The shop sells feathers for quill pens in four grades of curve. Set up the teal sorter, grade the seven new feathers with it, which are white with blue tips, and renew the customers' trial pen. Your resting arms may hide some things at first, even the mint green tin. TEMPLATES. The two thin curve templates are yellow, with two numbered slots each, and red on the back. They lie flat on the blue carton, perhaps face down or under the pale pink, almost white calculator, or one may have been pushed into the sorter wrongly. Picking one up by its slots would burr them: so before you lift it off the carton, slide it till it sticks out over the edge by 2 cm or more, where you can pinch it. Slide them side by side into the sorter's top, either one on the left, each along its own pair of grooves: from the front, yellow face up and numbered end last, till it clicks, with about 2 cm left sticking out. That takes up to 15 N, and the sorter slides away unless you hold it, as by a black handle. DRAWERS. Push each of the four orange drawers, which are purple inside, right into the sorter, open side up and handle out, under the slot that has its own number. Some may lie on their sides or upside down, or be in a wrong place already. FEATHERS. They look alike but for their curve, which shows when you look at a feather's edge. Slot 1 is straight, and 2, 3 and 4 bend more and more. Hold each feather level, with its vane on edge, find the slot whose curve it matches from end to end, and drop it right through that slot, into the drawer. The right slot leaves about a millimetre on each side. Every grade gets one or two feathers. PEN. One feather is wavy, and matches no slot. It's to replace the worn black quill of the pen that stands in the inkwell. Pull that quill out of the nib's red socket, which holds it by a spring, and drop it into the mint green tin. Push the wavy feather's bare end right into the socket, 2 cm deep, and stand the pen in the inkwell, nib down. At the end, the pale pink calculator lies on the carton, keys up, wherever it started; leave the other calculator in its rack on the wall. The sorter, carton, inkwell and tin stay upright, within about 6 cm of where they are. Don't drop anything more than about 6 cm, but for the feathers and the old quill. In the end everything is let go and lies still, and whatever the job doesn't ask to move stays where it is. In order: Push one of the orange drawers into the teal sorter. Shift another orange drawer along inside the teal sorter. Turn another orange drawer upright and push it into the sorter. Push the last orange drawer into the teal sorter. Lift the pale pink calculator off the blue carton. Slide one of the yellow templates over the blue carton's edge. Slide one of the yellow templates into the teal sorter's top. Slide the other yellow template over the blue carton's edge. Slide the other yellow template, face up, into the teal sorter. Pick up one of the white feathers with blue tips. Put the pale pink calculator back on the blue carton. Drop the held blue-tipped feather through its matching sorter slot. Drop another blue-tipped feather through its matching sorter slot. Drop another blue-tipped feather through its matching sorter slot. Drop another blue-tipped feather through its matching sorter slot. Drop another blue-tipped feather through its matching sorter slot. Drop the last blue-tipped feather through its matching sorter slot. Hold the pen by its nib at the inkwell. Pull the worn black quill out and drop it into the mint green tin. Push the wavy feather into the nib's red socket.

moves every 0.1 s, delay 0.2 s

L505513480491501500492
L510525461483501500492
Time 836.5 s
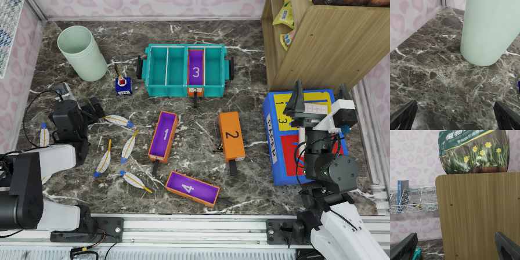C569 R567638332505468594599511499094 L405704353471551581593495537094

L520529434476504501477
L527527418474507502481
L523514414478506505470
L516506415482504508480
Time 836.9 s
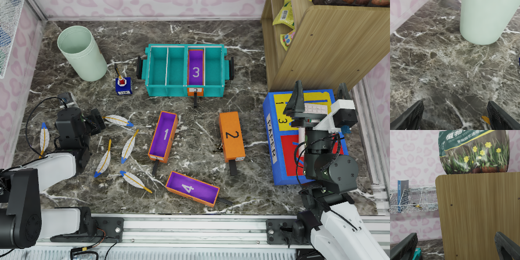C569 R567638332505468594599511499094 L409708342474561575594499533073

L512494430492501509474
L511486441499499510483
L528485456504503503491
L544484467507508497500
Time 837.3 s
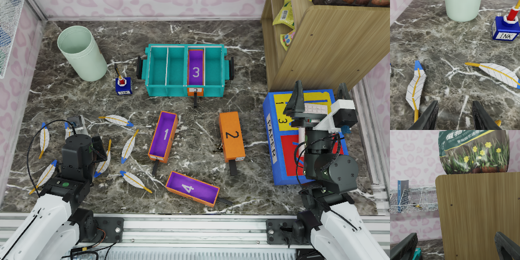C569 R567638332505468594599511499094 L420701322481561577598503522037

L564493470503514492500
L578492474502517487500
L572502475498514491500
L562510478496510495500
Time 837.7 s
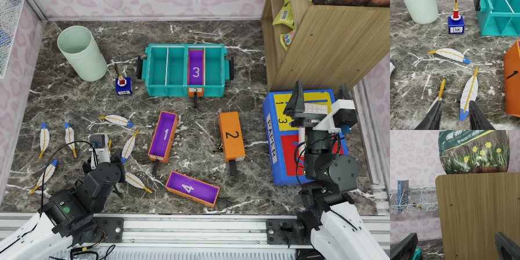C569 R567638332505468594599511499094 L443698310505557582600498496032

L545510485498504499500
L537507490500502500500
L525502495501500499500
L517497498502499499500
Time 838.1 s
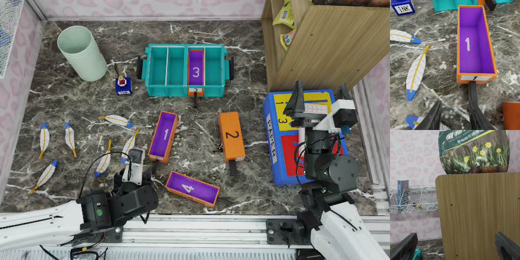C569 R567638332505468594599511499094 L462705300517565574597500477032

L507494502503498499500
L503493503504498500500
L499493504504497500500
L498494504504498501500
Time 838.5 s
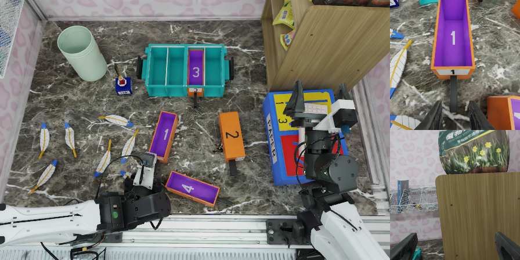C569 R567638332505468594599511499094 L468707298519567572597499475032

L498494504504498501500
L498494504504498501500
L498495503503498501500
L499496502
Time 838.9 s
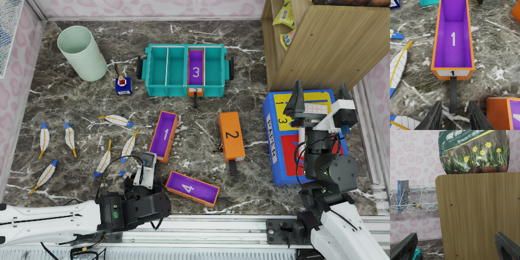C569 R567638332505468594599511499094 L468707299519566573597499476032

L498498501
L498500500
L498502499
L499501499
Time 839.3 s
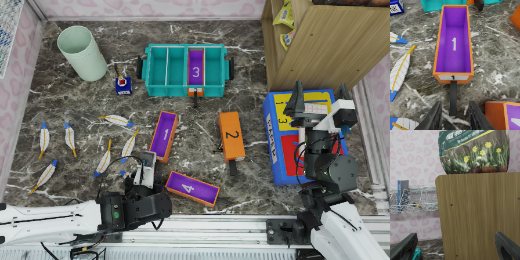C569 R567638332505468594599511499094 L468705299518564575597499478032

hold
hold
hold
hold
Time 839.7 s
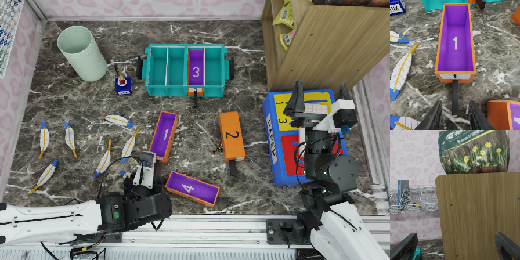C569 R567638332505468594599511499094 L468705299517564575598500478032

L509511505498504497500
L517522511497507494500
L508531511497506498500
L497532508497504502500
L500512504500502500500
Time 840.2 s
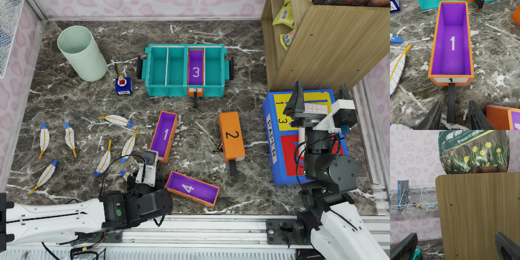C569 R567638332505468594599511499094 L469707301518564574597499477032

L502498503501500497500
L503495501501500497488
L502495501501500498488
L501497501501500499474
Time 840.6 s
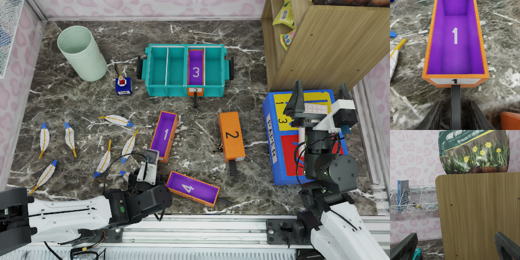C569 R567638332505468594599511499094 L468714303518566573597501476029

L500498502501500499479
L500498501500500499491
L500498501500500499491
L500498501500500499491
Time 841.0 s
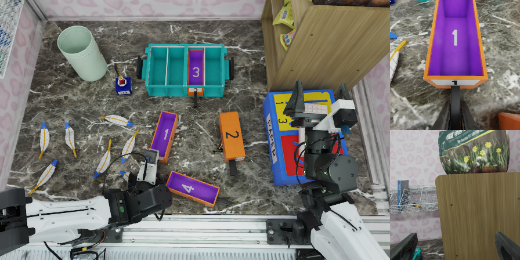C569 R567638332505468594599511499094 L468713303518565574597500476010

L501499500
hold
hold
hold
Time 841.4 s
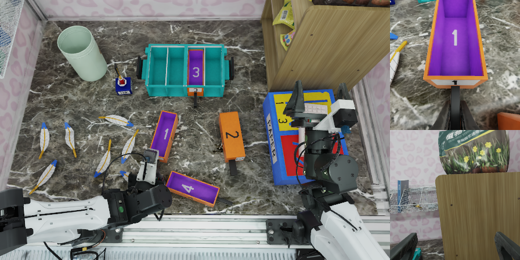C569 R567638332505468595599511499094 L469713303518565574597500476010

R502507505498505502489 L493498497497501505491
R504514511496509504489 L486496493495501510491
R487541525484507500469 L486493492489501510491
R472563535474503496475 L487493492484500510491
R462567536469499494461 L490493505478493507491
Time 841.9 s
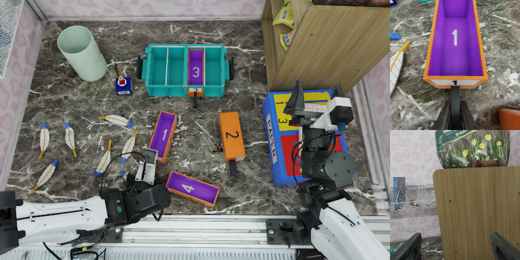C569 R567642335508473596599512495078 L467711302517567572597502476010

R460561535469498495473 L492492515473486506491
R462551531470498497476 L502483537484484499491
R462548530471498498490 L513476550496486494491
R463547530471499499495 L506490535500491497491
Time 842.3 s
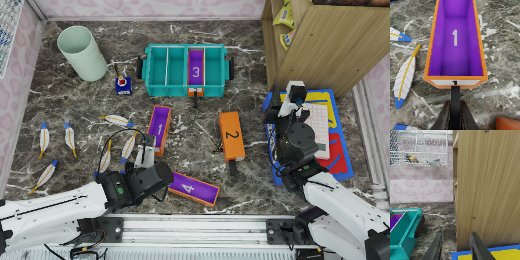C569 R553666347504508600600501496031 L466705308507578562599501487010

R463546531472500499500 L499504520499496501491
R463540533477500500500 L497510506498499502491
R462535535481501501500 L498508502
R466530532486501502500 L500506501
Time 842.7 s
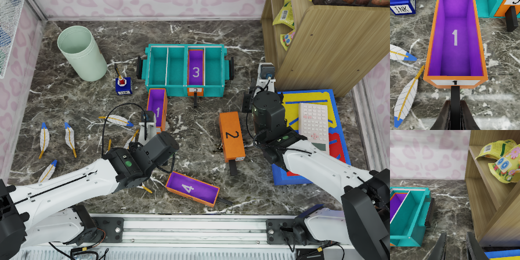C569 R541679359502535594600499499024 L468701319502579561600498499010

R469526529490500502500 L500505500
R477519520494500502500 L500506500
R482513515496500502500 L500506500
R488506508 L499505500
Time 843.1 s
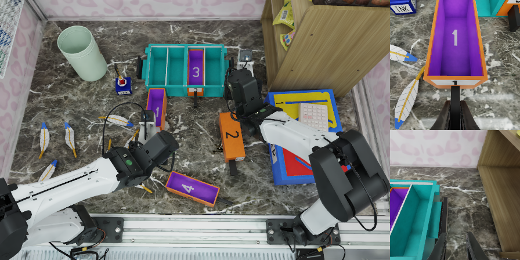C569 R531688370502548588600499498024 L468701319502579561600498499010

R492502505 L499504500
R494501503 L499503499
R494501502 L499502499
R494501502
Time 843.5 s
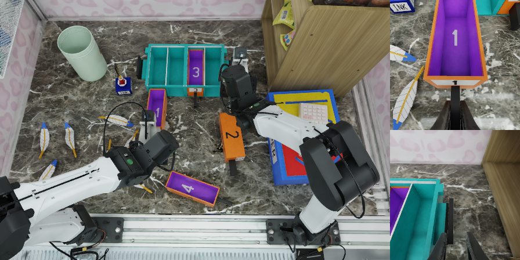C569 R529690373502551586600499498024 L468702320502580560600499499010

R494501502
R495500502
R497500502
hold
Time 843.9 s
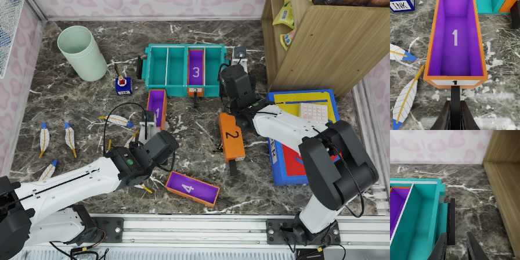C569 R528690373502551586600500498024 L467703319502580560600499498010

hold
hold
hold
R502499512504501500500 L500505501499501500491
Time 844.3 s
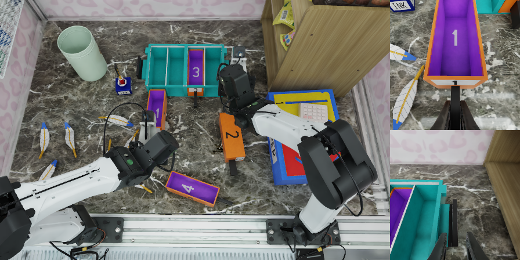C569 R528690373501551586600500498024 L467703319502580560600499498010

R504498524509503501500 L500510503499502500491
R502505524507502501500 L503505508
R502508519505500501500 L507498512501502498491
R502507508502500500500 L505496510500501499491
R500508499499500499500 L504495508
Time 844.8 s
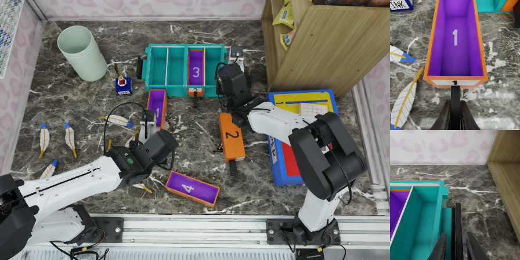C569 R527694377502549587600501498024 L467704321502580560600499498010

R500507497 L500491504499501501491
R502507497 L496487500498500502491
R502507497 L499485501499500501491
R502507497 L502484503501500499491
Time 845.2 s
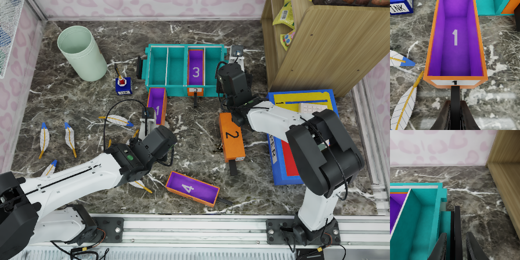C569 R527695378502548588600502497024 L467704322502580559600500498010

R502506497498500498495 L503489510506499498491
R502506497498500499495 L502495516510498499491
R502506497 L505495517513498498491
R502505498 L507496516515499498491
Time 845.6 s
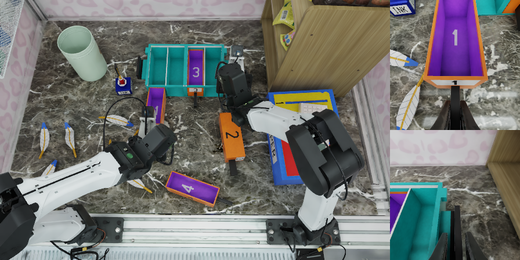C569 R527695378502548588600502497021 L466703323501581559600501497010

R502505498 L508496514517498497491
R502505498 L507496513518497496491
R502505498 L507497512517498497491
R502504498 L507497512516499497491
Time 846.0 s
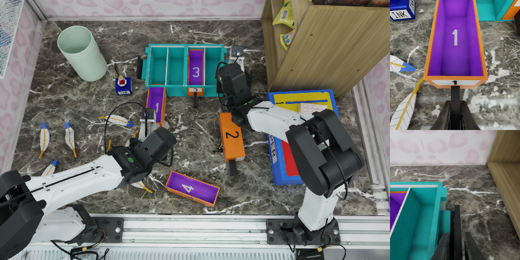C569 R527695378502548587600502497020 L466706324501576565600500498010

R502504498499500499481 L506499512514499498491
R502504498499500499481 L504501511512499498491
R500502499499500500494 L500503510509498500491
R500502499499500500494 L496506508506498501491
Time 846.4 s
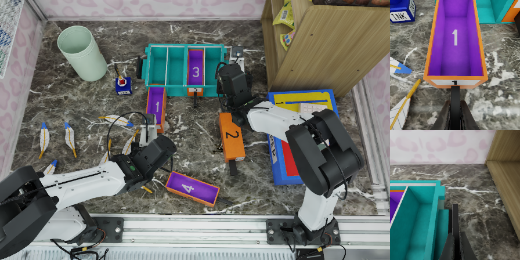C569 R527695378503549587600500497007 L466710325502569572600500498010

R500502499499500500494 L500501505503499500491
R500502499 L504499501501500499491
R500502499 L503498500
R500502499 L503498500
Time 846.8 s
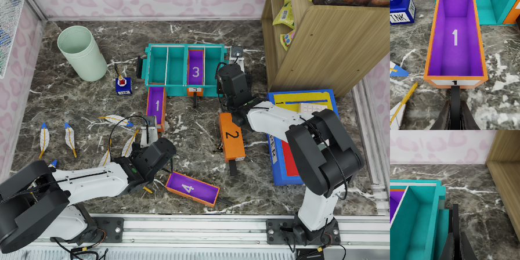C569 R527695378503549587600500497008 L466712327502566575600500498010

R501502499 L503498500
R501502499 L503498500
R501502499 L503498500
R501502499 L503498500
R501502499 L502498501
R501502499 L502498501
R501502499 L502498501
R501502499 L502498501
R501502499 L501498501
R501502499 L501499501
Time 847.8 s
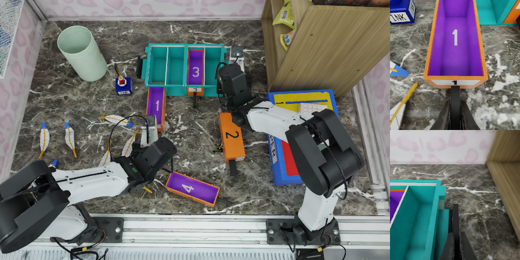C569 R527695378503549587600500497008 L467712327501567575600500498010

R501502499 L501499501
R501502499
R501502499
R501502499
R501502499
R501502499
R501502499
R501502499
R500498500501500501493 L501499500500500500514
R500493502503501502493 L501499500500500500511
R499491503503501502493 L509494516503503497516
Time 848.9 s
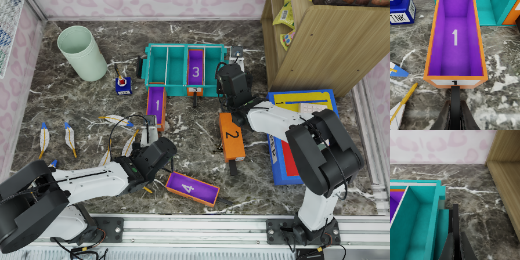C569 R527695378503549587600500497008 L467711327502566575600499499011

R499489503504501502493 L516490531505505494507
R499489503503500502493 L515491542507505495500
R499489503503500502493 L510493546507505496500
R498489503503500502493 L505497544507504499500
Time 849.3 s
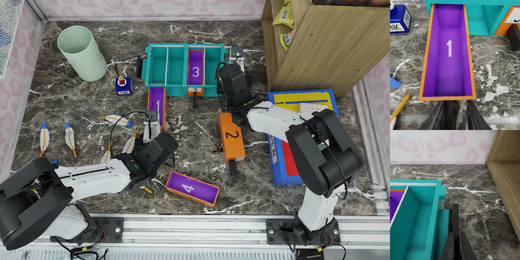C569 R527695378503549587600500497008 L470709332505563577600496497027

R499489503503500502493 L503498543506504500500
R499489503504500502493 L503499543505504500500
R498489503504500502493 L503500542504505500500
R498489503503500502493 L502503539502504500500
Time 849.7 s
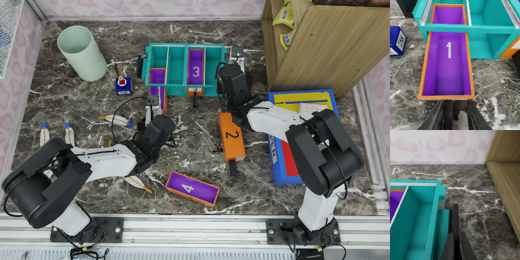C569 R527695378503549587600500496008 L470709346504559581600496498028

R498490503503500502493 L501506536500504501500
R498490503503500502493 L498510524497503502500
R498490503503500502493 L495514514494503503500
R498490503503500502493 L495510506496502502500
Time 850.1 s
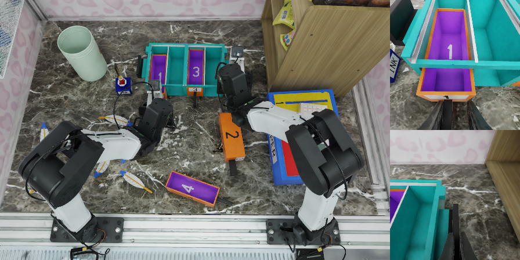C569 R527695378503549587600500496008 L470710359503556583600497498028

R498490503503500502493 L496507504498501502500
R499490503503500502493 L496507503
R499490503503500502493 L496506505
R499491503503500502493 L496505506
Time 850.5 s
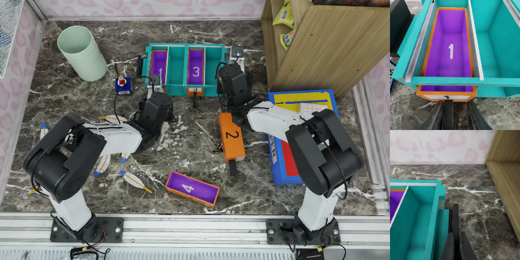C569 R527695378503549587600500496008 L469710362503556582600498497028

R498491503503500502493 L496504507499500500500
R498491503503500502493 L496505505
R498491503503500502493 L496506503
R499491503503500502493 L496506501
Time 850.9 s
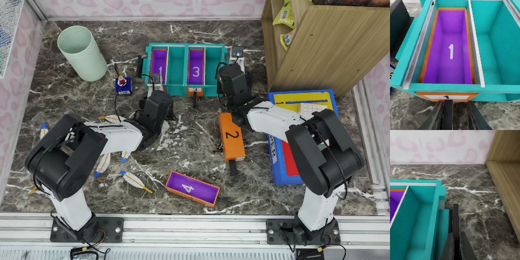C569 R527695378503549587600500496008 L469710363503556583600499498028

R498491503503500502493 L496506501
R498491502503500502493 L497506501
R498492502503500502493 L497506501
R498492503503500502493 L497505501
R498492503503500502493 L499503500
R498492503 L499502500
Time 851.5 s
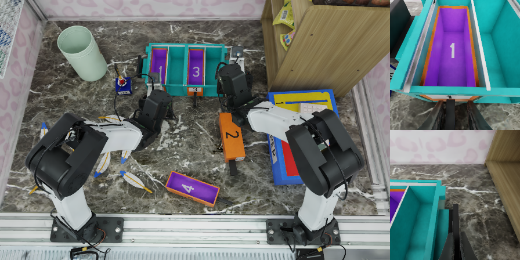C569 R528695378503549587600500497008 L469711364502557582600499498028

R499493502 L499502500
R499493502
R498493502
R498494502
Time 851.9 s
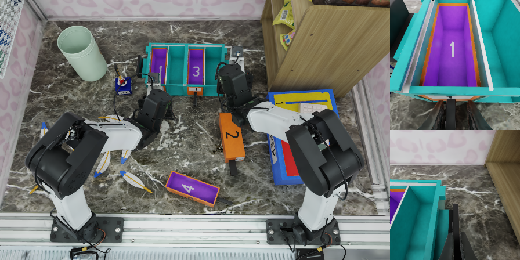C569 R528695378503548588600500497008 L468711364503557582600499497028

R498494502
R499494502
R500501500499500501493 L498499498500500501522
R501508497497500500493 L495499497500500501522
R501512496496500499493 L494500493499499502512
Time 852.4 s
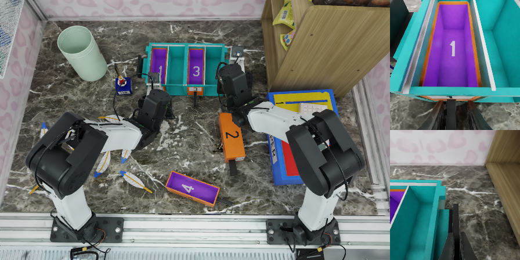C569 R528695378503548588600500497008 L468712364503557582600499497033

R501515495495500499493 L496501489498500502500
R501515495495500499514 L495496481497499502500
R502514496495500498513 L495490475497498502500
R506516490491500495511 L493487472496497503500
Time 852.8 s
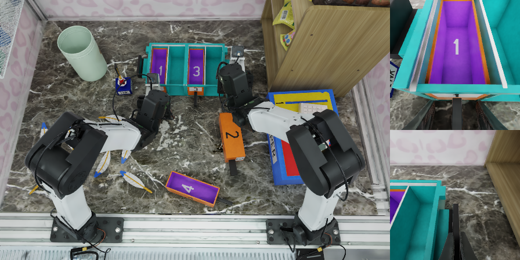C569 R528695378502548588600501497009 L467713363502558581600500498050

R514533480482500487500 L492487471495497504500
R517552470472499481500 L495486468490496506500
R519564462465497478500 L496483463486496508500
R520574458451497479500 L522478476484498504491
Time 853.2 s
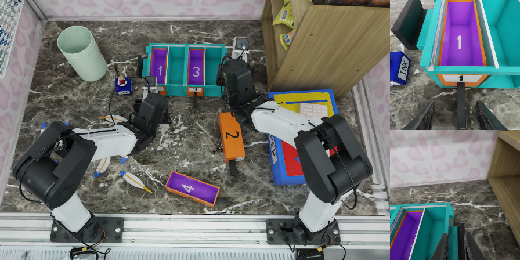C569 R526683380497539592599511498020 L465709358500561579600502499050

R522581454440497480500 L545474490484500500491
R516555478450499484500 L560483501486500497486
R515539497461500486500 L562502500486500498491
R516544501468501486500 L549521494486499500495
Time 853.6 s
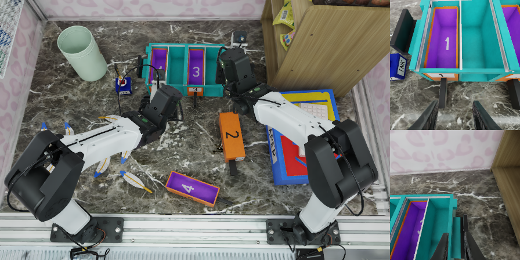C569 R524681379494555584599511500020 L476698356501568574600501498039

R516556497472501485500 L539524492489499501500
R518574484471500482500 L526517491492499501500
R518582478471500481500 L519509492495499500500
R519581475471499481500 L511504492497499500500
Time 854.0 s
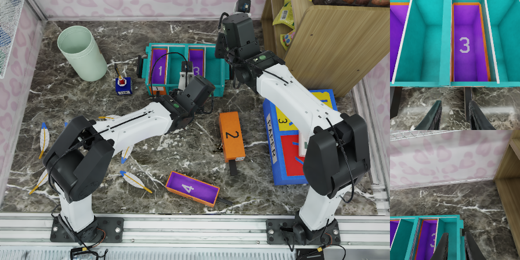C569 R522668388492557582599517498020 L494702359503574567600499496032

R518577477473499482500 L506502492
R518574478474499482500 L503502491
R518573479475499482500 L503502492
R518570478476499483500 L503502492
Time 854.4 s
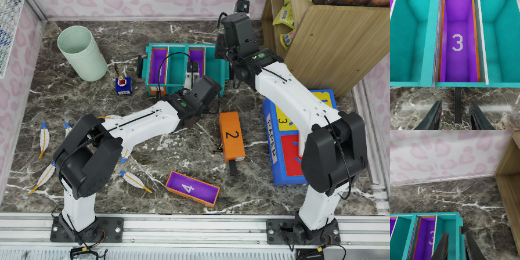C569 R523671387493560579599516497020 L497703359504575566600498497032

R517557478479499485500 L503502492
R514541479483500488500 L502501493
R512528481487500491500 L500501496
R510519484490500493500
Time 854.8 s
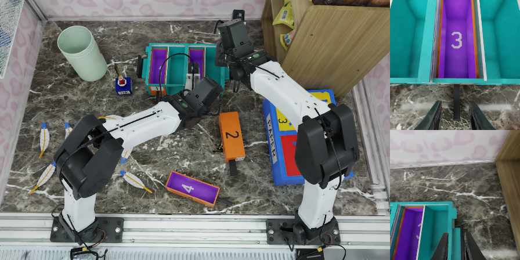C569 R524683386497569572600507497020 L497704358503576565600498497032

R507514488493500495500
R505511490494501497500
R503508493496501498500
R502506495
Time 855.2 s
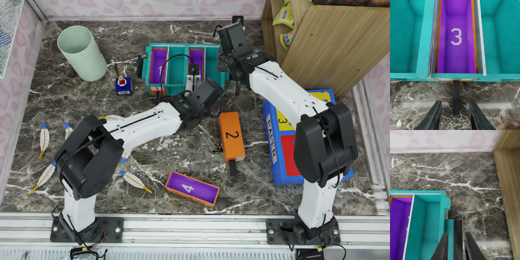C569 R526687383501574567600502497020 L497704357503577564600498497032

R500504498
hold
hold
hold
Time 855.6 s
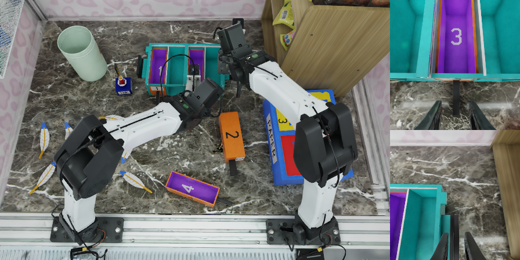C569 R527688382503576565600500496020 L497704357503577564600499497032

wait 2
R500510504501499500500 L500507506501500499500
R500520509501498500500 L501514512501500497500
R499526510 L501521512
R499525511 L499525511500501499500
R500516510501498501500 L497522507499502500500
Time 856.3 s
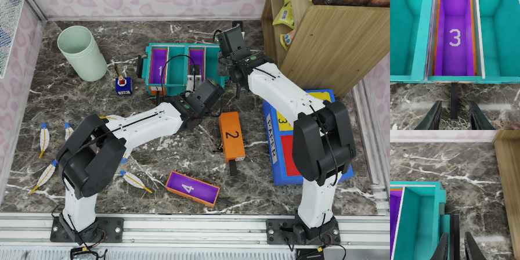C569 R527693382503577564600499496020 L498706358503576565600498498032

R500509509 L496520503498502501500
R500504505 L498512497497502501500
R500499502500499501500 L501507493497501501500
L501505493497501500487
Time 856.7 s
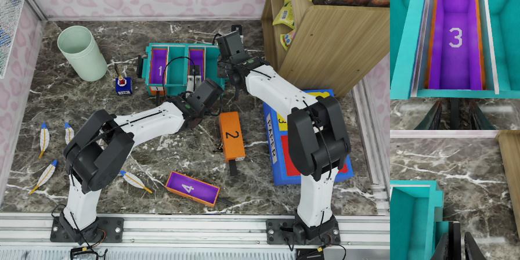C569 R528697384503576565600500496020 L498710361503575566600498498032

L501504494497501500487
L500504495497501500494
R499499500 L500503496
L501503496498501500480
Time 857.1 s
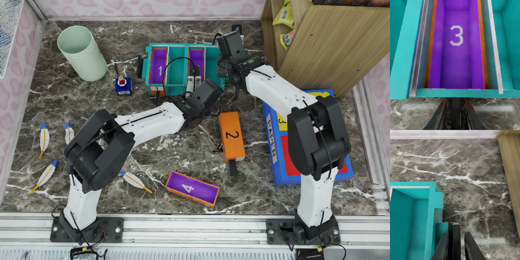C569 R528697385503576565600500496020 L498711360502576565600499498020

R499498500 L501503497498501499480
R499498500499499500480 L501502497498500499491
R500498500499500500480 L500502497498500500491
R501499500499500499493 L500502497498500500491
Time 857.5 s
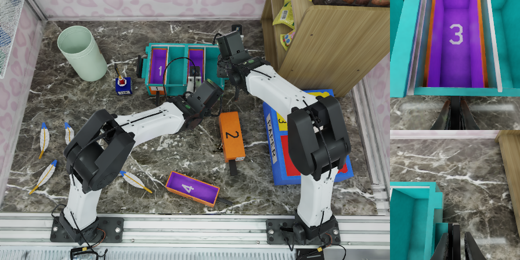C569 R528697385503576565600500496014 L498711360502576565600499498010

R499499500499500500494 L500503497
R500499500500500500494 L500503498
L500503498
L500503498
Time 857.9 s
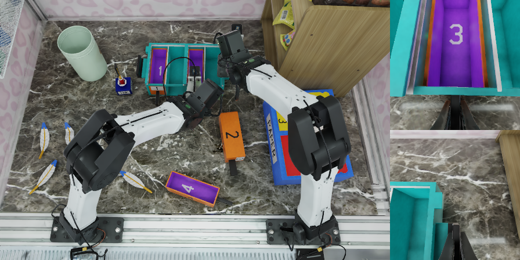C569 R528697385502576565600500496008 L498711360502576565600498498010

L500503498
L500503498
L500503498
L500503498
L500502499
L500502499
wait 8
R500503498498500500493 L502493491503498498491
R501506496497500499493 L504484482507496497491
R501509495496500499493 L503486468506497498491
R501510495496500499494 L501485459504497497491
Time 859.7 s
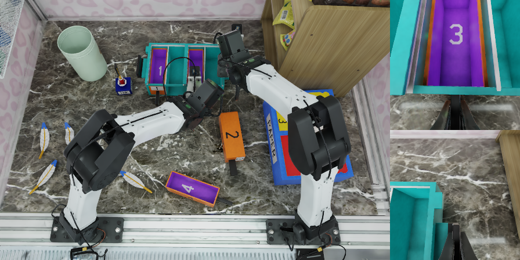C569 R528697385502576564600500496008 L498711359502576565600498499010

R501510495496500499493 L497487457502497498491
R501510495496500499493 L494489456500498500491
R501510495496500499493 L493489458
R501510495496500499493 L492489459
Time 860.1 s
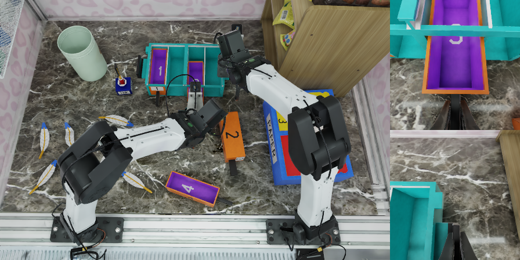C569 R528697385502577564600500497008 L498711348501575566600499499010

R501510495496500499493 L492489460502497500491
R501510495496500499493 L491489461502497500491
R501510495497500499493 L492489463502498500491
R501510495497500499493 L492488463502498499491
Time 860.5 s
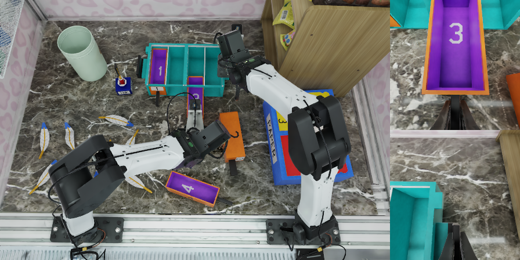C569 R528697385502577564600500497008 L498711332501577564600500499010

R501510495497500499493 L495488471503499499491
R501509495497500499493 L497488478503499498491
R502509495497500499493 L499491493502499497491
R502509496497500499493 L499496502501499496491
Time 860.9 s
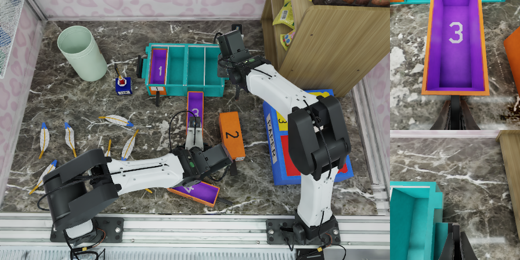C569 R528697385502577564600500497008 L497712320501578563600501497010

R502509496497500499493 L499495504501500497491
R501509496497500499493 L500495503501500497491
R501509496497500499494 L499495503
R502508496497500499493 L499495503
R502508496 L499495502
R501508497 L499495503
R501508497 L499495503
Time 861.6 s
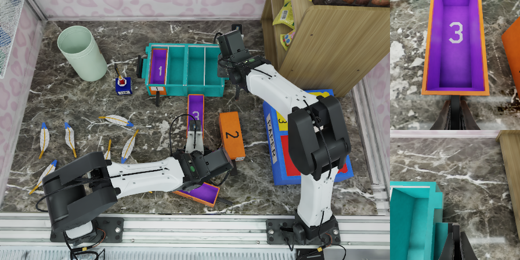C569 R528697385502577564600500497008 L498712318501578563600500498010

R501508497 L500495503
R501508497 L500495502
R501508497 L500496502
R501508497 L500496502
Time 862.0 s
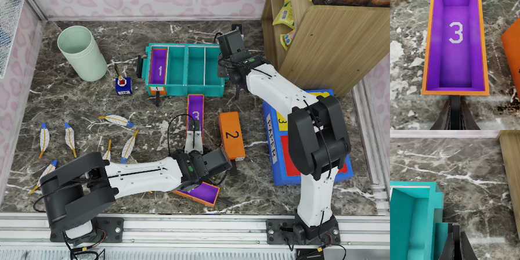C569 R528697385502577564600500497008 L497712318503578563600499497010

R501508497 L500496502
R501508497 L500497502
R501508497 L500497502
R501508497 L500497502
R501508497 L500497502
R501508497 L500497502
R501508497 L500497502
R501508497 L500497502
R501508497 L501497502
R501508497 L501497501
R501508497 L501498501
R501508497 L501498501
R501508497 L501498501
R501508497 L501498501
R501508497 L486502485489503504491
R501508497 L471505469477507508491
R501508497 L463491476476506505491
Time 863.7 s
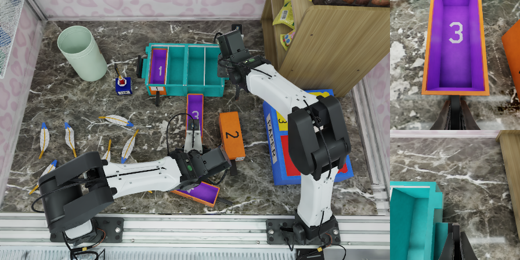C569 R528697385502577564600500497008 L497712318503578562600499497010

R501508497 L459480486478504501491
R501508497 L464478501486501499491
R501508497 L473479511493500496491
R501508497 L483497507494501499491
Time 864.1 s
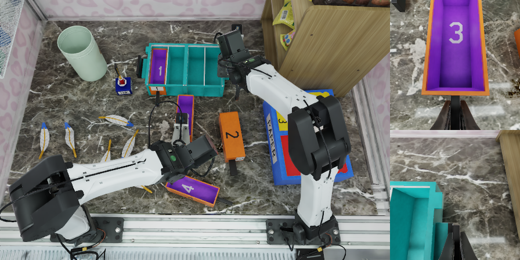C569 R528697385502577564600500497008 L487703317503586551600498496010

R501508497 L490511503494502502491
R501508497 L496516497493503503491
R501508497 L499515494494503502491
R501508497 L500515493494502502491
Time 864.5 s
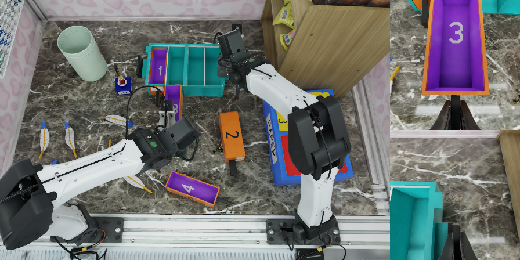C569 R528697385502577564600500497008 L481698321504587550600496499010

R501508497 L501515494494502502491
R501508497 L500515494494501501491
R501508497 L501515494494501501491
R501508497 L501512495495501501491
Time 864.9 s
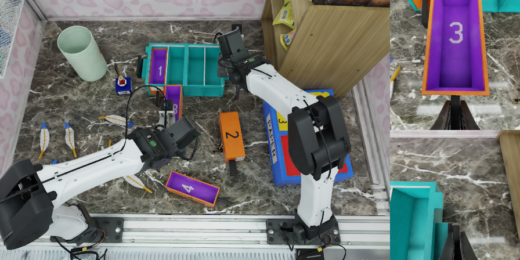C569 R528697385502577564600500497008 L480699321503587549600497498010

R501508497 L500508496497501500491
R501508497 L500504498
R501508497
R501508497 L501498501
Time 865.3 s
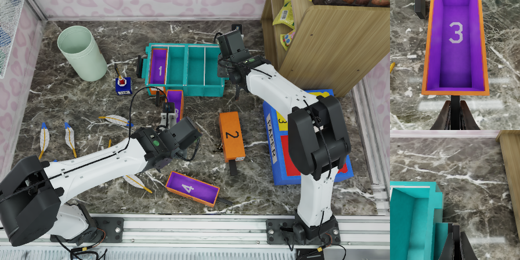C569 R528697385502577564600500497008 L480702320503589545600498497010

R501508497 L501498502
R501508497 L501498502
R501508497 L501498502
R501508497 L501498501
R501508497 L501498501
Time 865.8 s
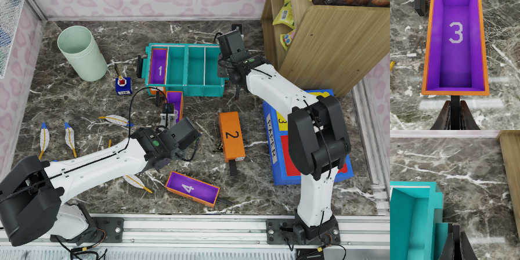C569 R528697385502577564600500497008 L480703319503590544600498497010

R501508497
R501508497
R501508497
R501508497
R502508497
R501508497
R501508497 L500499502499501501491
R501508497 L500499504497501502491
R501508497 L505497511499501500491
R501508497 L509496517501501498491
R501508497 L505500513499501500491
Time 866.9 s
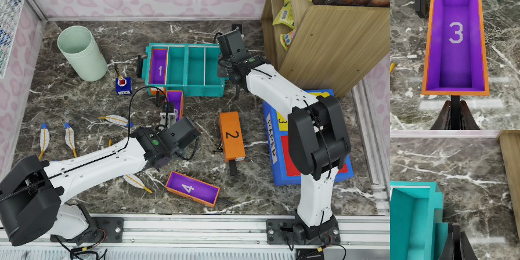C569 R528697385502577564600500497008 L480702321503590544600498497010

R501508497 L500502507497501502491
R501508497 L498495505498500502491
R501508497 L497488502
R501508497 L500487503501500500491
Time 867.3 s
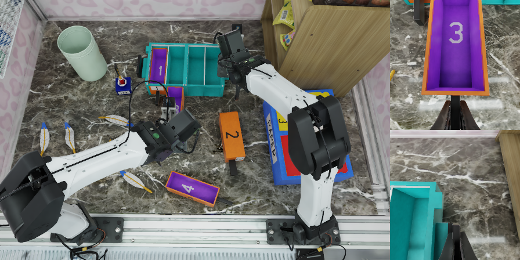C569 R528697385503577564600500496008 L481701324503590544600498497010

R501508497 L502486506503500498491
R501507497 L503493513507499499491
R501507497 L503499519510498500491
R501508497 L507499520514498498491
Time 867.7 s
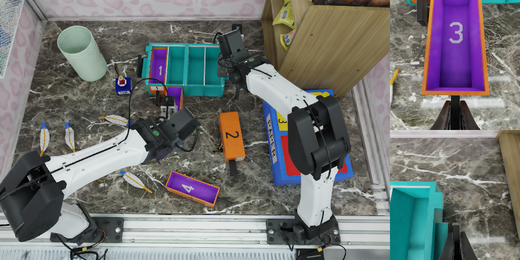C569 R528697385503577564600500496008 L480701323502591542600500496010

R501508497 L511498521517498497491
R501508497 L511498520519497496491
R501508497 L511497519521495495491
R501507497 L510500518520497496491
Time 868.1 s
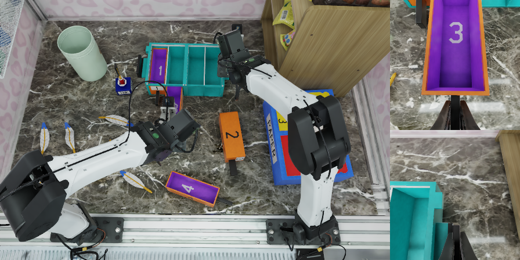C569 R528697385503577564600500496008 L480703325502589546600499497010

R501508497 L510501516518498497491
R501508497 L509502516516499498491
R501508497 L509503515514499499491
R501507497 L503504515511499500491
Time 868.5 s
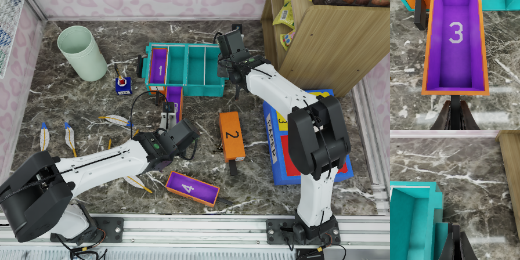C569 R528697385503577564600500496008 L480707325503584555600499496010

R501508497 L498506515508498501491
R501508497 L499504509505498500491
R501508497 L502503504502499499491
R501508497 L502502502
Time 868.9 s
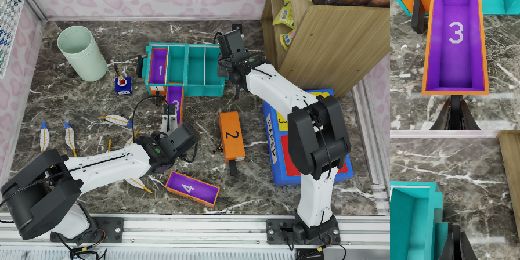C569 R528697385503577564600500496008 L480709327503580560600499496010

R501508497 L502502502
R501508497 L502502502
R501507497 L502502502
R501508497 L502501502
R501508497 L502501502
R501508497
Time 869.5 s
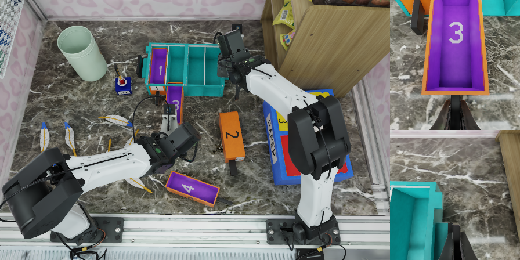C569 R528697385503577564600500496008 L481710328503580560600499497010

R501508497
R501507497
R501507497
R501507497
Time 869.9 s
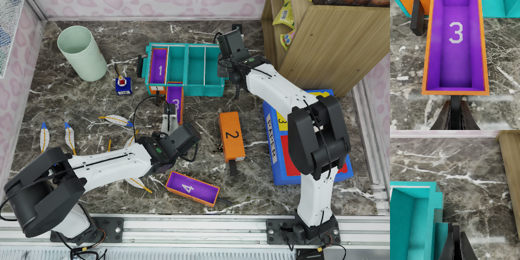C569 R528697385503577564600500496008 L481710328503579561600498497010

R500502500500500499493 L500500500500501500514
R499496504503500500493 L500500500500501500511
R499493505503500500493 L506490521508500498516
R498489506504500501493 L509482540515500497507
R498490505504500501493 L504486548518499498500
R498490504503500501493 L499489550519498499500
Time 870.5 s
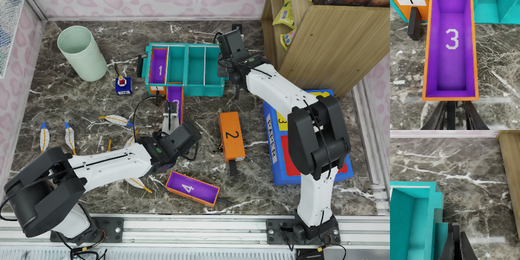C569 R528697385503577564600500496008 L483709331505577564600496497025

R498490504503500501493 L498492546519499499500
R498490504503500501493 L498493543519500500500
R498490505504500501493 L499494541516501500500
R498490505504500501493 L501494542515501501500
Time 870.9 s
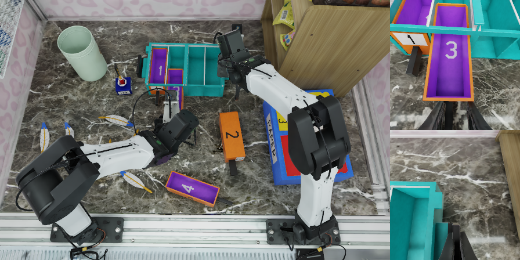C569 R528697385503577564600500496008 L483707345505564577600494498027

R498491504503500501493 L502500538508503501500
R499491504503500501493 L504506536503505501500
R499491504503500501493 L503506528499504501500
R499491504503500501493 L501508519497504502500
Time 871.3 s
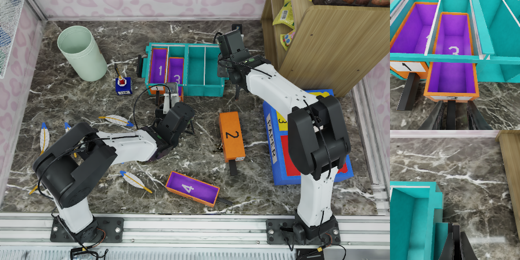C569 R528697385503577564600500496008 L482709356504555583600496497027

R498491504503500501493 L500508509496503502500
R498491504503500501493 L499509503496502502500
R499491504503500501493 L499508503497502502500
R499491504503500501493 L500507504497502502500
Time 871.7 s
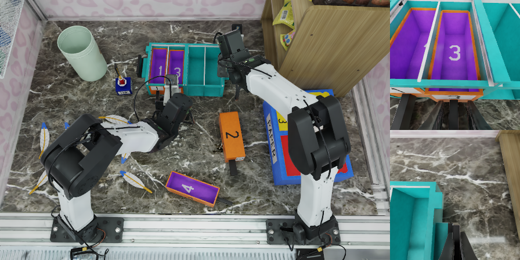C569 R528697385503577564600500496008 L482710362504555583600497497027

R499492504503500501493 L500505506497501501500
R498492504503500501493 L500503507
R499492504503500501493 L500503505
R499492504 L500504503
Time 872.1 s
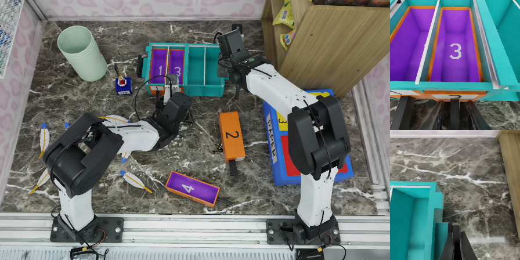C569 R528697385503577564600500496008 L482710363504555583600498497027

R499492504 L500505502
R498492504 L500505502
R498492504 L500505502
R499492504 L500505502
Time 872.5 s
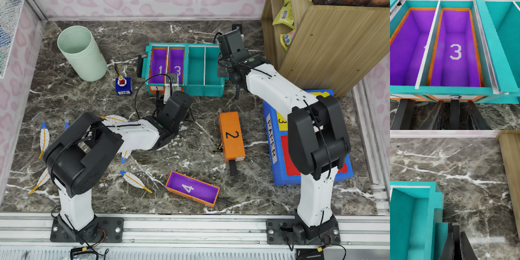C569 R528697385503577564600500496008 L482710364503555583600498497027

R499493504 L500504502
R499493504 L500502501
R498493503
R498493503
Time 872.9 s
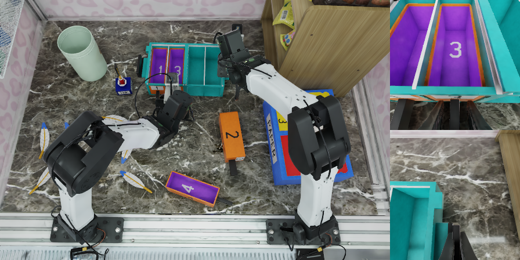C569 R528697385503577564600500496008 L481711364504557582600499496027

R498493503
R499493503
R499493503
R499494503
R499494503
R499494503
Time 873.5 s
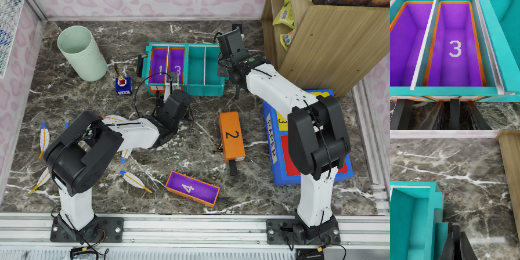C569 R528697385503576564600500496008 L481712364504558581600499496027

R499494502
R499495502
R499495502
R499495502
R499495502
R499495502
R499495502
R499495502
R500495502
R500499500500500500493 L499499499501499500522
R500502498499500500493 L498499497501498501522
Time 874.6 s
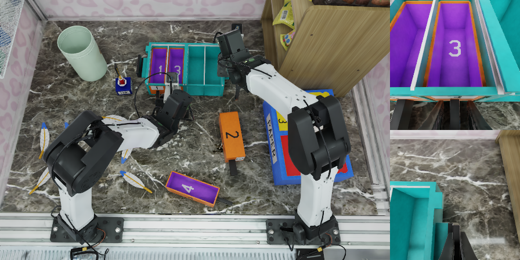C569 R528697385503576565600500496008 L481712364504558581600499496027

R500505497 L499498495501498501512
R501508496497500500493 L498498493
R501508496497500500514 L498498493
R501508496497500500513 L497498494
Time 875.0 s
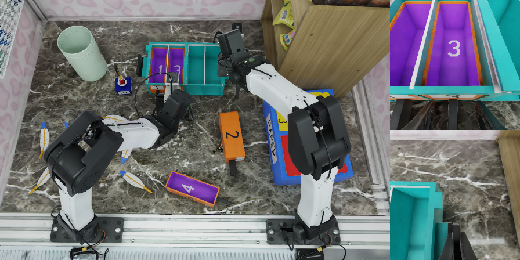C569 R528696385503576565600499496008 L482711364505557582600498496049

R500508496497500499511 L497498494
R503520490493499497500 L498499494
R506534485489499495500 L498499494
R507537485488499495500 L498499494
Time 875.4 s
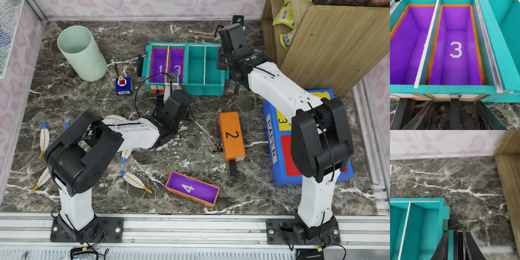C569 R526689388500570571600504496020 L481711364503557582600499497050

R509532477485499493500 L499499494
R512525472483499492500 L500500494
R510510477487500493500 L500499496
R507494486492500496500 L500498498
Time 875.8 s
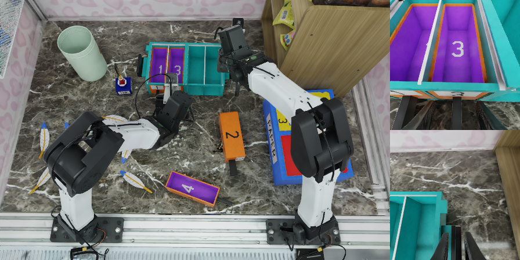C569 R527692385502575566600501496020 L481711364502557582600500498050

R507476481499500497500 L494497488497499502500
R510464472503501497500 L489497477494498505500
R517454459509500500500 L485496472493497507500
R523448453513500503500 L484496473493496508500
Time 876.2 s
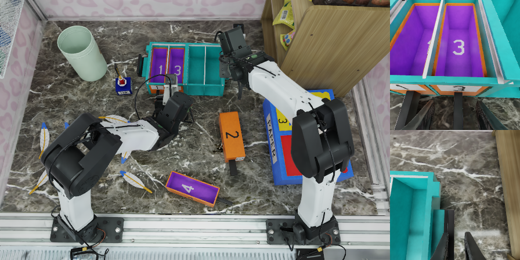C569 R529694380504580560600497497020 L480710361501558582600500498050

R531460445512498504500 L487490469491494509500
R533473441510496503500 L491484462489492511500
R538488437506493502500 L512484456486492509514
R539496437504490502500 L529486455483492507514
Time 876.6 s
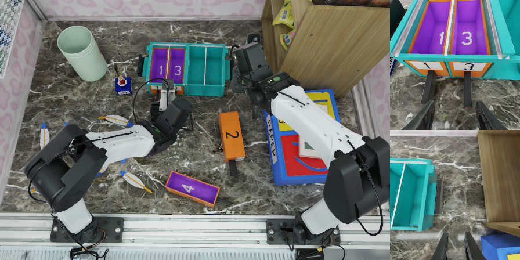C569 R537681361502575566600500497020 L477706352495562578600507501050

R538494445506486505500 L546488458484492503521
R533491451509483508500 L551493460484491503514
R552483477514493502500 L557501468486491501510
R572477498519503496500 L561503475489491499500
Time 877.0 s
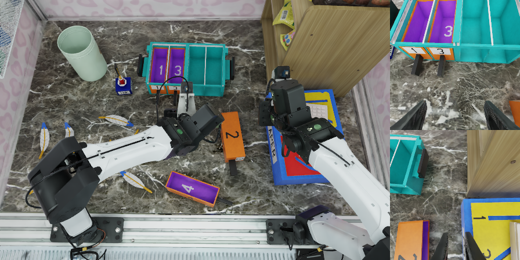C569 R552680339495572569600504504020 L494695341494570571600505503073

R562487520512506493500 L554511485492493498500
R541501530504503493500 L547518490494494498500
R511505530500496496500 L530523494494496501500
R502502527500495498500 L520524497495497502500
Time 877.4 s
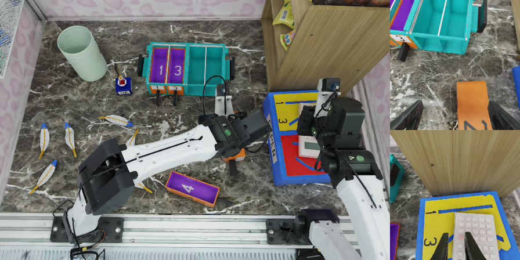C569 R576676336503563578600503494020 L518690335497573568600497508079

R499489519505496498500 L507521497495498503500
R499480515508497499500 L501517497495499504500
R499483512507498499500 L500515497496500504500
R499486509505498499500 L500515498496500504500
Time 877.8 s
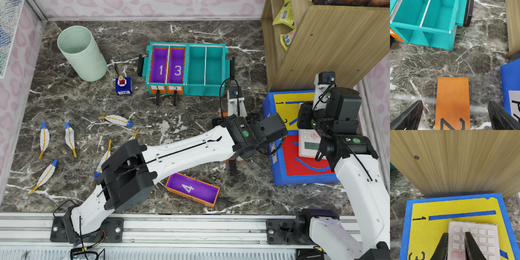C569 R577682341503568573600500496020 L525693334497574567599495511079

R499487509505498499500 L500517498496500504500
R499487508504498499500 L500517498496501504500
R499490507504498499500 L500515498497501503500
R499494505 L499509498498501502500
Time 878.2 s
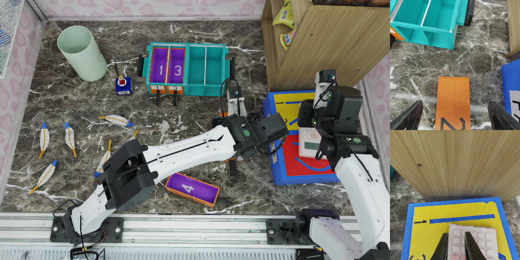C569 R577680342503566575600500497020 L525694334496575566599496512079

R500499502 L500503499
hold
hold
hold
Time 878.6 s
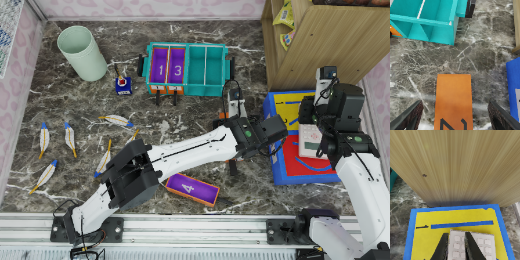C569 R577678343502564577600499498020 L525696334495576564599497511079

hold
L502511509501501499500
L505522519502501497500
L502531520
L499534520
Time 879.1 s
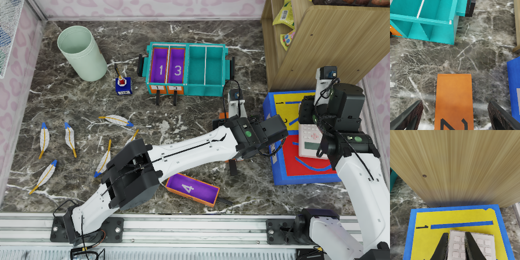C569 R577677344502564577600499498020 L526697334495576564599498510079

L495527517500499500500
L495520513500499500500
L498508505
L499499499500499500500
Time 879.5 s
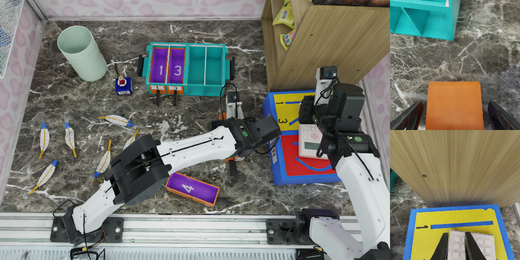C569 R577677344502564577600499498020 L525708338494577564599499510079

L500496498500499500486
L500495499501499499486
L500495502501499499460
L501495502501499498460
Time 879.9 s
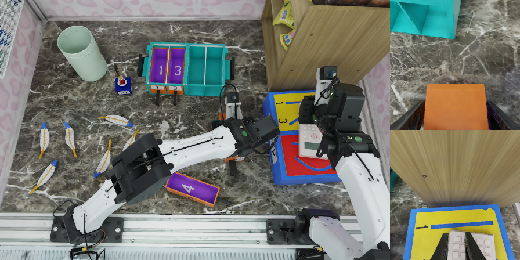C569 R577677344502564577600499498020 L524709338493577563599500510070

L501495502501499498460
L501495502501499498460
L501495502501499498460
L501495502
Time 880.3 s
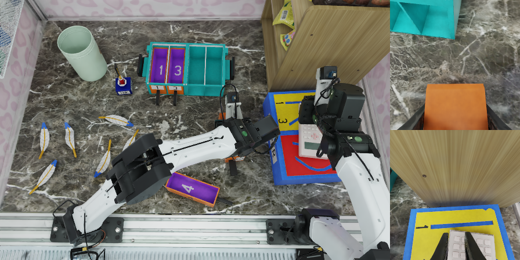C569 R577677344502564577600499498020 L524709338493577563599500510055

L501496502
L501496501
L501496501
L501496501
L500496501
L500496501
L500496500
L500497500
L500497500
L500497500
L500497500
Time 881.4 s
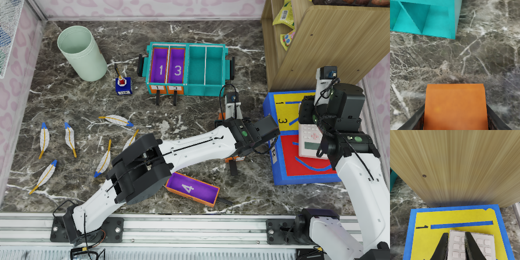C569 R577677344502564577600499498020 L524709338493577563599500511055

L500497500
L500497500
L500497500
hold
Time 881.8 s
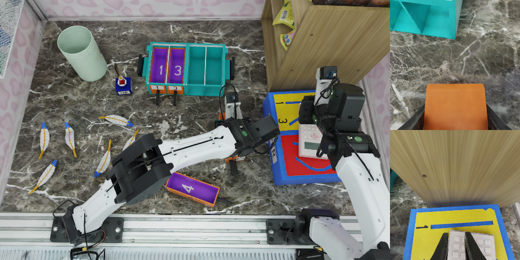C569 R577677344502564577600499498020 L524709338493577563599499511055

hold
hold
hold
L497486499
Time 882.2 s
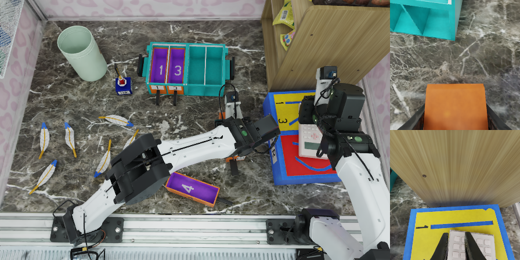C569 R577677344502564577600499498020 L524708338494577564599499511055

L495471498
R494509480494502506500 L506463502500502494490
R489517461489504513500 L517461508500504488490
R481511449493508519508 L531456517502509472490
R475500446500512522508 L540452525504513459490
R464488457508514527509 L530454529503515453490
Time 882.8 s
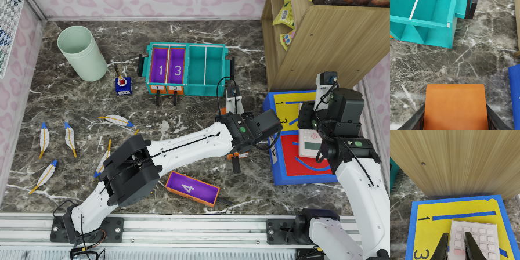C569 R576680338500567574600505495022 L526698338501577564599492509055

R458482468512515530505 L524455530502516450490
R446478479513512537500 L508462530502513457490
R437474485514509542500 L496467529502510464490
R424479485508501542500 L491471529503506472490
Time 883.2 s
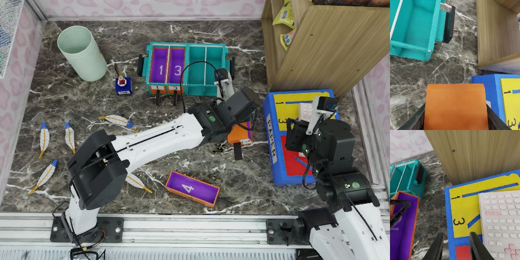C569 R561675324487557581595531493032 L528687346535570563589454502055

R415482485504495540500 L489474528504503479490
R430494493498496530500 L495478524504502484490
R446506501494499519500 L498482519504501488490
R471507509495504511500 L504486511503502492490
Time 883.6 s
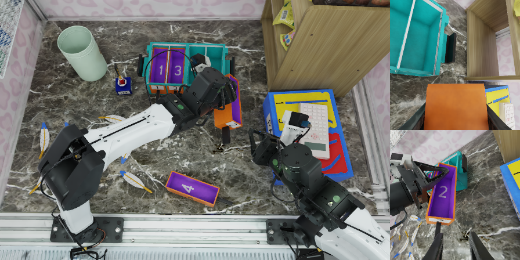C569 R533674316460545580578562504032 L520682355550560563576435502055

R483503510498504507500 L506489506503502494490
R491494507501503505500 L507490503502502494490
R495489505503503505500 L507491504502502494490
R497489504503502504500 L507491504502502494490
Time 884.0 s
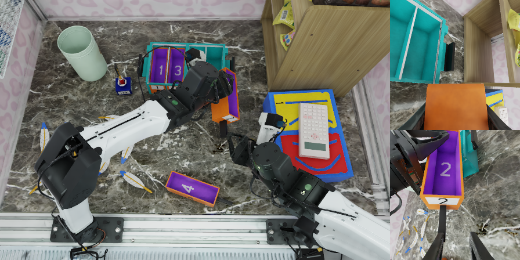C569 R523681317456550575574568498032 L519680358551558563574432502055

R497490503503502503500 L507491504502502495490
R498491502502501502500 L506492503502502495490
R498493502 L505493503502501496490
R497494501 L504495502501501497490
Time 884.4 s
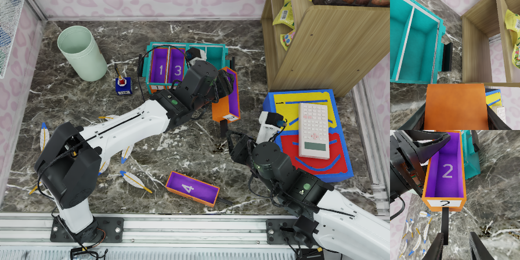C569 R523680318457548576572569497032 L519679358553556563572431501055

R497495500 L503497501
R497495499 L502498501
R497496499
R497497499
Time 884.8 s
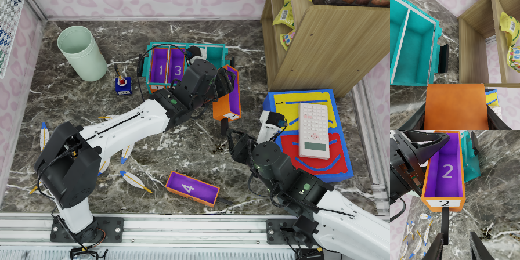C569 R523679319457547578571570497032 L520678359555554564571429499055

hold
L499503499
L499503499
L499503499
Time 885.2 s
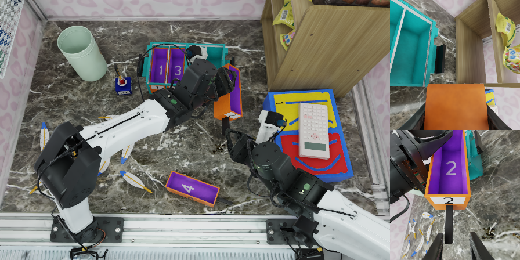C569 R522678318456546577571571498032 L521677359557553563569428499055

L499503499
L499503499
L499503499
L499502500
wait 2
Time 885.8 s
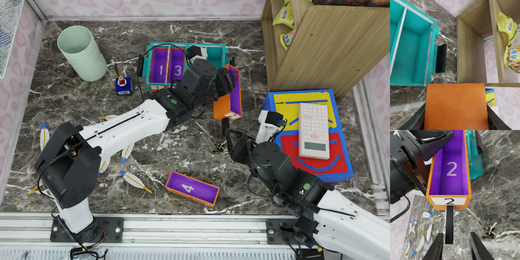C569 R522678318456546577571571498032 L520678359556553563569428499055

hold
hold
hold
hold
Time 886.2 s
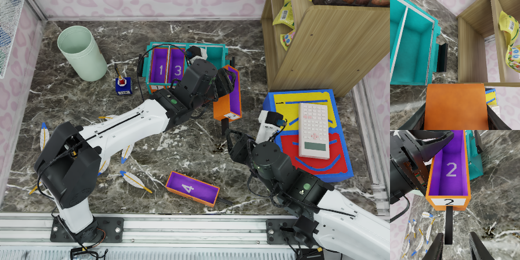C569 R522678318456546577571570498032 L520678358556554563570428500055

hold
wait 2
R490494507501496501500
R480488514501493502500
R481491518501494502500
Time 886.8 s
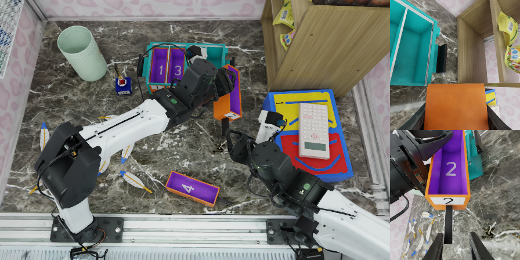C569 R522678318456546577571570498032 L520678359556554563570428499055

R486499518502497501500
R495505508501499500500
R499504501501501500500
R500502499501501500488
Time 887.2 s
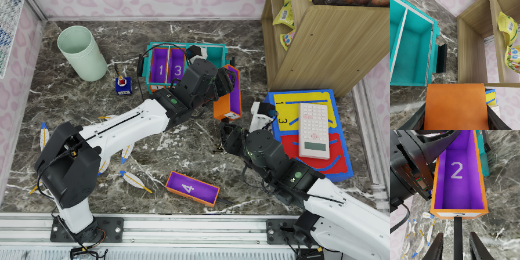C569 R518678323454549574572570499032 L520678359556554563570428499055

R501501500501501501488
R501501500501501501473
R501501500501501501480
R501501500501501501492
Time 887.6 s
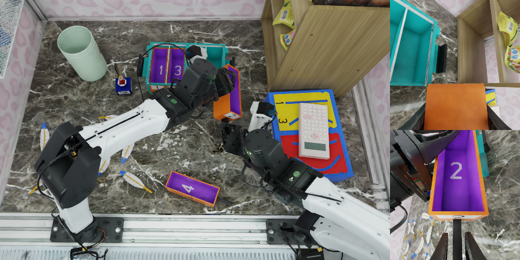C569 R518679323454549574572569498015 L520678359556554563570428499055

R501501500501501501492
R501501500501501501492
hold
hold
hold
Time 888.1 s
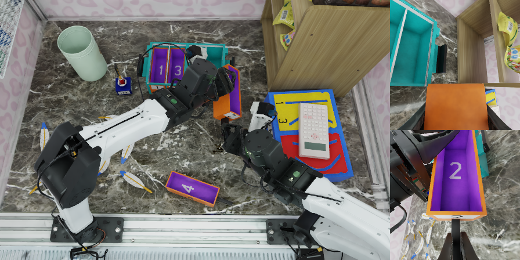C569 R518679323455549575572570498010 L520678359556554563570429499055

hold
hold
hold
L500501500500499500526
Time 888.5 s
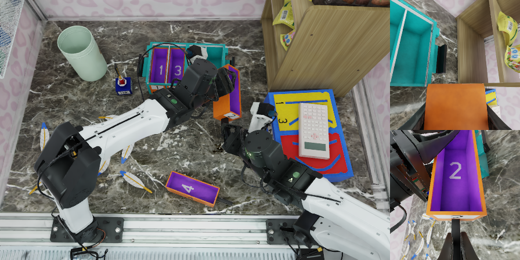C569 R518679323454548575571570499010 L520678359556554563570429498055

L500501500500499500526
L500501500500499500522
hold
R499498500 L499502500
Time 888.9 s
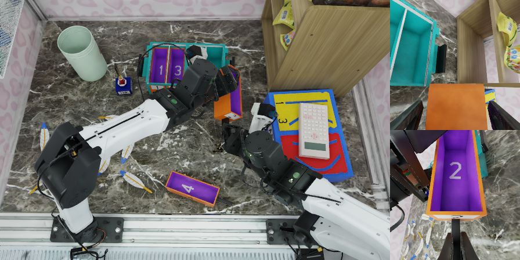C569 R518679323455548575571570498010 L520677359556553564570428499079

R499498500 L499502500
R499498500 L495504490498501503500
L492506480496502504500
L486502476497502505500
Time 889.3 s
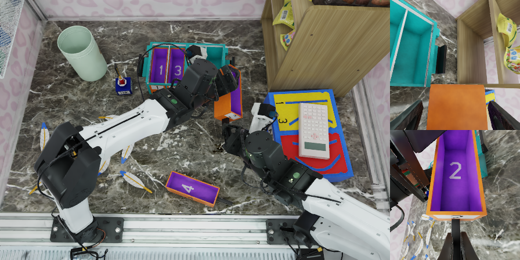C569 R519679323455548575571570498010 L520677359555553564570428499080

L482495474498502505500
L466482488507500508500
R499498501 L449476502516498512500
R512516493496504482492 L432481518523493518476
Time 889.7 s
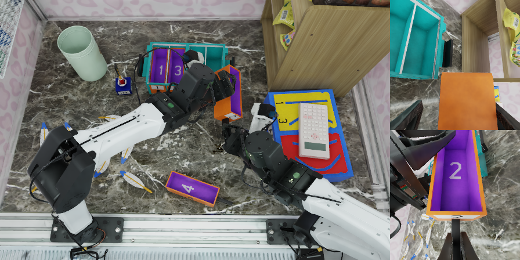C569 R518679323455548575571570498010 L517678355554556563572430500080

R526534487491509465492 L420485533527487523476
R518540483489505454492 L419493538529486527465
R509542482487500449492 L426494534529488529477
R496537487488497453492 L432496528528492529478
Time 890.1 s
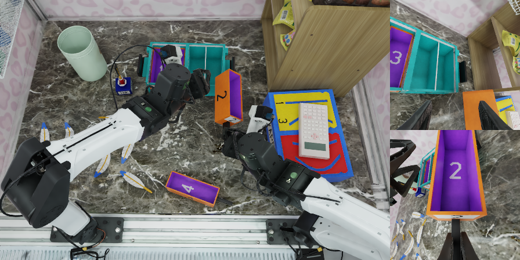C569 R519683321464558573581558494010 L498674360541549577582443494051

R488530492490495458492 L435495526528494529489
R484529500493495468492 L436504522522496528494
R482529504495496476492 L438514519517497527500
R498526506497498482492 L444523515510497523500
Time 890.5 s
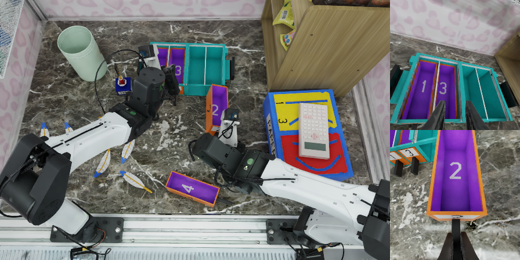C569 R513692317486576564597524494010 L479678369522540589594466492024

R509522507498500486492 L450532511504497521500
R515513505500501490492 L463526506501498515500
R513509503500501492492 L473519503500499511500
R512508502500502493492 L486510500500501507500
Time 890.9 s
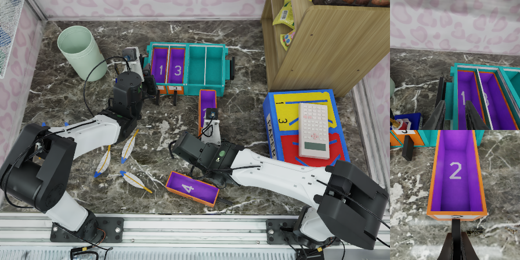C569 R507699319496581559600507498010 L458686376506534594600492496023

R511508502500502493492 L494507498500502504500
R511508502500502493492 L498507497499502503500
R511508502500502493492 L499508496498502502500
R510507501500502494492 L499509496498502502500
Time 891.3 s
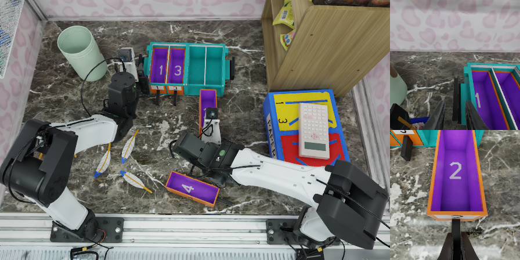C569 R507699319496581559600506498010 L453688377503532595600497498023

R507504501500501496492 L499509496498502501500
R504501500 L499508496
R502500500 L499505498
L500502499
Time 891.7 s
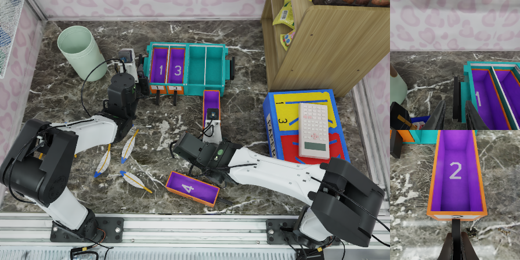C569 R510701320502581559600501496010 L453689377503533594600499497023

hold
hold
hold
hold
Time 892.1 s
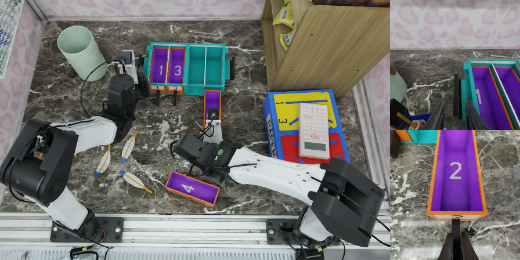C569 R510701320502581559600500496010 L453690376504534594600499496023

R501501502500502500492 L502498508502501499500
R502501504500504499492 L505495517505502498500
R496500508499502501492 L504501521505502499500
R489498510499499504492 L504502522505501499500
R490497509499498504492 L503501517504500499500
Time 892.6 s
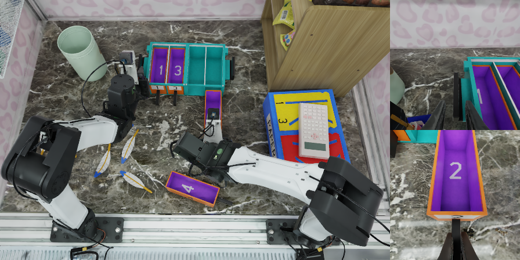C569 R511702320504581558600498495010 L453692378505534594600499495023

R492498507499498503492 L502505513
R497493502499498502492 L500511504498500501500
R501488499499499501492 L498518497494499502500
R499486499 L498518495493499503500
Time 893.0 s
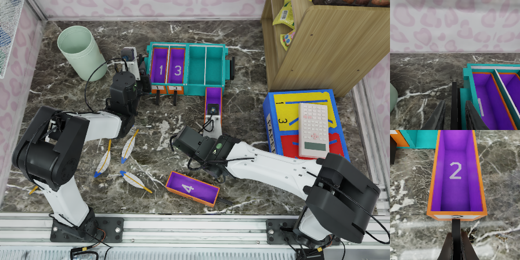C569 R511701323505581559600498495010 L453693383506528596600497495023

R496485501500499504492 L498518495493499503500
R496492506504500504492 L498518495493500503500
R496498512509501504492 L498518495493499503500
R492498512512501505492 L498518495493499503495
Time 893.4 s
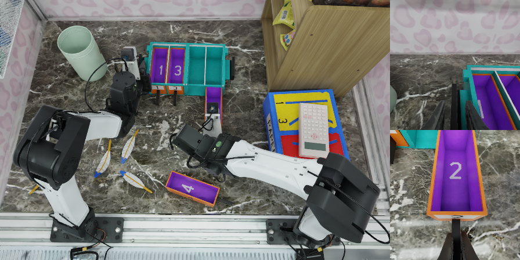C569 R511701323506581558600496496010 L454692383506528596600497495023

R488498512515500505492 L498517495493500503495
R489499511516501505492 L498517495493500503500
R490500510518502506492 L498516495494499503500
R491501509517501506492 L498515495494499502500
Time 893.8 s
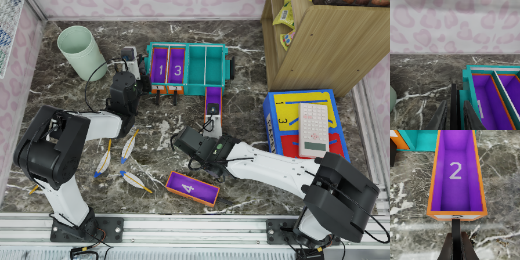C569 R511702324505579562600498495010 L454692383506528596600497495019

R491502509516500505492 L498515495494499502500
R492503509514500504492 L498515495494499502481
R494504509512500503492 L498515496494499502481
R498505509509501502492 L499515496494500503493
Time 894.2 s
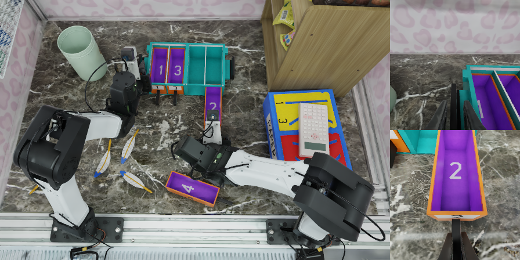C569 R511706325504572569600499495010 L453693383505528596600497495013

R503507509506501500492 L500514496494501502493
R501504505503501501492 L500514496494501502493
R498501501501499502492 L500514496494501502493
R497499500 L500514496494501502493
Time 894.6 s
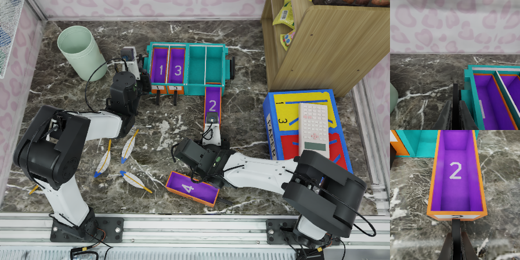C569 R511709327505568573600498495010 L453693383505528596600497496008

R498500500 L500514496494501502493
R498499499 L500514496494501502493
R498500499 L500514496494501502493
R498500499 L500514496494501502493
R498499499 L500514496494501502493
R498499499 L500514496494501502493
R498499499 L500514496494501502493
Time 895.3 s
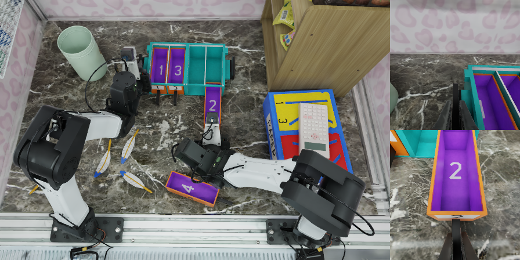C569 R511709327505567574600499495010 L453693383505528596600497496008

R498498499 L500514496494501502493
R498498499 L500514496494501502493
R498498499 L500514496494501502493
R498498500 L500514496494501502493
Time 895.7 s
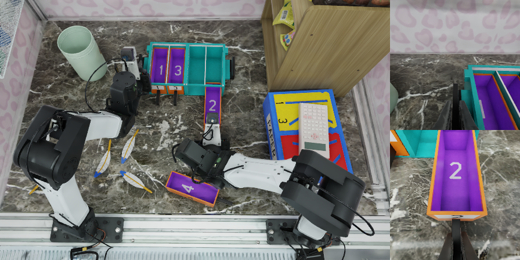C569 R511710327504567574600499495010 L453693383505528596600497496008

R499498500 L500514496494501502493
L500514496494501502493
R498499500 L500514496494501502493
L500514496494501502493
L500514496494501502493
L500514496494501502493
R499500500500500500514 L500507498497501501493
R499500500500500500512 L500501500499500500493
R494499513502498502517 L501498501500500500493
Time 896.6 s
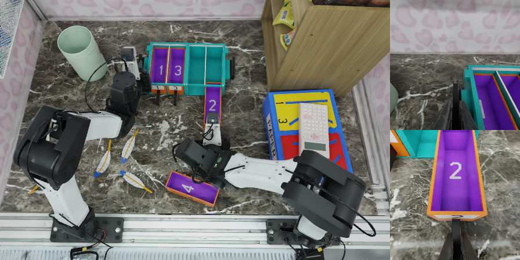C569 R511709327504567574600500495010 L453693383505528596600497496008

R489500525503497505507 L501495501501500500493
R490499537505497505500 L501495501
R493501544507498503500 L501495501
R495505545507498500500 L501496501
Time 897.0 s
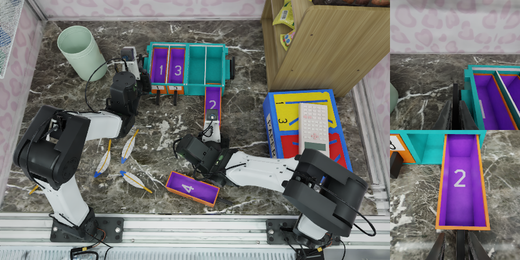C569 R509708331500565576600504497027 L453693383505528596600497496008

R496506544507498499500 L500496501
R498508542506498498500 L501496501
R500510540505498498500 L501496501
R501513538502498497500 L501496501
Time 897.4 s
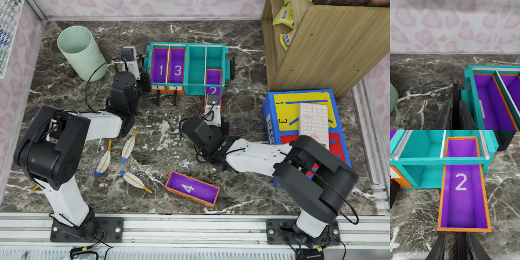C569 R509707343499561579600505497027 L453693383505528596600497496008

R503515536500499496500 L500496502
R503514528499500497500 L500496501
R503513521498500497500 L500496501
R502510513499501497500 L501496501
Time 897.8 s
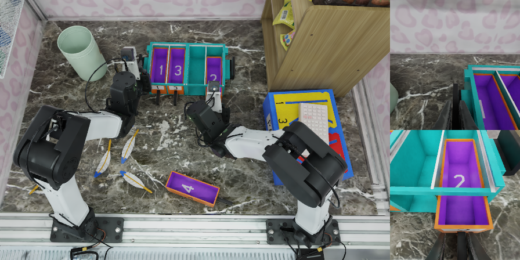C569 R511709356500557582600503498027 L453693383505528596600497496008

R501508510500502497500 L500496501
R502509508499502498500 L500496501
R504511508499502497500 L500496501
R505512507498502497500 L500496501
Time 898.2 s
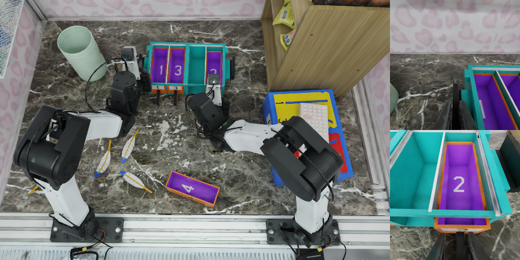C569 R511708361501556583600502498027 L453693383505528596600497496008

R506513507498502497500 L500497501
R505514505498502497500 L500498500
R505515503498502497500 L500498500
R504515502498502498500 L500498500
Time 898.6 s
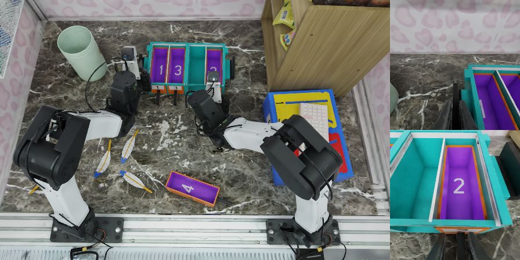C569 R511707363501556583600502497027 L453693383505529596600498496008

R504514501498502498500 L500498500
R504514501498502498500 L500498500
R504514501498502498500 L500498500
R504512501498502498500 L500498500
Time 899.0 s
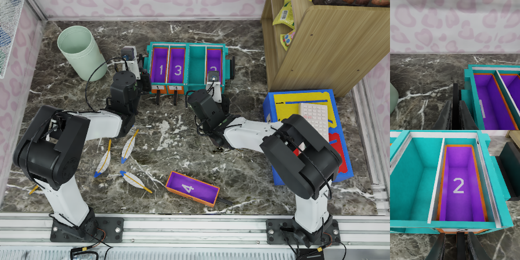C569 R511707363501556583600502497027 L453693383505529596600498496008

R503506501 L500498500
R502500501 L500498500
L500498500
L500498500
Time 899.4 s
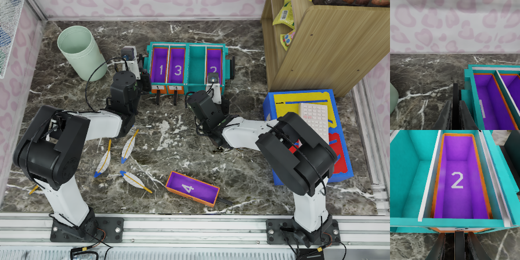C569 R512711363503557582600500497027 L453693383505529596600498496008

L500498500
L500498500
hold
hold
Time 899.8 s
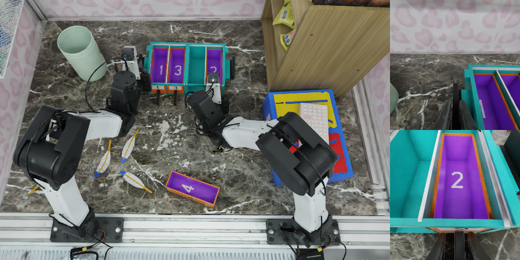C569 R512711363503558582600500496027 L453693383505529596600498496008

hold
hold
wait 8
R501500499500501499523 L500499500501500500514
R503500498500501498523 L500498500501500500510
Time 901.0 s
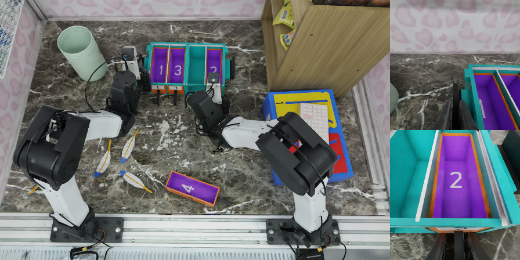C569 R512711363504558582600499496027 L453693383505529596600498496008

R503501494499501498512 L500513495491501500507
R502503490497500498500 L502525490481503499500
R504499480496500497500 L503524489479503499500
R505494472495500497500 L502517492481502498500
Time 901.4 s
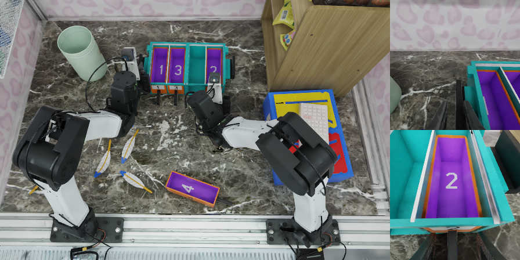C569 R514710363508557582600497493050 L452695382503534594600499497017

R500487469495497499500 L501514493483501498500
R493482469495494501500 L501515493483501499500
R487484456493481502500 L500515493483501499500
R484488440490470503500 L500516493483501499500
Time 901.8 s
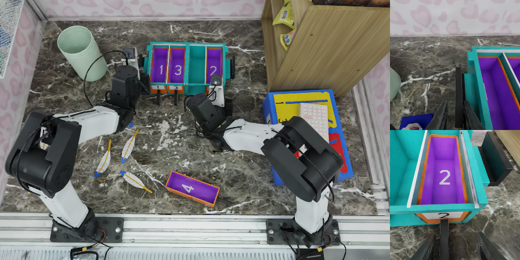C569 R515707359511557581599495490050 L452697380503548588600499497017

R491501421485458501493 L500516493483501499500
R494509414483451500493 L500516493484501499500
R507520406480448496489 L500518496486501499500
R515527399479447494493 L500519498488500499500
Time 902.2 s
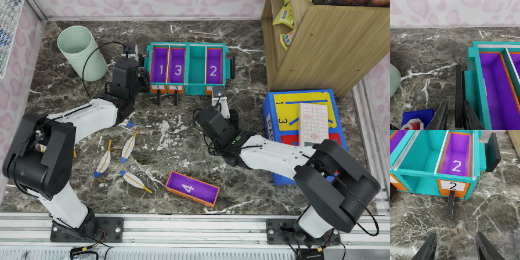C569 R516702343492562578599497512046 L452697379503557582600499497017

R520526399480448492492 L501509502494501499500
R523524400481451492495 L502500506500501500500
R521518411485456492500 L502500507
R519516418488461492500 L502500507
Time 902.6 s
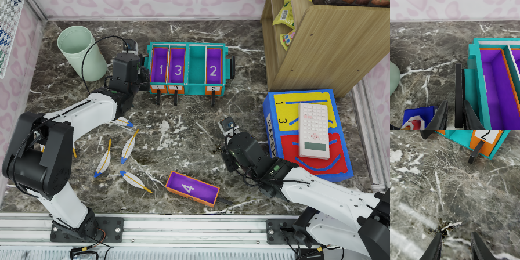C569 R523704317465573559585497553034 L452697379503562578600499497017

R509512426492465493500 L502500507
R502510431495468494500 L502500507
R492509433495470496500 L502500507
R489510437494474498500 L502500507
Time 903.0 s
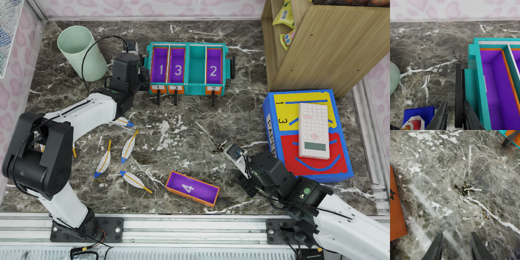C569 R527702299452575545564495576033 L452697379503562578600499497017

R491512447493479498500 L501501506
R495513457493484498500 L501502504
R500513472493490498500 L500500502
R503512482494494498500 L501500501
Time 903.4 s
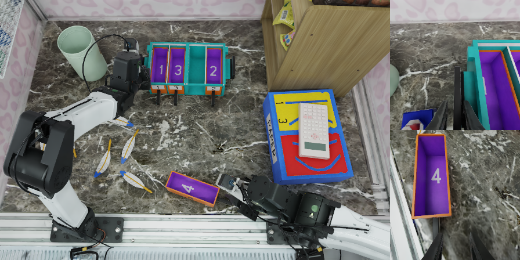C569 R521700282441574531542495591033 L453697380503562578600500497017

R504512486494496498500
R504512486495496498500
R504512487495495498500
R504511487495495498500
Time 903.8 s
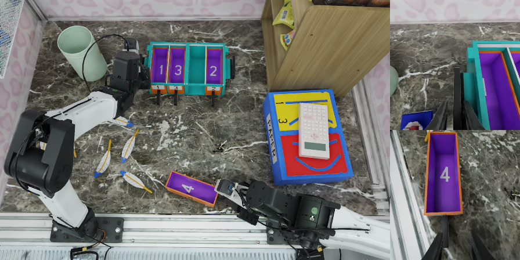C569 R520701280440575529540496592033 L453697381503562579600499496017

R503509489496495499500
R501505491497496500500
R499502494498497500500
R499501496
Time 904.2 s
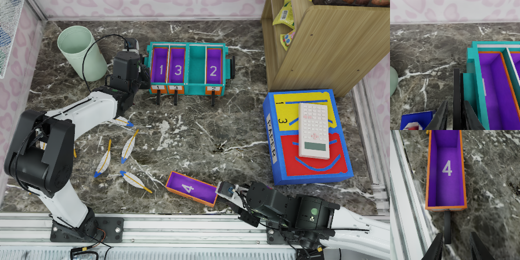C569 R522703278441576526538498592033 L453697381504561579600499496017

R499500498
hold
hold
hold
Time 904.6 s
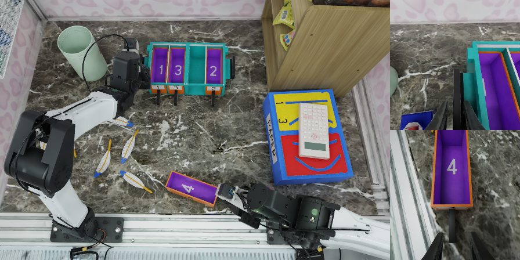C569 R521703277440577524536499593033 L453697381504561579600499496017

R487500503502500505500 L503499503501499500500
R475499506503500509500 L507497507502498500500
R474506505503499509500 L503499503501499500500
R477509505502500508500 L498501498500500500500
R485510504501500506500 L497501495
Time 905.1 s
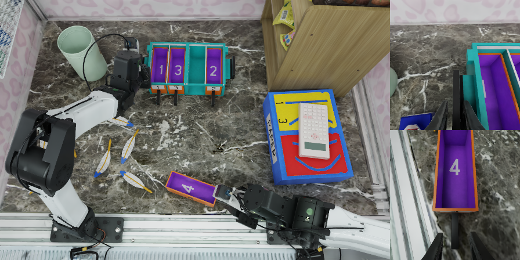C569 R519706277440577523535499594033 L453697382503561579600499497017

R492510504501501503500 L498501495
R498506502500501501500 L500501495500500500483
R502502501500501500500 L500501495500500500483
R501498502500501501488 L499501495499500500493
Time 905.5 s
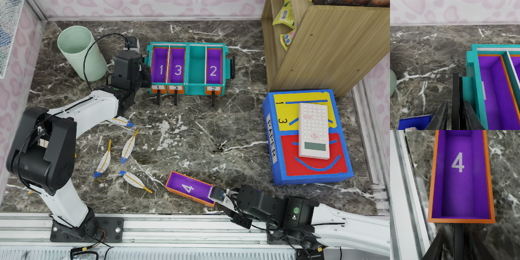C569 R517712277441578522534500594033 L453697382503561579600499497013

R501499502500501501488 L499501495499500500493
R500499502500501501473 L499501495499500500493
R500499501500501501479 L499501495
R500499501500501501492 L499501495
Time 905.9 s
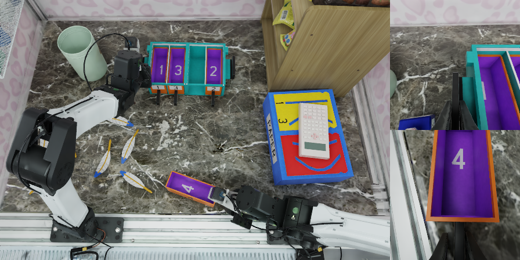C569 R518713276441578521534500594021 L453697382504560580600499496008

R500499502500501501492 L500501496
R500499501500501501492 L500502497
L500502497
L500502498
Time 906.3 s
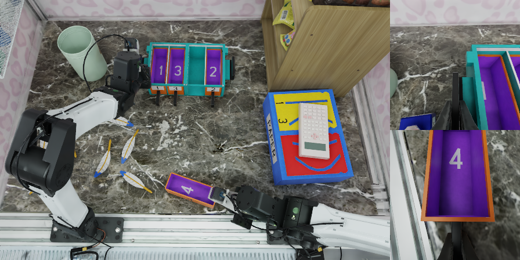C569 R518713276441578521534500594010 L453697382503560580600499496008

R499499501 L500501498
R499498501
R499498501
R499498501
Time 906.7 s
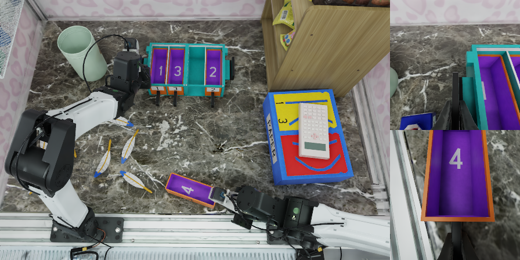C569 R518713276441578521534500594010 L453697381503560580600499497008

R499499501
hold
R499499501
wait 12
R507497500500501497492
R516494499499503493492
R512485509500510493492
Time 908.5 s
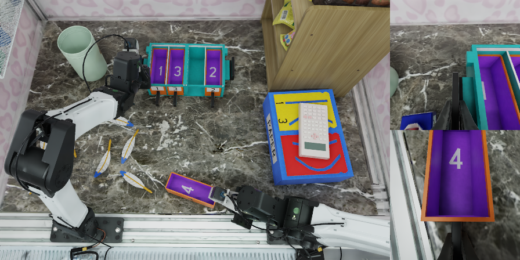C569 R518713276441578521534500594010 L453697381503561579600499497008

R506477519502518494492
R493471541502534497492
R487471557501547498492
R488482554497553493492
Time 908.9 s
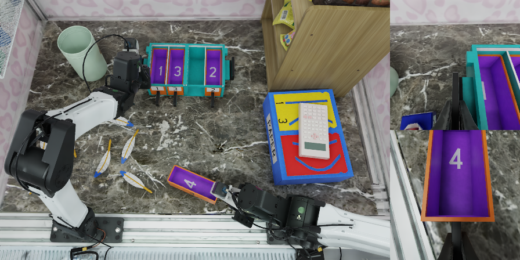C569 R519707279444578527544499590010 L453697381503561579600499497008

R492489545494554490492
R492493538492553489492
R492493536492554489492
R483493542494550493492
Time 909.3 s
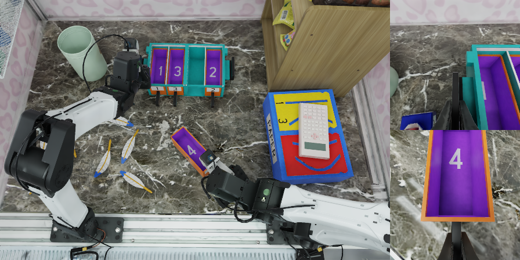C569 R511702294468584543580499560010 L453697381503561579600499497008

R477493546495547496492
R477496547498537499492
R477499545500529501492
R496506529500518497492
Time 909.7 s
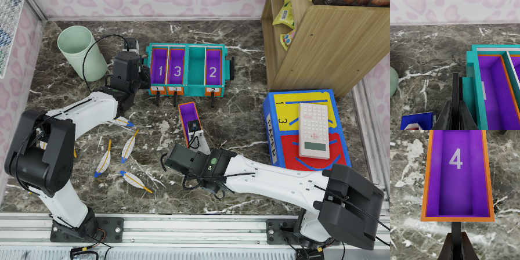C569 R498700309490589545599502517010 L453697381503561579600499497008

R510511517500511493492
R517510506500506491492
R516506502500503491492
R513504501501502492492
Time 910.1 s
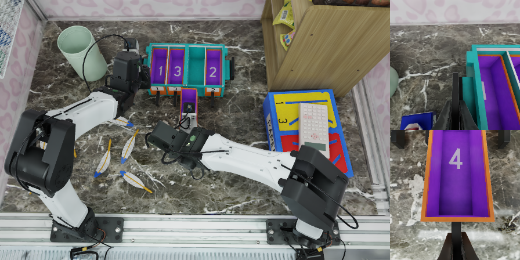C569 R493701319495589545600507498010 L453697381503561579600499497008

R513503501501501492492
R512503501501501492492
R512503501501501492492
R511502501501501493492
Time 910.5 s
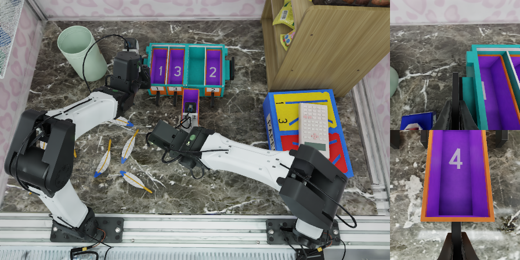C569 R493702319496589545600506496010 L453697381503561579600499497008

R507500501501501495492
R503498501
hold
hold
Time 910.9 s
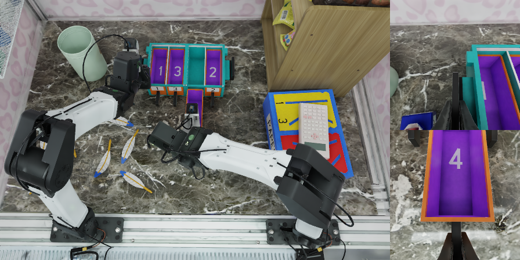C569 R496703320503589545600499496010 L453697381503561579600499497008

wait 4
R500506498497498501492
R501512497494497502492
R498508500495497503492
R495503503497498503492
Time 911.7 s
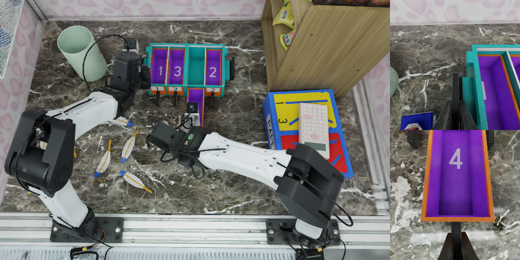C569 R497702320503589545600499495010 L453697381503561579600499497008

R500503501496498500492
R505504499495498497492
R506495500497498498492
R506486500499499499492
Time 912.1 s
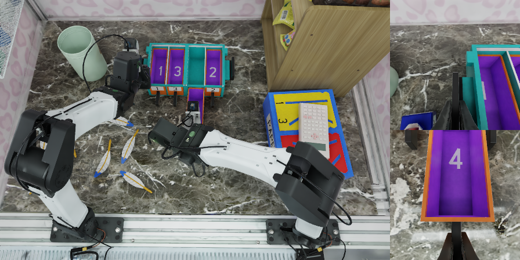C569 R497703321503590544600499495010 L453697381503561579600499497008

R504485502500499501492
R501484504
R499493510505500502492
R498501515508501502492
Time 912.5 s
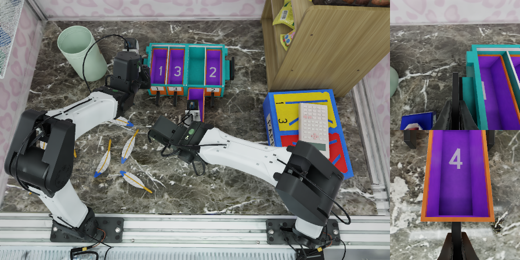C569 R497702321504590543600497496010 L453697381503561579600499497008

R495503514511500503492
R492503514514500504492
R493505512516501504492
R494505512517503504492
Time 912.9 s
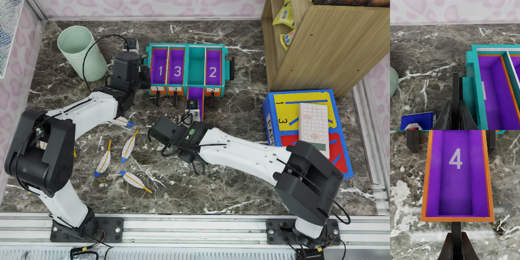C569 R497703322503589545600499496010 L453697381503561579600499497008

R495507510516501503492
R495507510515500502492
R497508509513499501492
R497509509511498500492
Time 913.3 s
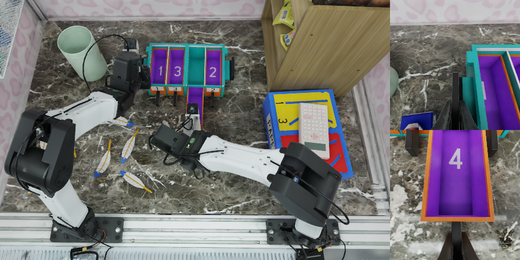C569 R497707323503584554600500495010 L453697381503561579600499497008

R502509510508499499492
R507510511506500498492
R505506507503500499492
R501502502501499500492
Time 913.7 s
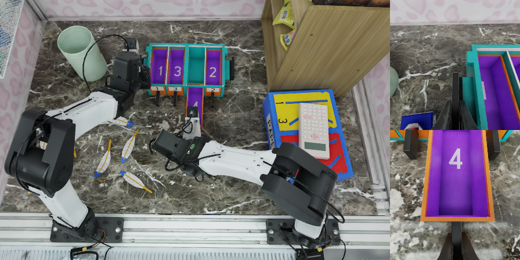C569 R497710325503580560600500495010 L453697381503561579600499497008

hold
hold
hold
hold
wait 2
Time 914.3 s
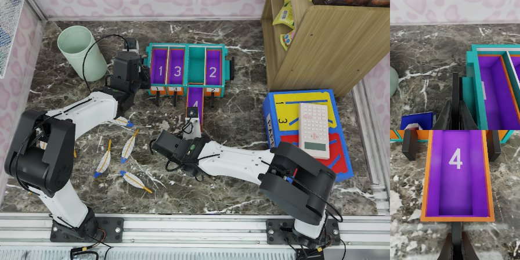C569 R497711326503579561600499495010 L453697381503561579600499497008

hold
hold
hold
hold
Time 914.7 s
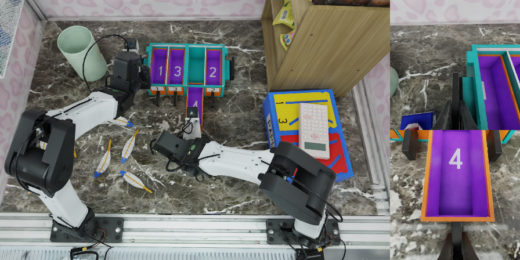C569 R497711326503579561600499496010 L453697381503561579600499497008

hold
R501499500500500501514 L500504498499500500493
R501499500500500501512 L500507496497500500493
R495491519507500503517 L499509496497500501493
R488482539513500505507 L499510495497500501493
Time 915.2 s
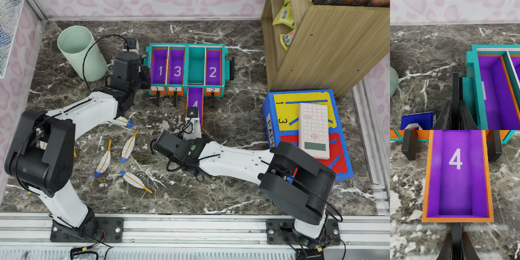C569 R497711326503579561600499496016 L453697381503561579600499497008

R491484549518501504500 L499510496497500501493
R495489550520501502500 L499510496497500500492
R496495547519501500500 L498510496497500500492
R497500543518500499500 L499509496497500501493
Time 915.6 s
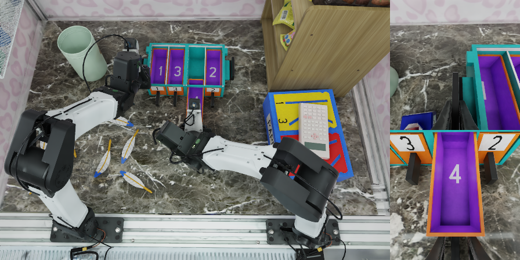C569 R497708336501572569600503495027 L453697381503561579600499497008

R496501542516499499500 L499509496497500501493
R494501541514498499500 L499509496
R492505539508497500500 L499509496497500501492
R490509536503495500500 L499509496
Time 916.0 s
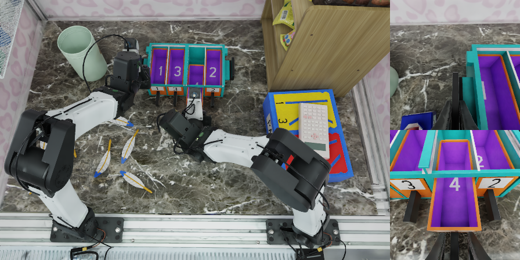C569 R498707349502560580600503495027 L453697381503561579600499497008

R490508530500496501500 L499509496
R490507523498496501500 L499509496
R492507512498497500500 L499509496
R494508506498498499500 L499509496
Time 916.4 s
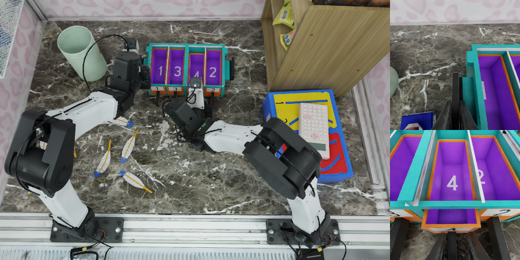C569 R499709359504556582600501495027 L453697381503561579600499497008

R494509504 L498508496
R494509505 L499508496
R495508506 L499508496
R495508507499499500500 L499508496
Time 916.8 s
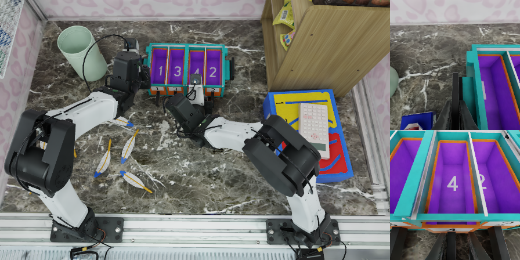C569 R499709361504556583600500496027 L453697381503561579600499497008

R495508505 L498508496
R494508504 L498508496
R493507503 L499508496
R493506503 L499508496
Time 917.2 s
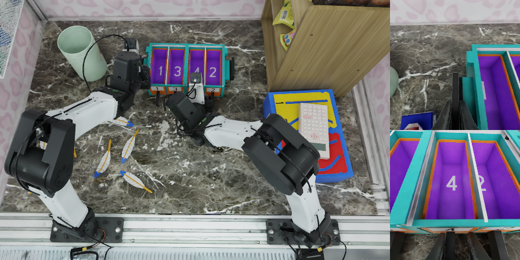C569 R500709363504556583600499495027 L453697381503561579600499497008

R493506503 L499508496
R493506503 L498508496
R494506502 L499508496
R495504502 L499508496
R496501501 L500508496
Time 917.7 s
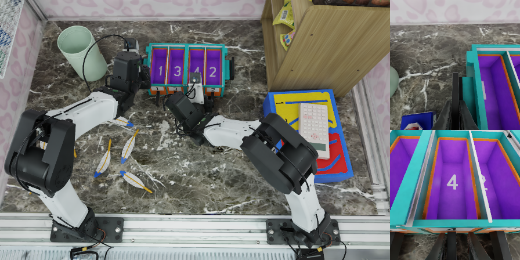C569 R499710363504557582600499496027 L453697381503561579600499497008

R498499501 L499508496
R498498501 L500508496
R498499501 L500508496
R499498501 L500508496
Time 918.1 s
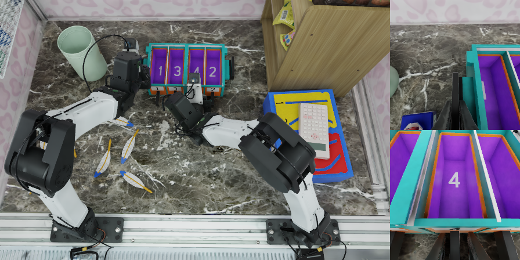C569 R498711363504557582600499496027 L453697381503561579600499497008

R499498501 L499508496
R499499501 L499508496
R499498501 L500508496
R499498501 L500508496
R499498501 L500508496
L499508496
L499508496
L500508496
L500508496
L500508496
L500508496
L500508496
R500499499500501500523 L499508496
R500499497500501500523 L499508496
R503500494499501499512 L500508496
R504501490498501498500 L501508496497502501492
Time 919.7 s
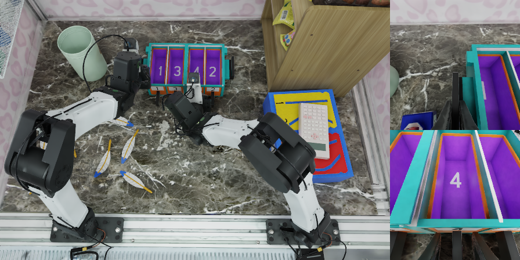C569 R498711363503557582600499496043 L453697381502561579600499498008

R508499480497502496500 L501508496497502501493
R513496470496502495500 L501508496497501501493
R516493465494502493500 L501508496497502501493
R517490462493501492500 L500508496497501500492
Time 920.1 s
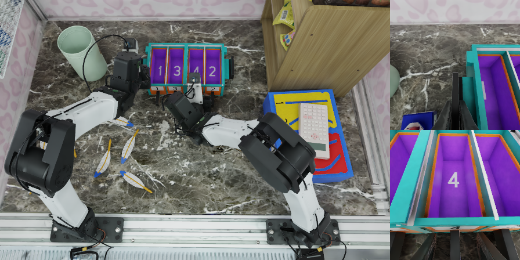C569 R498711363504558582600500495049 L452697381502561579600499498008

R528486458487500493500 L500508497497501501493
R542487452480499493500 L501508496497502501493
R554482450476496494517 L501508496497502501493
R557478452474494496517 L501508496497502500493
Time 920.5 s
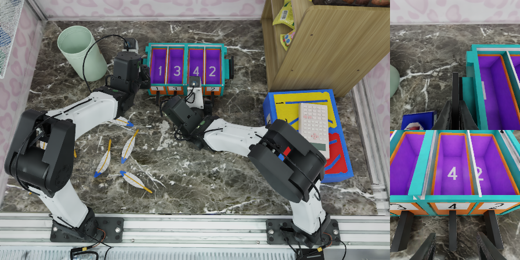C569 R500706355504562579600499496050 L452697381502561579600499498008

R569482454472496496524 L501508496497502501493
R575487451470496495516 L501508496497502501493
R579494447468496494521 L501508496497502501493
R579497445467496494514 L501508496497502501493
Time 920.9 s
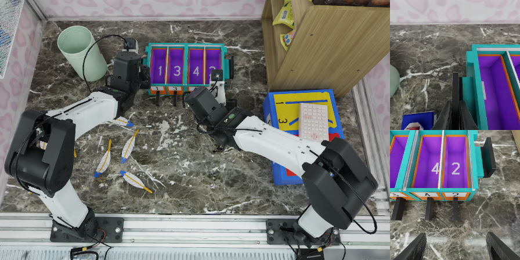C569 R514692347499573568600504497077 L452697381502561579600499498008

R577500445468495495507 L501508496497502500493
R575501445469495496500 L501508496497502501493
R573500448472495497500 L501508496497502501493
R571498451474495498500 L501508496497502500493
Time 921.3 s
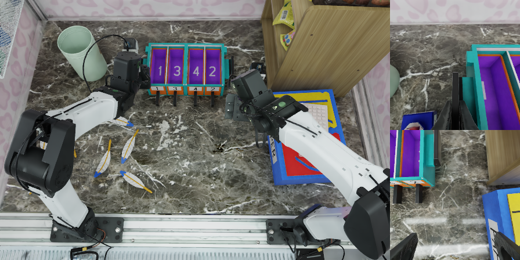C569 R538684340499586552600505494094 L452697381502561579600499498008

R569497457478496498500 L501508496497502500493
R566496461482496498500 L501508496497502501493
R555498464485496498500 L501508496497502501493
R545499467488496498500 L501508496497502500493
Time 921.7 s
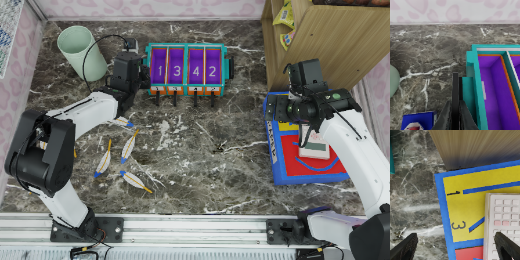C569 R564681334502593537599502487094 L452697381502561579600499498008

R529500471490496499500 L501508496497502501493
R518501474492496500500 L501508496497502501493
R506501477493496501500 L501508496497502501493
R498501479494496502500 L501508496497502500493
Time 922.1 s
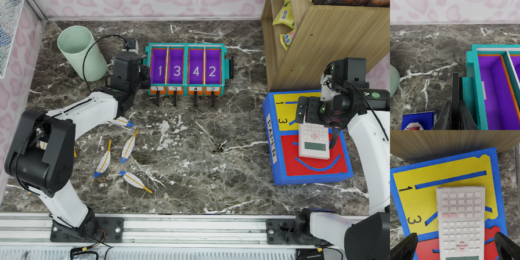C569 R581680330506595531599499483094 L452697381502561579600499498008

R494502480494496502500 L501508496497502500492
R494502481494497502500 L501508496497502501493
R494502481494497502500 L501508496497502501493
R494502481494498502500 L501508496497502501493
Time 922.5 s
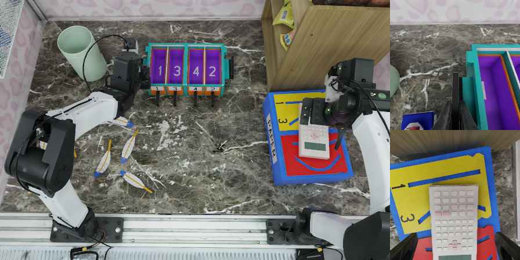C569 R583680329506595530599498485094 L452697381502561579600499498008

R495502482494498501500 L501508496497502500493
R496503486495499501500 L501508496497502501493
R497504490496499501500 L501508496497502501492
R499504495 L501508496497502501493
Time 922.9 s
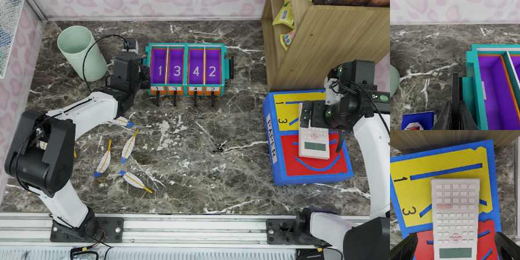C569 R582680326505596528599499486094 L452697381502561579600499498008

R499503497 L501508496497502500493
R499503499 L501508496497502501493
R500503499 L501508496497502501493
R500502499 L501508496497502501493
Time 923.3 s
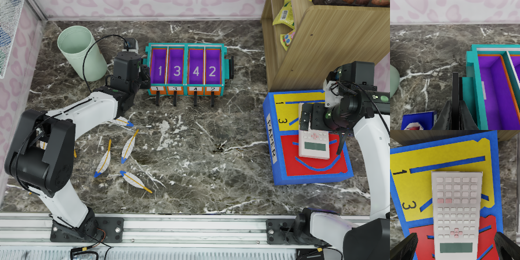C569 R582680325504596526599499487094 L452697381502561579600499498008

R500502500 L501508496497502500493
L501508496497502501493
L501508496497502501493
L501508496497502501493
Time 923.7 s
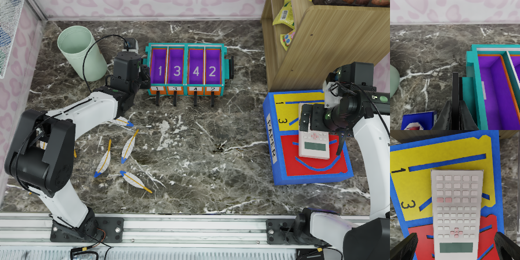C569 R582681324504597525599499487094 L452697381502561579600499498008

R501499502 L501508496497502501493
R501499502 L501508496497502501493
R501507508503500500500 L501508496497502501493
R501515513504499500500 L501508496497502501493
R501520510502499501500 L501508496497502501493
R501520507500499501500 L501508496497502501493
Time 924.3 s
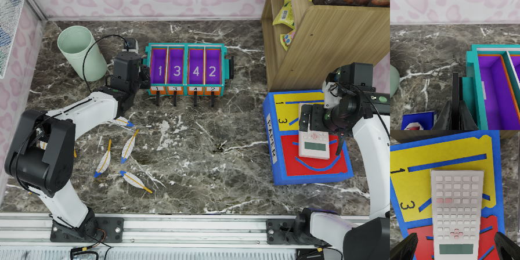C569 R582682325504597526599499487094 L452697381502561579600499498008

R502508503 L501508496497502501493
R502499498499501499500 L501508496497502501493
R502496498 L501508496497502500493
R502496499 L501508496497502501492
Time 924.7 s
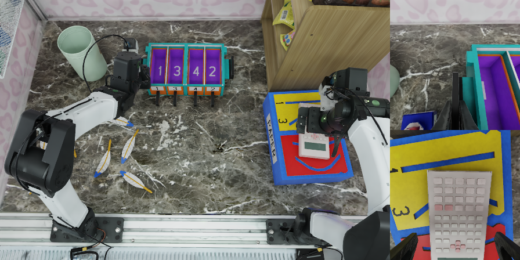C569 R582686325503596526599500488094 L452697381502561579600499498008

R502501503501501499500 L501508496497502501493
R503506506502501499500 L501508496497502501493
R503509506 L501508496497502500493
R503512505 L501508496497502501493
R502511504 L501508496497502501492
R502511504 L501508496497502501493
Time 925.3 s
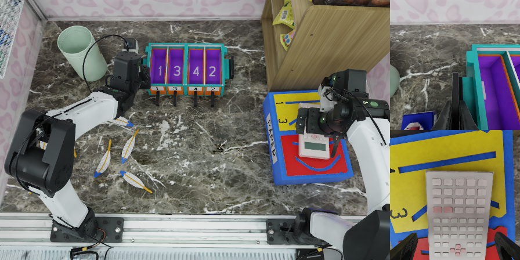C569 R582688325503596527599500488094 L452697381502561579600499498008

R502511504500501499500 L501508496497502500493
R502511504 L501508496497502501493
R502511502499501499500 L501508496497502501493
R503512501498501499500 L501508496497502501493
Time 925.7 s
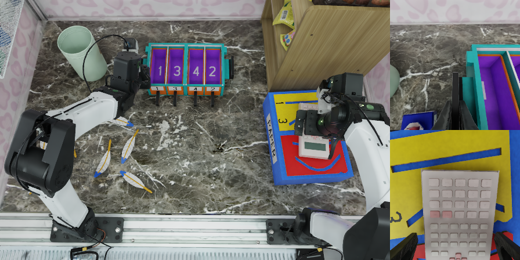C569 R582691326503596527599500488094 L452697381502561579600499498008

R503506498 L501508496497502501493
R502499497 L501508496497502501493
R502497497 L501508496497502501493
R502497497 L501508496497502500493
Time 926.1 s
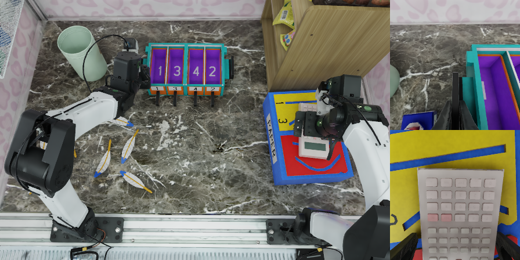C569 R582693325503596527599500488094 L452697381502561579600499498008

R502497497 L501508496497502500493
R502497498 L501508496497502501493
R502497498498501499460 L501508496497502501493
R502497499499501500460 L501508496497502501493
R501497501499500500460 L501508496497502501493
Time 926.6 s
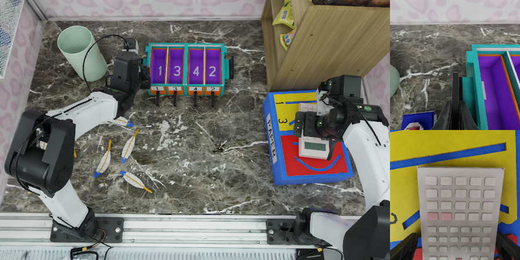C569 R582693325504596526599500488086 L452697381502561579600499498008

R500497502500500500460 L501508496497502500493
R500498503501500500460 L501508496497502500493
R501499504 L501508496497502501493
R501499503 L501508496497502501493
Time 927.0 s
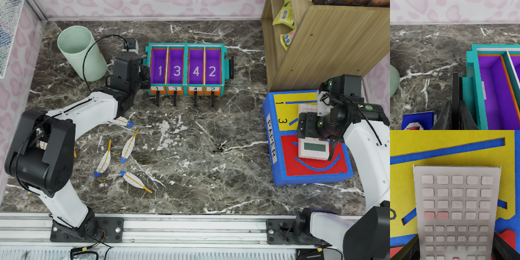C569 R582692324504597525599499488079 L452697381502561579600499498008

R500500503 L501508496497502501493
R500499503 L501508496497502500493
R501499503 L501508496497502501493
R501500503 L501508496497502501492
R500500503 L501508496497502501493
R500500503 L501508496497502500493
L501508496497502501493
L501508496497502501493
L501508496497502501493
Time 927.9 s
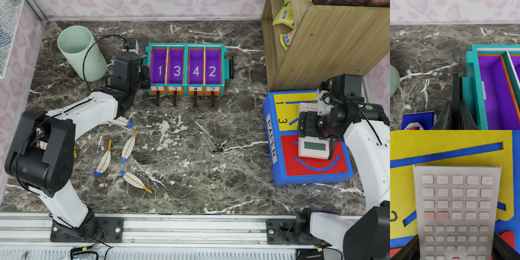C569 R582692325504597526599499488079 L452697381502561579600499498008

L501508496497502501493
L501508496497502501493
R499491492497500500490 L501508496497502501493
R499482485495501500490 L501508496497502500493
R498476483494503499490 L501508496497502500493
R497475481494505497490 L501508496497502501493
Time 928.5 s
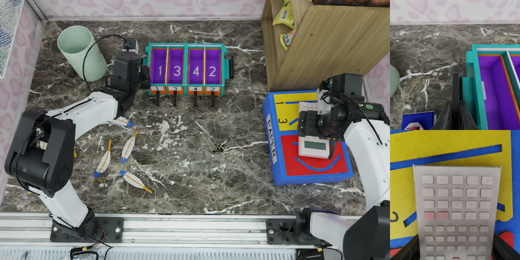C569 R582690325504597526599499488079 L452697381502561579600499498008

R480476483496504496490 L501508496497502501493
R464476485498503495490 L501508496497502501493
R442481494501498499490 L501508496497502501493
R433487502504497502490 L501508496497502501493
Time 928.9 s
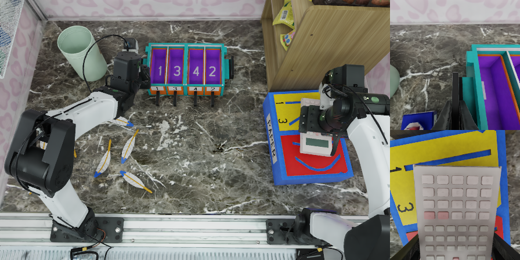C569 R578683324506597524599497486079 L452697381502561579600499498008

R424493509507494504490 L501508496497502500493
R417499516509493506490 L501508496497502501493
R419513522510492506490 L501508496497502501493
R423524527510492507490 L501508496497502500493
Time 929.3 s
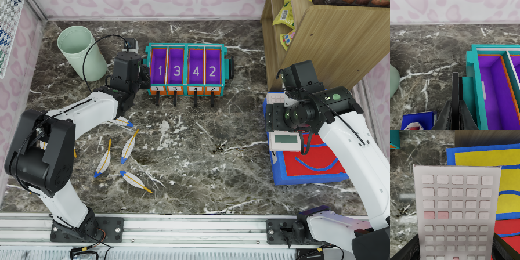C569 R553678326500596529600501499079 L452697381502561579600499498008

R446543524506494504490 L501508496497502501493
R465559519503495500490 L501508496497502501493
R484565509500496497490 L501508496497502501493
R493564503498497496490 L501508496497502501493
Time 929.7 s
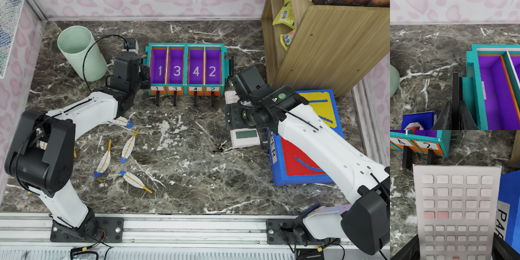C569 R530687332491594533599506512079 L452697381502561579600499498008

R497550500499497496490 L501508496497502500493
R499540498499497497490 L501508496497502501493
R502530494499497497490 L501508496497502501493
R506525491498498496490 L501508496497502501493
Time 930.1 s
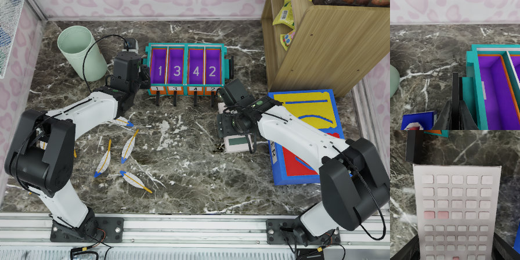C569 R528707333494596528599503513079 L452697381502561579600499498008

R506517491498498496490 L501508496497502500492
R505512492498498496490 L501508496497502500493
R504509492499498497490 L501508496497502501493
R505508492499498497490 L501508496497502501493
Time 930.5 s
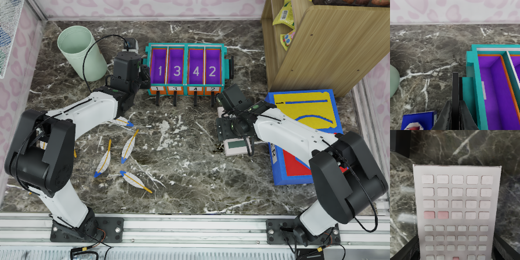C569 R528712333494596527599502514079 L452697381502561579600499498008

R505508492498498497490 L501508496497502500493
R505508491498498496490 L501508496497502501493
R504506492498499497490 L501508496497502501492
R504505494499499497490 L501508496497502500493
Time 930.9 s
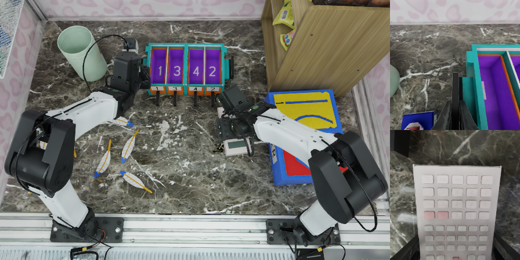C569 R528713333494596527599502514079 L452697381502561579600499498008

R504503497 L501508496497502501493
R503502499 L501508496497502501493
L501508496497502501493
L501508496497502501493
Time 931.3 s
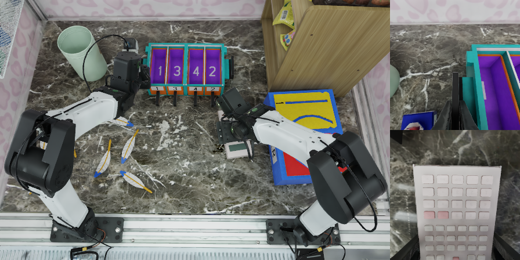C569 R529714331496596526599500515079 L452697381502561579600499498008

L501508496497502500493
L501508496497502500492
R500500499499500500517 L501508496497502501493
R500500499499500500517 L501508496497502501493
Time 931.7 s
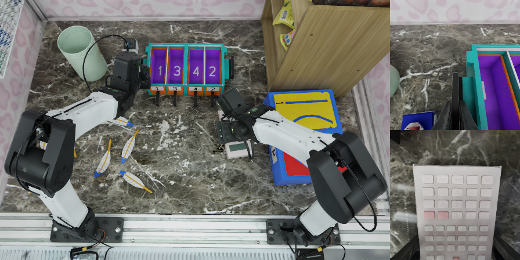C569 R529714331497596526599499515079 L452697381502561579600499498008

R500500500500500500515 L501508496497502501492
L501508496497502501493
L501508496497502500493
L501508496497502500493
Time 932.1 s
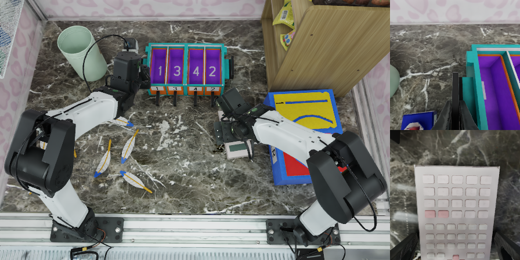C569 R529714331497596526599499515094 L452697381502561579600499498008

R503489495498500499500 L501508496497502501493
R506478490496500498500 L501508496497502501493
R510470488495501496500 L501508496497502501493
R511464488496502496500 L501508496497502501493
R519451489498511494500 L501508496497502501493
R528442487500519491500 L501508496497502501493
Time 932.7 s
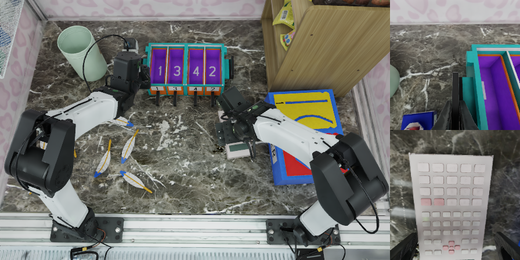C569 R531711328500598521599496516094 L452697381502561579600499498008

R530437500505528494489 L501508496497502500493
R531437511510535498489 L501508496497502501493
R545450514511542499481 L501508496497502501492
R560461514511547499487 L501508496497502501493
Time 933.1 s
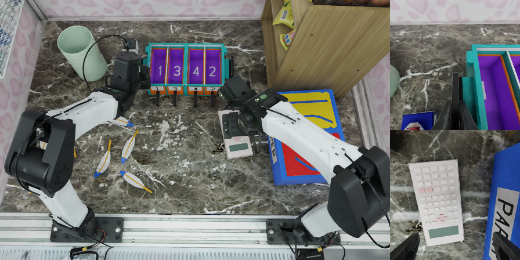C569 R536695328508597523600491500087 L452697381502561579600499498008

R571472509510551498481 L501508496497502501493
R571477507510552498487 L501508496497502500493
R569481508511552498493 L501508496497502501492
R569484508511552498500 L501508496497502501493
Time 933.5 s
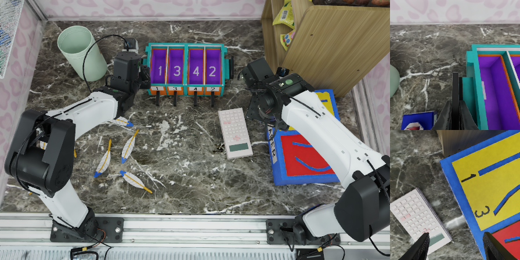C569 R552686333521595524590491456062 L452697381502561579600499498008

R569488510511550498500 L501508496497502501493
R569492512511549498500 L501508496497502501493
R568499513509545498500 L501508496497502501493
R567504513508541498500 L501508496497502501493
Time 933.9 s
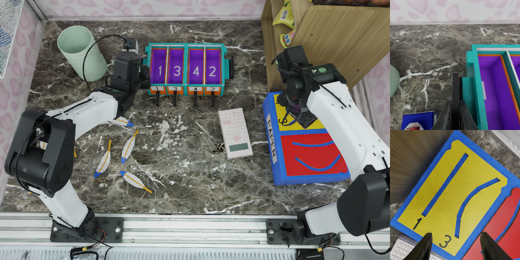C569 R574682335534592518556496417059 L452697381502561579600499498008

R559506510506533498500 L501508496497502500493
R552508508505526498500 L501508496497502500493
R537506505504518498500 L501508496497502501493
R526504503503513498500 L501508496497502501493
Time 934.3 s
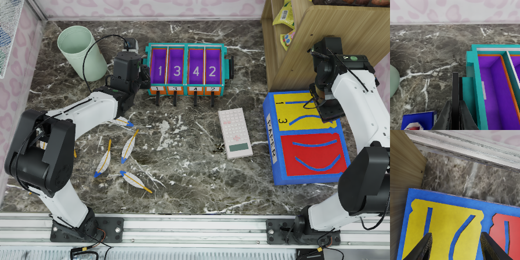C569 R594686338540591506519498402059 L452697381502561579600499498008

R515500503503508498500 L501508496497502501493
R510498503503505498500 L501508496497502500493
R508496503502504498500 L501508496497502500493
R507496502502504498500 L501508496497502501493
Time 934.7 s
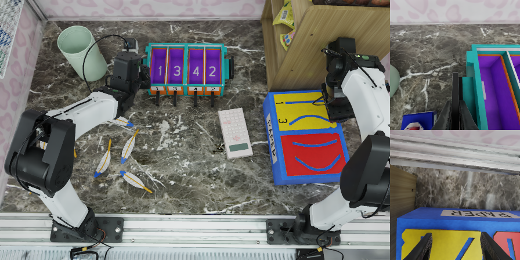C569 R601688338540591502508498400059 L452697381502561579600499498008

R507496501502504498500 L501508496497502501493
R507496501502503498500 L501508496497502501493
R506496501502503498500 L501508496497502500493
R504496502 L501508496497502501493
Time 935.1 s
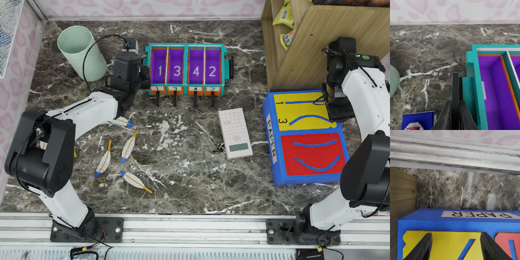C569 R602688338541591502507499400059 L452697381502561579600499498008

R502497502 L501508496497502501492
L501508496497502500493
L501508496497502500493
L501508496497502501493
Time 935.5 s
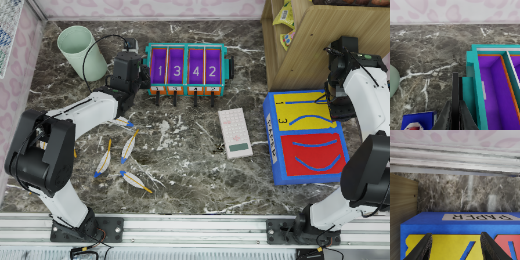C569 R603688338542591502505500400059 L452697381502561579600499498008

R501506504502500500500 L501508496497502501493
R503512507504500499500 L501508496497502500493
R499518503502500502500 L501508496497502501493
R496524498500500504500 L501508496497502501493
R494526494496500504500 L501508496497502501493
R493529490493500505500 L501508496497502500493
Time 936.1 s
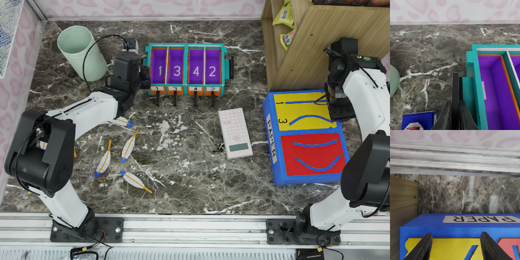C569 R603689338543590503504502400059 L452697381502561579600499498008

R493524490493500505500 L501508496497502501493
R493519492495499504500 L501508496497502501493
R477517498497495507500 L501508496497502500493
R460519503498491511500 L501508496497502501493
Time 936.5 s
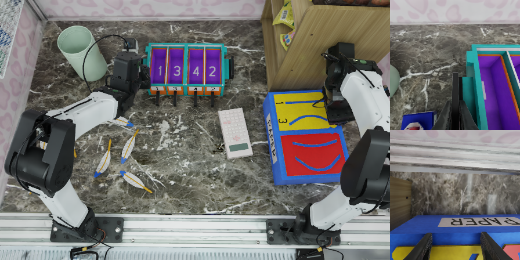C569 R603693337542591501504499400059 L452697381502561579600499498008

R453519504498488511500 L501508496497502500493
R446518505498485510500 L501508496497502500492
R445518504497484510500 L501508496497502501493
R448518501497485509500 L501508496497502501493
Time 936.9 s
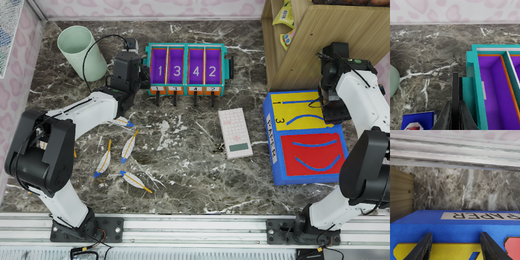C569 R599693339542591503508500400059 L452697381502561579600499498008

R455518498497488509500 L501508496497502500493
R461518496496490509500 L501508496497502501493
R470518494496494510500 L501508496497502501493
R476518492496496510500 L501508496497502501493
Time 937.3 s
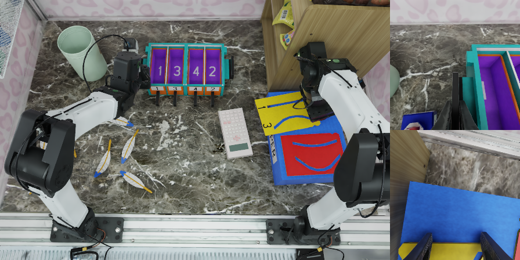C569 R589693342542591509521500402059 L452697381502561579600499498008

R479518492496497510500 L501508496497502500493
R479518492496497510500 L501508496497502500493
R479518492496497510500 L501508496497502501493
R479518492496497510500 L501508496497502501493
R479518492496497510500 L501508496497502500493
R479518492496497510500 L501508496497502500492
R490509492496498505500 L501508496497502501493
R501501492496500500500 L501508496497502501493
R507489488495500500500 L501508496497502501493
R511478486493500500500 L501508496497502500493
R507472485493499498500 L501508496497502501493
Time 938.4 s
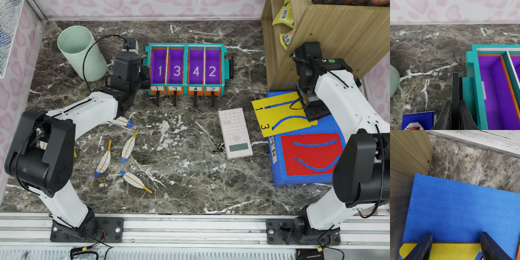C569 R587693342541590510523500403059 L452697381502561579600499498008

R501472485494498497500 L501508496497502501493
R504467486491491487500 L501508496497502500493
R512459487487486477500 L501508496497502500492
R496463488484476469493 L501508496497502501493
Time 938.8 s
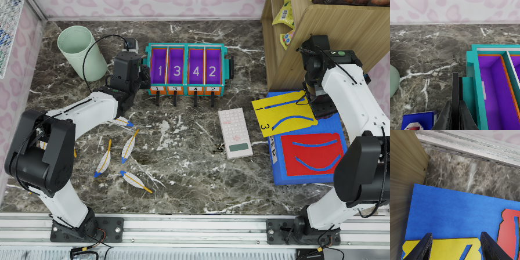C569 R590686340544590505521495402059 L452697381502561579600499498008

R479474487479469464493 L501508496497502501493
R458490488479465466489 L501508496497502501493
R449498491482465470492 L501508496497502501493
R453500490481466470489 L501508496497502500493
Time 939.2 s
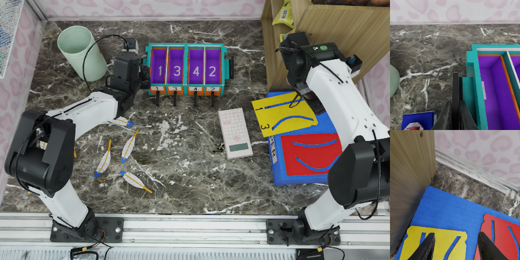C569 R585676340564576510539479411051 L452697381502561579600499498008

R458500488479466467493 L501508496497502500493
R462501487477465464493 L501508496497502501493
R462501487476464462500 L501508496497502501492
R462502487477464462500 L501508496497502500493
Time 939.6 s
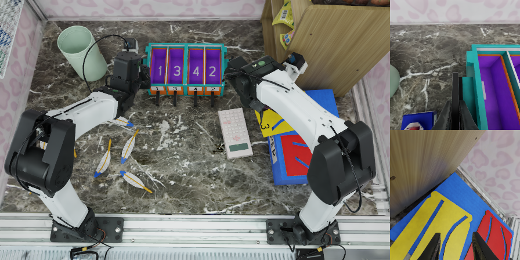C569 R565676340576559527560454434038 L452697381502561579600499498008

R460504488478463461500 L501508496497502500493
R457511489480464462500 L501508496497502501493
R454516490482464464500 L501508496497502501493
R454526491485466467500 L501508496497502501493
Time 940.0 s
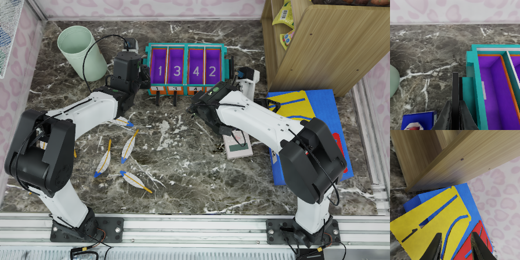C569 R550678337578541548559425468035 L452697381502561579600499498008

R456535491487468471500 L501508496497502500493
R474538490486474473500 L501508496497502500493
R492538489485480474500 L501508496497502501493
R511526490487488478500 L501508496497502501493
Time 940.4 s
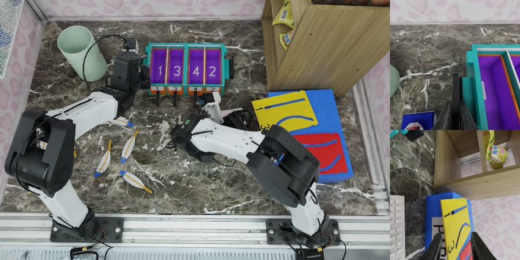C569 R534687335567528569540408498035 L452697381502561579600499498008

R521515492488494482500 L501508496497502500493
R516505495492497488500 L501508496497502500493
R511499497495498493500 L501508496497502501493
R506495498498498496500 L501508496497502501493
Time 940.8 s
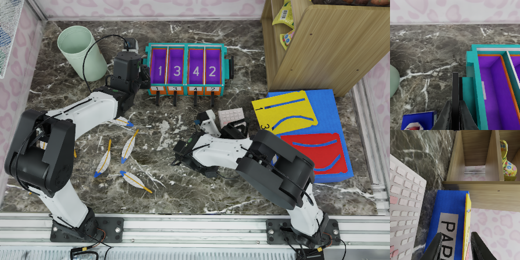C569 R536696332563524574521403514035 L452697381502561579600499498008

R505494497498498496500 L501508496497502500493
R505494496499499497500 L501508496497502500493
R506495496499499497500 L501508496497502501493
R505495496499499497500 L501508496497502501492
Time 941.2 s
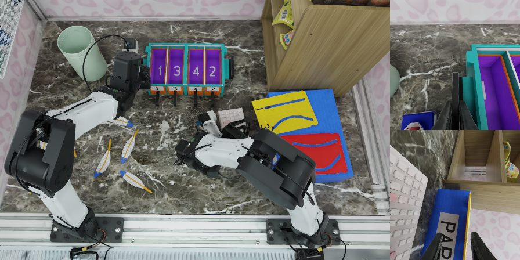C569 R537696332563524574519403516035 L452697381502561579600499498008

R504496497499499497500 L501508496497502501493
R501498498 L501508496497502501493
L501508496497502500492
L501508496497502500493
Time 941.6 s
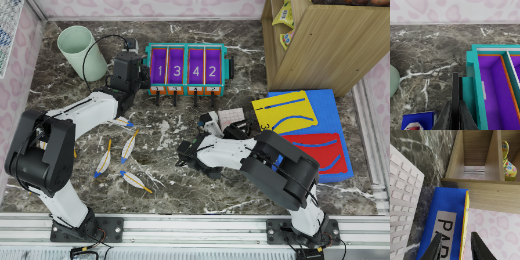C569 R538695331563523574517403516035 L452697381502561579600499498008

L501508496497502501493
L501508496497502501492
L501508496497502501493
R508498502499504498500 L501508496497502501493
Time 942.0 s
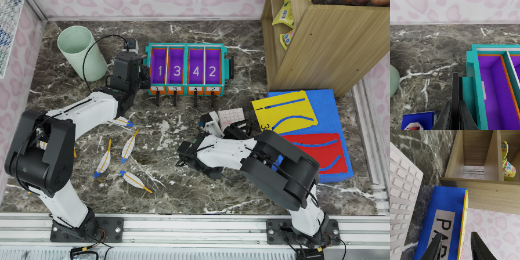C569 R538695331563523574516403517035 L452697381502561579600499498008

R515495504499508496500 L501508496497502500493
R515496511502509498500 L501508496497502500493
R513501517504509501500 L501508496497502501493
R511505516504505502500 L501508496497502501492
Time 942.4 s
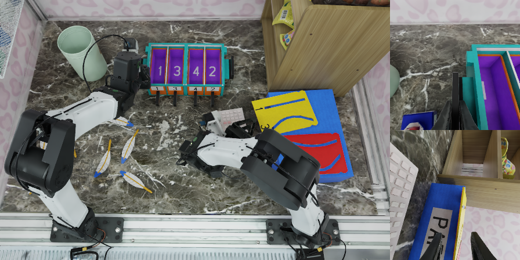C569 R541693332566522572514402517035 L452697381502561579600499498008

R510507513503502503500 L501508496497502500493
R506507507501500502500 L501508496497502500493
R504504502499501501500 L501508496497502501492
R499500502500500502494 L501508496497502501493
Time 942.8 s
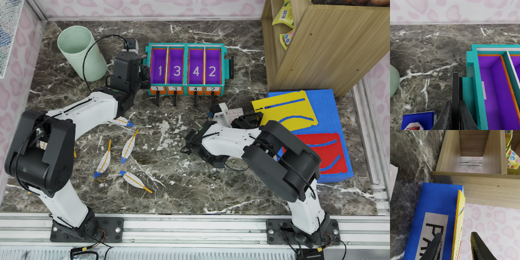C569 R546694335571520568515402514035 L452697381502561579600499498008

R498499502500501502494 L501508496497502501493
R498499502500501502490 L501508496497502501493
R498499502501501502493 L501508496497502501493
R497499502501501503487 L501508496497502500493
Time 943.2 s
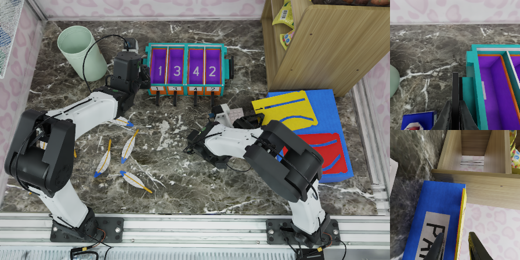C569 R547695335571520568514402515028 L452697381502561579600499498008

R497500502501501503490 L501508496497502500493
R497500502501501503489 L501508496497502501493
R498501501501501502494 L501508496497502501493
L501508496497502500493
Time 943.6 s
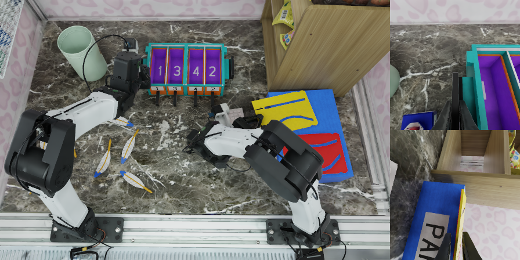C569 R546694336571521568514402515012 L452697381502561579600499498008

R500502499 L501508496497502500493
R501502499 L501508496497502501493
R501503499 L501508496497502501493
R502500498497500498494 L501508496497502500493
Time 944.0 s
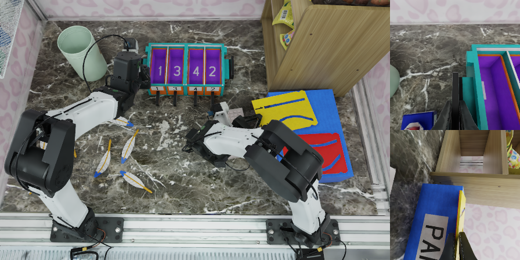C569 R546694336571521568516402513007 L452697381502561579600499498008

R503496497496500497494 L501508496497502500493
R504492496496500497500 L501508496497502501493
R504487496496501498500 L501508496497502500493
R502481497497501501500 L501508496497502500493
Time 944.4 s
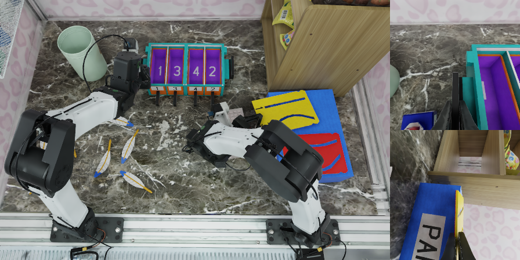C569 R546693336571519568513402514005 L452697381502561579600499498008

R500477499499501503497 L501508496497502501493
R499480500500501504497 L501508496497502501493
R498484500501501504498 L501508496497502501493
R499492499 L501508496497502501493
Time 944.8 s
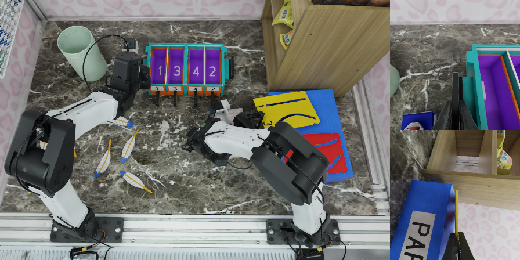C569 R546687336571519568513402514003 L452697381502561579600499498008

R500495499 L501508496497502500493
R501495499 L501508496497502500493
R500495499 L501508496497502501493
R500495499 L501508496497502500493
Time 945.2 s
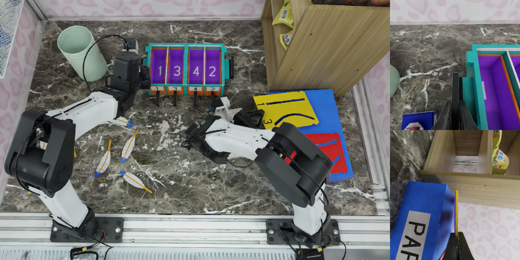C569 R546685336571521567515402514003 L452697381502561579600499498008

R500495499 L501508496497502500493
R500496499 L501508496497502500493
R500496500 L501508496497502501493
R500497500 L501508496497502501493
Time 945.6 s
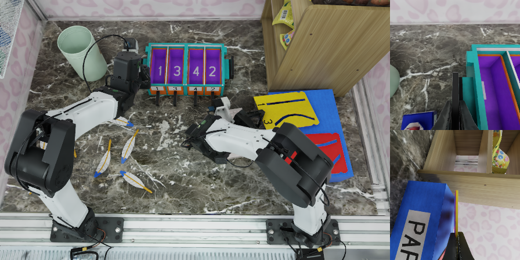C569 R546685336571521567516402514003 L452697381502561579600499498008

L501508496497502500493
L501508496497502500493
L501508496497502501492
R502492494495500497498 L501508496497502501493
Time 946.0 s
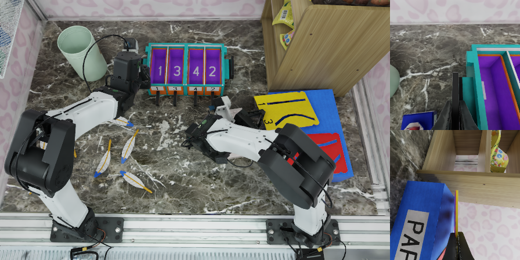C569 R546684336571522567517402514003 L452697381502561579600499498008

R505484488490500494498 L501508496497502500493
R500479481490501497498 L501508496497502500493
R493478477491500500498 L501508496497502501493
R473480470490494504498 L501508496497502501492
R460481465489488506498 L501508496497502501493
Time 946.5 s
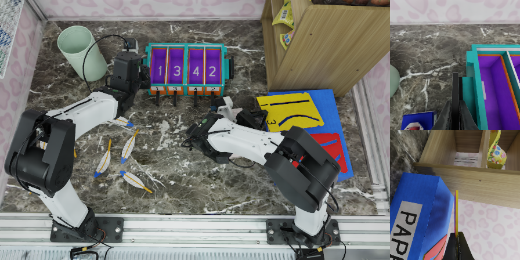C569 R546680333572524566515403519003 L452697381502561579600499498008

R432485475496478515498 L501508496497502500493
R411489487504471523498 L501508496497502500493
R410495493506469522498 L501508496497502501493
R413499494506468518498 L501508496497502501493
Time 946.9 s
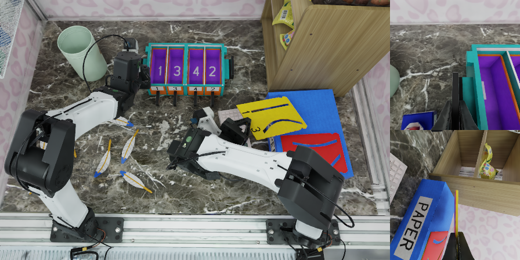C569 R530673324556534576522406527003 L452697381502561579600499498008

R426500495506471511498 L501508496497502501493
R437502497507473507498 L501508496497502500493
R446501501509476506498 L501508496497502500493
R451499502510478506498 L501508496497502501493
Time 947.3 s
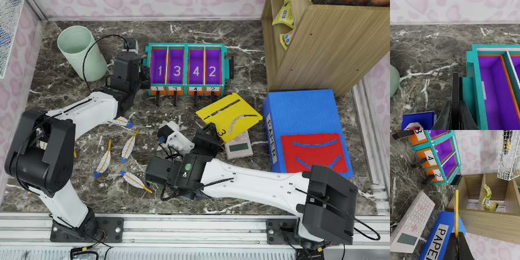C569 R507672321523539589528409532003 L452697381502561579600499498008

R453495502512479508498 L501508496497502501493
R453492502512480509499 L501508496497502500493
R456491501513480510499 L501508496497502500493
R457489501514481511499 L501508496497502501493
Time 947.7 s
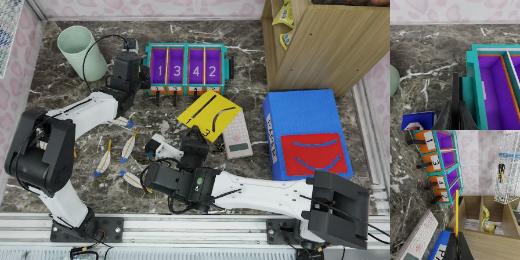C569 R497676320504533594519407532003 L452697381502561579600499498008

R458489501516481511498 L501508496497502501493
R458490500517481511499 L501508496497502500493
R458497499518482508499 L501508496497502500493
R460500498518482506499 L501508496497502500493
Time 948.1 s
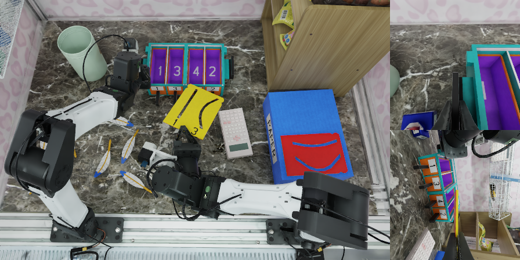C569 R490677321489524596516405526003 L452697381502561579600499498008

R460508499518484503499 L501508496497502501493
R462514500517485501499 L501508496497502501493
R466523503514488499499 L501508496497502500493
R467526506512490498499 L501508496497502500493
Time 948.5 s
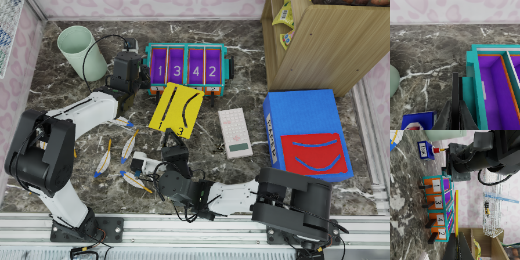C569 R478684321473512596508401514003 L452697381502561579600499498008

R476514509509494502499 L501508496497502501493
R487507512507497504499 L501508496497502501493
R495497509505498506499 L501508496497502500493
R495493505504498507499 L501508496497502500493
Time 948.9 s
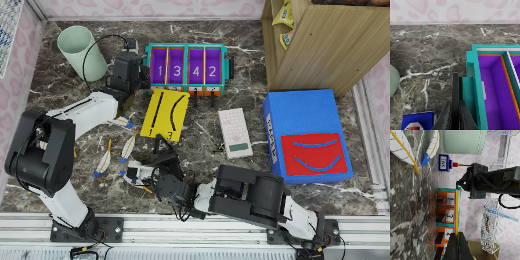C569 R471698323467509594495400508003 L452697381502561579600499498008

R494492502504497507499 L501508496497502501493
R495492502504497508499 L501508496497502501493
R495492502503498508499 L501508496497502500493
R495492502503498508499 L501508496497502500493
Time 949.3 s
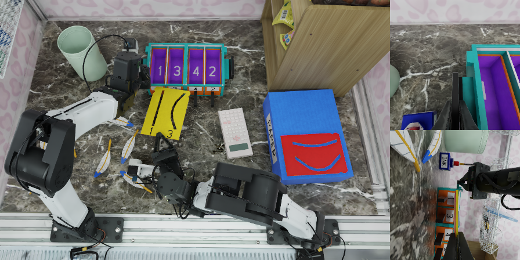C569 R471698324468508594494400506003 L452697381502561579600499498008

R495491502503498508499 L501508496497502500493
R495491502503498508499 L501508496497502501493
R495494498502497506499 L501508496497502501493
R496496495500496504499 L501508496497502500493
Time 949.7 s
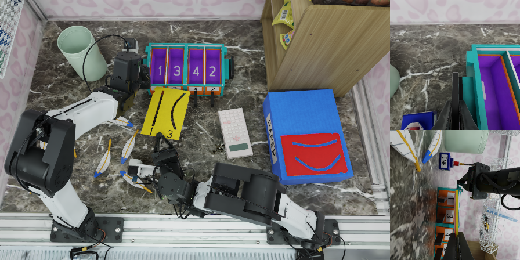C569 R471698324468507594494400506003 L452697381502561579600499498008

R495488496500496505499 L501508496497502500493
R495480497500496507499 L501508496497502501493
R495473498501497509499 L501508496497502501493
R496467499501498512499 L501508496497502500493
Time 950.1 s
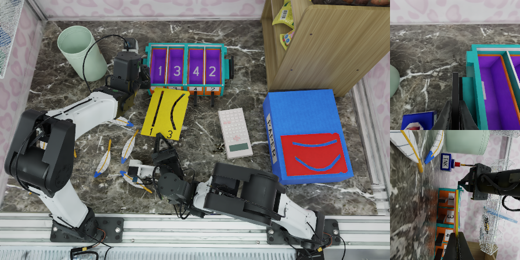C569 R471699324467508594492400506003 L452697381502561579600499498008

R497473499501498511499 L501508496497502500493
R497481499501498509499 L501508496497502500493
R498486499501498508499 L501508496497502501493
R498487499501498507499 L501508496497502501493
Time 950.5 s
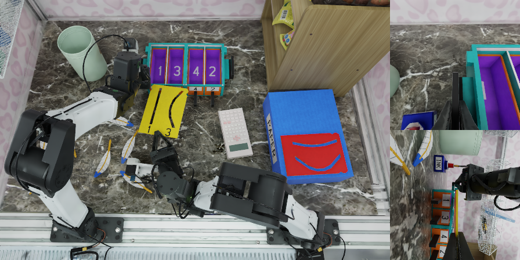C569 R470694324466507594495400506003 L452697381502561579600499498008

R498487499501498507499 L501508496497502500493
R498487499501498507499 L501508496497502500493
R498487499501499507499 L501508496497502501492
R499488499501499507498 L501508496497502501493
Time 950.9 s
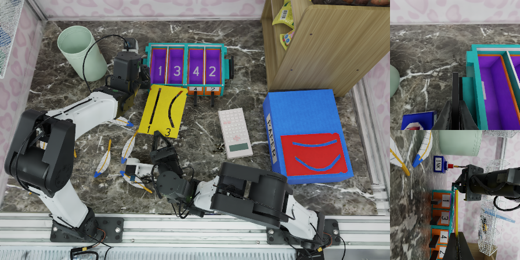C569 R470694324466507594496400506003 L452697381502561579600499498008

R500492499501500505498 L501508496497502501493
R501496499 L501508496497502500493
L501508496497502500493
L501508496497502500493
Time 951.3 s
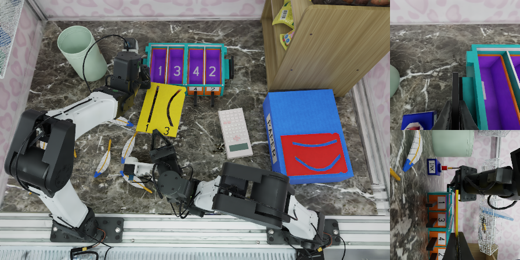C569 R469691324464504593501400505003 L452697381502561579600499498008

L501508496497502501493
L501508496497502501493
L501508496497502501493
R500504501501500501498 L501508496497502500493
R499507503501500502498 L501508496497502500493
R499514504501500500498 L501508496497502501493
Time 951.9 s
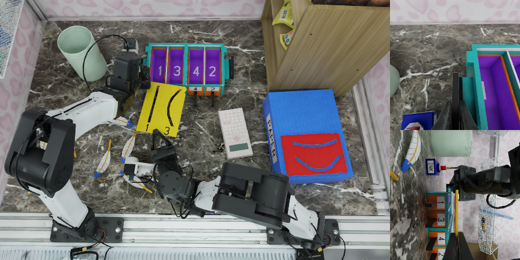C569 R469690324464504593503400505003 L452697381502561579600499498008

R499524504500500497498 L501508496497502500493
R499523504500500496498 L501508496497502500493
R499519503500500496499 L501508496497502501493
R498512502500500497499 L501508496497502501493
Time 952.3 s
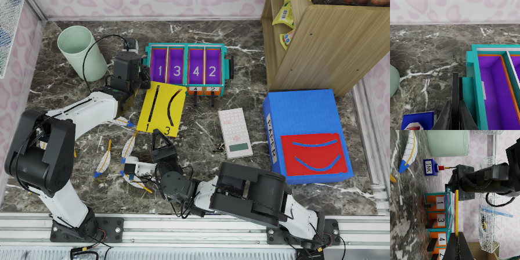C569 R470691324465502594505400504003 L452697381502561579600499498008

R498511502500500497499 L501508496497502500493
R498512502500500496498 L501508496497502500493
R498512502500500496498 L501508496497502501493
R498510502500500497498 L501508496497502501493
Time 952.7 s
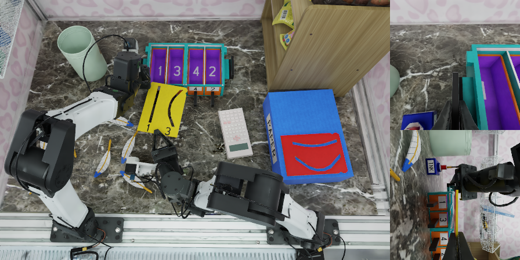C569 R470692324465502594505400504003 L452697381502561579600499498008

R498506502 L501508496497502500493
R498502501 L501508496497502501493
R498499501 L501508496497502501493
L501508496497502500493
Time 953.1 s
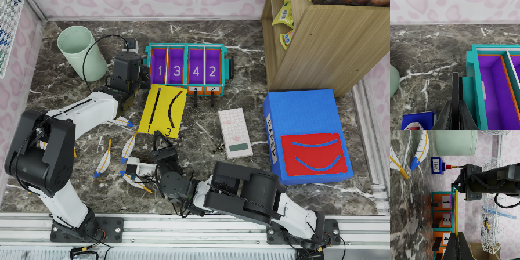C569 R470695325465503594502400504003 L452697381502561579600499498008

L501508496497502500493
L501508496497502501493
L501508496497502500493
R497502501500498501498 L501508496497502501493
R494504503499497503498 L501508496497502500493
R496509502500495500498 L501508496497502500493
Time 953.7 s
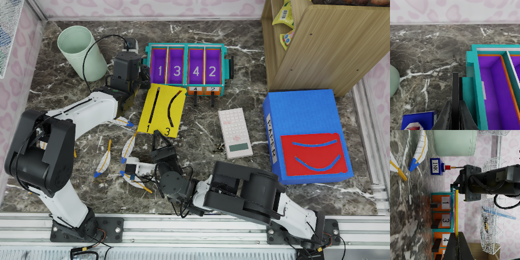C569 R469695325465503593503400504003 L452697381502561579600499498008

R499511499500494497498 L501508496497502501493
R500508498500493497498 L501508496497502500493
R500505498500493497498 L501508496497502500493
R501501498500492498498 L501508496497502500493
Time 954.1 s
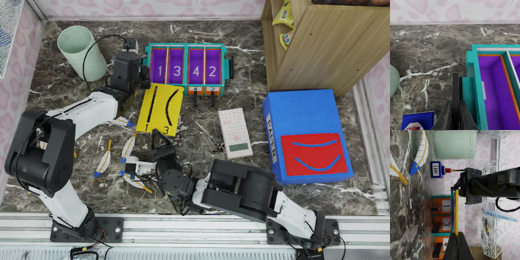C569 R468696326462502592503400503003 L452697381502561579600499498008

R501498498500492499498 L501508496497502501493
R501497497500490499498 L501508496497502500493
R500496498499489500498 L501508496497502500492
R501496499499489499498 L501508496497502501493
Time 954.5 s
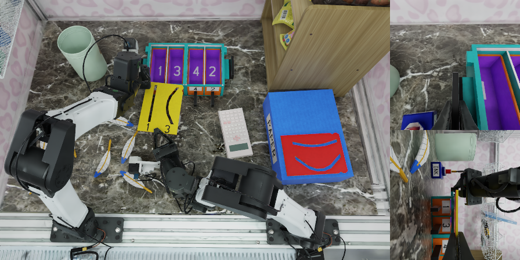C569 R469696327458501591502400502003 L452697381502561579600499498008

R502496500499488499498 L501508496497502500493
R505499503497491497498 L501508496497502500493
R507502506496493495498 L501508496497502501493
R504500504497497498498 L501508496497502501493
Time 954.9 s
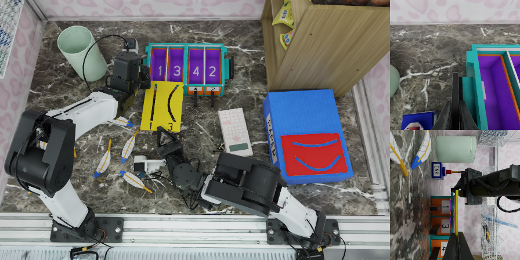C569 R471696329453501588501400502003 L452697381502561579600499498008

R502498502497500502499 L501508496497502500493
R501499499498500502499 L501508496497502500492
L501508496497502501493
L501508496497502501493
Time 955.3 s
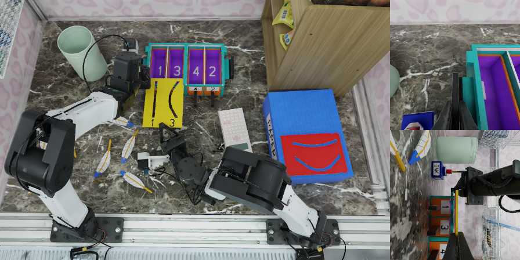C569 R472696331451503587500400503003 L452697381502561579600499498008

L501508496497502500493
L501508496497502500493
L501508496497502500493
L501508496497502500493
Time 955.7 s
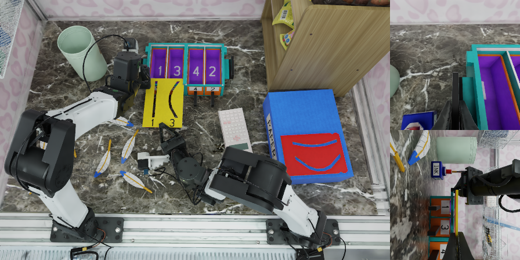C569 R472696331451502587501400503003 L452697381502561579600499498008

L501508496497502501493
L501508496497502501493
L501508496497502500493
L501508496497502500493
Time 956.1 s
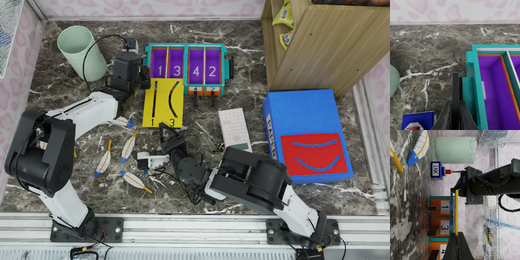C569 R472696331451502587501400504003 L452697381502561579600499498008

L501508496497502501493
L501508496497502500493
L501508496497502500492
R501502503501500500509 L501508496497502500493
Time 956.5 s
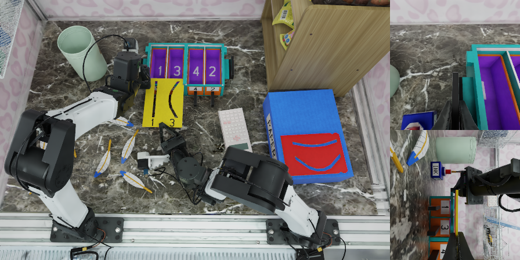C569 R472695331450503587501400504003 L452697381502561579600499498008

R501502506503500500500 L501508496497502500493
R501502508505499500500 L501508496497502501492
R501502509506499500500 L501508496497502501493
R501502510506500500500 L501508496497502500493
R501501510505501499500 L501508496497502500493
R500501511504501499500 L501508496497502501493
R500501512504501499500 L501508496497502501493
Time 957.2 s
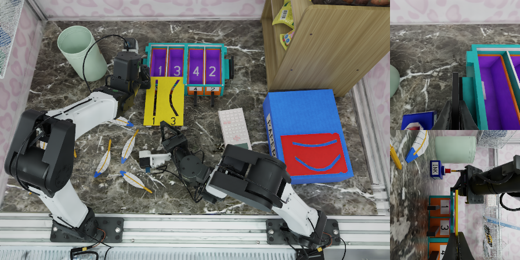C569 R473696332450501586502400503003 L452697381502561579600499498008

R499501513504501499500 L501508496497502501493
R499502514504501499500 L501508496497502500492
R499503515504501499500 L501508496497502500493
R498503514504501499500 L501508496497502501493
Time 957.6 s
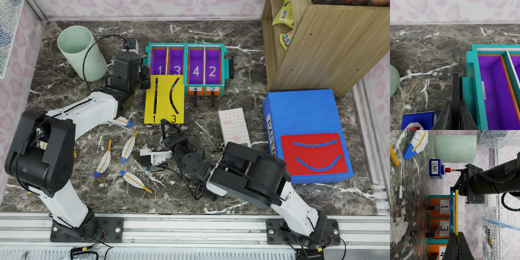C569 R473696334449501586501400502003 L452697381502561579600499498008

R498505513503501498500 L501508496497502500493
R499506511502501497500 L501508496497502501493
R499508511502501496500 L501508496497502500493
R499510512501501496500 L501508496497502500493
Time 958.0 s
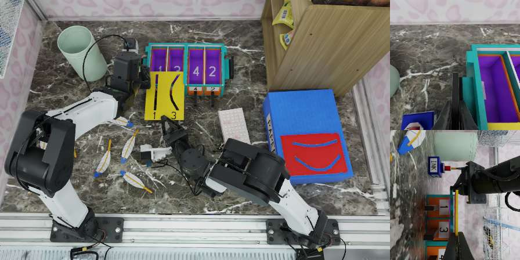C569 R473697337449500586501400501003 L452697381502561579600499498008

R498512513501501495500 L501508496497502501493
R498512510501500495500 L501508496497502501493
R499512510501500495500 L501508496497502500493
R499512511501501495500 L501508496497502500493
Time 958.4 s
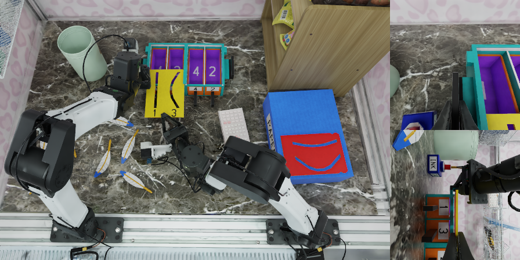C569 R473697339449501586501400501003 L452697381502561579600499498008

R499512513501501495500 L501508496497502500493
R499513514501501495500 L501508496497502501493
R500512514501501495500 L501508496497502501493
R500512513501501495500 L501508496497502501493
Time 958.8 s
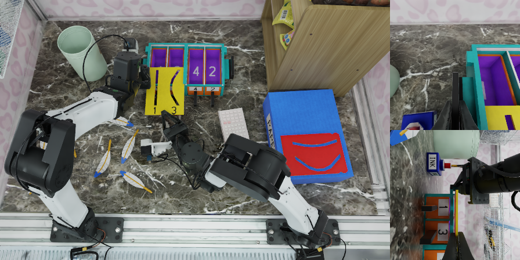C569 R473697341450501586501400501003 L452697381502561579600499498008

R499513513501501495500 L501508496497502500493
R499513513501500496500 L501508496497502500493
R499513514501500496500 L501508496497502501493
R500512514501501495500 L501508496497502501493
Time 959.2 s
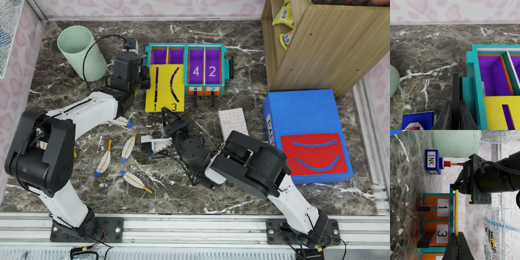C569 R473697344450501586501400501003 L452697381502561579600499498008

R500512514501501495500 L501508496497502500493
R500512514501501495500 L501508496497502500493
R500513514501501495500 L501508496497502501493
R499512514501501496500 L501508496497502500493
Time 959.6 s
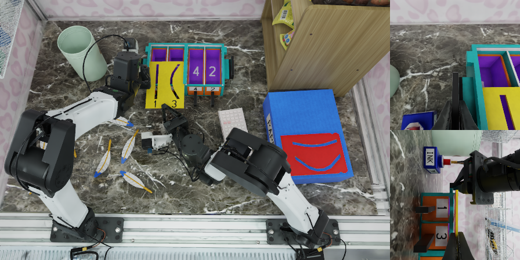C569 R473697347450501586501400501003 L452697381502561579600499498008

R500513515501501496500 L501508496497502500493
R500513514501501496500 L501508496497502500493
R500513514501500496500 L501508496497502501493
R499512514501500496500 L501508496497502500493
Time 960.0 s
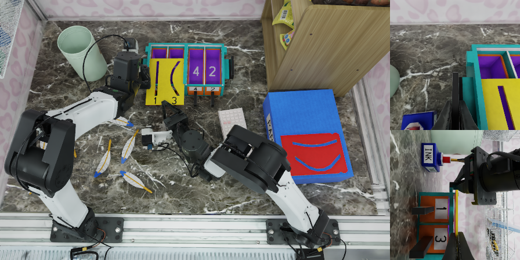C569 R473697350450500586501400501003 L452697381502561579600499498008

R499513514501500496500 L501508496497502500493
R499512513501500496500 L501508496497502500493
R498512512500500497500 L501508496497502500493
R496512512499499499500 L501508496497502500493
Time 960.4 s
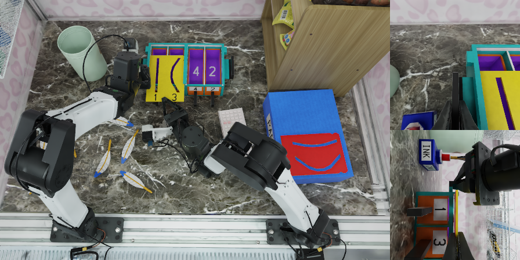C569 R473697353449500586501400501003 L452697381502561579600499498008

R496512511 L501508496497502501493
R497510508 L501508496497502500493
R498507504500500499500 L501508496497502500493
R499504503 L501508496497502501493
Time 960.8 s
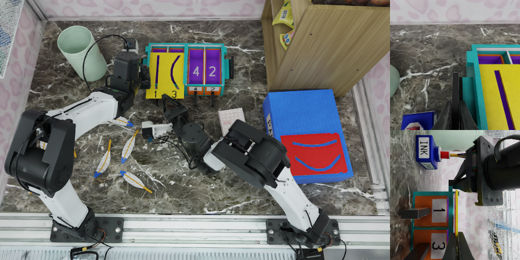C569 R473697355449500586502400501003 L452697381502561579600499498008

R500501503501501499500 L501508496497502501493
R500500503 L501508496497502500493
R500500503 L501508496497502500493
R499500503 L501508496497502501493
R499500503 L501508496497502500493
R499500503 L501508496497502500493
R499500503 L501508496497502501493
R499500503 L501508496497502501493
R499500502 L501508496497502500493
L501508496497502500493
L501508496497502500493
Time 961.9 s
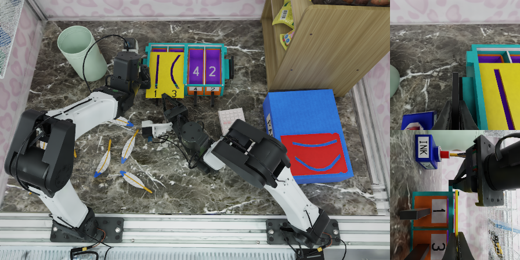C569 R473697355450500586502400501003 L452697381502561579600499498008

L501508496497502501493
R500503506501499498490 L501508496497502500493
R499506512501497496498 L501508496497502500493
R503505519500500497498 L501508496497502501493
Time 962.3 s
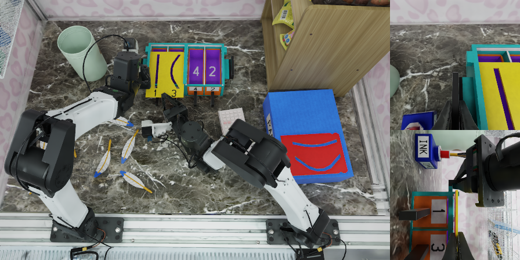C569 R473697356450500586501400501003 L452697381502561579600499498008

R505504520499502500498 L501508496497502501493
R515499525500508502498 L501506498498501500493
R526496532501514503498 L500503499499501500493
R529494530502514503498 L500502499
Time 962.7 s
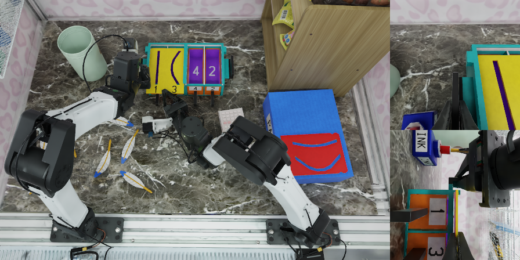C569 R473697360450500586500400500003 L452697381502561579600499499008

R533492529502515503498 L500500500500501500493
R533493527502515503498
R532493527502515503498
R532493527502515503498
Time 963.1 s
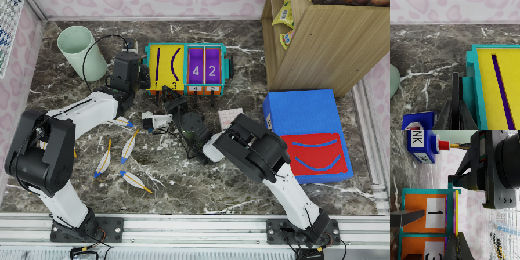C569 R473697362450500587500400501003 L452697381502561579600499499008

R532493527502514503498
R532493527502514503498
R532492527502515503498
R532493527502515503498
R532493527502515503498
R520495516501509502498 L504489506505501498493
R507498506500503500498 L508478513510502496493
R508498507500503500532 L509473515511502496493
R508498507500504500532 L509471516511502496493
R508497494501502501522 L509471516511502496514
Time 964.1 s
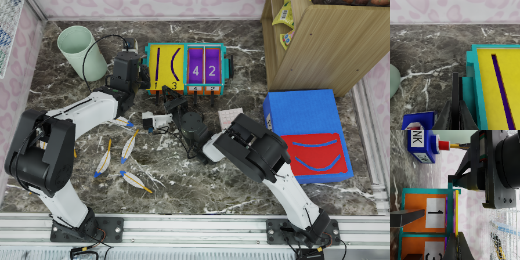C569 R473697362450500586500400501007 L452697381501561579600499499008

R504495476501499501500 L508471516511502496512
R509499471498500501500 L508470516511502496510
R512497472497502503500 L507470516511502496500
R525498474490507505500 L508470516512502496500
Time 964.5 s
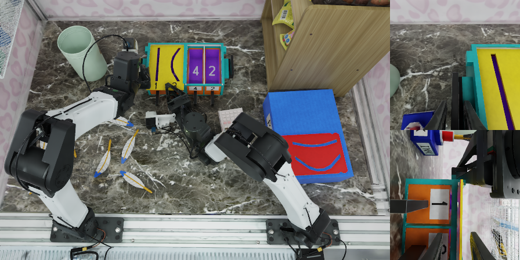C569 R476700362452503588498400502034 L452697381502561579600499499019

R541511472481511504500 L508471516511502497500
R563513475473520508516 L506465513509502498500
R577511480468527511516 L504459510507501498500
R583506477467532515524 L501450511510500499500
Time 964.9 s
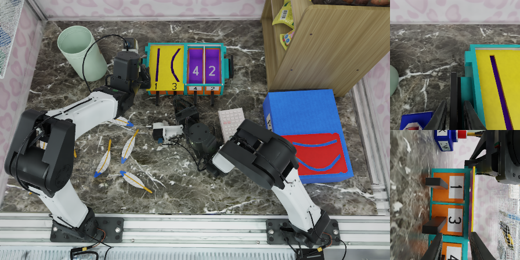C569 R485703353457514589499401515038 L453697381503561579600498498019

R584504471467534517516 L500438513514500499500
R581502467469536520522 L515419508527504502500
R577503465470537521514 L531406501539509504500
R574504465472539522507 L548411486547516506505
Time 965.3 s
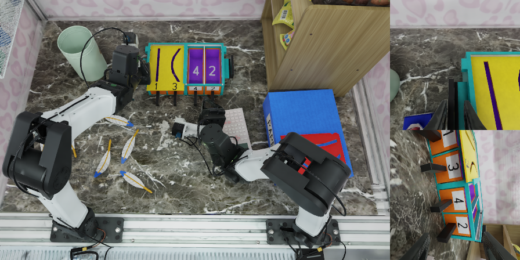C569 R506699346477534591522411539068 L454691382505560580600498496020

R573506464473540522500 L557425473550521506505
R570505464475543523500 L556444462549525510508
R565500466478545525500 L555451455549527512506
R561494468481548527500 L555455450549529514507
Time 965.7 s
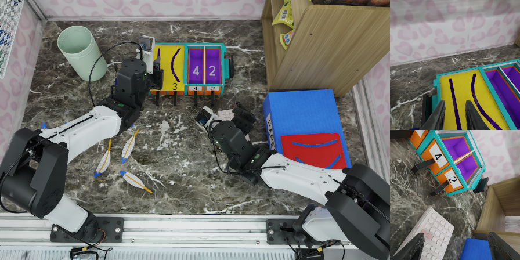C569 R523694339493550586555429545078 L468678377518537591597505478024

R560493469483550527500 L555460447549531515500
R559495469485551526500 L553481447545532518500
R556497468486551526500 L551500446540533522500
R554500468487551525500 L549507446538534524500
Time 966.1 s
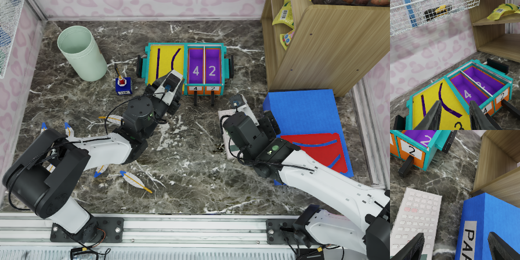C569 R541689332515567573590461518078 L488678359549510587580535451033

R552500468489552524500 L548507446536535525500
R551500469491552521500 L545496447539534521500
R551501469492552520500 L543489448540534519500
R552501470494551517500 L541488450542532515500
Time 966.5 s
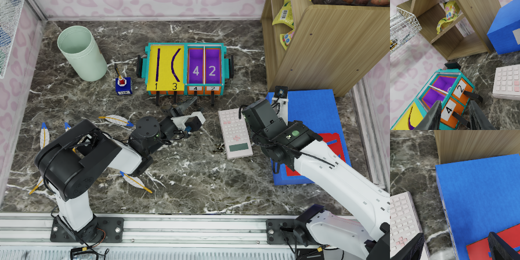C569 R557687327529579555595486471078 L503689343576508565544566440033

R553502470495551515500 L541488452542531513500
R554502472496548512500 L543494456540528510500
R555501473497547510500 L544497459538526509500
R556502474497542507500 L544503460533522507500
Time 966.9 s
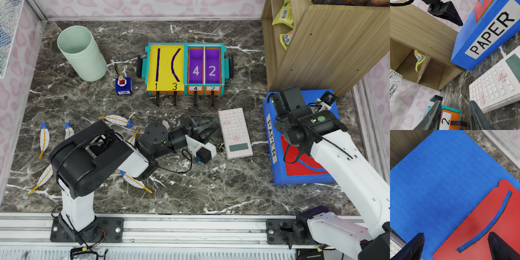C569 R574687321538586533567499426078 L516692328592508538511589455033

R555503474497539505500 L543506462529519507500
R548505475496531503500 L538501465524515504500
R541505476495525502500 L533494470521512502500
R527503480496516502500 L523489478516508499500
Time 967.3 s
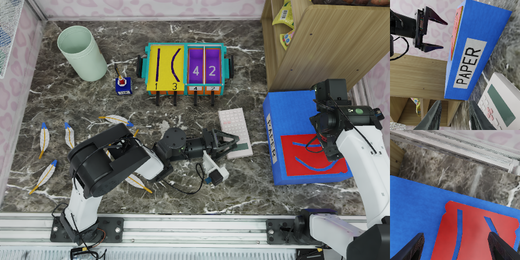C569 R594686316542589515525504403078 L530695315598509515494598481033

R519502483496511501500 L517489485512505497500
R508502487496505501500 L509491492509502497500
R502501491496502501500 L505491497506500497500
R499501492496500501500 L502491500505499497500
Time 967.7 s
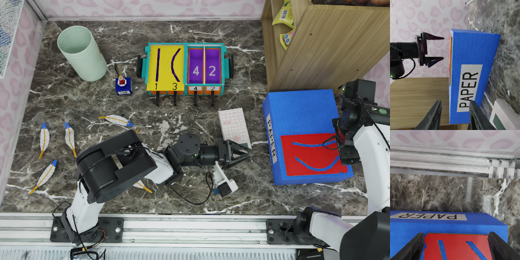C569 R604687311543590506506503400078 L538694308599510506490599494033

R498501492496500501500 L502491501504499496500
R498502492496500500500 L502489501504499496500
R498501492496500500500 L502489501504499496500
R499501493496500500500 L502489501504499496500
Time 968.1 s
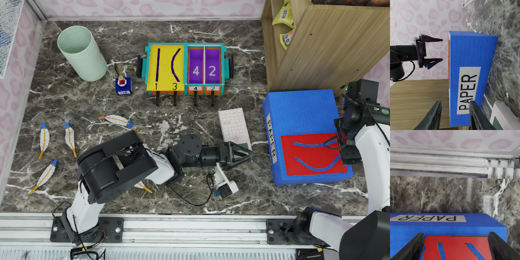C569 R605687311543590505505503400078 L538695307599511505489599496033

R499501494 L501490502503499496500
R500501497 L501492502502499497500
L500495502
L500498502
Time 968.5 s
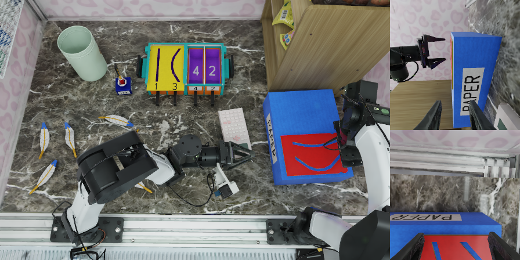C569 R605688309542591503505501400078 L539694306600509504491600498033

hold
hold
hold
hold
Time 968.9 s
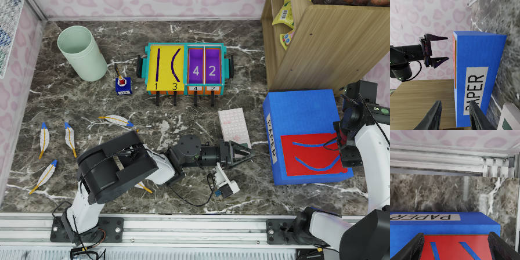C569 R605688309542591502504500400078 L539692307600507505493600500033

R502505504502500499500
R503510507504500499500
R499517503502500501500
R494523495499499504500
R493523491496499505500
R493521490495499505500
R494515494496499504500
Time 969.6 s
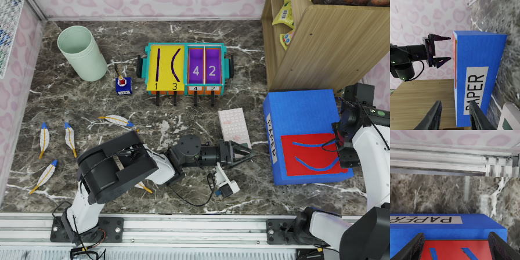C569 R605691309542591502504500400078 L539692307600507505493600500033

R495512496498499503500
R481513493497501507500
R468515489496502510500
R461515488496502510500
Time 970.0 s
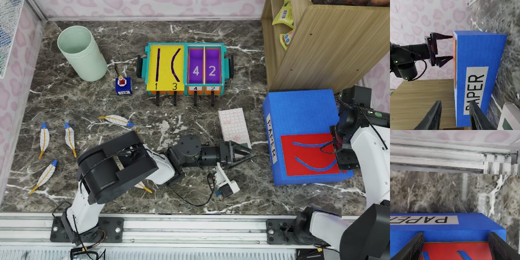C569 R604693308541591500504498400078 L539692307600507505493600500033

R459514488496502509500
R460513488496501509500
R461512489497501509500
R466512490497501509500
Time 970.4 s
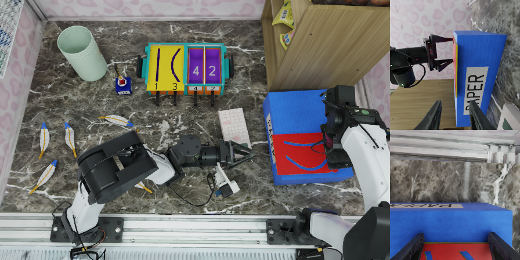C569 R597693309541591502504500400078 L539692307600507505493600500033

R470512492497501509500
R477512492497501509500
R482512492497502509500
R485512493497502509500
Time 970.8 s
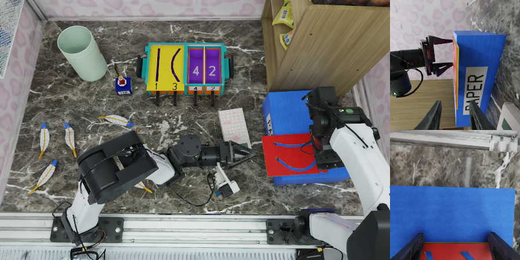C569 R590693309541591503506500400078 L539692307600507505493600499033

R485512493497502509500
R485513493497501509500
R485512493497501509500
R485512493497501509500
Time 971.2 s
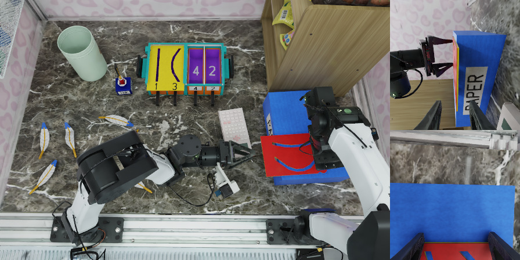C569 R590693309541591503506500400078 L539692307600507505493600499033

R485512493497501509500
R493506492496500504500 L508505504499497501500
R501500491496499500500 L516511508497493503500
R505486493498499500500 L523512506497494504500
R508473497501499501500 L525515501497496504500
R504468501503498501500 L521512499498498503500
R498471501504497500500 L517509499499500502500
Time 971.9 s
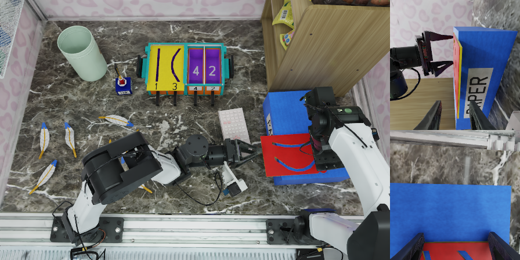C569 R590692308541591502506499400078 L544692308599508509493600498033

R498475503501486497500 L510505497500502501500
R502475508500476493500 L505501496501503499500
R494475520503459494484 L502502494501503500495
R484477531506446496484 L500504495501502500495
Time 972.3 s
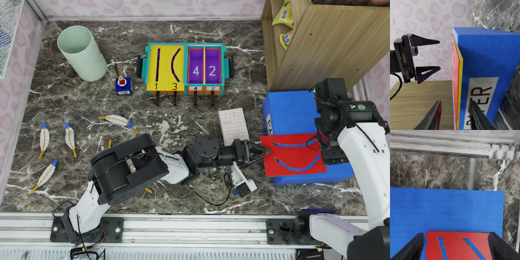C569 R591683311542591508510504401078 L550693308599508509492600498033

R472483530506437500468 L500503495501502500491
R463490527503432504476 L500503495501502500493
R464491521503430502472 L500503495501502500487
R468487518505430500484 L500504495501502500490
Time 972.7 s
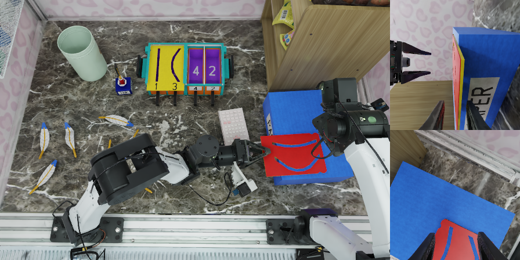C569 R588675317536588531554507416046 L550693308599508509492600498024

R479482516507437497491 L500503496501502500490
R486479517509443494500 L500503496501502500494
R492479519508454493500 L499502497501501500490
R497475522510463492500 L499501498500500501494
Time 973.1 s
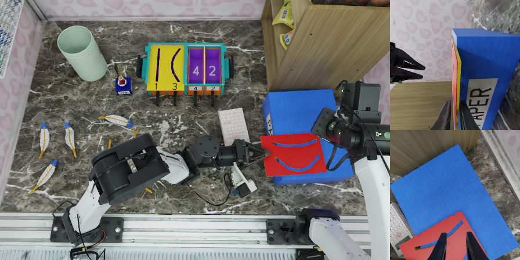C569 R583672320513588545591507459024 L550693308599508508492600498008

R498476522509473494500 L499502499
R498481519508480495500 L499505499498500504500
R496486515507486498500 L499502499498500503500
R494490511506490500500 L499498499498500503498
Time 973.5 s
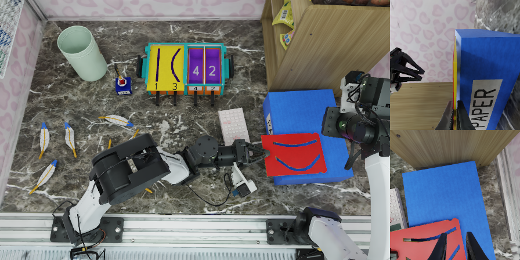C569 R585667324506586550599500488024 L550692308600505508495600500003

R494491510506493501500 L499496499499500503498
R494492509506494501500 L499494499
R494492509506495502500 L499495499
R494492509506496502500 L499495499
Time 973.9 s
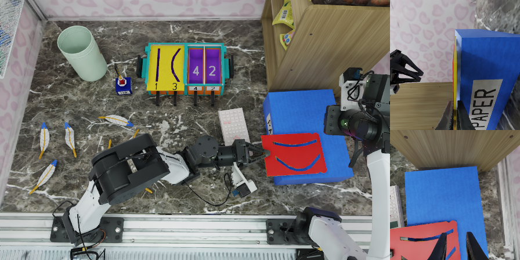C569 R585666325505586551600498494024 L550692308600506508494600500003

R495492508505496502500 L499496499
R497493506504498501500 L499496499
R499495504503499501500 L499496499
R500498502 L499496499
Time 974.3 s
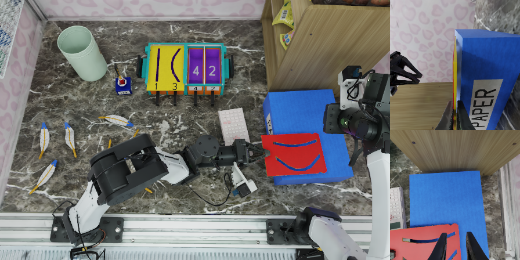C569 R584666326502585553600499497024 L550692308600506508494600499003

L499497499
L499498499
hold
hold
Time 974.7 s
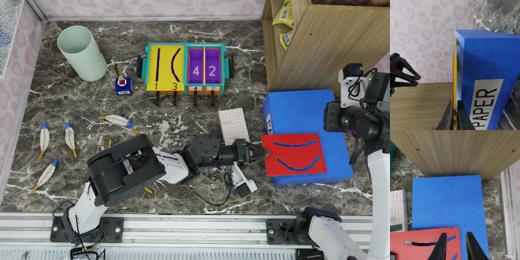C569 R583664327501583556600500498024 L550691307599508507492600499003

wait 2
R501500504501509496500 L500496502498499501498
R502499510503517492500 L500493503497498503498
R474504517503514494500 L495490506490493504498
R450510520502510498500 L491490509483487504498
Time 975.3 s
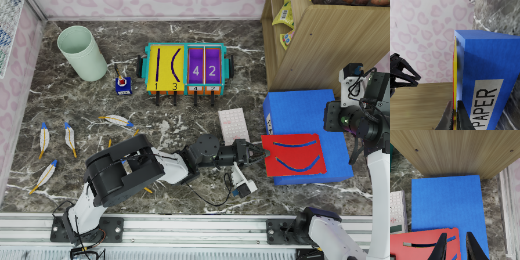C569 R583664328504583556600499496024 L550690307599509507491600499003

R432518521499506501500 L477480510471478500498
R428522521497506503500 L466472512461470496498
R426519523497505503500 L457464512455464490498
R423513526499504504500 L454459513454461484498
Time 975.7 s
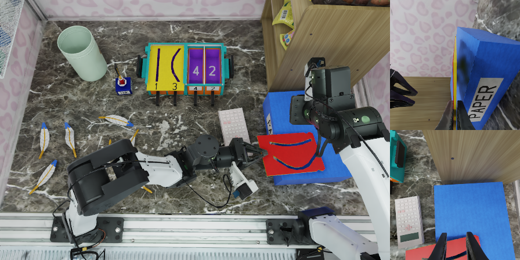C569 R563667333504583555600497498024 L545686306598516515487597482003

R425514533499503504500 L453460510453461478498
R428518538498501503500 L451464507452461474498
R444524550497502501500 L450469505452462470498
R457529557497501500500 L449471505453463466498
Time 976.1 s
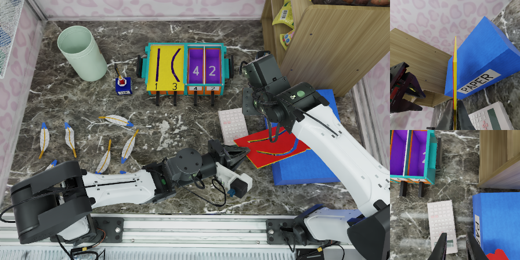C569 R536673342498586551600501502024 L531675305590519539509581442003

R480530563497502499500 L449473508455463462498
R496530565497502498500 L448476510456463459498
R510525559498503497500 L448479512458464455498
R513522551499502497500 L448481512460465452498
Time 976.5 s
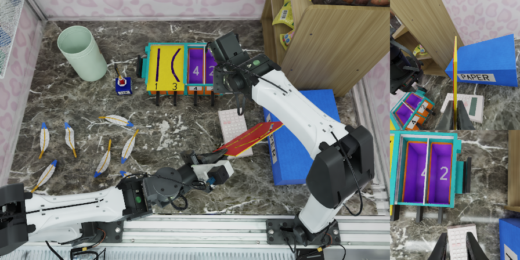C569 R522682361497588548600502502024 L516666302579517558548541423003

R509518533499500497500 L450480514463467446498
R506515523499499497500 L452477515466469441498
R503512511498499497500 L453474519469471432498
R501510505498499498500 L453470523472471424498
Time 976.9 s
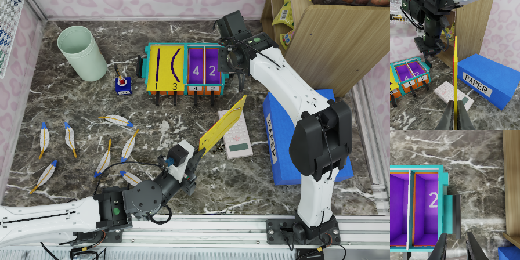C569 R526686377500588548600502497024 L502661303565513575576485436003

R500511501498499498500 L465488526475471424498
R501512499497500497500 L476506529477470427498
R501512500497500497500 L495528527480472435498
R501511500497500497500 L508540525482474441498
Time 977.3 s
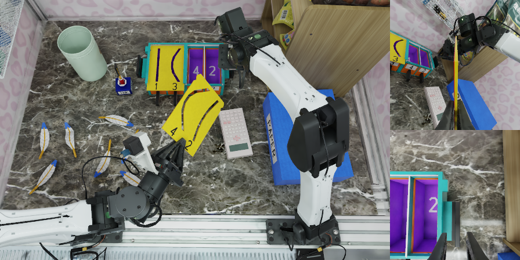C569 R527686380499587549600502498024 L491658307550504586565433465003

R502511499497500497500 L518541523486478446498
R503508497498500497500 L527534523490481448498
R503503497 L529526523494486456498
R502501498 L526525522496489465498
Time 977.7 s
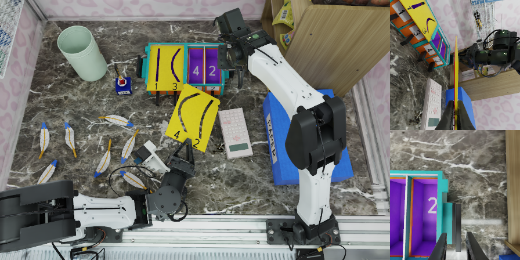C569 R526688380500588548600501498024 L496680314528508596533406498003

R502501498 L511518521498490476498
R501501498 L501513521499490484498
R501501498 L495505516501492489498
R500501498 L495500512501493492498
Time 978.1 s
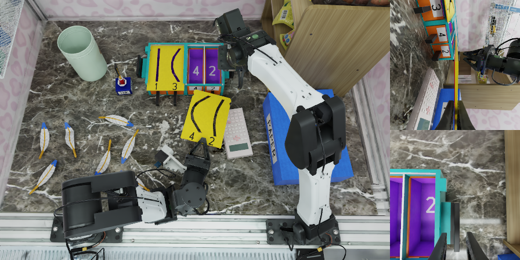C569 R527689380501588547600500498024 L504691318523509597510401507003

R500501498 L497497508502495493498
R501501499 L497496508502495494498
L497496508502495494498
L497498508501495496498
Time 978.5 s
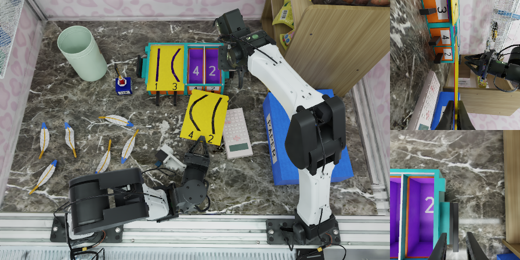C569 R527689380502588547600499498024 L504693320521508597505400508003

L497498506501496497498
L498498504501497498498
hold
hold
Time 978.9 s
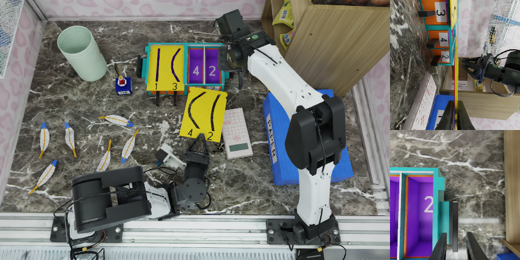C569 R527689380502588547600499498024 L503692322518507598501400507003

hold
hold
hold
R501507506502501500500 L503503504499502500498
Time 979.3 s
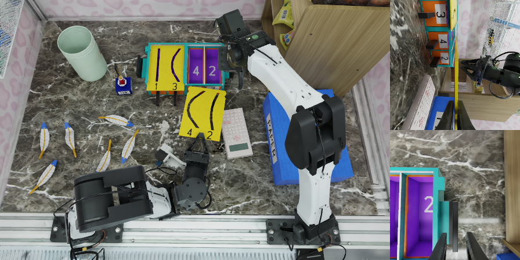C569 R527689380502588547600499498024 L503692322516506598500400506003

R502514512504502499500 L505505509499503500498
R501521512504501499500 L503507512499502500498
R499524512503500500500 L501509511499501501498
R498524509501500501500 L502506506
R498523507499500501500 L503502502
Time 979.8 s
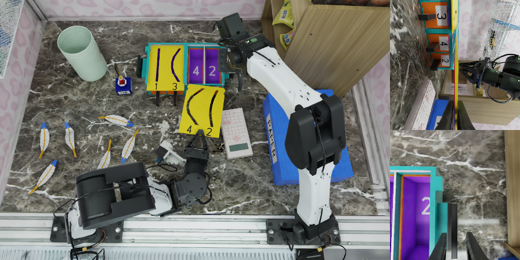C569 R528693380503588548600498498024 L502693325515506599500400507003

R498513505 L505500499
R497505504 L504500499
R498503504 L504500499
R498502504 L504500499
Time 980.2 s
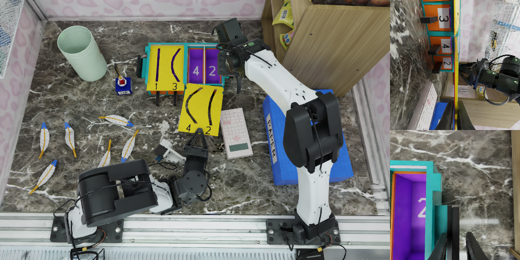C569 R528697381503588547600498498024 L502694326514507599500400507003

R498502504 L504500499
R498502504 L503500499
R498502504500500502495
R498502504500500502495
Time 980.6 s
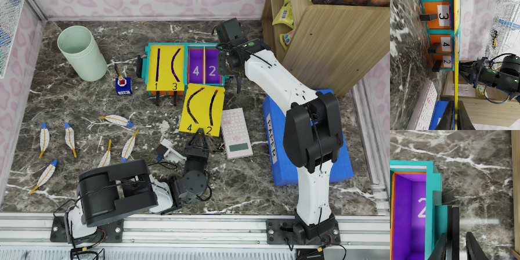C569 R528697381503588547600498498024 L503694326516507598500400507003

R498501504500500502479
R498501504500500501481
R498500504500500501494
R498500503500500500493
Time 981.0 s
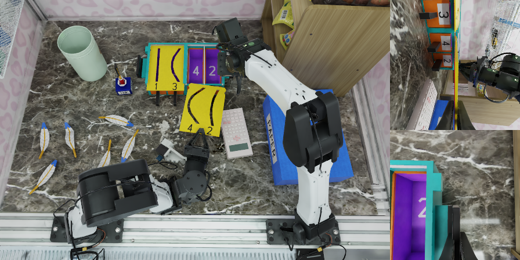C569 R527697381502588547600499498008 L503694326516507598500400507003

R499500501500501500493
hold
hold
hold
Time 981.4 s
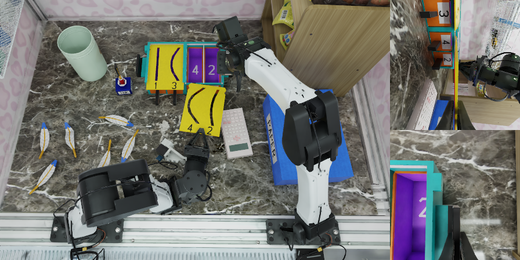C569 R527697382501588547600499499008 L503694326516507598500400507003

hold
L495504502500500502498
L491508504500500504498
L489507506500496501498
L487506508500491499498
L489507505499491501498
L491511503498491505498
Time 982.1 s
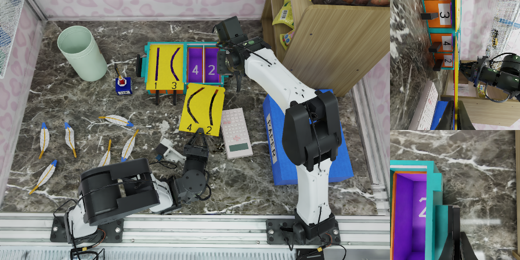C569 R527697382501588547600499499008 L502695327516507599500400507003

L493512501498492506498
L496512500498493507498
L494512502498491507498
L491511506497490507498
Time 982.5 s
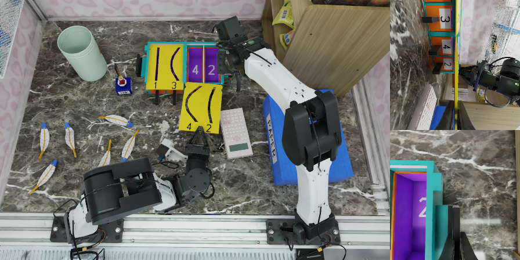C569 R527697382501588547600500498008 L502695328510506599499400507003

L493510509497490507498
L494510510498490506498
L496506512498492505498
L498502513499493503498
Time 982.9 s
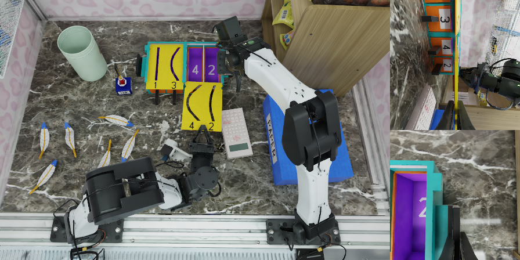C569 R527697382501588547600500498008 L504695329506507600500400507003

L499500509499497501498
L502499504500500499498
hold
hold
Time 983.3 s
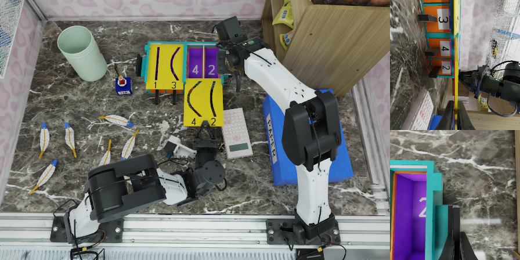C569 R527697382501588547600500498008 L506694332501507600500400507003

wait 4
L500497503502501497509
L499495505505502496500
L499492507507503494500
L498491506507503494500
L499491506506503495500
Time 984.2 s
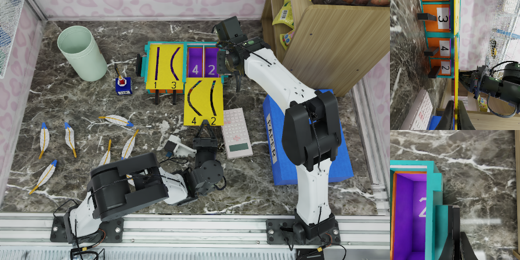C569 R527697382501588547600500498008 L506695333502505600499400506003

L500492506505502496500
L501494507504501497500
L502495508503501497500
L503495508502501497500
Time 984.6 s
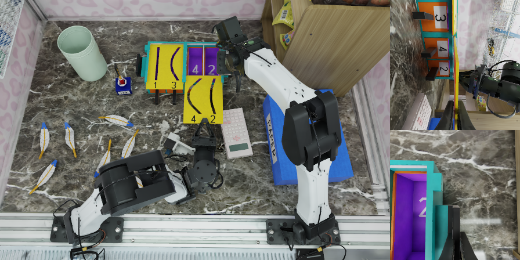C569 R527697382501588547600500498008 L505695335504502600499400502004

L502496508
L502497508501501498500
L502499509
L502500509501501499500
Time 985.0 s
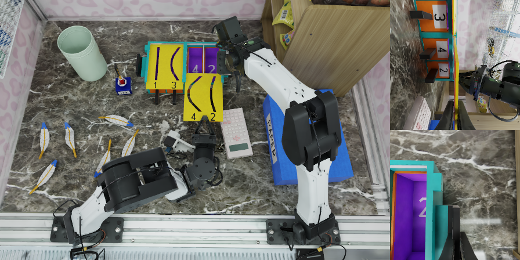C569 R527697382501588547600500498008 L505696337504501600499400501004

L503500508
L502499508
L502499508500501500500
L502499509
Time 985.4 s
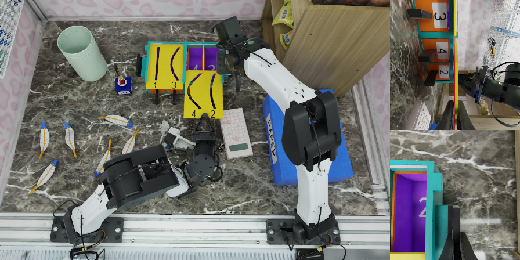C569 R527697382501588547600500498008 L506696340504500600499400500003

L502499509
L502501509500501501500
L501503509499500502500
L501504509499500503500
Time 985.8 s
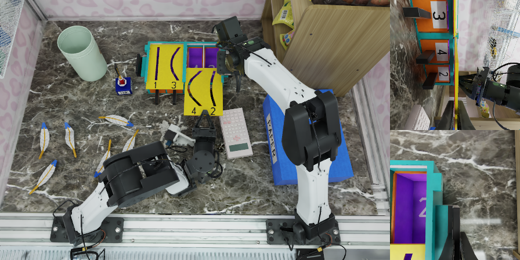C569 R527697382501588547600500498008 L506696342504500600499400500003

L501505509498500504500
L501506507498501505500
L501506507498501505500
L501506507498501504500
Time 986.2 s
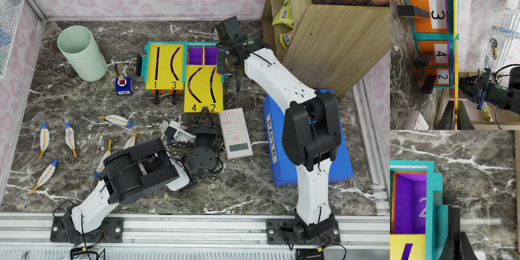C569 R527697382501588547600500498008 L506696345504501600500400501003

L501506509499500504500
L501506509499500504500
L501506509499500504500
L500505508499501504500
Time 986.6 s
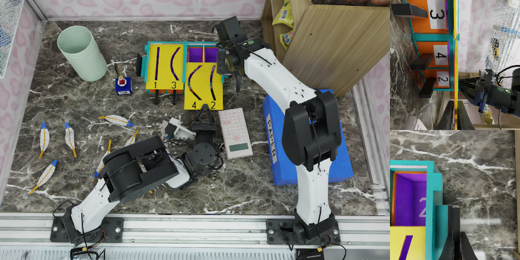C569 R527697382501588547600500498008 L506697347504501600500400501003

L500505509498501504500
L501505509498501504500
L501505509499500504500
L501505509499500504500
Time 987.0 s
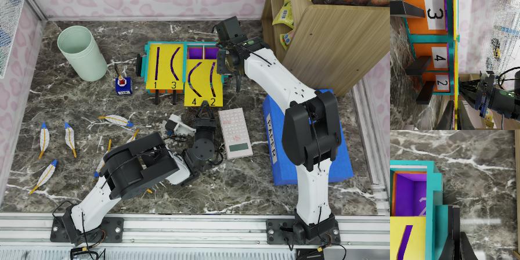C569 R527697382501588547600500498008 L506697350504501600500400501003

L501505510499500504500
L500505509498501504500
L500505509498501504500
L501505509498501504500
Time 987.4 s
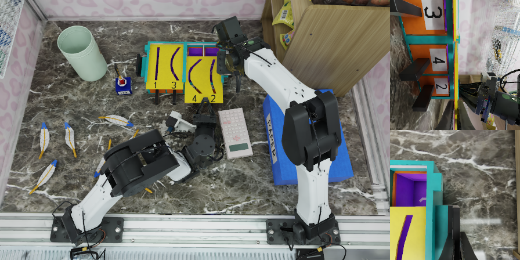C569 R527697382501588547600500498008 L506697353504500600501400500003

L501505510498500504500
L501506510499500504500
L501506510499500503500
L501506510498500502500
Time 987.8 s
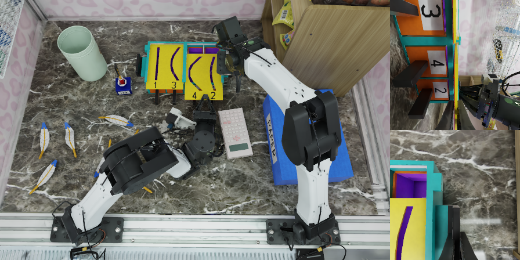C569 R527697382501588547600500498008 L506697356504500600500400500003

L501505508
L500503504499500500500
L498501501500499499500
L497500500500498498500
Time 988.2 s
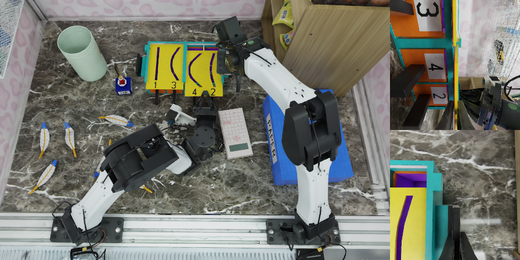C569 R527697382501588547600500498008 L506697358503500600500400500003

L497500500
L497500500
hold
hold
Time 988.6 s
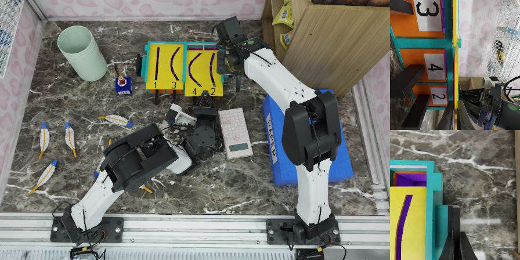C569 R527697382501588547600500498008 L506697359503500600500400500003

hold
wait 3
L506498507502505499490
L513496514504511499497
L509501520502509500497
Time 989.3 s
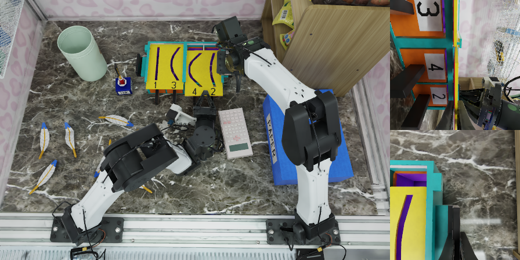C569 R527697382502588547600500498008 L506697359503500600499400500003

L506506521499506502498
R501509487493498499494 L498500519499500500498
R502518473486497498493 L487495519501495498498
R500523468484496497493 L482494519501494498498
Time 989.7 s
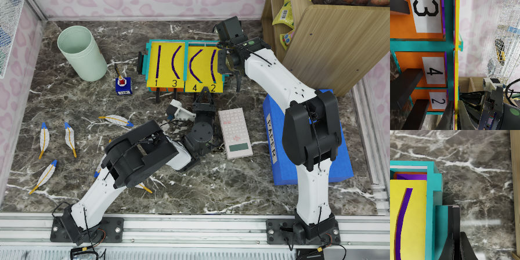C569 R528697383503587549600499496008 L507697362506499600499400499003

R499527466483496497493 L480493521501494498498
R499527467483496497493 L481493520501494498498
R499526467483496497493 L482493518501494498498
R500526467483495497493 L482493514502493498498
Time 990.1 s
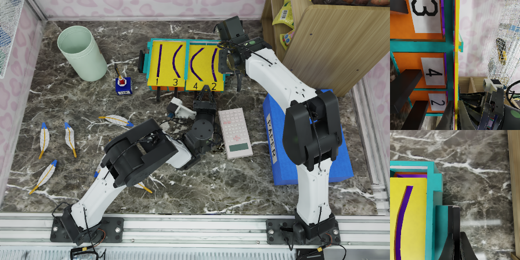C569 R528697383503587549600499495008 L507697364507499600499400499003

R500527467483495497493 L482493513502493498498
R500526467483495497493 L482493513502493498498
R500526467483495497493 L482493513502493498498
R500526467483495497493 L483493512502493498498
R500526467483495497493 L483493510502493498498
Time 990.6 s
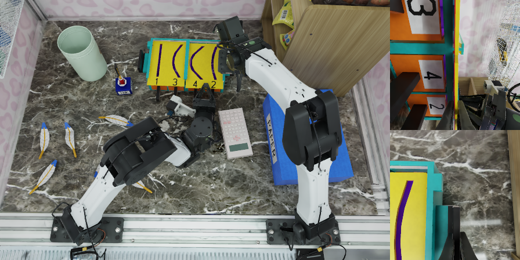C569 R528697383503587549600499495008 L507697365507499600499400500003

R501526467483495497493 L484494507502493498498
R501526467483495497493 L485494505502493498498
R501526467483495497493 L485494505502493498498
R500518478489495497493 L491496504501496499498
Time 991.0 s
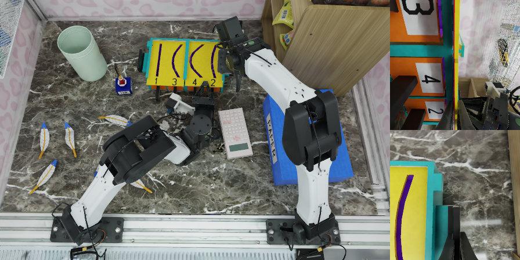C569 R528697383503587549600499494008 L506697367508499600499400500003

R499509488494496498493 L497498503500499500498
R499505491495496499493 L496498503500499500532
R499500493497497500493 L496498503500499500532
R499501492496497499514 L502498489500501500521
R499501491496496499513 L509502474498503503500
R499482491497496500511 L511512465494505505500
R493460494500495505500 L518520459489510507500
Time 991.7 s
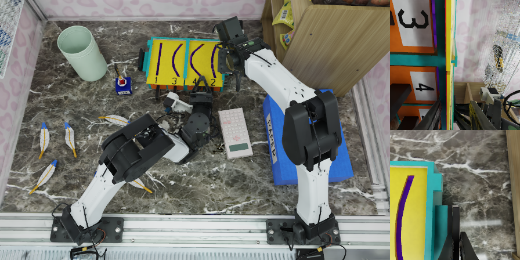C569 R528697383504587550600499494009 L504695368504497600496400497034

R492457494499495505500 L505533454475516512500
R489456496500495506500 L487547451462520518500
R492455484501494508500 L469541454456519517500
R496456470501494509500 L461533461455516514500
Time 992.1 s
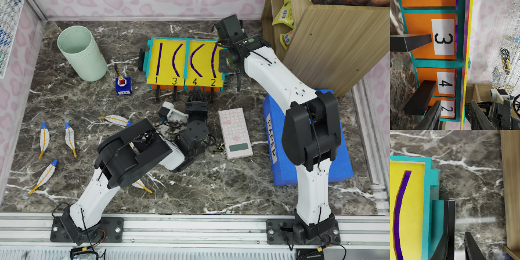C569 R530694382508588547600494494020 L498701360503509600501400509034

R498479445495490509537 L460530459454515511500
R496501429489487509537 L462533452451516509500
R496515422486487508540 L463536444448517508500
R492517423487487509535 L462537438446517507500
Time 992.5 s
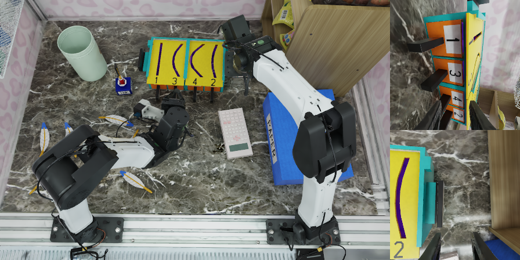C569 R534689371509589544600492496047 L482699357507540591509408539034

R485509431492489511528 L460531439446515506500
R480502438495490512511 L461521443448514504500
R467501454498491513500 L459516446450513505500
R459505465498491514500 L458515446452514505500
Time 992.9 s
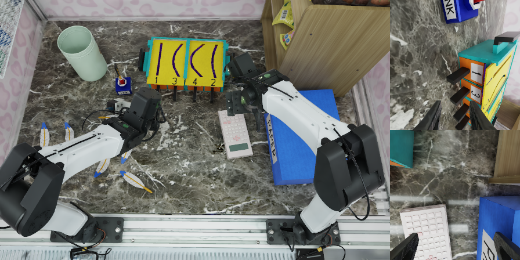C569 R539698344510595530599488505093 L464700352507572570512430571034

R465509478497494513500 L457517449453514505500
R475510484496497511500 L457520453454514505500
R481502492497499511500 L459526460457513504500
R481498495497499511500 L461527464461513503500
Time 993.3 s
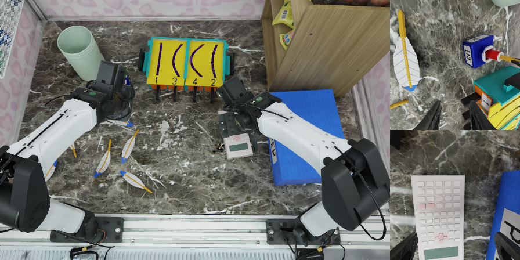C569 R534703332507596528598489513094 L443698350503590543514457589034

R481495497497499511500 L470524467468512500500
R482495497497498511500 L478521470473511498500
R482495497497498511500 L492517471479510496500
R482495497497498511500 L501513473483509495500
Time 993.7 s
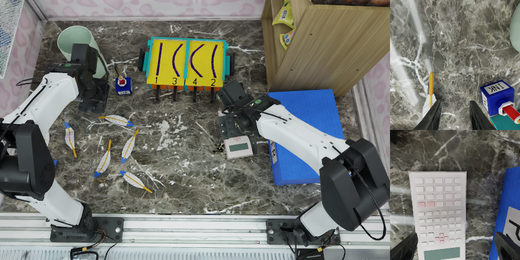C569 R534704332507596528599489512094 L424704351496598519516482597034

R483495497498498510500 L512510474486508494500
R485495498498498509500 L518507476488508494500
R489495499499499507500 L522506477489507494500
R492494500500499505500 L523506477489507493500
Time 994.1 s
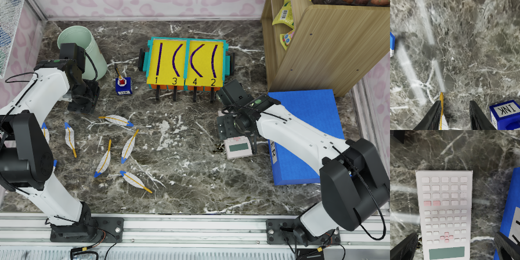C569 R532704331503596526599494513094 L417706350495599512517489598034

R495494501501500503500 L523506477489506493500
R497495502 L523506477489506494500
R499497502 L519505479490505495500
L515504483491504496500
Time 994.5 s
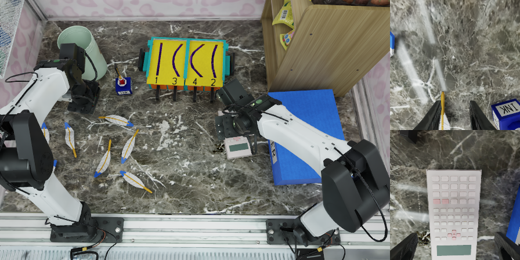C569 R530704330498597525599498514094 L417706349496599511519490598034

L509503487494503498500
L503501492496501499500
L501500496
hold
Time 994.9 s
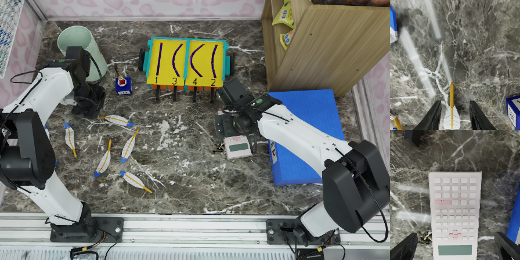C569 R529703331497597526599499514094 L421708345501600503523497597034

hold
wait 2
R498506503500498500500 L502511505503502500500
R497513506501497501500 L505523510505503500500
R498517504500497501500 L502528507503502500500
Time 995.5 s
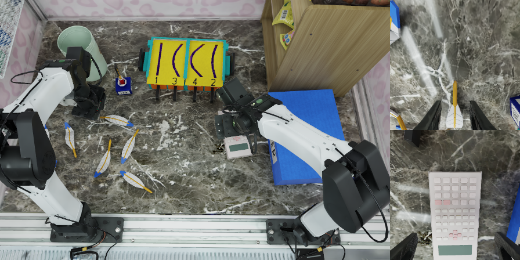C569 R529703331497596526599499514094 L422708344501600501523498597034

R500522499498497500500 L498527504501500501500
R503521492495498498500 L496514501500499500500
R505518490494500497500 L496503499499499500500
R504515491495500497500 L497499499500499500495
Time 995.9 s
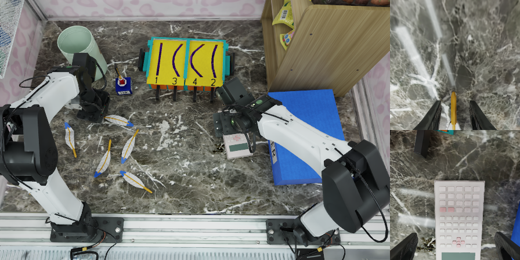C569 R527703333494595530599501515094 L423715344501600501525498597034

R505515491495500497500 L498499499500499500495
R504519493495500497500 L498499499500499500493
R504523495496500498500 L497499499
R504526495496500498500 L497499500500499500493
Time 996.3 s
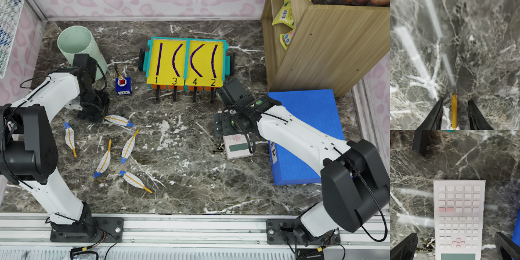C569 R528704333494595530599501515094 L423715344501600501525499597028

R504527494496500498500 L497499500500499500495
R504526493496500498500 L498499500
R504524494496500498500 L498499500
R504524493495500498500 L498499500
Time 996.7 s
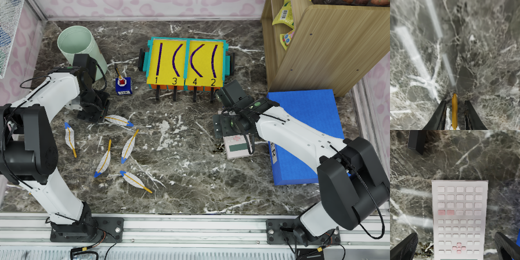C569 R527706333494595530599501515094 L423715344501600501525499597021

R504525493495500497500 L498499500
R506525492495500497500 L498499500
R507526490495500497500 L499499500
R507521490495500497500
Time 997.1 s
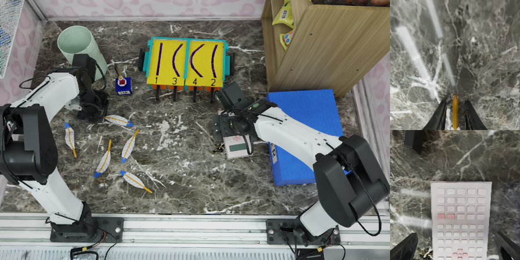C569 R527709334494595530599501515094 L422715343501600501524499597021

R507517490495500497500
R506515491495500497500
R506514491495500497500
R506514491495500497500 L500499500500500500479
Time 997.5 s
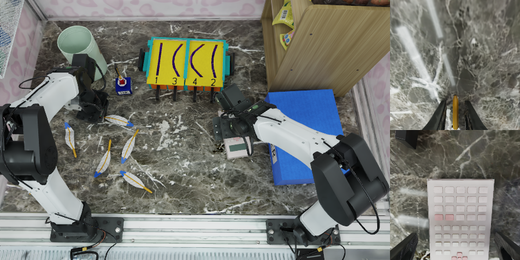C569 R528710333495595530599501515094 L422715343501600501524499597021

R506514491495500497500 L500499500500500501479
R506514491495500497460 L500499501500500500494
R506514491495500497460
R506513492495500497460
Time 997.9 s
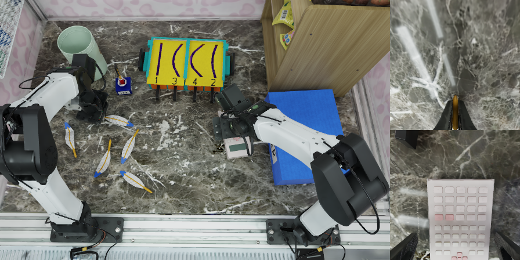C569 R528710333495595530599501515085 L422715343501600501524499597005

R505512492495500498460
R504512491495500498460 L500499502
R504512490495499498474 L500499502
R504512490495499498491 L500499502
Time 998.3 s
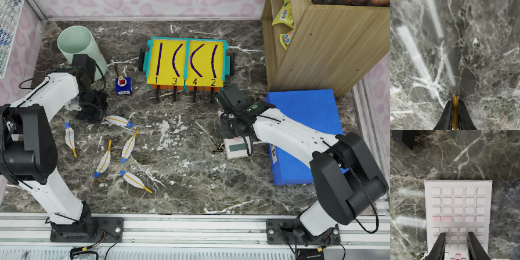C569 R528711334496595530599500514018 L422715343501600500524499597005

R505511490495500498500
R505511490495500498500
R505511490495500498500
R505511490495500498500
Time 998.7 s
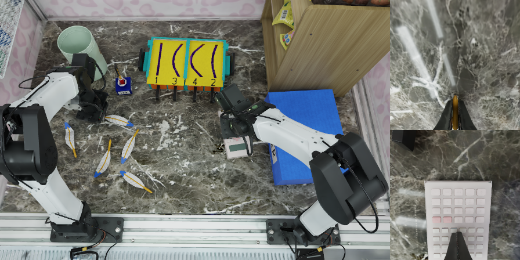C569 R528711334496595531599500514000 L422715344501600501524499597005

R505511490495500498500
R505511490495500498500
R505511490495500498500
R505511490495500498500
R505511490495500498500
R505511490495500498500
R505511490495500498500
R504505493497500499514
R502498497499500499507
R500496498499500500527
R499494499500500501521
R499483506505500504540
R499472513510500506540
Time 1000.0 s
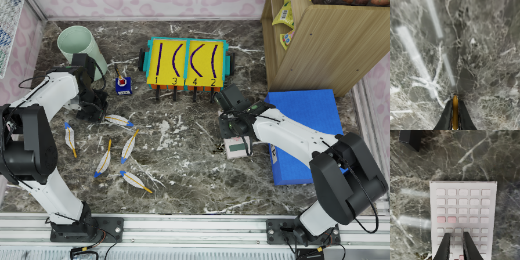C569 R527711334494595530599502515016 L422715344501600501524499597005

R504482503505500502540
R505493495500500499533
R502493497500500499520
R502492498501500499507
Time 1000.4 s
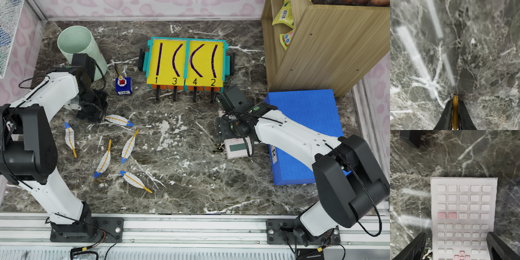C569 R527710333493595530599503515081 L422715344501600501524499597005

R501491502
R499489506503500501500
R498488507504500502500
R497488508504500502500
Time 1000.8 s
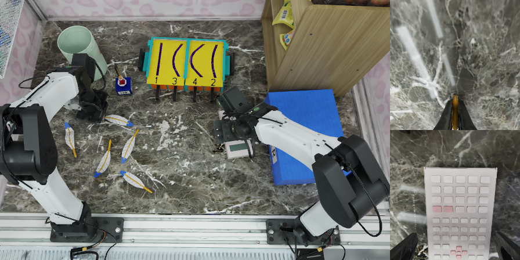C569 R529711331495596527599501515094 L422715344501600501524499597005

R496488508505500502500
R496488507504500502500
R497488507504500502500
R497489508504500502500
R497491506504500501500
R498495504
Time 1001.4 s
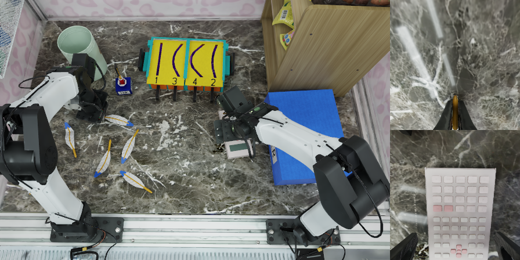C569 R528710331494596528599502515094 L422715344501600501524499597005

R500499503
R500500502
hold
hold
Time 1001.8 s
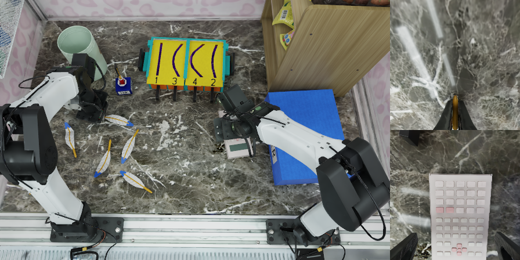C569 R528709332494595530599502515094 L422715344501600501524499597005

hold
hold
hold
hold
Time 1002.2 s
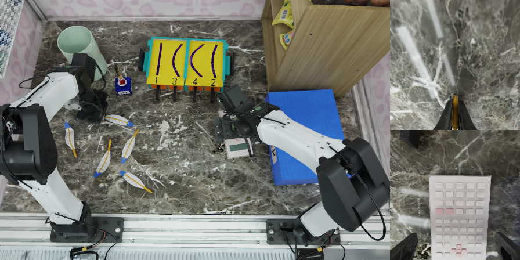C569 R528708332494595530599502515094 L422715344501600501524499597005

hold
R502503500499500499500
R503505500499501498500
R503508499498501498500
R503510498497500497500
R503513498496500497500
R504515497496500496500
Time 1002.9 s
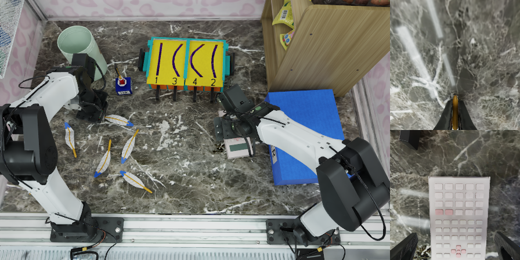C569 R528708333494595531599501515094 L422715344501600501524499597005

R504516496495500496500
R504516496495500497500
R503514496496500497500
R503511497497500498500
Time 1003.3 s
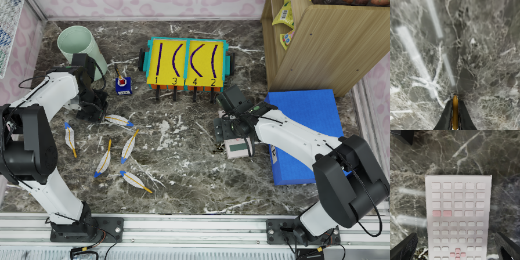C569 R529710332496596529599500514094 L422715344501600501524499597005

R502509497497500498500
R503509497497500498500
R503509497497500498460
R503509497497500498460
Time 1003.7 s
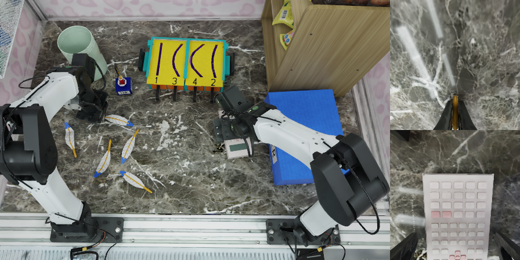C569 R529711332496596529599500514094 L422715344501600501524499597005

R502508497497500498460
R503508496497500498460
R503508496497500498460
R504508495497500498460
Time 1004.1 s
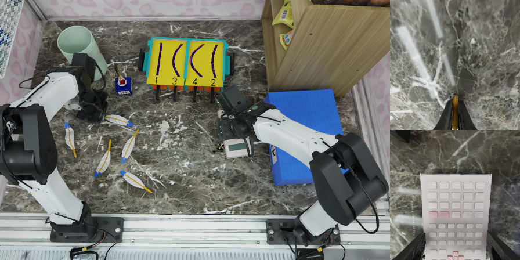C569 R529711333496596529599499514074 L422715344501600501524499597005

R503508495497500498490
R503508495497500498490
R504508495497500498490
R504508495497500498490
R504508494497500498490
R504508494497500498490
R504508494497500498490
R504508494497500498490
R502504497498500499522
R500500500500500500522
R500500500500500500519
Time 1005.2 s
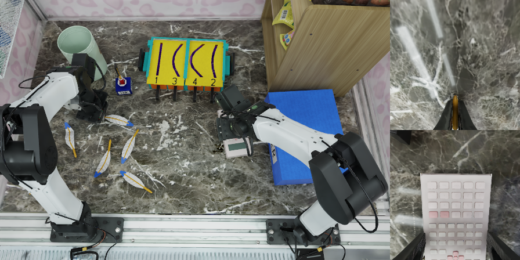C569 R528711333496596529599499514074 L422715344501600501524499597005

R500497500
R499499499500500501500
R498502497498500501500
R499504497
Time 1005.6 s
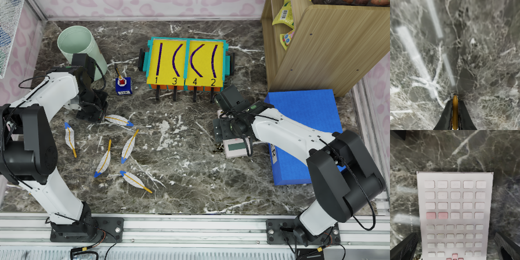C569 R529713333497596528599499514094 L422715344501600501524499597005

R499505497498500501500
R499501498
R498499498
R498498498
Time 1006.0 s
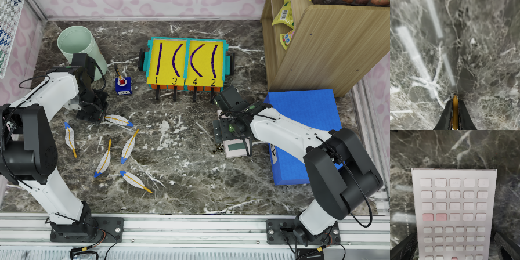C569 R529714332498597526599498515094 L422715344501600501524499597005

R498498498
R498498499
R498498499
R498498499
R499498499
R499498499
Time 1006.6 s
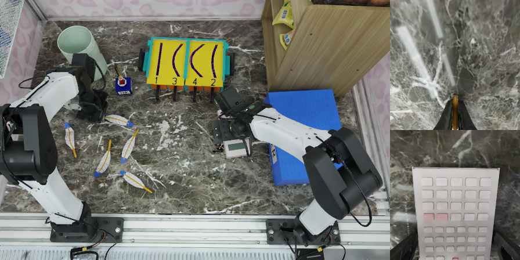C569 R528715332498597525599499515094 L422715344501600501524499597005

R499498500
R500497500
R500497500
R500497500
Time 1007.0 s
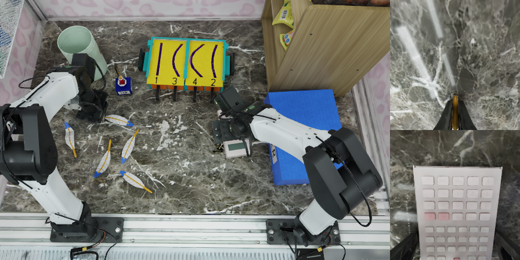C569 R528715332497597525599499515094 L422715344501600501524499597005

R500498500
R500498501
R500498501
hold
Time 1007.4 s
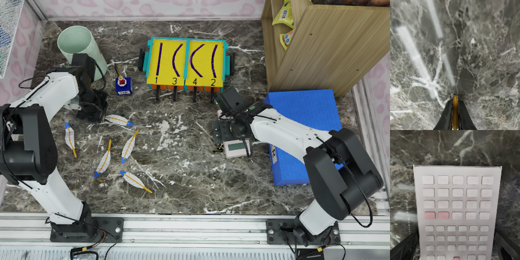C569 R528715332497597525599499515094 L422715344501600501524499597005

hold
R500499501500500500460
R500499501500500500460
R500499501500500499460
R499499500500500500460
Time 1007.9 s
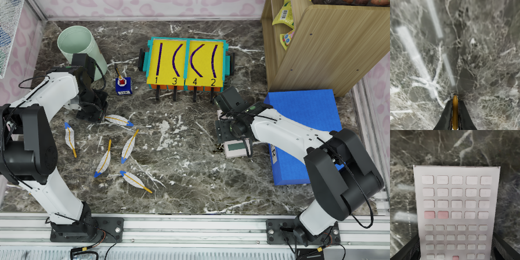C569 R528714332497597526599500515079 L422715344501600501524499597005

R500499501500500500460
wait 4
R503490495498500499490
R507481489497500497490
R509476486496500497490
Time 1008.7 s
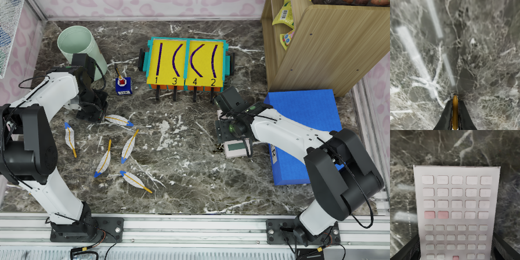C569 R528714331497597525599499515079 L422715344501600501524499597005

R510474487496500497490
R516466487495501496490
R522458485493501495490
R519448493497499499490
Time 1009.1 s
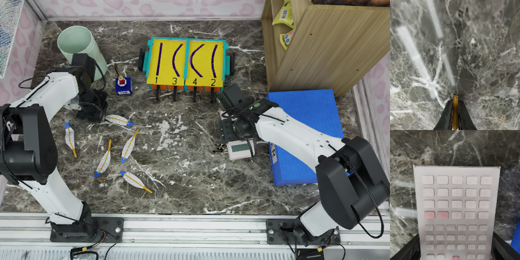C569 R531707328499598522599498515079 L422715344501600501524499597005

R515442501501497503490
R530453501502497504490
R546466497502497504490
R564483490
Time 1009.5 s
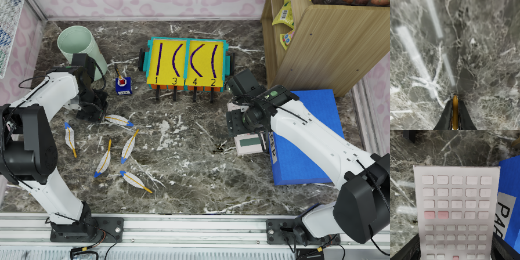C569 R535691328498597523599499514079 L422715344501600501524499597005

R569495485499497500490
R570503487500497499490
R569505493502498499490
R560509499504500498490
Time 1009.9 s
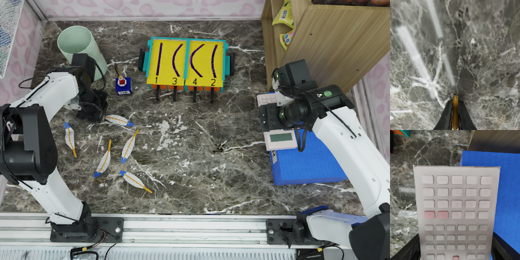C569 R557682327497596527600501508079 L422715344501600501524499597005

R551514502505500497490
R528523501503498498490
R511527501501496500490
R500525500500495501490
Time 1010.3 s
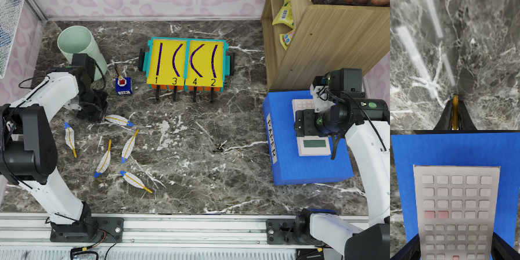C569 R578684324502596528600498500079 L422715344501600501524499597005

R498521499499496502490
R498514502500497501490
R499510503
R499507504
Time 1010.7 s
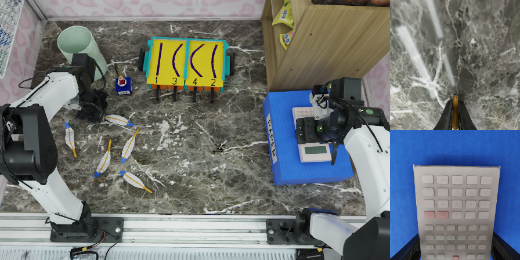C569 R580691321501597525600498503079 L422715344501600501524499597005

R499507504
R499507503
R499507503
R499506503
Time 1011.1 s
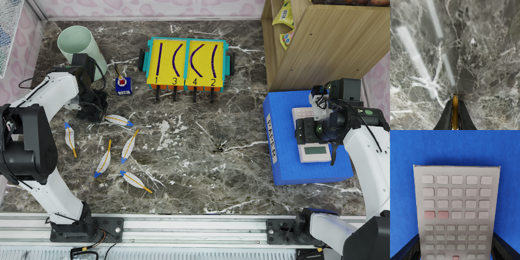C569 R580691322501597525600498503079 L422715344501600501524499597005

R499504503
R500502502
hold
hold
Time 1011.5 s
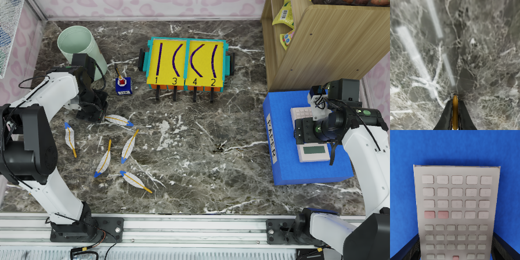C569 R579693323500597526600498505079 L422715344501600501524499597005

hold
hold
R500501499500500500517 L503488496499500499495
R500501499500500500517 L507475492497500497495
R499492492497500500515 L526464496501501487495
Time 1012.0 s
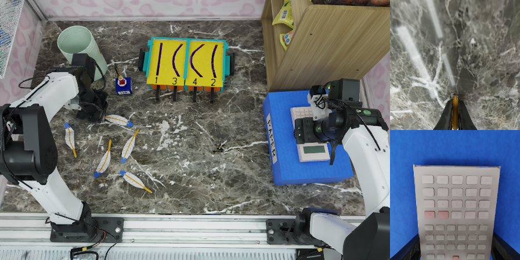C569 R579693323500597526600499505079 L422715344501600501524499597005

R498482484494500501500 L545457500505502479495
R497475481493501502500 L564454506513504468495
R496471483494501502500 L577454512518506461495
R480466489494501507500 L574459515521507461496
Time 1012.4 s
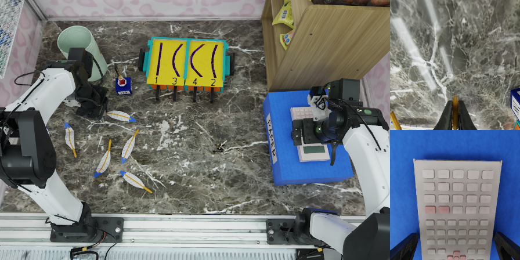C569 R579692321500597523600499505094 L428707344512599503524494597005

R465462494493501512500 L566464516521508464496
R440464509498497520480 L557471510517507470495
R421473519501493526480 L552473505515506475495
R412483517498490529468 L547478498511504481495
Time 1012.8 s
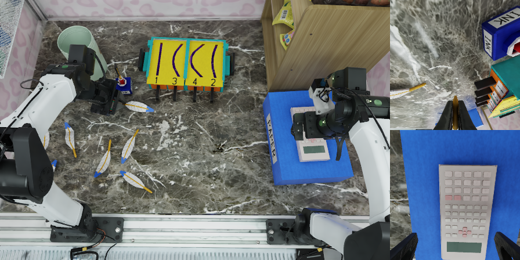C569 R576683321495597522600504505094 L445698348541590516524472593005

R411484516496489531479 L542481494508503485495
R414483517496489531469 L533484495505503489495
R415481516496489532479 L526486496503502492495
R417481515495488532488 L517488497503501494495
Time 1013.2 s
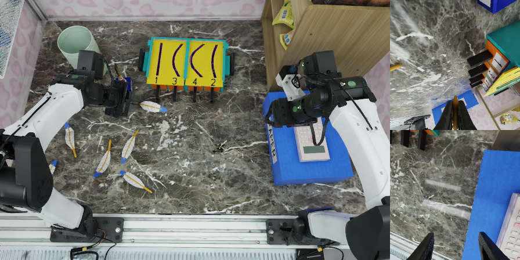C569 R549677328466592517593531518049 L459695346558578521522460589005

R418480515495487532500 L512490497503501495495
R420480515495487532500 L508490497503501496495
R421480515495487531500 L507490497503501496495
R421482515495488529500 L507490497503502496495
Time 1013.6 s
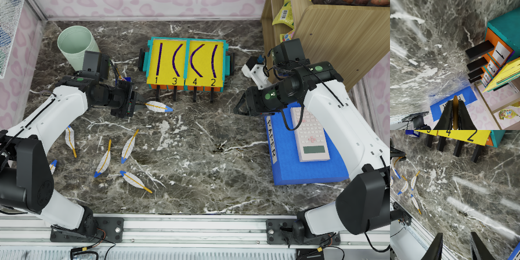C569 R525676333439579506577557527033 L462694346561577521521459589005

R422483516496488527500 L507490497502502497495
R425488514496490522500 L506491497502501497495
R429491513495491518500 L505495498
R438493510495493513500 L502498499
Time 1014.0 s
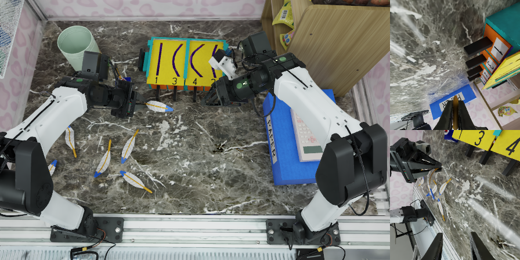C569 R502676338422562493557576532033 L463692346562575522521457588005

R447494507495495510500
R461494503496497507500
R471494502497498505500
R482492501498498504500
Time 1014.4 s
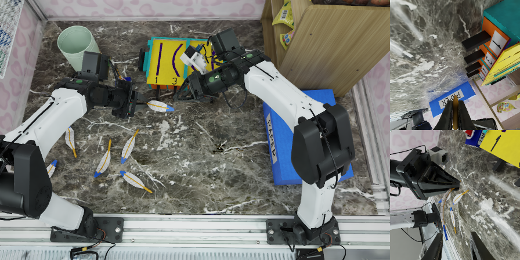C569 R484677342416553485546583532033 L464691346564574522520456587005

R488492501499499503500
R492493499499499503500
R492494498
R493494498
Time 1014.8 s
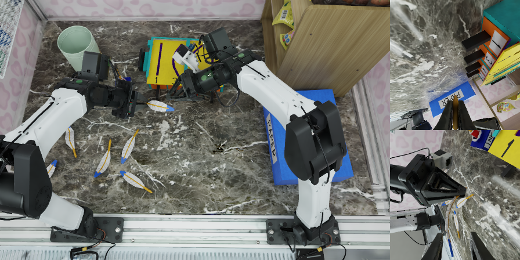C569 R480677343416551484545584531033 L464691346564574522520456587005

R493495497
R494495497
R495496499
R497498500
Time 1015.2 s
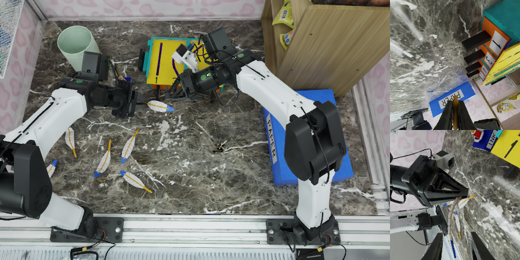C569 R479676343415550483543585530033 L464691345564574522520456587005

hold
hold
hold
hold
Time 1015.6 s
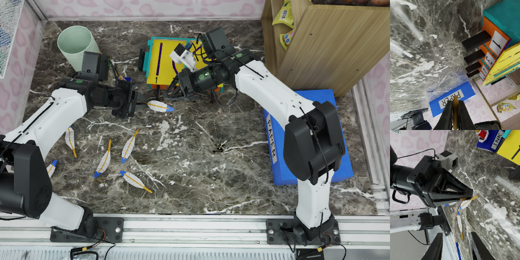C569 R478675342414549483542585531033 L464691345564574522520456587005

hold
R492505503504501500500
R484509506507501501500
R479512503506501501500
R479517500504501500500
R486517498501502498500
R491517498500503497500
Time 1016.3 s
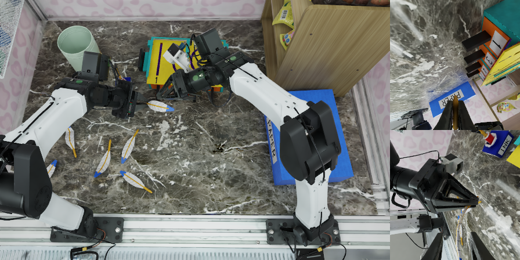C569 R473676342413547483539585535033 L464691345564574522520456587005

R497512497497502497500
R501507496495500497500
R503506497496500497500
R503504498497500497500
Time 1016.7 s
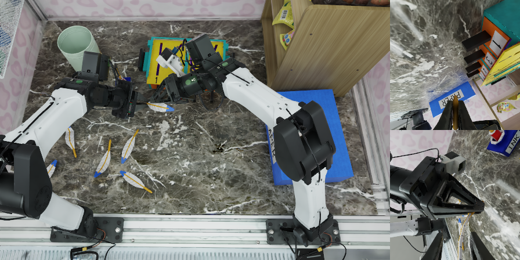C569 R469678341413546482539585535033 L464691345564574522520456587005

R503501499498500498495
R503500499499500498495
R503500499499500499494
R503501499
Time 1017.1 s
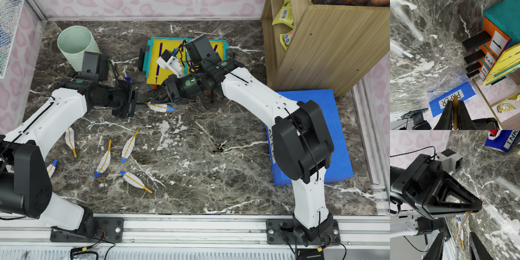C569 R469679340414547481540586533030 L464691345564574522520456588005

R503501500500500499494
R503500500500500499495
R502499500500500500492
R501499501501500500494
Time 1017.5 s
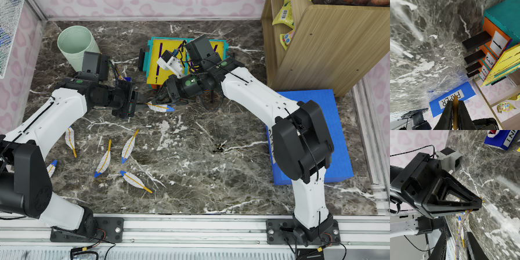C569 R470680340414548481541586532023 L464691345564574522520456588005

R500498501501500500482
R500498501501500500484
R499497501
R500498502
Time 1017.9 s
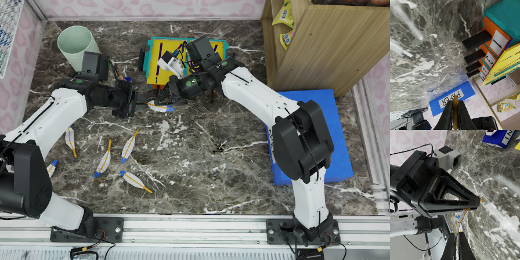C569 R470680340415549480541585532005 L464691345564573522520456588005

R500498501
R500498501
R499498501
R500498501
R499498501
R500498501
R500498501
R500498501
R499498501
R499498501
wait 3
L500500500500500501528
L500500500500500501528
L501499500500501500519
R501503498 L503497500
R502504498 L504496500
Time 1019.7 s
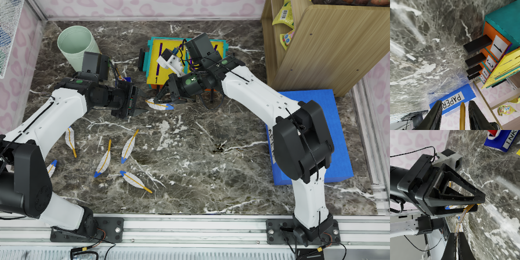C569 R470678341414548481541585533004 L463692345562575522520457588031

R502504498 L504496501501501498500
R502504498 L497490493499503498500
R501504497 L490484486497504498500
R501504498 L482483479497509503500
R502504499 L476484474499513506500
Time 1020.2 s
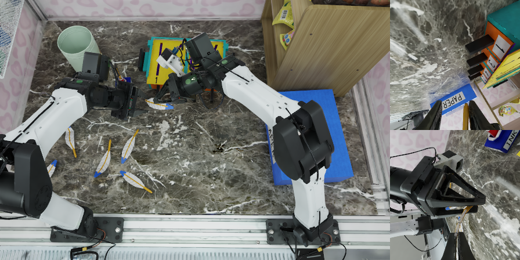C569 R470678341414548481541585533004 L463692345562575521521458588032

R511509521508510488497 L464497466501526516500
R520515542516520477497 L453511458501538524500
R524502564526527474497 L453515466508546529500
R524483577534529476497 L457517476513550530500
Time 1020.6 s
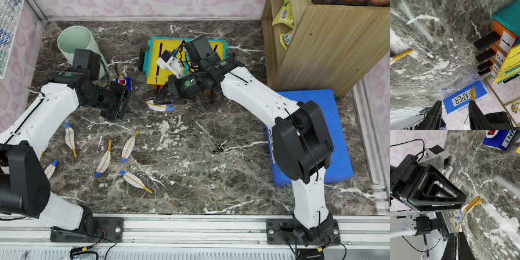C569 R470681341416552484545583533004 L456690339559580512538460584032

R524472577538530477497 L460516482515553530500
R525472573538530477497 L460514487515554530500
R525474566537531478497 L463513489514554529500
R521469562538530479497 L467512488513553528500
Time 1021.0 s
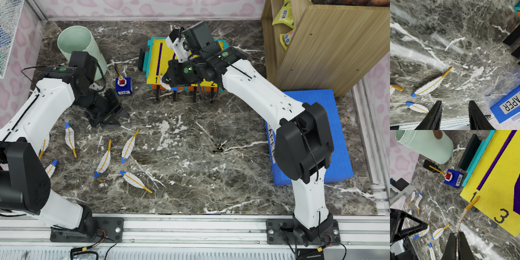C569 R476679361432570523572557539004 L445695333537593500579468552032

R513466558539529482497 L472513482511549525500
R509464558540528485497 L475511478510545522500
R503484552535525488497 L480507479509536516500
R499506544529522489497 L484506481507530512500
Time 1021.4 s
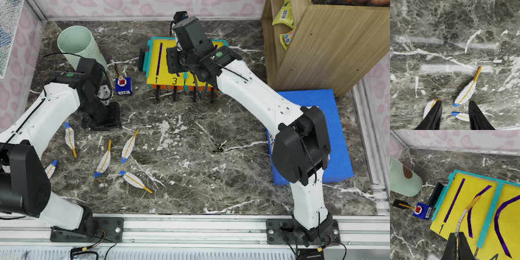C569 R482673376457567561590528533004 L437701328514599497599486504032

R494533525518514490497 L487505485505520508500
R490550509509507490497 L490504488503514505500
R495548500504503492497 L493500494503508503500
R499539500501502494497 L495498498503505502500
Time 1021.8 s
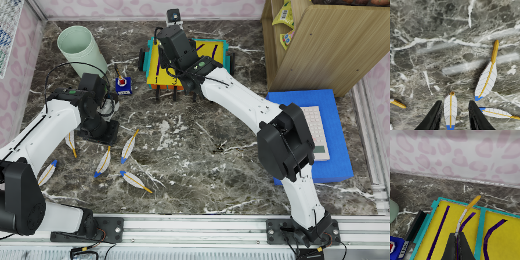C569 R480676386476554581597509523004 L433704320504600498597496476032

R501520503502503497497 L496497501503503502500
R500507505503503499497 L496497501503502502500
R500503505503503500497 L496497500503501502500
R500504504502503500497 L496497500503501502500
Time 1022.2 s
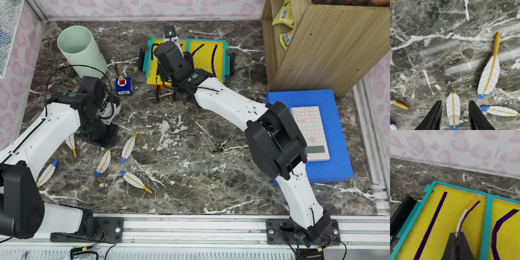C569 R480688385479556580597503523004 L433704319503600499596496471032

R500505503502503500497 L497498500
R500506503 L498499501
R500506502
R500506501
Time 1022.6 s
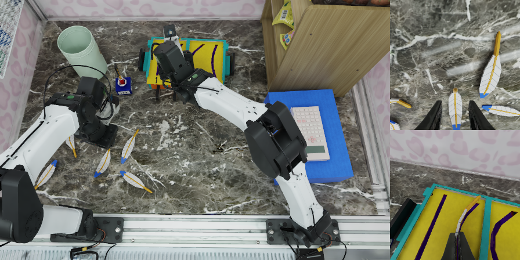C569 R480687386480554582597503522004 L432703319502600501595498470032

R499504499
hold
hold
hold
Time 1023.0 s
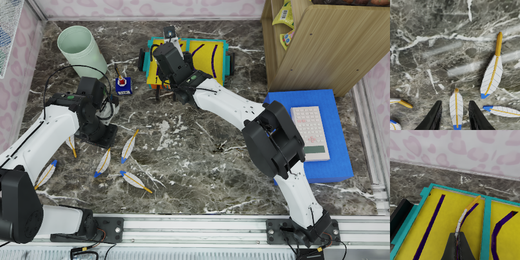C569 R480688386481553582598502521004 L432704319502600501595499470032

hold
hold
hold
hold
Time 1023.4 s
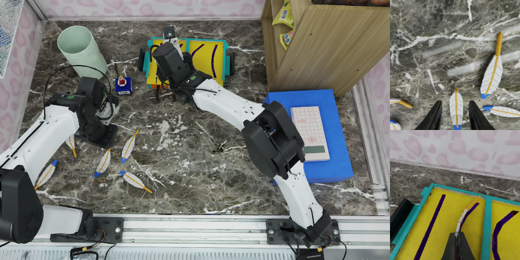C569 R479688386481553583598502521004 L432704319502600501595499470032

R500502500499499499497 L499512504500496500500
R500504501499499498497 L498523508501493501500
R500507501 L499528505499495501500
R500509501499499497497 L500527501497498500500
R500509500499499497497 L500514499
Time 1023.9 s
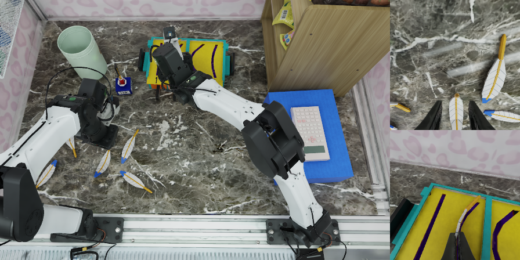C569 R479689386482554582598502521004 L432707320501600502596499471032

R500508501 L500503498
R500508501499499498497
R500508501
R500506501 L500499499499499500494
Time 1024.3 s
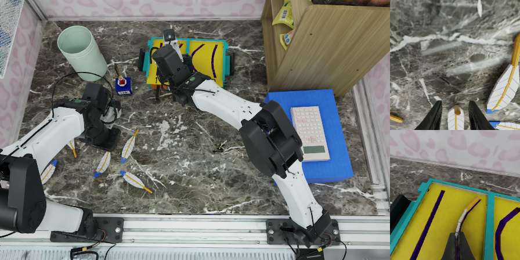C569 R480692386482555582598501521004 L431711319501600500596499472032

R500503501 L500498499499499500494
L500498499500500500491
L500498500500500500494
L500498500500500500477
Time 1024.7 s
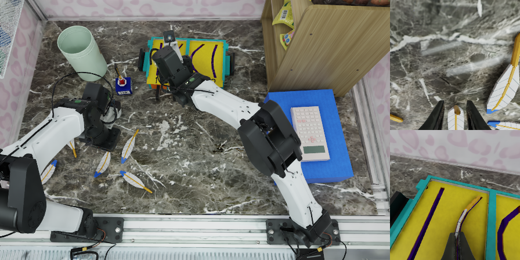C569 R480693386483556581598501521004 L431711319501600500596499472025

L500499500500500500479
L500499500500500500494
hold
hold
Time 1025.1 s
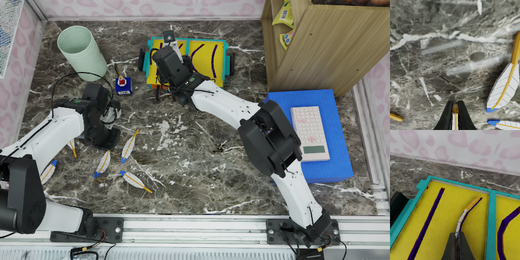C569 R479693386482555581598500521004 L431711319501600499596499472005

hold
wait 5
R500500500499500500514
R500500500499500500510
R500500500499500499507
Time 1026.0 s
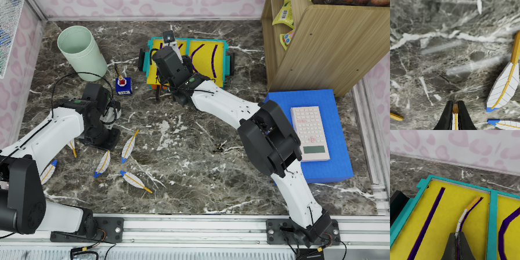C569 R479693386482556581598500522005 L431711319501600499596499472005

hold
hold
R500497500
R502483501503501499500
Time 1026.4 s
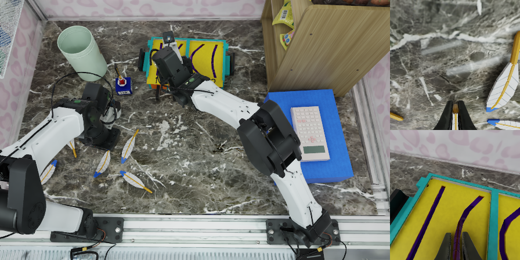C569 R479694386482556581598500522014 L431711319501600499596499472005

R505470502505501498500
R509457494512501493500
R512443487520501489500
R516436466526499481506
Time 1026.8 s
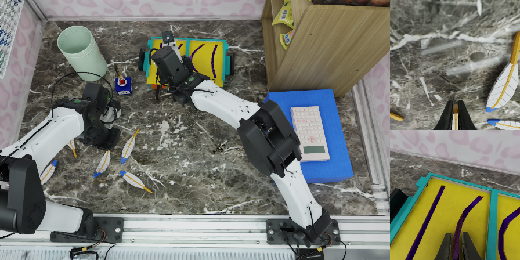C569 R480694386483557581597497522014 L431711319501600499596499472005

R516430451531496476506
R513440444530493469510
R513450446529491465507
R512460447528491463510
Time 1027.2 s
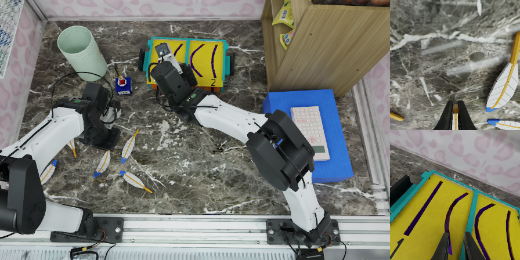C569 R483685373489545589592471526021 L431711319501600499596499472005

R513467444527492462507
R508469442527491463500
R504469441527490464500
R498476441525490465500 L499489493497498500496
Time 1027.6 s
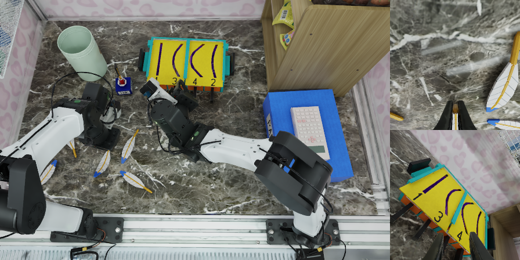C569 R484682353490530595566431529032 L431711319501600499596499472005

R495482441524490465500 L498478485494497501496
R489493443521490467500 L500467484492489501496
R486504446518490468500 L504464483490480501496
R485513455513491472500 L509463494490466502496
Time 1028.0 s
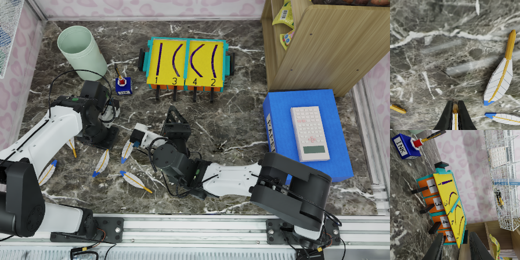C569 R480682333481515597527406520032 L431707318501600499597499474005

R486517462510493476500 L513462503490455503496
R491511474507495485500 L520466520495446502496
R494506482505497491500 L525473531499441501495
R499500491504500496500 L535484530500440500496
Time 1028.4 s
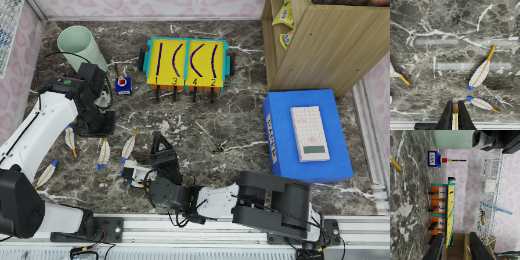C569 R472687317471511595496401510032 L434692323501600498600499505005

R502496496 L543490528500441499495
R503494498502502502500 L550499519498447498496
R503493499501501503500 L552505512497452498496
R502494499501501503500 L541509493496461498496
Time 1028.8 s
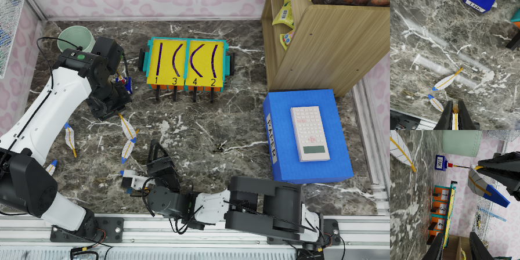C569 R470690314470511595487401507032 L447683335503600505583495555005

R502495498 L530510477495469499496
R502496499 L514509473495478501496
R502498499 L505507474496485501496
R502499500 L500503484498491501496
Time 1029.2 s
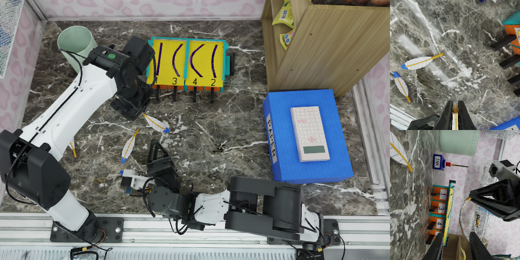C569 R470688314470509595489401506032 L461684333504600504560494580005

L498503490498495501496
L498505494498497501496
L498506495
L498507494
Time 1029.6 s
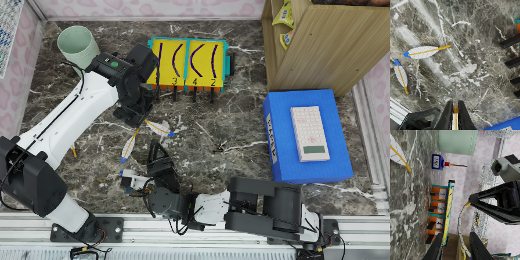C569 R470688314470509595490401506032 L462683330504600504552495585005

L498506494
L499505495
L500503498
hold
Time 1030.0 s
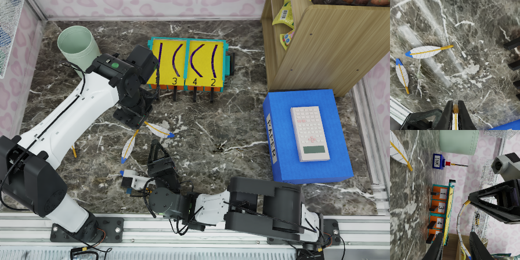C569 R471689314471509595489401506032 L462684329503600502551497586005

hold
hold
hold
hold
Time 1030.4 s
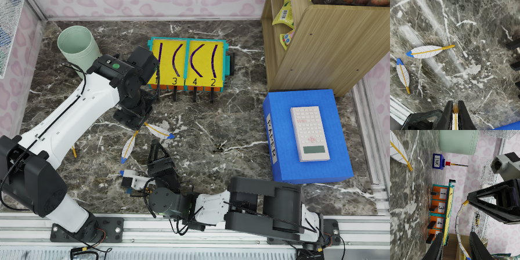C569 R471688314471509595489401506032 L462685328503600502551497586005

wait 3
R493502508499497500500
R487503515499494501500
R485504520499494501500
R486503524499497501500
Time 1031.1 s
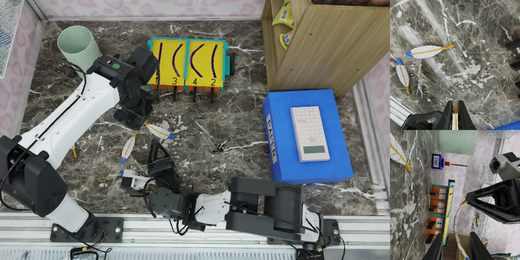C569 R470688314469509595490401506032 L462685328503600502551497586005

R488504520
R490508515500499499500
R494513507500500497500
R496513503500502497500
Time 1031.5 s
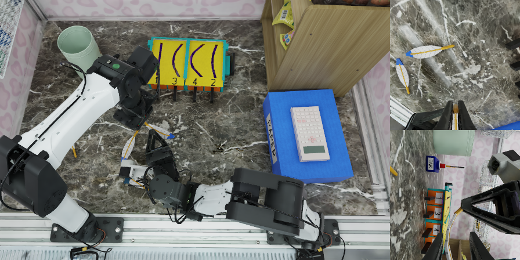C569 R469686321468508594493400506032 L462685328503600502551497586005

R496510501
R496509501
R497509502
R497510502
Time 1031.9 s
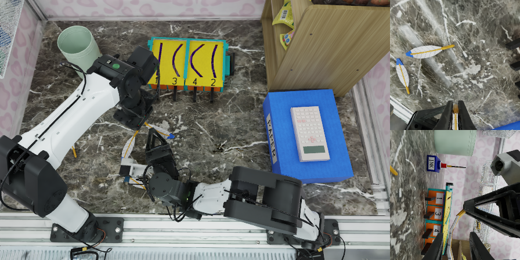C569 R469687322468509594492401506032 L462685328503600502551497586005

R497510502500501498493
R497510501500501498493
R498508501500501498492
R499504500
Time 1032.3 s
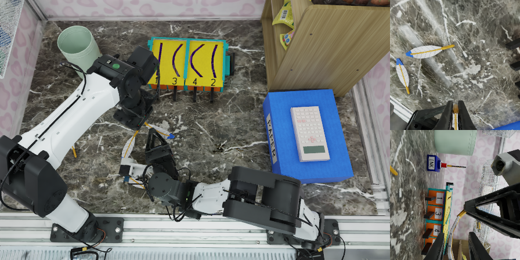C569 R468688322469509595492401507028 L462685328503600502551497586005

R499500500500500500492
R499500499500500500494
R500501499500500500481
R500501499500500500484
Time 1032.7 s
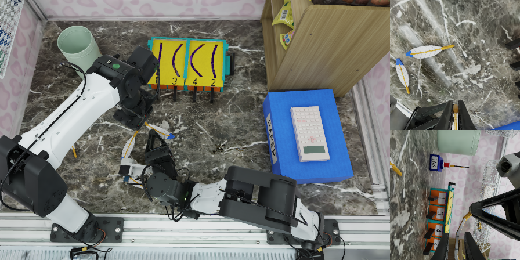C569 R468689322470509595491401507020 L462685328503600502551497586005

R500502499500499499495
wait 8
L500499500500500500528
L500499500500500500528
L500499500500500500519
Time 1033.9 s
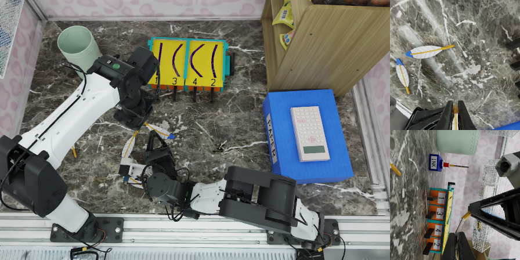C569 R468689322470509595490401506005 L462685328503600502551497586009

hold
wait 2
L495491493497500502500
L491483486493500504500
L484473486495495505500
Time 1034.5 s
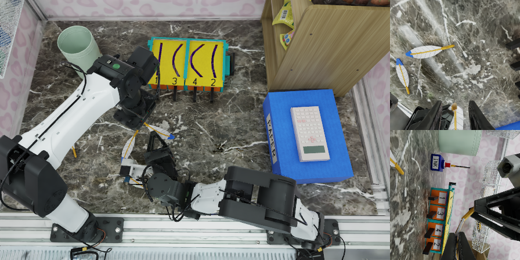C569 R468689322470509595489401506005 L462685328503600502551497586032

L477468487497491506500
L462475475498483508500
L448479463498477509500
R505510509493503501496 L444486461502472507500
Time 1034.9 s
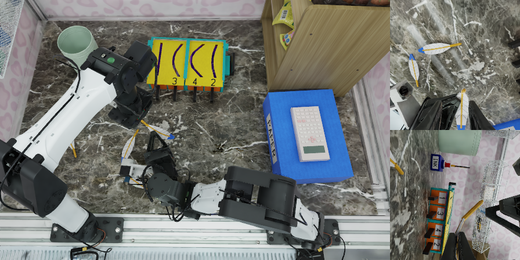C569 R468689322470509595489401506005 L459678325500600498549502587032

R511521517486505501496 L448492465505470505500
R520518535479512510496 L447505471505467505500
R527505550476518519496 L443513475504465506500
R529487556474525531496 L439521480503462508500
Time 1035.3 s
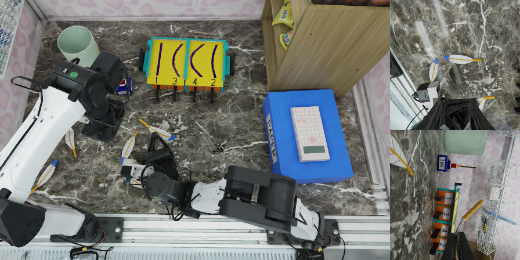C569 R469693322470514594490401511005 L446673315496600499528502596032

R526479554473527539496 L439524484504462508500
R522480548472528543496 L438529486504462509500
R521486544470528545496 L437531488505462510500
R521491543469529545496 L436532489505463511500
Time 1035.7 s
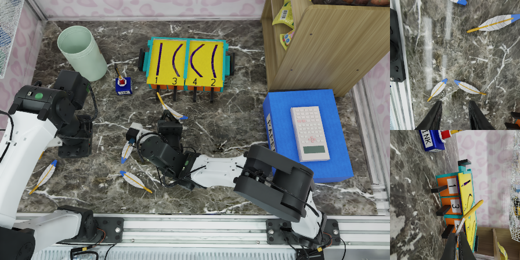C569 R477692342486532594525410534005 L425680306491600497485502599032

R520491542468529546496 L435533490505464511500
R519493545469529546496 L433533488504466511500
R520501547470528544496 L432534485503467511500
R523509554475527539496 L437533481500471509500
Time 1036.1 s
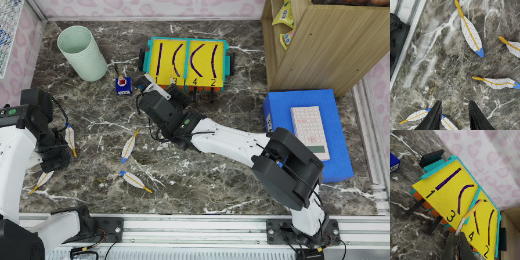C569 R481684359491549587574445539005 L405691299486599492446499584032

R524509559480525535496 L442534477498474507500
R524509555487522527496 L453530477497481504500
R523508549493519521496 L462525477496486503500
R517515525494512511496 L475518483496492501500
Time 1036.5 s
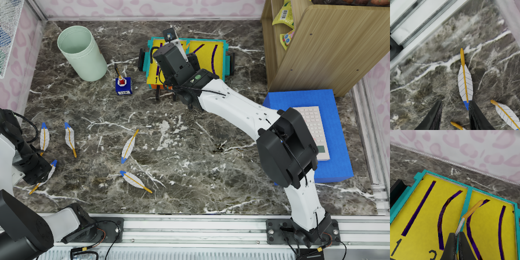C569 R488682380490560579597489520005 L387701292485598484420497560032

R512522507494506504496 L483513486496495501500
R506517497495502500496 L490508490497498501500
R504511496496501499496 L494505492
R504507498497501499496 L496504493
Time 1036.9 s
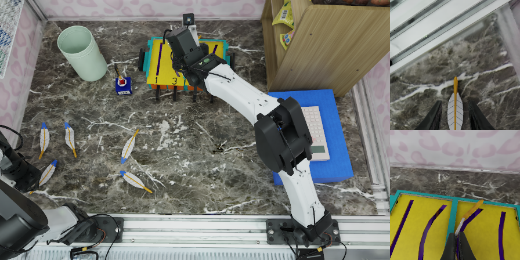C569 R493686390492562578600503507005 L379707287488597480414499550032

R504506498 L497503493
R504506498498501498496 L498503493
R505506498498500498496 L498503493
R504506498498500498496 L498503494
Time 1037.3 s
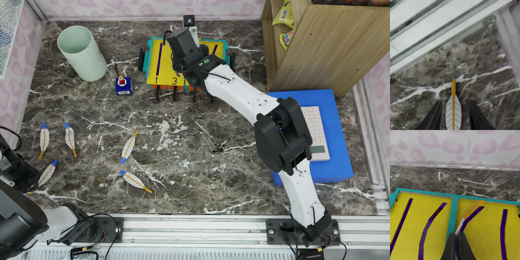C569 R493687390492563577600504507005 L378707287487597480413499550032

R504505499498500498496 L499502497
R503504499
R502503500
hold
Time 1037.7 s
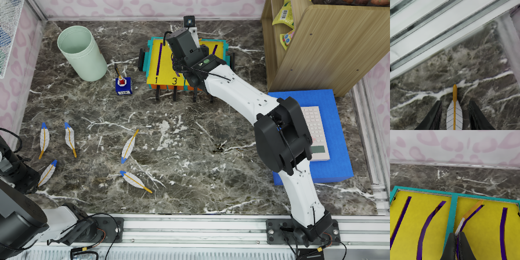C569 R494688389493564576600503507005 L378708286487597478413499550032

hold
hold
hold
hold
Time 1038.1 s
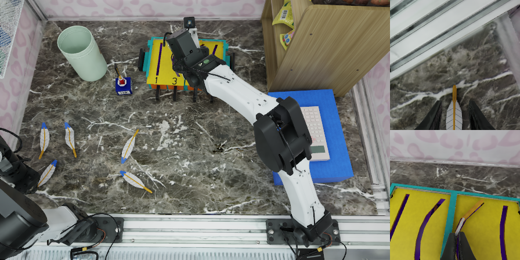C569 R494689389493565576600502507005 L378708286487597478413499550032

R501498501501501500496 L495510503502501502500
R501497503502501500496 L489520506504502504500
R501497503 L492524503503502502500
R501498503 L494521500501501501500
R501498502 L497510499501500500500
R501499502 L500503498500500500500
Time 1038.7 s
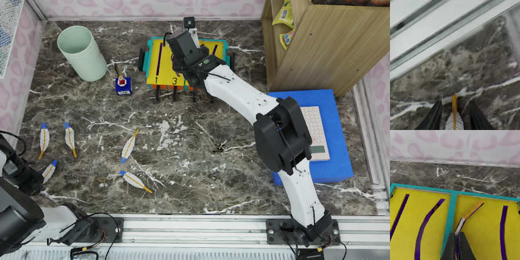C569 R494689389493565576600502507005 L378714285486597478414499551032

R500500500500500500496 L500500500
hold
L500499500
hold
hold
L500500500
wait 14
L500500500500500500495
L500499500500500500495
L500499500500500500490
L500499500500500500493
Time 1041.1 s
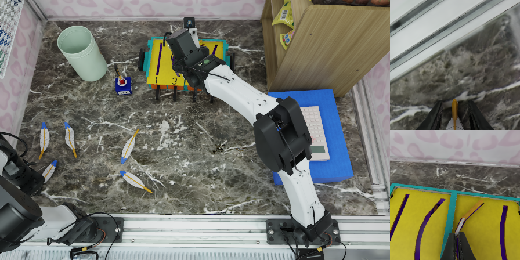C569 R494689389493565576600502507005 L378715285487597478414500551028

hold
hold
hold
hold
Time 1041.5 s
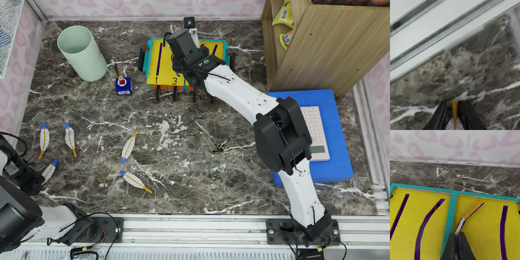C569 R494689389493565576600502507005 L378715285487597478414500551020

L500499500500500500479
L500499500500500500479
L500499500500500500494
hold
hold
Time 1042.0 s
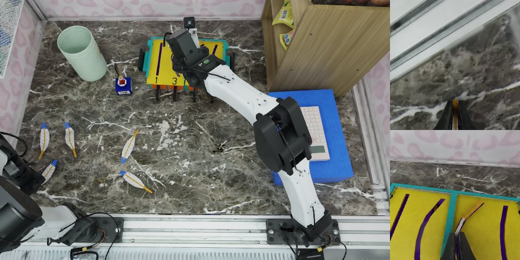C569 R494689389493565576600502507005 L378715285487597478414500551005

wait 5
R501499501501501500496
R503498502502502499496
R503499502
R503500502
R502500502
R502501502
R502501502
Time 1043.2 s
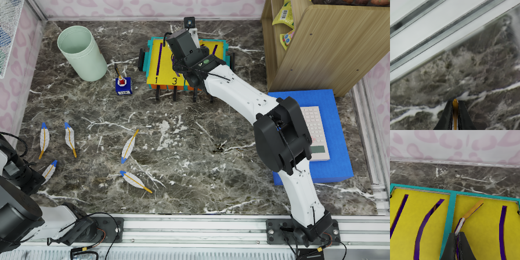C569 R494689389494565576600502506005 L378715285487597478414500551005

R502502502
R502502502
R502503502
R501504502500501499496
R501505502
R501506502
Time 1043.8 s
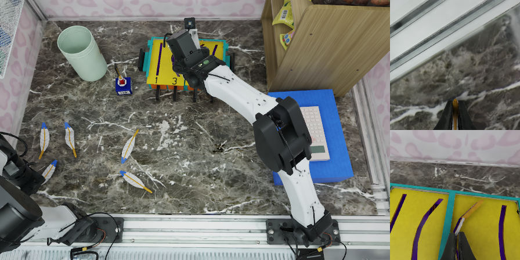C569 R494689389495565576600501506005 L378715285487597478414500551005

R501505502500501499496
R500504502
R500505502
R501505502500501499496
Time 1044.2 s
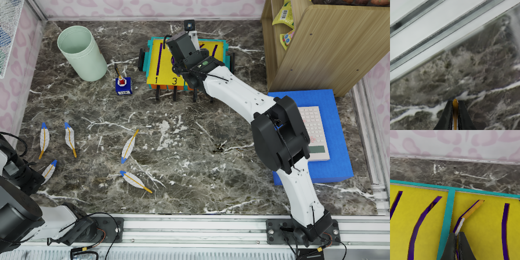C569 R495692389495566575600500506005 L378715285487597478414500551005

R501505502
R500502502
hold
hold
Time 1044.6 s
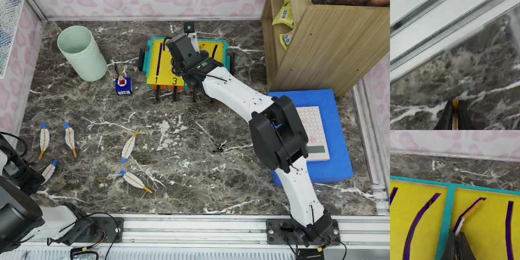C569 R495694389496567574600500506005 L378715285487597478414500551005

R501499502
R501499502
R501499502
hold
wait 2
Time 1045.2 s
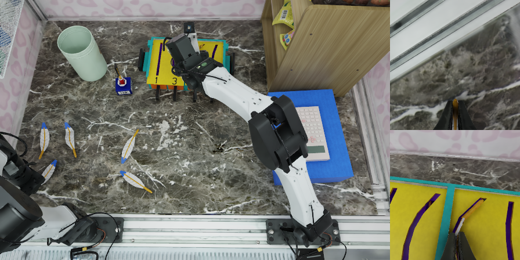C569 R495695389496566575600499505005 L378715285487597478414500551005

hold
R500499500500500500514 L505490495498500498496
R500499500500500500510 L511479490496499495496
R501481500502499497507 L518470500496501495496
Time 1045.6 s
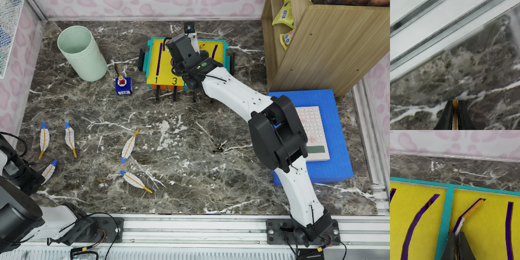C569 R495695389497566575600499505006 L378714285487597478414500551005

R502463499504498494500 L525468509497504495496
R502448489513497489500 L534473528496511495496
R501438477521495484500 L539479541496517495496
R501436454526491477507 L538483552497524497496
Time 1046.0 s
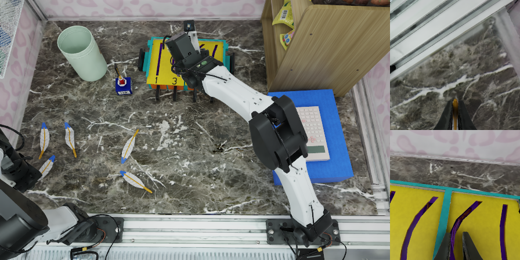C569 R495693390498566575600497505015 L379706286487597478415500553005

R500431443530488473507 L534488555498528499496
R503440441530487470511 L534489555498531499496
R506451446528487469507 L535488555497532499496
R503459445527487467508 L537487553496534499496
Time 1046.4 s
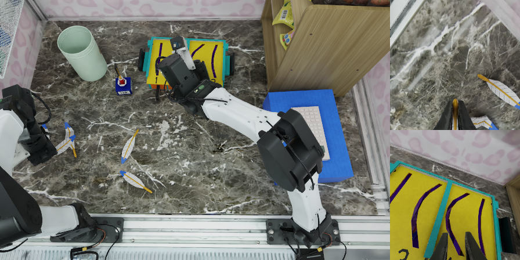C569 R495683374504550587594467514023 L392698307479597484437500578005

R499463442526485466505 L539488551496535499496
R491464437526483466500 L546489544496535499496
R487465436525482466500 L551490540496536500496
R482472438524482466500 L560492529496535500496
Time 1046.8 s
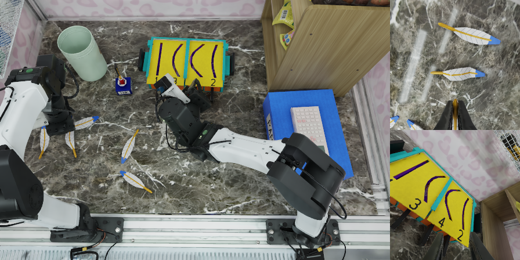C569 R495680353501530595570431520032 L405692327475597494469498595005

R480481439522483465500 L564494520497535501496
R475492442519483465500 L568497503496533501496
R471504444516484465500 L569499492496531501496
R471513453512486469500 L566501484496528502496
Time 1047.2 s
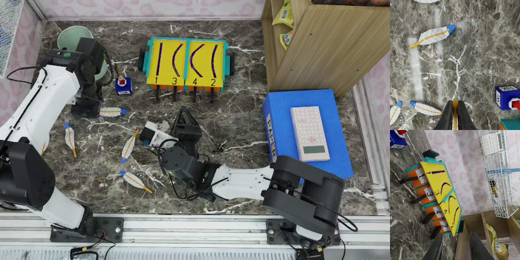C569 R487679332487513598533407517032 L426687337475597505508496600005

R474515460510488474500 L564501480497525502496
R481508472507492483500 L555501482498519501496
R485503480505494490500 L547501486499515501496
R491497490503496496500 L532503492499509501496
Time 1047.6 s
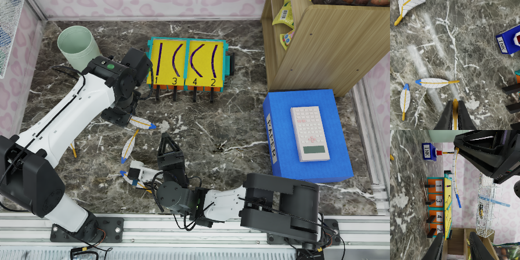C569 R477684317475509596502400509032 L446686333477597511536498593005

R493493495502498500500 L523505495498505501496
R495492498 L512507498
R496492498 L506506499
R496493498 L503507499
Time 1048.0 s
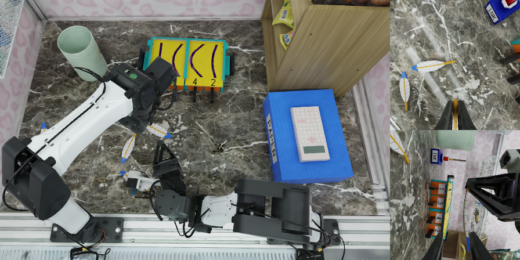C569 R475687313472508596491401506032 L460684329480597515550497586005

R496494498 L502507499
R496494498 L503507499
R497495498 L503507499
R498496499 L503506499
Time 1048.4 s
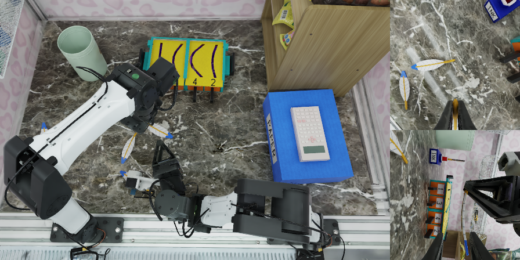C569 R474686313472508596491401505032 L460684329479597515550497586005

R499497499 L502503499
R499498500
R499498500
R499498500
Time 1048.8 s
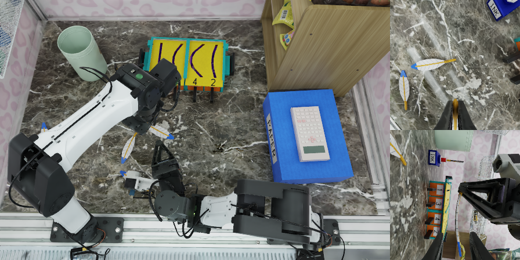C569 R474685312471507595492400505032 L461686329478597513550499587005

R499498500
R500498500
R500498500
R500498500
R500498500
R500498500
R500498500
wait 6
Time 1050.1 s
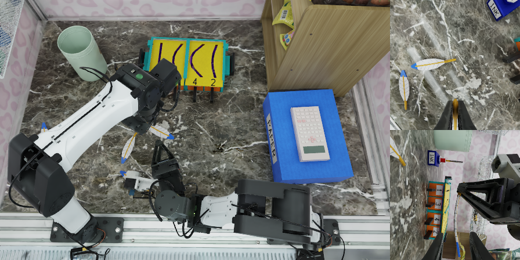C569 R474685312471507595492400505032 L461686329478597513550499587005

R493501507500497501500
R486501514500494502500
R485503520500495501500
R488507525
R493514521500500497500
R497520516499501495500
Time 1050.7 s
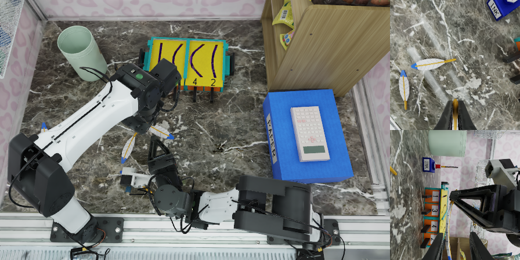C569 R470682316467505594497400504032 L461686329478597513550499587005

R501519509499502495500
R505516505499504495500
R505516504499504495500
R505516503499503495500
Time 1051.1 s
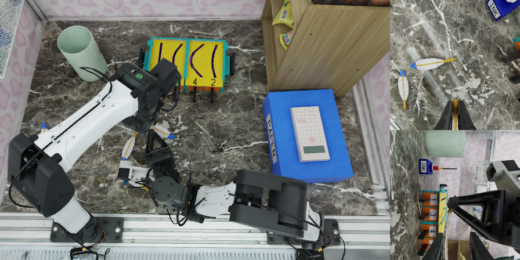C569 R469682319466505594497400504032 L461685329479597514550499587005

R505516503499503495495
R505516503499503495495
R505515503500503496494
R505514503500503497500
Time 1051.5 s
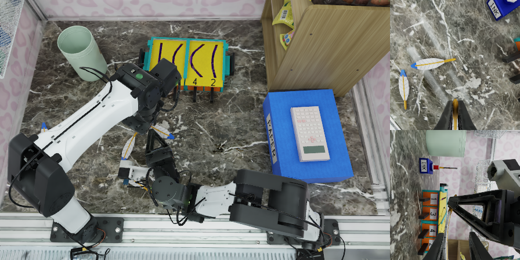C569 R469682319467505594496400504030 L461685329479597513550499587005

R504513502500503497493
R503509501500502498494
R502504500500501499491
R501501500500500500494
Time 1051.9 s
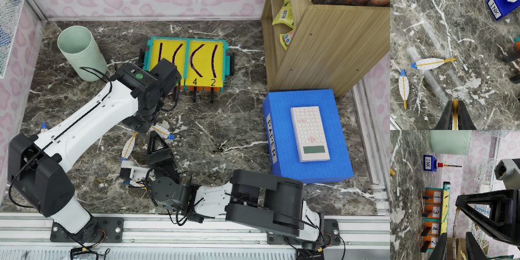C569 R470685319469506595494400505022 L461685329479597513550499587005

R500501500500499500483
R500501500500499500486
hold
hold
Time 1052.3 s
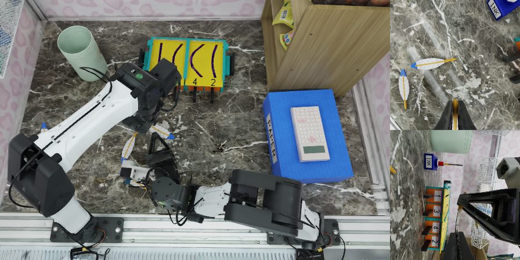C569 R470686320470506595494400505003 L461685329479597513550499587005

hold
hold
hold
hold
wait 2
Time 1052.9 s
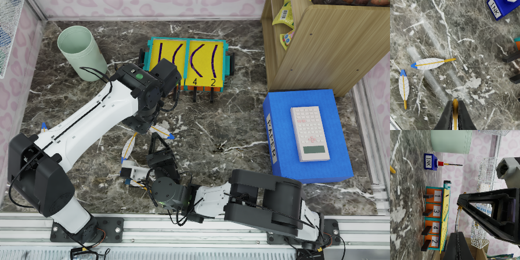C569 R470685320469506595494400505002 L461685329479597513550499587005

L499501501500500500528
L499501501500500500528
L499501501500500500519
hold
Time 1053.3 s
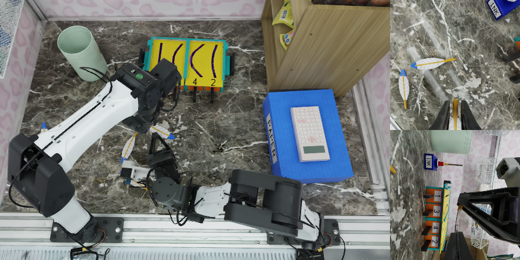C569 R470686320469506595494400505002 L461685329479597513550499587022

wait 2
L500494496499500502500
L499487492497500503500
L491480497501504502500
L485475503506509501500
L469483510513517500500
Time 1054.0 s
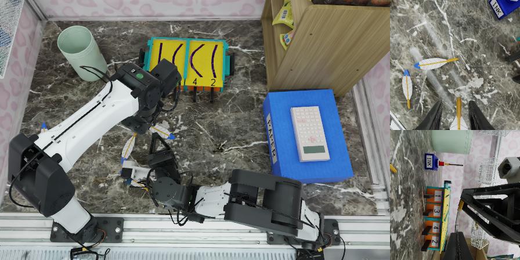C569 R470686320469506595494400505002 L461685328478597512551501586031

L456489516520522499500
L448501511518529499500
L451508507515535499500
R505508507494502501499 L454512504514541500500
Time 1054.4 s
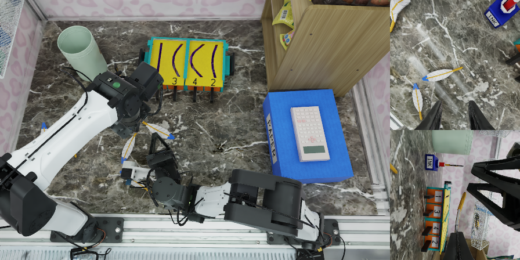C569 R470686319469506595494400505002 L450683326480596521563496578031

R510517514489503501499 L456513503514545499500
R522514529483509509499 L455509505518548500500
R531504540480514517499 L455506508522550501500
R534490545478519528499 L446505509523547506500
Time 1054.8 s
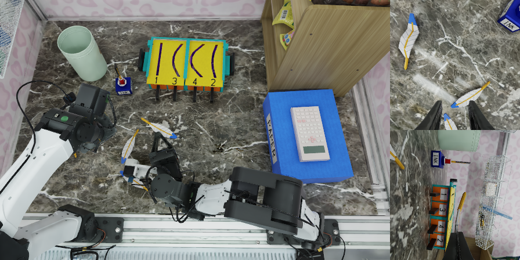C569 R472691322471513595493401511002 L429691321489594532583491555031

R531483545478521535499 L438505509524543512500
R526484541476522539499 L430508503518535515500
R525488537475522541499 L426511497514528517500
R523491535474523543499 L435510497509522514500
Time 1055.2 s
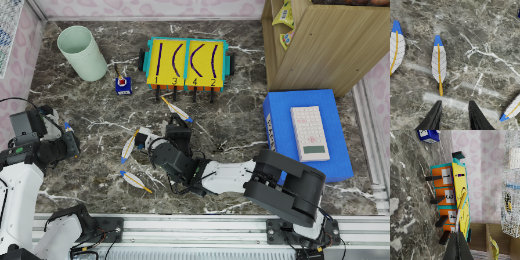C569 R484690339486527595521407529002 L405699315498590544595488528031

R523491534473523545499 L445511496506518511500
R521491535474524546499 L462505501506514509500
R520490536474524546499 L470497506507510508500
R520489539477523544499 L478488512509507508500
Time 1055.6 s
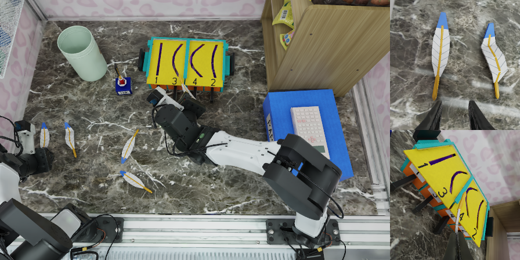C569 R492688354495545589565433537002 L385708308499590543598493517031

R519492542478522542499 L484485515509505506500
R522498547483521536499 L488485515508504505500
R524504550487520531499 L489485515508503504500
R523511542492516522499 L489486514508502504500
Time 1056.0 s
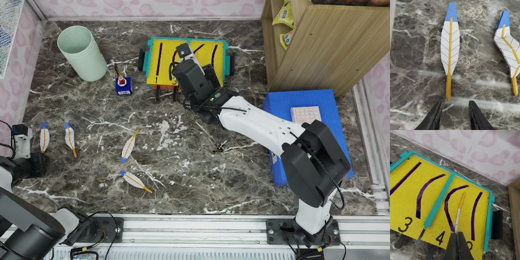C569 R501681371494557582594477523002 L382709307499590544599496511031

R521513534495513516499 L490486513508501504500
R510516516496508509499 L491489511506501503500
R502516505497503504499 L494492508504501502500
R496509499 L497495504
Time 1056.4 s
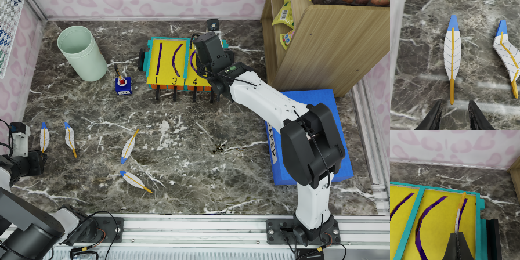C569 R512685385497563578600500504002 L380708309498588547600498509031

R495503498 L499499501
R496501498
R496501498
R496501499
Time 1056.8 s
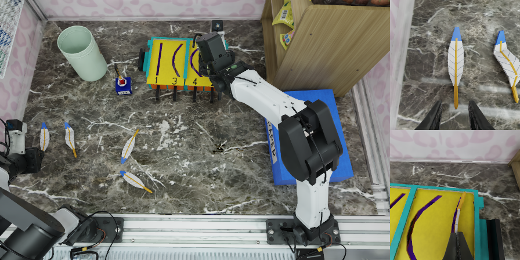C569 R513688386497565576600502502002 L379706311497587550600499508031

R496501499
R496501499
R497501499
R497501499
R498501499
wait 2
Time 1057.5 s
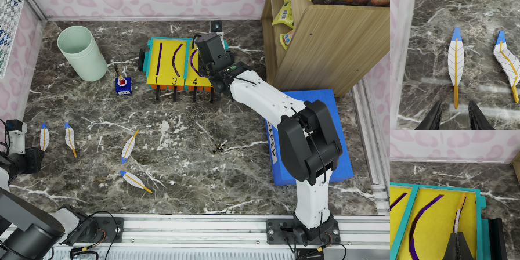C569 R512688386496564576600503503002 L379706311497587550600499508031

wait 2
R501504500499501500499 L497511503500499502500
R501506500 L493521508500498505500
R501508500498501500499 L497527506499498503500
R501509500 L502525504498498501500
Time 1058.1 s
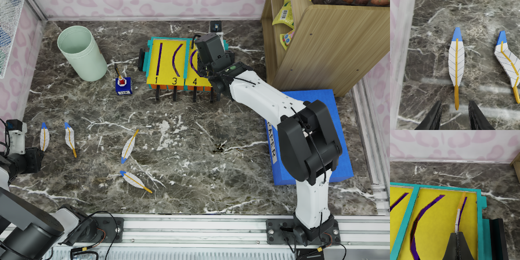C569 R511689386496564576600503503002 L378707311496587550600500509031

R501509500 L500510505500499501500
R501509500498501500499 L498500505502501500500
R501509500 L498497503
R501509500498501500499 L500496503
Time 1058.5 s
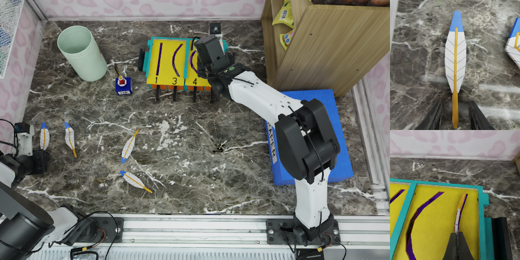C569 R512691385497566575600502503002 L379714312496588548600499509031

R500505500 L500496503501501500494
R501502500 L499495503501500500494
L499495503501500500491
L499495503501500501494
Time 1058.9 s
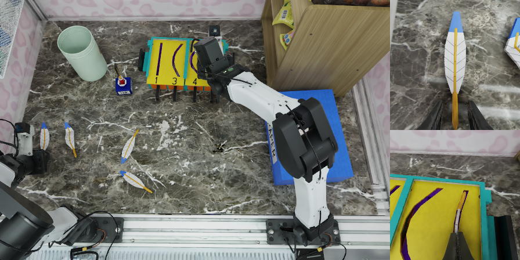C569 R512694385497567574600501503002 L379714312497587548600499509028

L499496503501500501477
L500497502501500500479
L500497502501500500494
L500497502
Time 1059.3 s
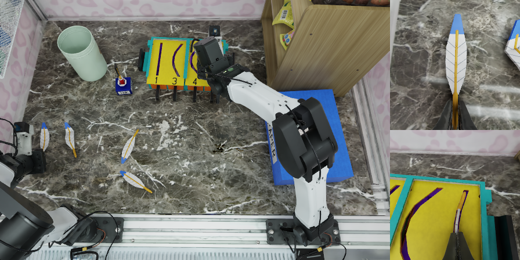C569 R512694385497567574600501502002 L379714312497587549600499509006

L501498502
hold
hold
hold
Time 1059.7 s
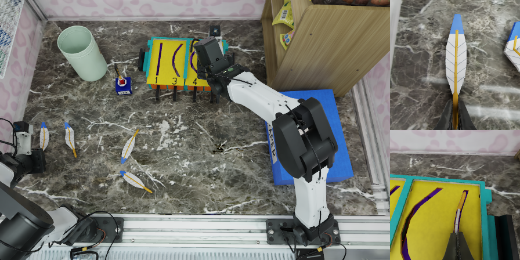C569 R512694385497567574600502502002 L379713312496587549600499508005

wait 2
R500499500500500500514 L505492496498500498495
R500499501500500500511 L510485492496501495495
R501487500502498496508 L519476497497506496495
R503474499504497492500 L527475502497511496495
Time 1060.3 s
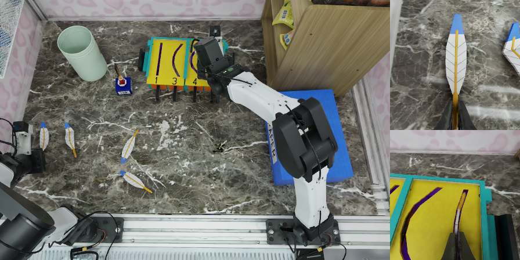C569 R512694385497567574600502502009 L379712312497587549600499509005

R498449498517489488500 L544477513497520497495
R492424498531483485500 L555478522498526498495
R488410482542473481507 L563485527498533498495
R486402471549467479507 L563491528499537498495
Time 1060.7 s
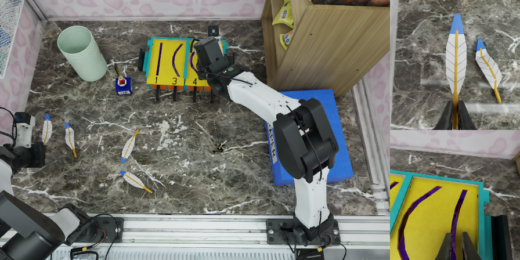C569 R512692384498565576600494508013 L387702316504587549600498496005

R481416464549464476512 L562494525498540497495
R472428464549462475508 L561494524497542497495
R463448459547460472509 L560492522496543498495
R458464451546459468505 L559491520496544498495
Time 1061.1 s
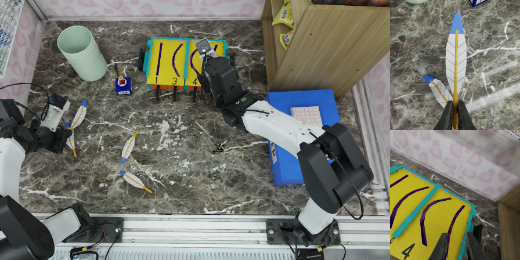C569 R509675373482538591588465533025 L408697327524587544590497457005

R457473448546458467500 L558492517495544499495
R457475448548458467500 L557493515494544499495
R457480452548459469500 L557493515494543499495
R456488455547460470500 L557493516494541499495
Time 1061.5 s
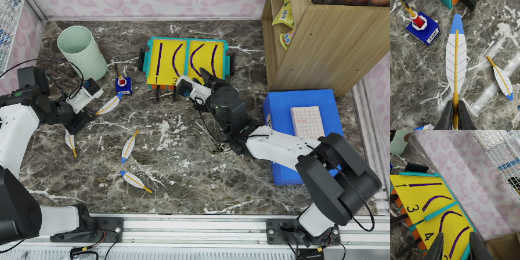C569 R498675359453521586551427546031 L427692337541587528562497421005

R457505467541465471500 L555493520495537499495
R460522477536470472500 L554493524496533500495
R467526491529478477500 L546495523498526500495
R470518502525483483500 L540498521499521500495
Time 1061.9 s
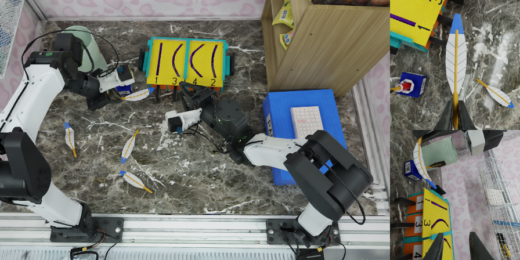C569 R486677349428512568509404527031 L446686349548587510525497403005

R477502507521489491500 L527503512498514500495
R484496509517493495500 L520505509498510500495
R491492504512496498500 L510509500496506500495
R495491502508497500500 L505510496496504500495
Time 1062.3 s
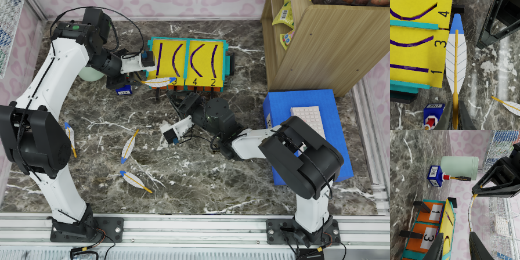C569 R478688350421517558486401510031 L459682359549587505505503400005

R496489500506497501500 L501511494495503500495
R497489500505498502500 L501511494495503500495
R497490500505498502500 L501511494495502500495
R498491500505499502500 L501511495495502500495
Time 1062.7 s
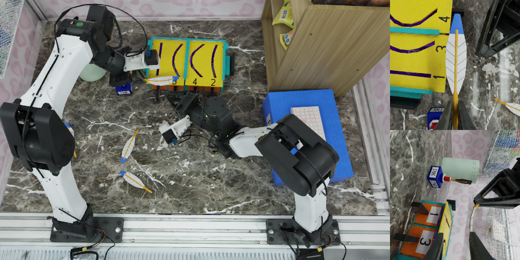C569 R477688350420516557484401505031 L461682360549587504502503400005

R498492500504499502500 L501509496496502500495
R498494500503499502500 L501506497
R499497500 L501502499
hold
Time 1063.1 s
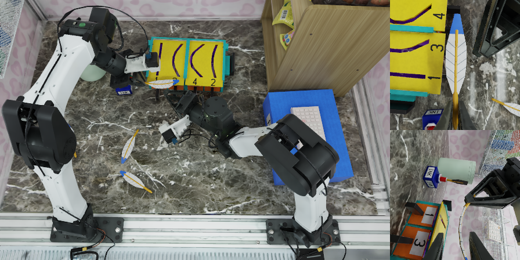C569 R476686350419513557485401502031 L461685358549587500501499400005

hold
hold
hold
hold
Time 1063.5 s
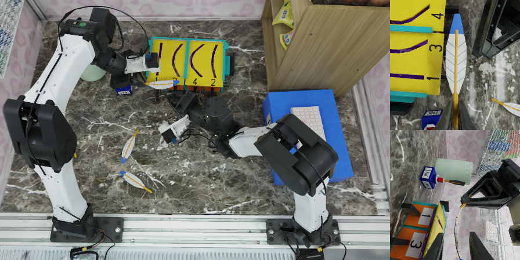C569 R476686350418512556486401500031 L461685358549587499500499400005

R492503507500502498500
R483504513502504497500
R479504515501504498500
R480507512499503499500
R489509506497501498500
R497509505497500498500
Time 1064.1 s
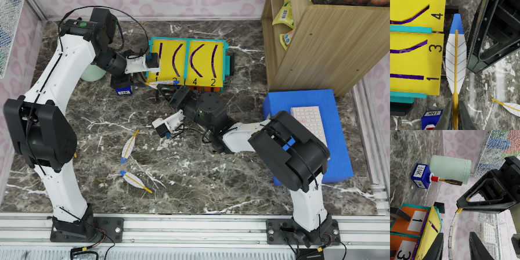C569 R471684354419509558487401497031 L461685358549587499500499400005

R502508502497500497500
R502506501497500498500
R501506500497500498500
R501506500
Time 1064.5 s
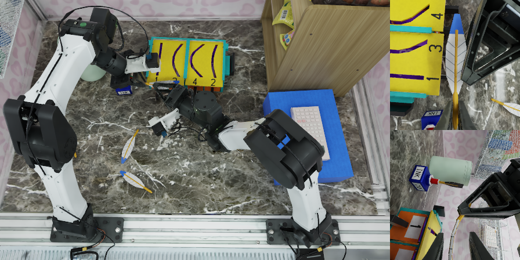C569 R469685355419509557487401497031 L461685358549587499500499400005

R501505500498500498494
R502505500498500498494
R502504500498500499492
R502502500499500499495
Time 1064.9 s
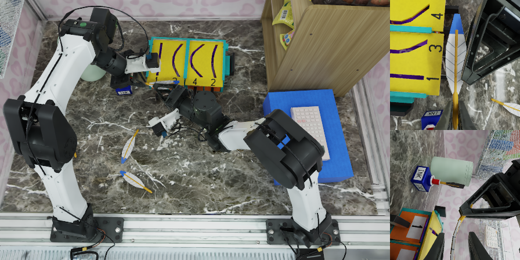C569 R469686355419510557486401498028 L461685358549587499500499400005

R502501500499500500492
R502500500500500500494
R501499499500500500481
R501499499500500500484
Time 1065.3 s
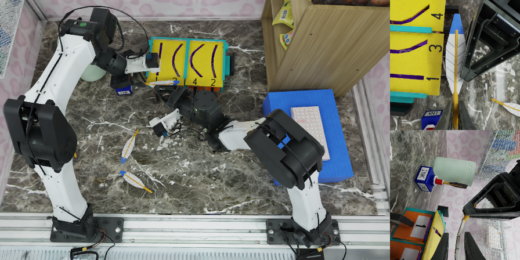C569 R469687355419512557485401499018 L461685358549587499500499400005

hold
R500501498
R500501498
R500501498
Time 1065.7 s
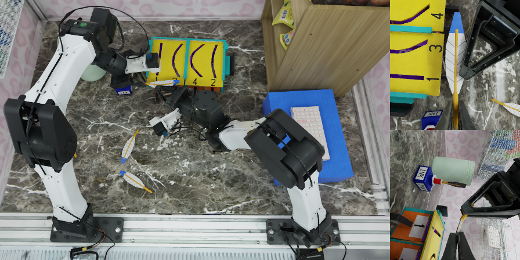C569 R469686356419511557486401499004 L461685358550587499500499400005

R500501498
hold
hold
hold
R501502500
R501502500
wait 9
L499499500500500500528
L499499500500500500528
L499499500500500500519
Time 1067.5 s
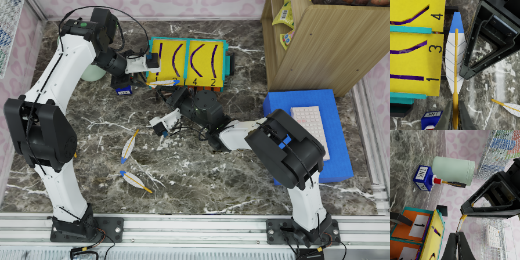C569 R469686355419512557485401499004 L461685358550587499500499400009

R498491502501501504497
R498488503501501505497
R498488503501501505497
R498488503501501505497 L493492499
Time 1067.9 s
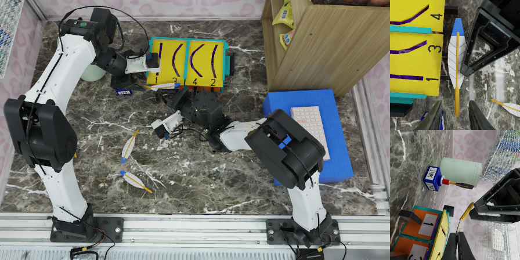C569 R470690355419516557481402500004 L461685358550587499500499400032

R498489502501500504497 L486484498499500500500
R499491503501500503497 L478484493
R499493502 L471489488498501500500
R508508509487506501497 L466498481498501500500
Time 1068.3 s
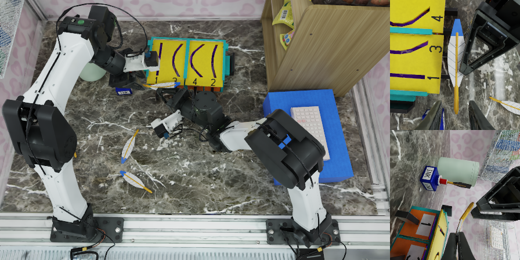C569 R470688355419514557483401500004 L460682358550587499499499400032

R518524516473511500497 L464498477500502500500
R531523528462520505497 L467499486504500502500
R541515538457527509497 L471500499507498504500
R545503541456533514497 L472509508507490508500
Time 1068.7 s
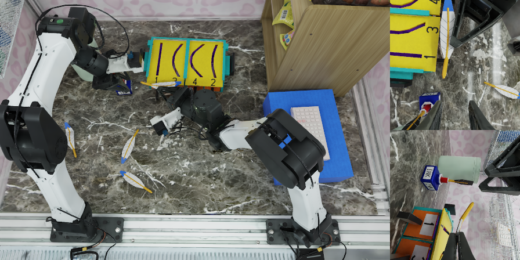C569 R471690357421519559486402513004 L449681355549587499501498400032

R543497539456536518497 L469518514506482512500
R542498534457539520497 L468528502500468515500
R541503530457540522497 L468532492496457516500
R542506527459543523497 L477533479492449516500
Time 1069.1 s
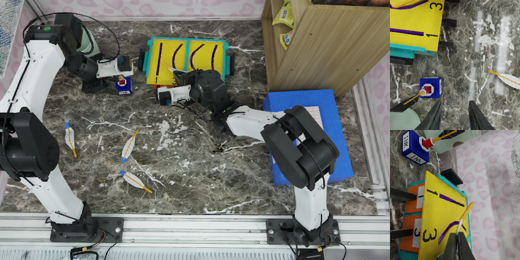C569 R483688371437532571513414549004 L441684355542591506511502401032

R543506527461545523497 L487531476492444517500
R548503530467550524497 L502529475491444516500
R552504533471555524497 L514528473491445514500
R533512526476554524497 L521526476492450512500
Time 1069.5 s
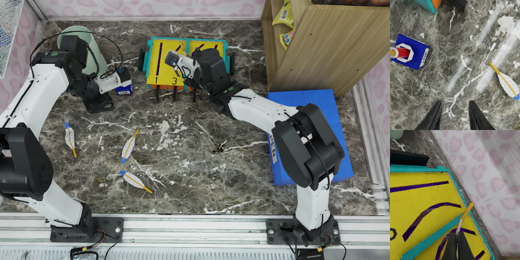C569 R493683383458543580556443560004 L435695345522597509553496415032

R511523518479552524497 L525524477493454510500
R479532501483542524497 L525520482495463508500
R453533486487532525497 L523519484496471507500
R448534481490521522497 L515518488497479505500
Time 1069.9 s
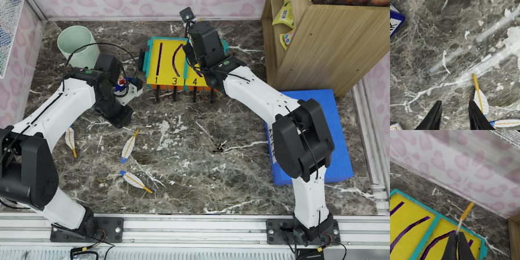C569 R498674395485547587593476529004 L444702335508600503583496444032

R453534485493514519497 L510519489496485505500
R481538492493510509497 L502516493497490504500
R502542496492508501497 L499512496498494504500
R512535499493506496497 L497510498499496503500
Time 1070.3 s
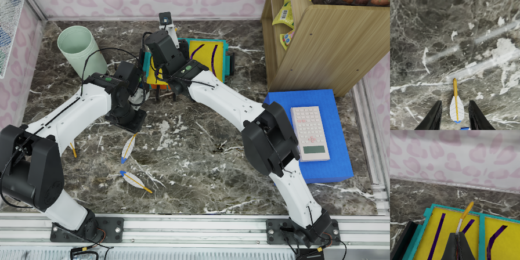C569 R477679390486548587599503514004 L451705331504600501592497461032

R511528499494504494497 L496510498499498503500
R511526499495503493497 L497510498499498503500
R510526499495502493497 L497509498499499503500
R509525499496502493497 L497508498
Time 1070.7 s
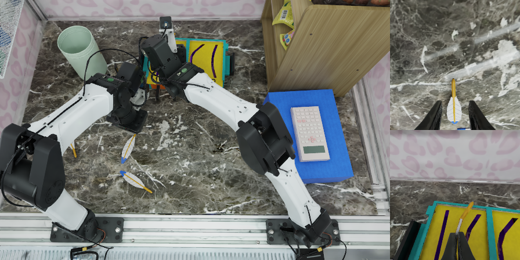C569 R476682390488550586599508509004 L451705331504600501593497464032

R509525499496502493497 L498505498
R509523499496501494497 L499502499
R507517499496501495497
R505510499498500497497
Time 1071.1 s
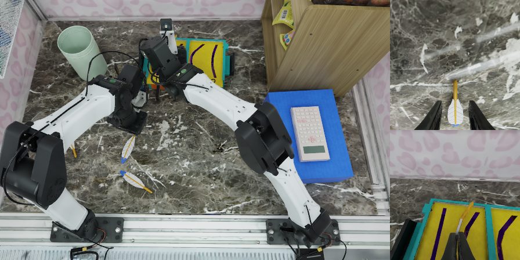C569 R477685390490551585600506508004 L451708331501600500594499465032

R502504499
hold
hold
R499498500
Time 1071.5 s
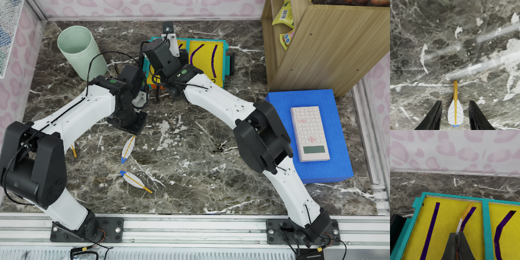C569 R479689390493554584600503507004 L451708331501600500594499465032

R499498500
R499497500
R499496500
R498496500
R498495501
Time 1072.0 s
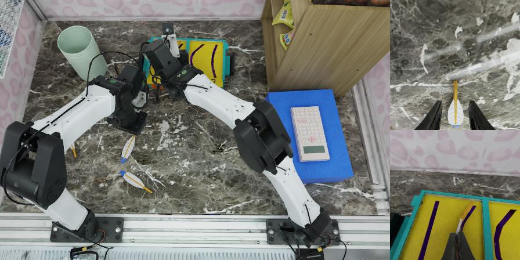C569 R479690390493555584600502507004 L451708331501600500594499465032

R498494501
R498495501
R498495500
R499496500
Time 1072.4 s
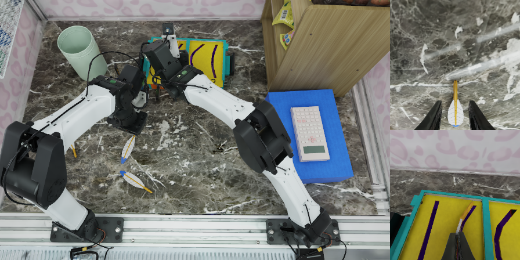C569 R479690390493554584600502507004 L451708331501600500594499465032

R499496500
R499496500
R499497500
R501495501501502501497 L502510505502499499500
R502494502502503502497 L503521511504498499500
R502494502502503502497 L503525508503499499500
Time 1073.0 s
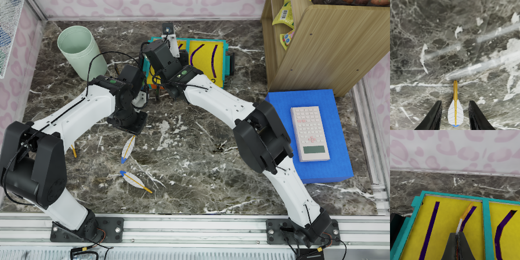C569 R479689390493554584600502507004 L451708331501600500594499465032

R502495502502503502497 L502525505501499500500
R501496502501503502497 L501513502500499500500
R501497502501503502497 L500505501500499500500
R501498501
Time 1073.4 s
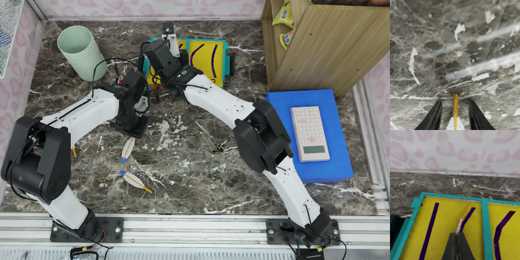C569 R479689390493553584600503506004 L451715330501600499594499465032

R500498501
R500499501 L500501501500499500493
L500501501500499500493
R500502501500500500497 L500500501500499500491
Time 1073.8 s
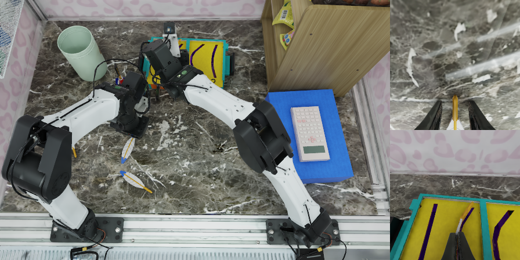C569 R480689390494553585600503504004 L451715330501600499594499465032

R499504501 L500500502500500500495
R499506501499500499497
R499508501
R499511500 L500500501500500500480
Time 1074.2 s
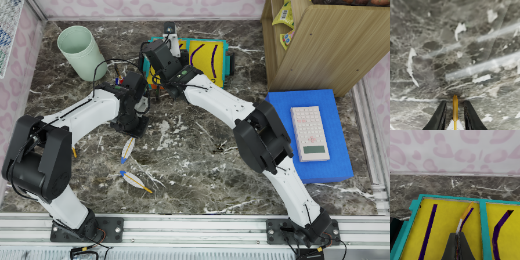C569 R480689390495553585600504504004 L451715330501600499594499465020

R500516500498500498497 L500500501500500500479
R500519499497500497497 L500500501500500500494
R501521500497500497497
R500520499497500497497
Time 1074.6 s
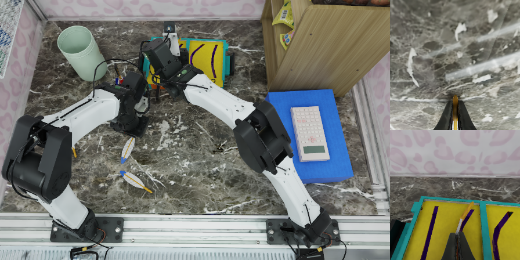C569 R480688391494552585600505504004 L450715330500600499594499465005

R500519499497500497497
R500517499497499497497
R501516500497500497497
R501516500497499497497
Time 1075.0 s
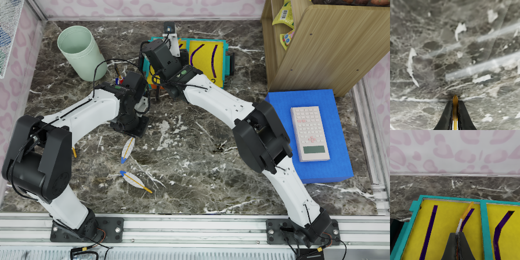C569 R480689391495552585600504504004 L450715330500600499594499465005

R500516499497499497497
R501516498497499497497
R501513498498499498497
R501507498
R500505498
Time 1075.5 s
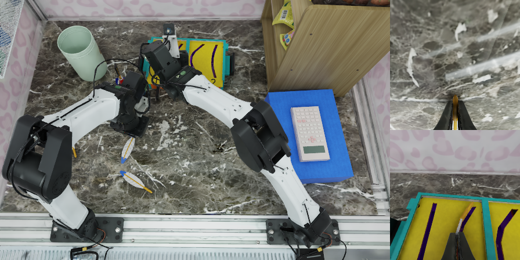C569 R480691391495553585600503504004 L450715330500600499594499465005

R500505498
R500505498
R501505498
R500504498
hold
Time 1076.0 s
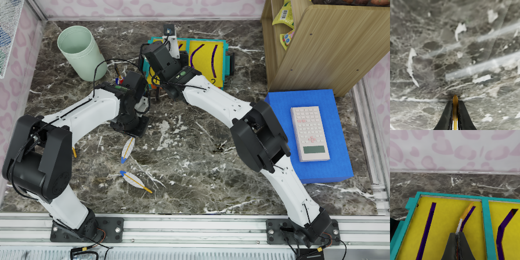C569 R480691391496553585600503503004 L450715330500600499594499465005

R498495501
R499494502
R499494502
R499495501
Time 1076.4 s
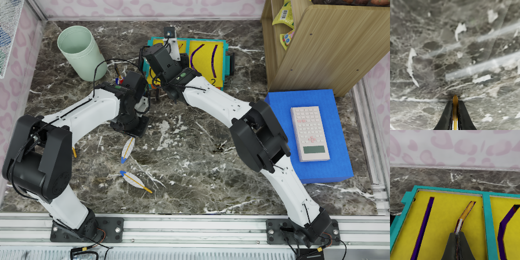C569 R480694390496555583600502504004 L450715330500600499594499465005

R499494501
R499495501
R499495501
R499495501
R499495502
R499495501
R499495501501500501514
R499495501501500501511
R499495501501500500508
R500496501
R500497501
hold
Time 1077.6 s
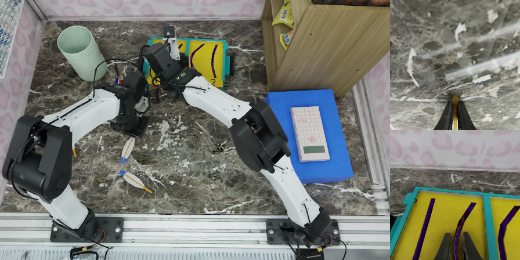C569 R480693390495554584600502504015 L450715330500600499594499465005

R501495495497499499500
R502489491494498499500
R508483486492495505500 L502488493497500498496
R513479482490494512500 L504476486494499496496
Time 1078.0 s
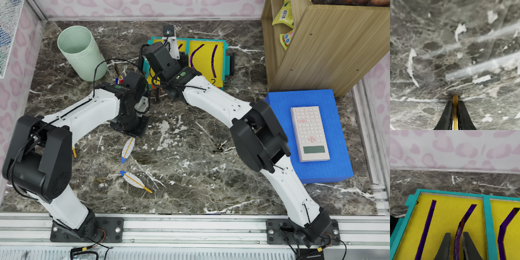C569 R479692390495554584600502505015 L451715330500600499594499465005

R528476468488493519507 L519465487490496485496
R538474459487493524507 L532458489488493475496
R537482442484496523512 L549451501488489463496
R527485433483498521508 L558449510488487455496
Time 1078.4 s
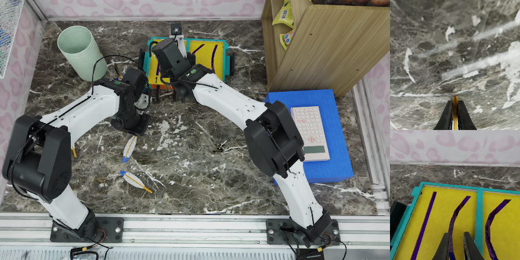C569 R485688383485562577599511510019 L454711330508600495594491466005

R515488427483499520508 L561451522492488453496
R509492422483499518500 L561456528496490453496
R504494423484500516500 L554459530497491456496
R501494427485500514500 L549457534498490457496
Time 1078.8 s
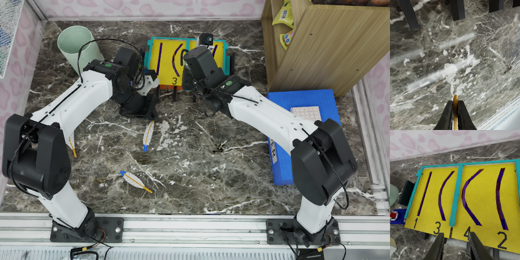C569 R496680365471567569594532508031 L470698337547588493585453477005

R499497437488500510500 L541461533497490463496
R499500446490500507500 L536466530496490468496
R500505459491500504500 L531474521494492476496
R502508469492500502500 L528480514493493482496
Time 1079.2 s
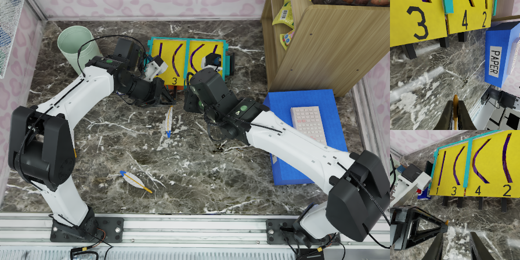C569 R495674344460567563588546507032 L484690346575566497565425488005

R504511480494500501500 L522485507493495488496
R506512485495500499500 L518489502494497491496
R505512489495500499500 L513491498496499494496
R504510490496500499500 L508493497497500496496
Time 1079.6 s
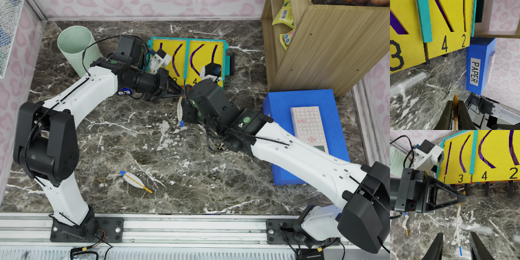C569 R494673337456567560586550506032 L490687352584554500554416498005

R504510490496500499500 L505494496498501497496
R504510491496500499500 L504495496499502497496
R504508492497500499500 L504495496499502497496
R503505495 L504494496499502497496
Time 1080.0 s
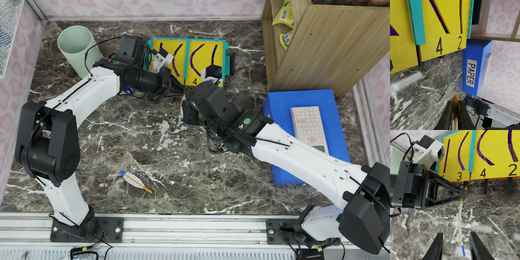C569 R494674336457568559586551505032 L492686352585552500552415501005

R502502497 L503495497
L502496498
L501497499
L501497499
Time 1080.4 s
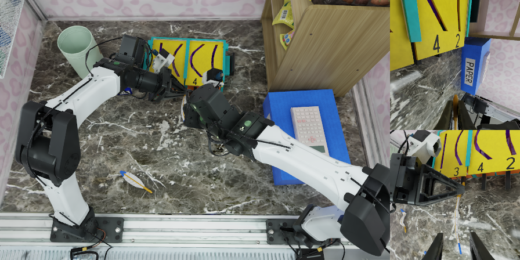C569 R495675335457569558586550504032 L492686351586551499551414501005

L500498500
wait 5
R492500510500500503500
R484499519501500506500
R482504523501499506500
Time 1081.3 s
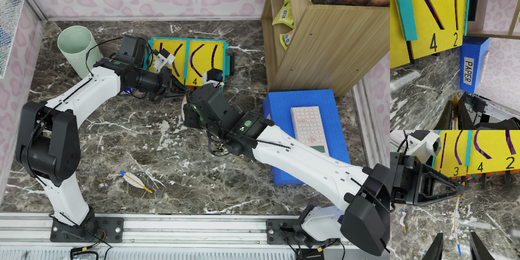C569 R495675334457569558586550504032 L493685351587550498550413501005

R481509525502499504500
R486508523503500502500
R488505520503499501500
R493503511502500500500
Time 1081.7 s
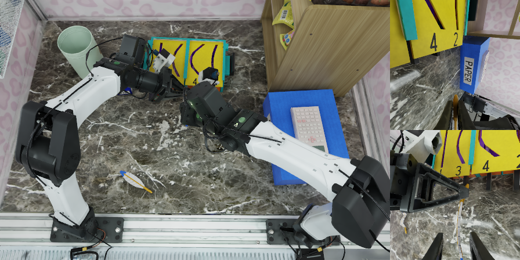C569 R492678337455569556585552504032 L493685351587550498550413501005

R497505503500500498500
R498504501
R499503503
R500503503500501499495
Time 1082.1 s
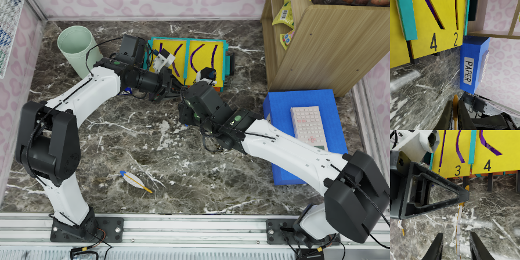C569 R491681338455570556586551504032 L493685351587550498550413501005

R500503503500501499495
R500502503500501499494
R500502503
R500502503500501499493
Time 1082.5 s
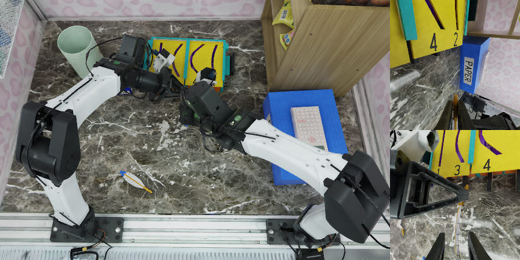C569 R491681338455570555586551504027 L493685351587550498550413501005

R500502503500501499494
R500501503500501499491
R499500503500501499494
R499499502501501500483
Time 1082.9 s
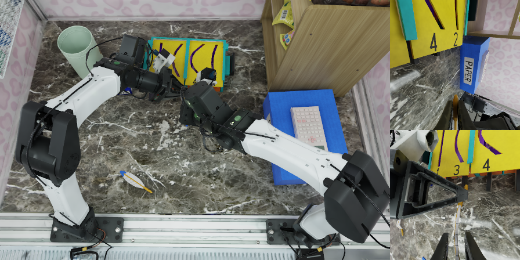C569 R491682338456571555586551504020 L493685351587550498550413501005

R499498502501500500486
hold
hold
hold
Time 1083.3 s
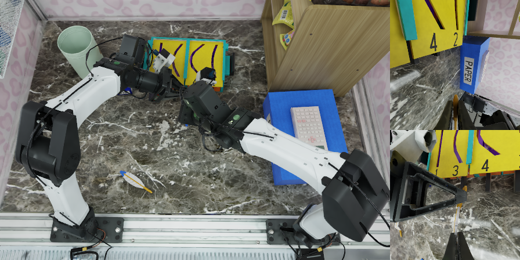C569 R491682339457571556587550503002 L493685351587550498550413501005

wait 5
L500500500501500500528
L500500500501500500528
L500500500501500500519
hold
hold
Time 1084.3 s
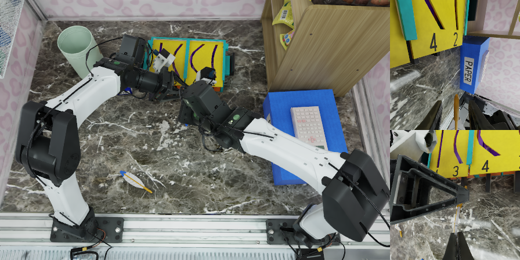C569 R491682339457571556587550503002 L493685351587550498550413501031

hold
L492496496499500500500
L484493492497501501500
L482491494498500501500
L481491500499499500500
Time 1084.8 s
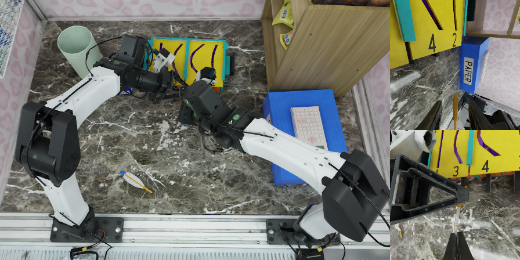C569 R491682339457571556587550503002 L493685351587550498550413500032

R513509505498499492499 L488493502
R527517511496498483499 L495494501
R539517532496500474499 L499496499
R550514550497503469499 L499496498
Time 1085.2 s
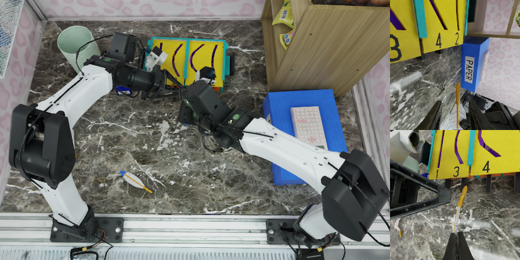C569 R491682340458572556588548504002 L488683351586551500551414500032

R548508562498503468499 L499496498
R545505562499502468499 L499496498
R534504562500500473499 L500496499
R526504562501500478499 L500497500
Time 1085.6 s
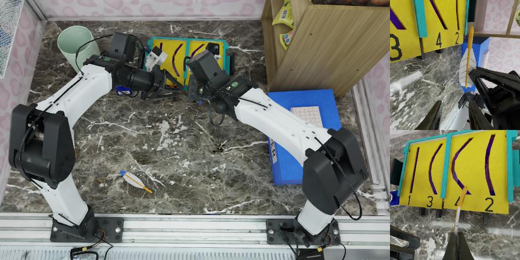C569 R502683360478579558596526501002 L488683351586551499551414500032

R521509554501500484499 L499498500
R517514546502500489499
R516523520498500491499
R514527502495500493499
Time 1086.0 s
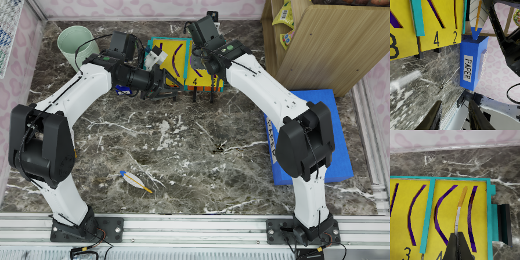C569 R507682383492577563599510500002 L487682351586550499550414501032

R509520495495500495499
R507514494496500496499
R507513495496501497499
R507513495496501497499
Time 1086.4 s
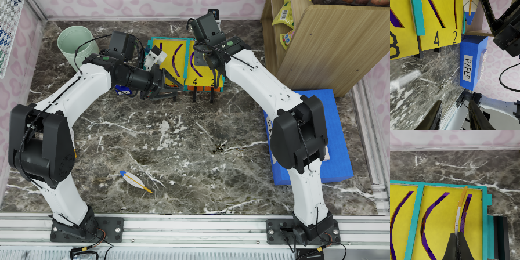C569 R509686386495578562600505501002 L487682351587550499550413501032

R507513495496501497499
R507513495496501497499
R507512495496501497499
R506511495496501498499
R505508496497501498499
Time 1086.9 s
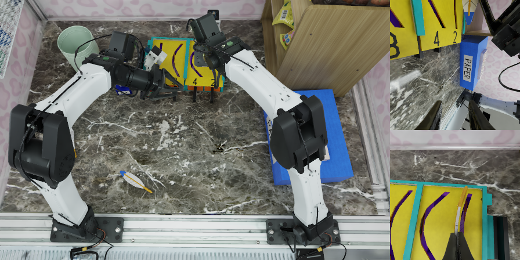C569 R509687386496578562600504501002 L487682351587550499550413501032

R504504498
R502501499
hold
hold
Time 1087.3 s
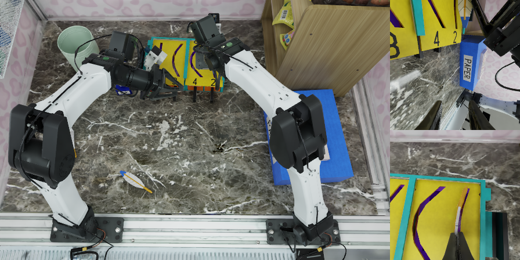C569 R511689385498580559600502500002 L487682351587550499550413501032

hold
R501499501
R502499501501500499499
R502500501
hold
R499498502
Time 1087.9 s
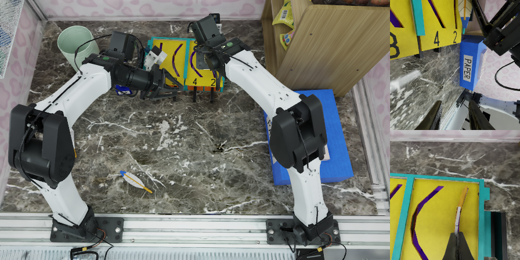C569 R511689385499581559600501500002 L487682351587550499550413501032

R499498502
R499498502
R499499502
R498497503
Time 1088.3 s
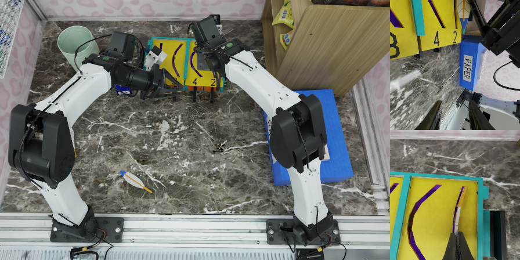C569 R512690385500581559600501500002 L487682351587550499550413501032

R498497503
R497498504501499500499
R497500504
R497502504
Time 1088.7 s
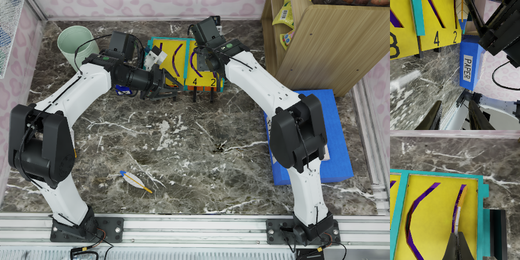C569 R512691384500581558600500500002 L487682351587550499550413501032

R497501504501499500499
R497501504
R497503504501499500499
R497504504500499499499
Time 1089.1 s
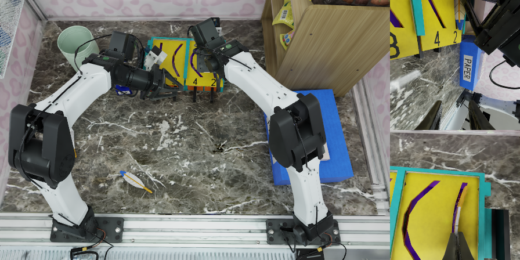C569 R512693384501582557600499500002 L487682351587550499550413501032

R498504504
R497503504
R497502503
R497502503
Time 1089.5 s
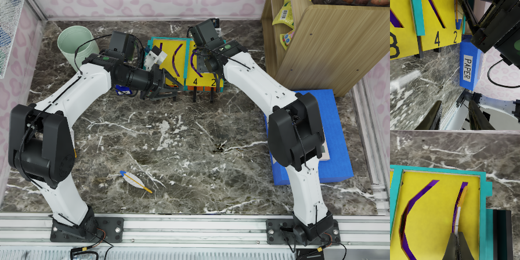C569 R512694384501582557600499499002 L487682351587550499550413501032

R497502503
R497502503
R497502503
R497502502
hold
R499496500
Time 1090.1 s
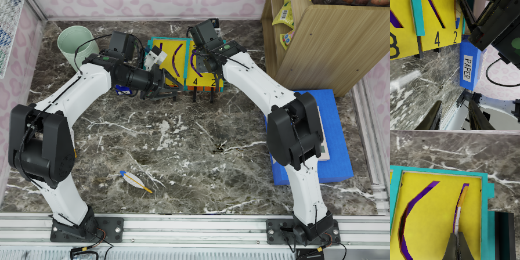C569 R512695385502582557600498500002 L487682351587550499550413501032

R499496500
R499496500500500501514 L478515480492503515500
R499496500500500501511 L455530459484506530500
R500484495499499500507 L438523464489510539500
R501472490498499500500 L429513474496514542500
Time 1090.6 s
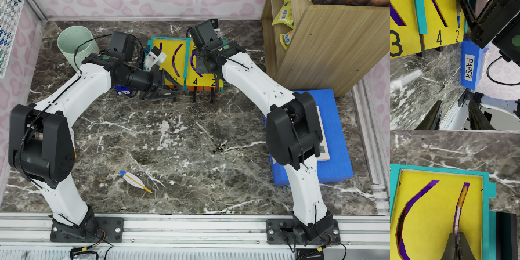C569 R512696385502582557600498500009 L485683349584554497554416501032

R491471475497495500500 L437498487504517537500
R480474460496492501500 L445495492505518533500
R466477441496486502507 L457499490501515525500
R452476427497480504507 L465501491499512519500
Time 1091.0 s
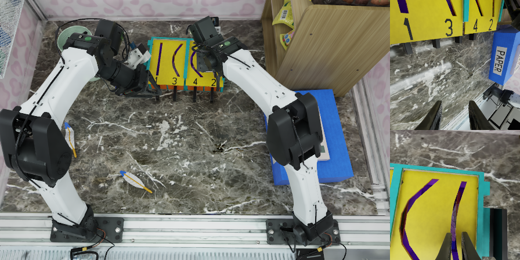C569 R512693383503584554600496501013 L469680348561579495579439490032

R456485423496478503512 L472505491497507512500
R466493427494479500508 L479506492496504508500
R470499429494478499510 L486508493495502506500
R468501427493477499506 L491507494495501504500
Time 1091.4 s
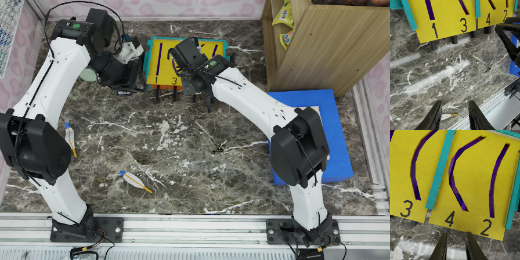C569 R499691361494588548598496521024 L460677348547588496585453477032

R467501423493475499500 L494507495495501503500
R463499421493474500500 L494507495495500503500
R465501421493474500500 L494507496495500503500
R467505423492475500500 L495507496495499503500
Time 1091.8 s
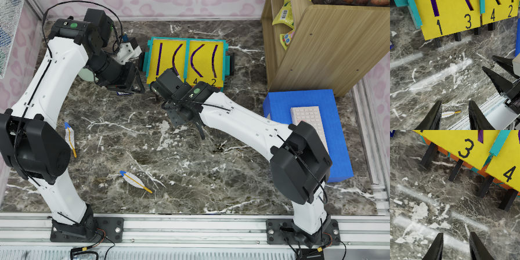C569 R490695342488591539591494541032 L459677348545589495586455475032

R470509424492476499500 L495507497496499502500
R471512424492478499500 L497506497497500502500
R473516426493480498500 L498503498
R475522428494482497500 L499502498
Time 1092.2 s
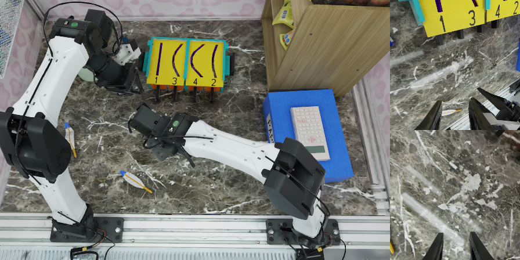C569 R475698315480594527574497567032 L458678347544590493587456476032

R480525438495486496500
R483524448495489496500
R487516464496494498500
R489508475497497500500
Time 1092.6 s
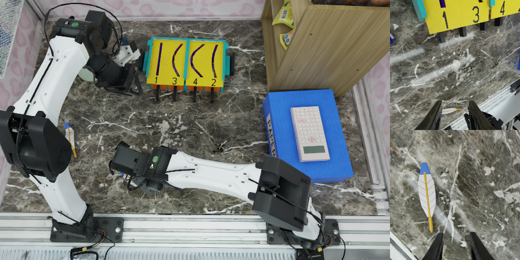C569 R466704293479596518559498581032 L457679346543590492587457477032

R491500486
R494496491
R496497494
R497498494
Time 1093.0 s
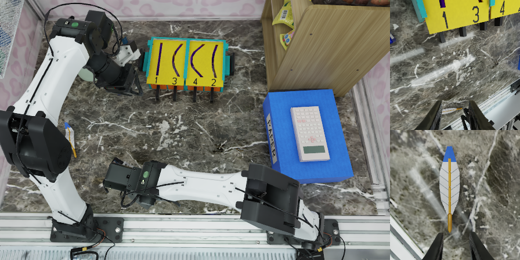C569 R464708287481597515555498584032 L457679346543590492587457477032

R497498494
R497498494
R497498495
R498498497
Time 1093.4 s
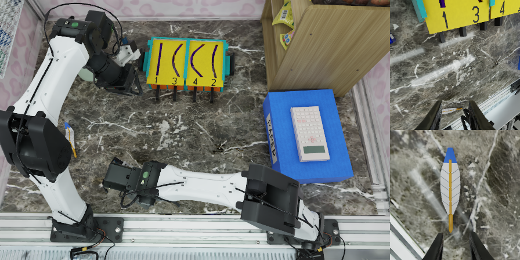C569 R463708286480597515555498583032 L457679346543590492587457477032

R498498499
R499498500
R499498500
R499498500
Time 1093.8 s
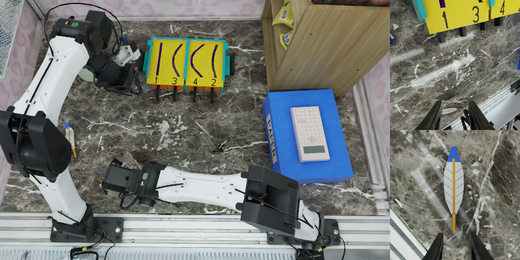C569 R463708285480597514556499583032 L457679346543590492587457477032

R499498500
R499498500
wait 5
R495509499500499502500
R491520498500498503500
R495526501
R503533503500499498500
R508527502500500495500
R507517500500500495500
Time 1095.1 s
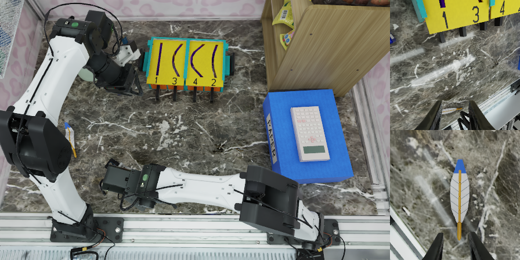C569 R460709285474595515555502583032 L457679346543590492587457477032

R507513500499500496500
R508513500499500496500
R508513500499499496500
R508512500499499496500
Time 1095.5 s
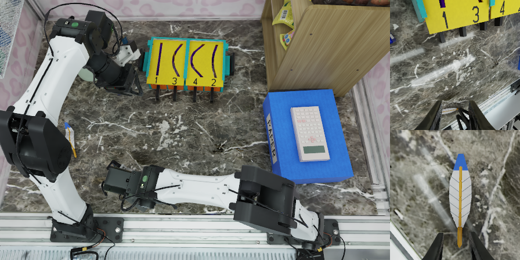C569 R460712285475596515555502583032 L457679347543590492587457477032

R508512500500500496494
R508512500500500496494
R508512500500500496491
R508511500499500496494
R507510500499500496476
R505506500500500497479
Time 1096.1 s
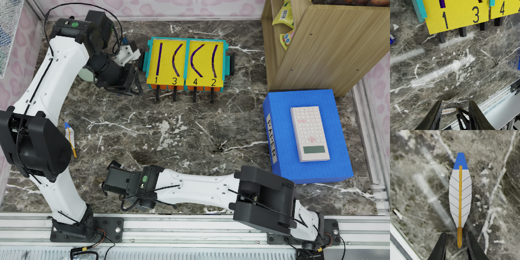C569 R460713285476596514555501583023 L457679347543590492587457477032

R504503500500500498494
R504502500
R504503500
R504503500
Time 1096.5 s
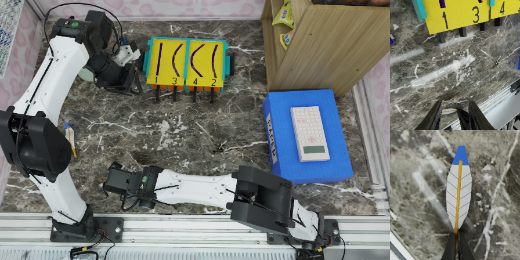C569 R461714285477596514555501583005 L457679347543590492587457477032

R504503500
R504502500
R504503500
R503503500
R503502500
R503502500
R503502500
R503502500
R502489501501498499497 L509498499500498500500
R501475503502496500497 L518496498500497500500
R491461522511489509497 L526494495500498499500
R479447541519483520497 L532492491
R472431555527472533497 L526491492500499499500
R468418563533463543497 L519491494
R471421551534455546497 L509492497
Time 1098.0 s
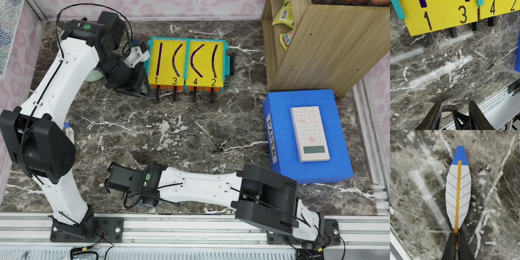C569 R461711289472595517545497589005 L465679345543590491587457476032

R472427535533448547497 L504493499
R483436527535445544497 L503492500
R493439526537445543497 L503493500
R504444533538450540497 L503493500
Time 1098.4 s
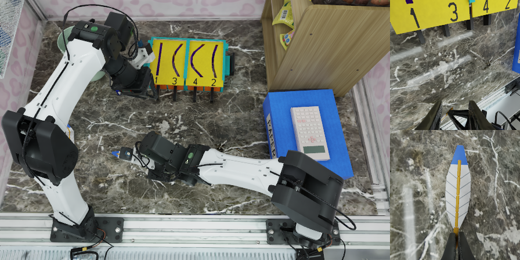C569 R463701305438575520512484598004 L467678344543590490587456478032

R510446536538453539497 L503493500
R512455547536462533497 L502493500
R515471554533469526497 L502495500
R511478557528479519497 L501497500
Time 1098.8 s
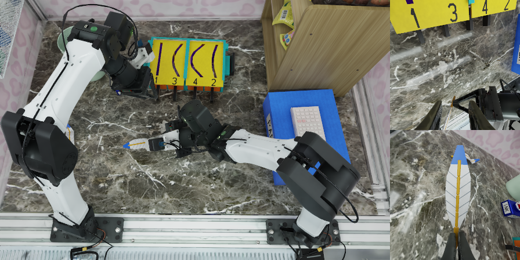C569 R470695320414550507482458589004 L468678344543590491587456478032

R506473557526485517497
R500467545522490514497
R497469534518493511497
R496474517513494508497
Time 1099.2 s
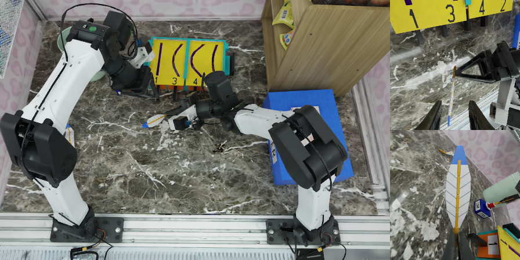C569 R476696340407537503477437574004 L468677344543590492587456478032

R495479508509495507497
R496482504506496505497
R496482505505497505497
R496482505505498505497
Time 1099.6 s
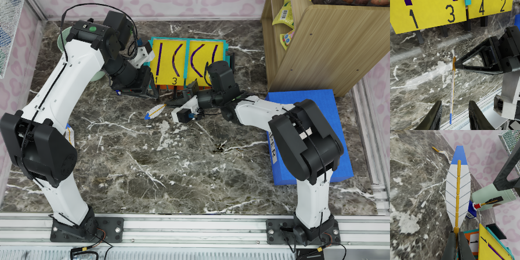C569 R476693345406533502477430567004 L468677344543590492587456478032

R497482505505498505497
R497485505504498504497
R498489504503499503497
R499493502
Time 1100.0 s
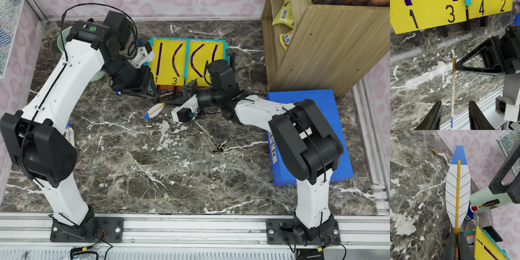C569 R476691346405531502478428565004 L468677344543590492587456478032

R500498500
hold
hold
hold
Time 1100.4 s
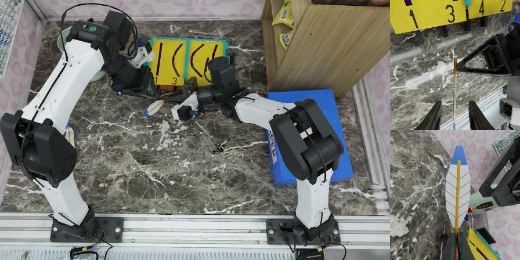C569 R475689347404529501479426563004 L468677344543590492587456478032

L506512500498501498500
L512525500496501497500
L513529497495501497500
L512530495495500498500
L506526496496500501500
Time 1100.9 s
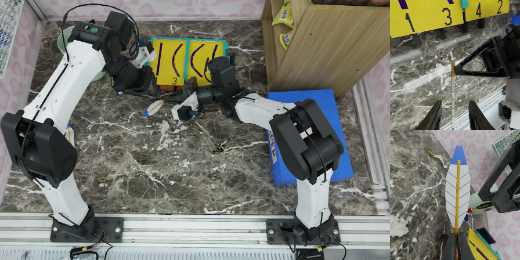C569 R475689347404529501479426563004 L470678344545589492586454477032

L501523496497500504500
L498514498498500504500
L497509499499500503500
L495508500498499503500
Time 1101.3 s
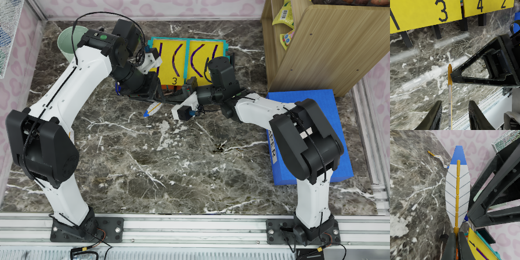C569 R475689347404529501479426563004 L472682343546588491585453477032

L495508500498499503500
L495508499498499503495
L495507499498500503495
L495507499498500503494
L495507499498500503500
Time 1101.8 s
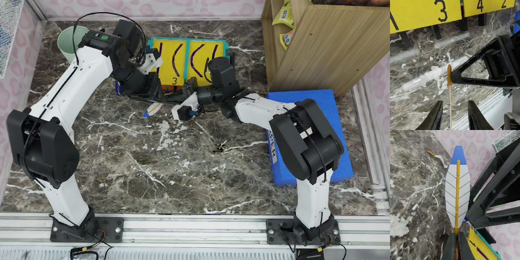C569 R475689347404529501479426563004 L473682343546588491585453477028

L496506499498499502493
L497505499498500502495
L499505499498500501491
L499504499498500501494
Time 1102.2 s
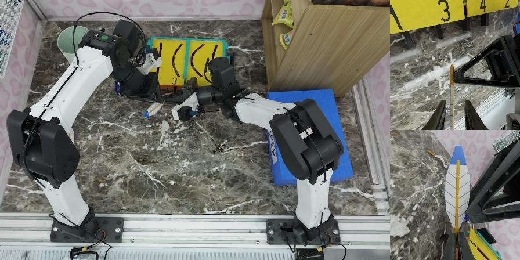C569 R475689347404529501479426563004 L472683343544589491586455477020

L500503500499500500484
L500502500499500500486
hold
hold
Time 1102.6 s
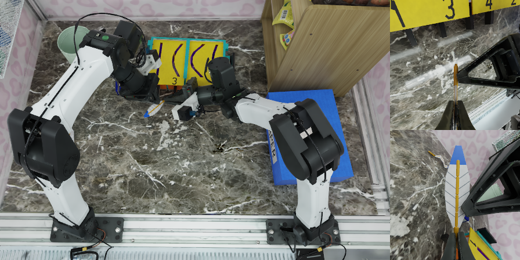C569 R476689347404529501479426564004 L471684343543590490587456478003

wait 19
R500499500501500500529
R500499500501500500529
R500499500500500500520
R500498499 L497501502
R500498499 L496502502502500503498
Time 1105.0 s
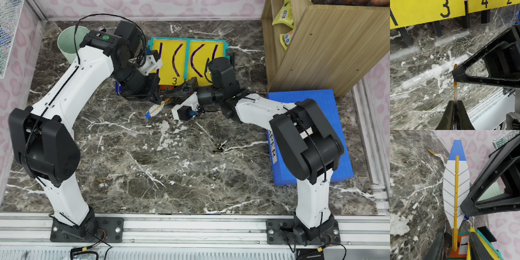C569 R476689347404529502479426564031 L472684342545588488586453478002

R500499499 L496502502502500503498
R508498497499498500500 L496502502502500503498
R517496495498497500500 L496502502
R520495497499498500500 L498501502
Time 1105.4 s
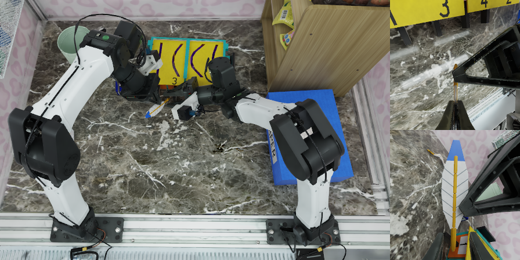C569 R476689347404529502479426564032 L472684342545588488586453478002

R521496498499499500500 L499501502
R513502496 L492500520508497507498
R507507493497498499500 L484498539514493513498
R504509493497498499500 L484489564524489515498
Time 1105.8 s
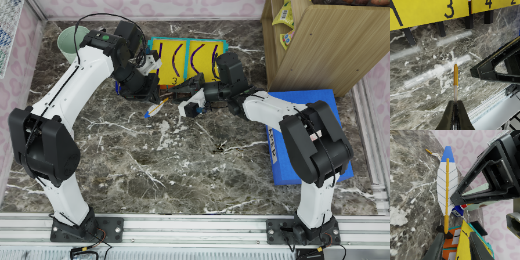C569 R481685348404528504480424562032 L471684343543590490587456478002

R503508493497498500500 L486483580531485515498
R503507493497498500500 L489479584535483514498
R503507494497498500500 L491476585537481513498
R502505496 L495479579536481512498
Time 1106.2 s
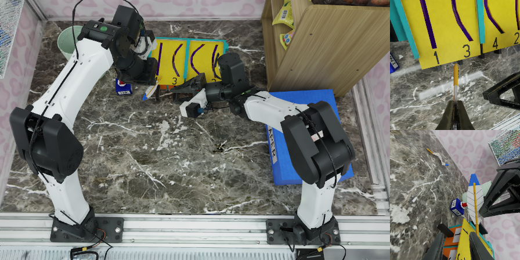C569 R481686348404529504479424562032 L468680360531594514593473477002

R501503498 L500482575536482510498
R501503499 L504496566530485507498
R501503500 L506507560526488505498
R501502500 L505526541515492503498
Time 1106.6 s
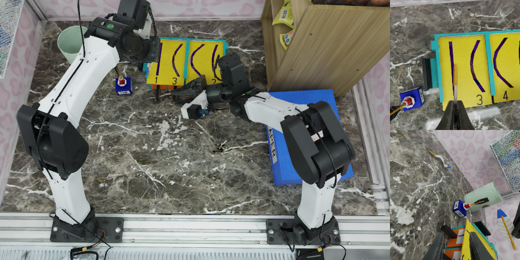C569 R482686347404529502479425563032 L466675378517588545598489484002

R500502501 L505540525507495503498
R500502500 L504537511502497502498
R500502500 L503529504501498501498
L503515504
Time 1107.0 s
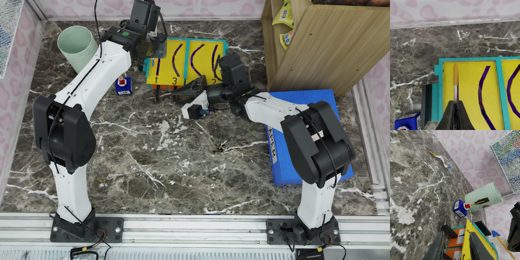C569 R482686347404529501479425563032 L468684390508580559599497490002

L503506505503498500498
L503501506503498499498
L503502505503498499498
L503502504502498499498
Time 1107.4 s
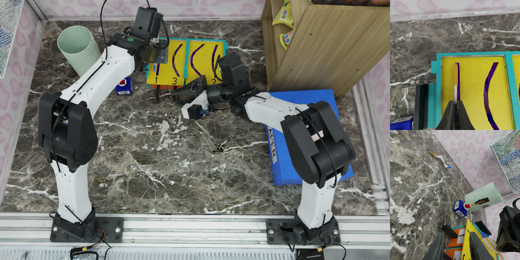C569 R482686347404529501479425563032 L468689390507581558600498491002

L503503504
L502503503
L502504502
L500504501
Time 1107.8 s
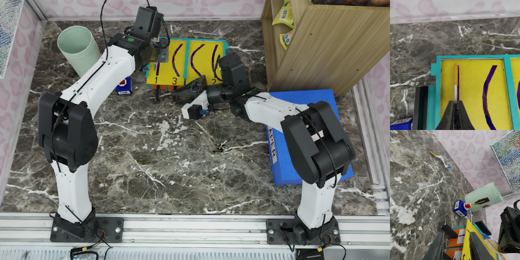C569 R482686346404529501479426563032 L468688391507580560600498492002

L500502500
hold
hold
hold
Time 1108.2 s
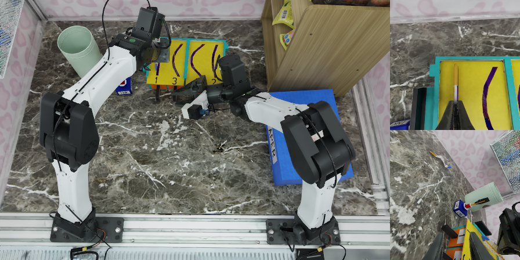C569 R482686346404529501479426563032 L468689391507580560600497493002

L501502498
L502503497498501499498
L502503497
L502502498
L502502498
L502502498
L501503498
L502504498
L502504498
L501502500
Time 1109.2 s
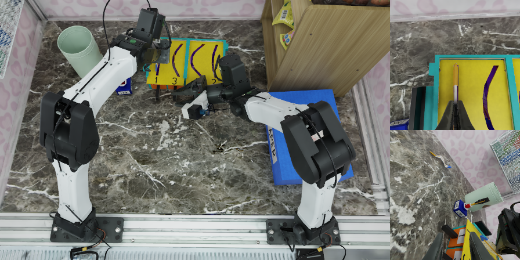C569 R482686346404529501479426563032 L468690391506580559600497493002

L501503500499500499498
L501505500499500500498
L501507500
L501507500498500500498
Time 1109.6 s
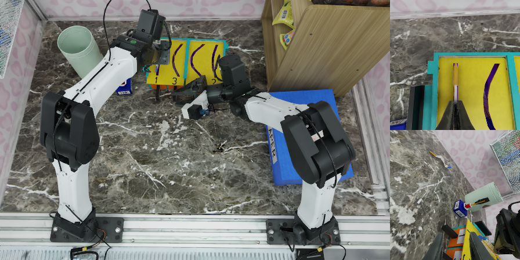C569 R482686346404529501479426563032 L468691391507581559600497493002

L501507500
L501506500
L501505501499501500498
L501505501
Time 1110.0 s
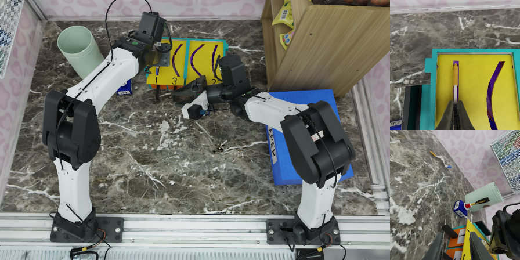C569 R482687346404529501479426563032 L468694390506582557600498493002

L501504501
L501501501
hold
L501499501
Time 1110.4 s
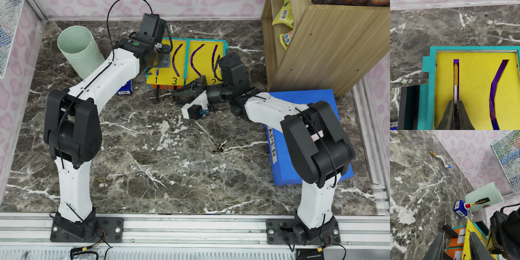C569 R482687346404529501479426563032 L468696390506583556600498493002

L501499501
hold
hold
hold
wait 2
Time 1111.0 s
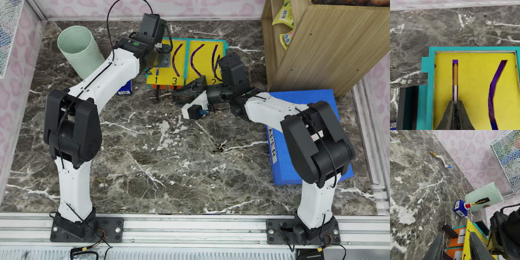C569 R482687346404529501479426563032 L469696390506582556600497493002

hold
L500500500499500500514
L500500500499500500509
L500499500499500500506
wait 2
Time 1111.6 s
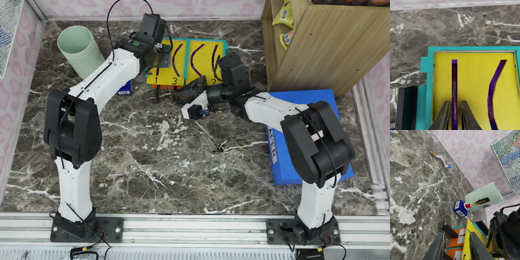C569 R482687346404529501479426563032 L469696390507582556600497492012

hold
hold
L500489498500502500500
L502478497501504499500
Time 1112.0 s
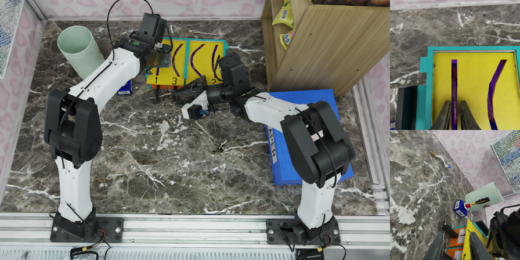C569 R482687347404529501479426563032 L469696390507583556600497492011

R503475519504518507500 L499464499506510496500
R508450538508537514500 L496452502511515492500
R503436530500547523500 L482435496519522490505
R494418518495550532500 L470421492526527488505
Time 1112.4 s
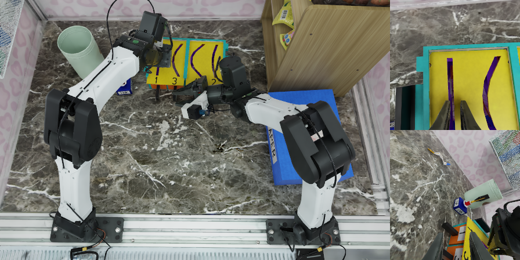C569 R482687347404529504480426564032 L470695390509584554599497488011

R480443516487548535500 L467429472526531487508
R475477525479549536500 L473442458524533487506
R478512536473551532500 L477463440521535489508
R481536540470552528500 L478475432520536490505
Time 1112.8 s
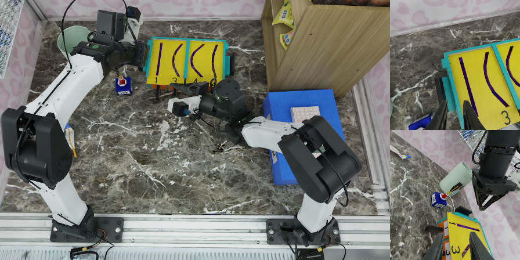C569 R480679350411517542520431570032 L459681385528575560594490469018

R476533536474549526500 L473485427519533491500
R471525532478547525500 L470488425518529491500
R460516528482539524500 L468492431517523494500
R453514524484532523500 L467496436516518496500
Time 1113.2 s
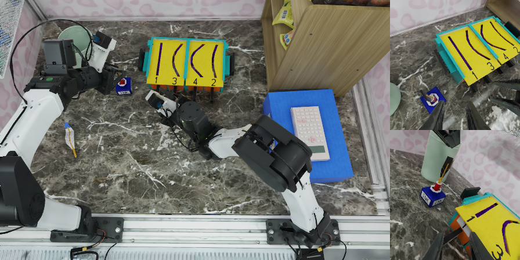C569 R466696357437519575566463565032 L443676362554562557579485441025

R453506522488523521500 L470497450514512499500
R455501520491517520500 L473498459512509501500
R467495516495511516500 L483496473510506503500
R476491513497508514500 L489496481509505503500
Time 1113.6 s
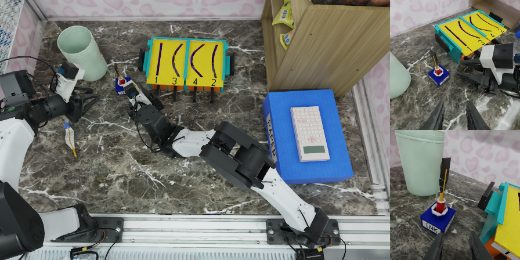C569 R448701364454519587587488548032 L428677346561554558573491432025

R488492507499505509500 L498496486507504502500
R494491503500503506500 L502496489505503500500
R497492501500502504500 L505496491503503499500
R497491500501502503500 L506495493503502498500
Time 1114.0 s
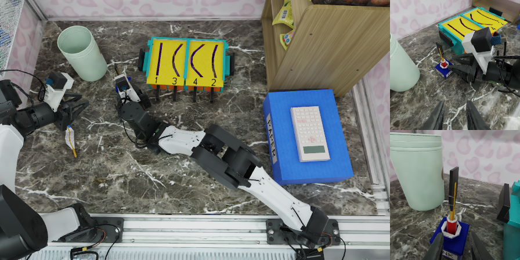C569 R441701368458517589591499542032 L422677342560553561572499430025

R496491500501502503500 L505495493502502498500
R496490500501501503500 L505495494502502497500
R496491500501501503500 L504496495502501498500
R498495500 L503498496
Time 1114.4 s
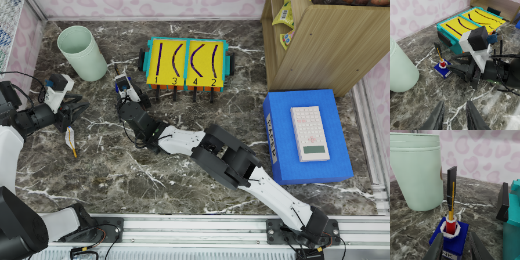C569 R441701368459517590591500541032 L422676341561552560571500429025

R499497500 L502499498
hold
hold
hold
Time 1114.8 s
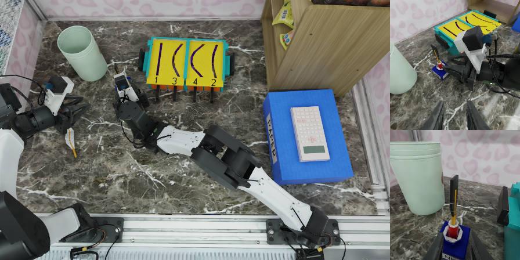C569 R440699368460516590591502541032 L423676340562550560570499429025

R495508510500498497500
R491515519500496493500
R491515523500497495500
R495513522499498496500
R499504514500500498500
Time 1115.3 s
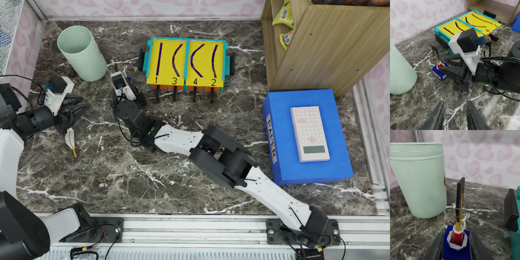C569 R437700370459515590591502541032 L423676340562550560570500429025

R498495505501501501500
R498494499
R500497500
hold
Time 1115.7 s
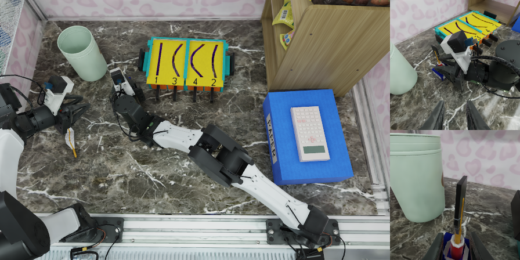C569 R436701374459515590591501541032 L423675340562550561570500429025

R501499500
R501499499501499500493
R501499499500499499493
R501499499500499499471
R501499499500499500475
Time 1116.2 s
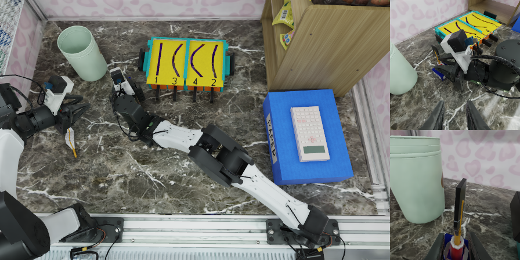C569 R436701374460514590591502540028 L423675340562550561570500429025

R501499499500499500487
R500499499500499499487
R500499500500500499487
hold
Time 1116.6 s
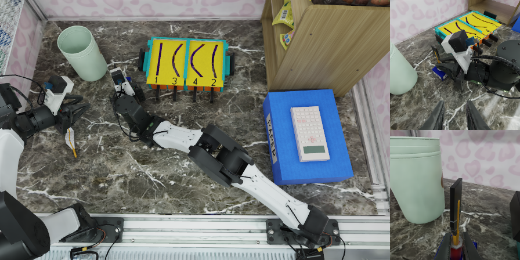C569 R436701374460514590591502540014 L423675340562550561570500429025

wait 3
R501498499499500498490
R502498498498500497490
R502492497498500496490
R502486497498500496490
R501475498
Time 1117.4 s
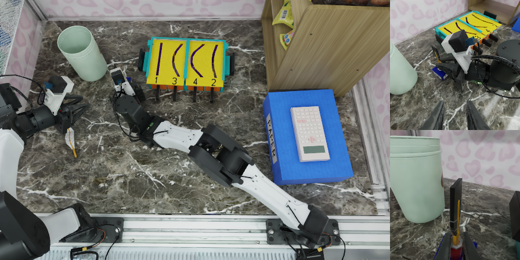C569 R437701374460515590591501541014 L423675340562550561570500429025

R500465499
R499453500502500504490
R498443500505500508490
R493438492507494512490
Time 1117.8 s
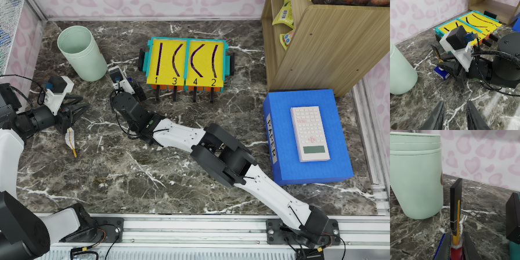C569 R438699373461520590591497541014 L423676340562550561570500429025

R488436484507488514490
R484442470508476515490
R479444460509465516490
R493455452508457512490
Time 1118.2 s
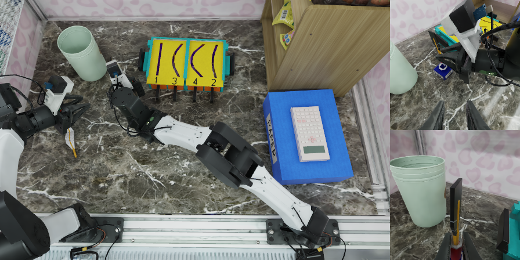C569 R437689371455517588589500546014 L423676340562550561570500429025

R507462450507453510490
R523466453507452508490 L514495499502506496500
R531465459507452510490 L528490498504512493500
R533466461507452510490 L546487496504521490500
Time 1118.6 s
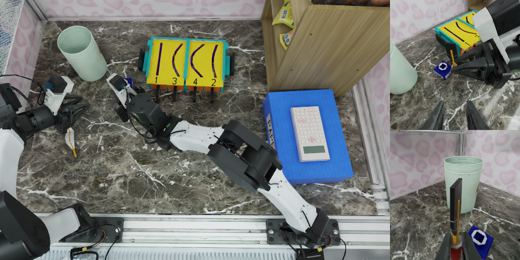C569 R438688355424519563564503577014 L423676340562550561570499429025

R533469457507451510490 L560485494504529487500
R534472460507453510490 L562486497504533488500
R537475463506455509490 L559488499503533489500
R537478474506463508490 L553488505505531491500
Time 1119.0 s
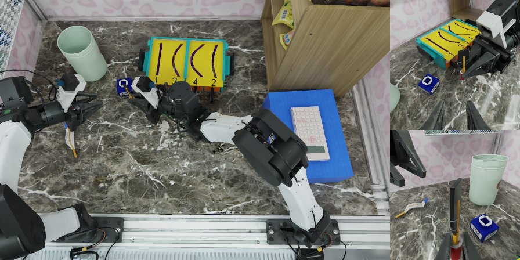C569 R451687347405517526528507596014 L436674340576544548555496416025

R537480482506469507490 L549489508507528493500
R528483491505478505490 L543490506508523494500
R521487498504485504490 L539492503506519495500
R507485505506491504490 L530493498504513496500
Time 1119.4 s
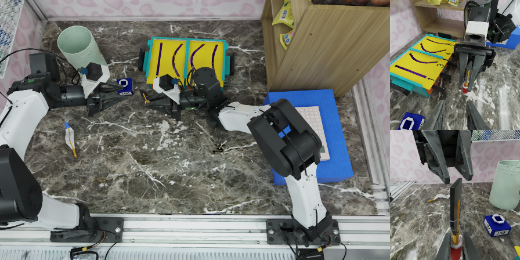C569 R461685343401512498499506600014 L450672345588539526529498404025

R497481513508494505490 L523494497501509496500
R494482512507496505490 L513495494500506496500
R496492509504497503490 L508496496499504496500
R500504505 L505497495499503496500
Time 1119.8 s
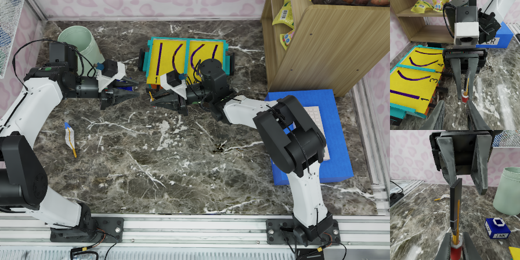C569 R465681343401509487487501599014 L461671347592537514514504401025

R501507505 L505497494498502496500
R500505506 L505497494498502496500
R500505506 L505497494498502497500
R500504505 L504498495498502497500
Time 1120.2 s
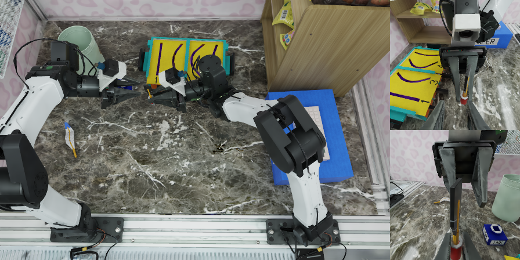C569 R465679344401508486486499599014 L461670347592536514513504401025

R501501503 L503499495498502498500
R500498502 L502500497
R499497501 L501501498
R499498501
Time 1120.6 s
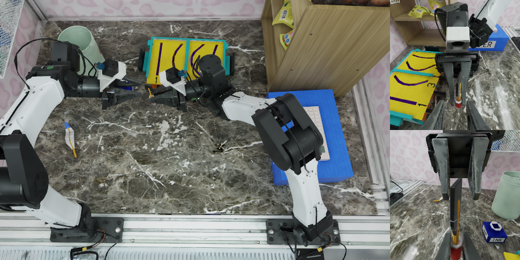C569 R465681345401508485485500599014 L462670346593534512512503401025

hold
hold
hold
hold
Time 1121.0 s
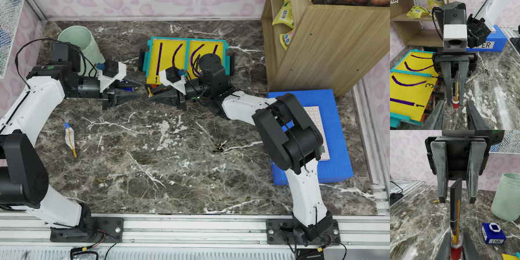C569 R465680345401508485485499599014 L462670345594534511511502401025

hold
L507501508505497502500
L514503515509495503500
L517507510506496503500
L515506505502496503500
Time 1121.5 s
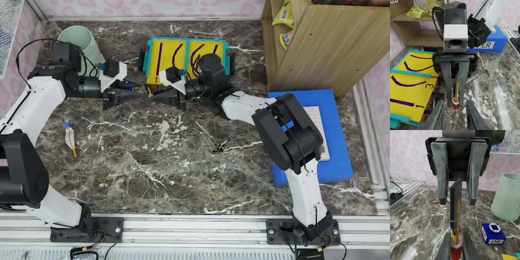C569 R465680345401508485485499599014 L464670346594533511511502401025

L507500503500497501500
L503497499498498499500
L499495499
L498496499
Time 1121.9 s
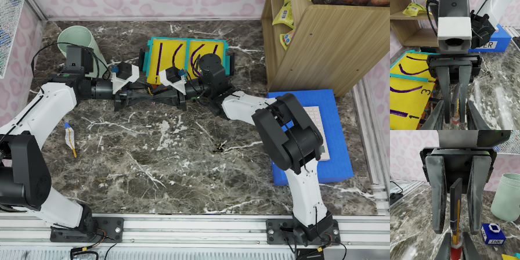C569 R465680345401508485485499599014 L469673346594534511511502401025

L498495499501499500493
L498495498501499500493
L498495499501499500491
L498495499501499500495
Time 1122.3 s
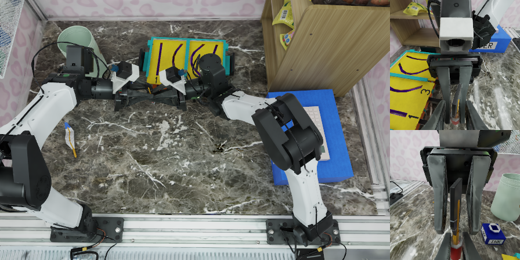C569 R465680345401508485485499599014 L469673346594534511511501401021

L498495499501499500483
L498496499501499500485
L499498499
hold
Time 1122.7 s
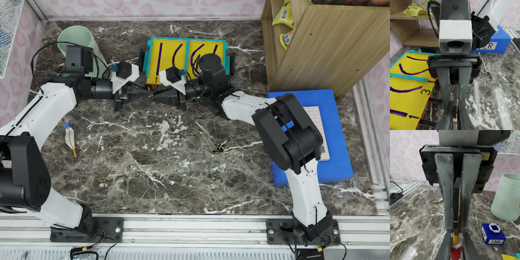C569 R465680345401508485485499599014 L469673346593534511511501401004

hold
hold
hold
hold
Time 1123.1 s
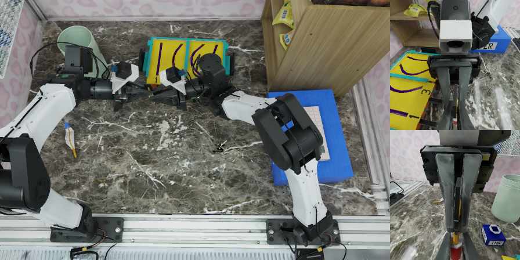C569 R465680345402507484484498599014 L469672346593534512512502401004

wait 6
R501508500497501498490 L500494497497500500497
R501515500495502496490 L500489494495500500497
R501516499495502496490 L500482496497500500497
R502517500495502496490 L501474498
R503517502495502496490 L502471500502501498497
R503518501495502496490 L502472502503501498497
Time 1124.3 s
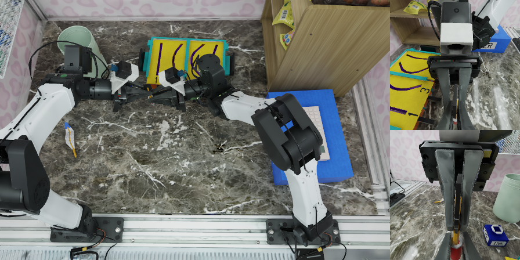C569 R464680344402508484484499599014 L468671345593535512513500401004

R504512499497501498490 L502484502
R504505498 L501493504
R504503497 L501498503
R503501497 L500498504
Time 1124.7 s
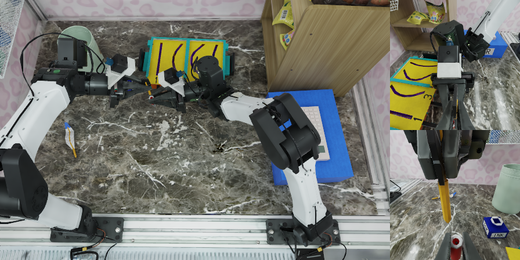C569 R464684346401511487487504599014 L469664345593534512512501401004

R504501496 L500498504
R503500497 L501498504
R502498498 L501498504
R501496498 L500500503
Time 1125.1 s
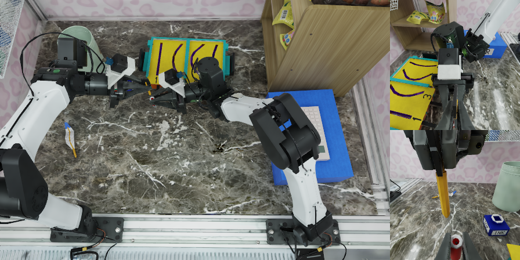C569 R465686345401512488488505599014 L469664345593534512512501401004

R500496498 L500502503
R500497498 L500503502
R500498498 L500504501
L500504501
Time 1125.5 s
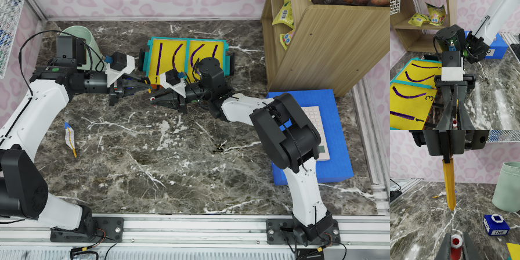C569 R465685345401511487487504599014 L469662345594533512512502401004

L500502500
hold
hold
hold
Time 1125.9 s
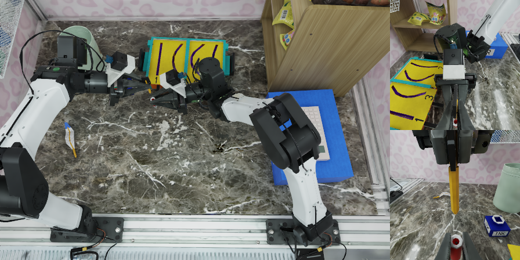C569 R465685345402511486487504599014 L469663346594533512512501401004

L493505496495500499497
L487508491491501497497
R495496530501520498490 L478509495492497501497
R490494560502540497490 L470506500495493506497
R487489567502551497490 L458497518497483511497
R486482564502554498490 L447492534497474515497
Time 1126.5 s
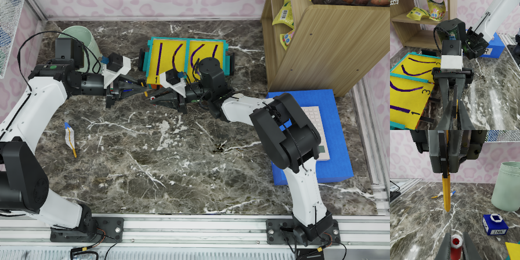C569 R465686348401512493494505600014 L465665345594533511513495401004

R485477550502553499490 L441486549499467519497
R488472543503552499490 L440481556501462521497
R492470539504552499490 L441479555501459521497
R495470537505552499490 L438481551499456518497
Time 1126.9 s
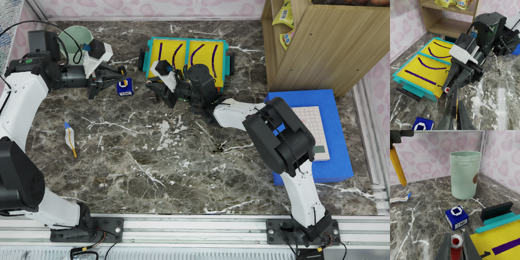C569 R460689362410520538540505592014 L450664355584545530536495407004

R493476532505550498490 L434485546497454516497
R490489526503547496490 L432486544497453515497
R480505521502540498490 L435490542498455513497
R473518516500533498490 L437495541498458511497
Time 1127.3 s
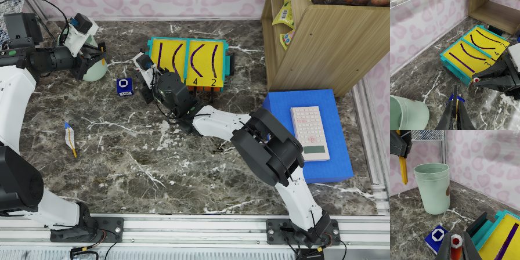C569 R453680369434517574575501567014 L435660370559559555567502426004

R469521511500522501490 L443503541497464508497
R468516506501513504490 L448505540497469506497
R482515504501508503490 L455503537499475504497
R493516503500506501490 L461501531501480503497
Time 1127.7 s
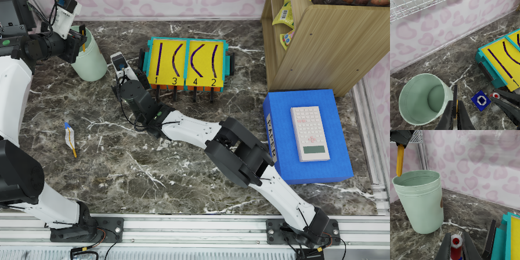C569 R442682373454514587588501547014 L423659380534565567586507449004

R501513502500505499490 L468499523502485503497
R501505501500504499490 L474497518502489502497
R500500501501503500490 L480495513503492502497
L484494509503493502497
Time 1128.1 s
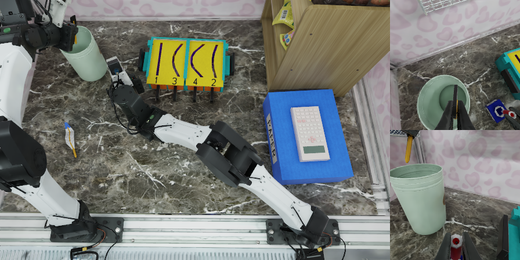C569 R437688374457514589590502543014 L414662390521568570593508465004

R499498500 L487495505502494502497
R499498500 L488495505502494502497
L488495505502494502497
R498501499 L488496504502494502497
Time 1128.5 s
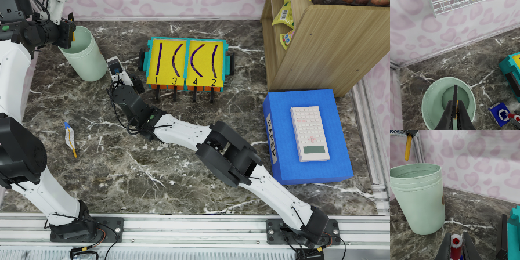C569 R438688374458514590591502542014 L412662392520568571594508466004

R498502498 L490497504502495502497
R499502499 L492497504502497502497
L495497503
L498498502
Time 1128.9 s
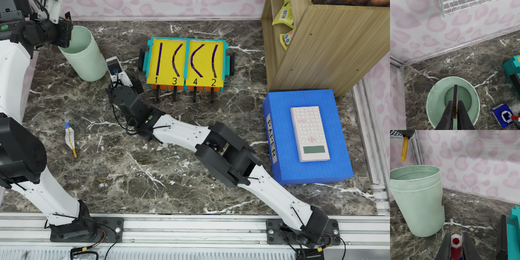C569 R437688374460513591591502540014 L410661392516568572595509470004

L500498501
hold
hold
hold
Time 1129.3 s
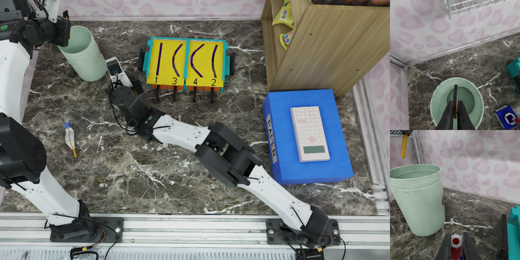C569 R437688374460513591591502540014 L409661393515567573595510471004

hold
R501500497 L501500500500500500523
R501500493500499501490 L501500500500500500523
R501503494 L501500500500500500516
R501506494501500502490
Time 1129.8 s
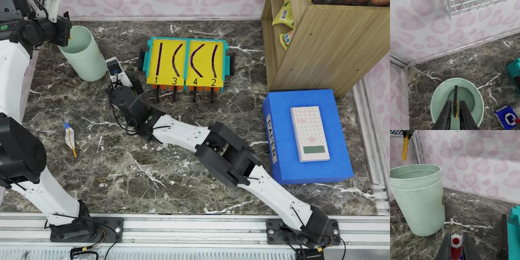C569 R437688374460513591591502540014 L409661393515567573595510471017

R500507495501500503490
R500512496
R501521496500500501490
R501528496
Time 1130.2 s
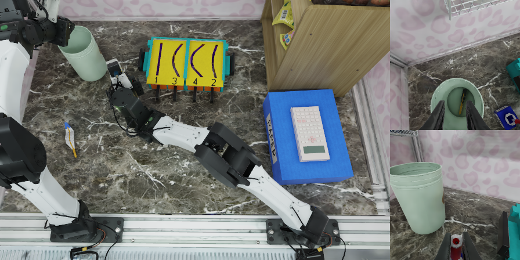C569 R437689373459513591591502541014 L409661393515567573595510471025

R502526496499500499490
R502520497
R502511497
R501506497
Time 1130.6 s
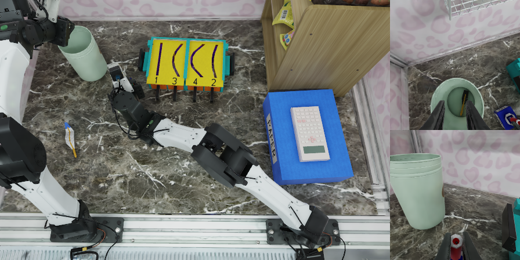C569 R437695373460514590591501541014 L409661393514567573595510471025

R501505497
R501506497
R501506497
R502506497
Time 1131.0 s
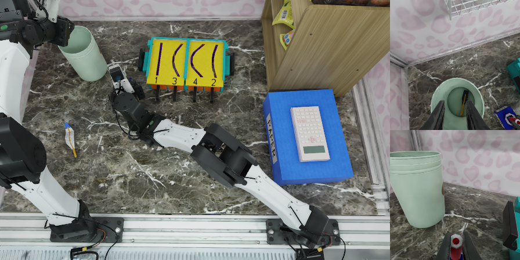C569 R437695373460514590591501541014 L409661393514567573595510472025

R501506497
R501505497
hold
hold
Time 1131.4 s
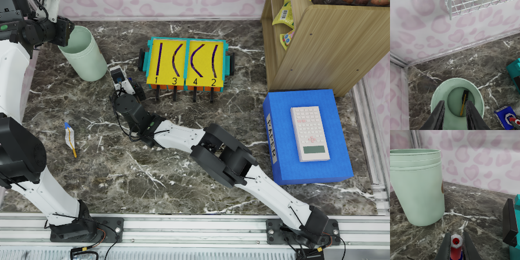C569 R438696373460513590591501541014 L409661393514567573595510472025

hold
hold
R509502499498508494490
R517505496496516489490
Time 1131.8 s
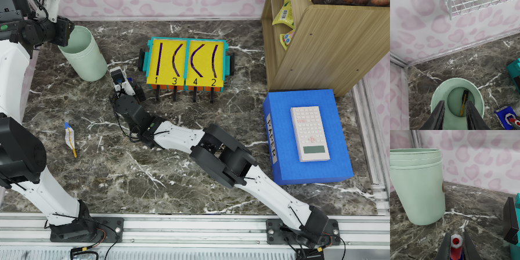C569 R437697372459513590591502541014 L409661393514567573595510472025

R496483482499513494490
R471456469502505502490
R476451482504502505490
R491459501504502506490
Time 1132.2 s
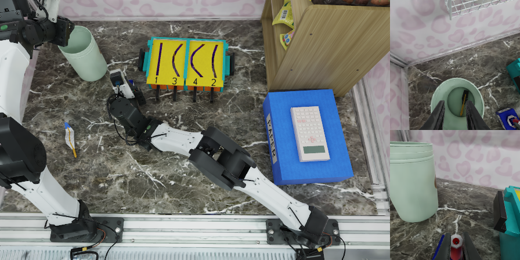C569 R438696370469515594595498531014 L409661393514567573595510472025

R513485521501505501490
R527496534501508499490
R523502530500507498490
R514508518499504498490
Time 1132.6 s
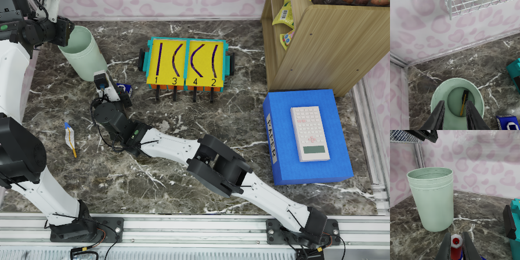C569 R433686366469510594595503531014 L409661393514567573595510472025

R505508507
R500506502
R500504501
R500502501
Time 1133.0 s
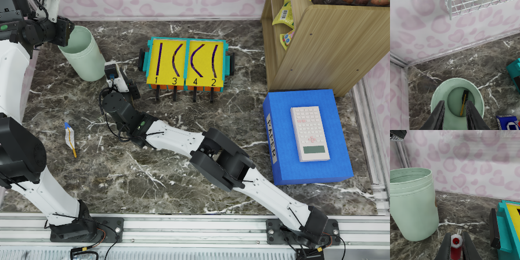C569 R438687372474510596597502526014 L409661393514567573595510472025

R500502501
R500502501
R500502501
R499502501
R500502501
R500502501
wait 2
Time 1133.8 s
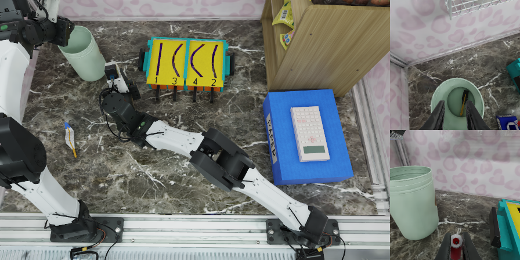C569 R438688372474511596597502526014 L409661393514567573595510472025

hold
hold
R499498500
R499498500
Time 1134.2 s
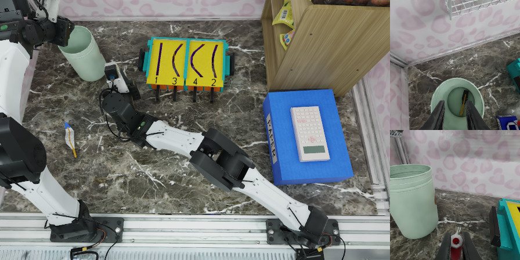C569 R438689372474512596597501526014 L409661393514567573595510472025

R499501500501500501490
R499503501502500502490
R499508501502500502490
R499509500502500503490
R499508500502500503490
R499507500503500503490
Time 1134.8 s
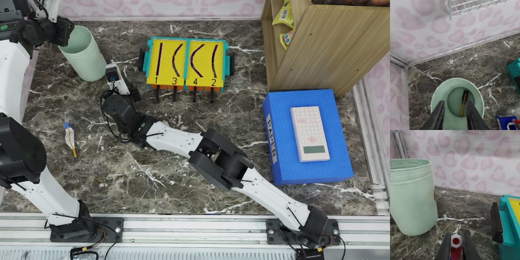C569 R438693372474512596597500526014 L409661393514567573595510472025

R500508501502500503490
R500514500
R500519500
R500525499499500497490
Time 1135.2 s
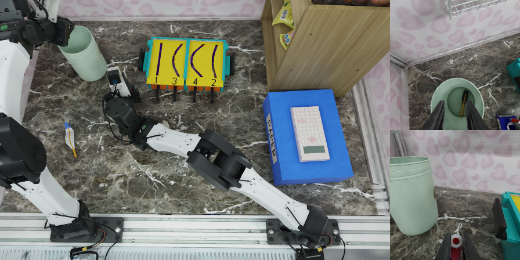C569 R438694372474510596597503526014 L409661393514567573595510472025

R501524499499500496490
R502524499498500495490
R503524499497500494490
R502525498497500494490
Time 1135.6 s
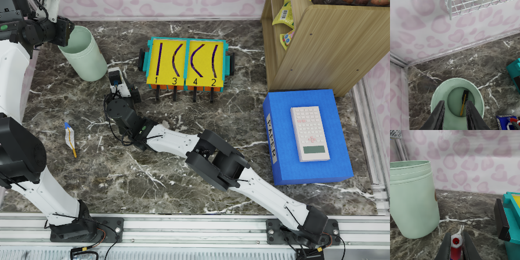C569 R438694373474506596596506526014 L409661393514567573595510472025

R502524498497500493490
R502524498497500493490
R503524499497500493490
R503524499497500494490
R502523499497500494490
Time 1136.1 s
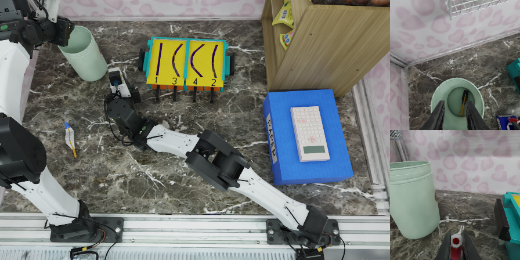C569 R438694373474506596596506526014 L409661393514567573595510472025

R502523498497500493490
R502523498497499493490
R502524498496499493490
R502520498496499493490
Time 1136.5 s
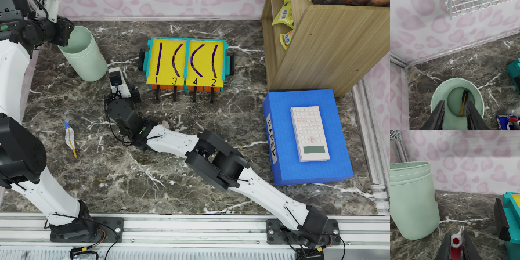C569 R438694373474505596596507526014 L409661393514567573595510472025

R501516498497499493490
R502521498496499493490
R502526498496499492490
R502526498496499492490
R501526497496499492490
R501525497496499492490
R501525497496499492490
R502525498496499492490
R502525498496499492490
R502525498496499492490
R501525497496499492490
R502520498496499493490
R502516499497499493490
R502521499496499493490
R502526498496499492490
R502526498496499492490
R502526498496499492490
R502526497496499492490
R502526497496499492490
R502526498496499492490
R502526498496499492490
R502526497496499492490
R502526497496499492490
R502521498496499493490
R502516499497500493490
R502521498496499493490
R502526498496499492490
R502526498496499492490
R502526498496499492490
R502526498496500492490
R502526498496499492490
R502526498496499492490
R502526498496499492490
R502526498496499492490
R502526498496499492490
R502521498496499493490
R502515498497499493490
R502521498496499493490
R502526498496499492490
R502526498496499492490
R502526498496499492490
R502526498496499492490
R502526498496499492490
R502526498496499492490
R502526498496499492490
R502526498496500492490
R502526498496499492490
R503516498495499490490
R503507498494499489490
R503495498495500490490
R504482498496500492490
R504477497497501494490
R504473496499501497490
R502472493
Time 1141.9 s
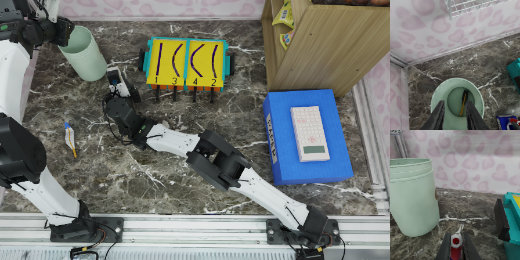C569 R437694373474509596596503526014 L409661393514567573595510472025

R502471491
R500472489
R498474486
R497476487502500503490
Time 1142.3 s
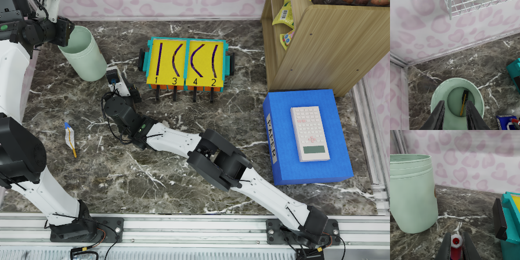C569 R438694372474512596597500526014 L409661393514567573595510472025

R496479487502499503490
R496483489502499503490
R495486489502499503490
R495492490
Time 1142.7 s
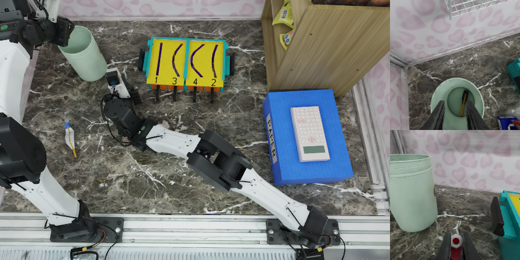C569 R438694371475511596597500525014 L409661393514567573595510472025

R495497490
R495502490501499501490
R495508490
R495510490500498500490
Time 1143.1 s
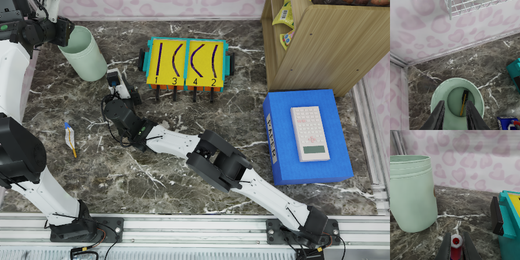C569 R439694371476510596597501524014 L409661393514567573595510472025

R495512490
R495512491499498498490
R494512491498498498490
R494512491498498497490
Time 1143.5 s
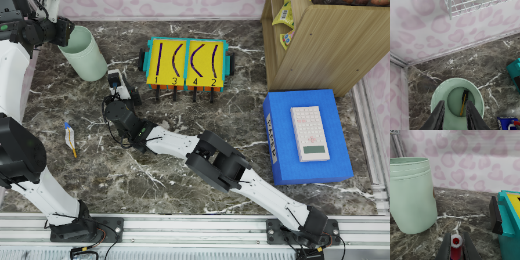C569 R439694371476509597597503523014 L409661393514567573595510472025

R494512491498497497490
R494512491498497497490
R494512491498497497490
R494512491498497497490
R495512491498498497490
R498508496497498495490 L500500495496500499500
R502504501496498494490 L501500489492500499500
R501494501497497494490 L497496478491496499500
R501483501497497496490 L492494470491493500500
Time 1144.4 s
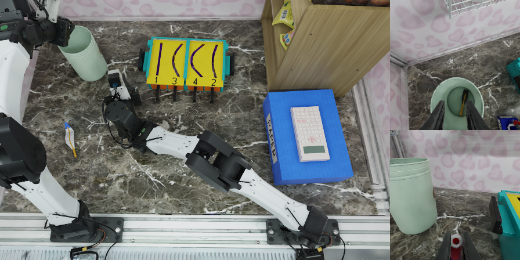C569 R439694371477508597597503523014 L409661392514568572595510472025

R501477501498498497490 L487511453486488500506
R501471501 L484523438482483500506
R502471501 L484535433477480498512
R502470501501499501490 L485541437474479497509
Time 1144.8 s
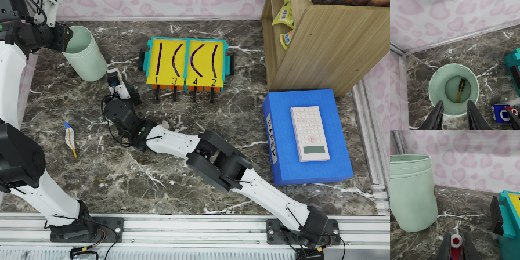C569 R438694371475511596597500525014 L408662384511575565597507476029

R502470501 L487543440472479496512
R502470502502500503490 L489544437471478496507
R502470502502500503490 L490542437472477496507
R502470502502500503490 L491538438473477496500
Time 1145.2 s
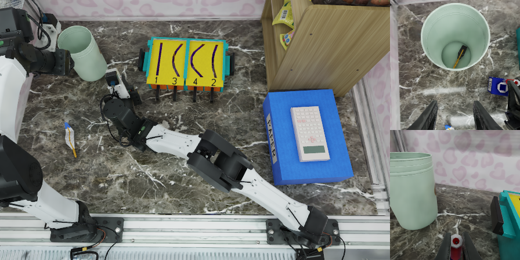C569 R438694370475513596597499525014 L405675366503588547600500493044

R502470502502500503490 L489537441475478496500
R502470502502501504490 L489538444476479496500
R501471503503501506490 L489539444478481497500
R500471504504501507490 L490539446479483497500
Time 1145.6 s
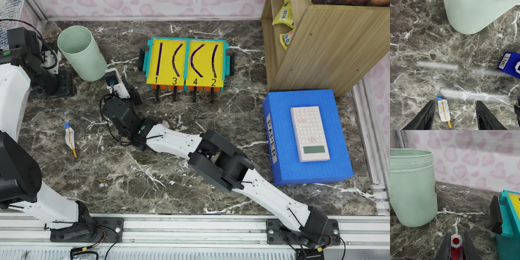C569 R439694370475516595596496526014 L402688350501597523599496513049

R500474504504501507490 L492535450482487498500
R499479502504501506490 L493528455484489498500
R499485502503500506490 L496520464488493499500
R499489502502500504490 L497513472491495499500
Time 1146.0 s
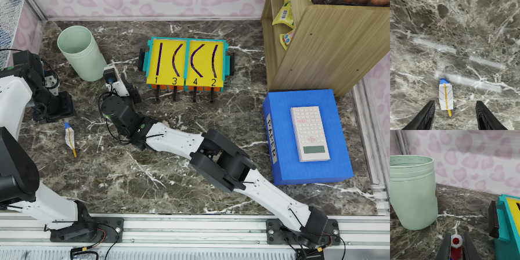C569 R439690370474515595596497527014 L400701336502600505596497529049

R499492502501500503490 L498506481494497500500
R499495500 L497501487495497500500
R499496500 L498498490496498501500
R499496500 L498498490496498501500
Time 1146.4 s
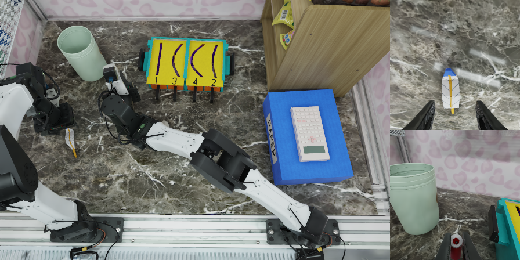C569 R438688370474512596596499527014 L399706330504600498594497533049

R499497500 L498498490496498501500
R500498500 L498498490496498500500
L499498491497499500500
L499498492
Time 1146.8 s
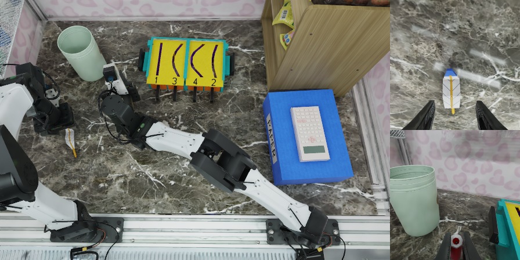C569 R438687370474512596596500527014 L399706329503600497594498534049

L500498495
R500503500 L501498496
R500503500 L501499498
R500503500
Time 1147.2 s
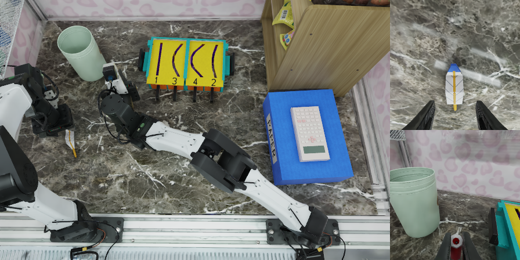C569 R438686370474511596596500527014 L399705328503600495594499535049

R500503500
R500503500
R500502500
R500502500
R500503500
R500503500
R500502500
R500502500
R500502500
R500503500
R500502500
R500502500
R500502500
R500499498500501500490 L498509504501499501500
R500497496501502501490 L495518507502498502500
R499496494 L496523506501498502500
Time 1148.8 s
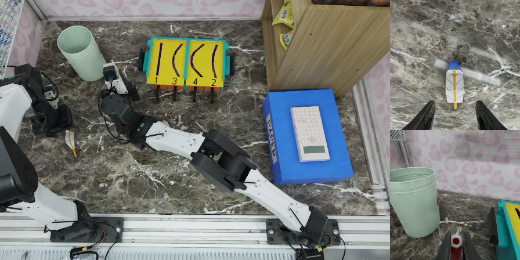C569 R438687370474511596596501526014 L399705327503600495594499535049

R499496492 L496525504
R497497490 L498524502499498500500
R496498489 L500521500498499499500
R497500491501500501490 L499514501
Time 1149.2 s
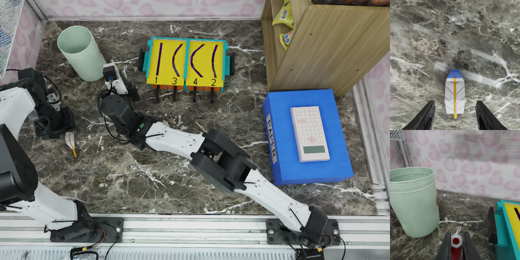C569 R438687370474511596597501526014 L399710327502600496594499535049

R499502494 L499508501
R501503496 L500507499
R501505497 L501508498
R501505497 L501508498
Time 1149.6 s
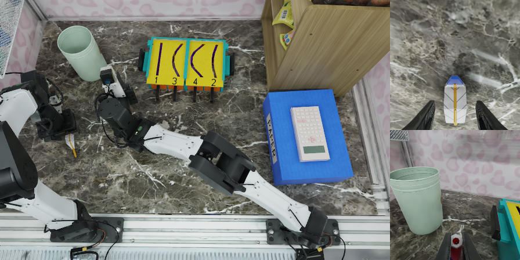C569 R437686368474511596596501526014 L399712327503600496594499535049

R501506497 L500506500
R501506497 L499505501499499500493
R501506497 L499504501499499500493
R501506497 L499504502499499500490
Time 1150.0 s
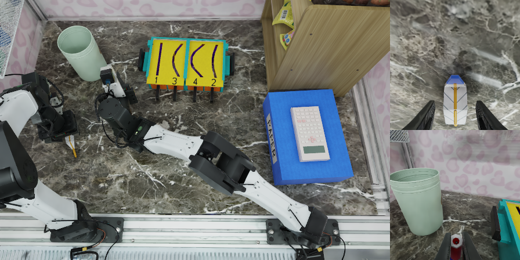C569 R437686368474510596596501526014 L399713326503600495594499535048

R501506497 L499504501499499500494
R502507497 L499503501499500500460
R501507497 L499502502500500500463
R501505498 L499501502500500500474
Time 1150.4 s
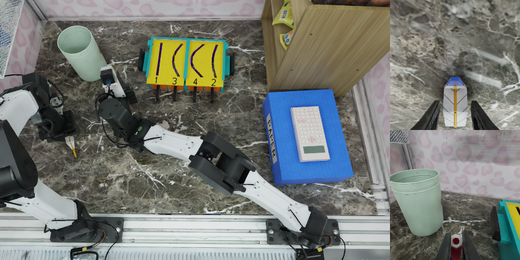C569 R437686367474510596596502526014 L399714326503600495593499536032

R501502500 L499500502500500500474
R501503501 L500500502500500500474
R501503501
R500502501
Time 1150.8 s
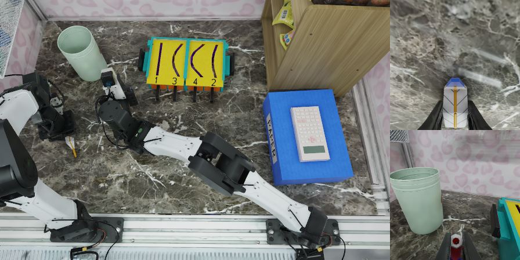C569 R437687367474510596597502526014 L399714326503600494593499536027

R500503501
R500503501
R500502501
R500502501
R500502501
R500502501
R500502501
R500502500
R500502500
R500502501
R500502500
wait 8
L507490516514509495490
L515479533528518490490
L520461535542528488490
L522445532553533487490
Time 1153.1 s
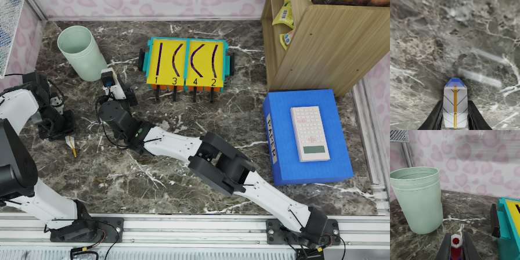C569 R437687367474510596597502526014 L399714328504600497594497533027

L521436522557537490490
L522435518559539493490
L516437520560539499490
L510437522562538505490
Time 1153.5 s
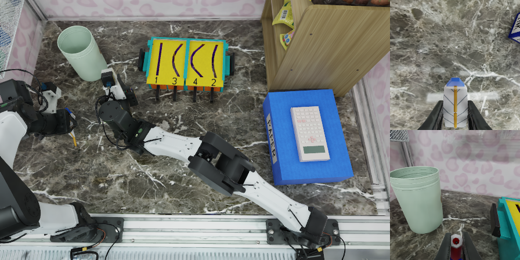C569 R437687367474510596597501526014 L403700334520590538597477502027

L508449523557533508490
L509461522551529511490
L516481517538524508490
L518494513527519505490
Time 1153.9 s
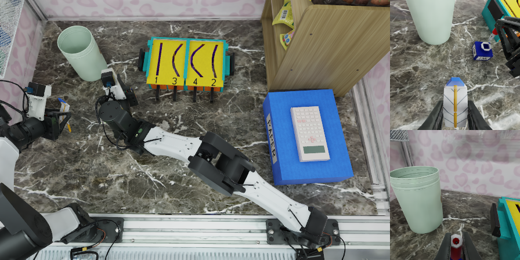C569 R437687367474510596597501526014 L404689338536563569593485465027

L517501508517514501490
L516502504511511500490
L513495503509508501490
L511492502508507501490
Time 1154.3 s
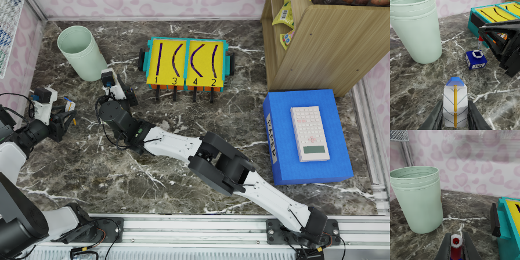C569 R437687367474510596597501526014 L407691341545549575587495451027

L509491501507506501490
L509492500506505500490
L509493499506505500490
L508493499506505500490
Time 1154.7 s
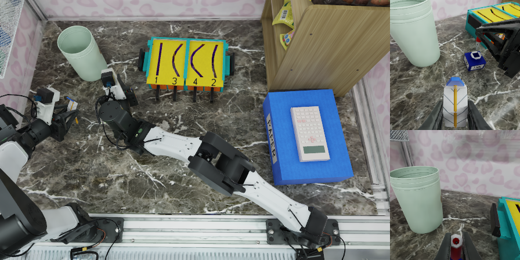C569 R437687367474510596597501526014 L408691342546548575586497449027

L507493499505504500490
L505494500503503500490
L503495500
L501496499
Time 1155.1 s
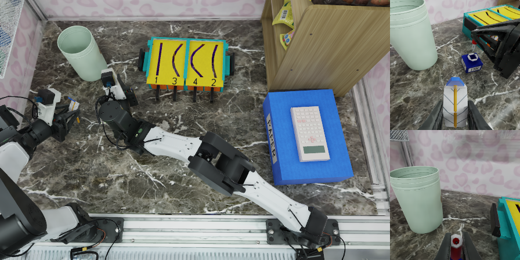C569 R437687367474510596597501526014 L410690342549545575584498446027

L500497499
hold
hold
hold
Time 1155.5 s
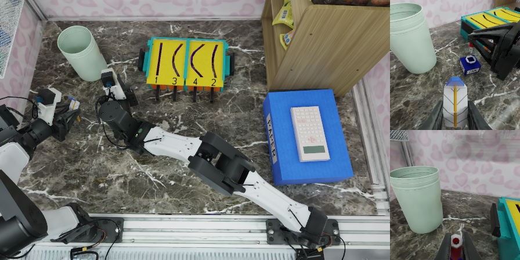C569 R437687367474510596597501526014 L410689342550544575583499445027

hold
hold
hold
hold
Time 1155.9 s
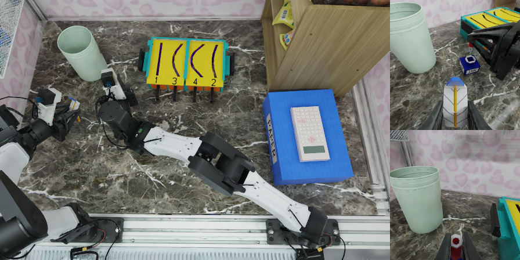C569 R437687367474510596597501526014 L411689341550544575583499445027

hold
R500500497
R500501494
R500502494
R500504494
R500505494
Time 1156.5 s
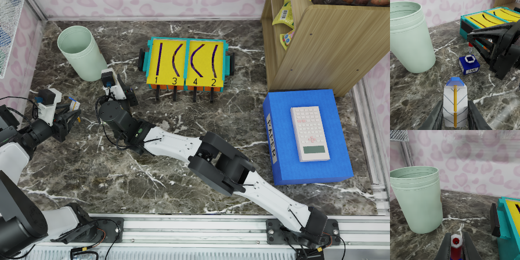C569 R437687367474510596597501526014 L411689341550544574583498445027

R500507495
R500508495
R499509496
R499512496
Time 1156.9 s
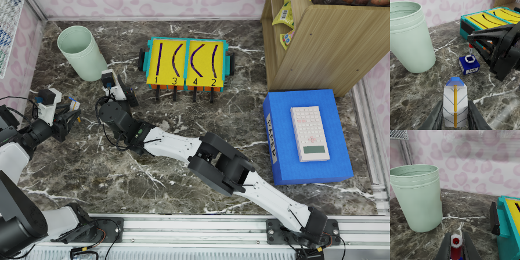C569 R437688366475510596597501525014 L411689341550544574583498445027

R499516495
R499517496
R499516496
R500516495
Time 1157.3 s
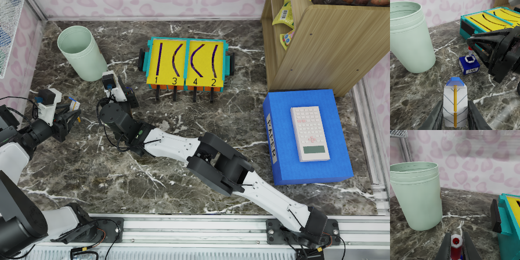C569 R437690366475510596597501525014 L411689341550544574583498445027

R500516495
R500513495
R500512496
R500510496
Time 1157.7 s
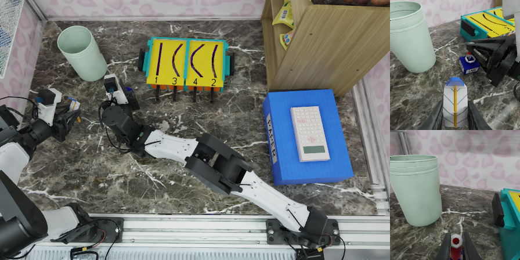C569 R437694366475510596597501525014 L411689341550544574583498445027

R500508496
R500507496
R501507497
R501507497
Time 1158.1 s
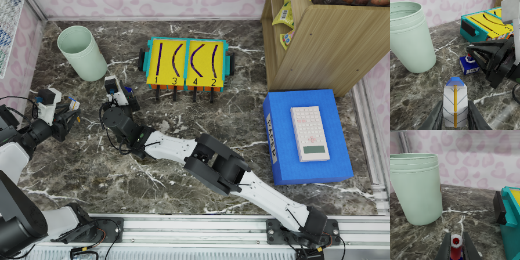C569 R437695366474510596597501526014 L410689341550544575583499445027

R501507496
R500506497
R500504497
R499501498
R499498499
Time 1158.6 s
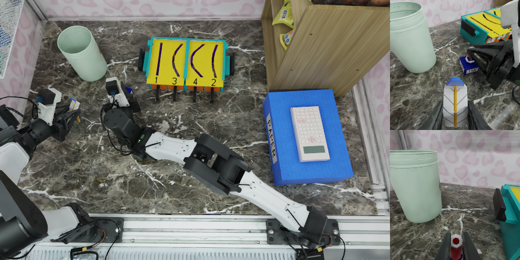C569 R437697366474510596597501526014 L410689341550544575583499445027

R500497500
R500498500
R500498500
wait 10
R499500500
R499502500
R499505500
R499508500
R500511500
R500511500
R500509500
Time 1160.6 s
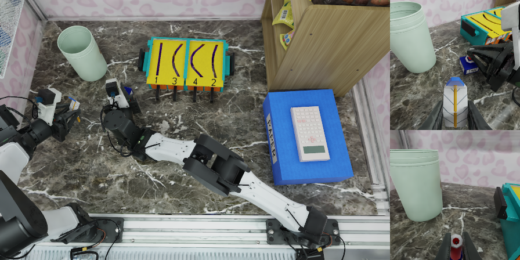C569 R437698365474510596597501526014 L410689341550544575583499445027

R500507500
R499506500
R500506500
R499504500
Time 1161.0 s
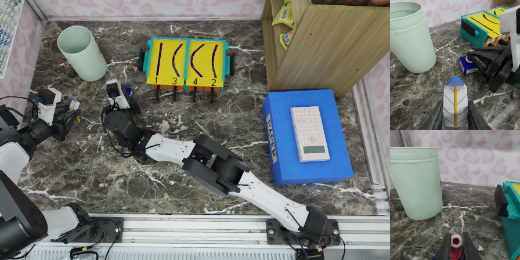C569 R437699365474510596597501526014 L410689341550544575583499445027

hold
R499498500
R499498500
R499498500
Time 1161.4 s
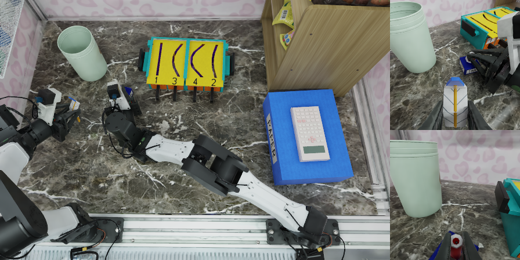C569 R437701365474510596597501526014 L410689341550544575583499445027

R499498500
R499498500
R499498500
R499498500
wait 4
R500500501499500500523
R500500501499500500523
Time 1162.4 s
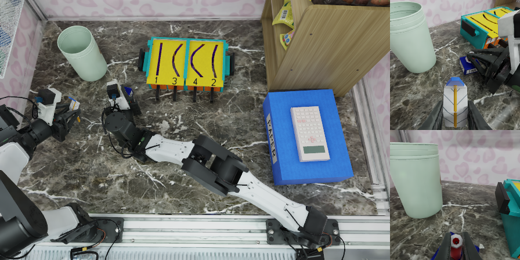C569 R437700365474510596597501526014 L410689341550544575583499445027

R500501500499500500519
R501502500
R501502500
R501502500
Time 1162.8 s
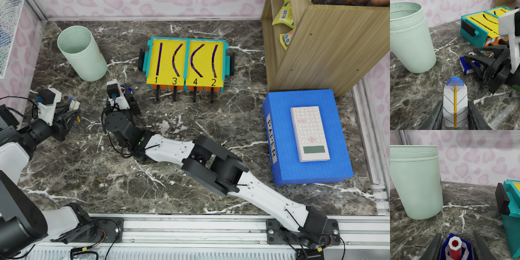C569 R437700365474510596597502526036 L410689341550544575583499445027

hold
R504495497501501500500
R507488494502503502500
R496481481502494505500 L496483517509495504490
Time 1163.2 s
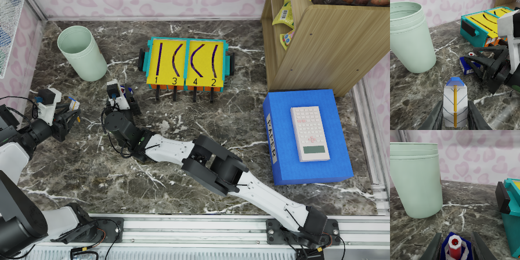C569 R437700365474510596597502526036 L410689341550544575583499445027

R484468468503485508500 L492467534518490507490
R475457462503471510500 L505456541523489504490
R470451462504460511500 L518452539524490500490
R487457469503456508500 L529457533522491494490
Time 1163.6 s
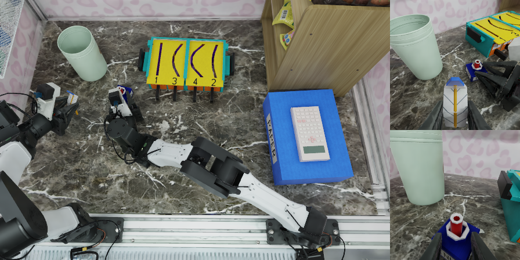C569 R437705359468514594595500532036 L410685347546539580585506448027

R504465472502455504500 L531461530520491490490
R524472486502462501500 L537471526516494488490
R532472497503468501500 L541481524512498487490
R530469503504477503500 L539497518506501489490
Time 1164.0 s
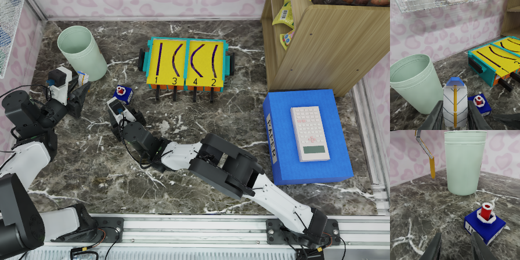C569 R436704348435519573575503566036 L422674357544521587587513452027

R528469505505483503500 L535508512503503491490
R521470504506489503500 L518516506499500494490
R517471505506494503500 L506521502497499496490
R508472501506496504500 L498515499498497498490
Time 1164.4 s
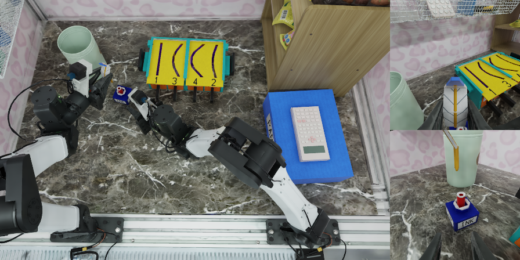C569 R448703352423523560562504578036 L437674363551513585585506448027

R504473500506497504500 L498510498499497499490
R501473499506498504500 L498505497
R502473500506498504500 L498503498
R502473501506499504500 L499504497
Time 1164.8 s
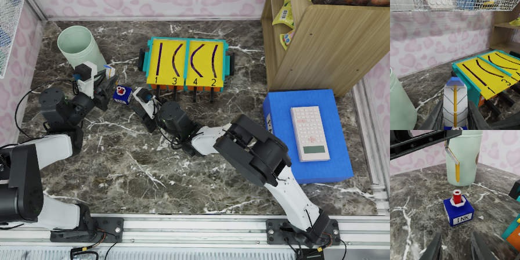C569 R451703352421524557559504580036 L438678364551514585585503448027

R502473501506499504500 L499505497
R501475502506499504500 L499504498
R501484502504499503500
R502495502
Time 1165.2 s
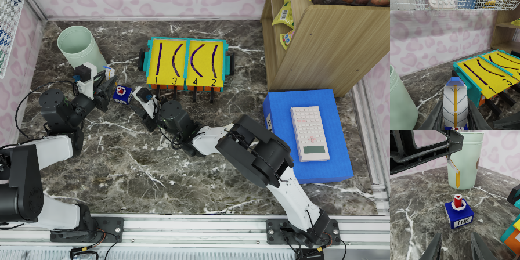C569 R451699352420521557559502581036 L437678363550514585586503449027

R502503500
R501505499
R500504499 L501502499
R499503500
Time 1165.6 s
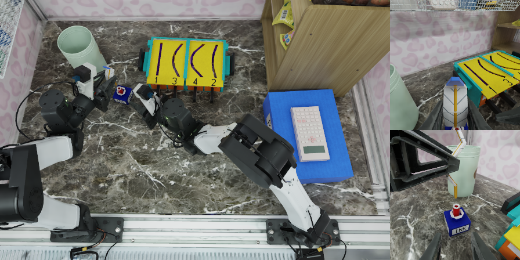C569 R451695352420517557558501581036 L437678363550513586586503450027

R499503500
R499503500
R499503500
R499503500
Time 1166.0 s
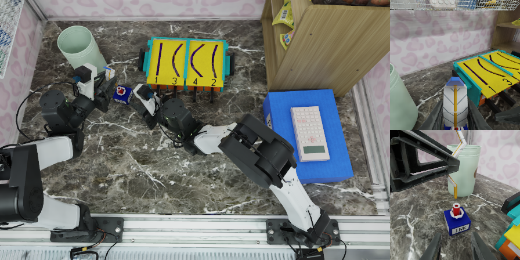C569 R451696352420518557558501581036 L437679363550513586586503450027

R499502500
R499502500
R499502500
R499502500
R499502500
R500502500
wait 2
L500492501504501500490
L500484502508501501490
L500485502508501501490
L500489502506500501490
L500494502503500500490
L500497501
L500498501
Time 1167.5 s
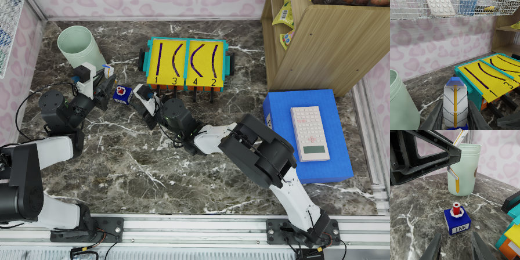C569 R451696352420518557558501581036 L437676363550510586586506450027

L500499501
hold
L500499501
L500502501500501500490
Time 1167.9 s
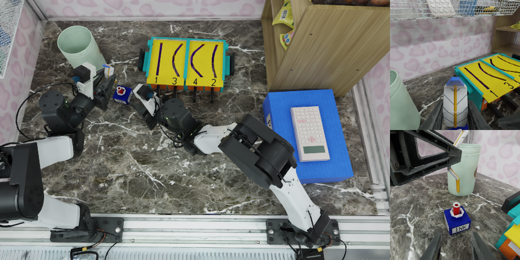C569 R451696352420518557558501581036 L437676363550509586586506450027

L500506501498501500490
L500509501
L500509501497500500490
L500510501497500500490
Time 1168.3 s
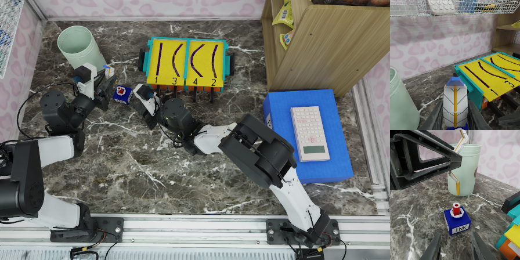C569 R451696352420518557558501581036 L437678364550510586586505450027

L500510501497500500490
L500512501496501499490
L500512501496501499490
L500507501
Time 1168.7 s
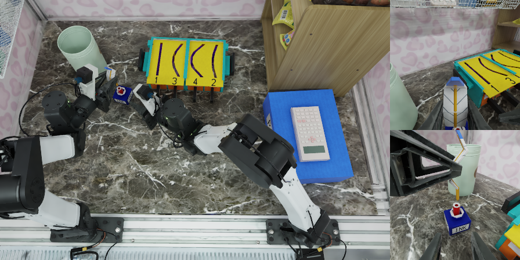C569 R451696352420518557558501581036 L437681364550512586586504450027

L500503501
hold
hold
hold
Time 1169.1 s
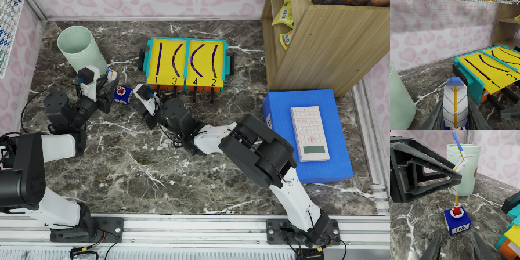C569 R451696352420518557558501581036 L437684364550515585586502449027

L499497501503500500490
L499493502507500499490
L499497501507500499490
L499502499505500498490
L499513497499499498490
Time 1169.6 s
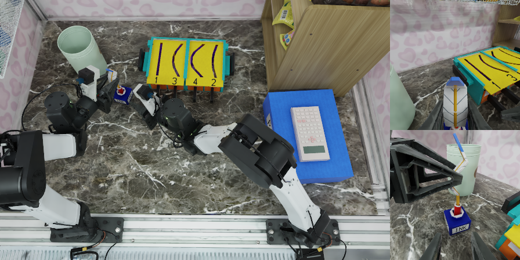C569 R451696352420518557558501581036 L437684364550513586586502449027

L499523496493499498490
L499536492486499497490
L499549488480498497490
L500556485477498497490
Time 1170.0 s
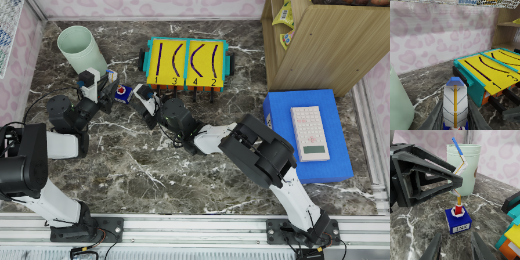C569 R451696352420518557558501581036 L438685365550509586586502449027

L500559482476499497490
L500551484479499497490
L500551485478499498490
L500551485478499498490
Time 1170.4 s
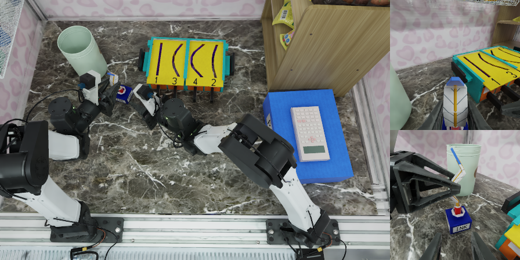C569 R451696352420518557558501581036 L438688364550511586586500449027

L500551485477499498490
L500551485477499498490
L500551485477499498490
L500551485477499498490
L500551485477499498490
L500526493489499499490
L500500500500500500490
hold
L500503500
L500504500498500500536
L499504500498500500536
L499503500498500500528
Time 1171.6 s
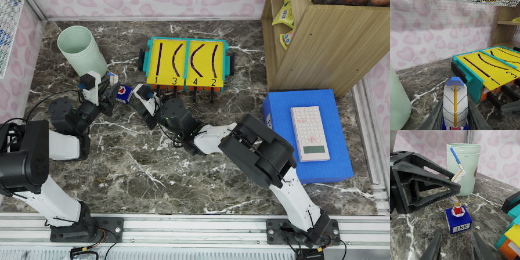C569 R451696352420518557558501581036 L438688363551510586586500449030

L499503500
L499502500
hold
hold
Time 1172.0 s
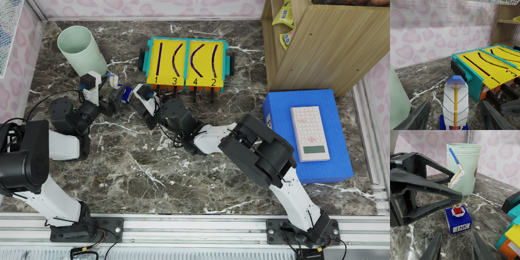C569 R451696352420518557558501581036 L438689363551512585586499449062

R502498498500501500500 L502499493501503500500
R505496496499501499500 L506498485501507499500
R512486490499502499514 L503501471498509499500
R519477484499502499514 L496500460497509498500
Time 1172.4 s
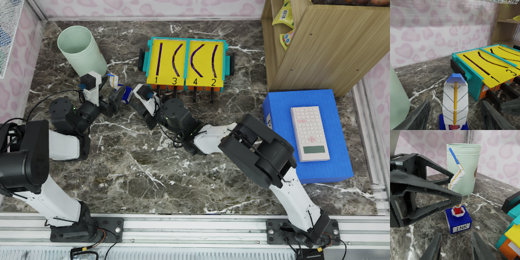C569 R451696352420518557558501581036 L438689363551513585586498448062

R525463476500502500518 L485492455498506498500
R524449472502501503511 L480488454499504499500
R521451473503501504508 L476481463504499502500
R518462475502500503500 L473477472507495504500
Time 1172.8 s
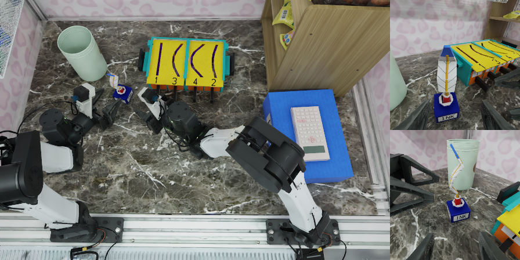C569 R457693347421521557558501581057 L434690352555515582584493445062

R513479485 L484485483506497503500
R509490491 L494493490503499502500
R506494495 L502500494
R506495496 L503500496
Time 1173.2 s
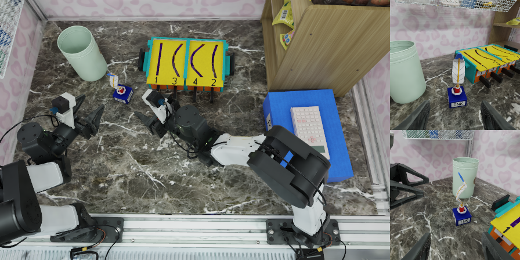C569 R460683341419517556557501582062 L425683344549511586587499451062

R506494496 L502499496
R506494496 L502498496
R504493497 L502498497
R502492498 L501498498
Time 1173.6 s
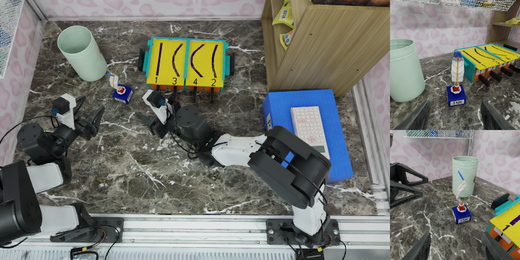C569 R461683341420518556558501582062 L426684344550512586587498450062

R501496499
hold
R500502500
hold
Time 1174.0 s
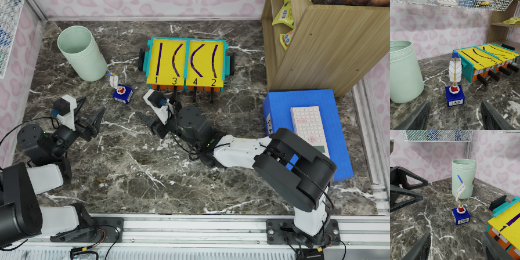C569 R462681340420517557558501581062 L426684343551511586586499449062

hold
hold
hold
hold
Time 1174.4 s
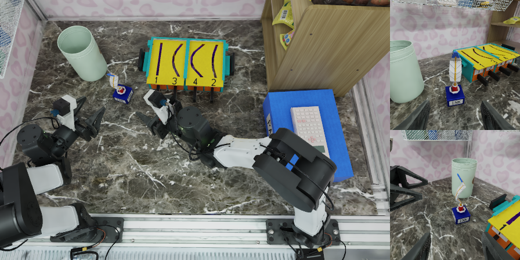C569 R462681340420518557558501581062 L426684343550511586586499449062

hold
hold
hold
hold
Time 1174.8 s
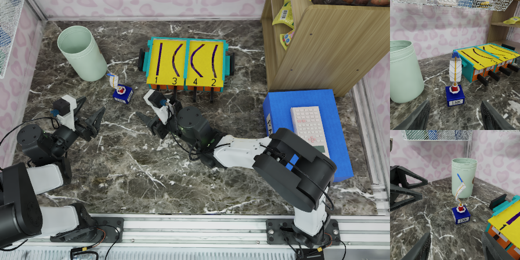C569 R462681340420518557558501581062 L426684343550511586586499449062

hold
hold
hold
hold
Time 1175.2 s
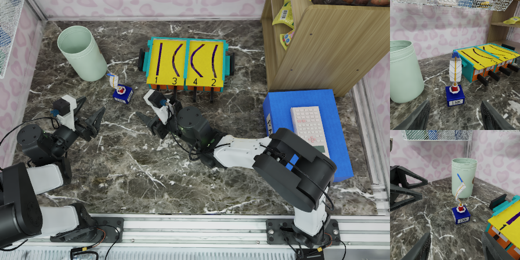C569 R462681340420518557558501581062 L426684343550511586586499449062

done
